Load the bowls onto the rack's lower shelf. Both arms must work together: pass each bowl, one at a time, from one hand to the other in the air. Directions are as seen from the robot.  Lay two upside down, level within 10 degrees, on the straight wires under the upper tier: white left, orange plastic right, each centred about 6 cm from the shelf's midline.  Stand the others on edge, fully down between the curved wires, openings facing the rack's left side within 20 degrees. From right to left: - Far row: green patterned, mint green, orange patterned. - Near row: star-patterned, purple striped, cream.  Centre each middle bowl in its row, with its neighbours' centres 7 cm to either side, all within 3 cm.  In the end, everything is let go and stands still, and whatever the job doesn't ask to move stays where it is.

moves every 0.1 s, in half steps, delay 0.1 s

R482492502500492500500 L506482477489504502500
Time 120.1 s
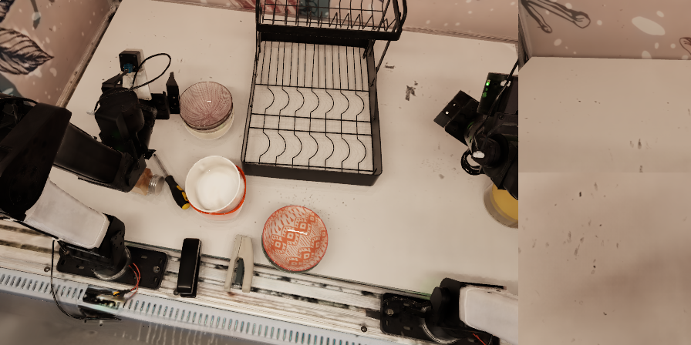C563 R607647349539565565578514439094 L444648383497512599600505502093

R462486502500484503500 L514462456479508502500
R453480503500480503500 L517450446474510501500
R442470505503474502495 L522462439463512503500
R439464506505472503495 L521500436447514509500
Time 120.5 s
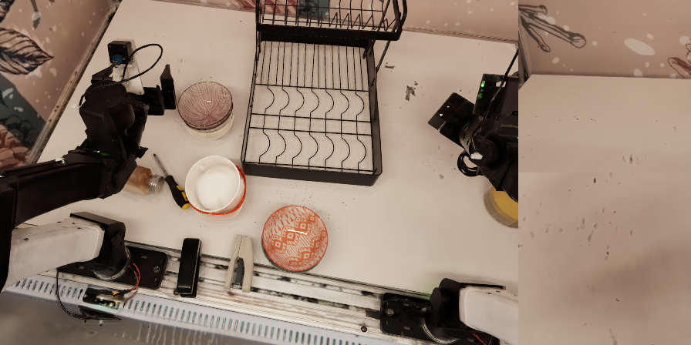C563 R603648349534567566581514444093 L446635378500511599600503499093

R442460505505474503500 L519518435442512512500
R440456504505474503500 L517512428442512512500
R440452504508472503500 L518504424443514511500
R443454504508474503500 L512496428449512510500
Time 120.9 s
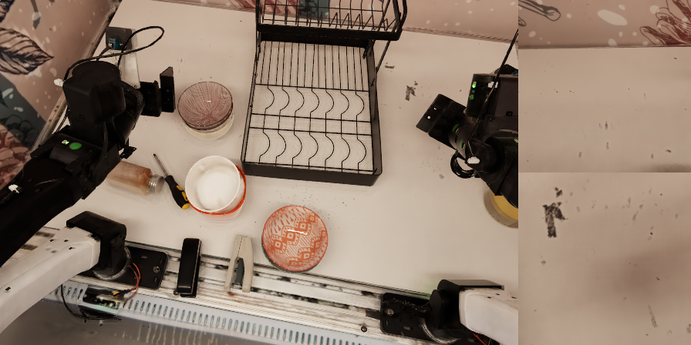C563 R594645349524568570588516454089 L450629369508529595599505491093

R441454500508472503500 L512490422450512508500
R438454497506472502500 L512484418451512509500
R442454498506472502500 L512482422455510507500
R439450493506470505494 L512490415453510508491
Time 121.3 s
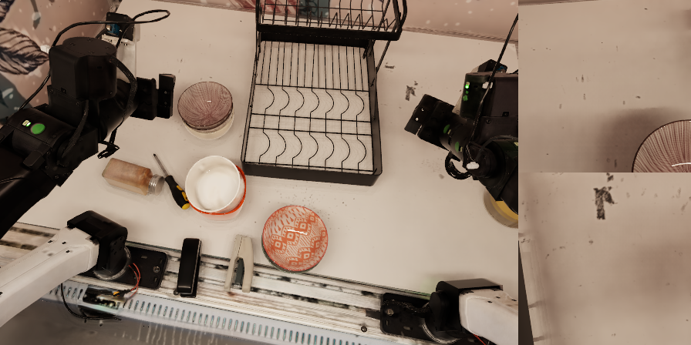C563 R585642348514567573593518466089 L454622359514547587598505482093

R432448488506468505494 L511502409449512510491
R445456490508474503500 L504510429459508510495
R443454486508472503500 L504520426457508509482
R440454481506470505500 L507530421454508509482
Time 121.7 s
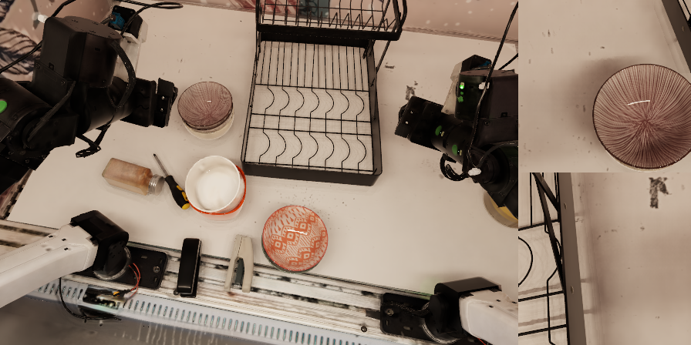C563 R577638346502567574596520480084 L457619349519563575596503473081

R428448473506464505495 L518528410447514509472
R423442470508460506495 L519526405447514509481
R430444467508462506500 L514526409450512508473
R439452468506466505500 L506526416455510507483
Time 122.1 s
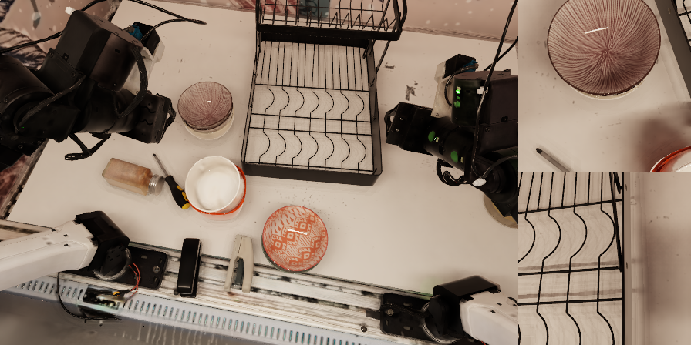C563 R566633342487566574597522498079 L463622335523581554593498463042

R449458471505472503500 L502522428461506506490
R464466482505480503500 L496514450471502506500
R472466485505484503500 L496508458477502505500
R475466487506484505500 L497506463479502505500
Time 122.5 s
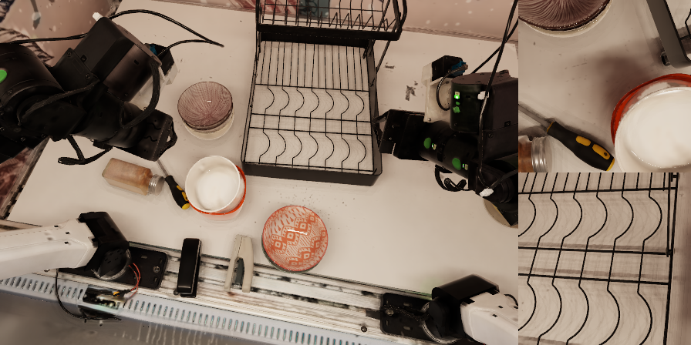C563 R560631338479566572597523507079 L464625328524588541591494460033

R473462486508484503500 L500504463480504503500
R474462489509484504500 L499504467482504504500
R475462490508486503500 L499504470485502504500
R477464491508488503500 L498504472485502504500
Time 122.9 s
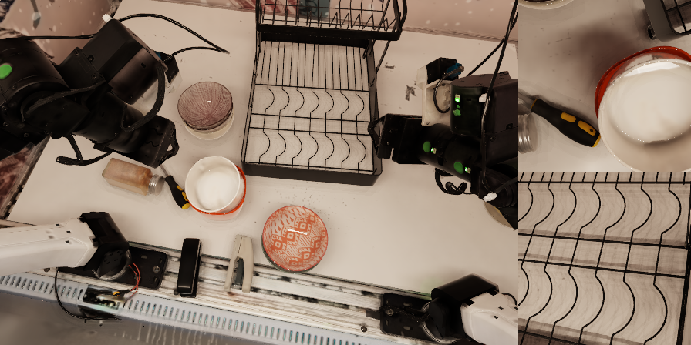C563 R558630336474566570596524513079 L466626324524591533590492458033

R477464491508488503500 L498502472487502505500
R480466490509488504500 L496500475487502505500
R485468494508490503500 L495500479489502505500
R490470497508492503500 L492500484492500504500
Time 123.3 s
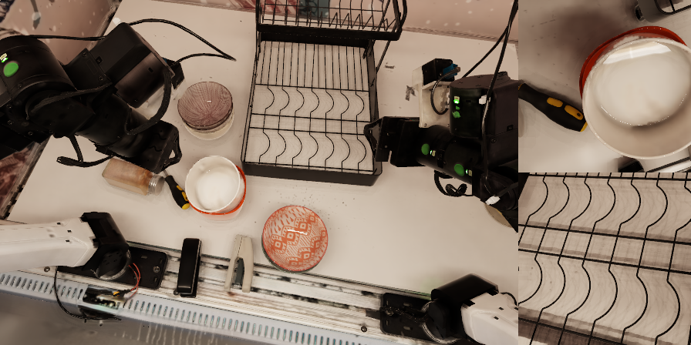C563 R555629335470566569595525517079 L467627321524593528590490457033

R490472500508494503500 L491498489
R492472501508496503500 L490498490
R492472501508496503500 L491498491
R492470501508496503500 L491498491
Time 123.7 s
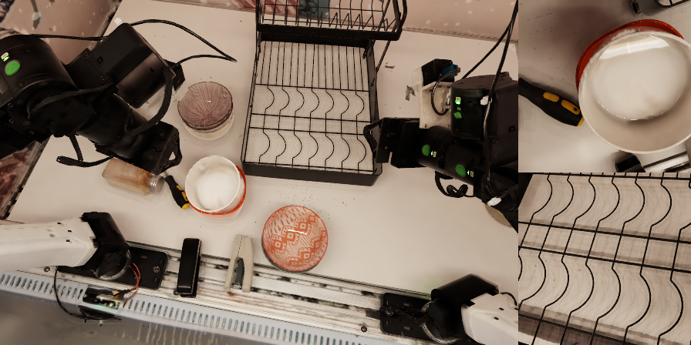C563 R555629334470566569595525518079 L467627320524593526590489457033

R492474501508496503500 L492498494
R494482501506498502500 L494500495
R497494500 L497500498
hold
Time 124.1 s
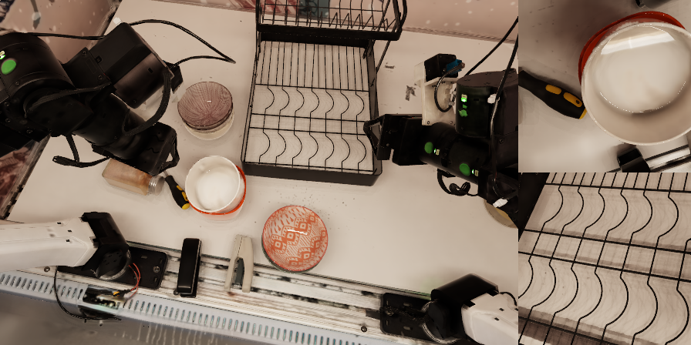C563 R554626334468563570595526520079 L466626319523594525590490457033

hold
hold
hold
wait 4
L502526514503510500500
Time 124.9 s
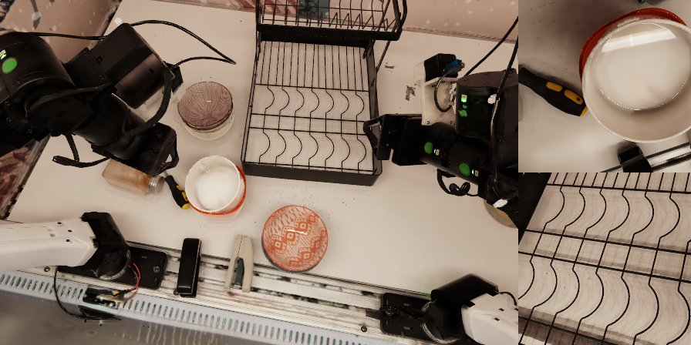C563 R554626334468563571595526520079 L466627319522594525590490457033

L506554526502520501500
L510580537502530501500
L515564530501528498500
L525560533503534495500
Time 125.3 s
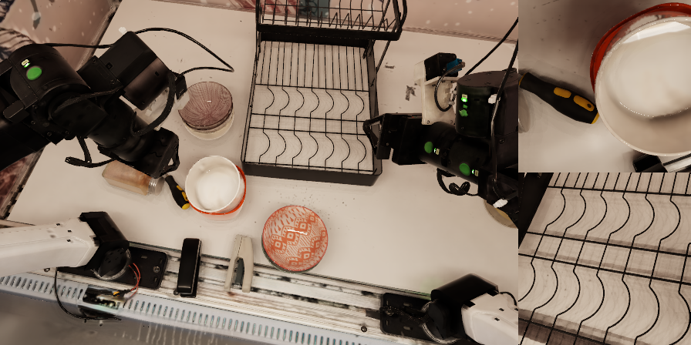C563 R554625335468563571594526520079 L464635322521595522588492453033

L529564535505536494500
L526576539503534495500
L522556528503528495500
L526546526507522493500
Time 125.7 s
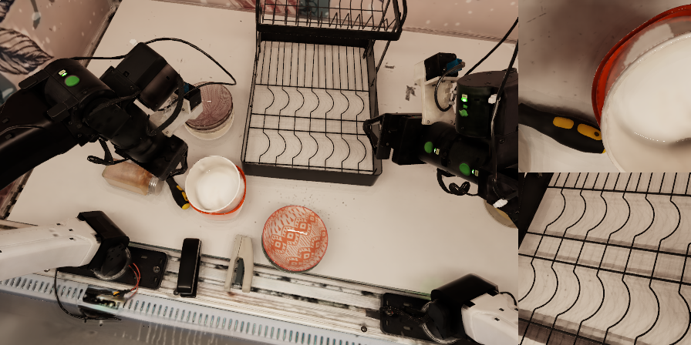C563 R554625335468563571594526520079 L466645326522596518581492442033

L526540521507516493500
L522544518505510494500
L518542516503508495500
L513530512503506495500
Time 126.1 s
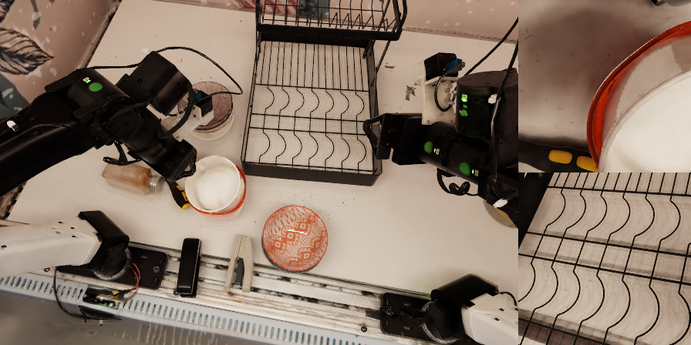C563 R554625335468563571594526520079 L469651328524595518577492437033

L513524509503504495500
L511522508503504495500
L510528507
L508530506
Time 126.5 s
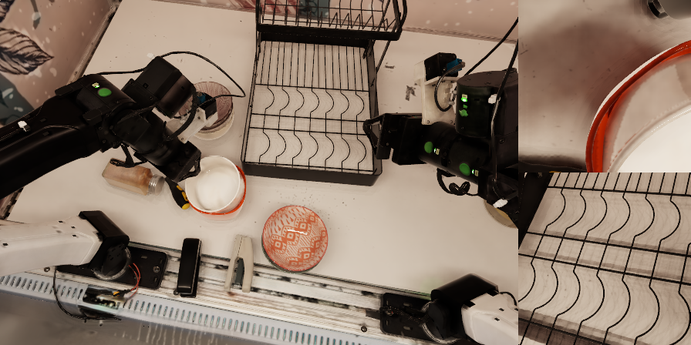C563 R554625335468563571594526520079 L470654330525595519577492437033

L508528506
L509526504
L508522503
L506516502
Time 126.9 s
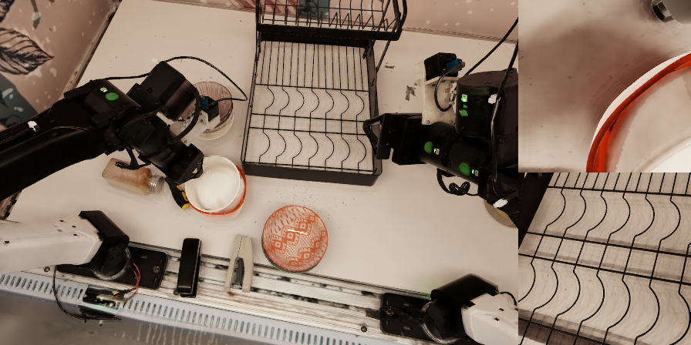C563 R554625335468563571594526520079 L471657330525595519577492436033

L504512501
L503512500
L501512498
L501512498
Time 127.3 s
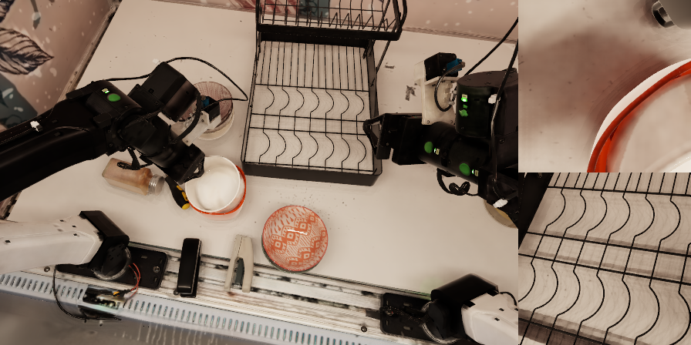C563 R554625335468563571594526520079 L471658331526595520577492436033

L501510498
L503504500
hold
hold
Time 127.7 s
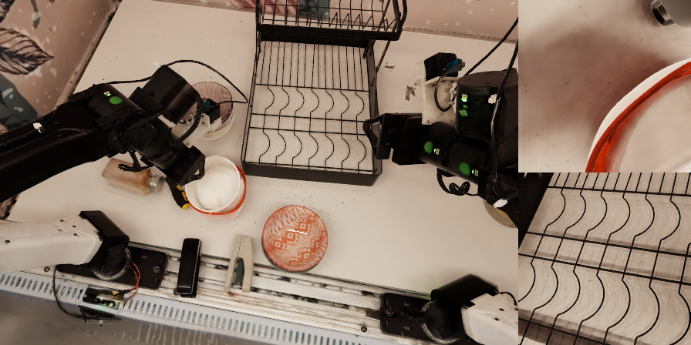C563 R554625335468563571594526520079 L471659331527595519576492436033

hold
L498502499500500500467
L498502499500500500467
L498500499500500500486
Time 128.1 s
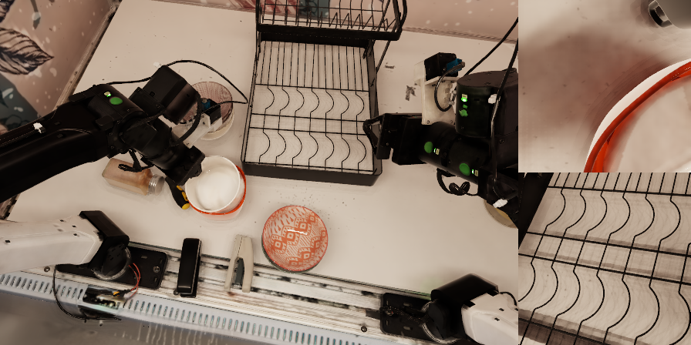C563 R554625335468563571594526520079 L472659331527594519576491435005

hold
L498474499
L498448499
L498448499
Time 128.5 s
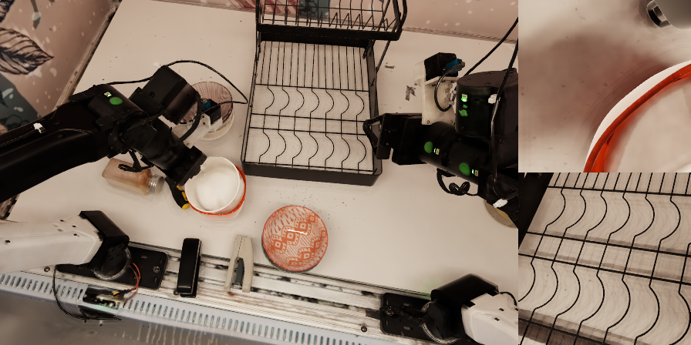C563 R554625335468563571594526520079 L471659330527595518576491435005

L502456504
L500474503
L499480502
L502480504
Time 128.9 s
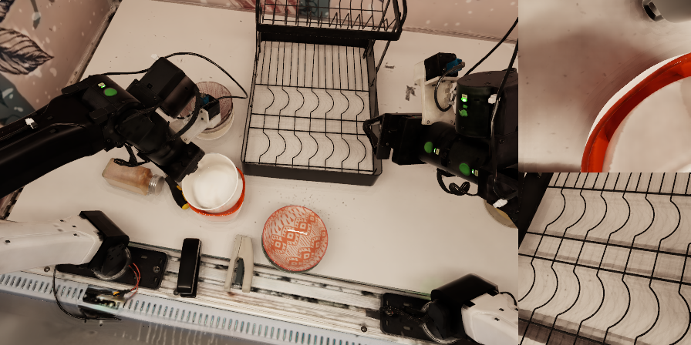C563 R554626335468563571594526520079 L471655330526595517576491435005

L505478506
L507480507
L505484506
L502490504
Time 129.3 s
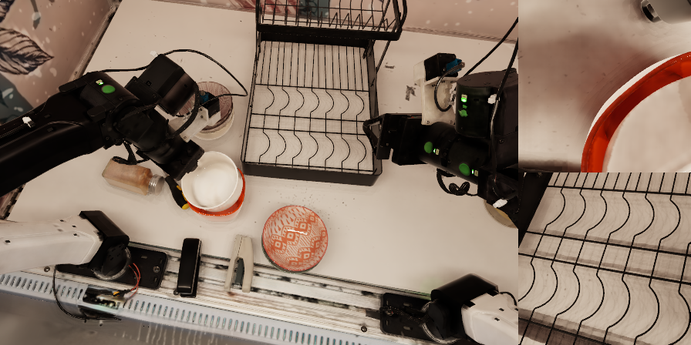C563 R554626335468563571594526520079 L471653330526595518576491435005

L502496501
hold
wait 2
R482494497501492506500 L509472509504498491496
R466488493503486510500 L517444517509500484496
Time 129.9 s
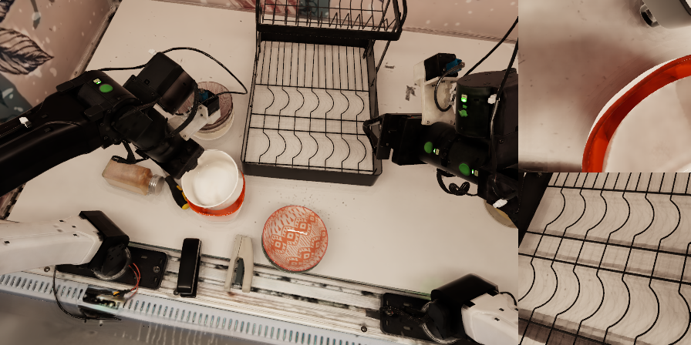C563 R554626335467563571594526521079 L471652330527594519576491435005

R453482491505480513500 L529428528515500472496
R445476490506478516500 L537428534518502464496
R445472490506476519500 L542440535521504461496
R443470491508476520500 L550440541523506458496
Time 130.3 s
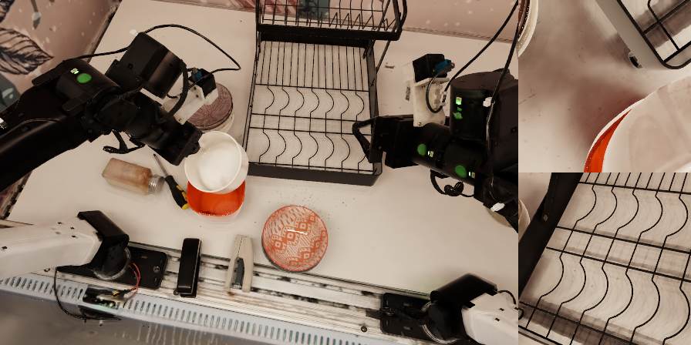C563 R547624333457560568590530531079 L474642335538588527576487436005

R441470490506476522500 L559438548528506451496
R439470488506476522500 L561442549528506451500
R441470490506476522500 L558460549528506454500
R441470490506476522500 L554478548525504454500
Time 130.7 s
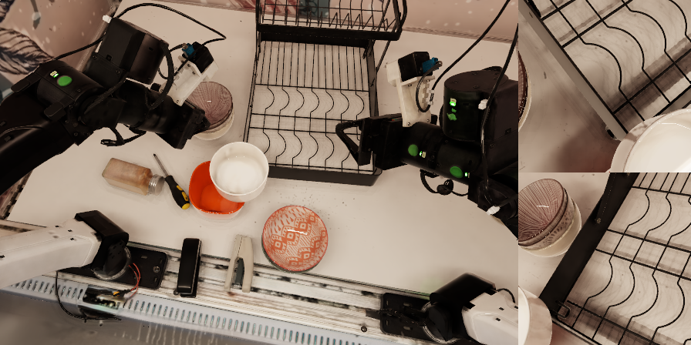C563 R538621332445554563583537542079 L481631341557572538571480432000

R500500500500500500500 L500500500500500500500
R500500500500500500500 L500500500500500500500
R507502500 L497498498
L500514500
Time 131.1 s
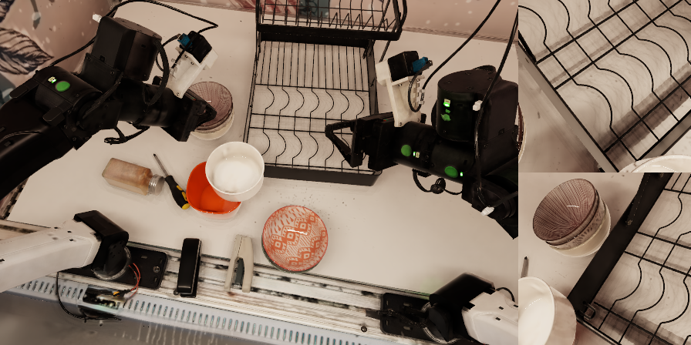C563 R535621331441552561580539545079 L483629343561568541570478432000

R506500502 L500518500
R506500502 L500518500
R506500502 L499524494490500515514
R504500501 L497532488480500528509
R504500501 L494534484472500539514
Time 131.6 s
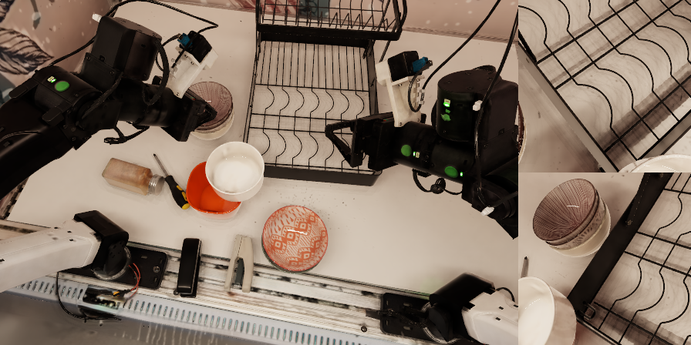C563 R535621331441552561580539545079 L483630342560570540570479432007

L488532482470500545506
L482538477468498548512
L477538471467498550508
L473538469465496552512
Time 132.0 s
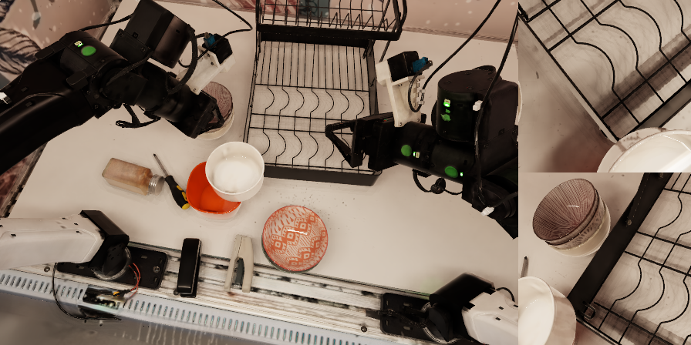C563 R535621331441552561581539545079 L484633341544586527573484433023

L472538467464496553508
L467540467465496552505
L467538467465496552500
L468548469470496545500
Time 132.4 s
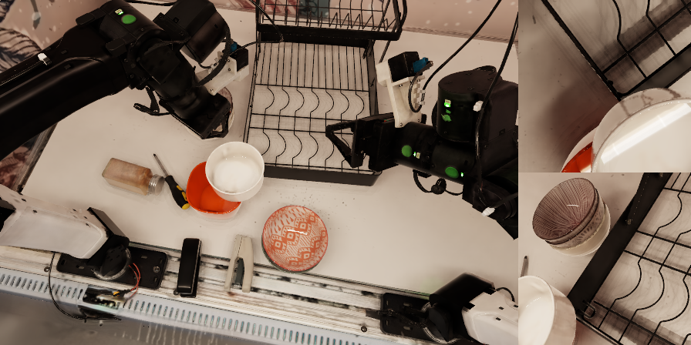C563 R535621331441553561581539545079 L484636338527595515575489434031

L473554473476496537500
L475564477483498527500
L478566482489498519500
L482562484491498516500
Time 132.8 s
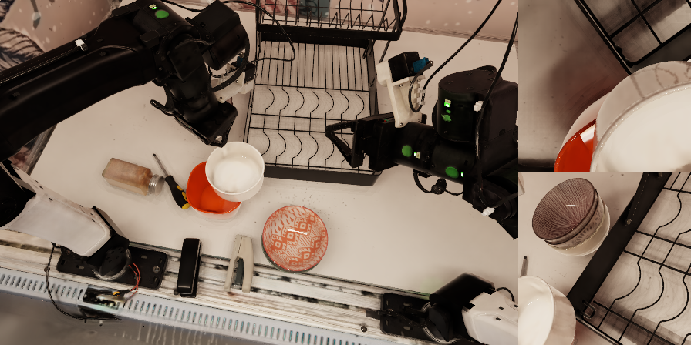C563 R535621331441553561581539545079 L483642336514599506576493436031

L489556492493498513500
L494550495496498509500
L494550495496498509500
L490546493496498509500
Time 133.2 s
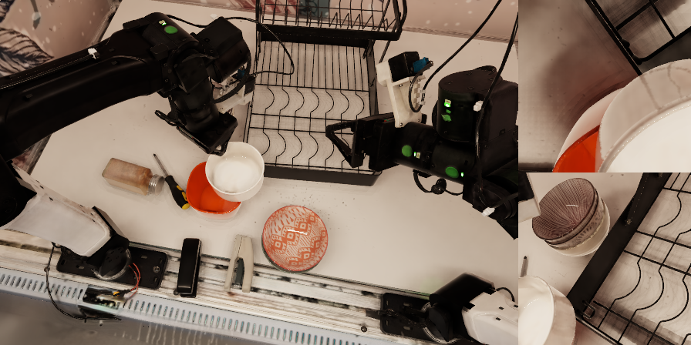C563 R535621331441553561581539545079 L482647336512599505577494436031

L490542493496498509500
L490542493496500509500
L489542492495500511500
L490542490493500510500
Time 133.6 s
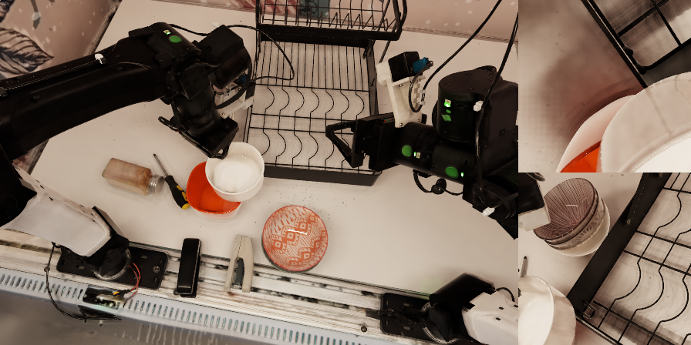C563 R535621331441553561581539545079 L482650336513599506577494436031

L490540490493500510500
L488534489493500510500
L487528488493500510500
L487526488493500510500
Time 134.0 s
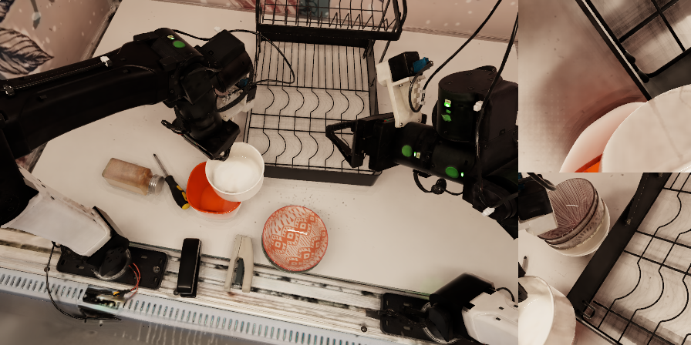C563 R535621331441553561581539545079 L483652336513599506577494436031

L485526487493500510500
L485526487492500511500
L487522488493500510500
L490512493497500508500
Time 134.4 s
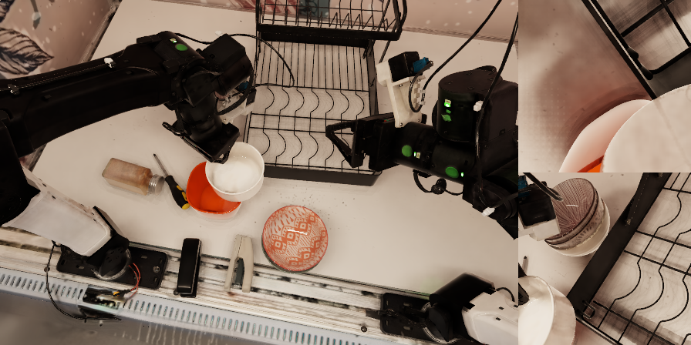C563 R535621331441553561581539545079 L482654336511599504577494436031

L492506494
L494502495
L495500497
L495500497
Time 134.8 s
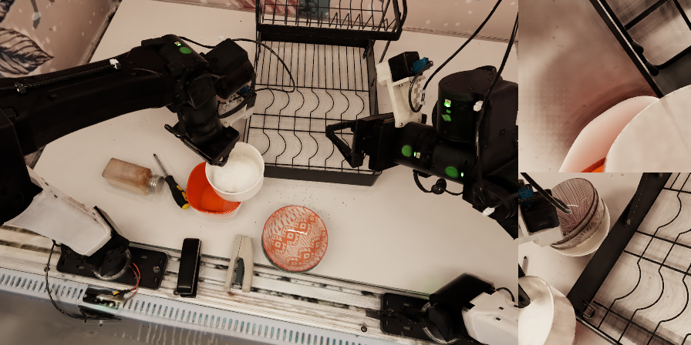C563 R535621331441553561581539545079 L482656335509600504577496436031

L497498498
hold
hold
hold
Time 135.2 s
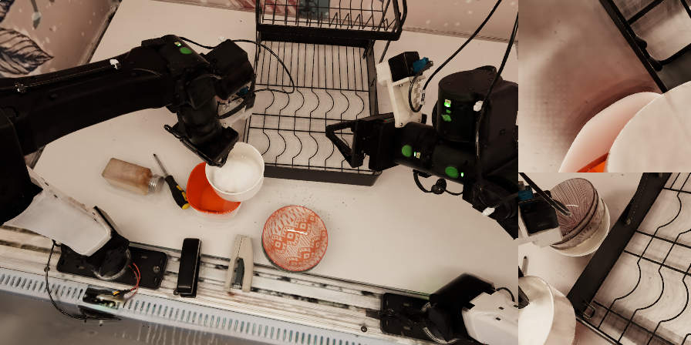C563 R535621331441553561581539545079 L481656335508600503577496436031

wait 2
R496500499499498504500 L500490500501500498495
R494500498498494506500 L500482500501500498495
R491500499499492509500 L500484500501500498471
R487498498499488512500 L503484502502500497473
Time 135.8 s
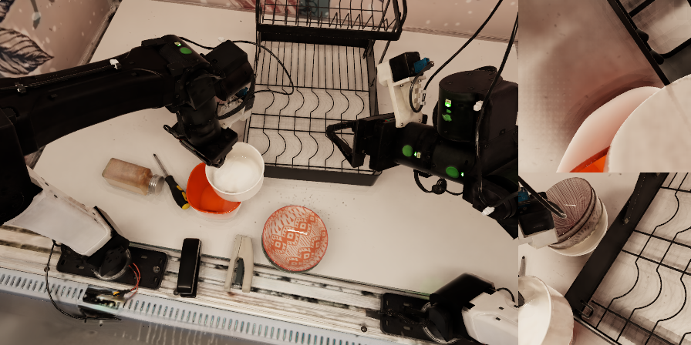C563 R536621331441553561581539544079 L480656334507600502577496436011

R481496496498486513500 L505482506502500497490
R478494496498484516500 L510482507502500494500
R475492497498484516500 L511454508504500491500
R475496497498484516500 L515428510505498489500
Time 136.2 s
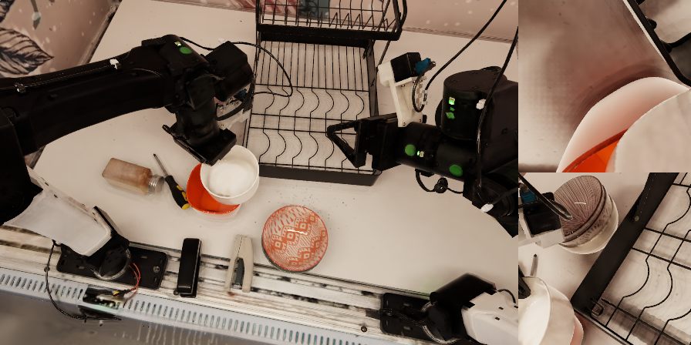C563 R535622331437551558577543546079 L479656334505600502577497436005

R475494497498482516500 L518416516513498482496
R477494498498484516500 L516422516516498477496
R477494498498484516500 L513440517521498471496
R476494495498482516500 L518452520526498464496
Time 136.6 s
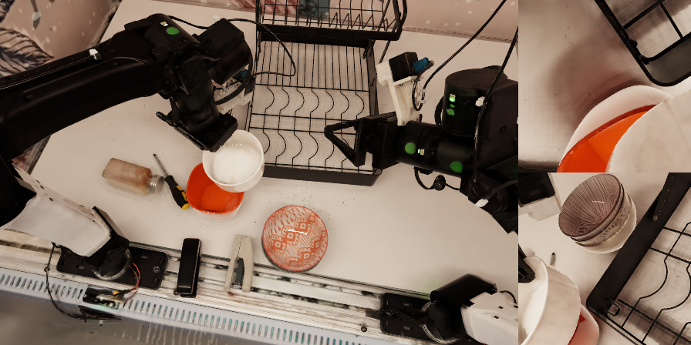C563 R534622331431548554573548549079 L481646336511599508577496436005

R476494495498482516500 L526460529530498458496
R478494496498484516500 L532468535533500455496
R476494495498484516500 L538468542534500453496
R477494494498484516500 L547464548536502450496
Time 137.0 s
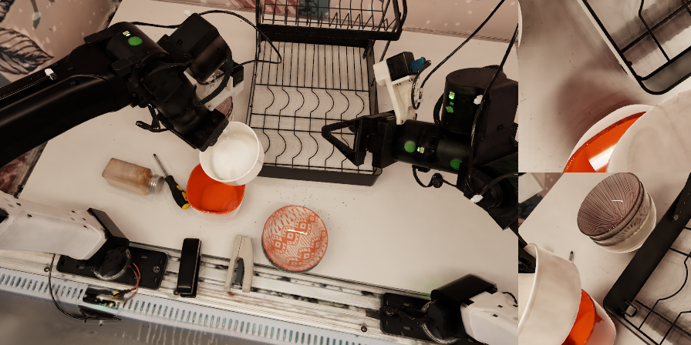C563 R532622331426545550567553552079 L481642337525595520577493437005

R479494495498482516500 L550458551540502448496
R479494495497482518500 L553452553542504444496
R482494494498486513500 L549452545535504454496
R482494494498486513500 L548446547536504457496
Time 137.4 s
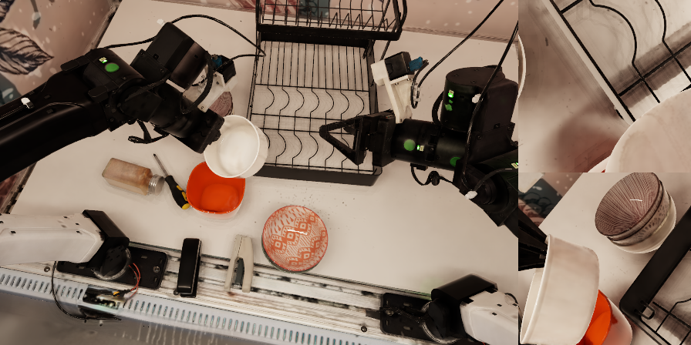C563 R530622331421541546561557554079 L483641340539587531577488437005

R482494494499486512500 L549444545536504457496
R484496496499488512500 L545446544536504457496
R486498495499490509500 L539446538531504463496
R487496493499490509500 L541442539531504463496
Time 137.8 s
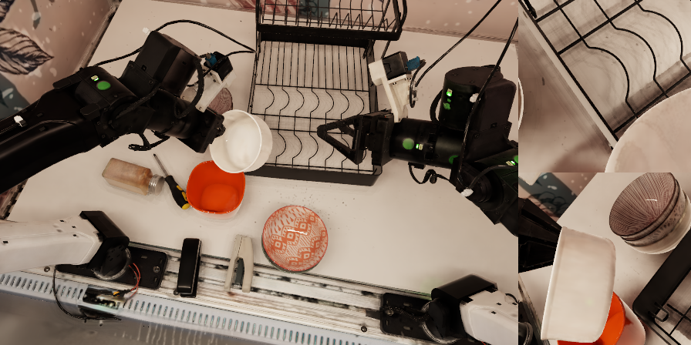C563 R529622331418538543557560556079 L485641342548579538576485436005

R488496496499490509500 L541438539532504462496
R486498495499488509500 L538438540535504458496
R486500495499488509500 L536436538535504461496
R489500495498492506500 L536436536532504466496
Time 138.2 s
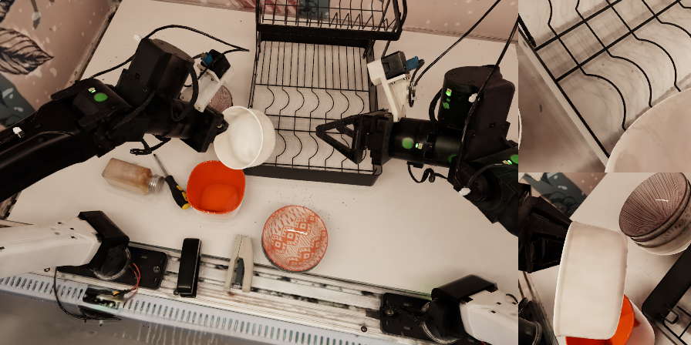C563 R528622331416536540554562557079 L487640344554572543574483435005

R494496495499494504500 L534436532527504470496
R495496497499496504500 L531438529523504475496
R495498497 L527444524522504476496
R495498497 L525446523521504478496
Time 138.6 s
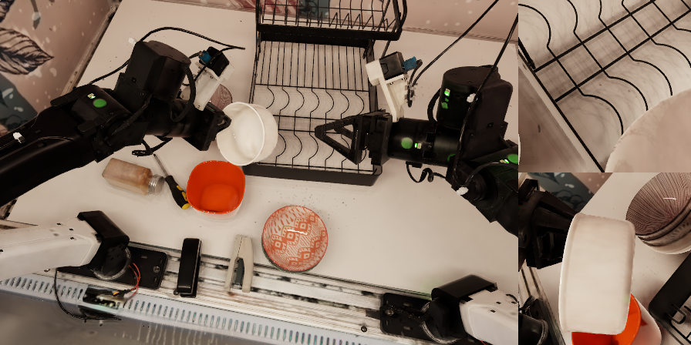C563 R527622331415535539552563558079 L488639345557568546573482434005

R497500498 L525446523521504478496
L524448522520502480496
L520456520516502484496
L516466516514502488496
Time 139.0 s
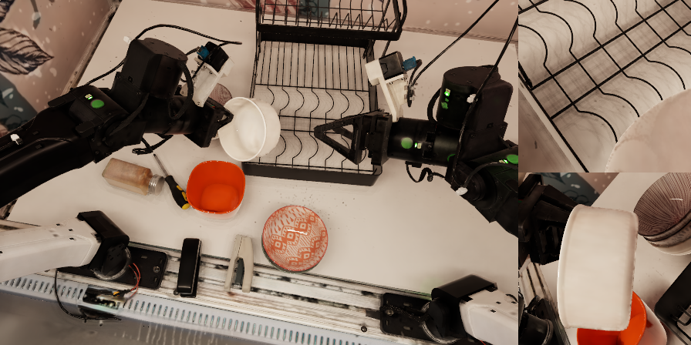C563 R526621330414534538550564558079 L489636347561563548572481433005

L512476514509502491496
L507482510507500493496
L505488506
L503494502
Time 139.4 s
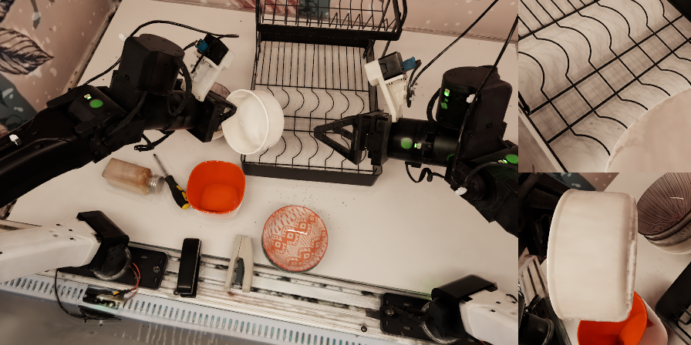C563 R526622330414534538550564558079 L491632348564558550571481432005

hold
hold
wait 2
R473506510502502497500
R444510519502504494500
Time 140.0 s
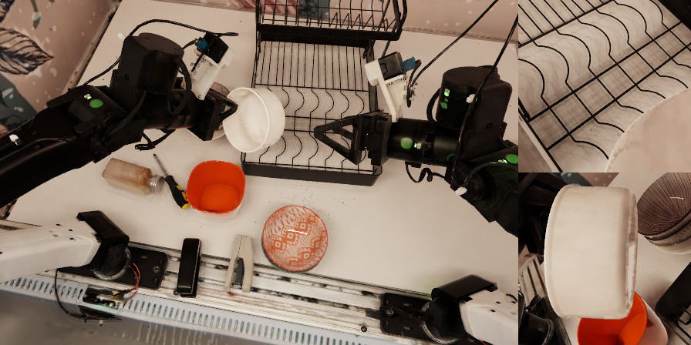C563 R526622330414534538550564558079 L491632349564558550571481432005

R434512524503506492500
R438504532506510492500
R452486539512514497500
R458472541516512499500
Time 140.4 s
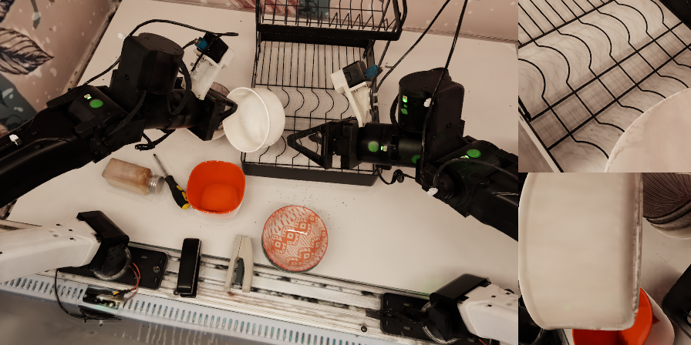C563 R516629331415541535553563556079 L491632349564558551571481432005

R464466536514512500500
R469464532513510502500
R473466527513508502500
R477470525512508504500
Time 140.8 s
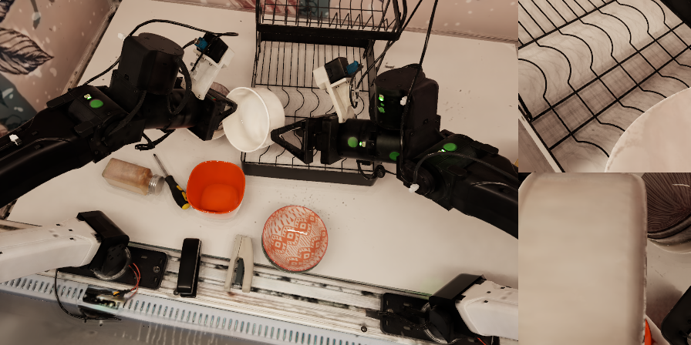C563 R511630334417541537556561556079 L491632349564558551571481432005

R478472524510506503500
R479470522510506503500
R479470522512504504500
R480468520511504505500
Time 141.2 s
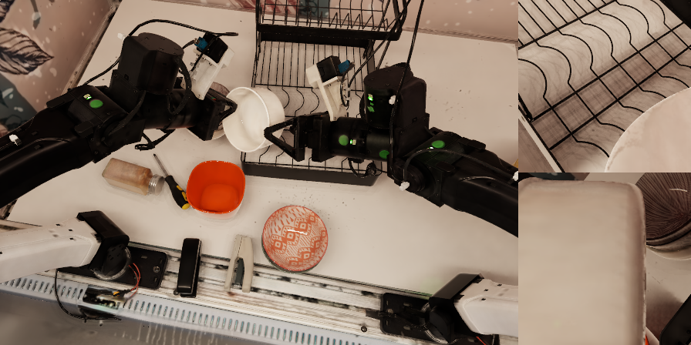C563 R509631336418542538557561556079 L491632349564558551571481432005

R483468517511504505500
R488466513509504504500
R489464512511502505500
R491464513509502504500
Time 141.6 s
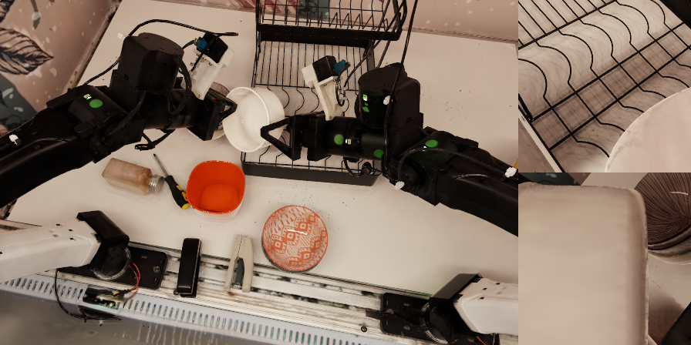C563 R508631337418542539557561556079 L491632349564558551571481432005

R492464511509502504500
R493470510508502503500
R497484505
R499496502
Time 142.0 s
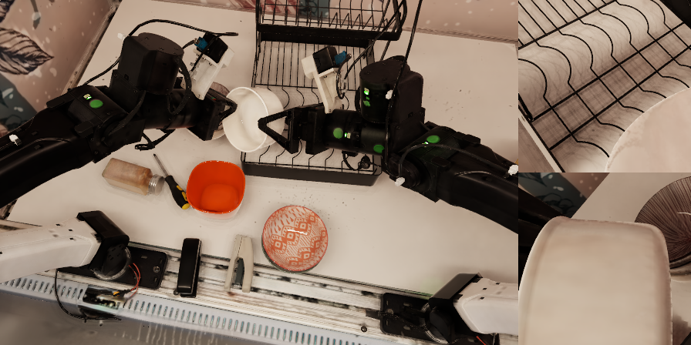C563 R507627338417539541556560557079 L491632349564558551571481432005

hold
R500500500500500500460
R500500500500500500460
R500500500500500500460
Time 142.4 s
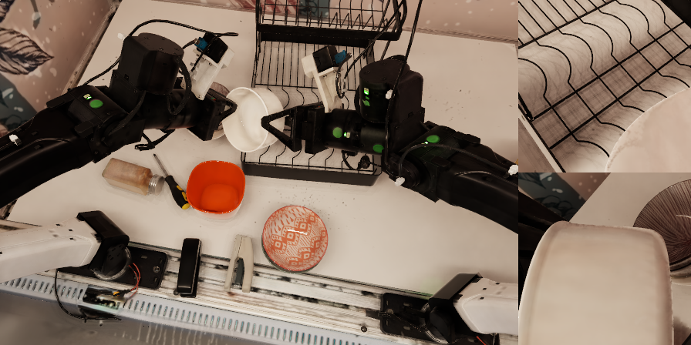C563 R507627338417538541556560558052 L491632349564558551571481432005

R500500500500500500460
R502500501500500500460
R502500501500500500460
hold
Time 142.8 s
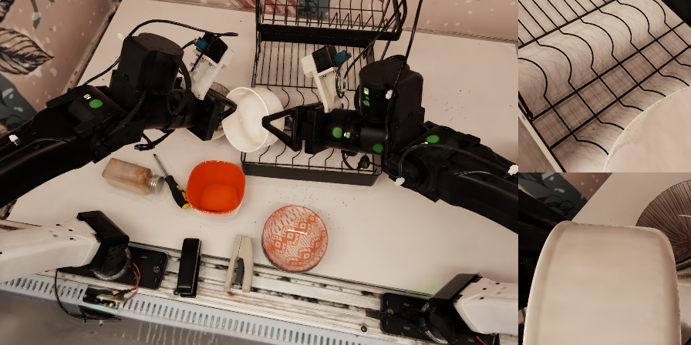C563 R507627338417538541556559558052 L491632349564558551571481432005

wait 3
R502500501 L500500500500500500518
R500502500 L500502500500500500518
R500500500 L492494494500500500514
R500492500 L484490488
R505494506506500502490 L478486482
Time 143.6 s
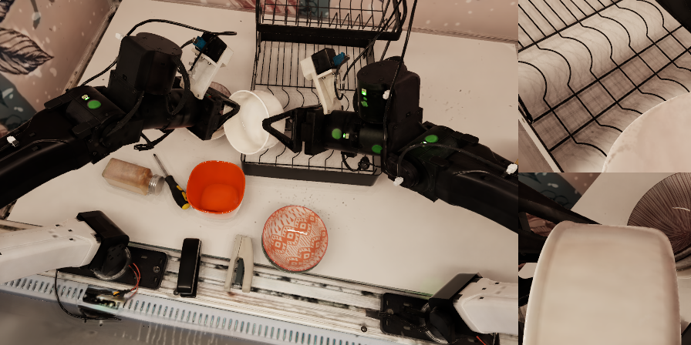C563 R507628338418541541557560556052 L491630348565556552571481432021

R509498511509500501490 L472490477495500506500
R512504518517498497490 L472496477491498509500
R511508525526496491490 L470502476489498512500
R508514530538494485490 L472510477486496512500
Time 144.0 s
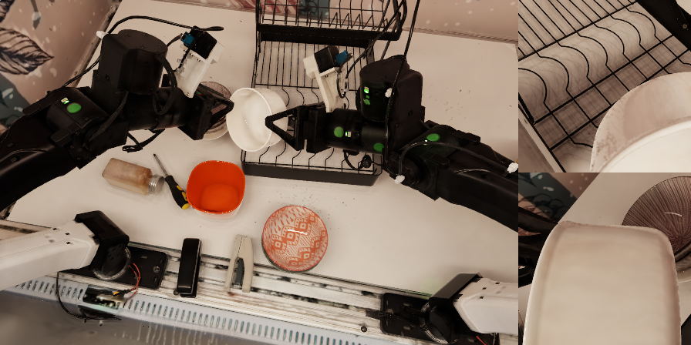C563 R508628340419540543559557557052 L488626346566554553570481432021

R506516533546494481490 L472516477482494514500
R506514536552494476490 L475522477480492515500
R508512540554496472490 L475526477477488515500
R510510541557496472490 L475528477476486517500
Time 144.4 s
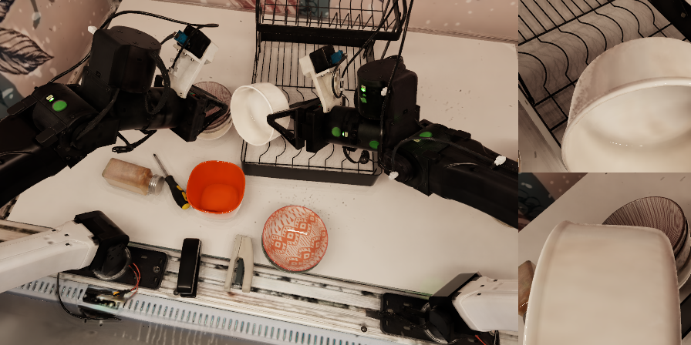C563 R509631345422541547562541567053 L486625343564558551572479434021

R511508543557496472490 L476530475474486519500
R514510542555496471490 L476530478473484520500
R514510542555496468490 L476534478473484520500
R515510540555498468490 L474536479472484522500
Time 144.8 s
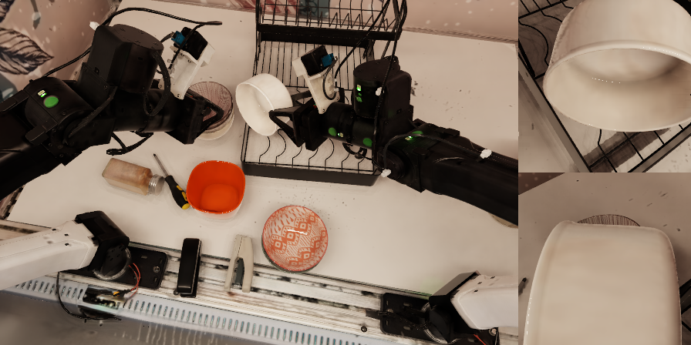C563 R511633352427540556564512576053 L484624340559565549576475440021

R515508540553498467490 L472540477472484522500
R516508539553498467490 L472538477472482522505
R518506540553498464490 L473536476472484522505
R519506538553498464490 L473536476472484522500
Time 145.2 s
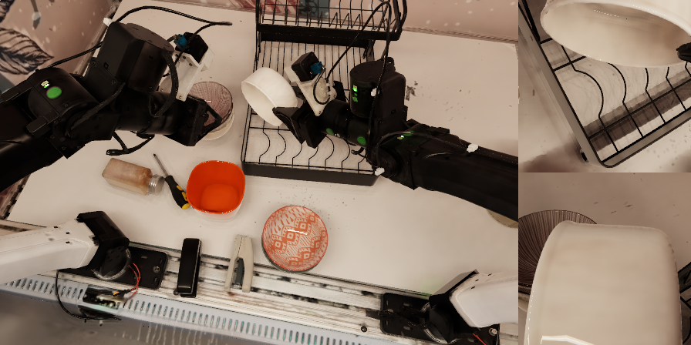C563 R513635358433539563563484576053 L483627338552573544581473448025

R520506537551498463490 L470532476474484523500
R522508535550500462490 L471534475474484523500
R522508535550500462490 L470534473473484525500
R522506535548500461490 L470534473473484525500
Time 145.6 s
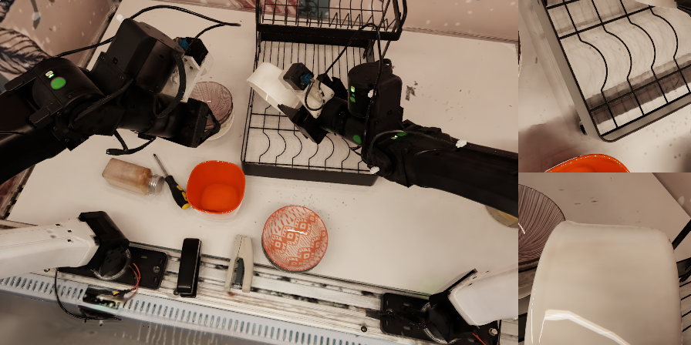C563 R516637363439538570556458571053 L482629335547579539585472456025

R523506534548500461490 L468534472473484525500
R525504533546502459490 L467534471473484525500
R525502533546502459490 L465534470473484525500
R527502531545502458490 L465532470473484525505
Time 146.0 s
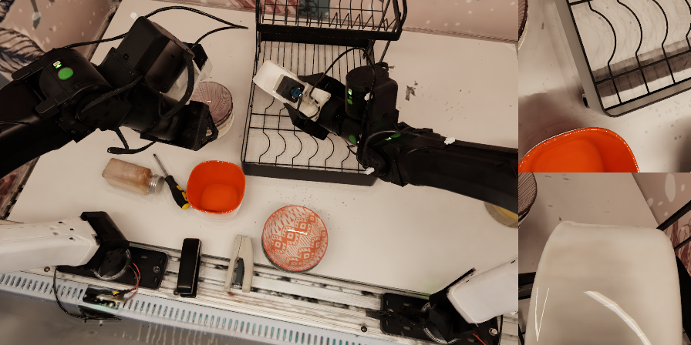C563 R518639366445536575545437563053 L481630333541584535589472464025

R527502531546502457490 L465532470473484525505
R529504528544504455490 L465532470473484525500
R529504528541504456490 L466532468471486526500
R530502527540504455490 L465532467471486526500
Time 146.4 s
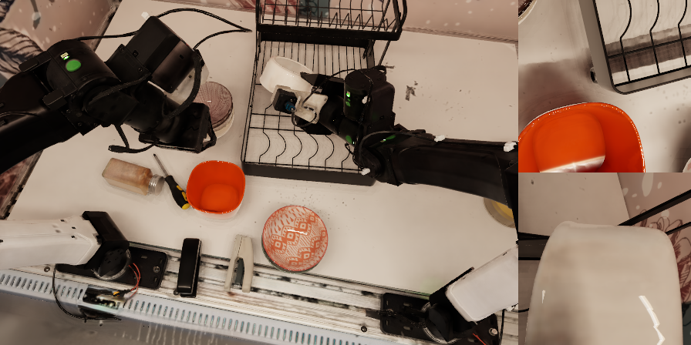C563 R521642371453533581526417549053 L479632331534590528593473474030

R532500528540504455490 L466530466471486526500
R532500528538504454490 L464530464471486526500
R532502528537506455490 L464528462470488525500
R526508536532506462490 L464528462470488525500
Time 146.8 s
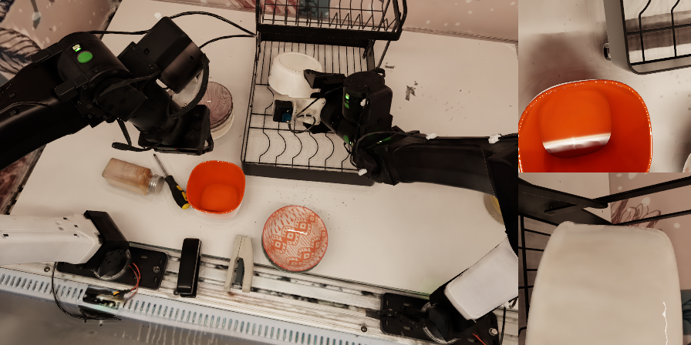C563 R524643374459531586509408538053 L478634329529593522595475482030

R519512546528504468490 L463528459467488525500
R510516559522504479490 L465526460470488525500
R501504564520504490490 L464524462470490525500
R493486564520502500490 L464522464474490523500
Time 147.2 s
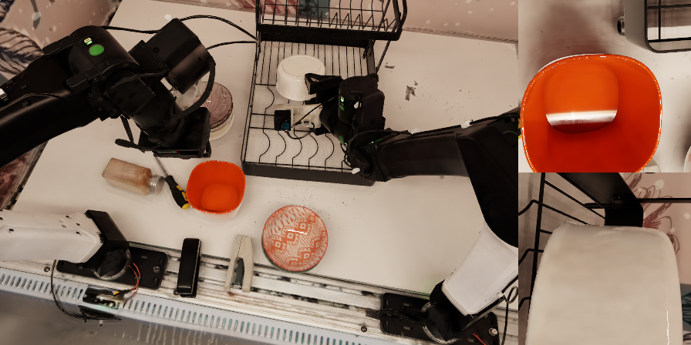C563 R526652380465533588492406533053 L477635326524596515597478489030

R495468545519502504490 L466520468478494521500
R495468538518500506490 L468520469480494520500
R493472534515500506490 L468518472480496520500
R492480536514500505490 L468518472480496520500
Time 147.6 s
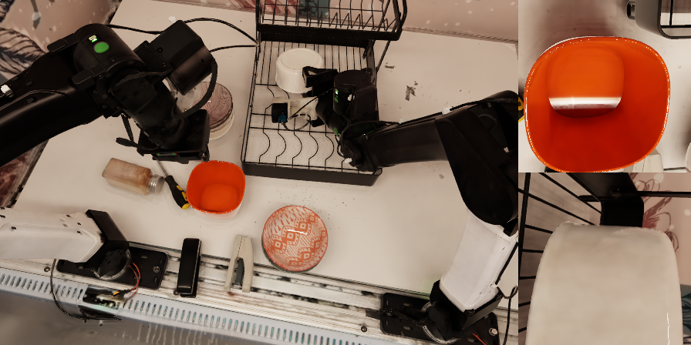C563 R526653386466531589491405530053 L476636325522597510598479494030

R493484530512500504490 L468518472480496520500
R494482525511500505490 L468516472483496520500
R493480524511500505490 L470516473483498520500
R491478526511500505490 L469516475483498520500
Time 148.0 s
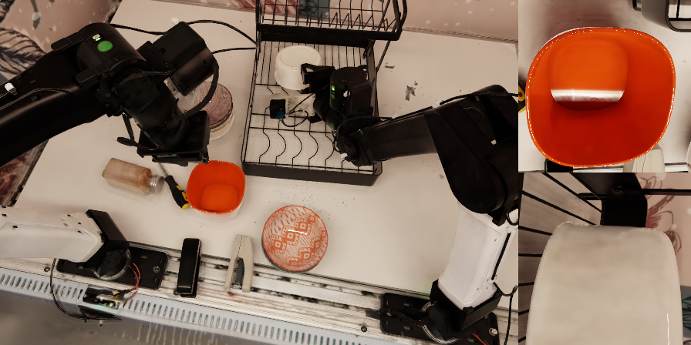C563 R525655390467531589491405529053 L476637324520598508598480496030

R493480527511498505490 L469516475483498520500
R495480521511498505490 L469516475483498520500
R497478515511498505490 L470514476484498518500
R496476509511498505490 L469514478484498518500
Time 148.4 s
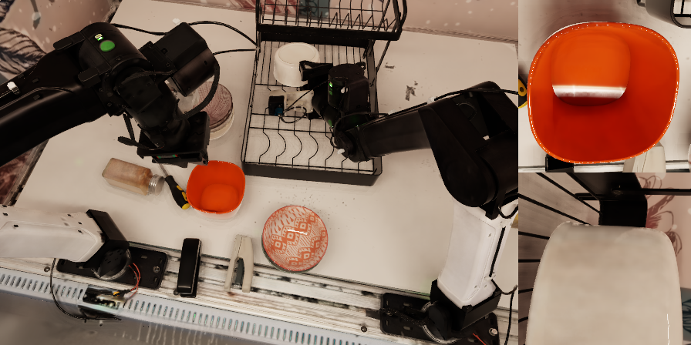C563 R525656392467531589491405529053 L476637323519598506598481497030

R494472508511498505490 L469514478486500519500
R494472508511498505490 L470514476486500519500
R494474508511498505490 L472512480488500516500
R494476508509498504490 L477508484491500513500
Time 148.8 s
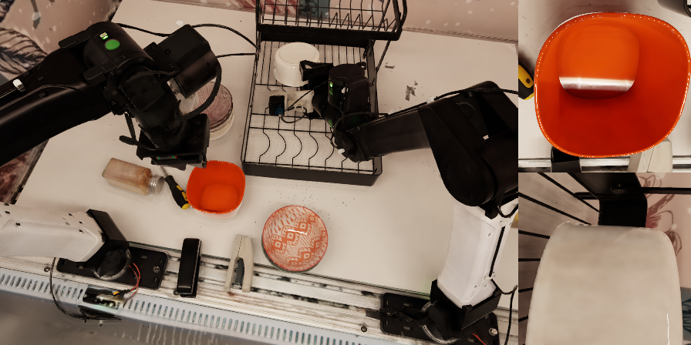C563 R525655393467529590491404528053 L475638322516599503599484498030

R495480506508500503490 L483504490494500508500
R498490503 L487502493498500506500
L494502498
hold
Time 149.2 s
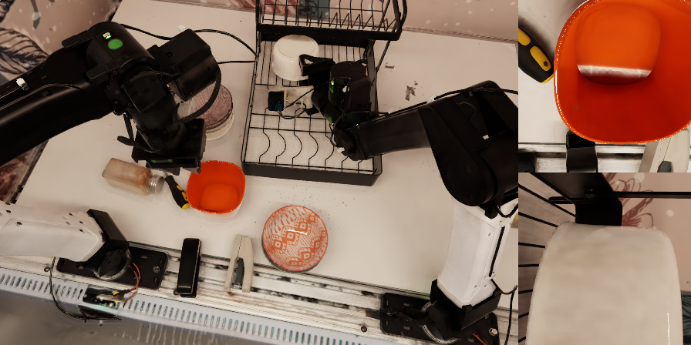C563 R524652394466525591493403524052 L472639320512599500599488498030

R501506498
R501504498
R503504500
R503504500
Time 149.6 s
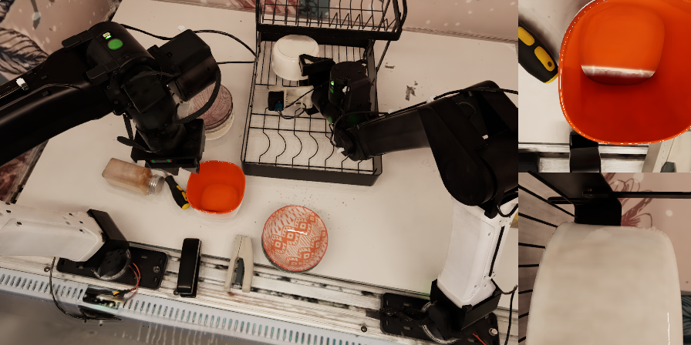C563 R524652394466525591493403524052 L472639321511599500599489498030

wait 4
R496510516 L491526509500504500500
R493518534 L482554519501508498500
R491522543 L476570522500512500500
R493524551 L484576523502516497500
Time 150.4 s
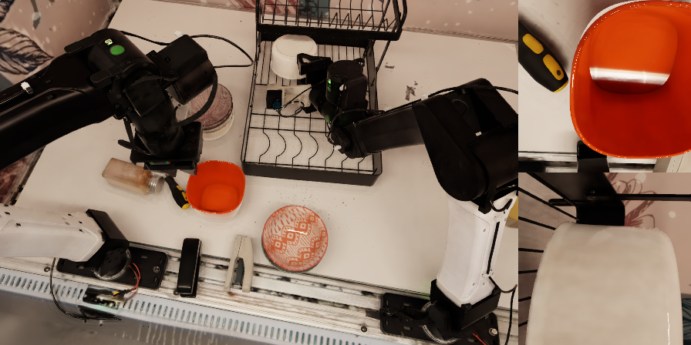C563 R523654398466525591493403524052 L468646322509600499600491499030

R494522550 L497568525505518494500
R492518546499498502490 L502560521505518494500
R491516533 L510550517505514494500
R493516524 L515544510505512494500
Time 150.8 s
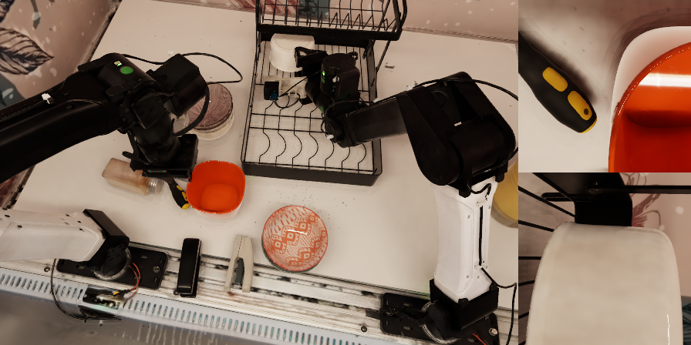C563 R522657406467524592494403523052 L466655324509600500599491494030

R492516519 L513542507502508494500
R492514514 L512536504501506496500
R495512511 L512530504500506497500
R497512508 L510526503500504497500
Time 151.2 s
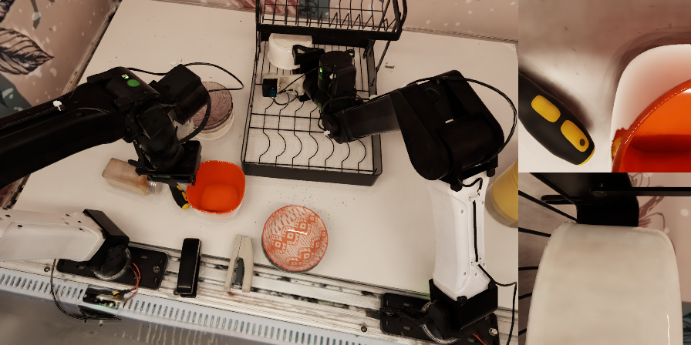C563 R522659408467524591494403523052 L467660325510599501599490492030

R497510508 L507526500
R497510508 L507526497
R497510508 L507526497
R497508505 L507524497
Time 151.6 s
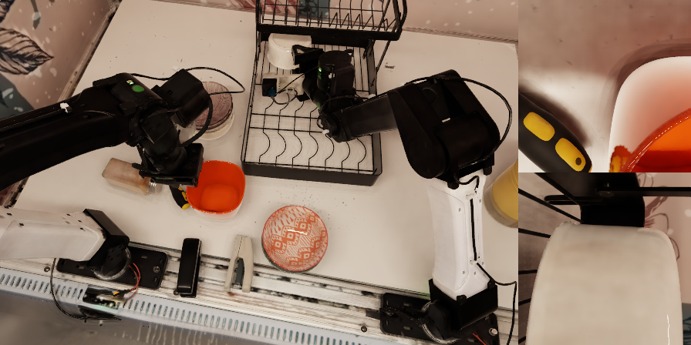C563 R521660409467524591494403523052 L467663326511599502599489492030

R498508503 L505518496
R497506500 L505512496
R497504500 L503508495
R497504500 L503508495
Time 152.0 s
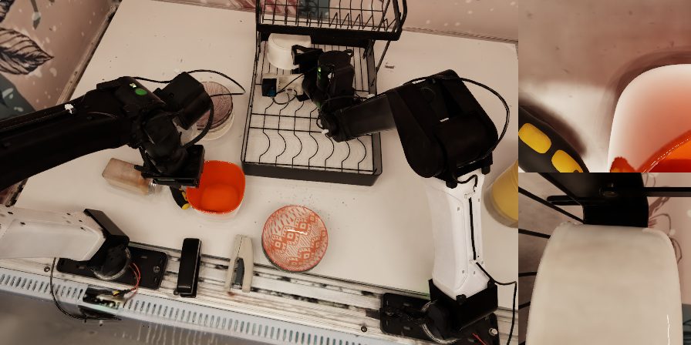C563 R521660410467524591494403523052 L468664326511599503599489492030

R497504500 L502508494
R497504500 L502508494
L502506494
L502502497
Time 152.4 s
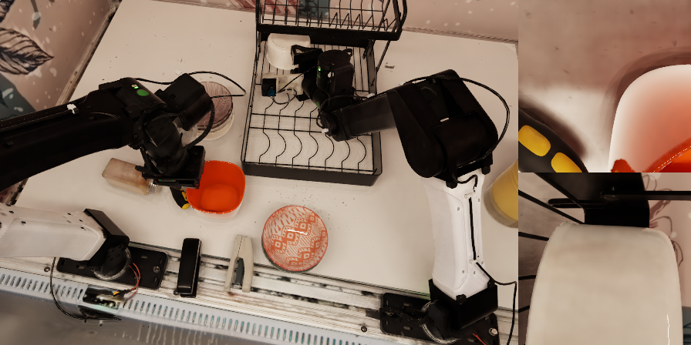C563 R521661410466525591494403524052 L468665326511599502599489492030

hold
hold
hold
hold
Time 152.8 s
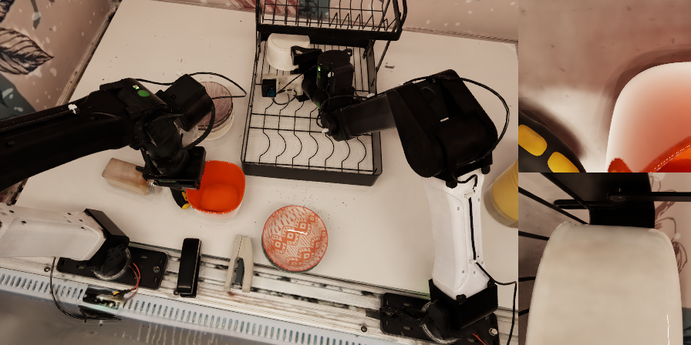C563 R521661410466525591493403525052 L468665326511599501599489491030

hold
R499494504500500500519 L500500500500502500470
R498492506500500500519 L500502500500502500470
R499492504500500500517 L500500500500500500488
R501504498
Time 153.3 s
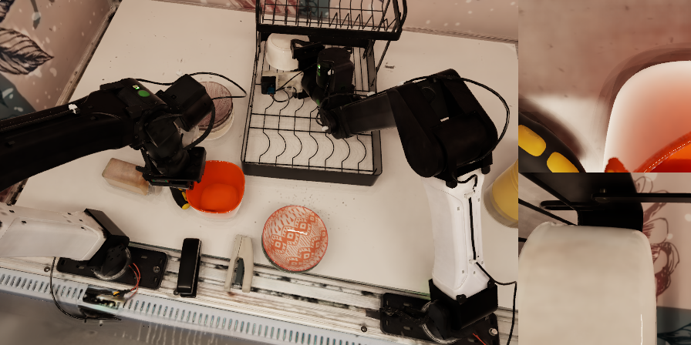C563 R521659411466524591494403523070 L468665326511599501599489491003

R508508464488500496500 L497476498
R512502435480500493500 L494454495
R515500417475500490500 L492440494
R524468401482502494500 L487408493
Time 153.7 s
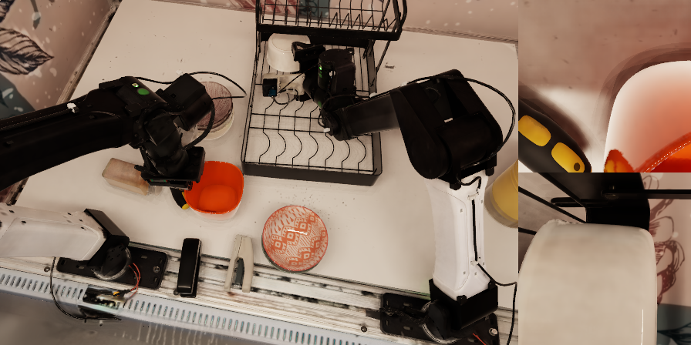C563 R522660407466528590493404527070 L468664325510599500599490491003

R522442388488502499500 L479388488
R521448382487498508500 L479390488503500495497
R524464391483496517500 L481402486506500495497
R520498421480498515500 L482436487
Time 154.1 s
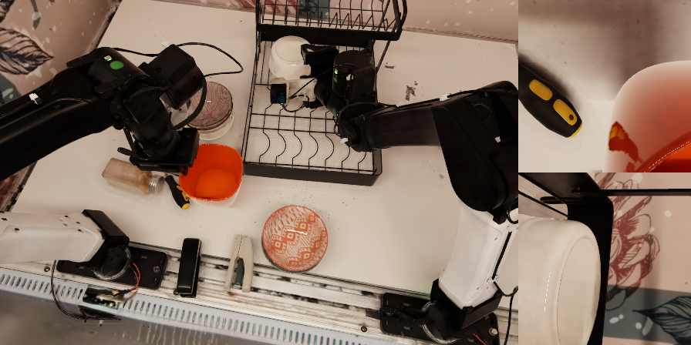C563 R525647393464527590495404527070 L468648325514599504598486489003

R524520421471494523500 L498456499510496490497
R526524415466490530500 L517468514520496482497
R533518403462486539500 L533470529531494473497
R533502403463486545500 L547474544537492465497
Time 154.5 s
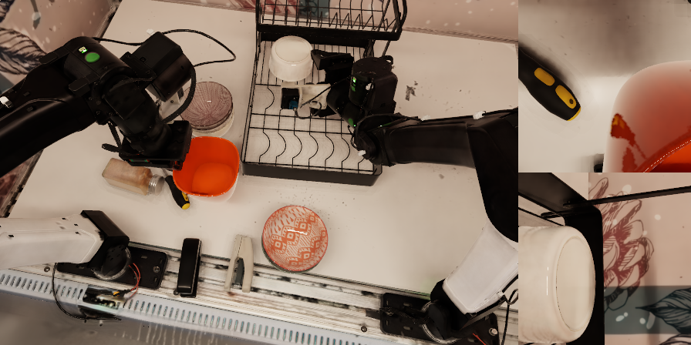C563 R528642383458527587507406532070 L467642325518598509598483488003

R524498409459486544500 L554480551540492465497
R517504414452488539500 L558478559542490462497
R513510423442490532505 L563472563546490459497
R511518429431492527505 L565464567548490458497
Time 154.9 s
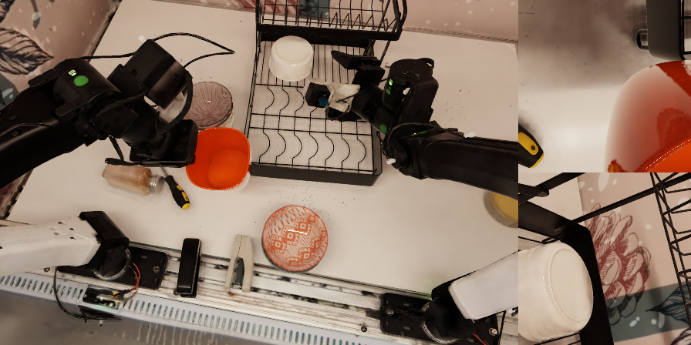C563 R534633374448524582526413541071 L473643329531592523595472486003

R512526435425494522507 L569458569549488456497
R510520441423496521500 L569454572550488455497
R512518439423496521506 L571450573551488453497
R513520433420496522500 L570444575553488450497
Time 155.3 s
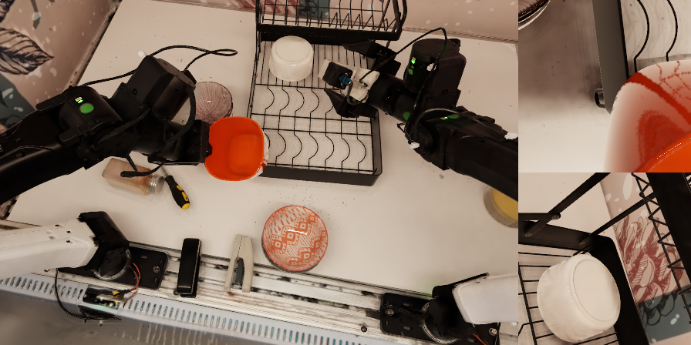C563 R536627370443534575536428560079 L480644334542582538591462481003

R513522431419496521505 L571438576555488448497
R511518427419496521500 L572432574556488446497
R510516424420494522506 L574430575557488445497
R510514421420494522500 L577428575558488443497
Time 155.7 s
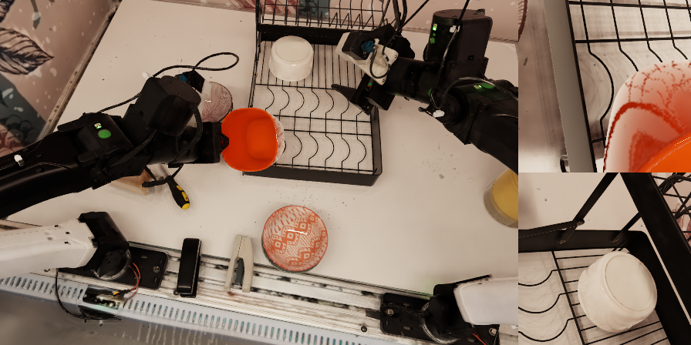C563 R539621367438546563543453577087 L489646341553565554584452474003

R511514419419494523506 L577430575558488440497
R507512419418494525500 L577424575559488439497
R504520422419494523500 L574412572559490439497
R500528424422494520500 L568398566559490439497
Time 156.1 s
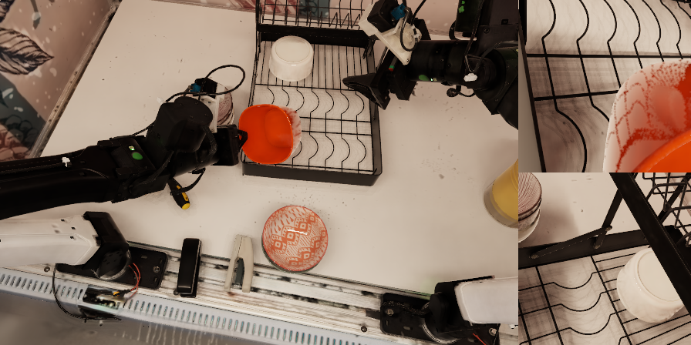C563 R543614362432552552547476585092 L497652348559550564579447469003

R499532426428494518500 L560390558555492441497
R496536433441494514500 L543386543547492448497
R497532439447494512500 L532390538541494453497
R496528443452494512500 L527398531539494456497
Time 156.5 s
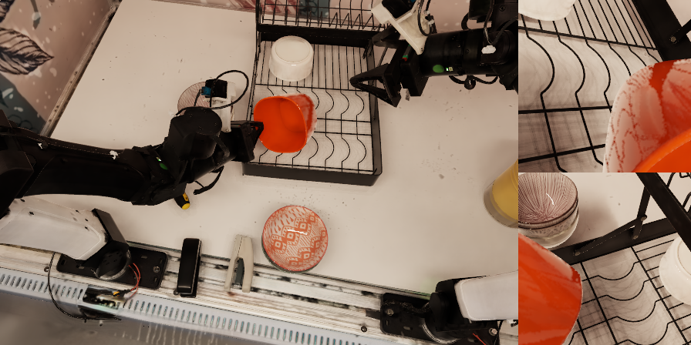C563 R543614359428556542547494588092 L503650353563534570572442463003

R497524449455496512500 L523416529534494463497
R497522449456496510500 L520428527532494466497
R496522450457496511500 L520424524532494466497
R495520452457494511500 L519422521532496466497
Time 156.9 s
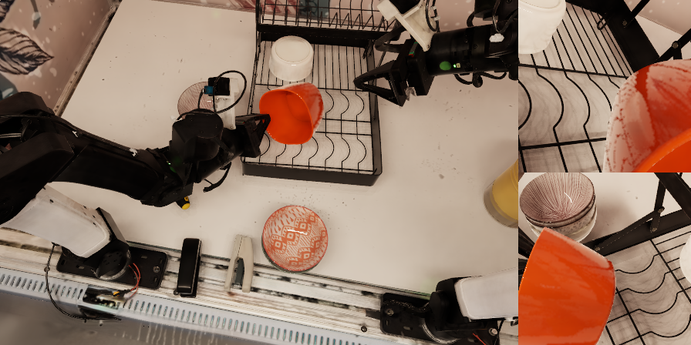C563 R544612357427557537547503588092 L506649356565524573569440459003

R495522452457494511500 L518422520529496467497
R494526454461494509500 L511422515527496470497
R493528455467496508500 L508422513523496472497
R493528458471496506500 L505422511520496475497
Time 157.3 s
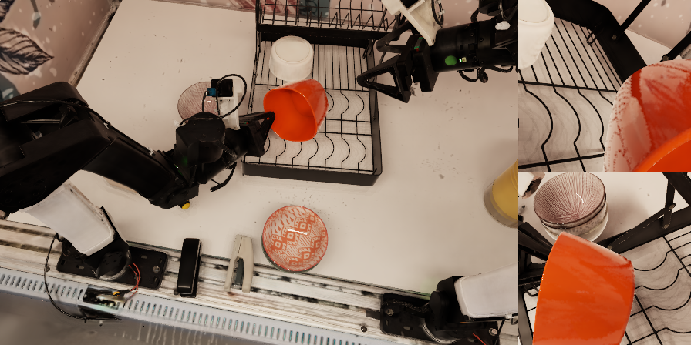C563 R544612356425557533546511588092 L508648358565516574566439455003

R494528461472496505500 L503430510519496477497
R494528461472496505500 L503434510518496478497
R494526464475496504500 L503436510517496480497
R497524470479498502500 L504442508514498481497
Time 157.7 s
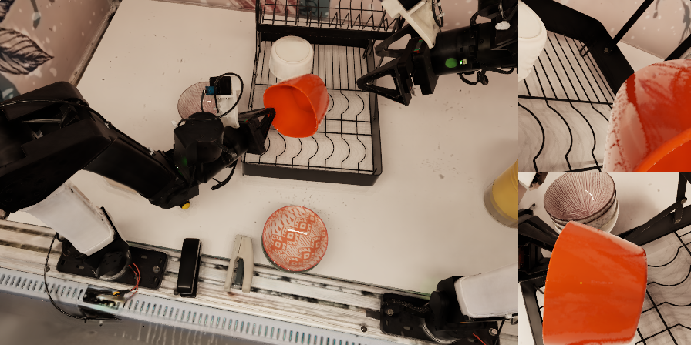C563 R544612353424557529545515588092 L508645358565512575564439454003

R498522479484498501500 L504452505512498484497
R498518486487498501500 L504458505509500487497
R500510493494500501500 L505468503507500490497
R500504497 L503478502505500494497
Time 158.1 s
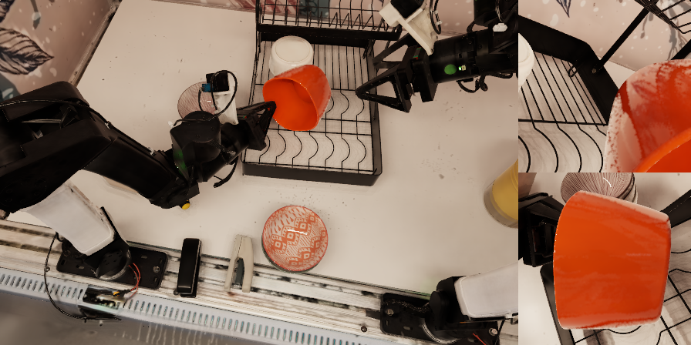C563 R544615351423559524545523587092 L509641359565506576561437452003

L502488501
R500494503 L500496500
R500494503
R500494503
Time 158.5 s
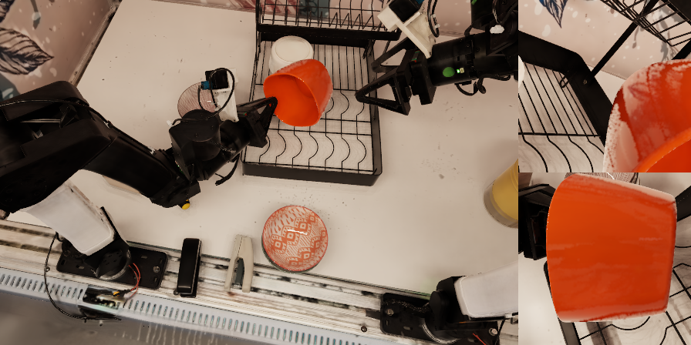C563 R544616350423559524545523586092 L509639359565503576560437451003

R500494503
R500494503
R500494500
R500496500
R501496498
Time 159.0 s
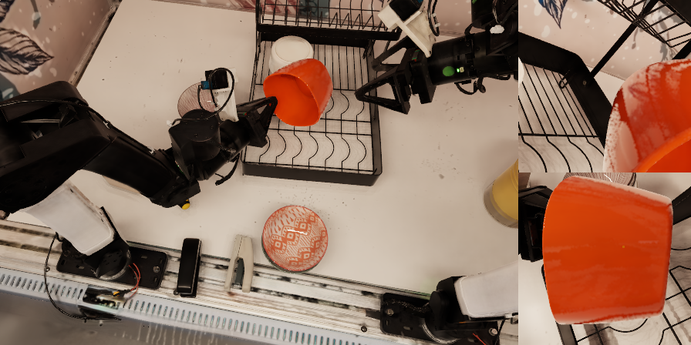C563 R544616351423559525545523587092 L509639359565503576560437451003

hold
hold
hold
hold
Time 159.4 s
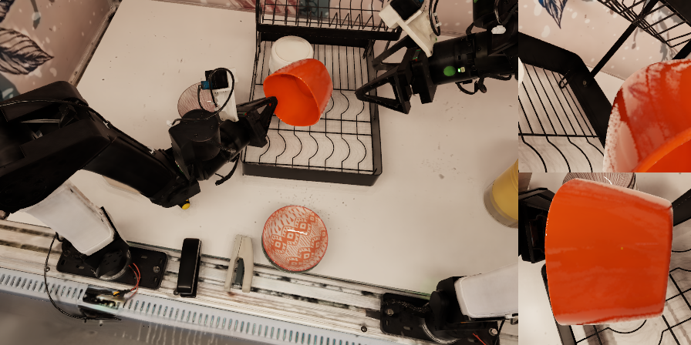C563 R544615351423558525545522587092 L509639359565503576560437451003

hold
R476516510
R453532518
R445538525
R445536529
R457532536503504495500
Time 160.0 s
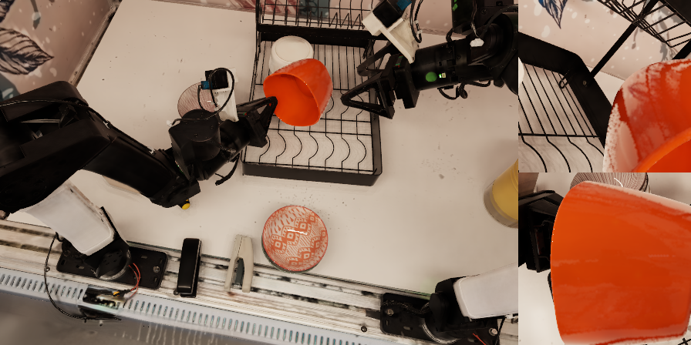C563 R537619351421557523543524587092 L509639359565503576560437451003

R463534538503506495500
R470536535502506494500
R475534531500506493500
R480530528500504493500
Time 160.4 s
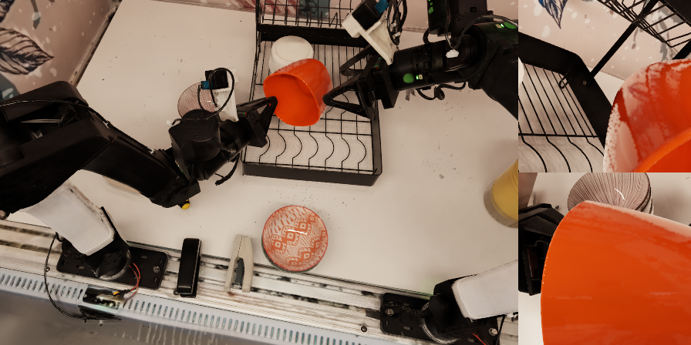C563 R531622353421557523542523588092 L509639359565503576560437451003

R483530524500504493500
R484530523500504493500
R482530522499504494500
R482530522499504494500
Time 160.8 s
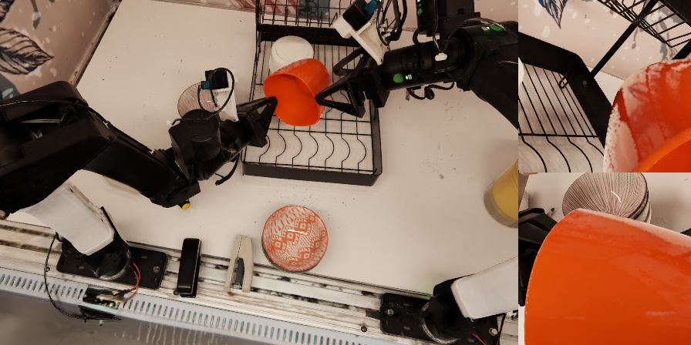C563 R529623355421557524543522588092 L509639359565503576560437451003

R486528519499504494500
R490524517500504493500
R494522515502504494500
R497520515502504494500
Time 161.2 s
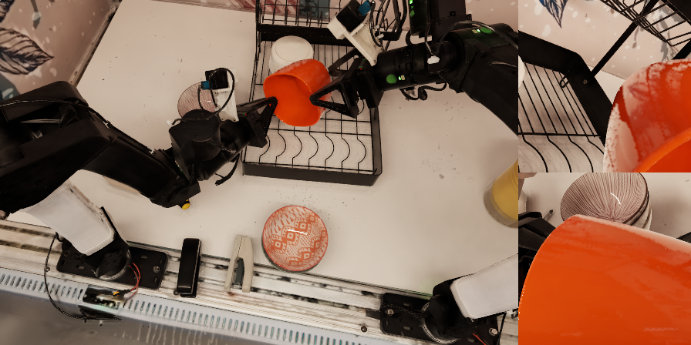C563 R527624356421557524543523587092 L509639359565504576560437451003

R497520515499504494500
R497516515499504494500
R496514512
R499508509
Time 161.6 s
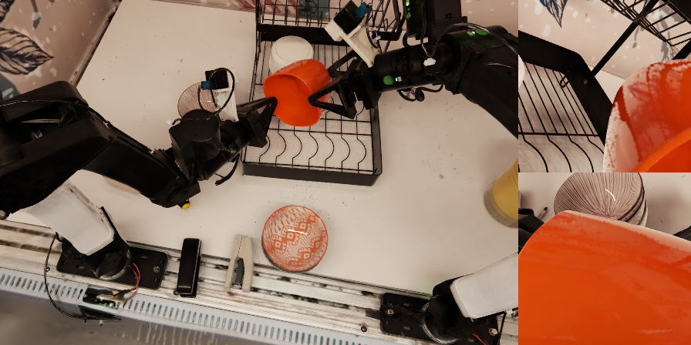C563 R527627356422558524544523587092 L509639359565504576560437451003

R499500504
R500496503
R499496502
R499496502
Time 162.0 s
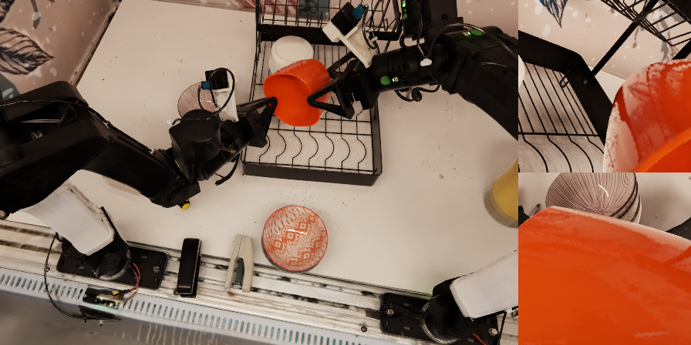C563 R527628357424559525545522586092 L509639359565504576560437451003

R500496500
R500496500
R500496500
R500496500
R498496499
hold
R500496500502498501460
R499496502502498501460
R500498500502498501460
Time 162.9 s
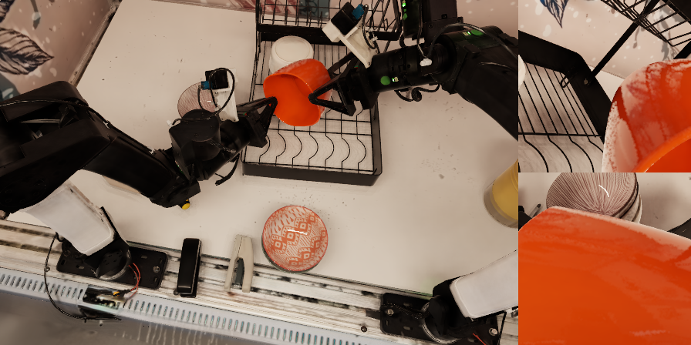C563 R527627357423559525545522586077 L509639359565504576560437451003

R500498500502498501460
R500498500502500501460
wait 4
L500500500500500500519
R499498502 L500500500500500500519
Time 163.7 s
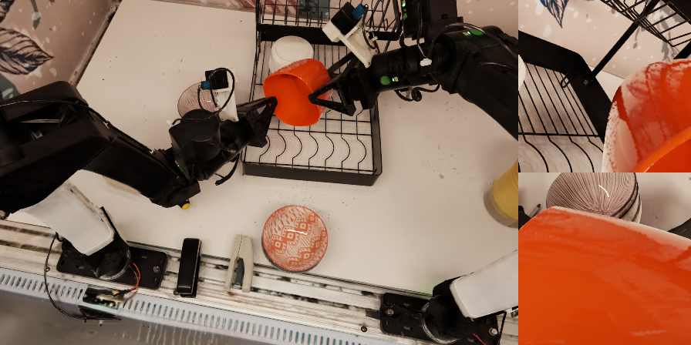C563 R527627357423559525545522586077 L509639359565504576560437451005

R500498500 L488498486500500500515
L477498474
R505502506501500498490 L468502459498500503500
R511506513 L463514456494500508500
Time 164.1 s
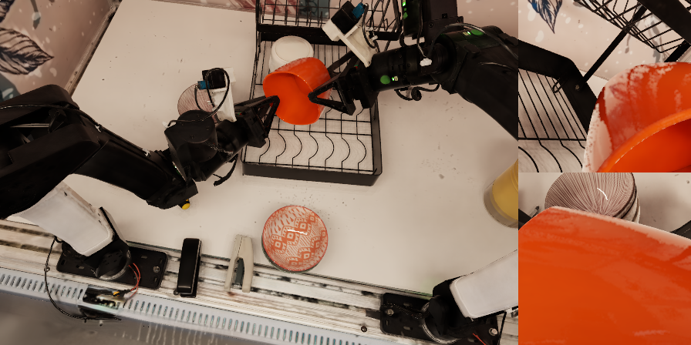C563 R527627358423559526545521587077 L508636357565501576558436450021

R514518525511500491490 L471520455487502515500
R511528533520498485490 L479528458482504522500
R510536541532498476490 L483542458475504531500
R509544543539498469490 L486558461469506539500
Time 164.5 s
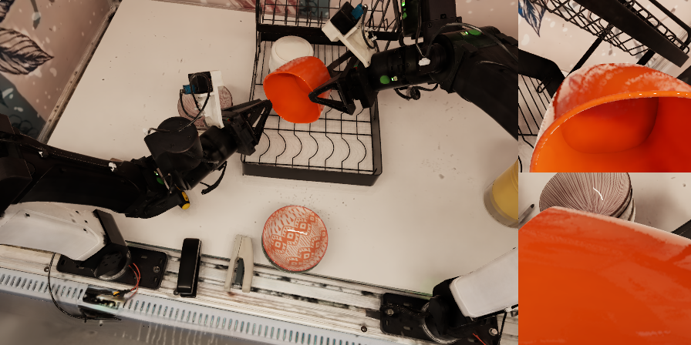C563 R527628361424559529544513589077 L504629349568500573556436448021

R513554544544500465490 L492564463466506544500
R510558541547500462490 L495558462463506545500
R509552543548500461490 L496558460463506545500
R511540547551502460490 L490560459463506548500
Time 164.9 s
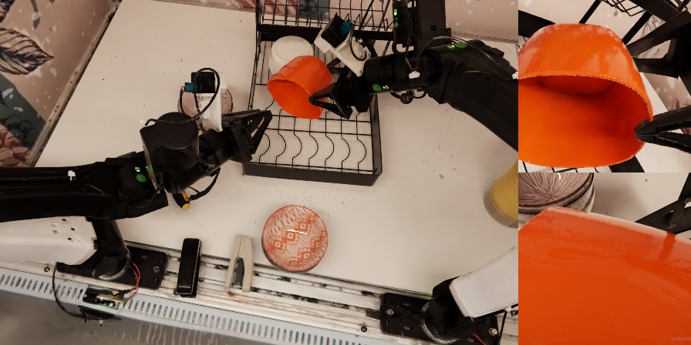C563 R529635365433563539542489590077 L505629342572517568561437451021

R514530549552502461490 L488562459463506548500
R517530549552504461490 L486558458466506547500
R519524546554506460490 L484554457467506545500
R517520544554506460490 L484550454469508544500
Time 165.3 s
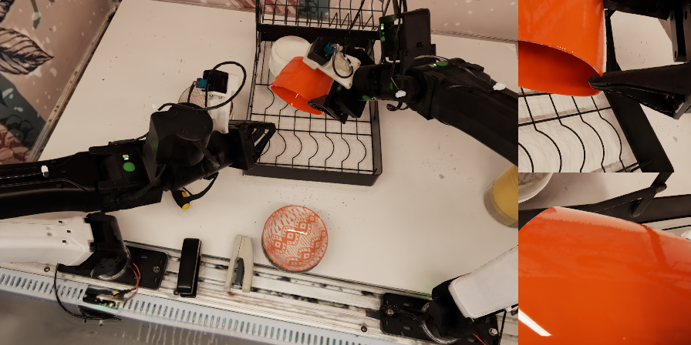C563 R529640369441563550538466586077 L506631337571534561567441455021

R519510543554508460490 L481544454467508543500
R521502542554510460490 L481542452467508543500
R525496540554512460490 L482542450467508543500
R528492537554512460490 L481546447469508544500
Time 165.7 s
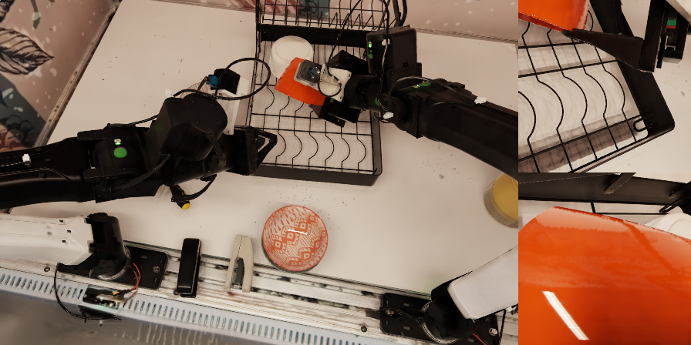C563 R531644373454561565528440575077 L507630329568552551573446458021

R530486534555514458490 L480548449469508544500
R532478531556516459490 L477544449469508544500
R536472526554522460490 L476540451469508544500
R540466524552526461490 L476536448469508544500
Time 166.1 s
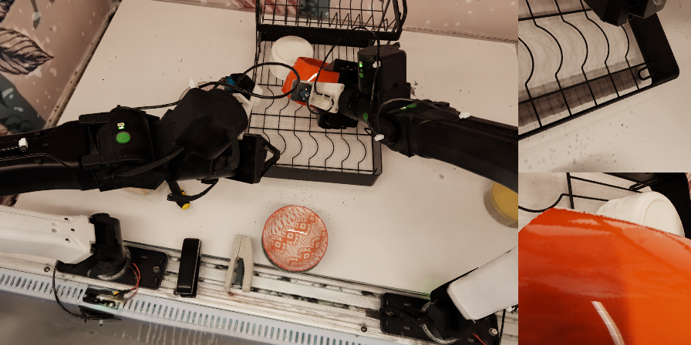C563 R533647374465555576517424563077 L507630323563565541577451459021

R547460517548534463490 L474536447469508544505
R555458512547540465490 L472538446470508545505
R561458504543546467490 L470538446470508545500
R566458501541550470490 L470534446470508545500
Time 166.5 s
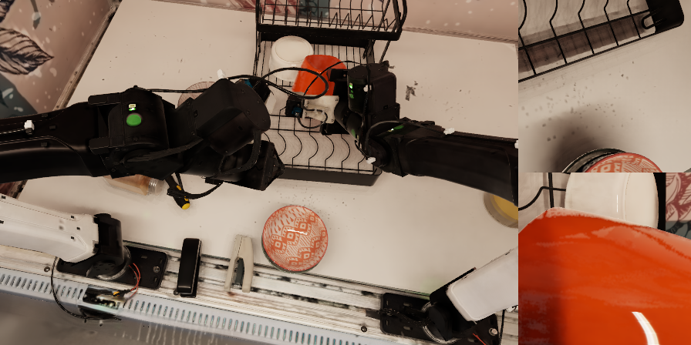C563 R536647374481547586506413548077 L508630316556577529581457460025

R564464514536546477490 L467532447470508545500
R559476528532542483490 L467530447470508545500
R549494548525532489490 L464530447471508543500
R539512555517524493490 L463530452474508543500
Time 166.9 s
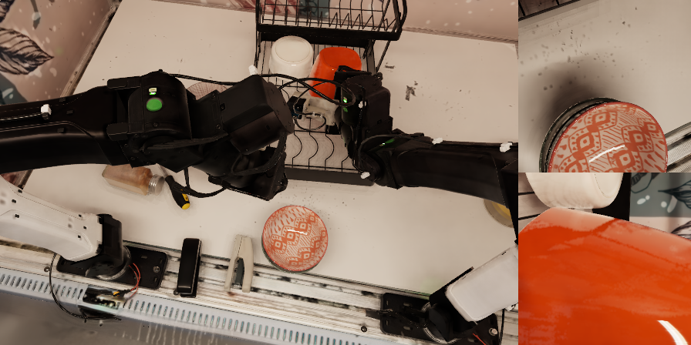C563 R542646376501535594501406535077 L509630308546588515583463459025

R531510557515518496490 L463530459476506540500
R525482547517516500490 L464530472483502534500
R517468544518514503490 L463528476485502531500
R512468541516512504490 L465526477486500529500
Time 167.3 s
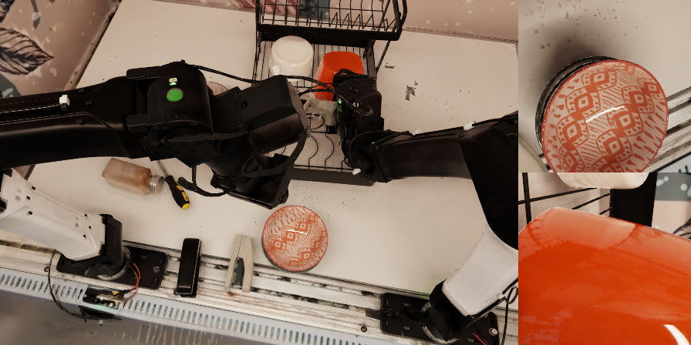C563 R545652381505535593500406535077 L508630304539592507585468458025

R512480541515510503490 L469524478487500528500
R514490535512510501490 L471524479489500526500
R513490529510508500490 L470526481490500527500
R511484530510508503490 L470524483491500526500
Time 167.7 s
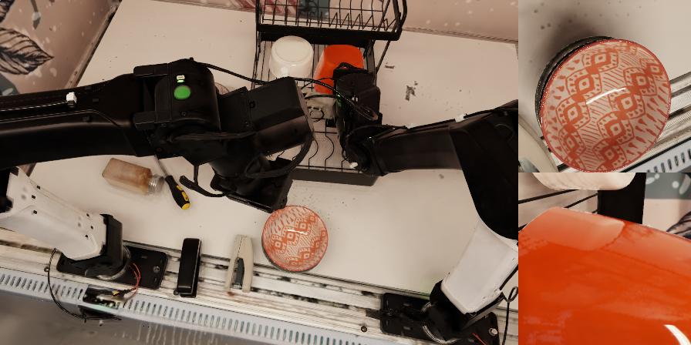C563 R545653385506534594500406534077 L508630302536593503585469458025

R509480531512508504490 L472524485491500526500
R509484531512508504490 L471524486490500525500
R509484526510508503490 L471522486491498523500
R509484519509508501490 L471524489494498523500
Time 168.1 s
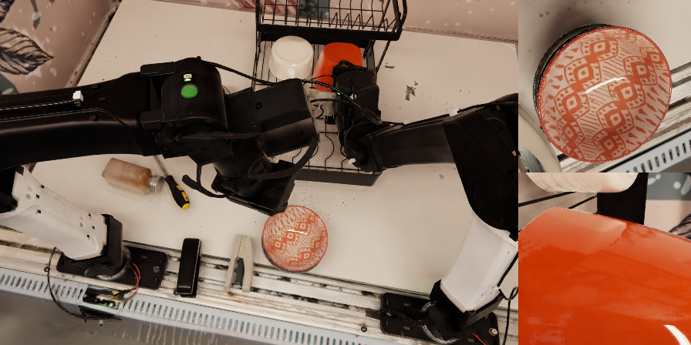C563 R545655388506534594501406534077 L508630301533594500585470457025

R508478516510508503490 L471522492494498523500
R510476514512508501490 L470524493495498521500
R510478514510508503490 L472524495495496521500
R510478514509508501490 L471524496495496521500
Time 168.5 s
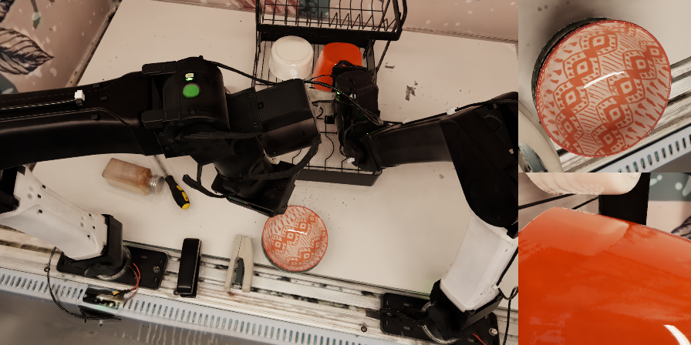C563 R545654388506533594501406533077 L508630300532595500585471457025

R511482513509508501490 L474522496496496519500
R511486508507508500490 L478516496497498515500
R509494504503506500490 L486508500499498509500
R507498500 L491502499
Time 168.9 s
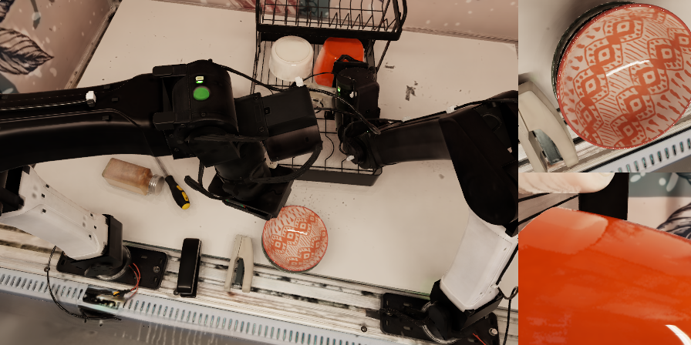C563 R546652390508530595502405530077 L505633300524597498588477459025

hold
hold
hold
hold
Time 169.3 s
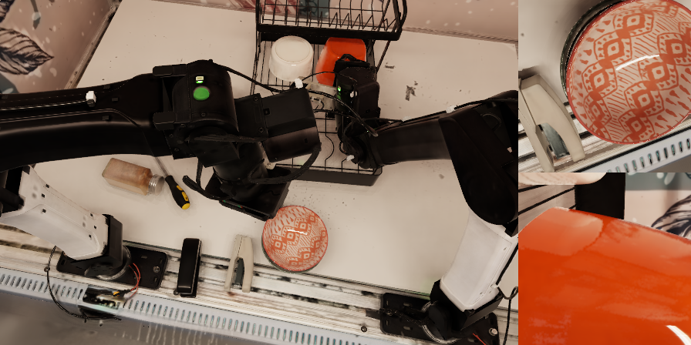C563 R547652390509529595502404529077 L504633299523597498589478459025

hold
hold
hold
hold
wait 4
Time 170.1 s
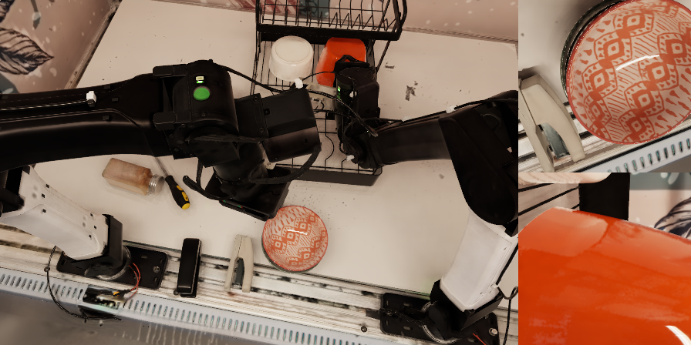C563 R547652389509530595502405530077 L504633299523597498589478459025

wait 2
R500502520 L500528510497500500500
R502506538 L499558519496500502500
R502512548503498500490 L496576522495502504500
R502530556 L498584523494502505500
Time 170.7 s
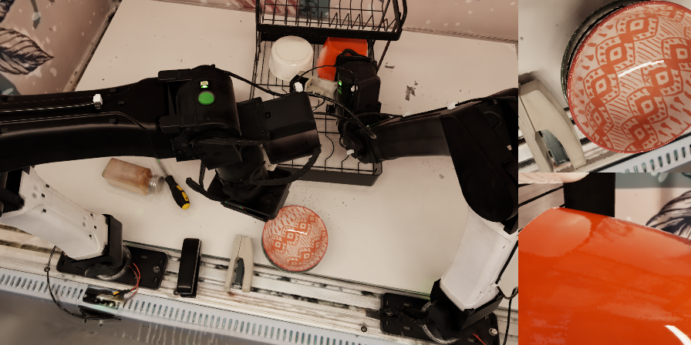C563 R548650393510528595503404528077 L504637301522598497589479460026

R499538553496496495490 L507576517494504501500
R495530548498494496490 L511568513494504498500
R495524538500494497490 L511560505495504497500
R493526527498494499490 L513548502498504496500
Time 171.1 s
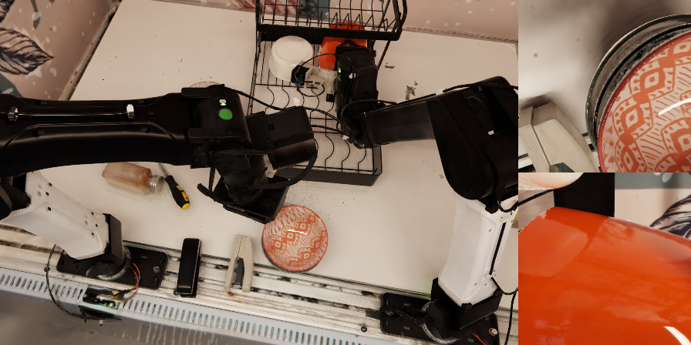C563 R549653402511528595503404528077 L503649303519598495590481461026

R492528521497494498490 L512542501
R493528517 L507538500
R493524513 L504536498
R496526509 L501532498
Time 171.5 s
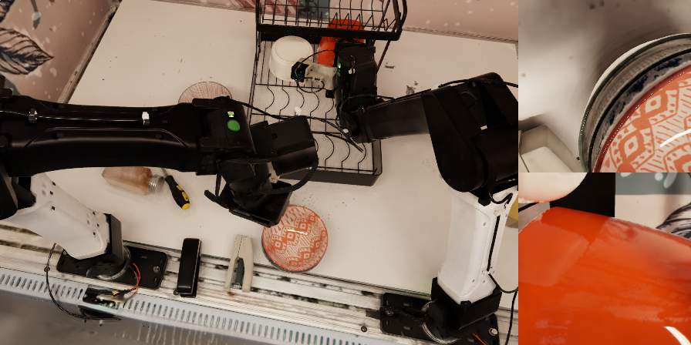C563 R549654405510528596502404528077 L505654304521598495589479460026

R494526508 L500530497
R494528508 L500530497
R494526508 L498530496
R495524506 L496528495
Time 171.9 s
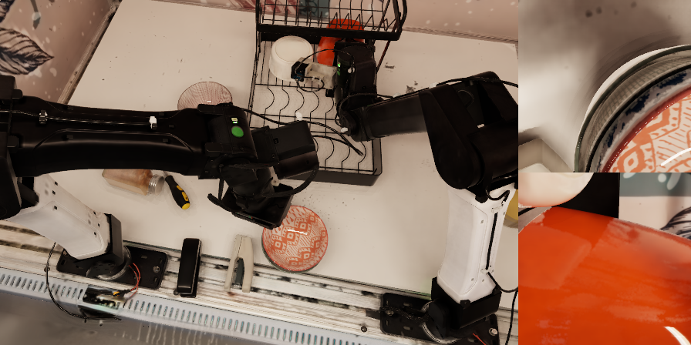C563 R549655407509528596502404528077 L507657304521598496589479460026

R495522504 L494522495
R496520502 L494516495
R494518501 L494514495
R494518501 L491514496
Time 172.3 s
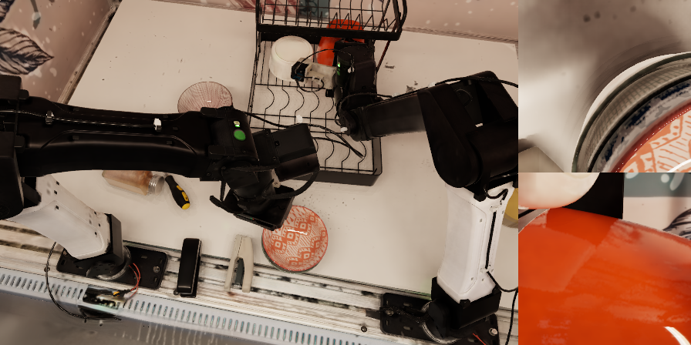C563 R549656407509528595502404528077 L507658304522598496589478460026

R496516502 L489514495
R496508502 L491512496
L495506497
R498492503
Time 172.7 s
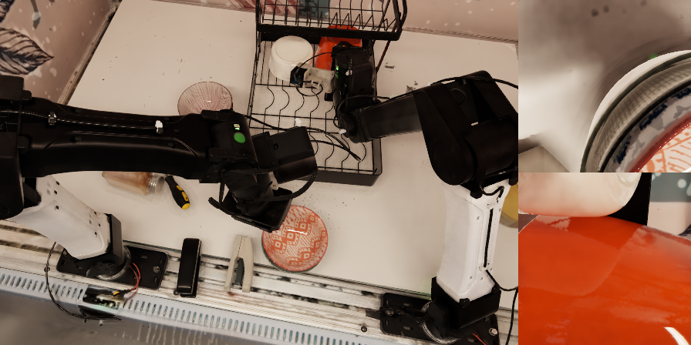C563 R548659407508530595500405530077 L506660303520598495589479460026

R499492502
R500496500
R500498500
hold
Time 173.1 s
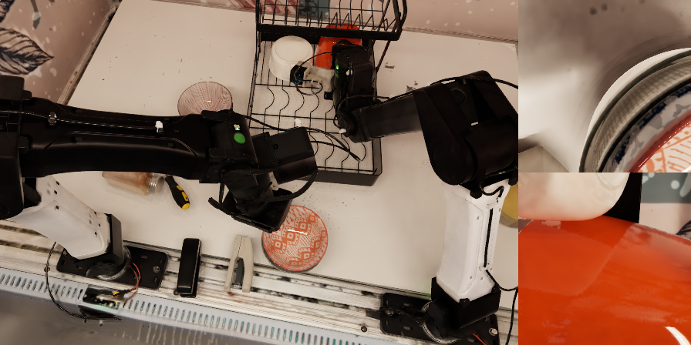C563 R548658407508529595501404529077 L506660303520598495589479460026

hold
hold
R500498503500502500517 L499500502500500500474
R501494506500502500517 L499502502500500500474
R502494504500502500515 L499500502500500500490
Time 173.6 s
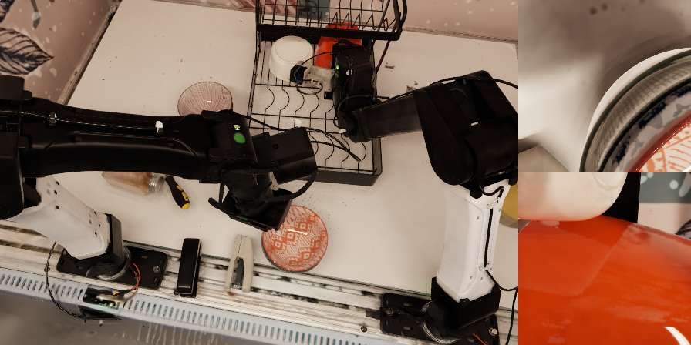C563 R548657408508528596501404528092 L506660303520598495589479459004

hold
R502504467488500499500 L499472502
R498498437480500500500 L499446502
R498496420476502500500 L499430502
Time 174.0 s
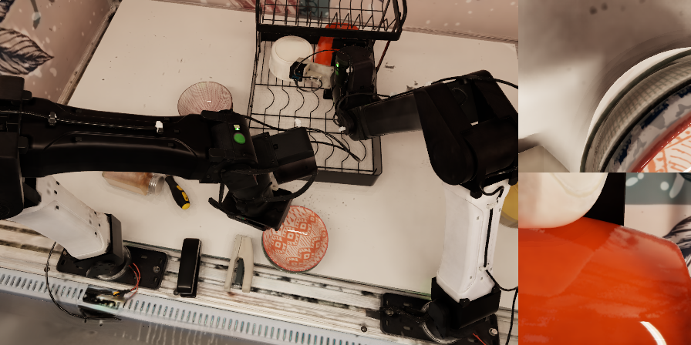C563 R548657407508529595501404529092 L506659303520598494589480459004

R497466397480502503500 L499404519495496494497
R492448381488502503500 L495390538489494487497
R504458377489500509500 L488398558484490481497
R516468388488498513500 L487412567483490476497
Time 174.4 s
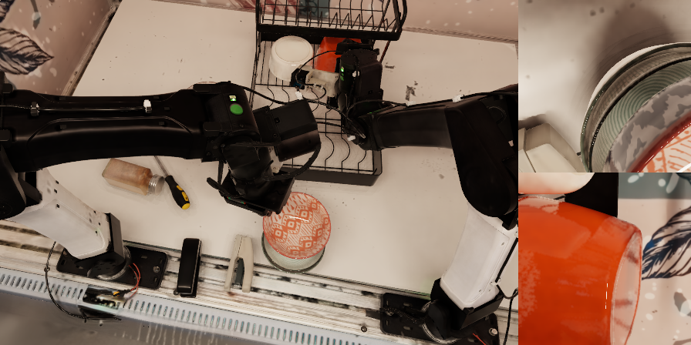C563 R546646391505532594503405532092 L505647310522597492590477464004

R525482400487498518500 L483426564480492473497
R519504425486498512500 L493442537485498477497
R519508425486494517500 L499438539484500474497
R523508420482492522500 L503436544482500470497
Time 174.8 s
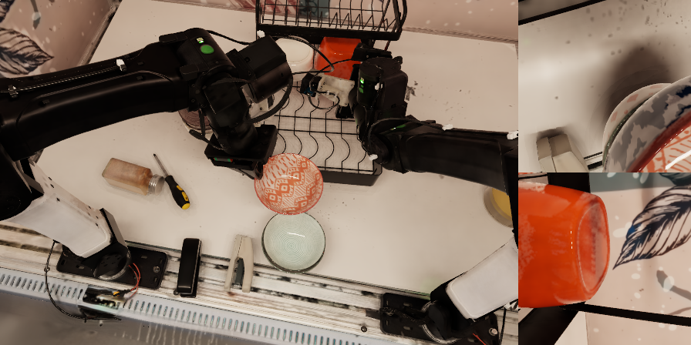C563 R549639382503531595510405531092 L502642320528595487591469474004

R527504404481488526500 L501432560480496466497
R520500424486490522500 L504446550484496471497
R518504424485488524500 L506454539484500471497
R514516419480486525500 L509454536485502470497
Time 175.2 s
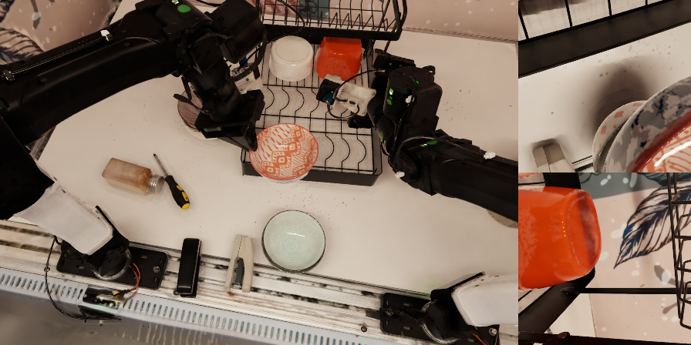C563 R553633371494530595519407531092 L499637331539591483589458482004

R520518404477486528500 L511448547484500464497
R513518423481488523500 L511452540489498467497
R492524423480486525495 L516464526497502463497
R473538417476484527495 L521476515501506457497
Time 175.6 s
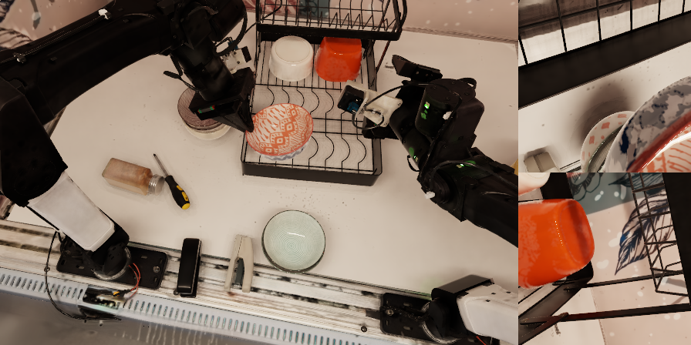C563 R556626361485528595530410531092 L498635339548585479585449488004

R471544413476484527500 L525482513504506456497
R455538416477486528490 L524484517509506453497
R437544423477486528490 L530478519517506448497
R426552425475486529495 L533476519521506444497
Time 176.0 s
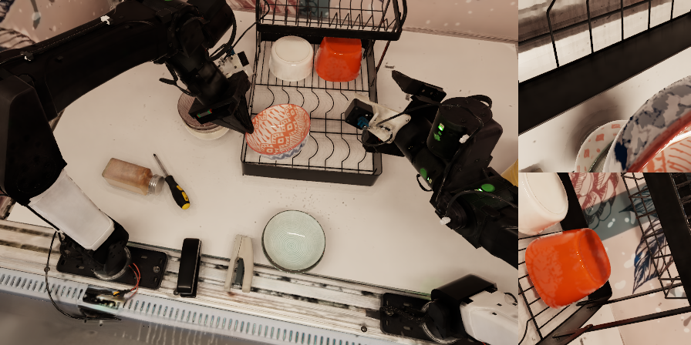C563 R549624350471527592540416537079 L498640341558578478578439489004

R454554445478494521500 L530466517519506452497
R463546449480500520490 L532464521521506451497
R461540448482500522490 L532464523523506450497
R447536440483498524494 L530472519523506448497
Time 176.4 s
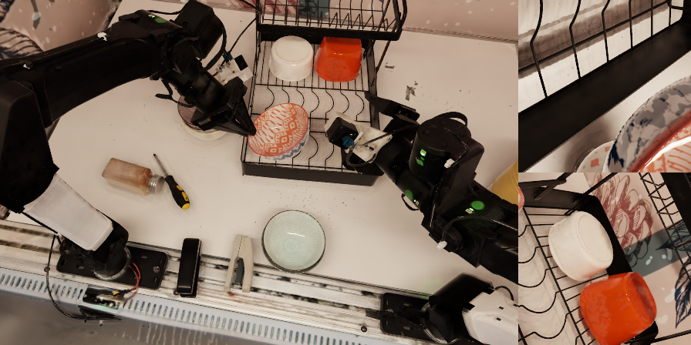C563 R540627342462528588546423544072 L499644342567572481570430486004

R465532453486502519500 L529466518521506454497
R475528463489504519500 L529458521521508454497
R482526470490506517500 L531452522521508456497
R482522470491504516500 L527452517520508458497
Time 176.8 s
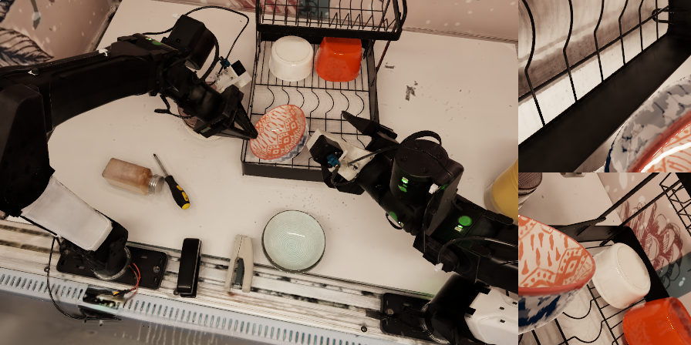C563 R531628335455527585551430549069 L500647344575564484562423483004

R484520474492504514500 L525456513518508461497
R490522480493504510500 L523454512517508466497
R493526483493506507500 L521450512516506467497
R496530485492504504500 L519450511515506469497
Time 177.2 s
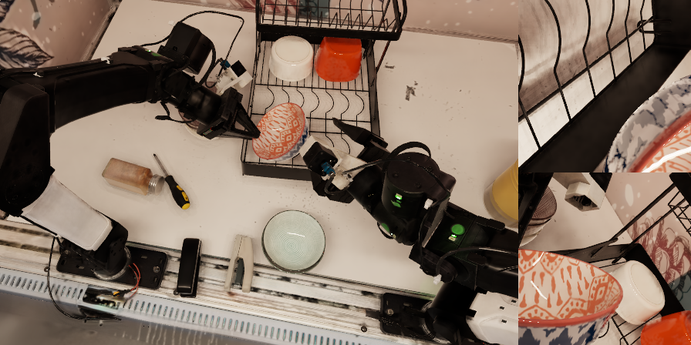C563 R526627331452523584556434550069 L502649345580558487555419479004

R496530485492504504500 L517452510514506471497
R498530486493504503500 L517454507511506471497
R494530484493502503500 L519452508511506471497
R499530487493504503500 L517452507510506473497
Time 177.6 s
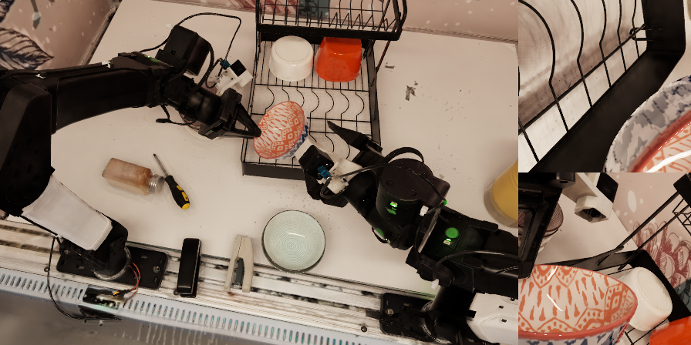C563 R524627330450522584558436551069 L502649346583555488552418477004

R504530491493504500500 L515452506509506477497
R509530494494504498500 L514452505508506479497
R509530494494504495500 L512452504507506480497
R509532494494504495500 L512452504507506480497
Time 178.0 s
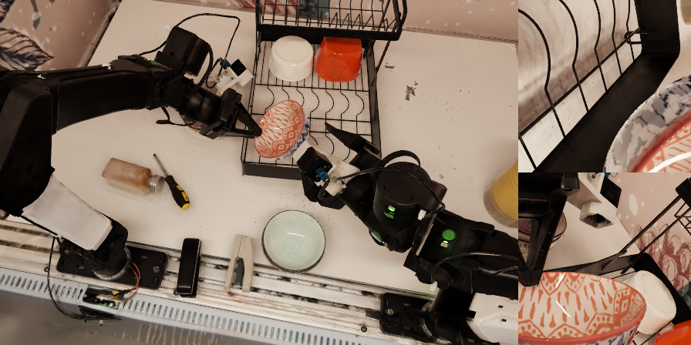C563 R523627329450521584559438551069 L502649346584553488549416475004

R509532494494504495500 L512456504506504482497
R509528494494502495500 L510462503506504485497
R505518496 L509472501504502491497
R502510497 L504484501
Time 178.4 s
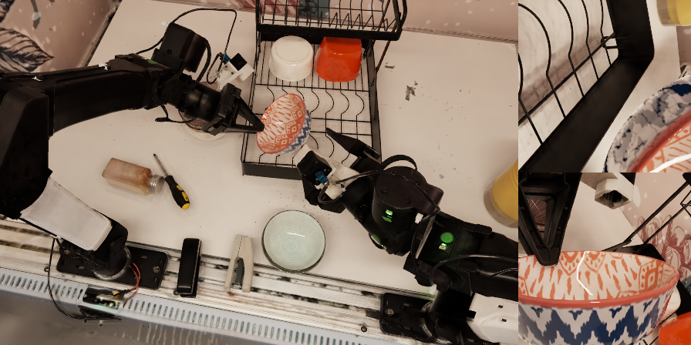C563 R524629329451523584559438551069 L504645346587547488543414473004

R502508497 L502494504
R502506497 L500498503
R501504498
hold
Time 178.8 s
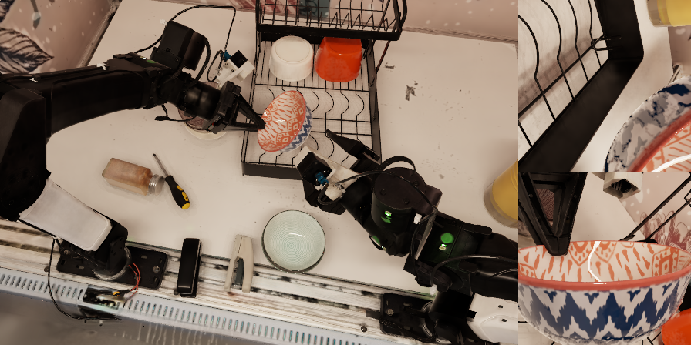C563 R524630328452525584559438552069 L504643346588546488541413473004

hold
hold
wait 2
R495516524505496503500
R489534546510492507500
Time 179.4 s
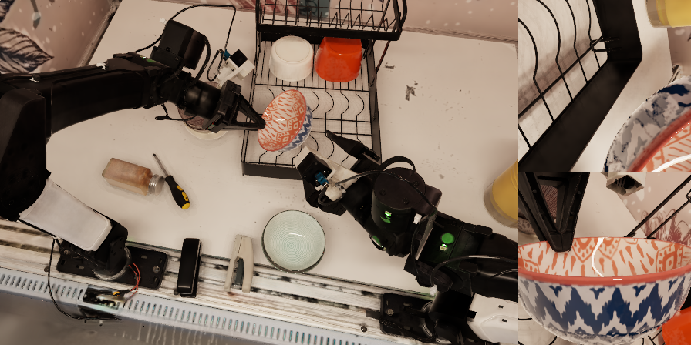C563 R524631328452525584559438552069 L504643347588546488541413472004

R489530543510492507500
R480518542512486511500
R472484536519484518500
R471478541522484521500
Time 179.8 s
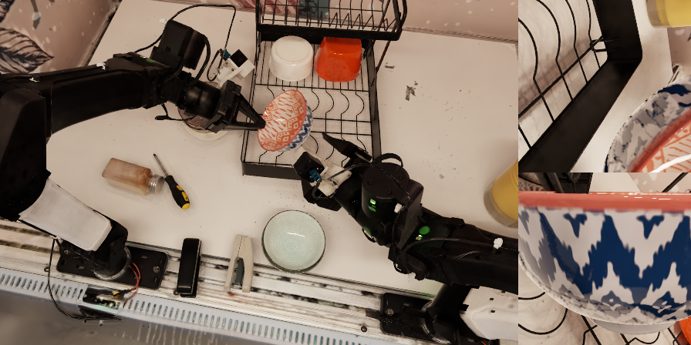C563 R525642335452528583557438554069 L504643347588546488541413472004

R480484528518488516500
R479478522518488513500
R479470522518490513500
R483478524515492510500
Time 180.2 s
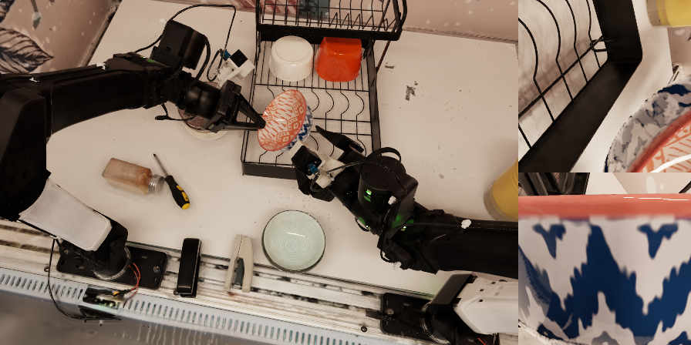C563 R522644340448522582559439553069 L504643347588546488541413472004

R485478521513494507500
R483472520513494507500
R482470522513494507500
R481472526511496505500
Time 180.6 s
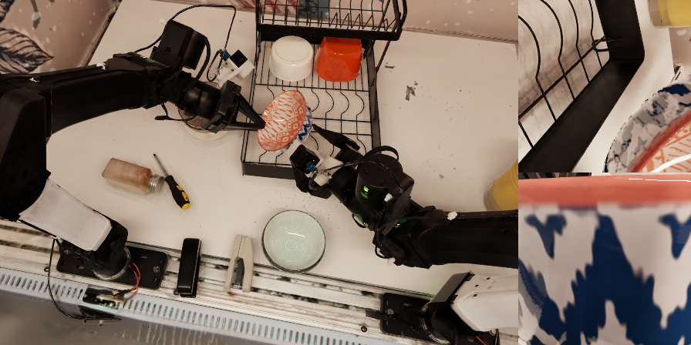C563 R521645342446521582558439554069 L504643347588546488542413473004

R480474528511496505500
R484472523511496505500
R487472518510496507500
R490470515510498507500
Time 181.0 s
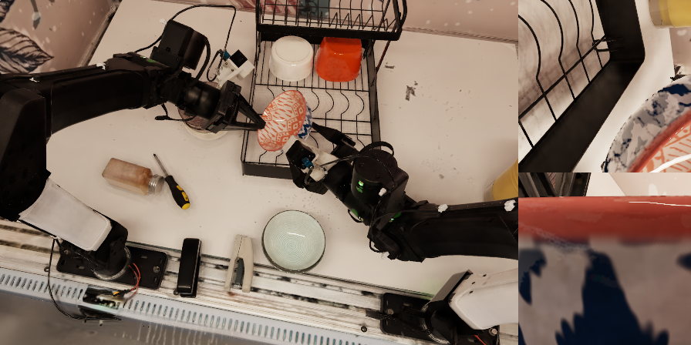C563 R520646344446521582558439554069 L504643347588546488542413473004

R491470513511498505500
R491472513509498504500
R491474513509498504500
R493478510506498505500
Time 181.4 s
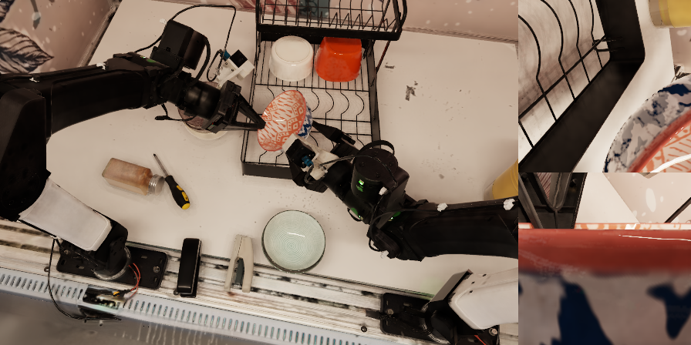C563 R519644345446518582559439553069 L504643347588546488542413473004

R495488506
R497494500
hold
hold
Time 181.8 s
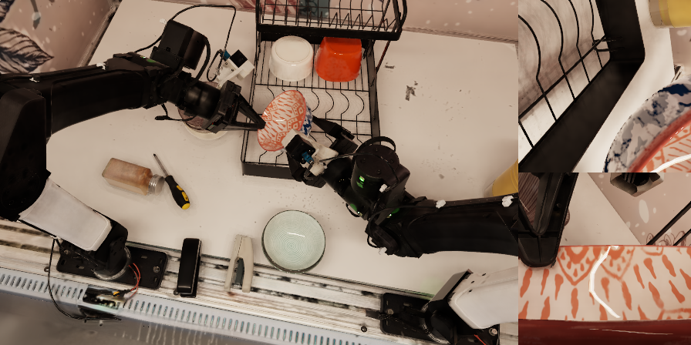C563 R519642346445516582559438552069 L504643347588546488542413473004

R500500500500500500460
R500500500500500500460
R498498499502498501460
R497496498502498501460
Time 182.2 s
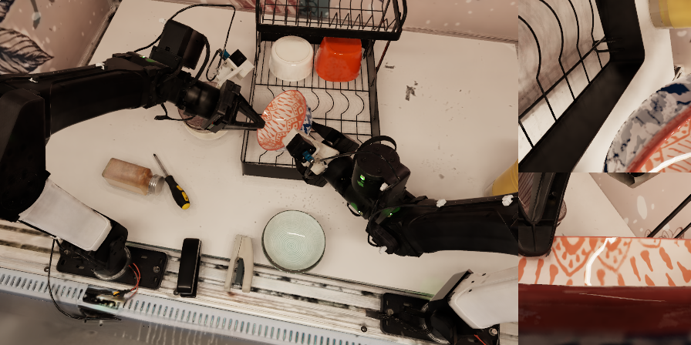C563 R520643346446516582559438551045 L504643347588546489542414473004

R497496498502498501460
R497496498502498501460
R497496498
R497496498
R497496498
R497496498
R497496498
R498498499
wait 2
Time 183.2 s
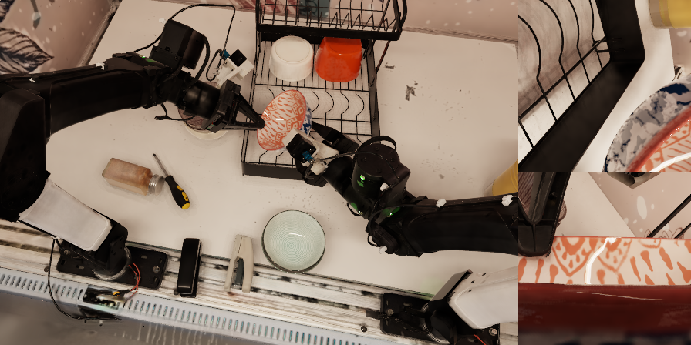C563 R520643346446516582559438551045 L504643347588546489542414473004

R497498498
R498498499
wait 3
L502500501500500500519
L502500501500500500519
L486494502500500500515
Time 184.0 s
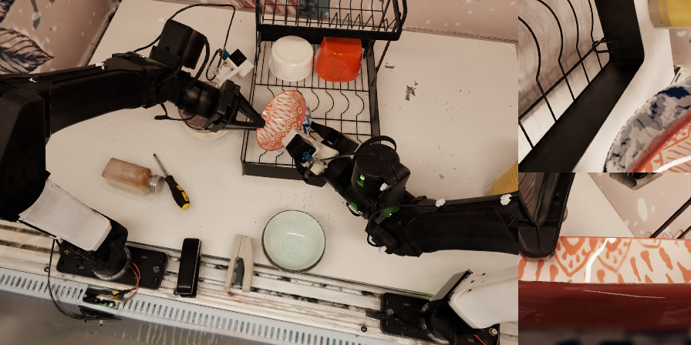C563 R519642346444516582559438552045 L504643347588546489542413472014

R508500503 L468488504
R515508506498508499490 L458482497499500504500
R521514508498508496490 L449478488497500508500
R524516517495506487490 L453476466497502515500
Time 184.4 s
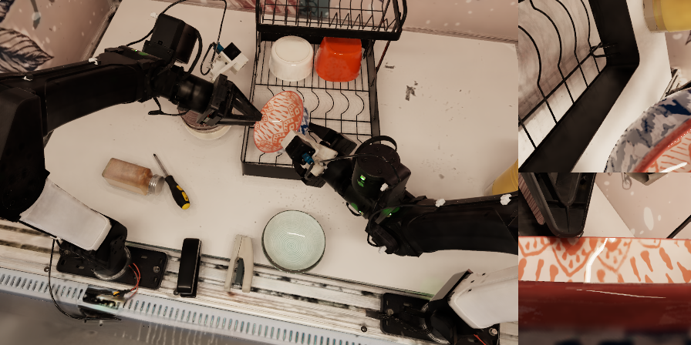C563 R518642345442515580558438553045 L501640349589545490541414470021

R525516527492506477490 L456478449495502521500
R522514541488506465490 L460482429493502530500
R514500549486504458490 L459490419495500538500
R509492553485502452490 L461496413493500544500
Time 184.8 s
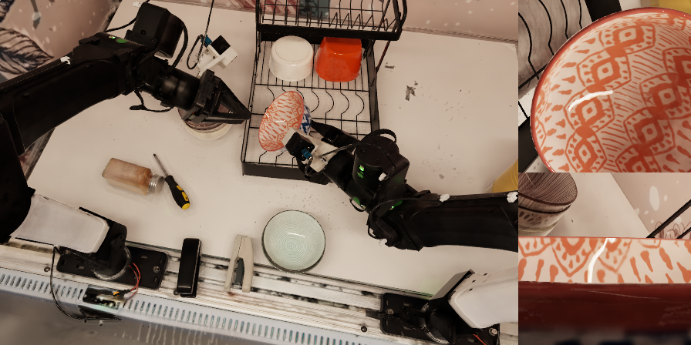C563 R520644349446523581552435554045 L496633343587549490544416467021

R513500551481500447490 L462500409493500547500
R517516544478500442490 L458502411493496551500
R522526541475500438490 L456504414494494553500
R524534539474502437490 L458508418493492554500
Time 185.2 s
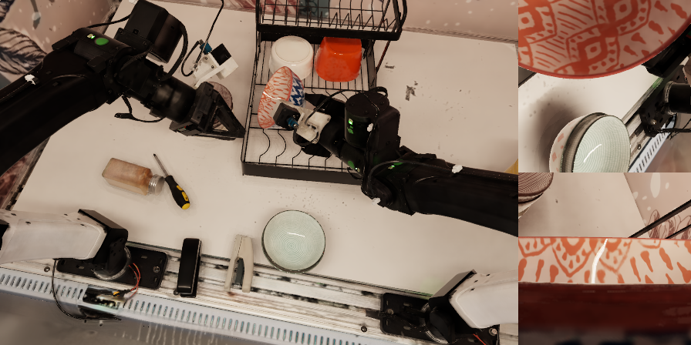C563 R519638358451536579539427557045 L494628330578561488554425462021

R527538541472502436490 L460512425493490554500
R532538541472504436490 L473524434494488557500
R537532541473506434490 L484530444495486555500
R541528539475506435490 L496538458498484555500
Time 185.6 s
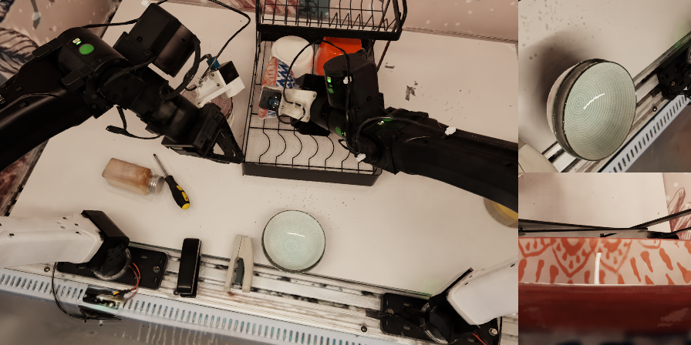C563 R517639367460553575519425564045 L494625317565574486564436458021

R542526538475506435490 L505544469500480554500
R546536538478506445490 L514548478504480557500
R547546541479506450490 L517548480508480555500
R550556541482506463490 L515542486508480550500
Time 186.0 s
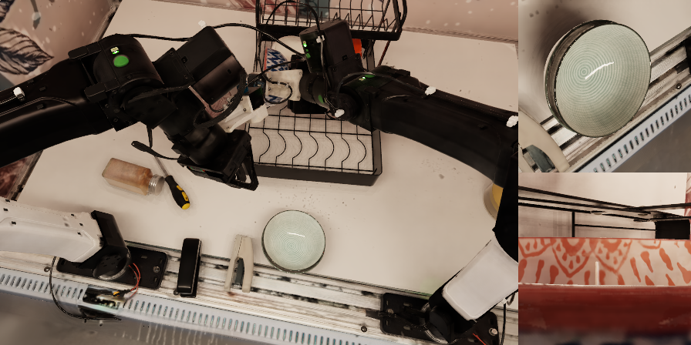C563 R517641377475566571501427569045 L500629307547587485576451457021

R545556540487506471490 L507538493509482546500
R540546534491504479490 L500534497510482541500
R531524522493504485490 L488528503508484533500
R524512522497504488490 L482526504509486531500
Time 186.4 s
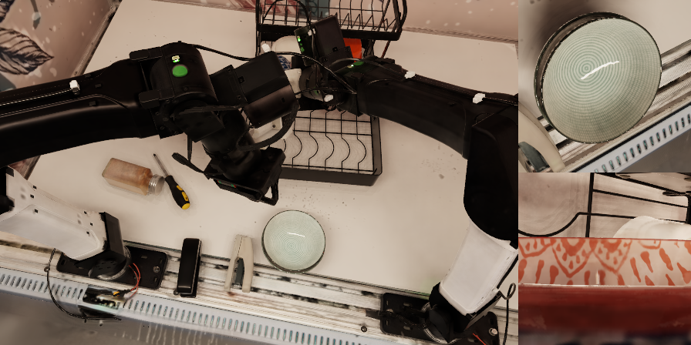C563 R521650382481572567496431572045 L506632304536592487582462457021

R521506522499504492490 L482524504509488529500
R520508524499504492490 L486522502509490529500
R522512521497504493490 L483524503507492527500
R522510521497504493490 L480522503509492526500
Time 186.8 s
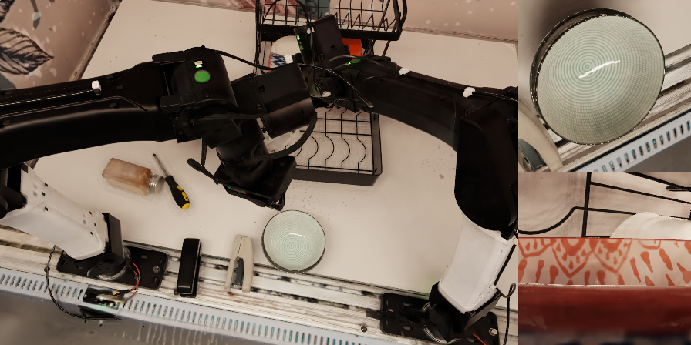C563 R521652385482572567495431572045 L508633302531594488585467458021

R520506520497502493490 L479522505509492526500
R516504522499502494490 L479522502509492526500
R515504520499502494490 L480522503509492526500
R515502513499502494490 L477520505508492523500
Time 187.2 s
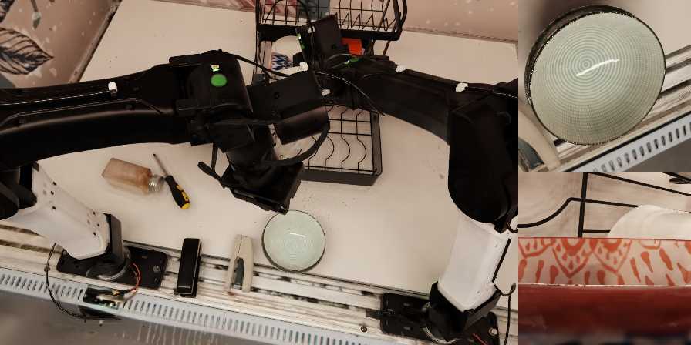C563 R522654388483572567495431572045 L510634301528595488586470458021

R514500508497502493490 L473518510509492521500
R514496505496502495490 L472518512508492520500
R514496505496502495490 L472516512508494520500
R515498503496502495490 L472516512509494519500
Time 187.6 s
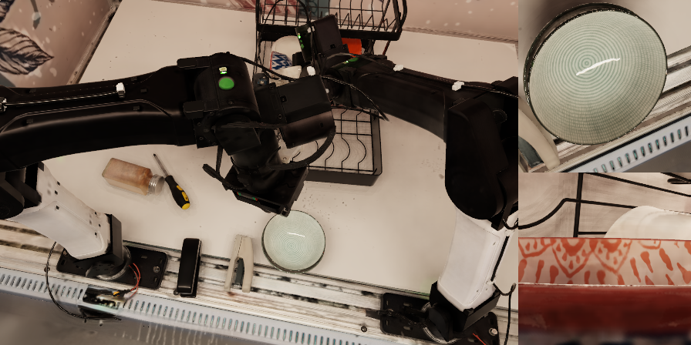C563 R522655389483572568495431572045 L510635300526596489586472459021

R516500502496504495490 L472518512509494519500
R516504499495504494490 L474516509506494516500
R512506497495502494490 L481512506503496512500
R509508494496502495490 L488508503501498508500
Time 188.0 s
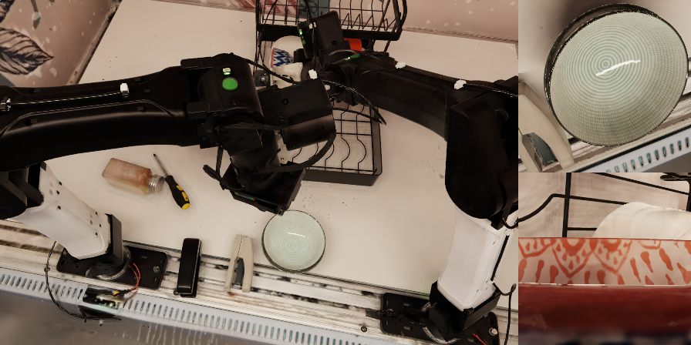C563 R523654390484572568495431572045 L507636302520598492589479460021

R506508495 L493504503
R505504496
R504502498
hold
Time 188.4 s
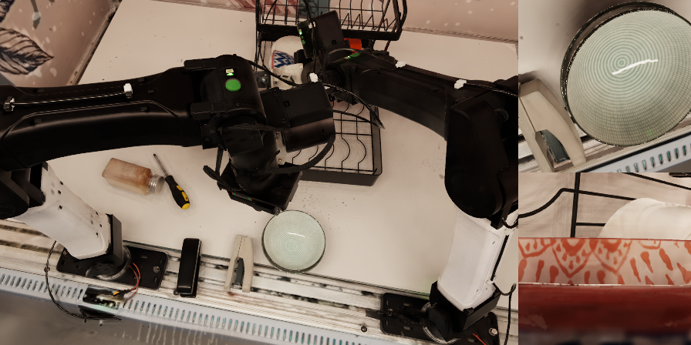C563 R523654389485573567494432573045 L506637302518598493590481460022

hold
hold
hold
hold
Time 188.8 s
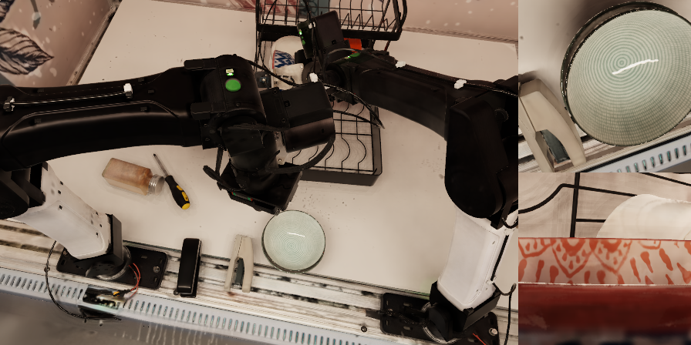C563 R524654389486573567494432573045 L506637302518598493590481460022

R501514498 L498530503502500501500
R500526497499498502490 L493560507505500503500
R500534497 L490574510506500505500
R498542499 L496576512509500501500
R496542502 L510566514509500494500
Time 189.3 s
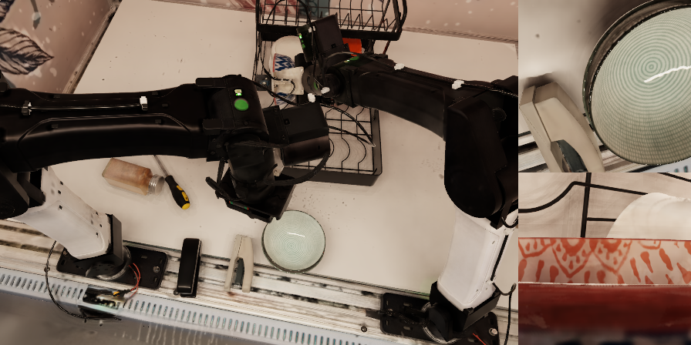C563 R524657389486573566494432573045 L503646302512599493591486460022

R495536504 L512556511507502493500
R490524503 L516548509507502493500
R486516502 L519542508506502492500
R486516500 L517542507505502494500
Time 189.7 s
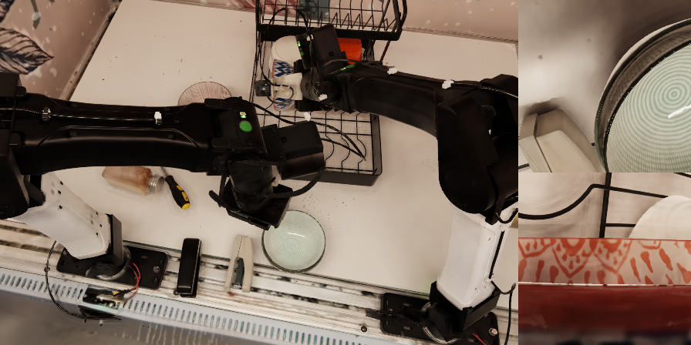C563 R524661389486573567494432573045 L504655303513599495591486460022

R490516500 L511534505
R491516499 L511528505
R491516499 L509524504
R490518497 L508526503
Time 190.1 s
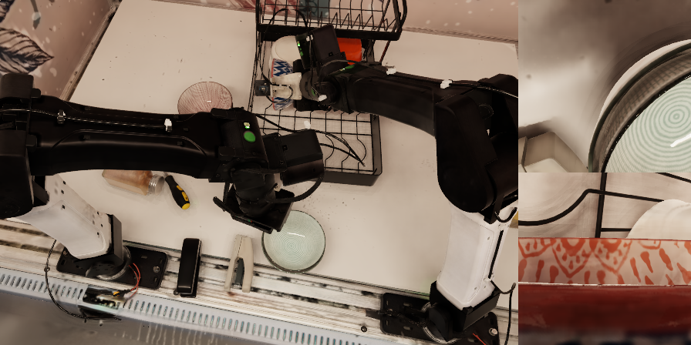C563 R523661390485572567494431573045 L505659303514599495590485460022

R487518498 L503526502
R487518498 L503524502
R491518499500500510490 L503518502
R494518498499500519490 L502514504
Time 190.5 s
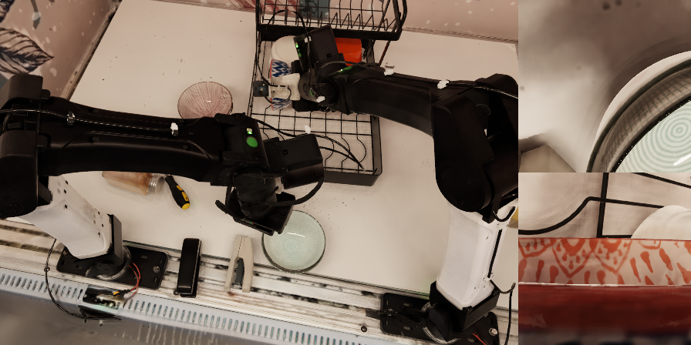C563 R522661390485572568494431572045 L506662303514599495590485460022

R495520497499500526490 L500510503
R496520492498498530490 L499508502
R496514495498498523490 L496508502
R498506496498500516490 L496508502
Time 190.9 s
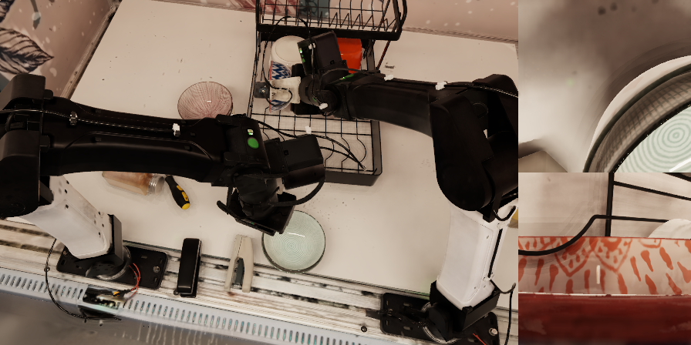C563 R521664390477570568500431572045 L506662303515599496590485460022

R500498497500500510490 L497508500
R500498497500502507490
R501498498501502506490
R501498498501502506490
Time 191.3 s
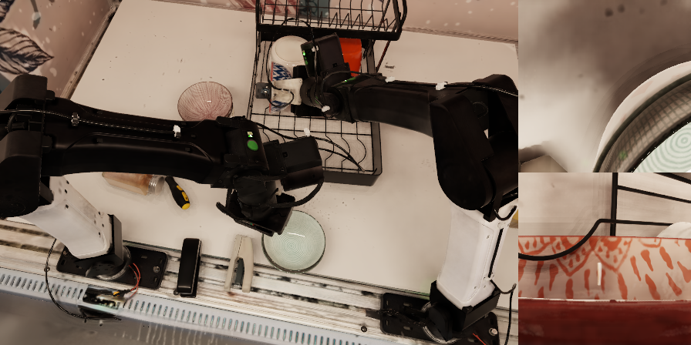C563 R521664389475570567502431572045 L506663303515599496590485460022

R501496498
R503496500
R503496500
R503494500
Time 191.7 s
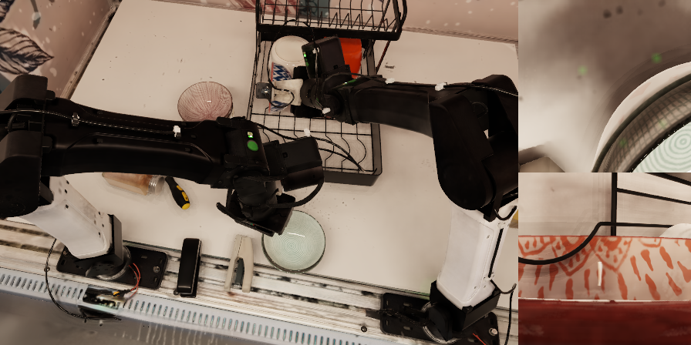C563 R521665389474569567504431572045 L506663303515599497590485459022

R501494498
R501494498
R501494498
R501496498500500500514 L500500500500500500478
R500498497500498500512 L500500500500500500478
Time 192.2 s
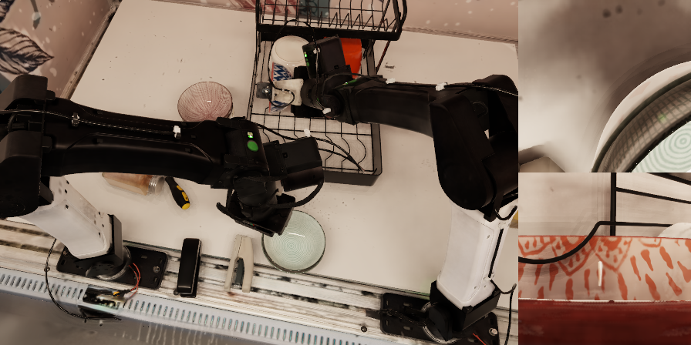C563 R521665389474569568505431572045 L506664303515599497590485459008

R500498497500498500511 L500500500500500500492
R498502496 L500498500
R499492487498498499505 L500468500
R502482477498498499505 L497438500
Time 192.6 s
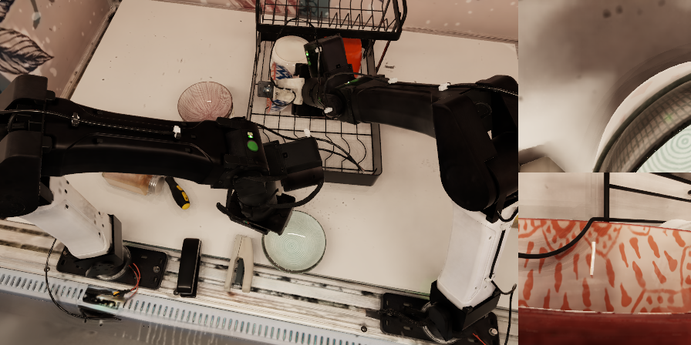C563 R522664389474568568505431572058 L506663303515599497590485459002

R501480474 L497428500
R500462456 L500396510501502491498
R500448438 L496372519502504487498
R520440424488498503500 L485352541504508474498
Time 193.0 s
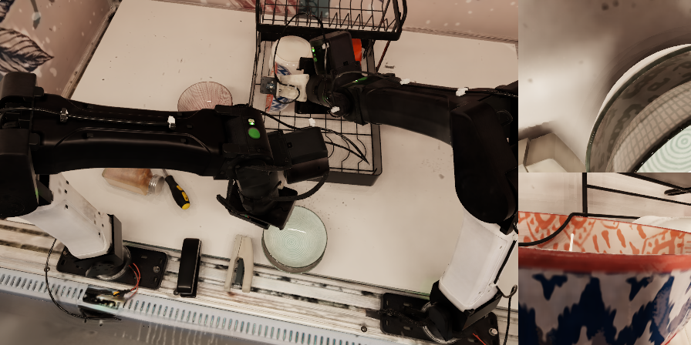C563 R523655385473566570506429570061 L506654304513599497590487458002

R537436421483496510500 L478344561505512462498
R557460430478494516500 L472372563505514462498
R566486442473490520500 L479398554503518465498
R567506447469488522500 L491416540502522467498
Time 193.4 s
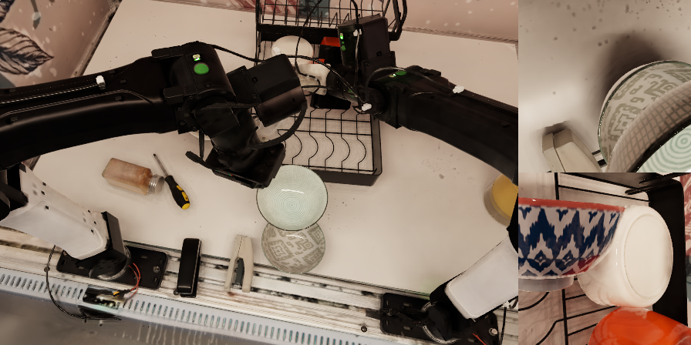C563 R532638377468563571513429569061 L502635315529596501586475455002

R537520455473486517500 L501436526499518470498
R524512446476482520500 L513452527500514466498
R524502439478480524500 L521464530498510459498
R533490433479480529500 L530474541498506452498
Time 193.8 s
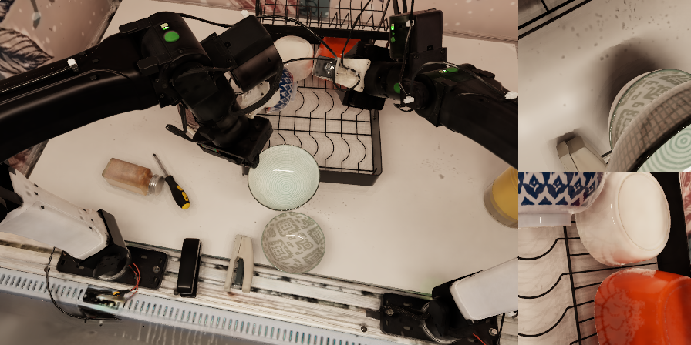C563 R542636372460564566519435574061 L500632321536593498581467452002

R526494447484482523500 L530476534500504458498
R516492440484480526500 L543482536501504454498
R510496428483478527500 L551486542500504448498
R514494419482478532500 L553496553499500443498
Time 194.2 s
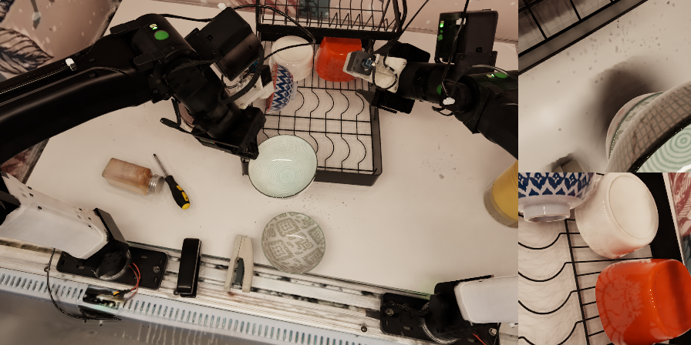C563 R550629366451558564526439575061 L501636326546588495578457455002

R491496413489484529500 L554496561499498440498
R459504406493486527500 L562492564501500437498
R438518408490488525500 L566486562502502435498
R435516419494492525507 L565486564503502438498
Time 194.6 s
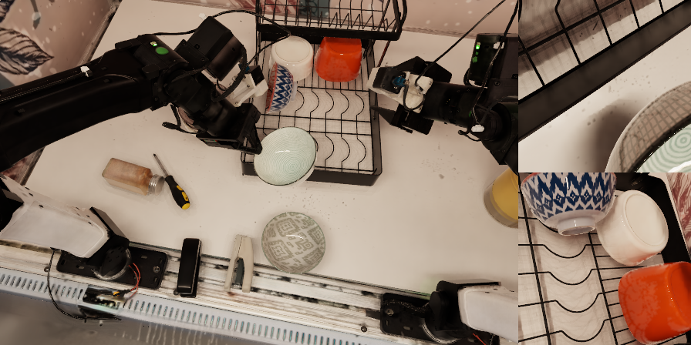C563 R552627354444553564530441575061 L503643333559581495573444462002

R438518428496498526507 L563486563504502439498
R443522432497500525500 L560480560503502441498
R455518453498504520500 L554470551506502447498
R469514468498506520500 L546456535507504456498
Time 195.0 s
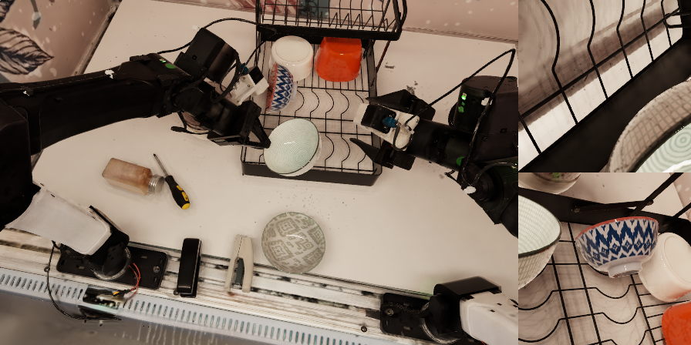C563 R543628340436544563535443575068 L507650341571570495565431466002

R476518475497506518500 L538444522510506463498
R480522476496506516500 L531442515508506469498
R481518479495504514500 L525450513507506473498
R483514483496504512500 L520454510506506477498
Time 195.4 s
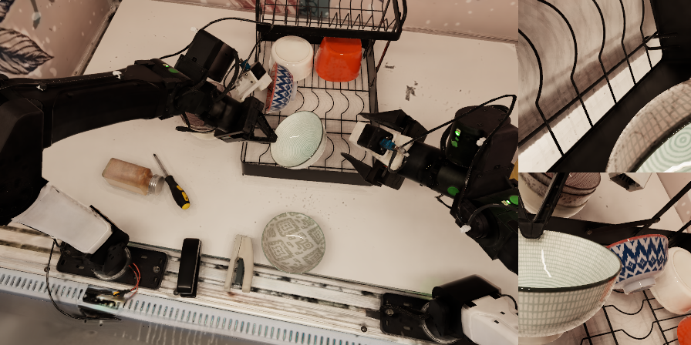C563 R539629334434536566542446573068 L510649343577564496559427465002

R485514487496502509500 L517456510505506479498
R485516490494502508500 L517462507506504482498
R487516491494502508500 L515466506505504486498
R485518490494500505500 L512474504505502489498
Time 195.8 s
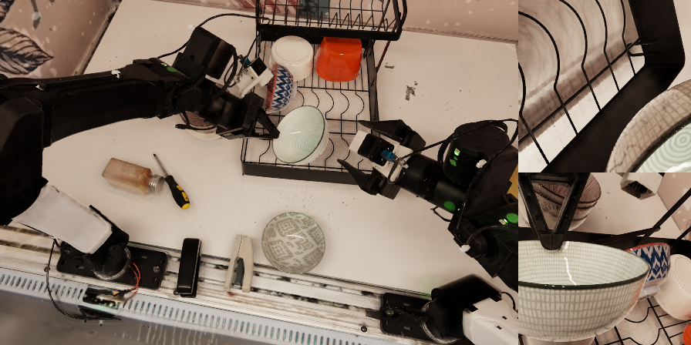C563 R538630331433532567546447571068 L511647344581559495553423464002

R487518488494500505500 L508480503503502492498
R489516495495500504500 L505484503
R491516499494500501500 L500488503
R492516501493500500500 L499492504
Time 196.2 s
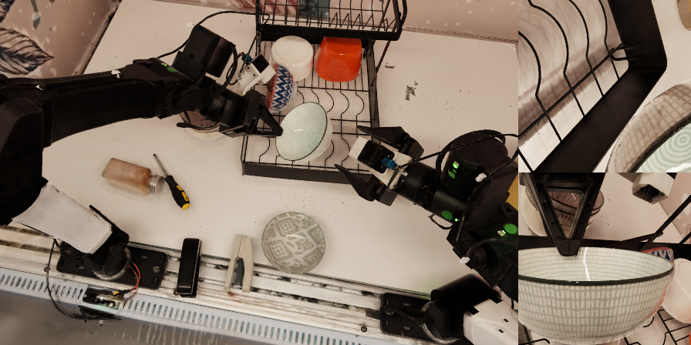C563 R538629329433529568548448570068 L512645344582556494551422464002

R490516503494498498500 L499492504
R490516503494498498500 L500494503
R490516503494498498500
R492514501494498498500
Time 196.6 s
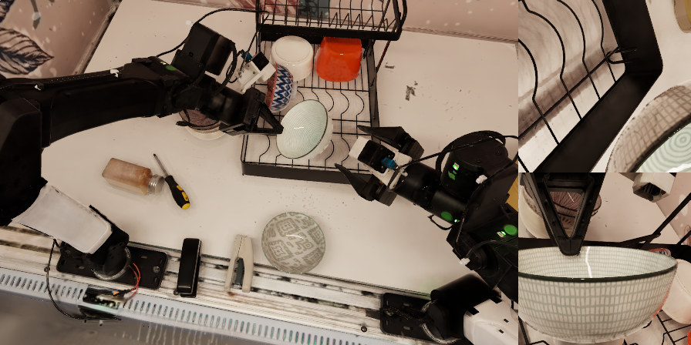C563 R537630329433530567548449571068 L512644345583556495550422463002

R497510500
hold
hold
hold
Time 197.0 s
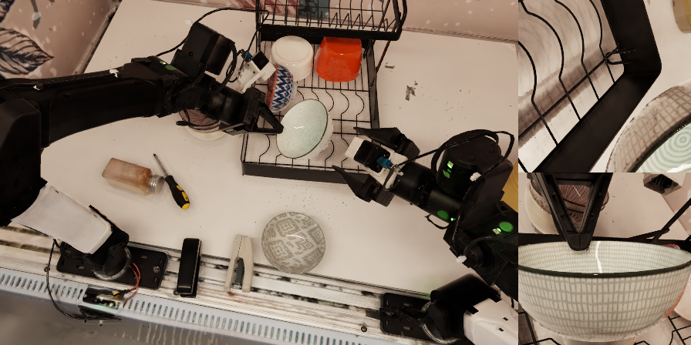C563 R537631329433532567548449572068 L512644345583556495550422463002

R488522516502498504500
R478542534503496510500
R478540531501496508500
R477526532507496510500
R474494533517496514500
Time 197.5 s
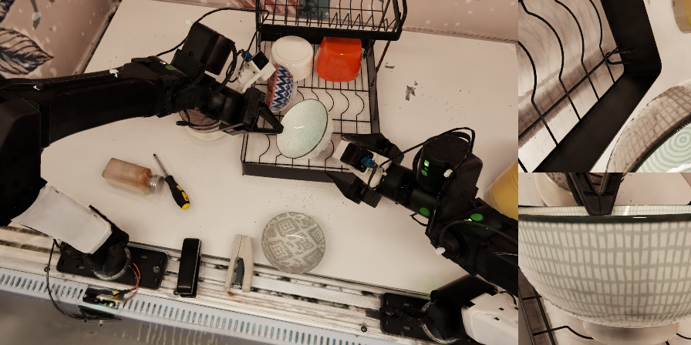C563 R534643333433536565547454575068 L512644345583556495550422463002

R473494535518494516500
R479492522513494512500
R480486518513494512500
R478476516515496510500
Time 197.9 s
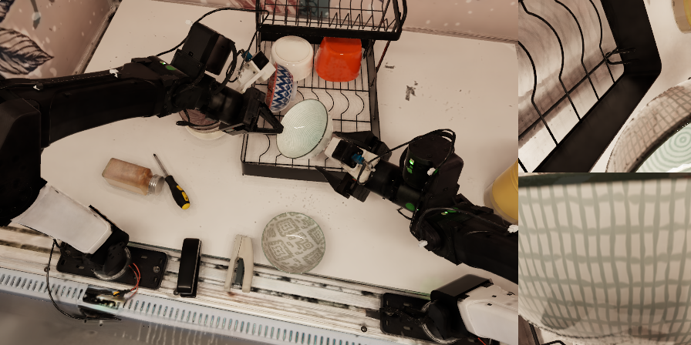C563 R532646338431532565549454574068 L512644345583556495550422463002

R478488516510496507500
R482492512506496505500
R486488512506498505500
R485488514506498505500
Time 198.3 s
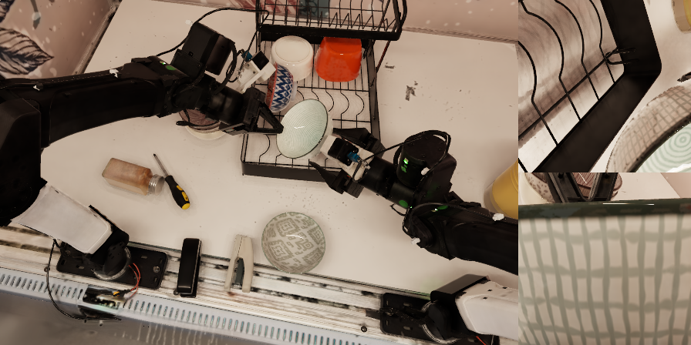C563 R530647340430528565549453573068 L512644345583556495550422463002

R484488516506498505500
R482488519505498503500
R486484517506500502500
R488480513508500503500
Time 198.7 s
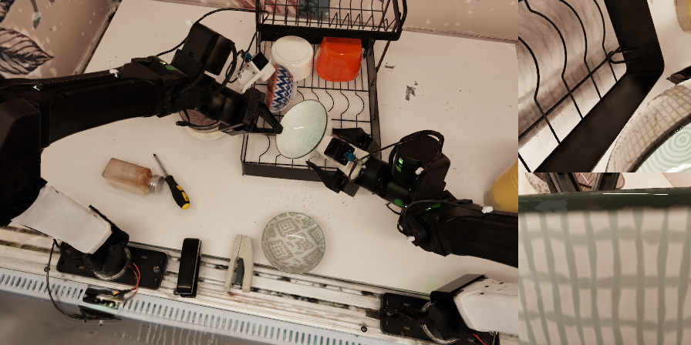C563 R528648341429528565549453574068 L512644345582556495551422463002

R492478511508500503500
R493480510506500502500
R495482511
R495482511
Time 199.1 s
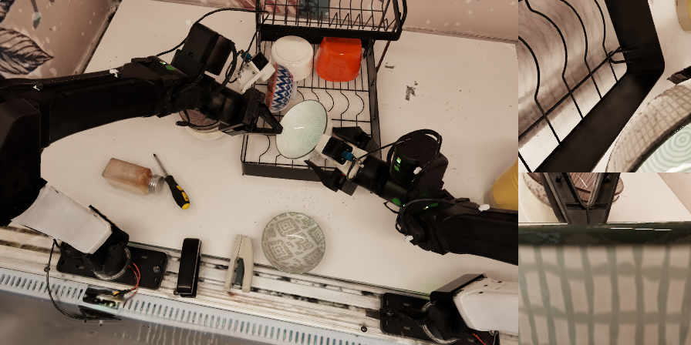C563 R527648341429527565549453573068 L512644345582556495551422463002

R496484509
R497492505
hold
hold
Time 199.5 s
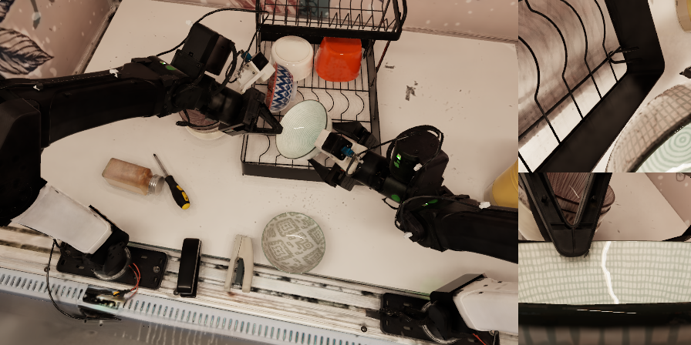C563 R527645343429525566549452572068 L512644345582556495551422463002

hold
R500502500500500500460
R500502500500500500460
R498500496500496500460
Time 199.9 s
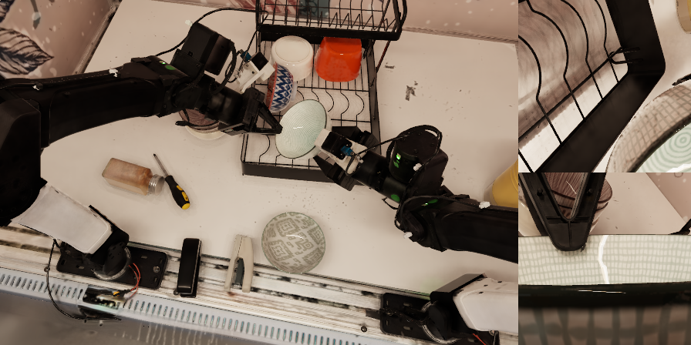C563 R527646343430526566550451572049 L512644345582556495551422463002

R496500495499496502460
R496500495499496502460
R496500495499496502460
R496500495
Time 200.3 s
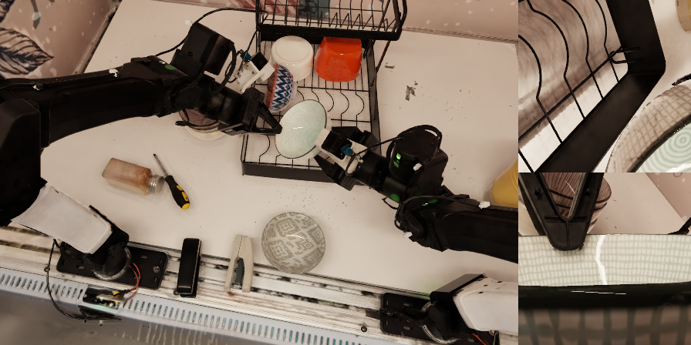C563 R527646343430526566550451572048 L512644345582556495551422463002

R498500496
R498500496
R496500495
R496500495
R498500496
R496500495
R495500497
R497500498
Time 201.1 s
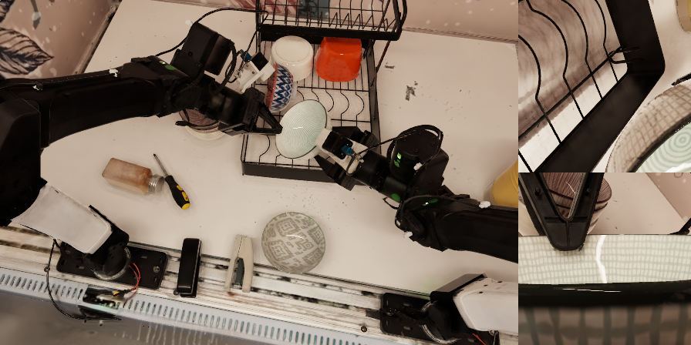C563 R527646343430526566550452572048 L512644345582556495551422464002

R497500498
R497500498
R497500498
R497500498
R497500498 L500500500502500501520
R497500498 L500500500502500501520
L487492501502500501516
R510494510506508499490 L466492496495500506500
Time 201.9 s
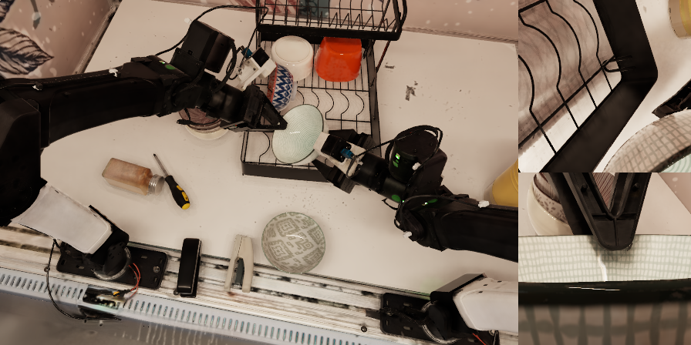C563 R525647341426527561546454576048 L513643346584554497549422461021

R520496517507512497490 L456490486493500510500
R528504520506512495490 L448490483491500513500
R533504529506514485490 L452500463489504519500
R535504537505512476490 L457508450485506524500
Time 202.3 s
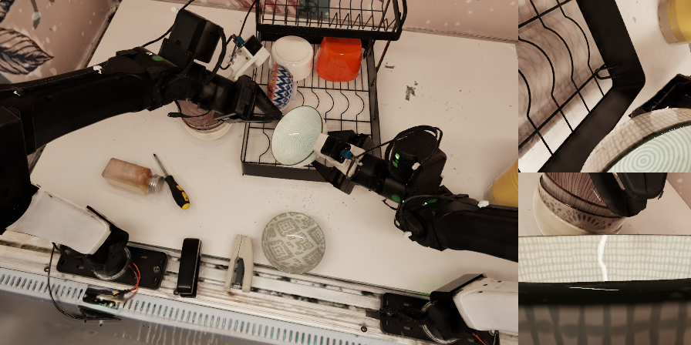C563 R526647341426527561546454576048 L509637347585553499547423457022

R537500548504512464490 L463518432485506531500
R537486561507512456490 L467522422486506537500
R541484564507512449490 L471526413487508542500
R544494559505512442490 L471530413489506546500
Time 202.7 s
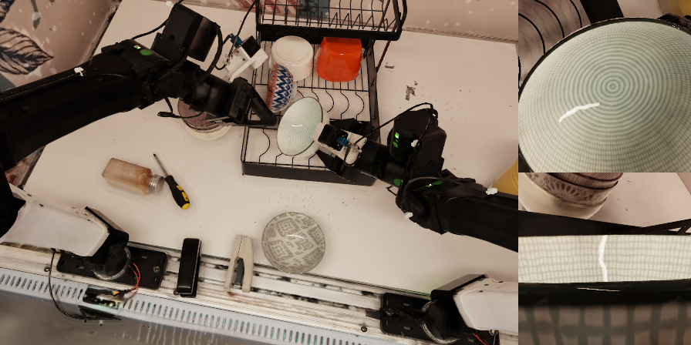C563 R529645349432538563539446574048 L508633339581558495550426454022

R549506555502514440490 L469534413489504549500
R550514553498514437490 L465536416490502552500
R555520554495516435490 L464538420489502553500
R555518554495516435490 L462538426490500555500
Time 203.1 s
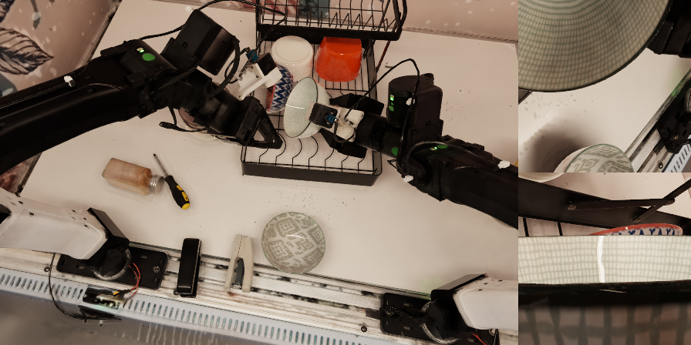C563 R532643357445552566527436572048 L509632326572568490555434448022

R558512554498514434490 L459542434492498556500
R558510554498514434490 L457546440492498556500
R557508551497514436490 L457550450494498557500
R555508550497512436490 L460556456494498560500
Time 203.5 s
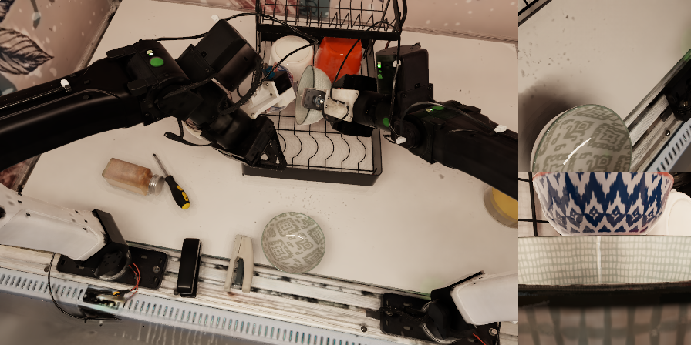C563 R536643366461563567515432572048 L510631317563576487559442445022

R550516551498510444490 L459560461496498561505
R545526554498508452490 L456558461496500561505
R538538557498508464490 L454556465498500558500
R532540555500506473490 L452550471498498555500
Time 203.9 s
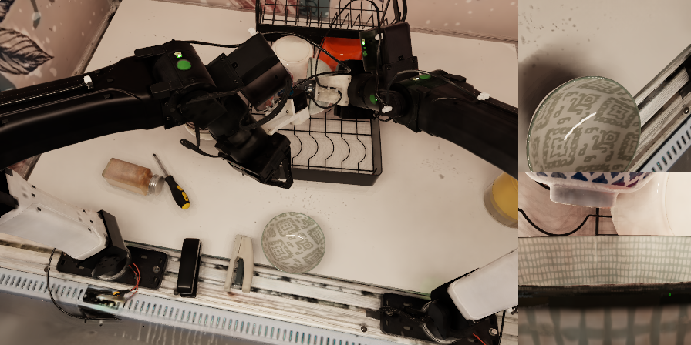C563 R539645374477571567502432573048 L512634311550585485565451441026

R530530551503506482490 L450548474500498552500
R526510539507506487490 L447544484499496546500
R524496542510506490490 L449540485499496543500
R520490541511506491490 L449538488498496540500
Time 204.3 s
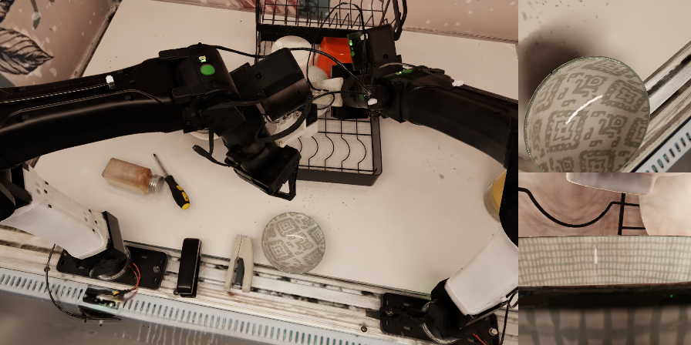C563 R540653378481575563497435576048 L512636308541590485568459439026

R517494544510506493490 L452538485498496540500
R521498540509506491490 L451538487499498539500
R522500535509506491490 L451538487499496539500
R521496532509506491490 L451536489500496537500
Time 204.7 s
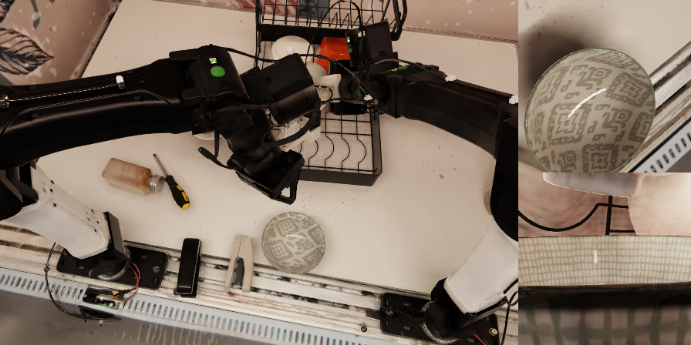C563 R539655382482574564497434575048 L512637307537592485569462438026

R520494534509506494490 L451534489500496537500
R520494534509506494490 L451534489500498537500
R521492530509506494490 L450534491499496536500
R520490524507506493490 L447534494497496535500
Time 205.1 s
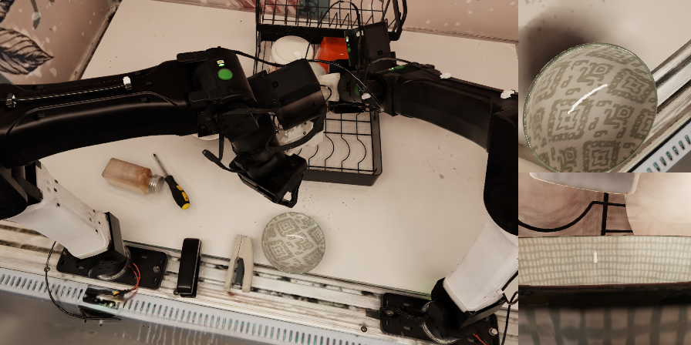C563 R540657384482574565497434575048 L513637305534593485569464437026

R518488520507504493490 L448532497498496533500
R518486520507504493490 L449530495499496532500
R517488517507504493490 L451530497499496532500
R517488517507504493490 L452528495499496529500
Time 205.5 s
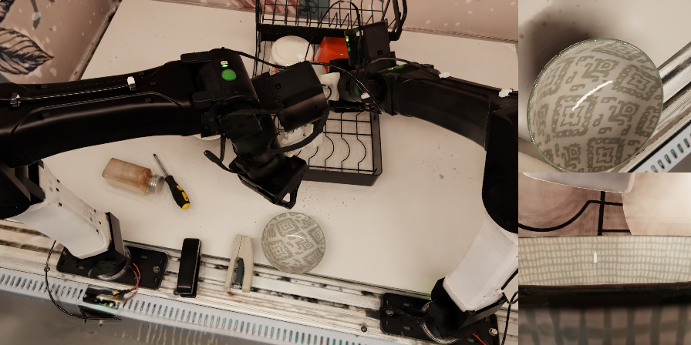C563 R540656385482574565497433574048 L511639306530594485571468438026

R517490514506506495490 L459520492498498523500
R513492512503504495490 L466512493497498518500
R510496507 L476508493496500512500
R505500503 L484506496497500508500
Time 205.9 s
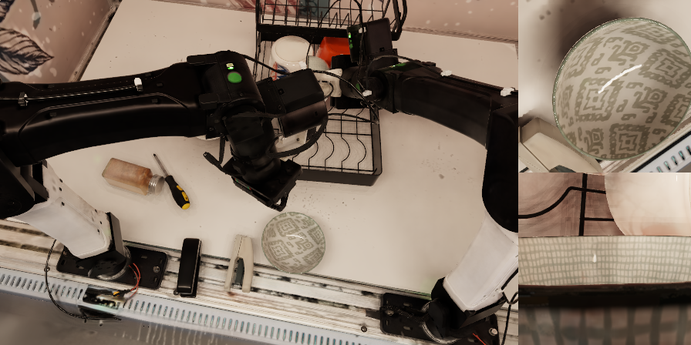C563 R541655387484572567496432573048 L508641305523596485574473439026

R502502497 L492504497
R498504496 L497504498
R498504496
R498504496
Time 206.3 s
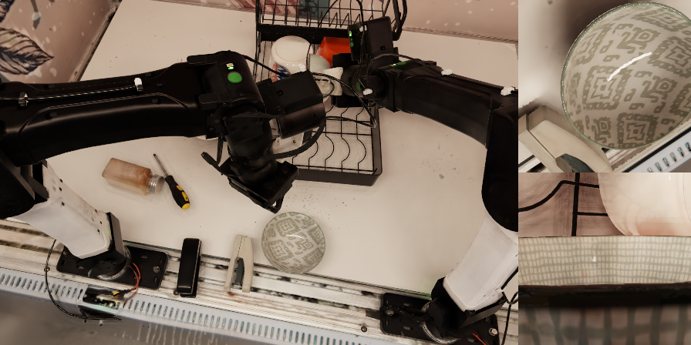C563 R542655387485572568496431573048 L506641305520597485575474439026

R500504497
R500504497
R500502497
R500504497
R501504496
R502504497 L503498502
R502502497 L503498502
R500514497 L501528508
R497526498 L500558514500500500500
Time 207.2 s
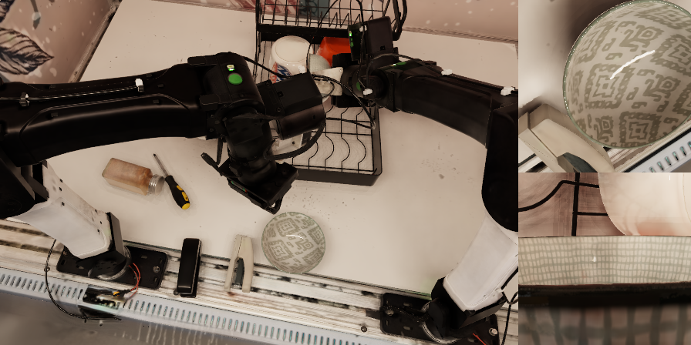C563 R542655387485572568496431573048 L506642305520597484575475439026

R497532498 L498572516
R497540498 L507572517
R498542499 L517568517502502494500
R497534500 L518556513502502494500
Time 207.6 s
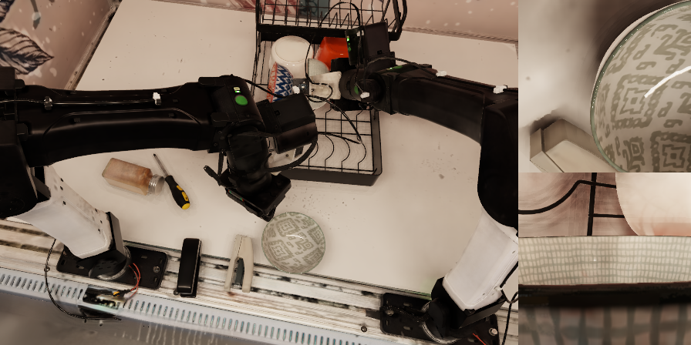C563 R542659387486573566496433574048 L504655306516597484576477440026

R493524500 L520548510502502494500
R491516499 L523538506503502492500
R491516496 L520534502503502492500
R489516495 L516526502502502494500
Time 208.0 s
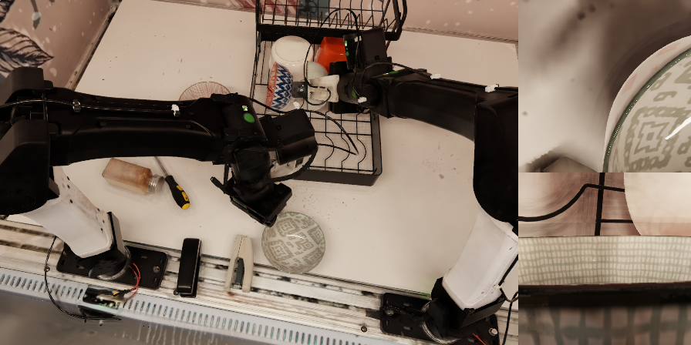C563 R541661388485572567496431573048 L505663306517597484576477439026

R489518495 L513522502
R490518493 L514518500
R489518495 L511518498
R492516494 L510518497
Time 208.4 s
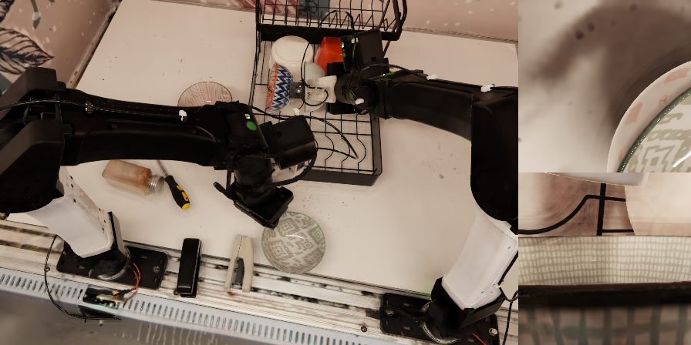C563 R540661388485572568496431572048 L506666306519597484576476439026

R492518494 L508518496
R495514494 L507514497
R495516494499502509490 L506508499
R497516493500502517490 L506502499
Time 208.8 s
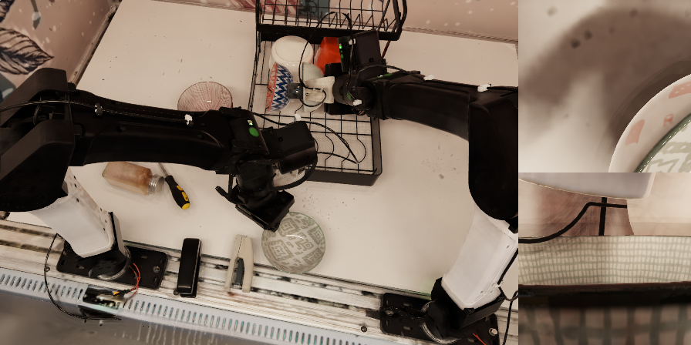C563 R539662388485572568497431572048 L507668306519597484575476439026

R497518493501500523490
R497516493500498527490
R498508496502500521490
R498504496501500516490
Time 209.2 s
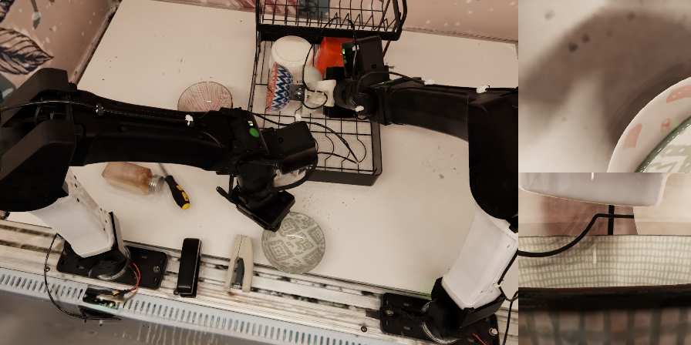C563 R539664388479570568502431572048 L507668306519597484575475439026

R498502496501500508490
R498502496500500507490
R498502496
R498502496
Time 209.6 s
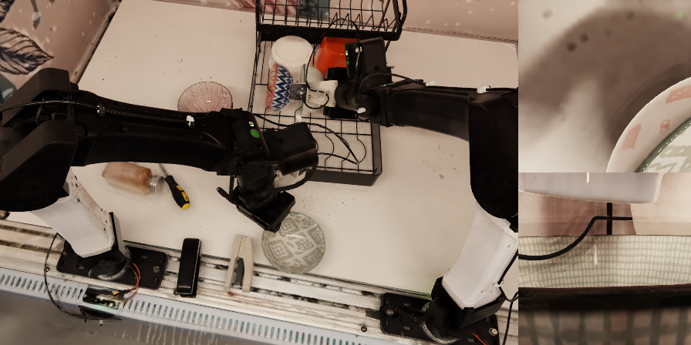C563 R539664388477570568505431572048 L507669306519597484575475439026

hold
hold
hold
hold
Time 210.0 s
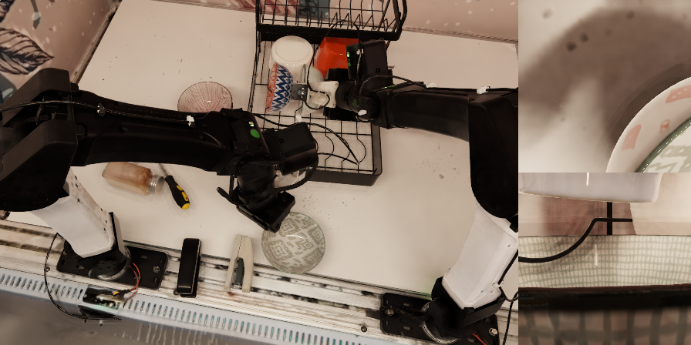C563 R539664388476569568506431572048 L507669306519597484575475439026

hold
hold
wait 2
R501500498500500497514 L502500501500500500474
R501500498500500497512 L502500501500500500474
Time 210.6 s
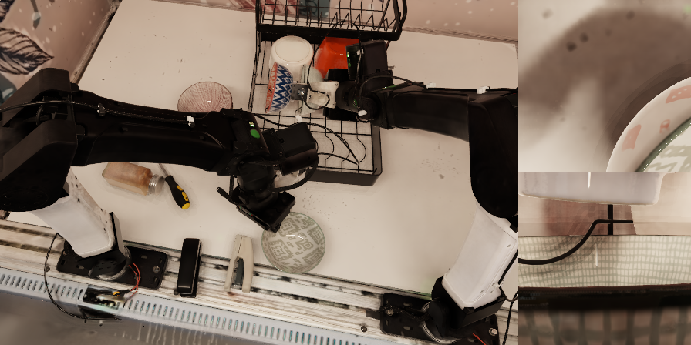C563 R539664388475569568506431572048 L507669306519597484575475439011

R502500497498500499511 L502500501500500500490
L499500502
R503486485498500499505 L499472502
R504474474498500499505 L498446503
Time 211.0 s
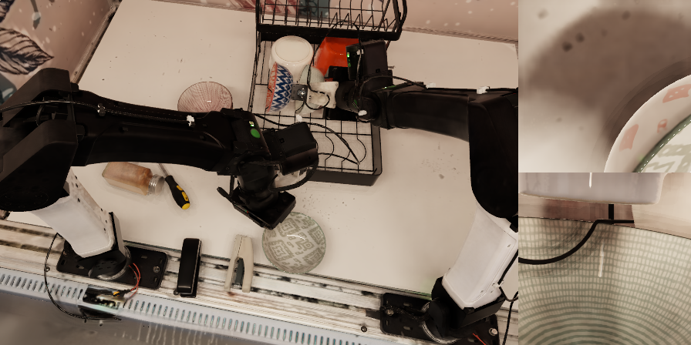C563 R539664387475569568506431572061 L507668306519597484575475439004

R505448449 L501418508499498494497
R507432431 L503400512499498487497
R523424420493502503500 L505394523497498476497
R537426414491502506500 L507390532496500468497
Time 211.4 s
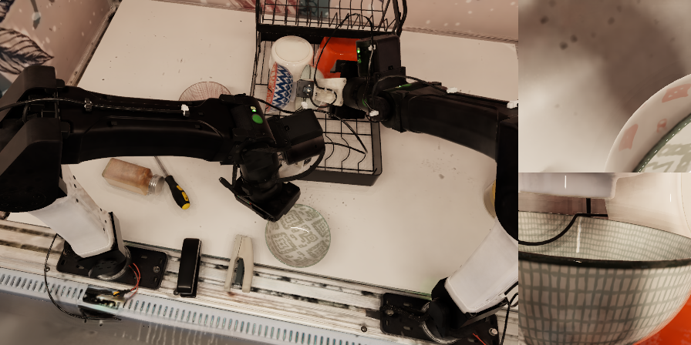C563 R540650380474565571508428569064 L509658308521597486575475439003

R566442412487502515500 L512394541495500459497
R584454410482500522500 L519398543495504455497
R582472416481500523500 L522408535495506455497
R558482419483494524500 L526416529495508455497
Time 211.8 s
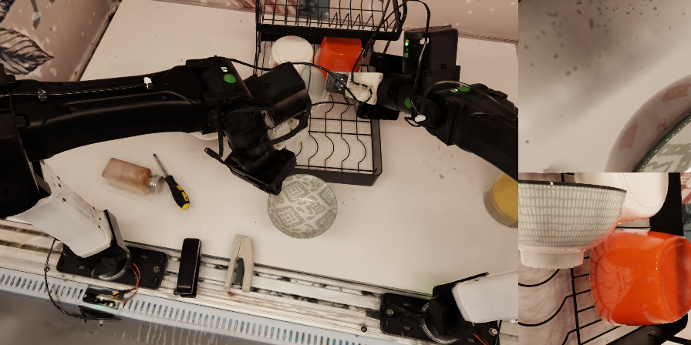C563 R554635369471561573518428567064 L510647317536592487574463443003

R538490419483490524500 L527420524497508456497
R517506436482488519500 L528430515499508460497
R513502433486490519500 L532436521501508457497
R514500429489490519500 L537440527504508454497
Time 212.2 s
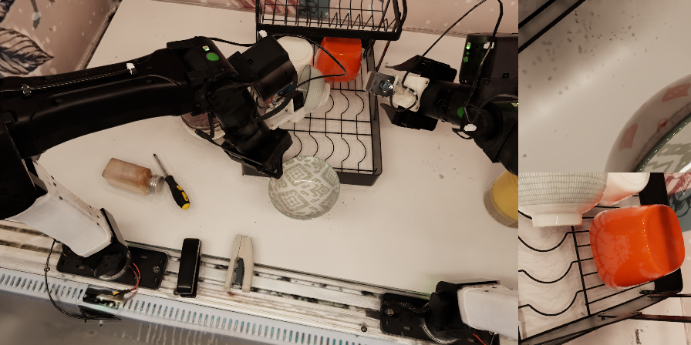C563 R561630361464559572524431568064 L510643321543589485571456444003

R521494416491492523500 L538444537503506451497
R513492438492492519500 L532452528504506456497
R483504434491490523500 L531468529503508455497
R459518426489488526500 L534480534503510451497
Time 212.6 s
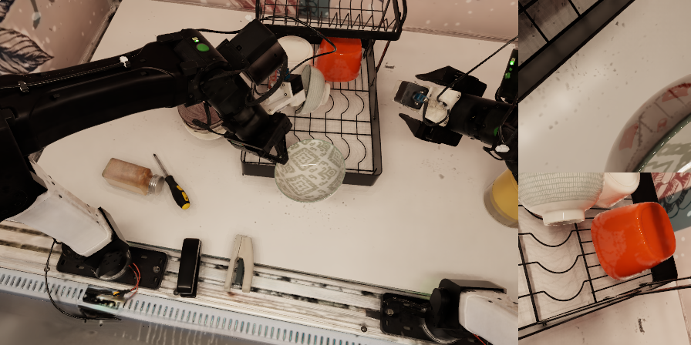C563 R566625351459553574531432566064 L513641326554583486566448446003

R456524424487490528500 L535480537503508451497
R444520428489490532500 L538480542506508450497
R432524437488490533500 L544480541507510449497
R429534441487490532500 L544486541506510450497
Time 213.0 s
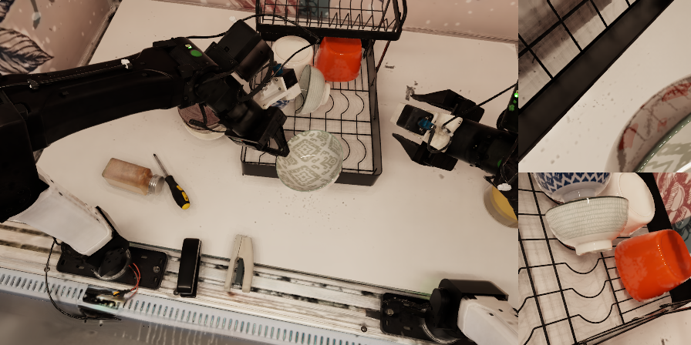C563 R558627338449547572536436568064 L515644333566574486558438447003

R446524459487494528500 L538484532507510456497
R458516470491498526500 L536476528508510459497
R466514476491498523500 L534470524508512459497
R468518477490498520500 L531470525508510461497
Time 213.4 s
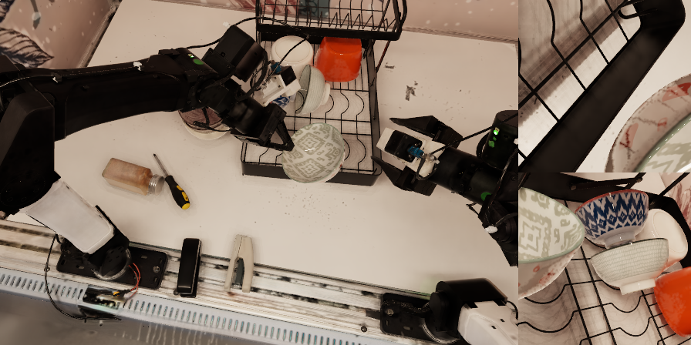C563 R551629331441542569540441570064 L517648337572568486553433448003

R476516483490500517500 L525474520507510463497
R481514486492500514500 L523472516507510466497
R484514491492500511500 L521468512508510469497
R486514492493500510500 L521466512507510470497
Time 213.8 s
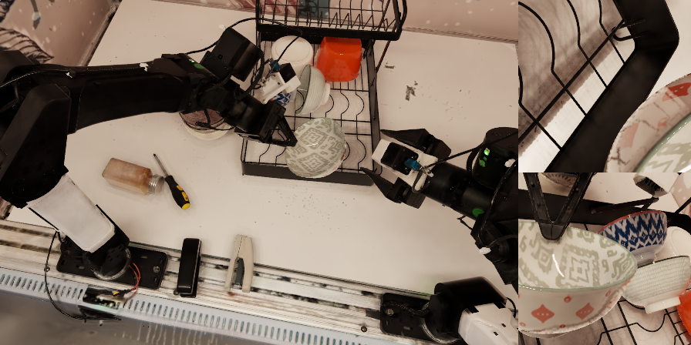C563 R547630327436537567544447572064 L519649341577562487548429448003

R486514492494500508500 L520468510505510472497
R487514491494500508500 L517470510504508474497
R487512493495502506500 L514472508506508475497
R493512500495502504500 L514470505505508476497
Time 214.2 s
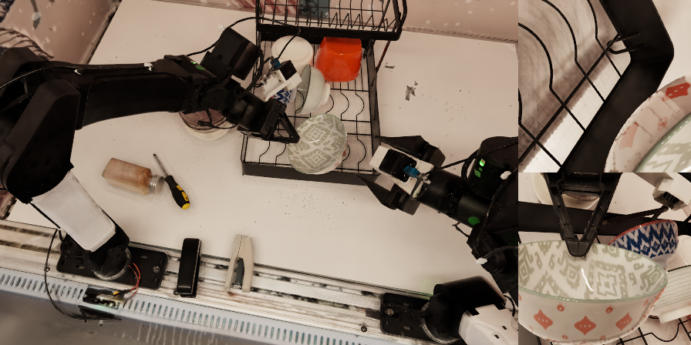C563 R545631325433535565545449573064 L520650343580559487545428447003

R498510503494504501500 L513468502505508476497
R501510506494504501500 L512466501505508479497
R501510506496504499500 L510466500504508481497
R501510506 L510466500504508481497
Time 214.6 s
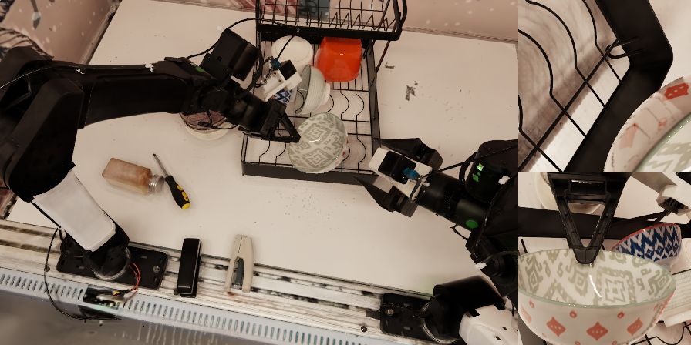C563 R544631324433534565546450573064 L520650343581558487544428447003

R501510506 L510466500504508481497
R499510504 L508470499504508484497
R499510504 L507476497502506487497
R500508503 L505482496503504490497
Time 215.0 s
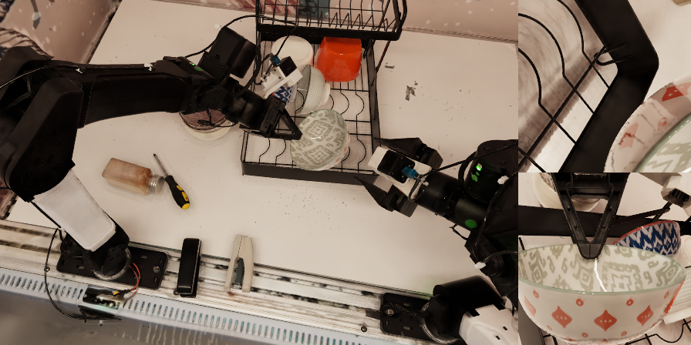C563 R544632325433535566546450573064 L521648344583554486539426446003

L502488497502502494497
L500492497
L500492500
L499492502
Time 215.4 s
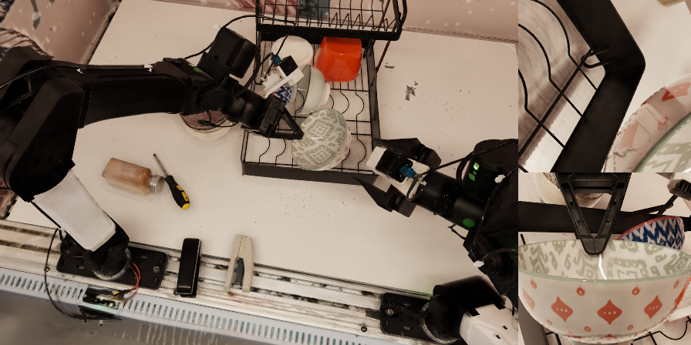C563 R544633325434536566546451574064 L522647343585551485535424445003

L499494502
L499496502
hold
hold
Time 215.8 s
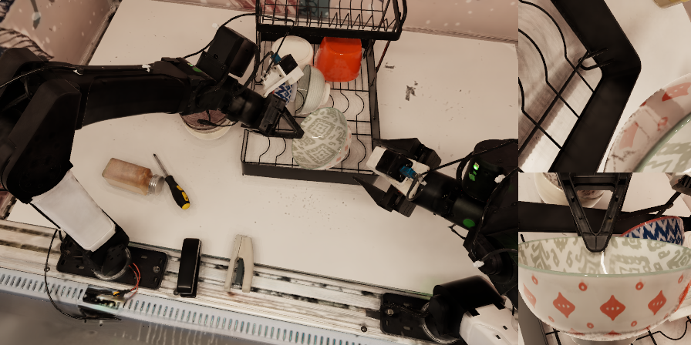C563 R544633325434536566546451574064 L522646343585551485535425444003

hold
R487520518499500502500
R479542536499502504500
R480542535
R480534538502504504500
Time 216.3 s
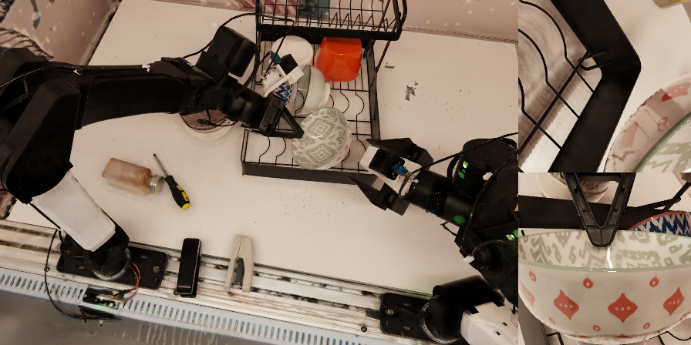C563 R543639328434539564546454576064 L522646343585551485535425445003

R481508540511506505500
R480506542513504507500
R487504532509504504500
R487498528509504504500
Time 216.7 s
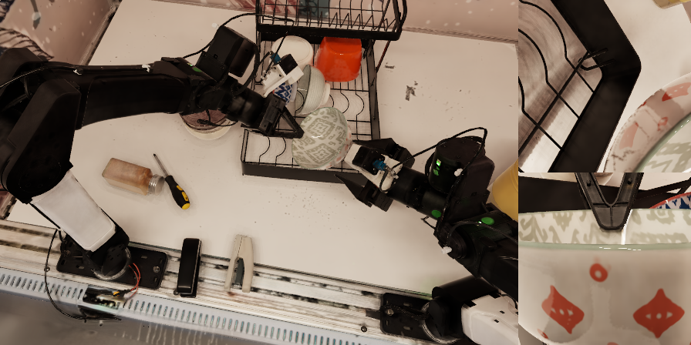C563 R540647333435541564547456576064 L522646343585551485535425445003

R484488526511502505500
R483492524509502504500
R486498519506502505500
R487494518508502503500
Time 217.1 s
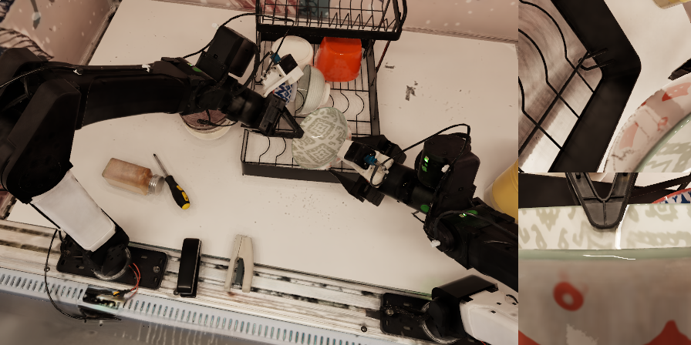C563 R538648336434539565548455575064 L522646343585551485535425445003

R487492515508502503500
R487494515
R487496515
R488494513
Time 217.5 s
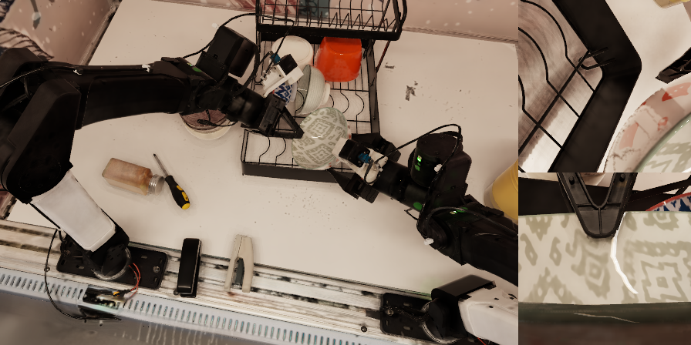C563 R536649338435537566549454574064 L522646343585551485535425445003

R490490510
R494486508
R495486506
R497488505
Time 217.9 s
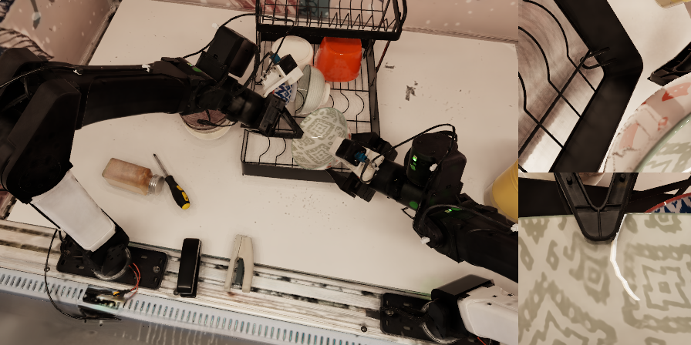C563 R536649339435537566549454574064 L521646343585551485536425445003

R497490505
R498492503
R498492503
R498492503
R498494503
R499494504
R499496502
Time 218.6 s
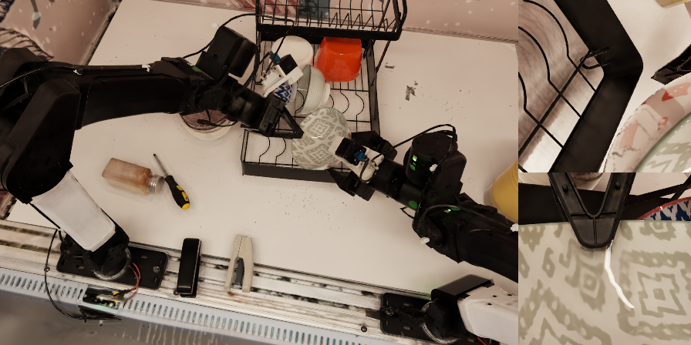C563 R535648339435536567550454573064 L521646343585551485536425445003

hold
hold
hold
R500498500500500500460
R500498500500500500460
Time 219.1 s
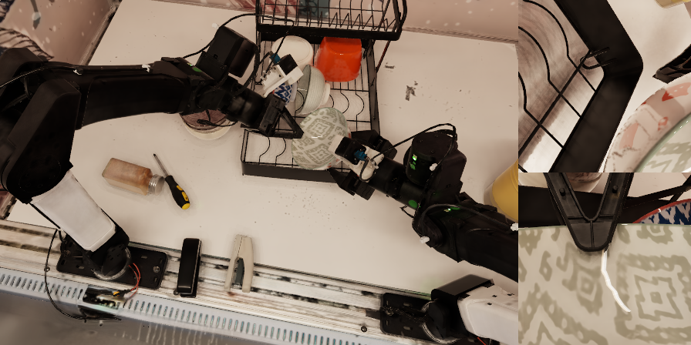C563 R535648339435536567550453573056 L521646343585551485536425445003

R497496498500498500460
R497496498499498502460 L503498500
R497496498499498502460 L503498500
R497496498499498502460
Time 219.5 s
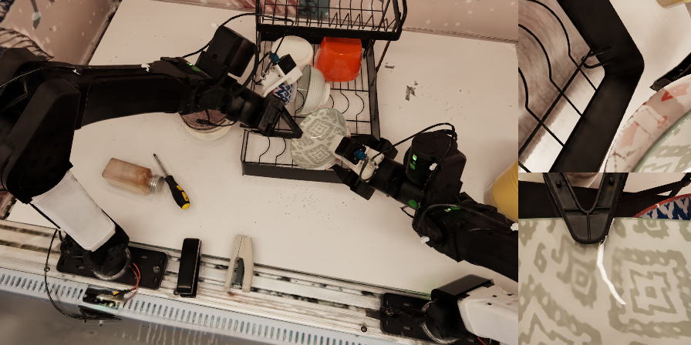C563 R536648340436536567550453573046 L521646343585551485536424445003

R497496498
R497496498
R497496498
R498496499
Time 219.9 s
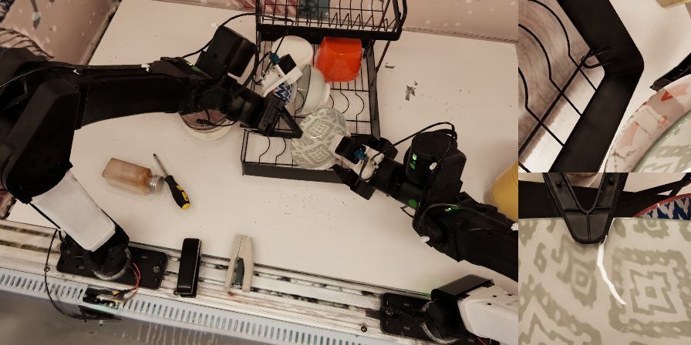C563 R536648340436537567550454573046 L521646343585551485536424446003

R497496500
R496496499
R497496500
R497496500
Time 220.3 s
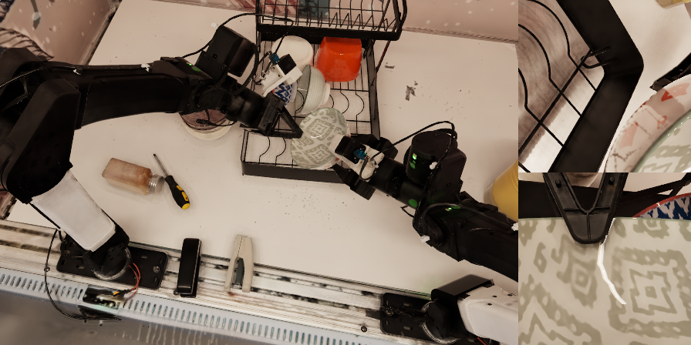C563 R536648340436537567550454573046 L521646343585551485536424446003

R498496499
R497496498
R497496498
R498498499
hold
R497498500 L502500501503500500519
R496498499 L502500501503500500519
R498498499 L480488503502500501515
R505498506505502496490 L454486502495498506500
R516506512506504495490 L436486501489494512500
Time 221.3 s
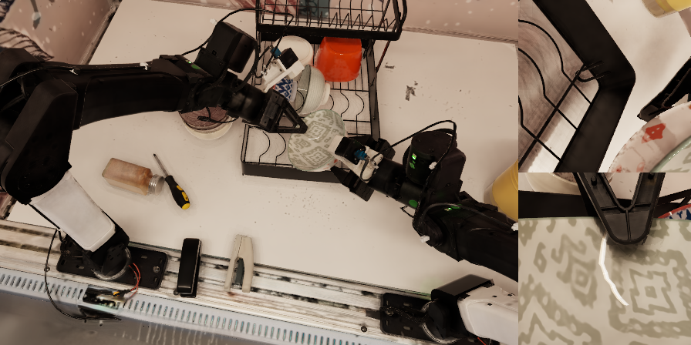C563 R534648338433536564549456576046 L522643345586549487533426441021

R523512512506506492490 L426488501484492516500
R531510522504504481490 L423502494475486524500
R538510532504506471490 L423514491469480529500
R541504542500504458490 L423522491464474536500
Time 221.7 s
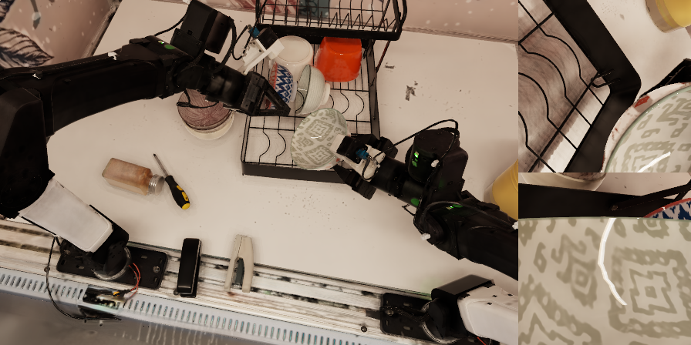C563 R537647341435538566548453574046 L512635350585552495540428443021

R545508547497504449490 L419526496464468540500
R552516547493506441490 L418528501464464543500
R559528545491510434490 L415530498461460544500
R564536541487510432490 L414530497461458544500
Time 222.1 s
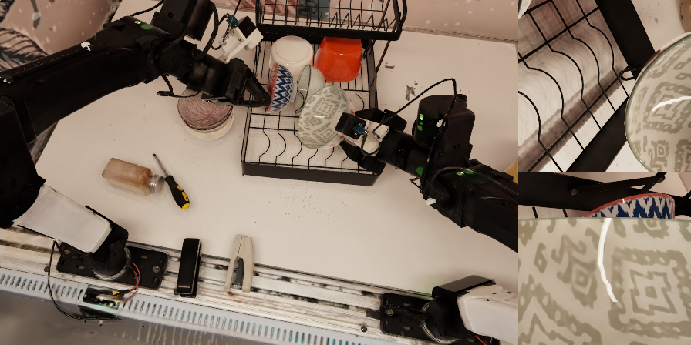C563 R540641350444547568537441572046 L503633354578562504557431454021

R567536541486510431490 L414532497459458544500
R570534540487512429490 L412530496460458542500
R571530539487512429490 L412530496460458542500
R572528537487512429490 L411534493457456543500
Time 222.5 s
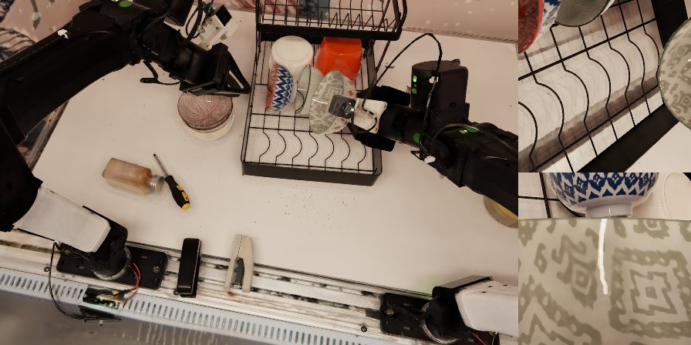C563 R546641359461562569523434572046 L493631358567573513573438471021

R576524538487510429490 L410534492457456543500
R576522538490510429490 L410536492457456543505
R575520536490510429490 L410542492454456543505
R568530539489510436490 L409544489453456545500
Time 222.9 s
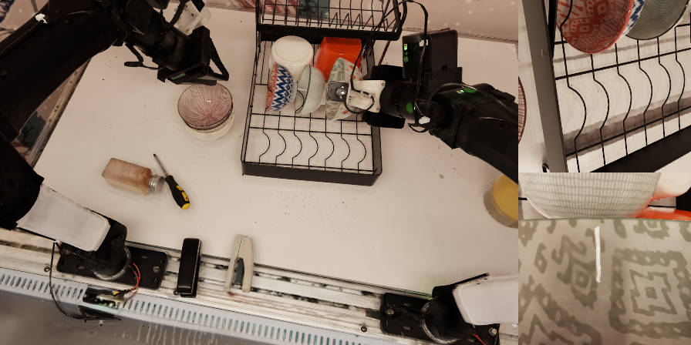C563 R553639368482570569507431572046 L483628363554582519584447490025

R561538542488508442490 L409542486454456543500
R547552544489506457490 L413540484455456542500
R538556540489504467490 L419538479456460537500
R532552535492504477490 L429540476458464534500
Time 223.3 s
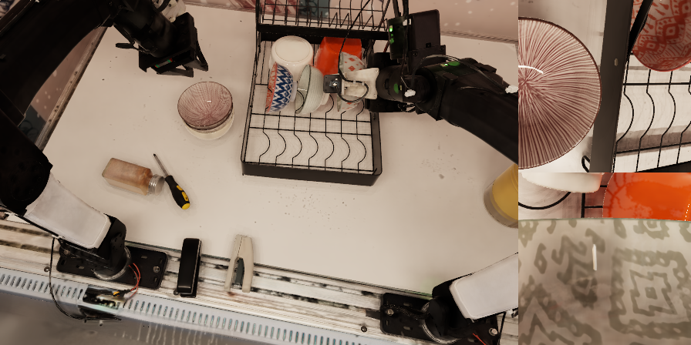C563 R556643376495574567497433574046 L474628367540589521590458507025

R527532524497504480490 L445542470461474526500
R527520524500504486490 L452542468463476525500
R529516525502506487490 L456538469465478522500
R527518527501506488490 L457536471468480521500
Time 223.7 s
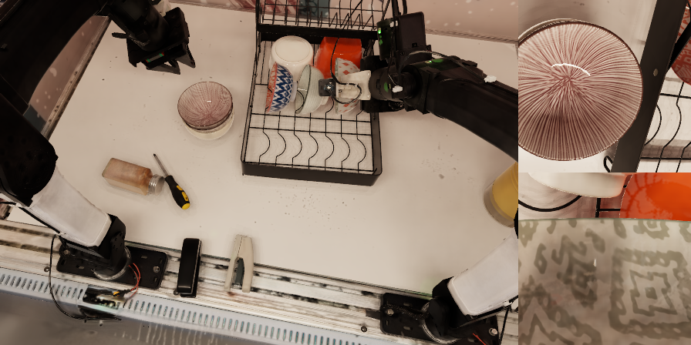C563 R556649380497576565493435575046 L468628368530593520592466519025

R525524523499506487490 L459536471469480519500
R523522519499504487490 L462536470467482518500
R523520516499504487490 L465536470467482518500
R524518517498504489490 L465536470467484518500
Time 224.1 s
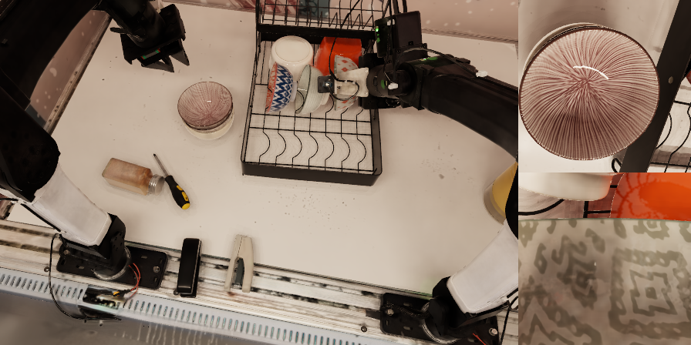C563 R556651383497576566493434575046 L466627369527594519592469524025

R524518517498506489490 L465538470468484517500
R527518514498506489490 L467536467470484515500
R525516506498504489490 L472536467470486515500
R526514501498504489490 L477536466471488513500
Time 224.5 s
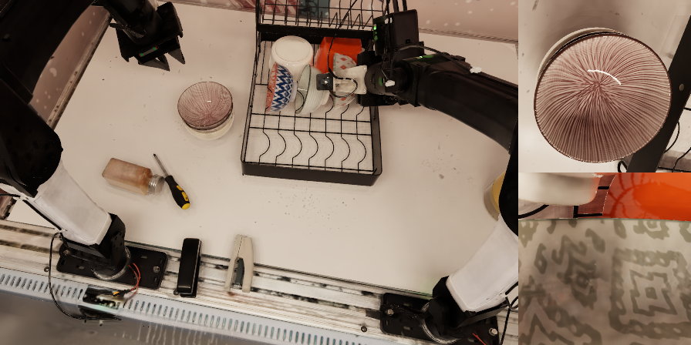C563 R556652385497575566493434575046 L464627369523595519592472527025

R524512500498504489490 L479536468472490512500
R526512499497504488490 L478538465472490512500
R524514497497504488490 L480538466472490512500
R522514496495504489490 L482534467473492510500
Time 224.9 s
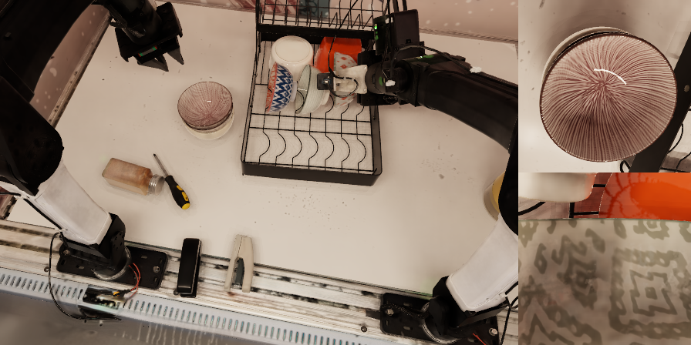C563 R556652386498575566493434574046 L463628369522596517592474530025

R518512496496504492490 L484526471480494508500
R511510495496502495490 L487516476487498505500
R506508495 L493508483490500503500
R502506494 L497504490
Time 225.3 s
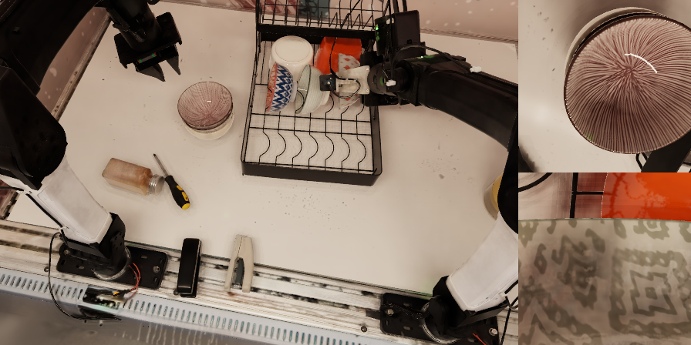C563 R559653386502575566492434575046 L461631366518598509592480534025

R500506493 L501502496
R499506494
R500504497
R500504497
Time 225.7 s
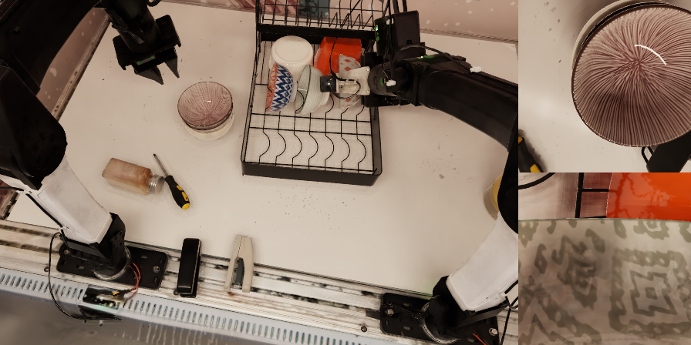C563 R559653386502576565491435575046 L461632365517598507592482535025

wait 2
R498512499 L496530502503500495500
R496524499 L490558500505500489500
R496532499 L486572502509500487500
R496540499 L494562515517502483500
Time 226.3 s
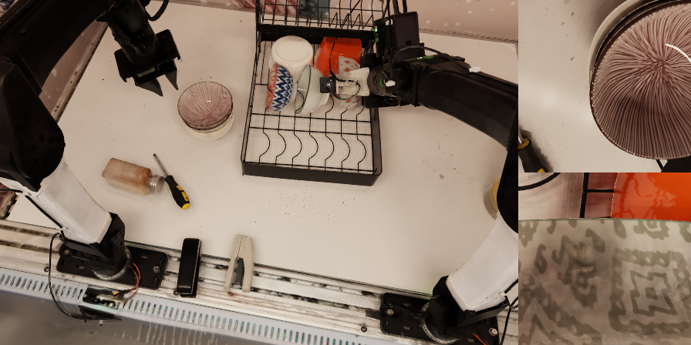C563 R559655385502576565491436576046 L458643362517599500591484538025

R494538501502502501490 L505548528526504481500
R495528504 L511538530524506483500
R493520503 L517530532522506486500
R493516500 L521520532521506488500
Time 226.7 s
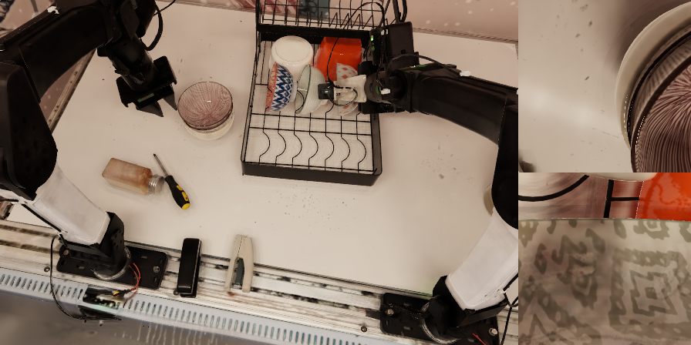C563 R559659386502576565491435576046 L457653362522597504590478538025

R491516499 L521516530519504491500
R490514497 L520512524515504493500
R488514496 L518510520512504494500
R489514495 L516510519511502495500
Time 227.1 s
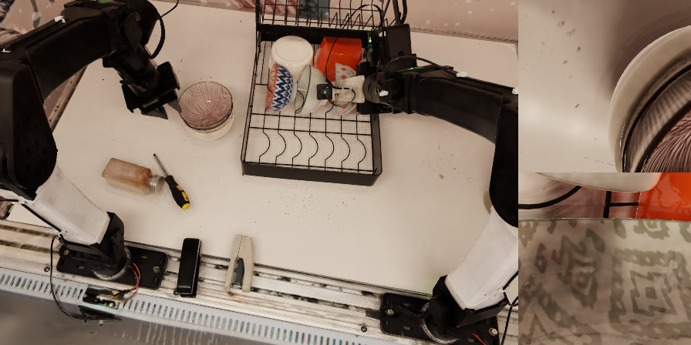C563 R558660386502576565492435576046 L458657364524597508590475536025

R489512495 L517512514508502496500
R489512495 L518512513506502495500
R488512496 L518514513506502495500
R488514496 L516512512505502496500
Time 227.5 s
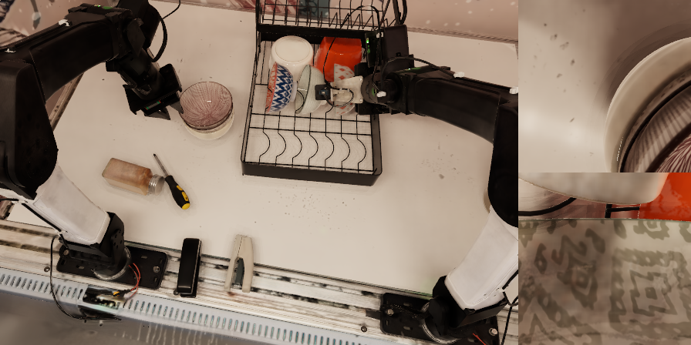C563 R558660386503576565492435576046 L458659365524597510590474536025

R488512496500500503490 L516506509505502496500
R488512496498500506490 L514500508505502496500
R489512495500500507490 L513498507
R487512493499500509490 L513498507
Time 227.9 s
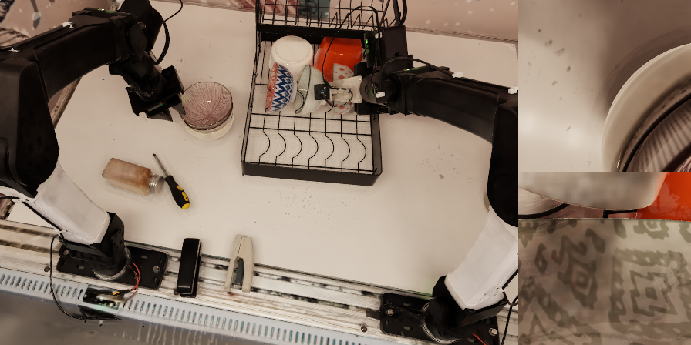C563 R558660386503575566492435575046 L459661366524596510590474535025

R489512495500500507490 L513496507
R489512495498500506490 L511496505
R489512495498500506490 L506496505
R489512495498498506490 L503498502
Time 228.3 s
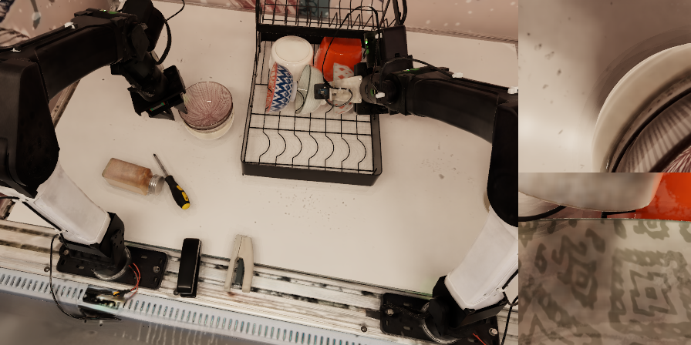C563 R558660387503575566494434575046 L460660366525596511590473534025

R491510496
R492508497
R492508497
R492506497
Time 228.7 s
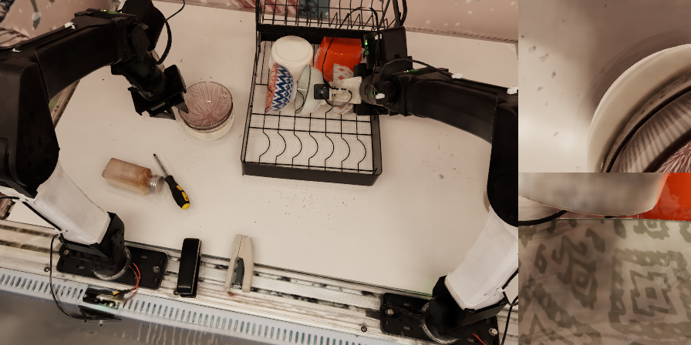C563 R557661386502575566495434575046 L460660366526596511590472534025

R492506497
R492506497
R492506497
R492506497
R492506497
R492506497
R492506497
R488504496
R485502497
R484504498
R482504497
R482504497
R482504497
R482504497
R482504497
R482504497
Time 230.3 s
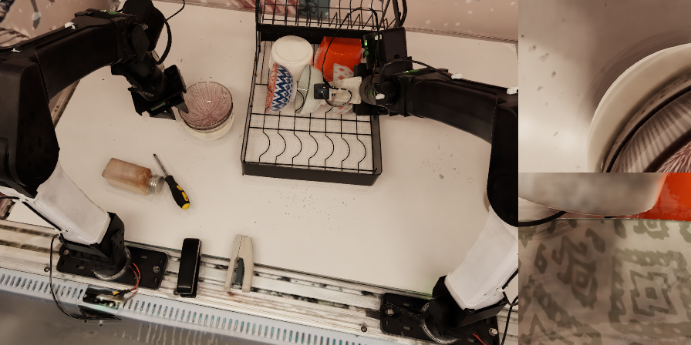C563 R557661386503575566496434575046 L460660366526596511590472534025

R484504498
R484504498
R486504500
R486504500
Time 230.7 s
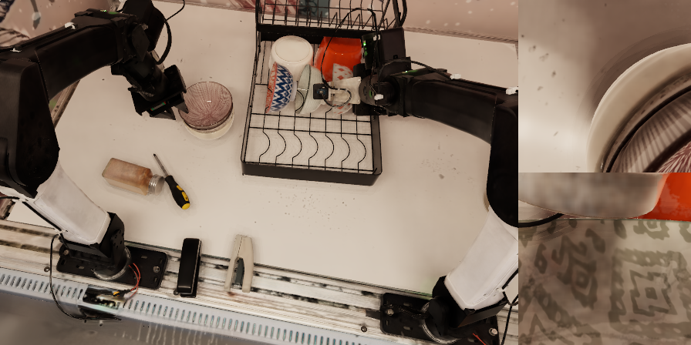C563 R557661386503575566496434575046 L460660366526596511590472534025

R487504498
R487504498
R488504499
R490502497
R490502497
R492502497
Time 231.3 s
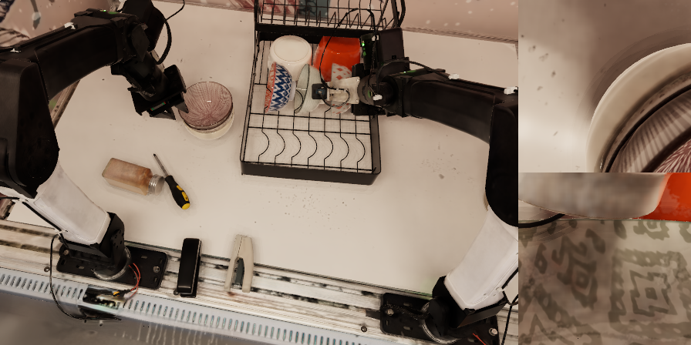C563 R556661387503575566495434575046 L460660366526596512590472534025

R492502497
R492502497
R492502497
R495502497
R495502497
R495502497
R496502495
R496502495
R498502496
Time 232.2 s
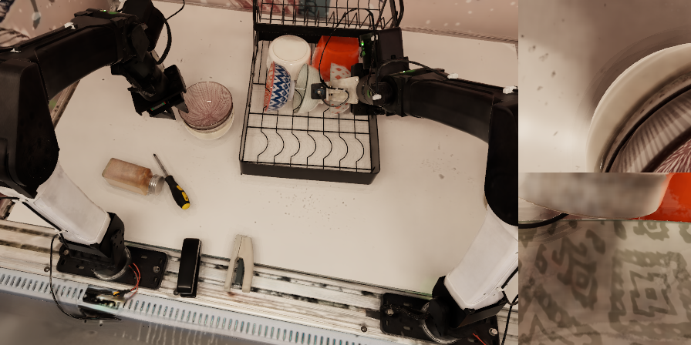C563 R556661387502575566495434575046 L460660366526596512590472534025

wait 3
R498496496
R498494496
R497494498
R497494498
R494494498
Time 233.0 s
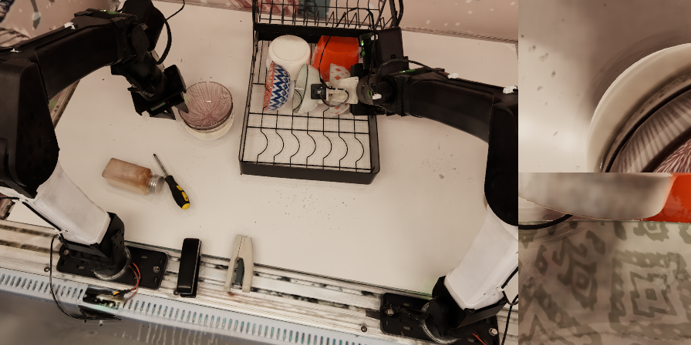C563 R556661386502575566495435575046 L460660366526596512590472534025

R496496499
R503494502
R525496503503510492490
R526494504503512492490
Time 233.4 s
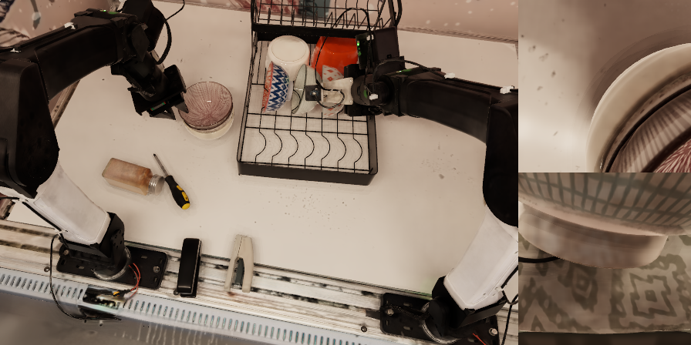C563 R551661386496576565494435576046 L460660366526596512590472534025

R528494503503512492490
R528494503503512492490
R526494504503512492490
R526494504503512492490
R525494503503510492490
R525494503503510492490
R525494503503510492490
R523496502502508494490
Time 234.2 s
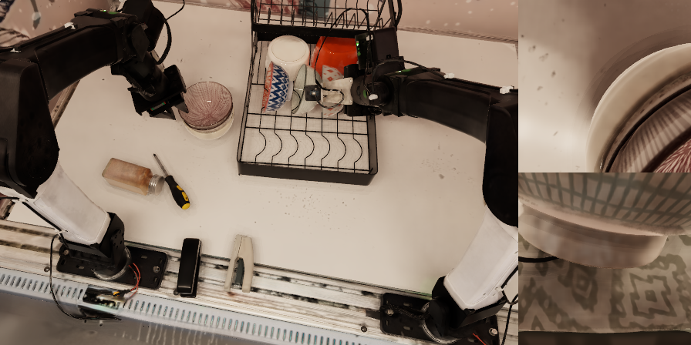C563 R551661386496576565494435576046 L460660366526596512590472534025

R520496502502508494490
R518496503501506496490
R515496503
R510496503
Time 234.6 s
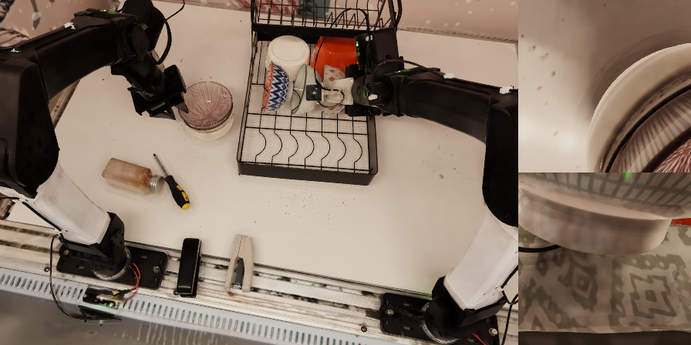C563 R553662386499576565495435576046 L460660366526596512590472534026

R508496503
R503494502
R502496501
R499496502
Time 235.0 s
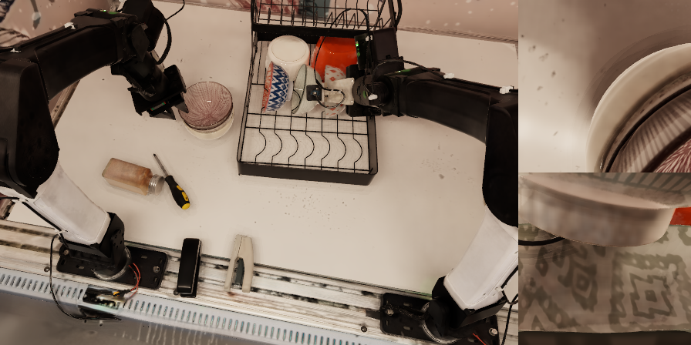C563 R553662386501576565495435576046 L460660366526596512590472534026

R499496502
R499494502
R499496502
R499496502
R499494502
R497494500
R499496502
R499500502502498501514 L500500500500500500474
R499504502502498501511 L500500500500500500474
R497504500502498501510 L500500500500500500490
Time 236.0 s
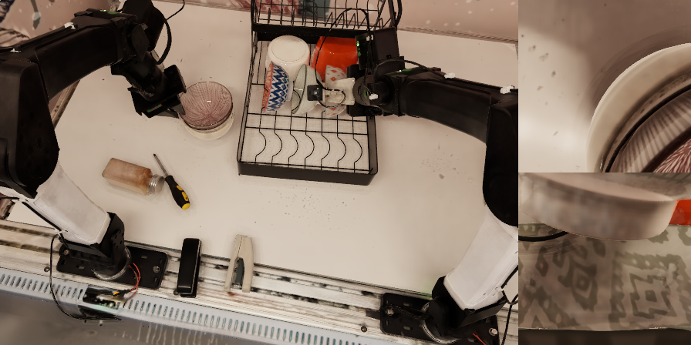C563 R554662386501576565494436576052 L461660366526596512589471534008

hold
R499490492503500502505 L497472498
R500480483503500502505 L497442498
R500476480 L497432498
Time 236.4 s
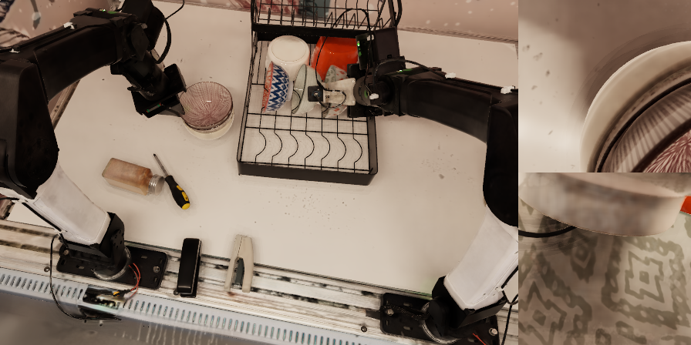C563 R554661385501576565493436576060 L461659366526596512589471534004

R500458458 L505400494501502498497
R502448440 L513374492503504495497
R492440425494500508500 L531352481507508487497
R473436424493498517500 L547346465506512482497
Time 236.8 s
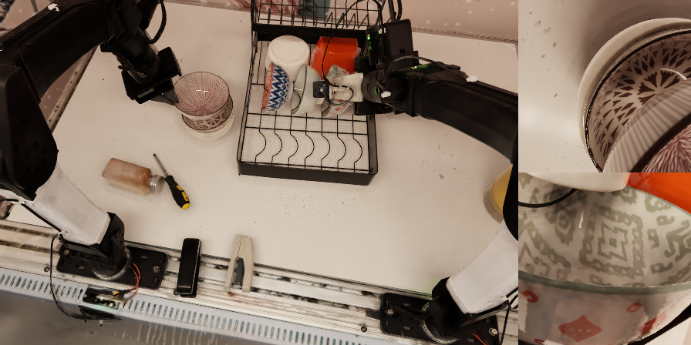C563 R555651380500574567494433574062 L460646366525596510590473535004

R461458435487498528500 L556372449501514478497
R450478447484498536500 L560394447496514475497
R448490463484498536500 L553416454496512475497
R436478466486496544500 L558444468496508465497
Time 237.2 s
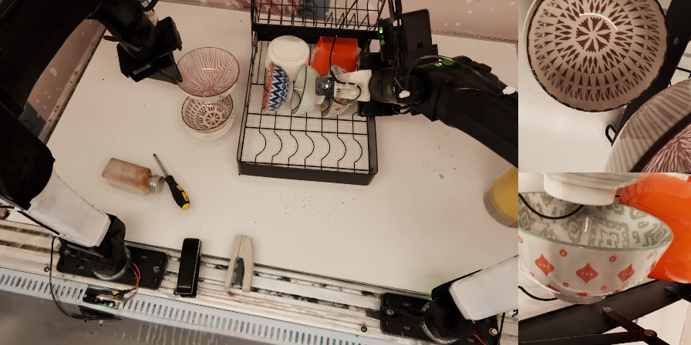C563 R551642371491576565499435576062 L467628361531594510590467528004

R426460466490494552500 L567464479497506456497
R418446463491494557506 L577492492498504444497
R412440461490494562506 L586512500498502437497
R410442460489494563500 L592520512500502431497
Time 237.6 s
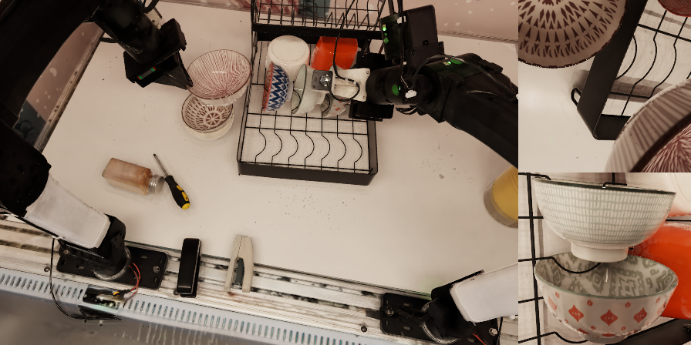C563 R543637366474575560510440579066 L473627355544590504585457530004

R410444460487492562500 L596514524505500427497
R415448464487492559500 L595500532511500427497
R422452468489494553500 L589488534513502431497
R431458475492494549500 L580474533517502436497
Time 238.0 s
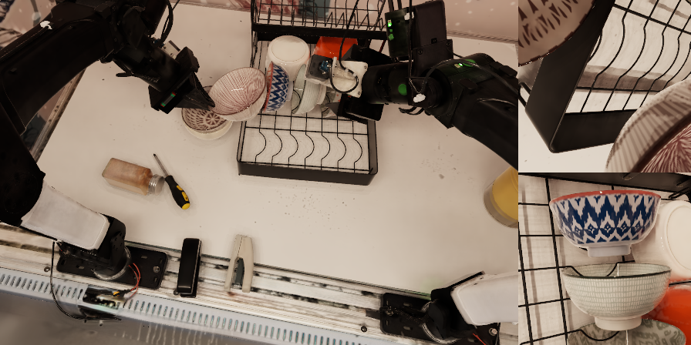C563 R533629360454569555522448583067 L481638354563577500572441538004

R449470485495496538500 L565462529517504448497
R457476489494496533500 L559460525517506453497
R459486488495496528500 L554456521517508456497
R461490486494496525500 L550462516515508459497
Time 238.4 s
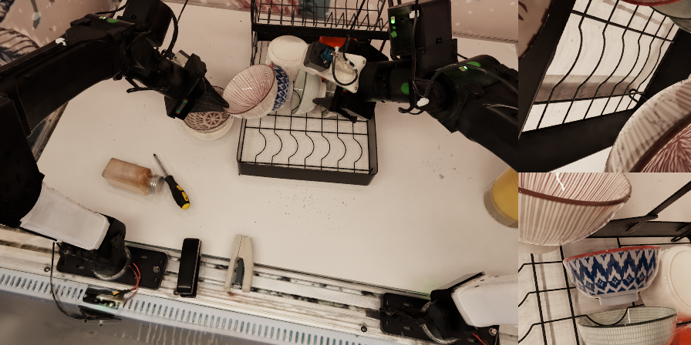C563 R527623357442562553529454584067 L488641356576565503559429539004

R462490488495496524500 L545464513514508463497
R467488488496496522500 L542462513514508463497
R469488492496496522500 L541462512514508466497
R468490489498496520500 L539462511514510466497
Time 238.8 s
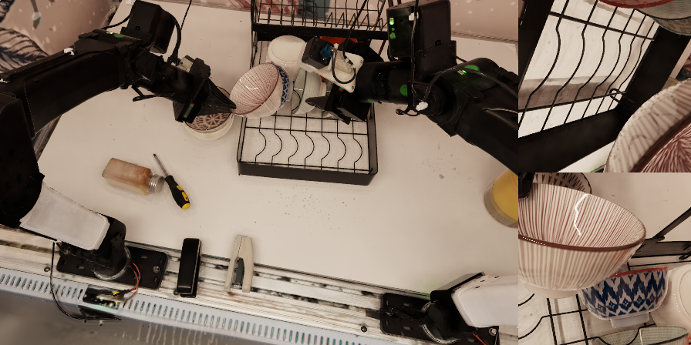C563 R524622356438559552531458585067 L490643357580560504554426541004

R470490491498496520500 L539462511514510466497
R473496493498496516500 L535460510515510469497
R478498496498498513500 L530458509514510473497
R481500499499498512500 L526456509514510478497
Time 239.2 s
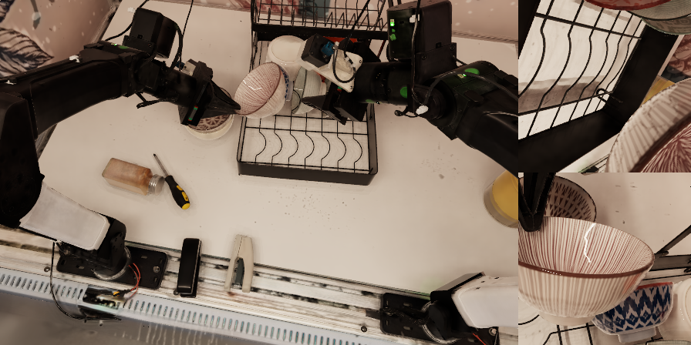C563 R522620355435556551532460586067 L492643357584555505548423541004

R482502497500498510500 L524458507515512479497
R482502497499498509500 L523460506514512481497
R482504497499498509500 L523460506514512481497
R486500500500498507500 L521464505513510482497
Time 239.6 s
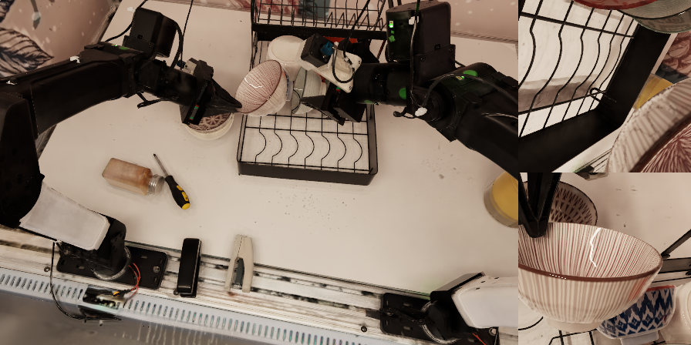C563 R521620355433555550533461586067 L493642357585552504547421540004

R492500501 L515470506510508485497
R496500502 L511476505509506491497
L506486505506502495497
R500504500 L504490505
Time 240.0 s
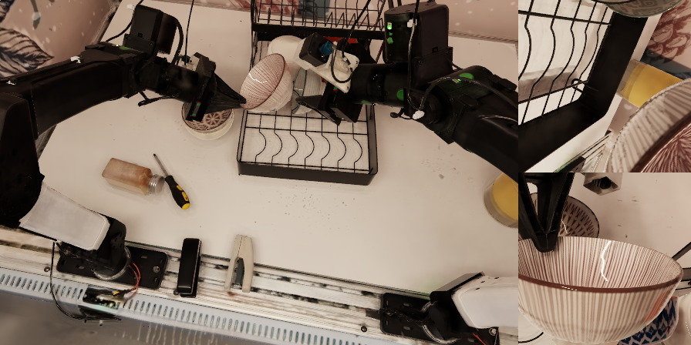C563 R520620355432553550534462586067 L495639358588547503543417535004

R500506500 L501494506
R500506500
R500504500
R500504500
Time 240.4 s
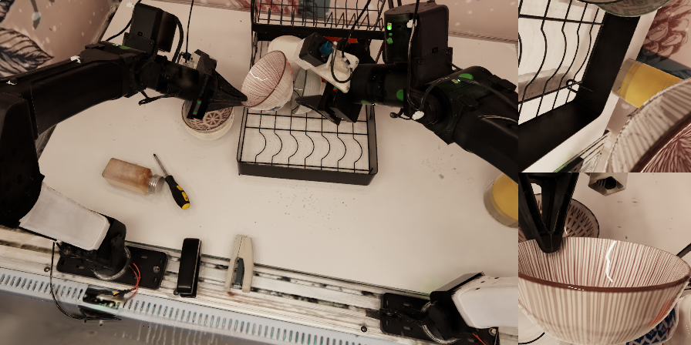C563 R520620355431553550534462586067 L495638358589546504542416533004

R500504500
R502504501
R502504501
R492530511498500506500
R480556520498502513500
R479558522498502513500
R475550529500502517500
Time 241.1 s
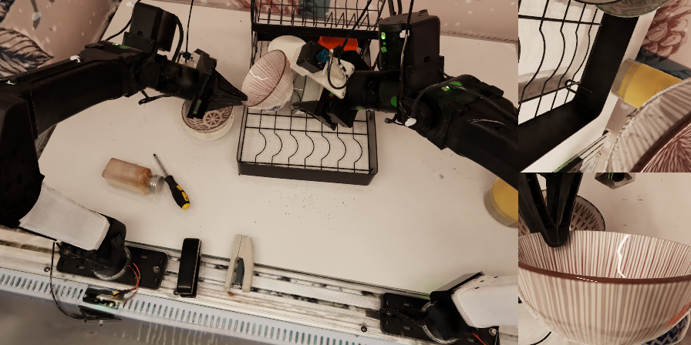C563 R519629355431554549535466587067 L495638358589546504542416533004

R471526533506502522500
R469518532510502524500
R478510524507502517500
R476502522507500515500
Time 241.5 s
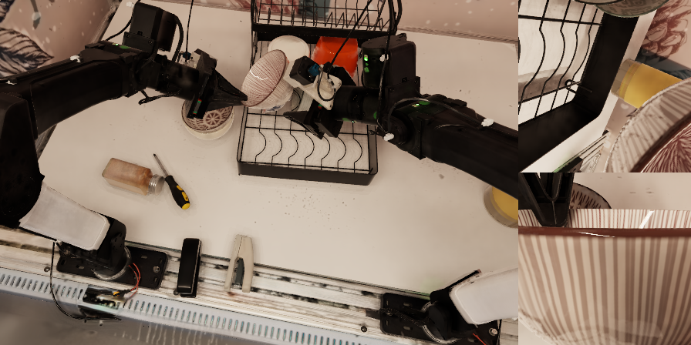C563 R516637359428549549538469587067 L495638358589546504542416533004

R476494522508500513500
R478500521507500510500
R481504516504500508500
R485504514503500507500
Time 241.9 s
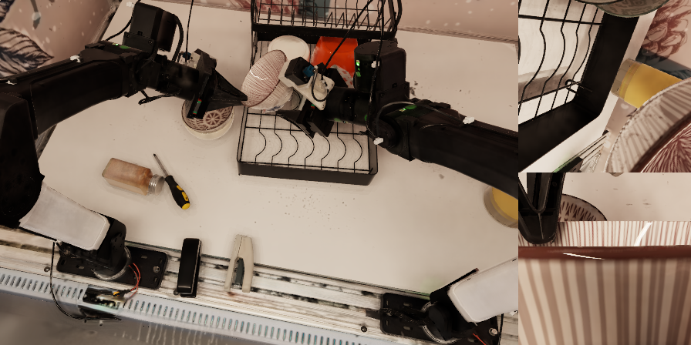C563 R513638361426545550539469586067 L495638358589546504542416534004

R485502514504500505500
R485504514
R485502514
R487498515
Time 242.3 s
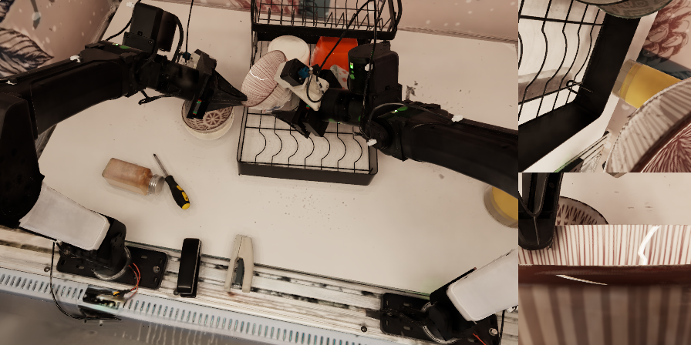C563 R511640362425544550539469587067 L495638358588546504543416534004

R491494513
R493488513
R495484511505502503500
R496484512505502503500
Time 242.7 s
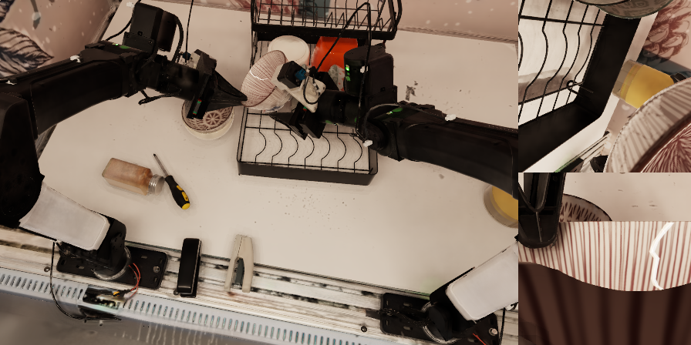C563 R510641363425544549539469587067 L495638358588547504543416534004

R496486512
R496486512
R497486510
R499488509
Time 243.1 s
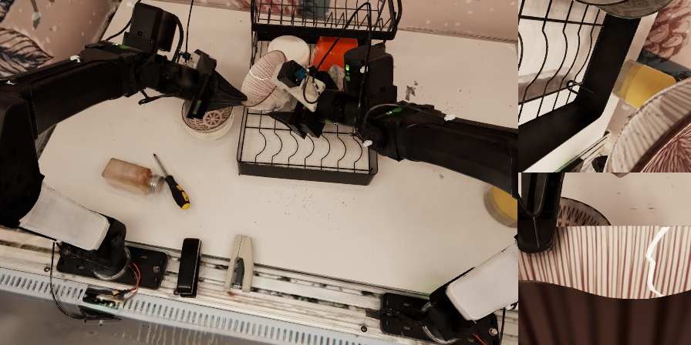C563 R510641363425544550539469587067 L495638358588547504543416534004

R499488509
R498492506
R499496504
hold
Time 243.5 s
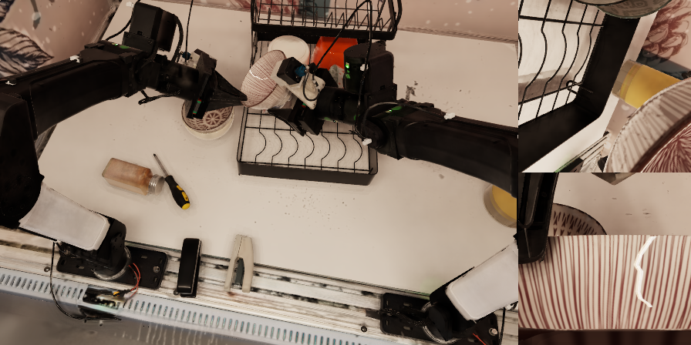C563 R509640364425542550540469586067 L495638358588546504543416534004

R502498501500502500460
R502500501500502500460
R497498498500498500460
R496496495500498500460
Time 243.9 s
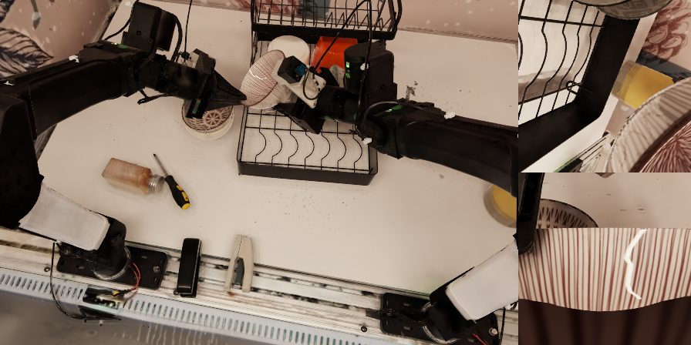C563 R510640365426543552541468585049 L495638358588547504542416534004

R496496495500498500460
R496496495500498500460
R496496495
R496498495
R496496495
R497496498
R496498495
R498498496
R498498496
R498498496
R497498498
R497498498
R497498498
R497498498
R497498498
R497498498 L501502498500502500519
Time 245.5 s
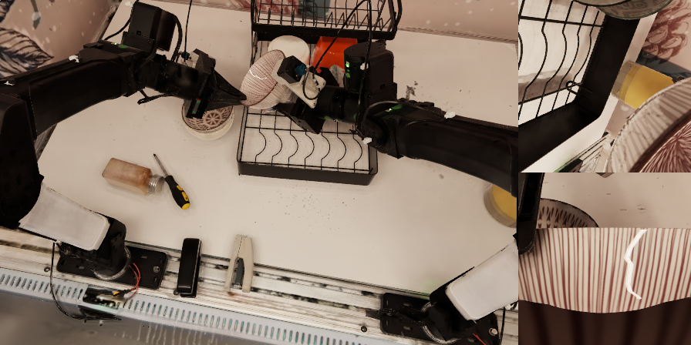C563 R510640365426543552541468585049 L495638358588547504542416534004

R497498498 L501502498500502500519
L478490499500502500515
R510494507 L450480501
R517500507 L442476498500504507500
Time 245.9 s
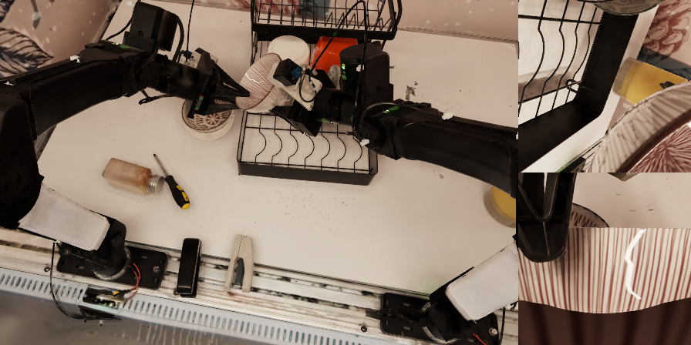C563 R508640363425544550539469586049 L495637358589546504543415531022

R525510506501502498490 L438478497503508512500
R539516501497502488490 L452488488509516521500
R546524494492500477490 L461504482510522527500
R559518490491502464490 L466528476506524536500
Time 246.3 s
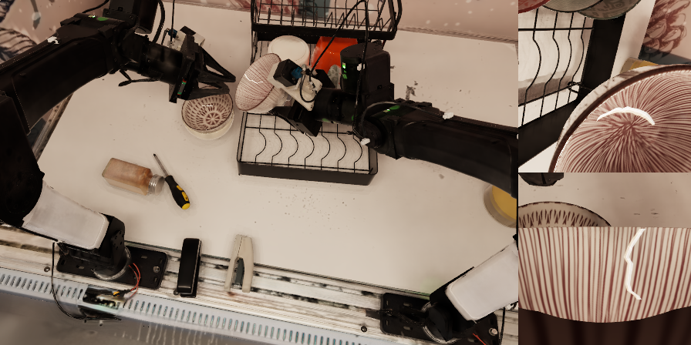C563 R510642362426548547537470588049 L489629361587548504547413516022

R562504493493500458490 L463542473506524543500
R566494493493500451490 L461544475509524546500
R572500492491502447490 L460540474511526547500
R579516486486502443490 L463540473512526548500
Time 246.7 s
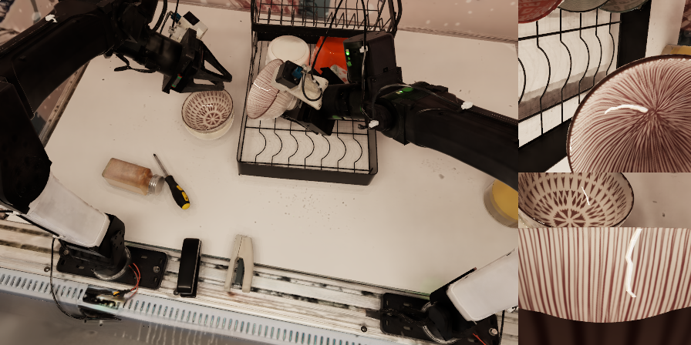C563 R515640360434562543527466590049 L487630360579561501561421498022

R584528479484502440490 L460540474511526550500
R585530477483502438490 L459540475511524550500
R587528479483502438490 L455538477511524550500
R587530479481502437490 L454536479511524550500
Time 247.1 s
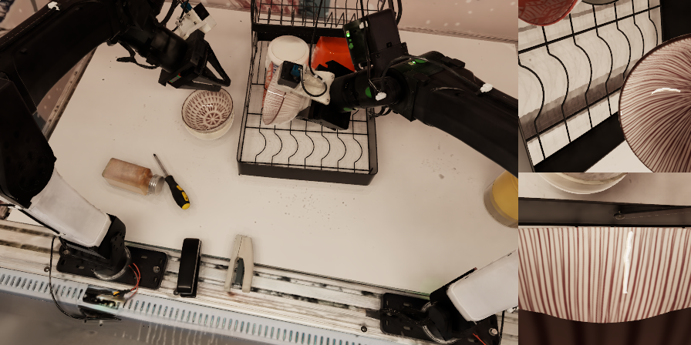C563 R522639358450577539518465592049 L486631360568573500571434478022

R588540477478502435490 L452536481513524551500
R586550476476504434490 L452534481513524551500
R583554473477502436490 L451534479514524552500
R572568478480502446490 L448532483514524552500
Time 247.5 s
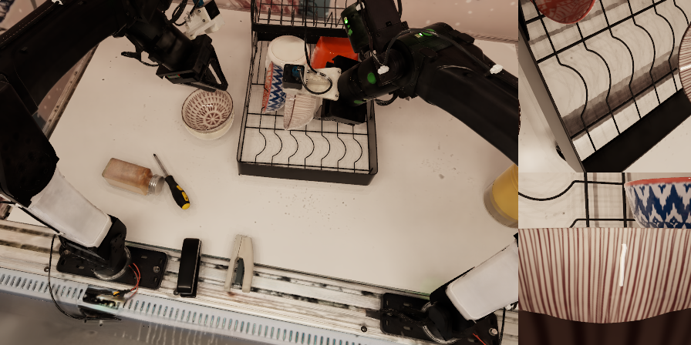C563 R529639357468588535510467594049 L485632359557582503576449461022

R561580487483502456490 L447530484514524552500
R549570493486502468490 L452526485507514542500
R540572496490502476490 L453526486505510538500
R535572496491502481490 L453524486502508536500
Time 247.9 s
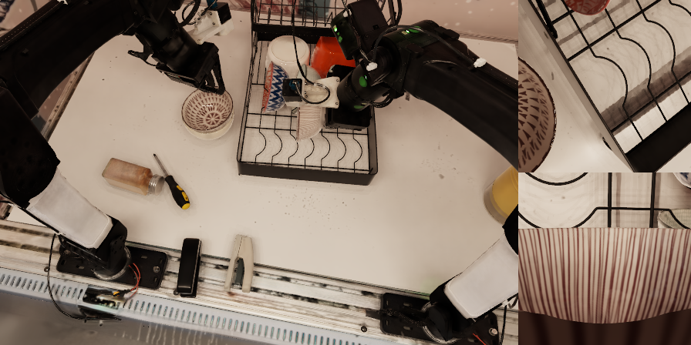C563 R534645356481593531505470595049 L483633359544589507577466445022

R534574497492502484490 L454522485501506533500
R530568502493504485490 L457518484501506530500
R528562505493504485490 L457516484500504527500
R529556504495504487490 L460514484497502525500
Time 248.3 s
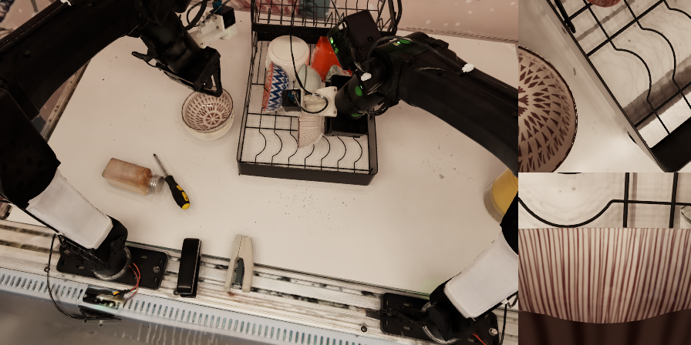C563 R534651356483594529504471596049 L482635359537592510575477439022

R532548501494504488490 L457514484504506532500
R532544496492504487490 L453512483511512540500
R532538496492504487490 L450512484517518544500
R531536495492504487490 L446510486521520547500
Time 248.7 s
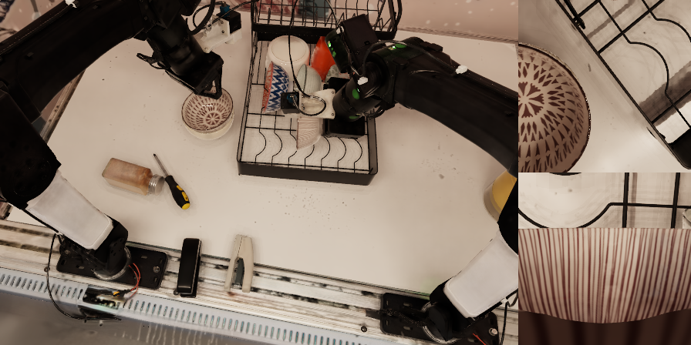C563 R534652356483594530503470595049 L481636358529595514572489431022

R531538495492504487490 L439508488524522549500
R531538495492504487490 L438514490524522552500
R527534493492504487490 L443516491517512542500
R522522496494504491490 L447516494508504530500
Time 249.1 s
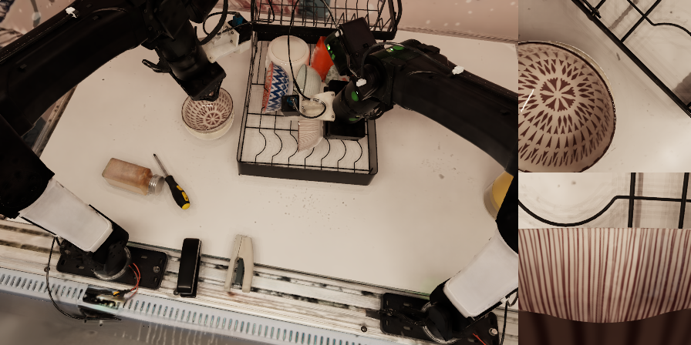C563 R536656356486595528503472596049 L479635357517596524561509421022

R512508497496502495490 L452512498503496524500
R506502495 L456512496499494519500
R502502494 L459512492497492518500
R502500494 L460512491497492518500
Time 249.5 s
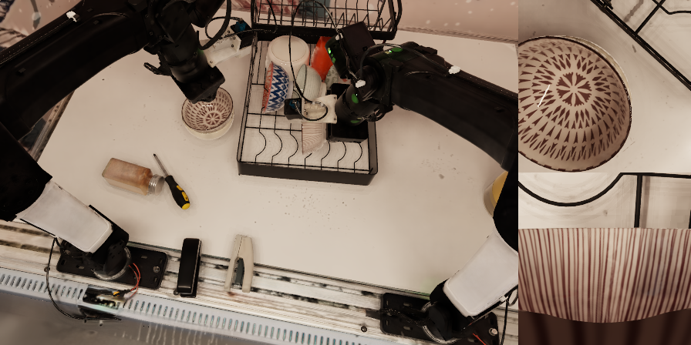C563 R538657356488595528503473596049 L478635358514595526559513421022

R501500496 L465512490497494515500
L472510487495494511500
L480506490495496506500
L489502495
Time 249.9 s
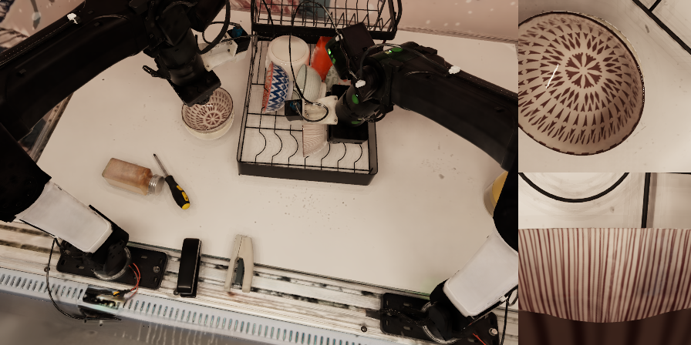C563 R538657356489596526503474596049 L475637357509596526560516421022

L494502498
hold
hold
hold
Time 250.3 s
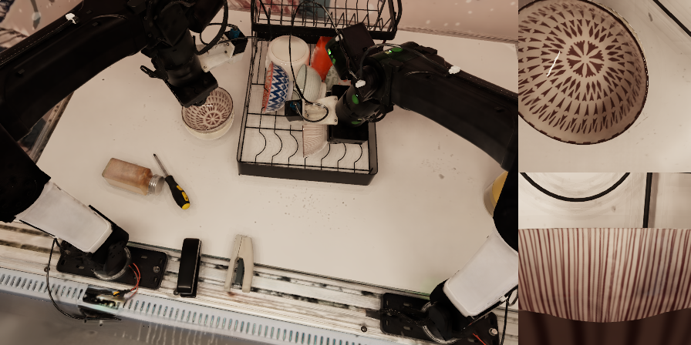C563 R538657355489596526503474596049 L474637356507597525560516422022

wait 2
R496508502 L517526500
R495518504 L530552499497500498500
R494524505502500501490 L539566501
R494536505 L548572512499500494500
R495540504 L550574519500500493500
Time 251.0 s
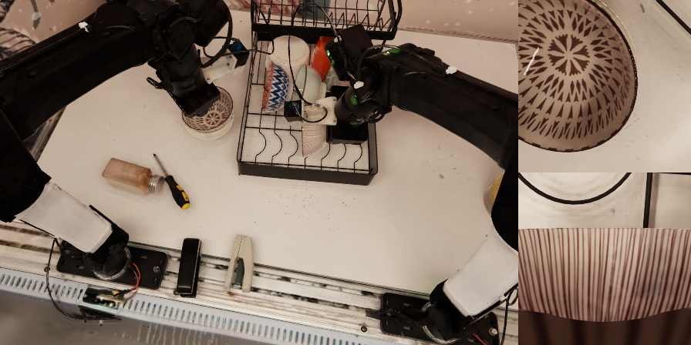C563 R538659356489596526503474596049 L474644355506597522560514422022

R495534504 L544562521502500494500
R492522504 L538554520502502494500
R489514505 L534546522505502494500
R489512502 L529544518503502495500
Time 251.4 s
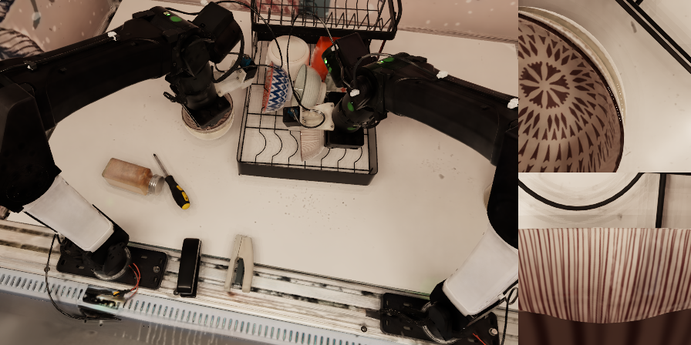C563 R537663356489596527503474596049 L478654356506597522561514422022

R490512500 L524536515
R488512499 L524530515
R488512499 L522526514
R488512499 L519528511
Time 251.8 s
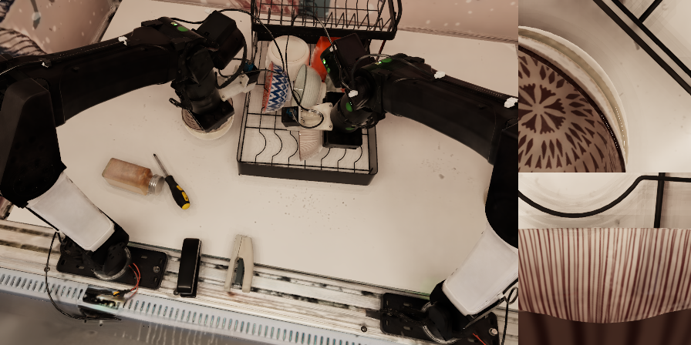C563 R536664357489596527503474596049 L479658358507597523561514422022

R488512499 L519530508
R490510500 L517528507
R493510500502504511490 L517522507
R493510500504502522490 L515516506
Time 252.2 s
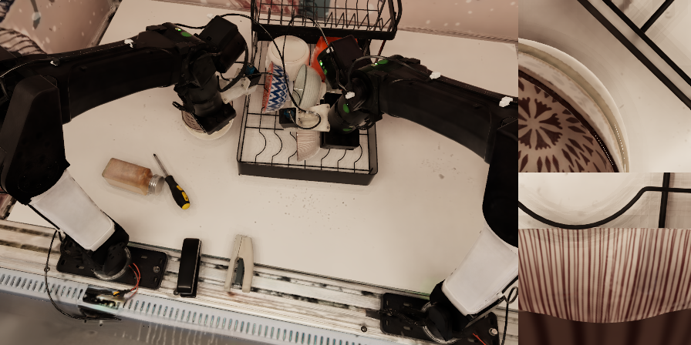C563 R536665357488596526502474596049 L479661358507597523561514422022

R496512499505502528490 L514512505
R498506499505502531490 L512512504
R500500500505502521490 L513514502
R498498499503500512490 L512512501
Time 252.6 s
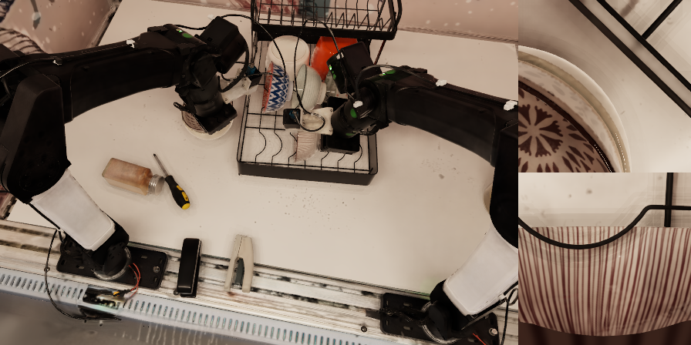C563 R535667356477593527506474596049 L480661359507597523561514422022

R498496499504500505490 L508508499
R498494499 L506502499
R498494499
R500494500
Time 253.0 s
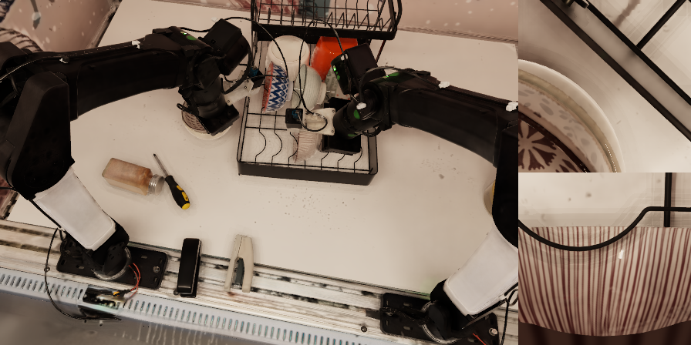C563 R535667356475593527507474596049 L481663359507597523561514422022

R500494500
R500494500
R501494498
R501494498
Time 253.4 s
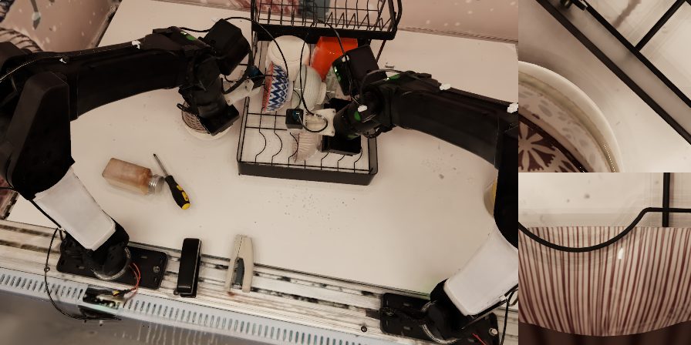C563 R535667356474592528507473596049 L481663359507597523560514422022

R498494499
R497496500
R497496500
hold
R498498499499500502514 L500500500498500499478
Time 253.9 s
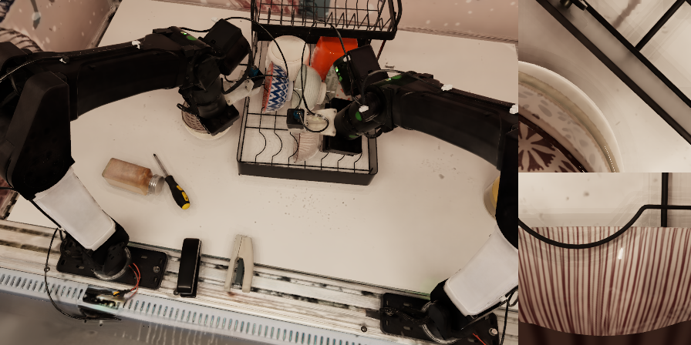C563 R535667356474592529507472596049 L481663359507597523560514422022

R498498499499500502511 L500500500500500500478
R498498499499500502510 L499500502500500500492
R500500500 L497498500
R502494497498500499504 L497468500
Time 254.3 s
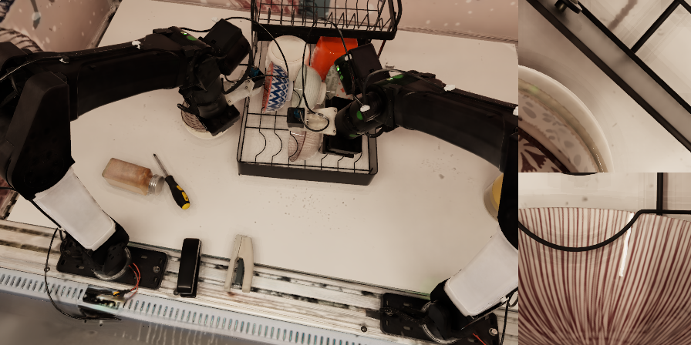C563 R534666356473592529508472596060 L482663359508597523560513421004

R505482494 L496438499
R505478494 L496430499
R504454488 L491398499504500498496
R504438484 L486372495508502496496
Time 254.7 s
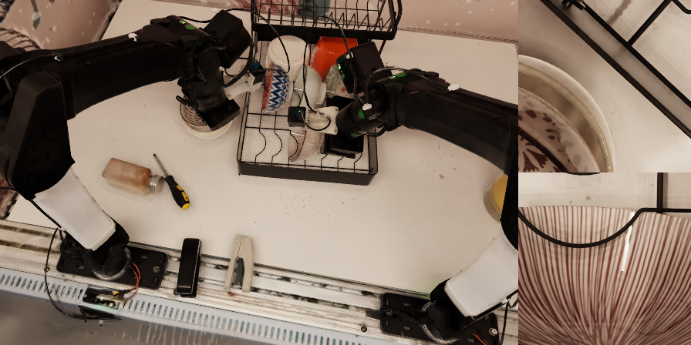C563 R535664355473592529507472596063 L482658359507598520560512421004

R506416475497500500500 L464350484513506492496
R509402470494500501500 L446338476521512488496
R508406469489496512500 L442354461523518485496
R508416469485494521500 L453372456524522483496
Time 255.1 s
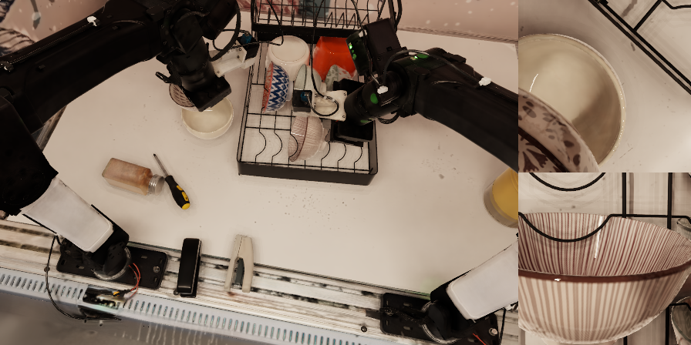C563 R535646354469589532508469595063 L476636356513595527559514421004

R503434468480490528500 L504406454522528479496
R504442471479486529500 L545430458521534474497
R494458474483486524500 L554450472517528476497
R490458476484484526505 L570460474518530471497
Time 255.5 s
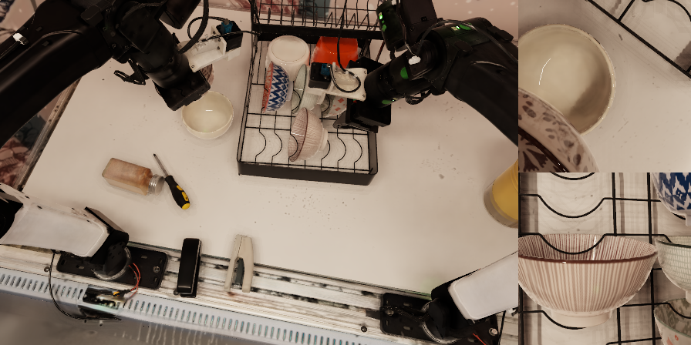C563 R536634353455586527510475596063 L478626348525592530550514415004

R489458475485484528505 L580462478521528468497
R491456479486484527500 L582460482523526468497
R491454481486484529500 L592452482525526461497
R490454480485484531500 L595448484526526457497
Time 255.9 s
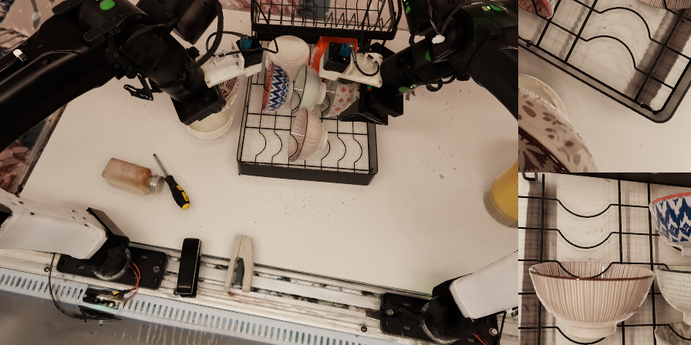C563 R536626351443579522508479597068 L487627342536589528539513409004

R488462482485484528500 L591446486525522459497
R487464483482484529500 L595442484524524456497
R487466483481484530500 L597438486525524454497
R489468485480484528500 L593438488524522453497
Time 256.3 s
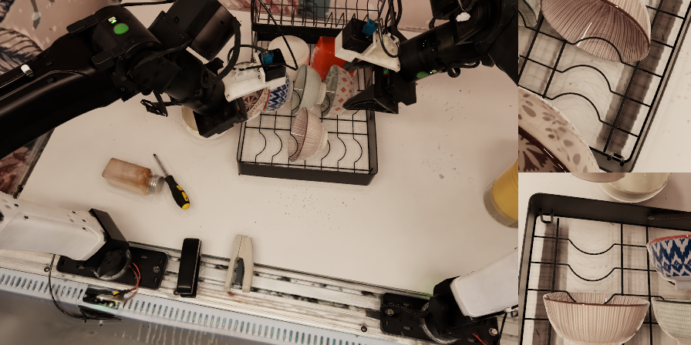C563 R535618350433572518506482598068 L497626337548584526529513405004

R489482485482488522500 L572436495522516459497
R489486485484488518500 L564434499521512461497
R490492486483490517500 L559432500521512464497
R493490493486492517500 L558436498518512464497
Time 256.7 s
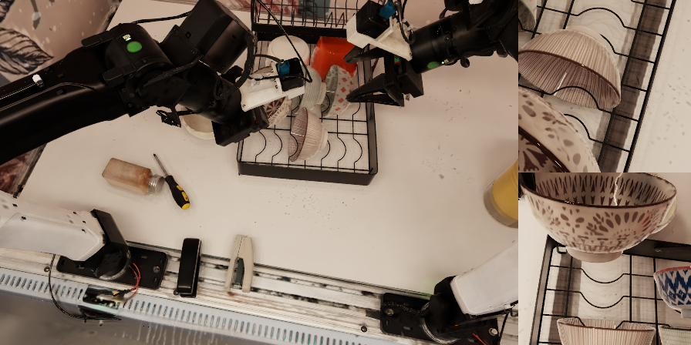C563 R535612349425565512503485599068 L505626334557578524523513404004

R494492495487492515500 L553436498517512466497
R492496494486492512500 L549438501519510467497
R494498495486494512500 L546440501518510468497
R494502495486494510500 L544440500517510470497
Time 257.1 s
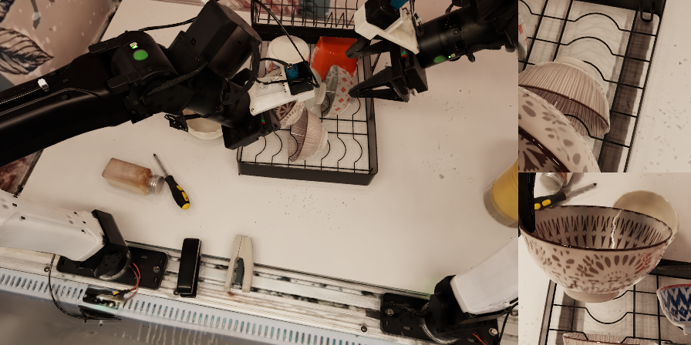C563 R534608348421560509502487599068 L510625332563574523519514403004

R495502497486494510500 L543438501517508470497
R494502498487494511500 L542440503517508470497
R497504498487496508500 L539442504515508472497
R497508498488496506500 L534444507514506473497
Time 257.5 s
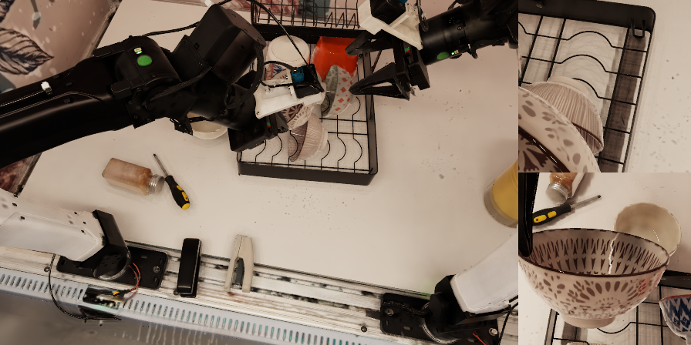C563 R534607348419558508501488599068 L512624331566572522517515403004

R496510499489496505500 L529444508513504475497
R494514501489496505500 L529446508513504475497
R496514502488498503500 L527448507514504478497
R496516502488498503500 L526448509514504478497
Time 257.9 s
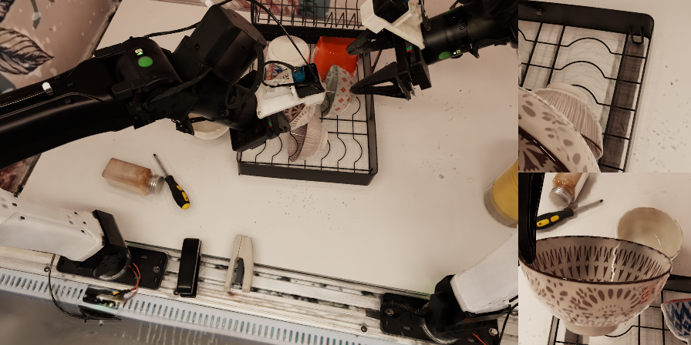C563 R534606347418557507500489599068 L513623331567570522516515402004

R497514500490498503500 L524450507512504479497
R498506499 L519456508511502481497
L513462507509502484497
L509470504508502489497
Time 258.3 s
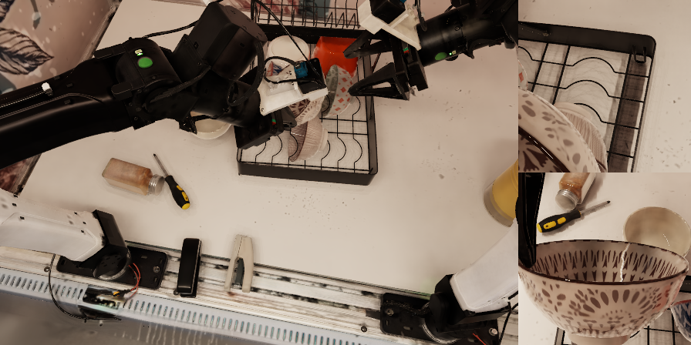C563 R534608348417556504500493600068 L516620331572565524516517403004

L505482503505500494497
L502494504
L499498502
hold
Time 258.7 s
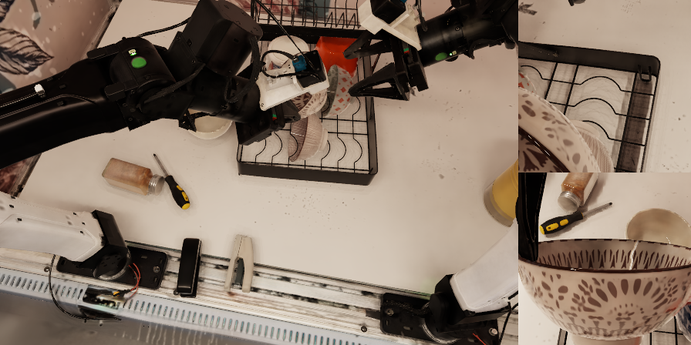C563 R533608347417556503499493600068 L516617332574562524517518403004

hold
R485528504499502502500
R471552506498502506500
R472552505
R468542504503502507500
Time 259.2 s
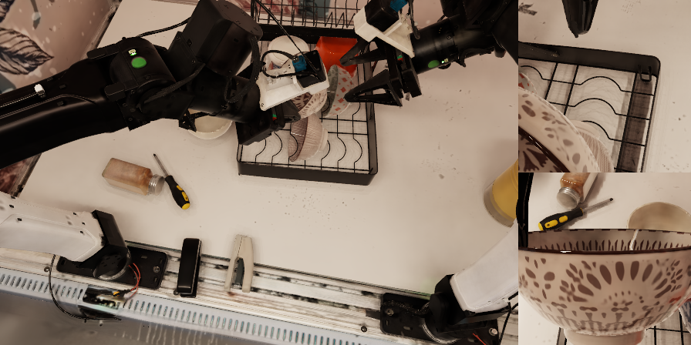C563 R532617348417556501500499600068 L516617332574562524517518403004

R464524506510502507500
R464526502509502509500
R472512502508502506500
R475504504508502506500
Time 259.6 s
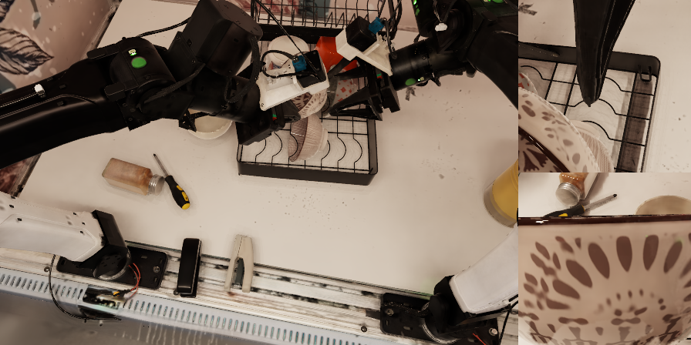C563 R528622348416554501501498600068 L516617332574562525517518403004

R476500503508502506500
R475504497506502505500
R479502495505502503500
R481498496506500502500
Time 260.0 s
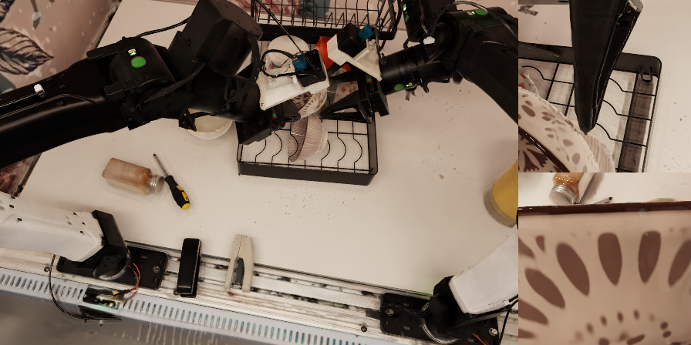C563 R525625349415553503502498600068 L516617332574562525517519403004

R481496496508500503500
R479500495506500502500
R479504495
R484498496
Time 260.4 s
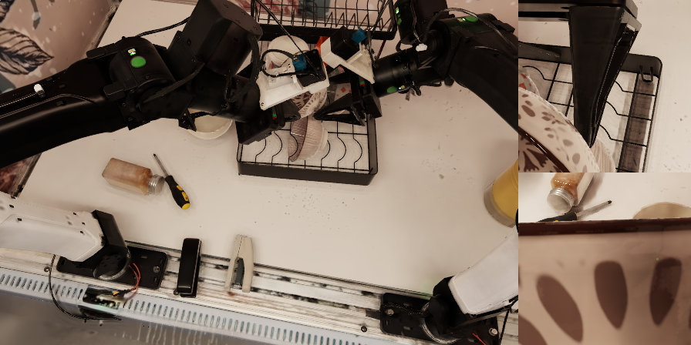C563 R523626350415552503501497600068 L516617332574562525517519403004

R488496496
R494496495
R495496494
R496496492
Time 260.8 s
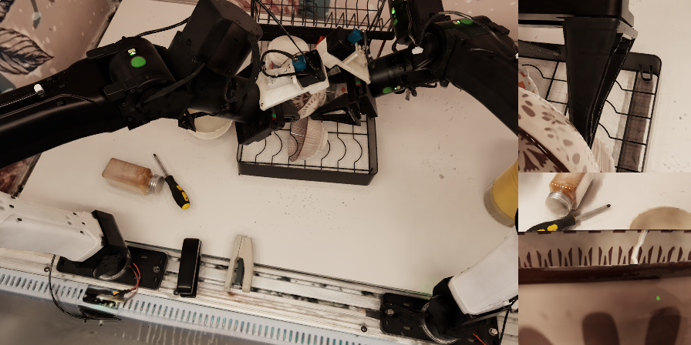C563 R522627350414551503501496600068 L516617332574563525517518403004

R496496492
R496494495
R498494499
hold
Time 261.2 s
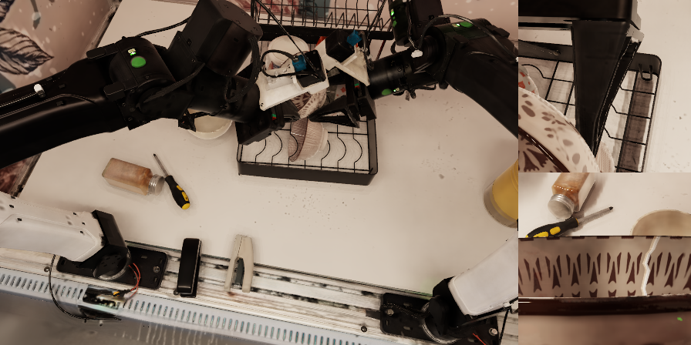C563 R521626349414551503501496600068 L516617332574563525517518403004

hold
R502506501
R502506501
hold
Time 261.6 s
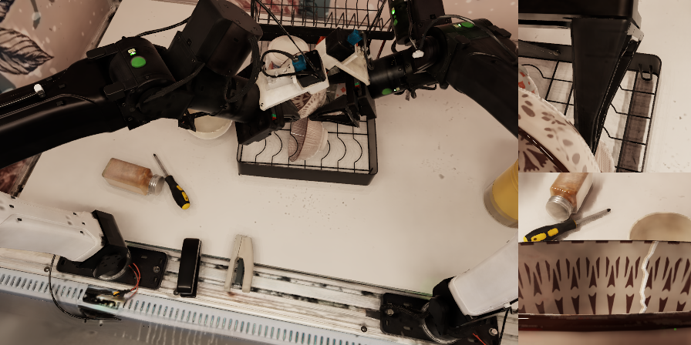C563 R521626349414551504502495600068 L516617332574563525517518403004

hold
hold
R500500500500500500460
R500500500500500500460
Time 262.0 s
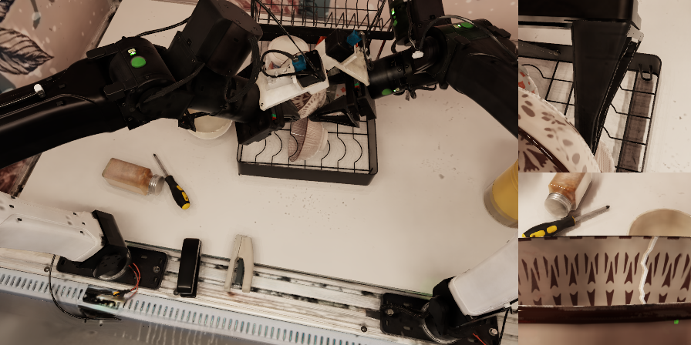C563 R521626349414552504502495600059 L516617332574563525517519403004

R500498500500500500460
R500498500500500500460
R500498500500500500460
hold
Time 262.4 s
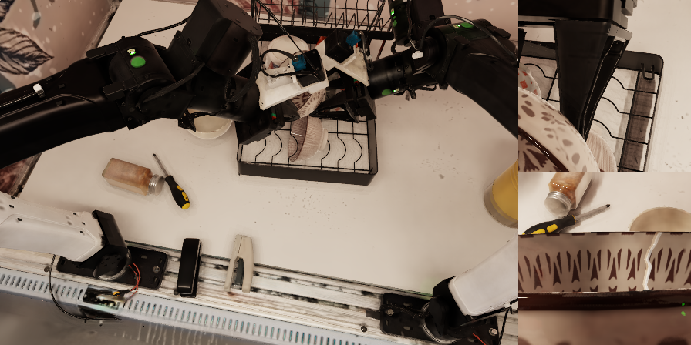C563 R521626349415552504502495600049 L516617332574563525517519403004

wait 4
L501500498500502500519
L503500500500502500519
L483484493498500499515
R498494499 L462478488
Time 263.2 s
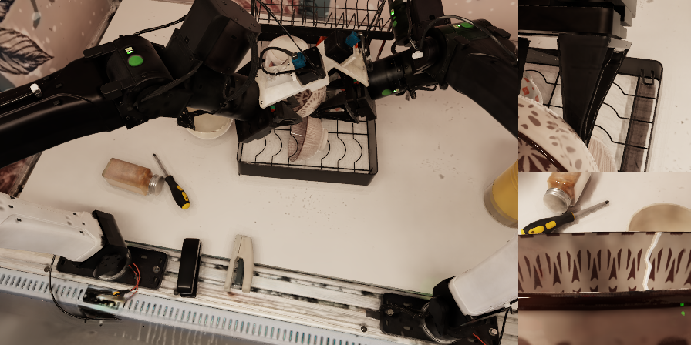C563 R522627349415553505502495600049 L516615332576560525517520403022

R507500497 L454472489489492502500
R517506497502500501490 L453474491480488503500
R537506490501500491490 L466490500468478504500
R554506480498500482490 L478508504456472503500
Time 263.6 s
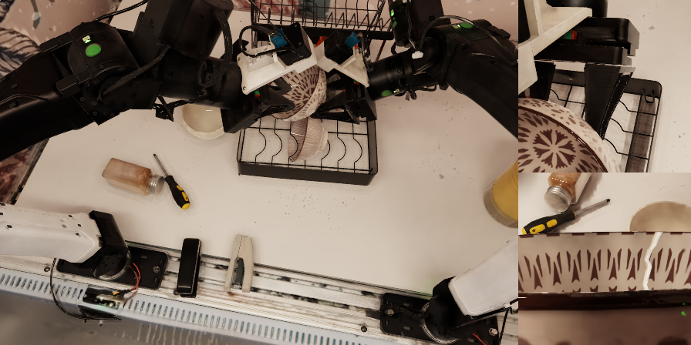C563 R522628349416554504502496600049 L512603330579554527521517404022

R575500470499502470490 L487516505448468500500
R586490466501504461490 L490516510447466499500
R567484469503502468490 L493524510456472503500
R572486465503500465490 L495524511454472502500
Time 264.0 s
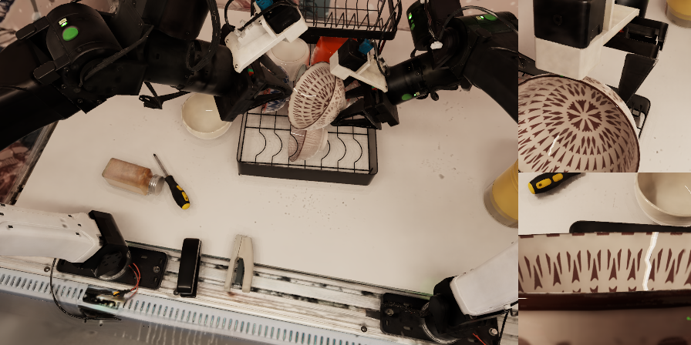C563 R533628345425566506505497600049 L511597331580553528533499406022

R578494463499500460490 L495522511452470502500
R565498471497500466490 L495524511458474504500
R568504477497502463490 L496520512457472501500
R568510480496502458490 L496518512453468501500
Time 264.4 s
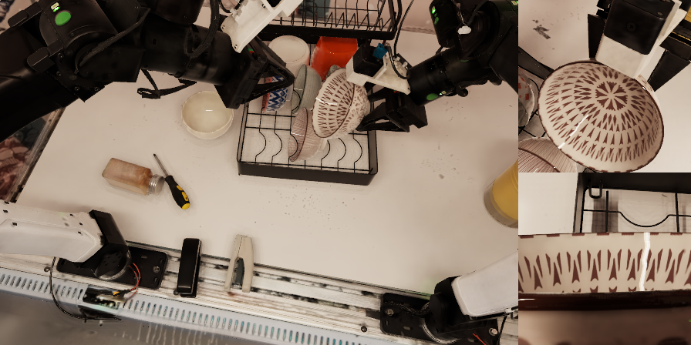C563 R542627342436576506505496600049 L511594332580553528541484410022

R563528498496504450490 L497514515448464497505
R554542517496504448490 L497510518445462498505
R544558534495506445490 L496512519444462496500
R537572544494506444490 L497512518444460496500
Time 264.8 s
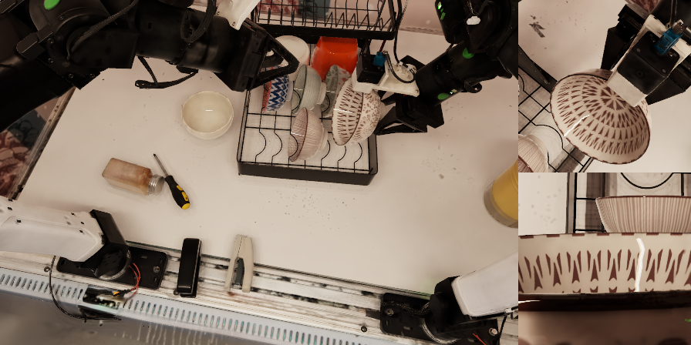C563 R549630342454588507506495600049 L512588334581551530551465421026

R534580549492508445490 L497514518442460495500
R534576552496510448490 L497514518441460497500
R530572551500510458490 L498516520445462498500
R524566542502508470490 L498522520448464500500
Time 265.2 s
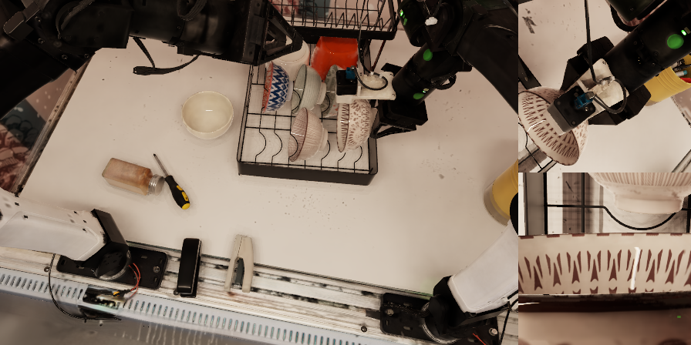C563 R553643348479598503506499600049 L512581336581549531558442442026

R520558534502506480490 L497530518453468503500
R516558522500504486490 L496534516459472505505
R512556514498502489490 L496536516465476507505
R509552509497502490490 L496538516470480511500
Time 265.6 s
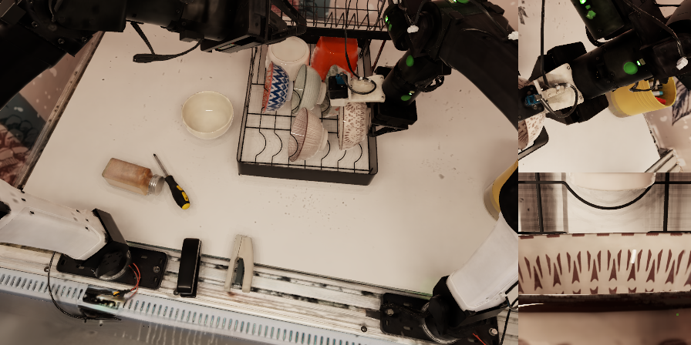C563 R554648352485599506508495600049 L513578337581549532559432457029

R507544507496502492490 L496538519475482511500
R505540506496500495490 L497540518477484511500
R506540505495500494490 L496544516479484512500
R508542503495500494490 L496542516479484512500
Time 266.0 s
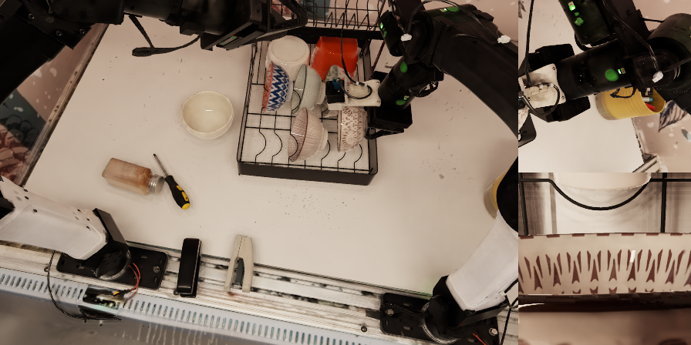C563 R554652353485599507509495599049 L513577337581550532559427465030

R509542501495500494490 L497540518479484512500
R508536499495500494490 L497540518482486512500
R508530499495500494490 L498544516485488514500
R508524499495500494490 L497548515487490515500
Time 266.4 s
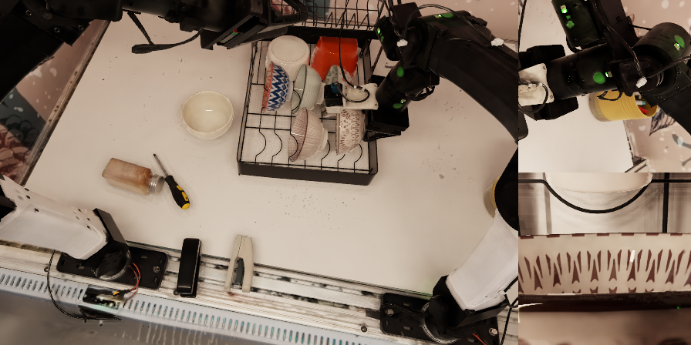C563 R554655354486599507509495599049 L513576338581549532558425470030

R510524497495500494490 L497548515488492516500
R511524495495500494490 L498548516488492516500
R511524495493500493490 L498546516488492516500
R508520496494500495490 L498542513490494515500
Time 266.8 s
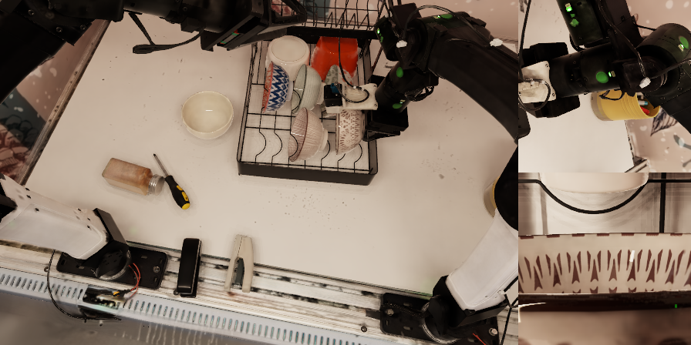C563 R554656354486599507509494599049 L513578338579552532560425472030

R507512497 L496528509493496510500
R504504498 L495512504
R502498497 L497502500
hold
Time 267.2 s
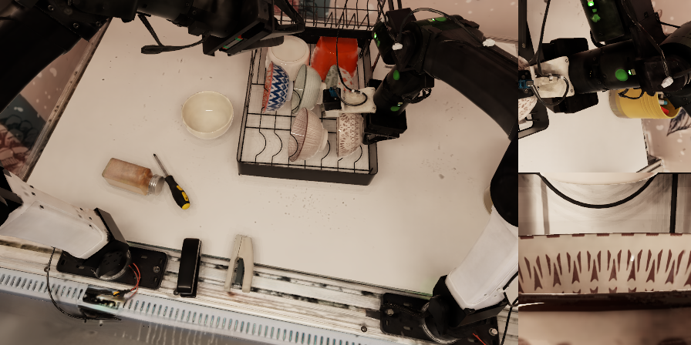C563 R555658354488599505509497600049 L512582340576557532565427477030

hold
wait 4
R498512499 L502486504490490493500
R494528498 L503474507478480489500
R493540503 L503466510469470485500
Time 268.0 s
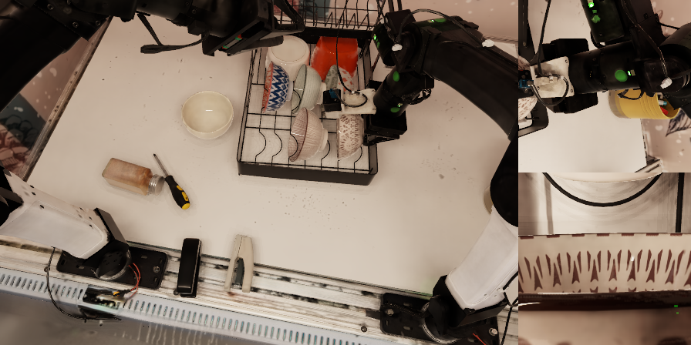C563 R555660353488599503509498600049 L512580340576556533564425481030

R491542509 L502468511462466485500
R484530516506500502490 L500476510457464484500
R481526509 L500480510454464485500
R479522505 L499484509456466486500
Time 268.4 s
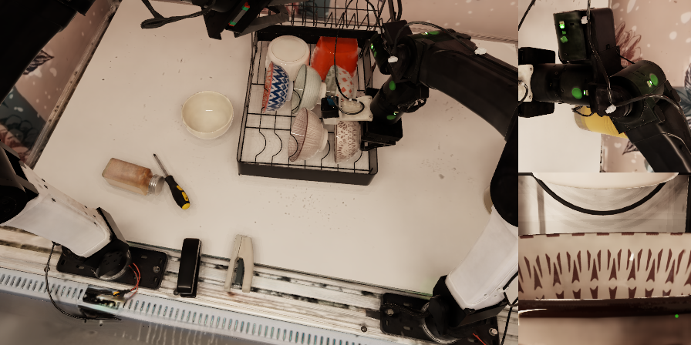C563 R554663354487599505509496600049 L513573342576555536558419501030

R482520502 L500486507458468487500
R484518501 L497492505464474492500
R490518500498502503490 L497496505467476494500
R493516500497502508490 L497500505472480495500
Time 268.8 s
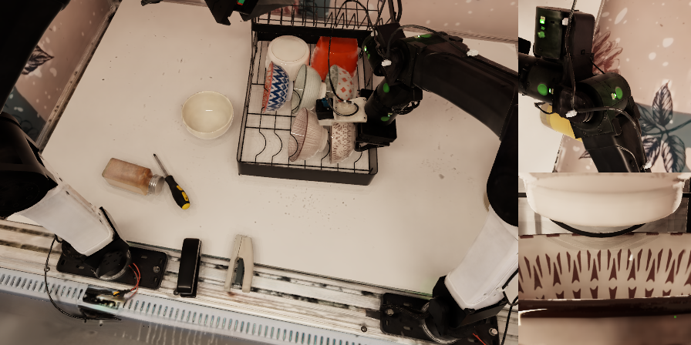C563 R552665354487599506508495600049 L513568344575555537549416525030

R496514499497502510490 L497500505472480495500
R496512499498500513490 L497500505474480496500
R494510498497500510490 L497504505480486498500
R496508499500500514490 L498512503486490502500
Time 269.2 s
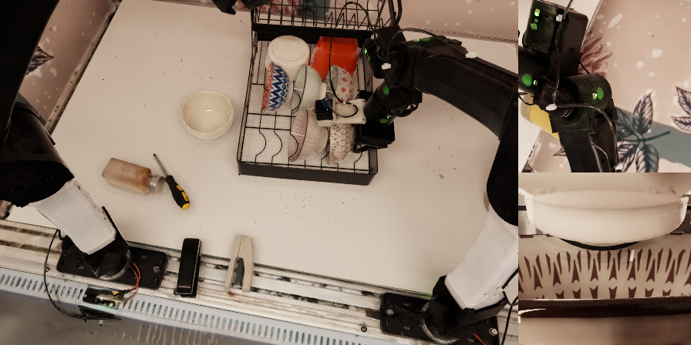C563 R551666354482598505509496600049 L513565345575555538542417538030

R498508499500498517490 L496518502489494505500
R498506499501498516490 L499512502493496503500
R500502500501498508490 L500512500
L500510500
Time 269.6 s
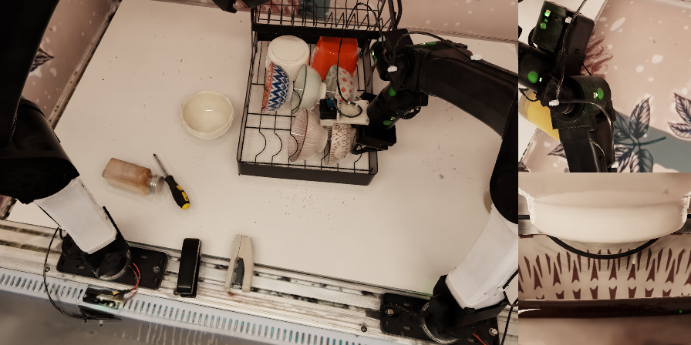C563 R551667354476597505509497600049 L513566345573557538542419541030

L502510501
L500504500
hold
hold
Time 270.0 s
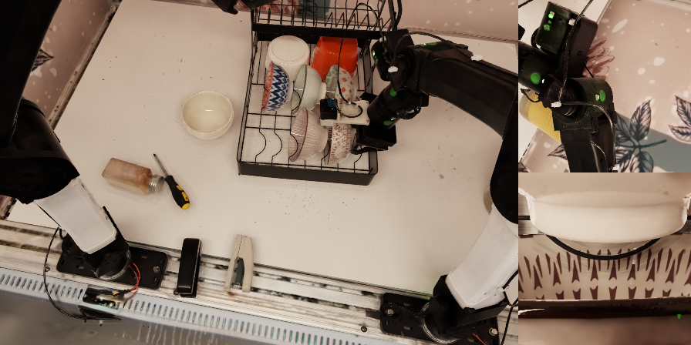C563 R551667354475597505509497600049 L513567345573557538542419542030

hold
hold
hold
hold
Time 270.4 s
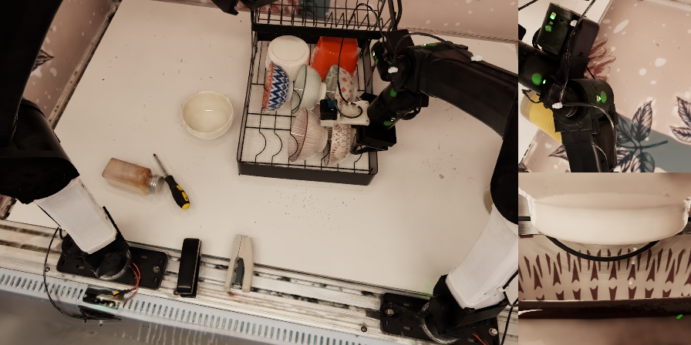C563 R551667354475597505508497600049 L513568345573558538542420543030

R501500498500502500514
R501500498500502500511
R501500498500500500510
R500496503
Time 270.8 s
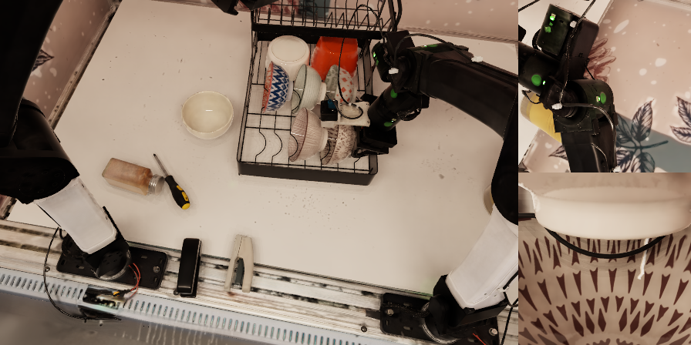C563 R551667353475597505508497600060 L513568345573558538542420543030

R500480503500500500505
R503464502500500500505
R505430503
R504400505
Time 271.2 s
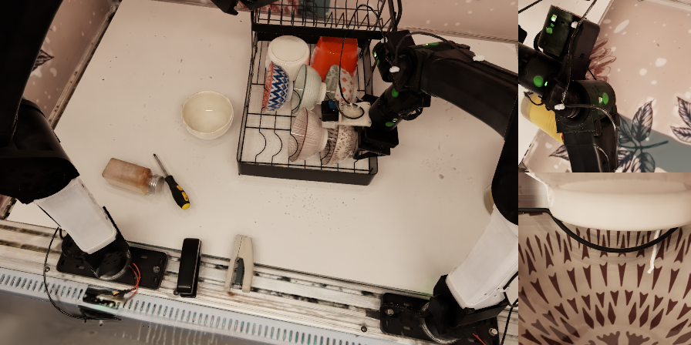C563 R551666352476597503508499600064 L513568345572558537542420543030

R487390511506502502500
R472394512505506503500
R450430515502510504500
R427460519501514506500
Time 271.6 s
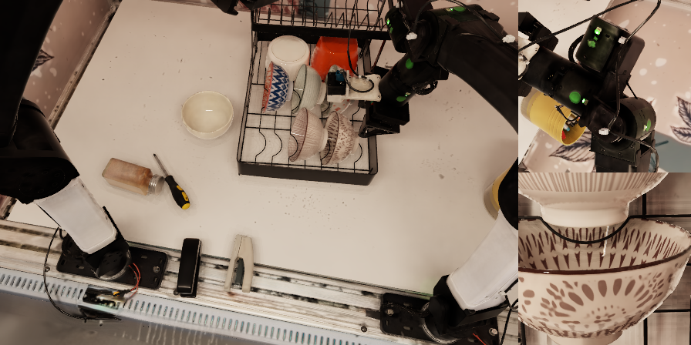C563 R549647357474596511511492599064 L513568345572558537542420543030

R415486523501516506500
R410498529501518506500
R410502539503522507500
R406500546506522509500
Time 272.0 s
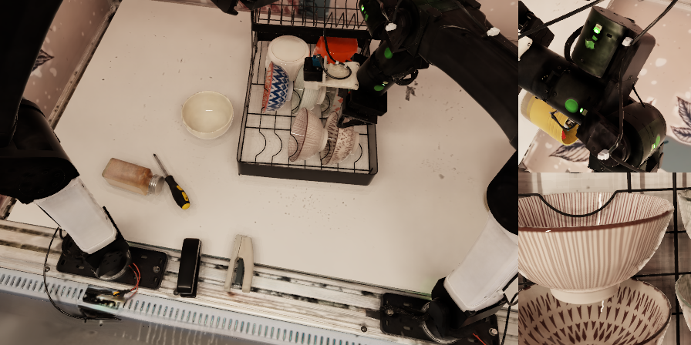C563 R538644357471595512514492599064 L513568345572558537542420543030

R432500540507518507500
R430502539507518510495
R423504536507520510495
R403504539508520513500
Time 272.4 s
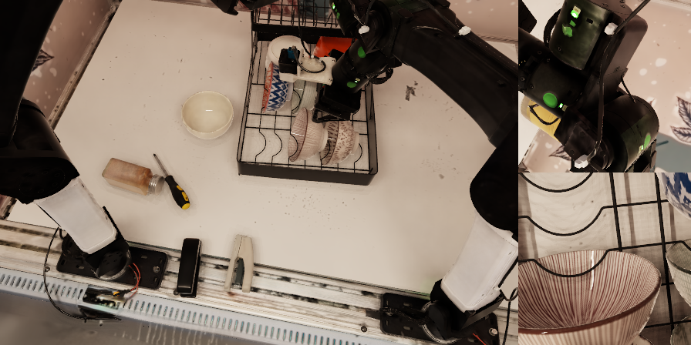C563 R528643359469594515521492597061 L513568345572558537542420543030

R391508535510518514487
R392512533510520517487
R395516533509520519493
R421510534508518516500
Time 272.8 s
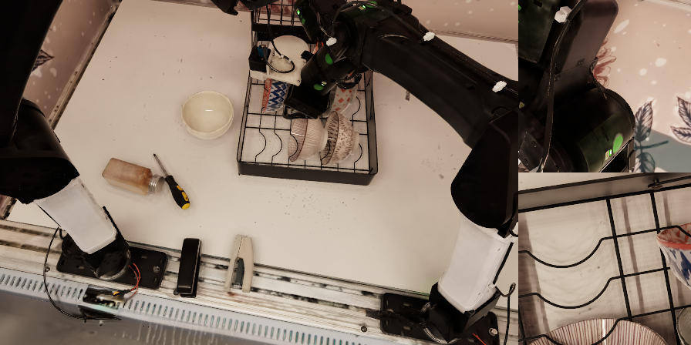C563 R514644360465592518527492596048 L513568345572558537542420543030

R419512531508516516487
R411512525507518517487
R399510521509516519493
R412510520507514517500
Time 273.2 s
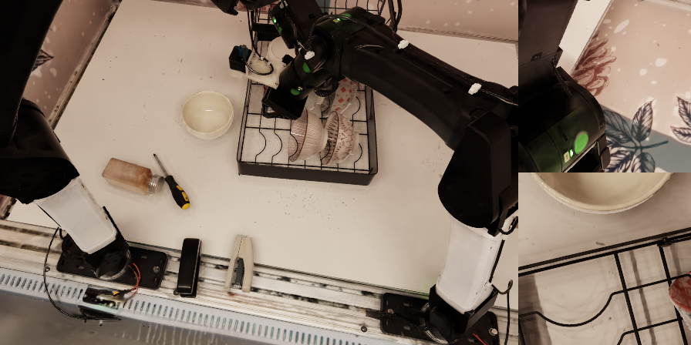C563 R504647360461590521533493594035 L513568345572558537542420543030

R423508521508514516500
R434502524508514516500
R435500522508512516500
R437504519507510515500
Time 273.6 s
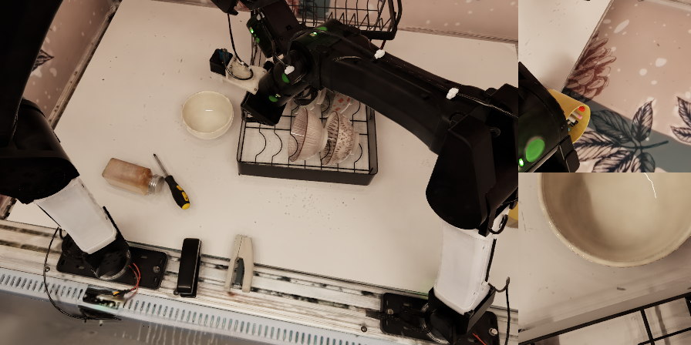C563 R495648359457587523537494593035 L513568345572558537542420543030

R444506519506508512500
R450506521506508512500
R453504521507506510500
R453502521507506510500
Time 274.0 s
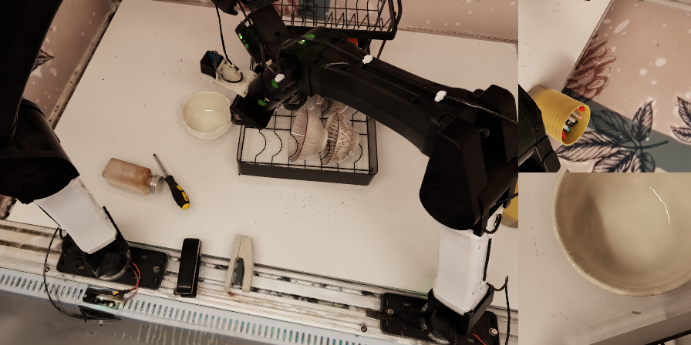C563 R491649359455586523540496592035 L513568345572558537542420543030

R453502518507506510500
R453502518507506510500
R459498520509506509500
R465498522509504509500
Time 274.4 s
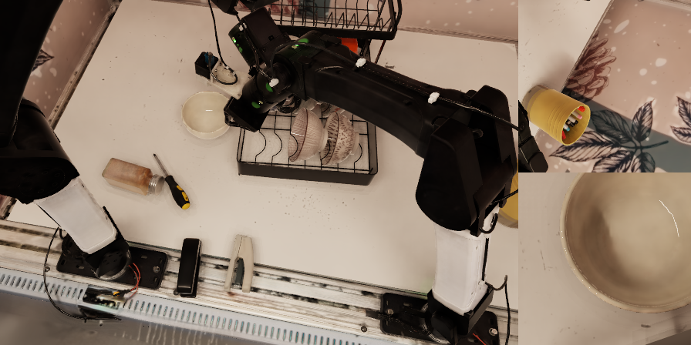C563 R488649358454586523541497591035 L513568345572558537542420543030

R469498522507504507500
R471498523507504507500
R472498522507504507500
R472498522508502506500
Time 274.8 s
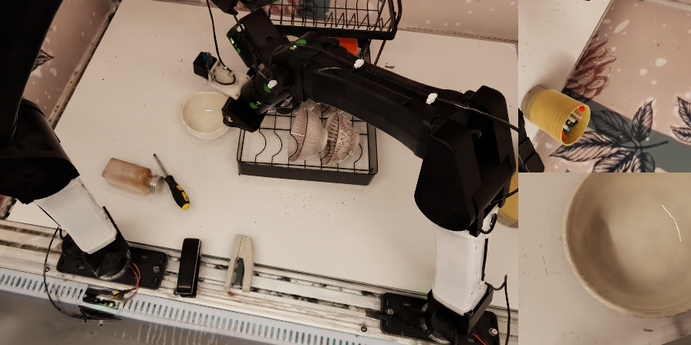C563 R487650358453585524541497591035 L513568345572558537542420543030

R474498519508502506500
R482496512506502505500
R491496506
R497496505
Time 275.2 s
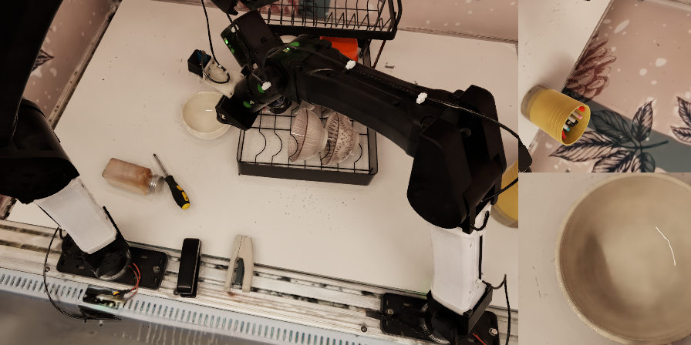C563 R484650360452583527542496590035 L513568345572558537542420543030

hold
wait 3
R476516495
R453534491
R437544489
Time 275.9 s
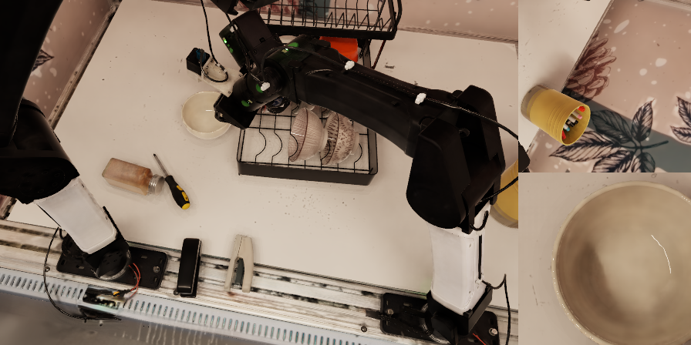C563 R482650361451583528543495590035 L513568345572558537542420543030

R431554490
R438550500
R451536509
R463532513
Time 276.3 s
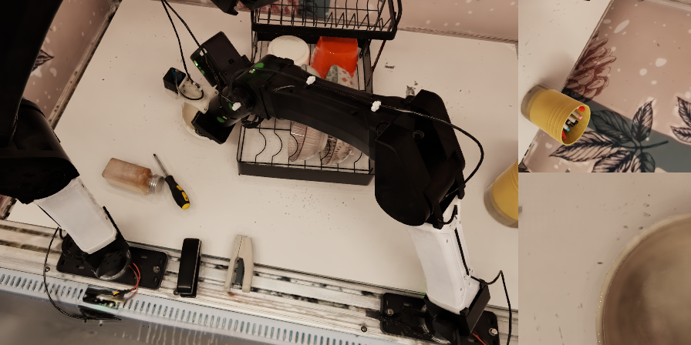C563 R471659359452584526541495591035 L513568345572558537542420543030

R472526515
R478524514
R482522512
R484520508
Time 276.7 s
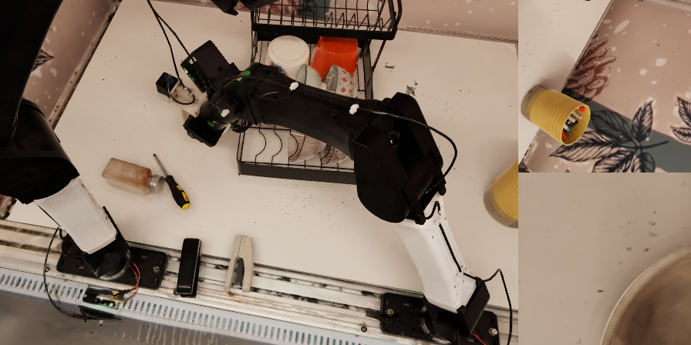C563 R467665361452583527543495590035 L513568345572558537542420543030

R484516506
R484514506
R487514505
R487514505
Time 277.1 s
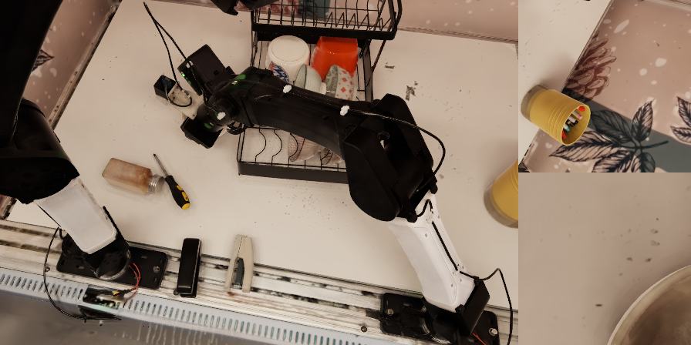C563 R465667362452583527543495590035 L513568345572558537542420543030

R489514505
R493510503
R496506499
R496502499
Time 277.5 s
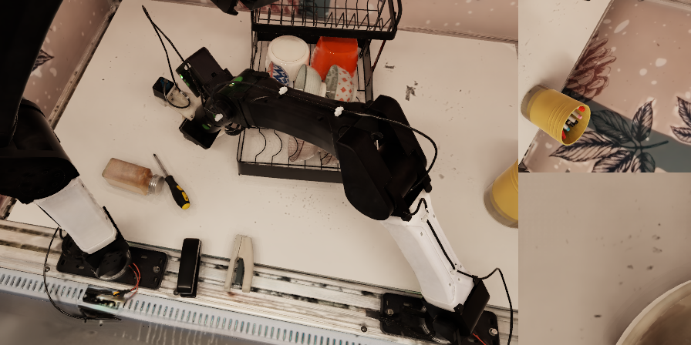C563 R464669362452583528543495590035 L513568345572558537542420543030

R496502499
R497502498
hold
hold
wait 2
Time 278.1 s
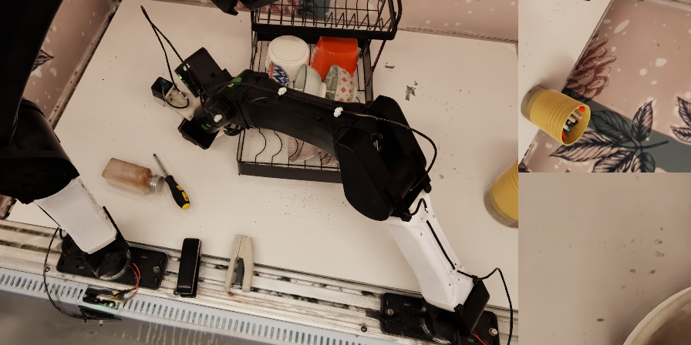C563 R464668362451583528543495590035 L513568345572558537542420543030

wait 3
R500502500500498500465
R500502500500498500465
R500502500500498500487
R503504495498498499493
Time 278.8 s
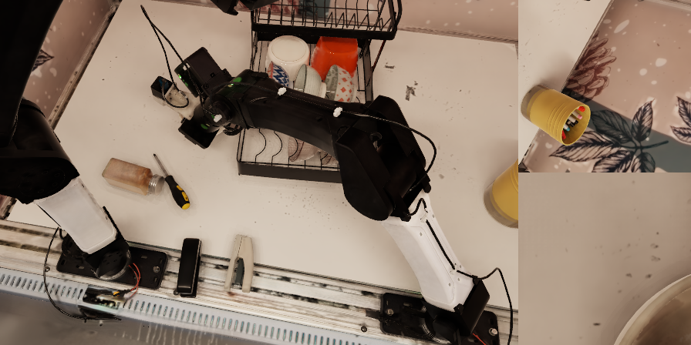C563 R464668363451582529543494590007 L513568345572558537542420543030

R503472495500498503493
R502442497504498505493
R502440497504498505493
R502410497507498510493
R502380497514498515493
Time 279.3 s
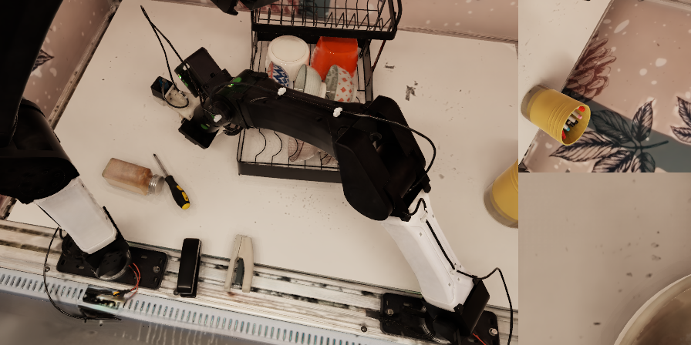C563 R464668363451583528543494590007 L513568345572558537542420543030

R501360498518500520493
R506336499528502523493
R502356501526502521494
R506356502532504521494
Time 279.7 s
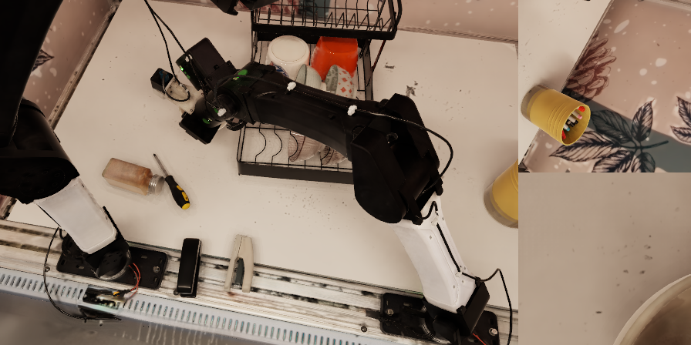C563 R465659361449581530543493590007 L513568345572558537542420543030

R503376507530504519494
R527380500538510512494
R542372496546516508494
R540378499543516509494
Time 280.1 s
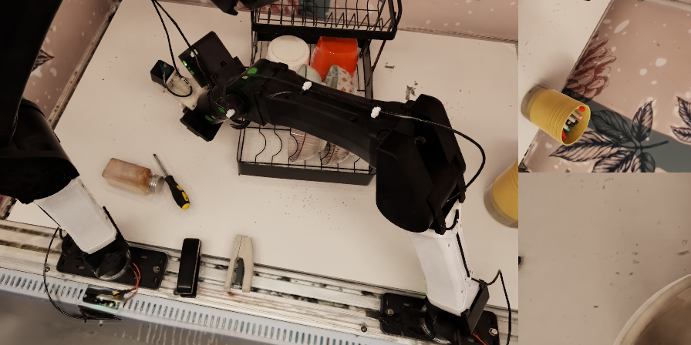C563 R468652359449578537545487589007 L513568345572558537542420543030

R543368501547518509494
R552372503551520507494
R558390502546520504494
R564392499546522504494 L483524500493498510500
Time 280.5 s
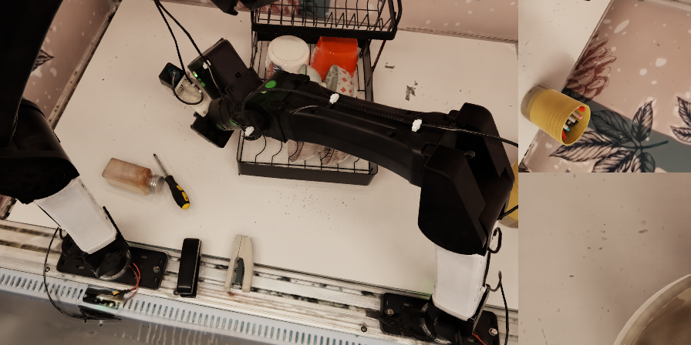C563 R476644354454574550549474583007 L513568345572558537542420543030

R569390500548524505494 L464548499487496518500
R570396499545524505494 L455562497482494522500
R577396496546526504494 L467574491480494525500
R577398496547526507494 L485574487479494522500
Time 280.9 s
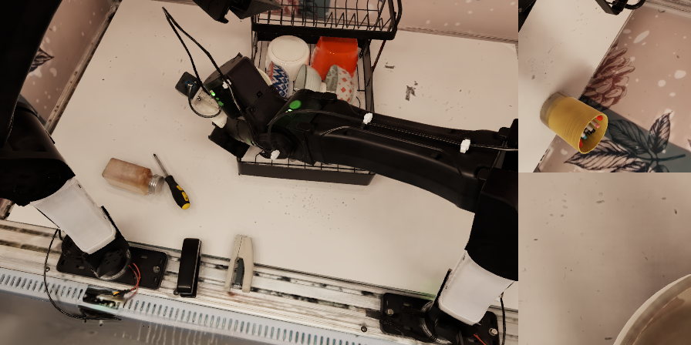C563 R486639350462568562553461575007 L509573346567564536546425547030

R581406494545526505494 L498574486479494522500
R559414503539522508494 L500558490483494517500
R551418507536520508494 L508548489485492514500
R547424507533520509494 L516548492488492513500
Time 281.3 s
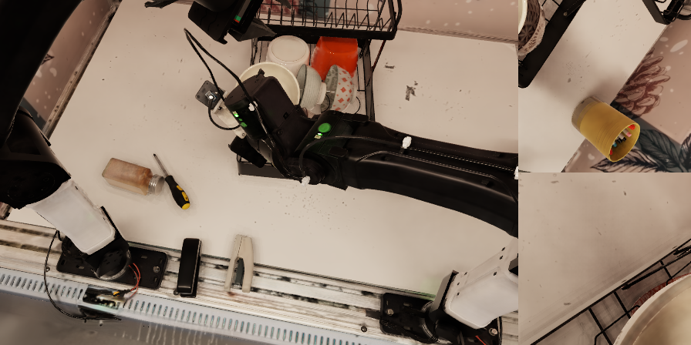C563 R496633347469561573557451566007 L508581344561572532552433553030

R549434501531518508494 L520556492487492515500
R546432501529518508494 L520554497487492515500
R539432504527516510494 L518548503488492513500
R535432506527514510494 L516544502489492512500
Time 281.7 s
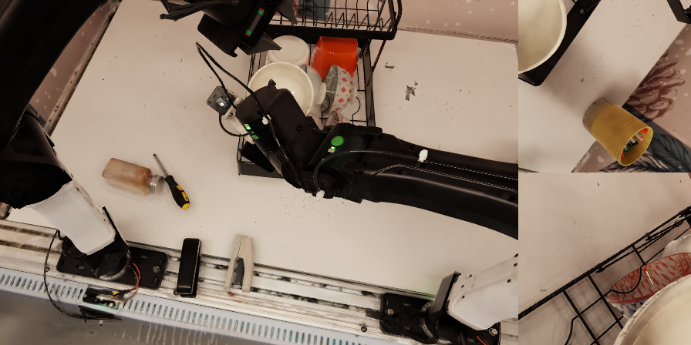C563 R501632345474557578559445560007 L510585342558576530554437556030

R534438504525514510494 L513542499490494510500
R531440505523514509494 L511540498490494510500
R531440505523514509494 L513538499490494510500
R529440504523512509494 L514534500491494509500
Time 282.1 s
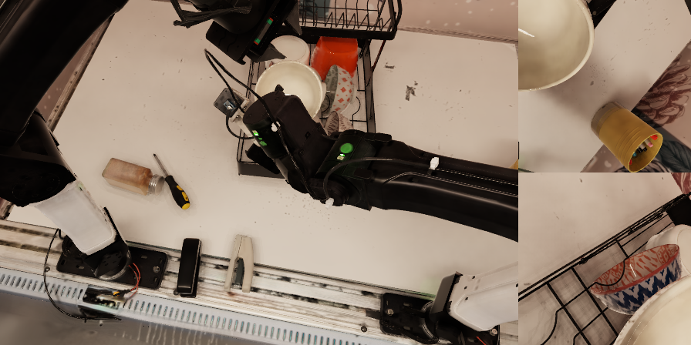C563 R505630344476553581560443555007 L512589342555578529555440558030

R526442504522510511494 L512532501493494507500
R520442507519510511494 L508528503494494508500
R516444509519510511494 L506522502495494506500
R513446509517510510494 L505518503497496505500
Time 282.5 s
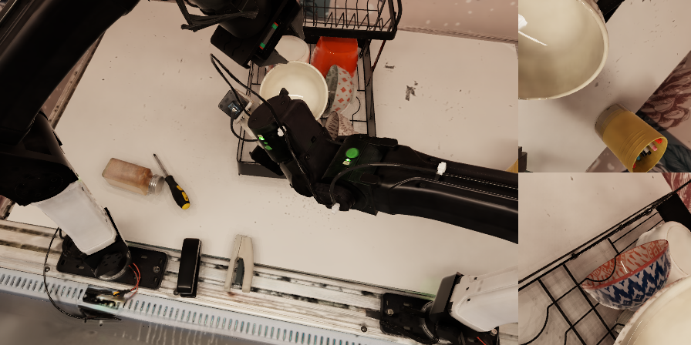C563 R506630344477552582561441554007 L512591342553580528555442559030

R513446509517508510494 L506518502497496505500
R513448509517508510494 L505518503495496504500
R513452507515508510494 L505518503495496504500
R509466504510506507494 L505516503
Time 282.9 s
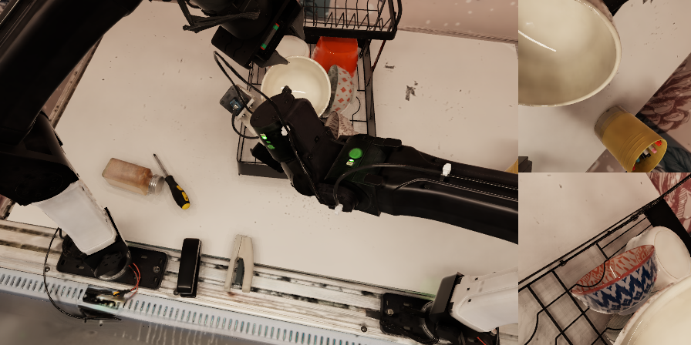C563 R507626344478548585563441550007 L513591342553580528555442560030

R505486503505502503494 L503510502
hold
R498508499
R498508499
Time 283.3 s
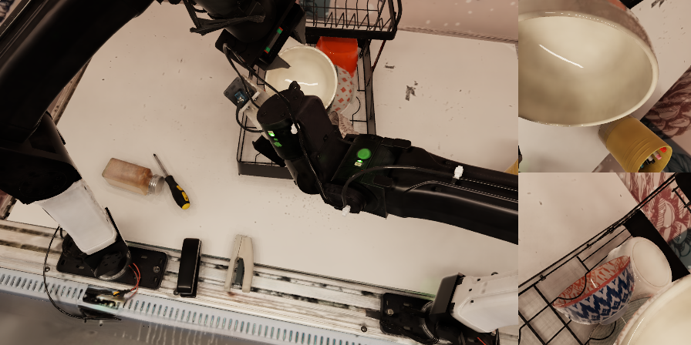C563 R508622345478544587566440546007 L513593342551581527555444562030

R498506499
R498504499
R498504499
R498504499
R498504499
R498504499
R498504499
L516516516499500502500
L533532533
L540540541498500503500
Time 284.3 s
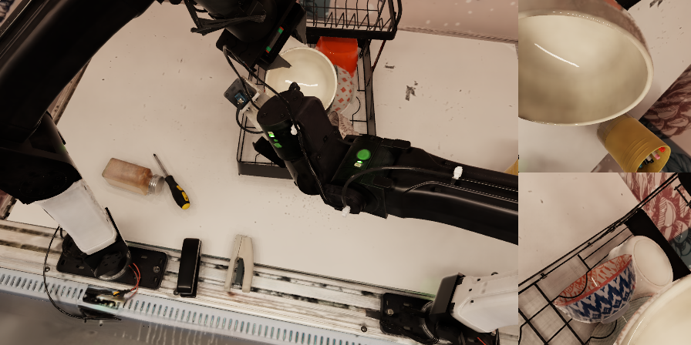C563 R508623345478544587565440547007 L514594343551581528555444562030

L548552549495502504500
L546548553495500504500
L543540550
L531522532
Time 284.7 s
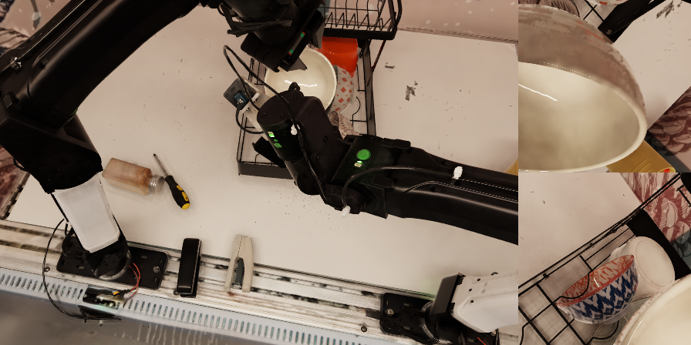C563 R508623345478544587565441547007 L521603349548584526557448564030

L527510524501504496500
L522504521501504496500
L521510522
L521514522
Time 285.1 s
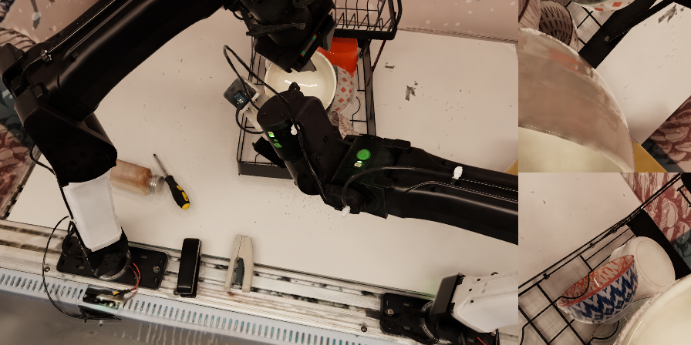C563 R508623345477544587565441547007 L525606352548584525557449564030

L514510518
L511506513
L509508511
L510514510
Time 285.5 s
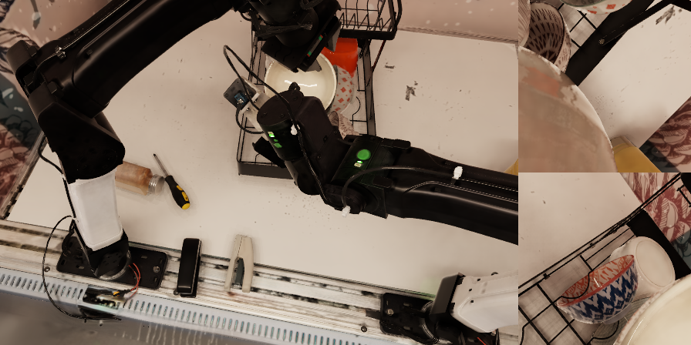C563 R508623345477544587565441547007 L527608354548584525557448564030

L510520510
L512522511
L509516509
L507514507
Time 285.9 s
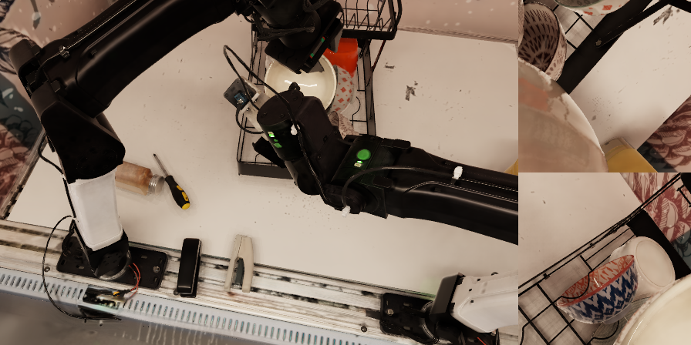C563 R508623344477544587565441547007 L528610355549584526556448564030

L504512505
L502510504
L502510504
L502510504
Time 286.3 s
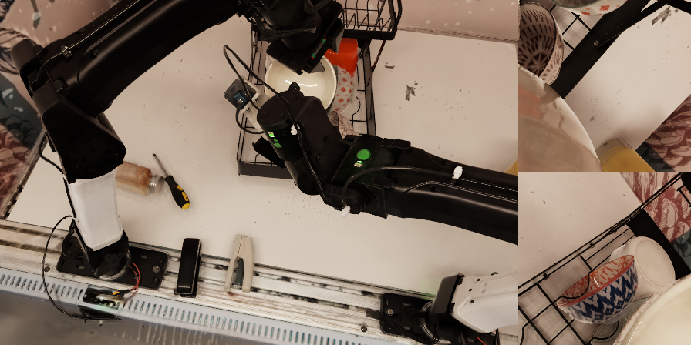C563 R508623344477544587565441547007 L529610355549583526556447564030

L501508506
L499506504
hold
hold
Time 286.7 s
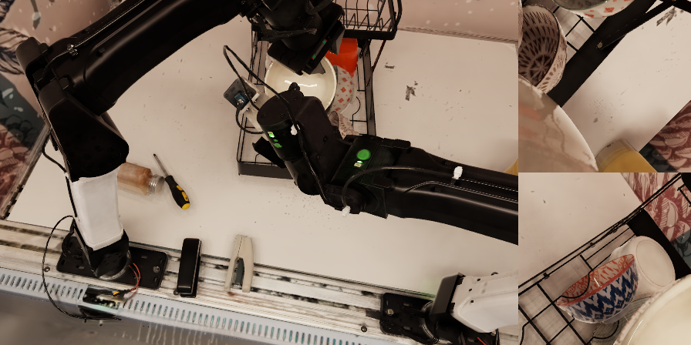C563 R508623344478544587565441547007 L529611356548584524557449564030

hold
hold
L498498499500498500470
L498496499498498499470
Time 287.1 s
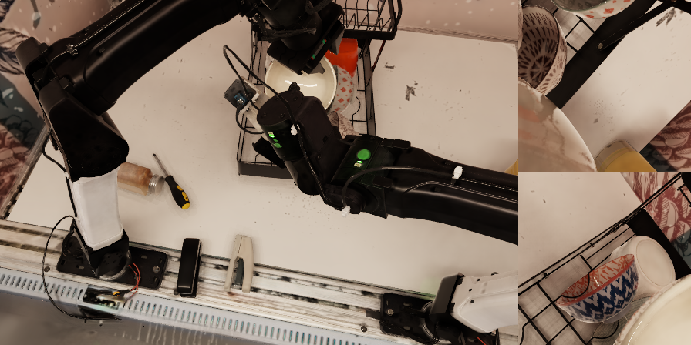C563 R508623344478544587565441547007 L529611356548584524557449564013

L498498499498498499487
L502496501500498497492
R497498500 L503496500500498497492
R497496500 L503496500501498498492
R497496500 L502496501
R497498500 L502496501
R497498500 L502496501
L502496501
L502496501
L500496503
hold
L500496503
hold
L500496503
L500496503
L500496503
hold
R499498502500502503516
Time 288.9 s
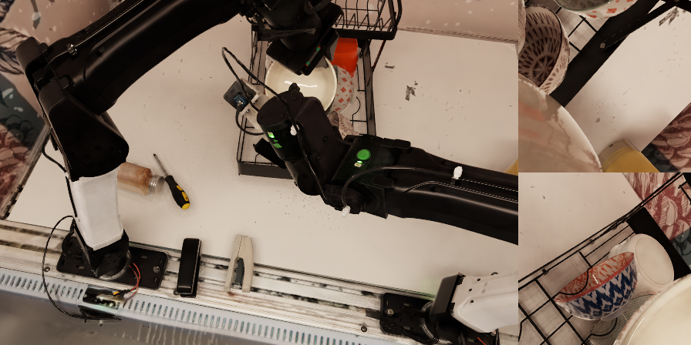C563 R508623344478545587564439547007 L528612356548584524558449564008

R499498502500502503516 L500498503
R500494493500500500513 L500496500
R507500483498498489500 L496500495499506502494
R511498474499496484500 L495506497500508503494
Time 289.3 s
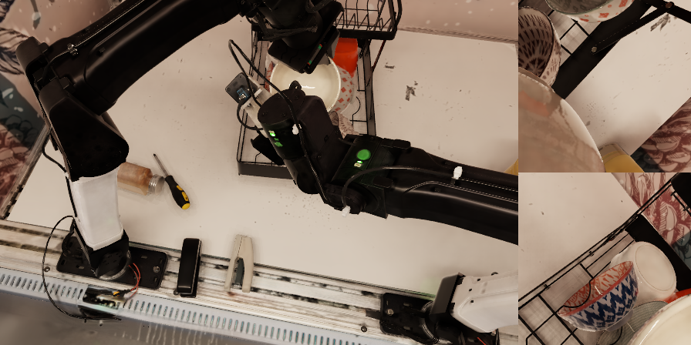C563 R507622345476542588570445546022 L529611357549584526554448566007

R517494470499496484500 L496514499502510501494
R525490469497498483500 L486516495507518497494
R529492469497498483500 L477508491513524489494
R532496469497498480500 L464484484522534479494
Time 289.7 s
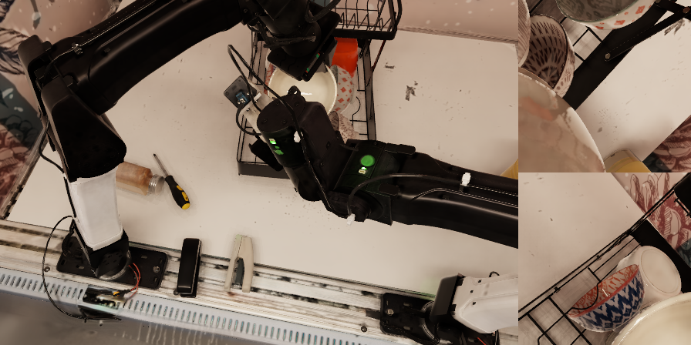C563 R507619341474542587570446546022 L527619356547585523559451564007

R535496468496496482500 L461462479531542471494
R538496468494494481500 L464452479537548465494
R542498469493492483500 L468456477539550466494
R543502467490490483500 L472464477539552466494
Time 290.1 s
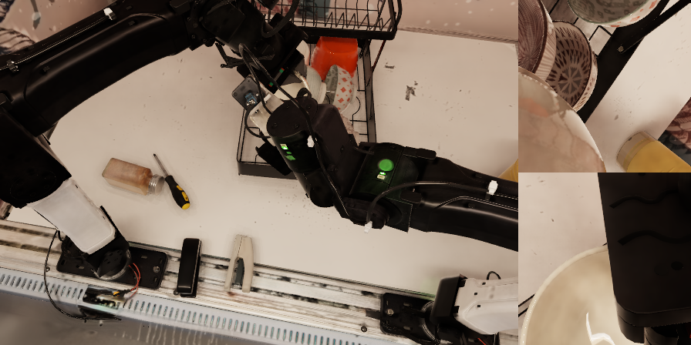C563 R509616338473541587571448547022 L518617353557578524561440551007

R543508464487486483500 L473468476539554466494
R543514464486484482500 L473468473541556468494
R544520465486482482500 L472466470541558468494
R547526465483480483500 L473464469542558466494
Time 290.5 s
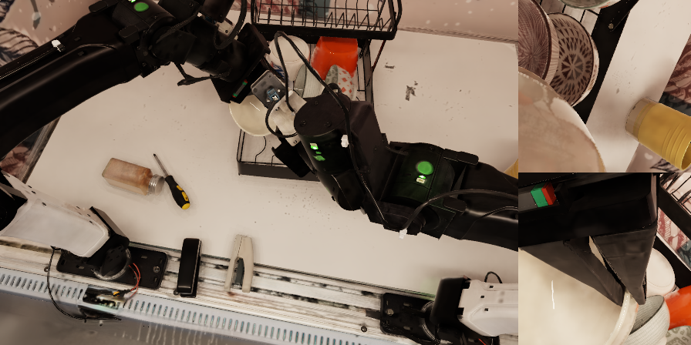C563 R513610334468541585572452550022 L509617350570568522561427531007

R549530466481480482500 L473464466542558466494
R548530468481480482500 L477472466542560466494
R545532468483478483500 L483476466544560465494
R543538471483478483500 L495488472544562465494
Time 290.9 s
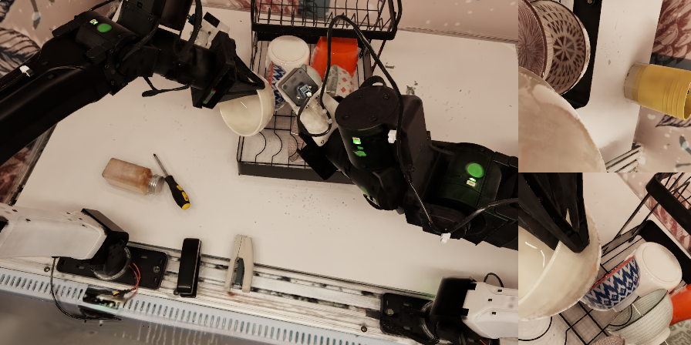C563 R520607331461544581571458557022 L501617347583555514554416506007

R543542474483478483500 L505496476544562465494
R541546480484476481500 L513498482544562463494
R539550484484474481500 L516504484544562463494
R538554488484474481500 L517510487542560462494
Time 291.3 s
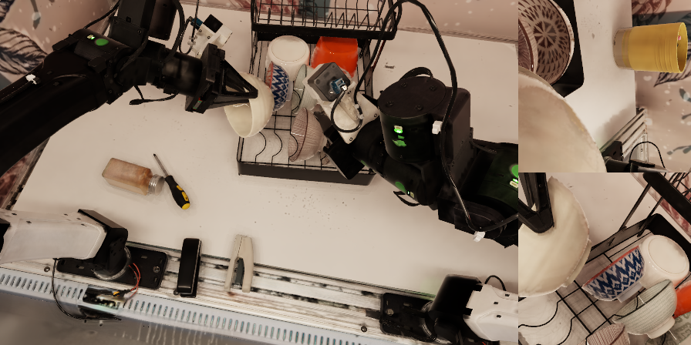C563 R525607331457545578570463561022 L500620345589545504545412485007

R534556490483472483500 L514512488542560462494
R533558492484470484505 L509510487542560462494
R530560492485470487505 L508510486544558460494
R526558491485468487500 L504510484542558459494
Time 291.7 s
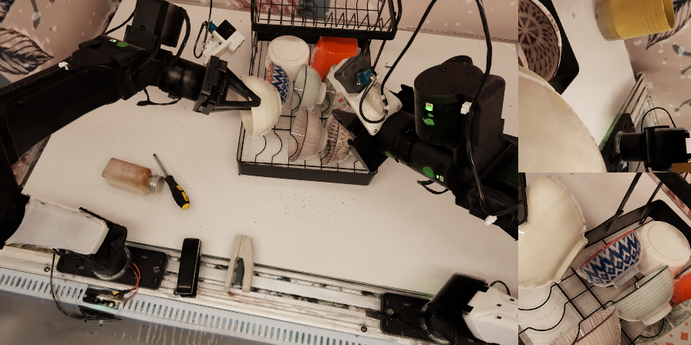C563 R533611334453549573568468565026 L502627346593534487527412461007

R523554492485466490500 L503506482539558456494
R522550494487466491500 L502504484535554458494
R522556494486466492500 L503506482530550458494
R517556493485466494500 L505516476521538461494
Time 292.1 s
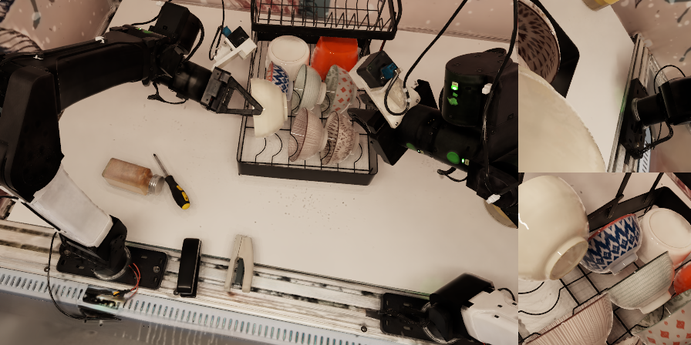C563 R539614338449551570566471569026 L503634347591530472510418444007

R513552492486468495500 L506520475512528467494
R505546486489470495500 L507514476504518471494
R501542481491470496500 L510506483497512473494
R500538480492474494500 L513502485493508475494
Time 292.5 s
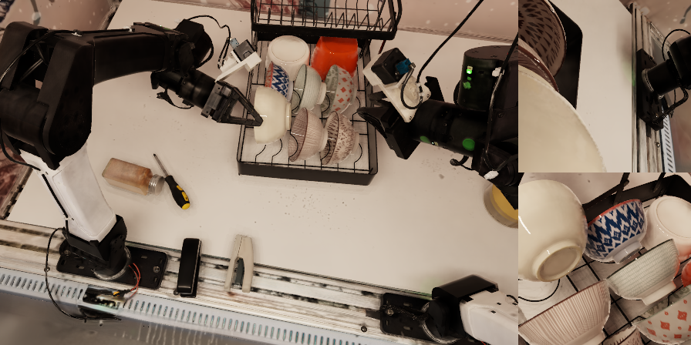C563 R543618341444553564562476575026 L503642346589528463497425434007

R500536483492476494500 L513502485490506476494
R498534482492478494500 L513500485489504477494
R500534483492480494500 L512498487487504481494
R501532481492482494500 L511496488486504482494
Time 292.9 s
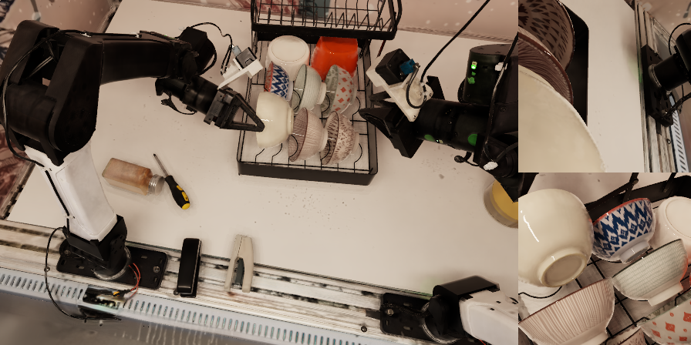C563 R544620342441553561559477577026 L504646346589527463495426433007

R501530481494482495500 L511494488486504482494
R501530481492482494500 L510498485483504483494
R500530480492484494500 L509496484483504483494
R497530480492484494500 L509490484483506483494
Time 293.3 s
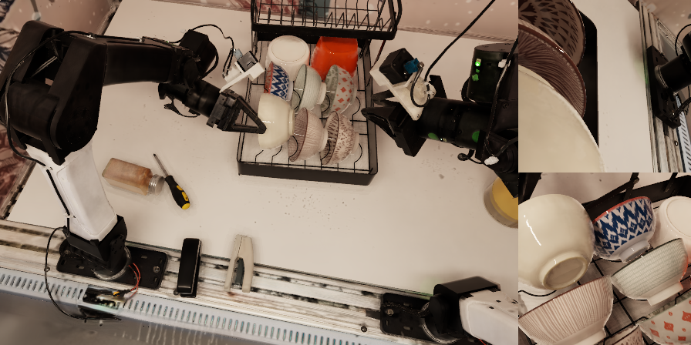C563 R545620342440553560558477578026 L504647346589527464495427432007

R496526478495486494500 L506484485483506483494
R496526478495486494500 L504480484483506483494
R496526478493486493500 L504478484486506482494
R496526478493486493500 L504476484486506482494
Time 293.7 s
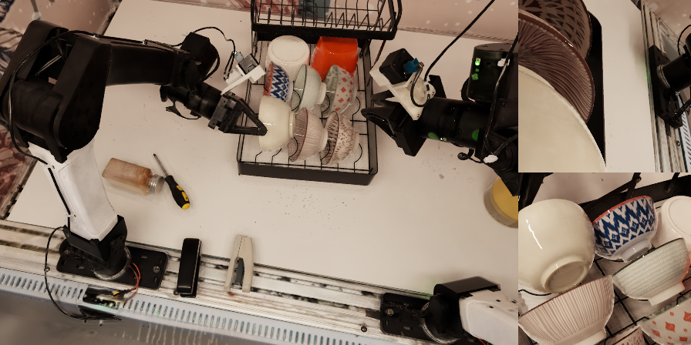C563 R545620342440553560557477579026 L505649346589526464495426433007

R498526479492488494500 L504478484487506483494
R500524483494492495500 L504478488489504485494
R499518487494494498500 L503480492492502487494
R499512492 L501482496494502491494
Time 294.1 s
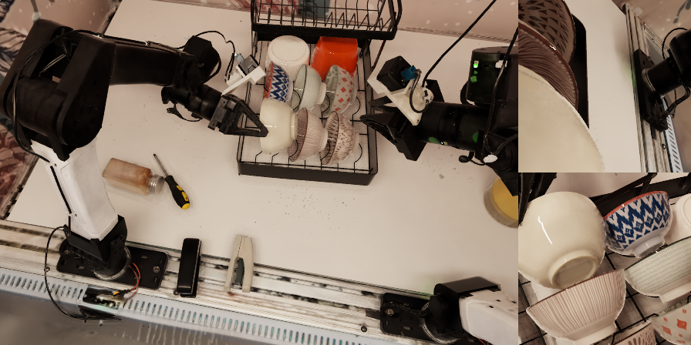C563 R545623340438556555553478582026 L505647345590520461490423436007

L500490497496500495494
L501496498
L502498501
hold
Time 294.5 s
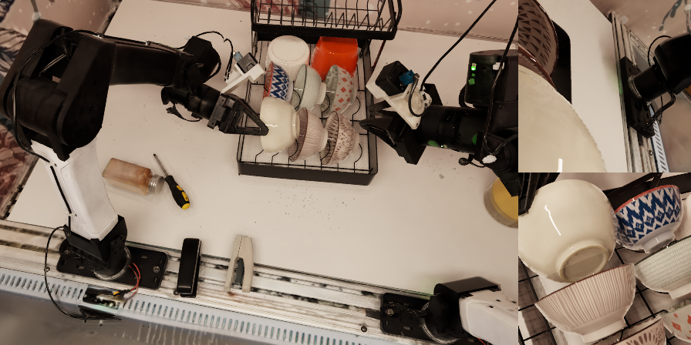C563 R545624339437556554552478583026 L505646345590517460487423438007

hold
hold
hold
hold
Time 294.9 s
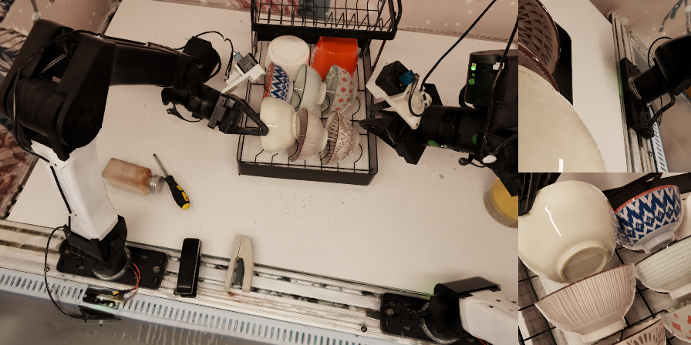C563 R545624339437556554552478583026 L506646345590517461488422439007

hold
hold
L503510500502496504494
L507520500501492508494
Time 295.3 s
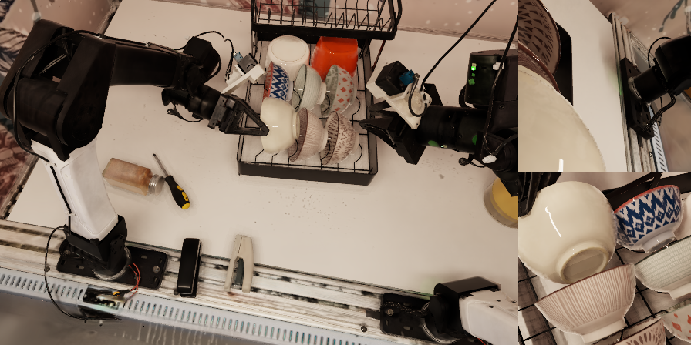C563 R545624339437556554552478583026 L506646345590517461488422439007

L506530502501492508494
L508530513505494506494
L505526521508494506494
L499522519508496506494
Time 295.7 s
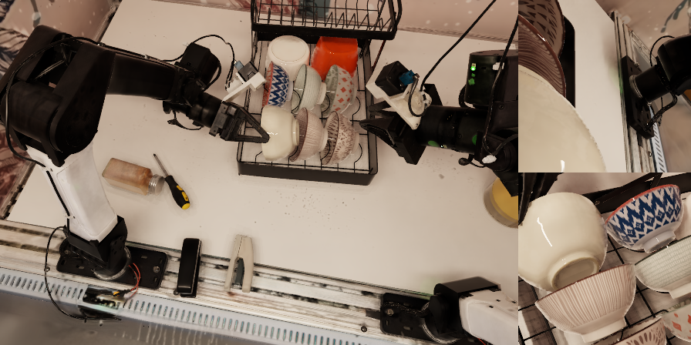C563 R545624339437556554552478583026 L506649343591517462490421440007

L490526515505496506494
L485528514504496508494
L483530513503496507494
L487526515503496517494
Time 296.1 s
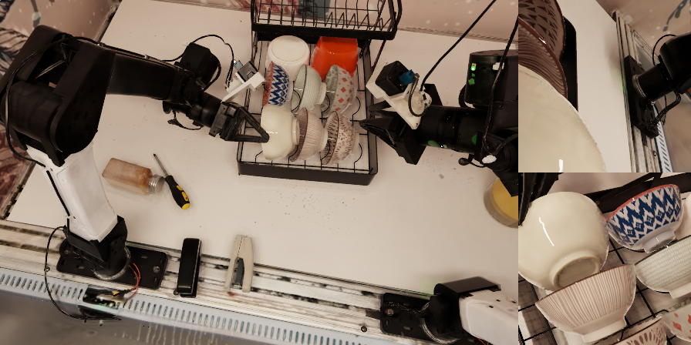C563 R545624339437556554552479583026 L506649343591517462489422439007

L494522515505496523494
L500516514505498528494
L502514511505498531494
L500514510505498523494
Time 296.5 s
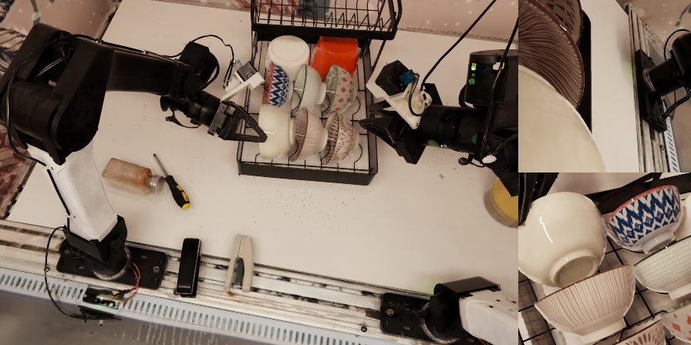C563 R545624339437556554552478583026 L505650344590524463496421439007

L500512507504498518494
L497510508505498513494
L499506509505498511494
L499506509505498511494
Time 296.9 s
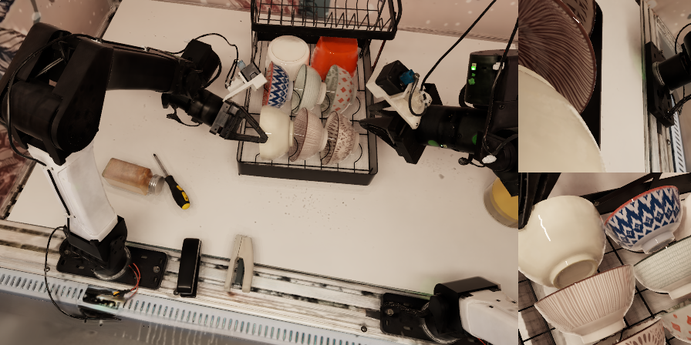C563 R545624339437556554552478583026 L505651344589528463499421439007

L499506509505498511494
L497506508504498508494
L499504504
hold
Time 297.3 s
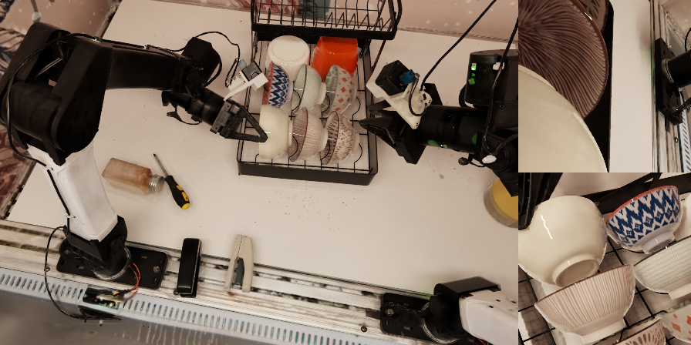C563 R545624339437556554552478583026 L505652345588532464503422437007

hold
hold
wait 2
L500498500501500498514
L500498500500500500514
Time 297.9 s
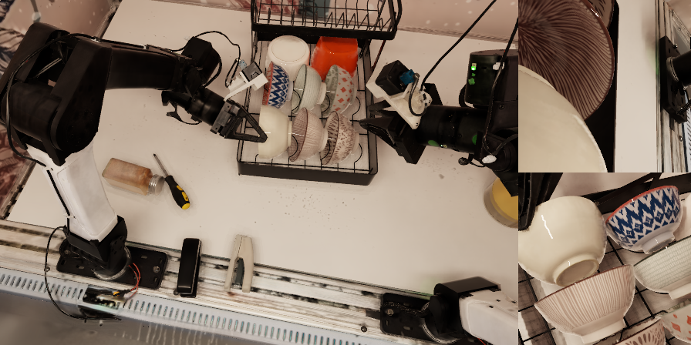C563 R545624339437556554552478583026 L505652345587533464503422437007

L500498500500500500512
L499502502
L481498506
L466492513
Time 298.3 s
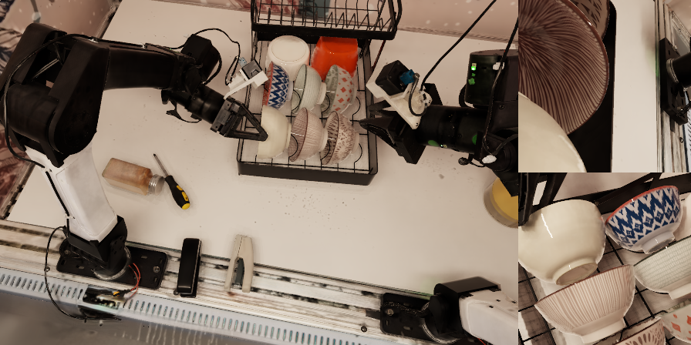C563 R545624339437556554552478583026 L505651345588533465503423436019

L449478520
L438468525
L432450515493496500509
L430440504487494501509
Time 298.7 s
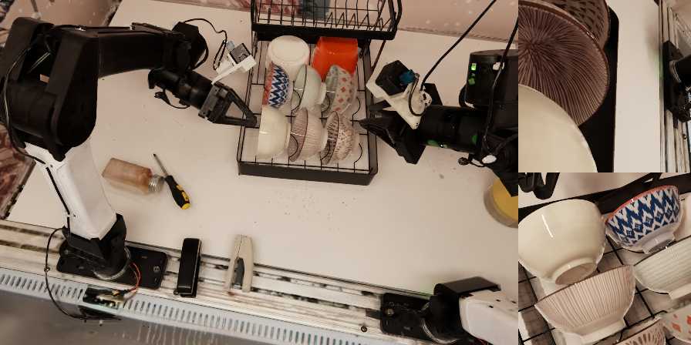C563 R545624339437556554552478583026 L498644352589534469503428431023

L434432492483484503527
L440418491484474501522
L459438485487480501512
L477466484487486501500
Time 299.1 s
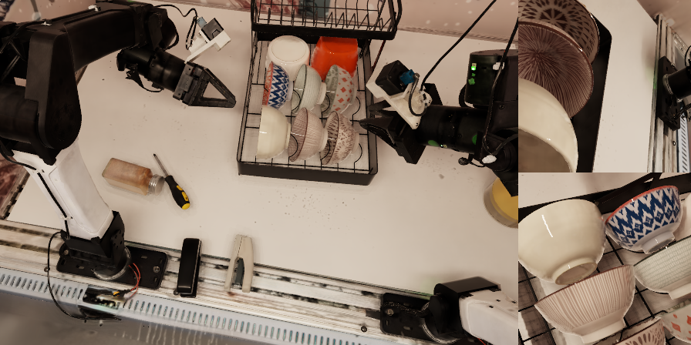C563 R545624339437556554552478583026 L489633354591534476509428432049

L492504487480494503500
L494520491479496502500
L495518494483498503500
L495518494483498503500
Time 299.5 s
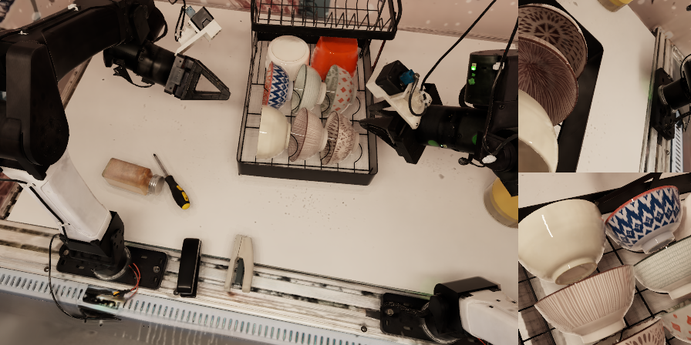C563 R545624339437556554552478583026 L488629353592533479511427432049

L496518495486498502500
L497516498489498502500
L497508500493498500500
hold
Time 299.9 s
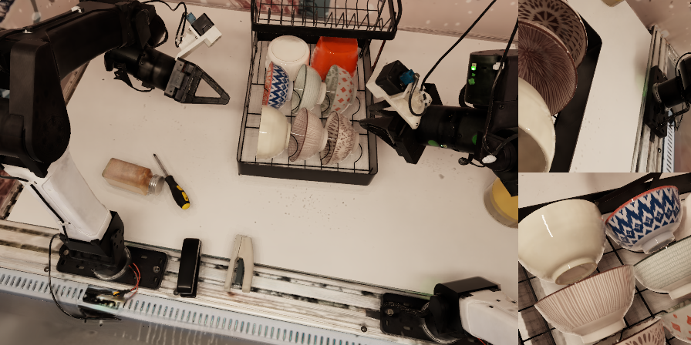C563 R545624339437556554552478583026 L488631352592533478512424437049

hold
hold
hold
hold
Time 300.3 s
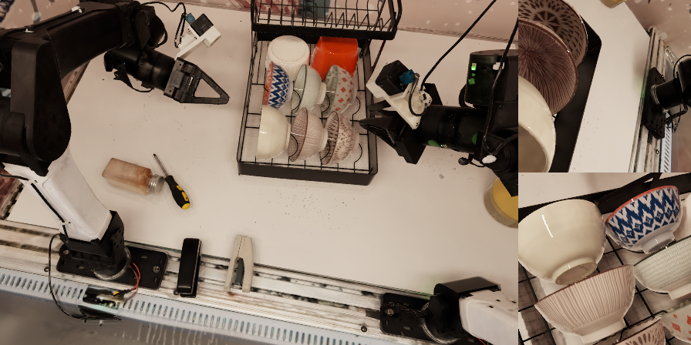C563 R545624339437556554552478583026 L488631352592532478512423438049

hold
hold
hold
hold
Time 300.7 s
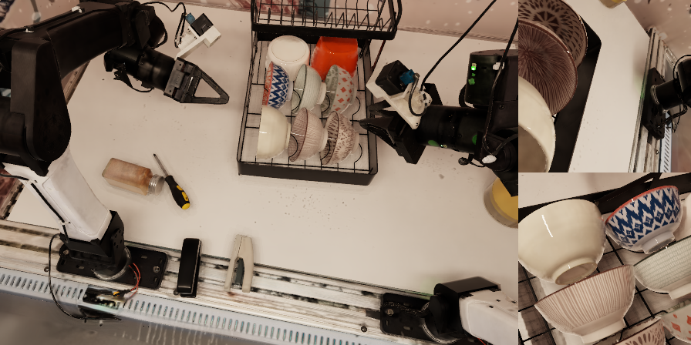C563 R545624339437556554552478583026 L488631352592532478512423438049

hold
hold
hold
hold
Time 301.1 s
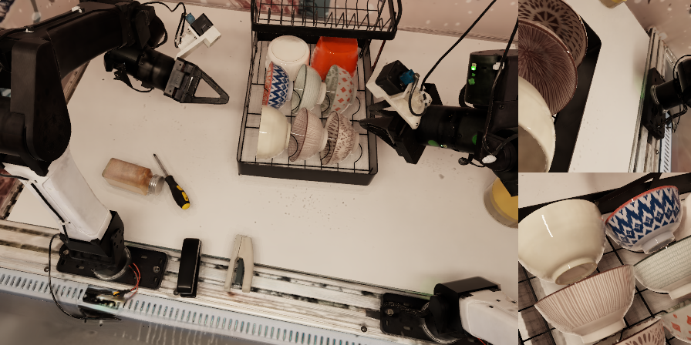C563 R545624339437556554552478583026 L488631352592532478512423438049

hold
hold
hold
hold
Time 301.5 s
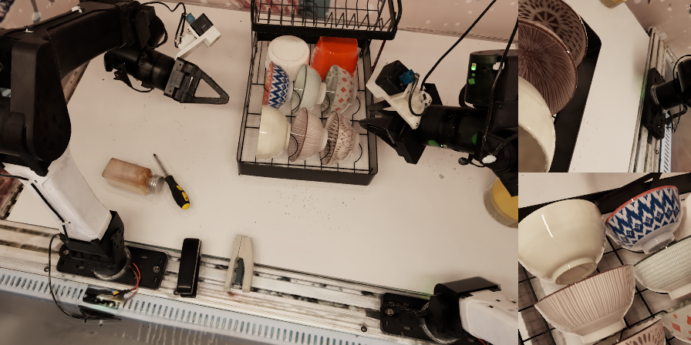C563 R545624339437556554552478583026 L488631352592532478512423438049

done
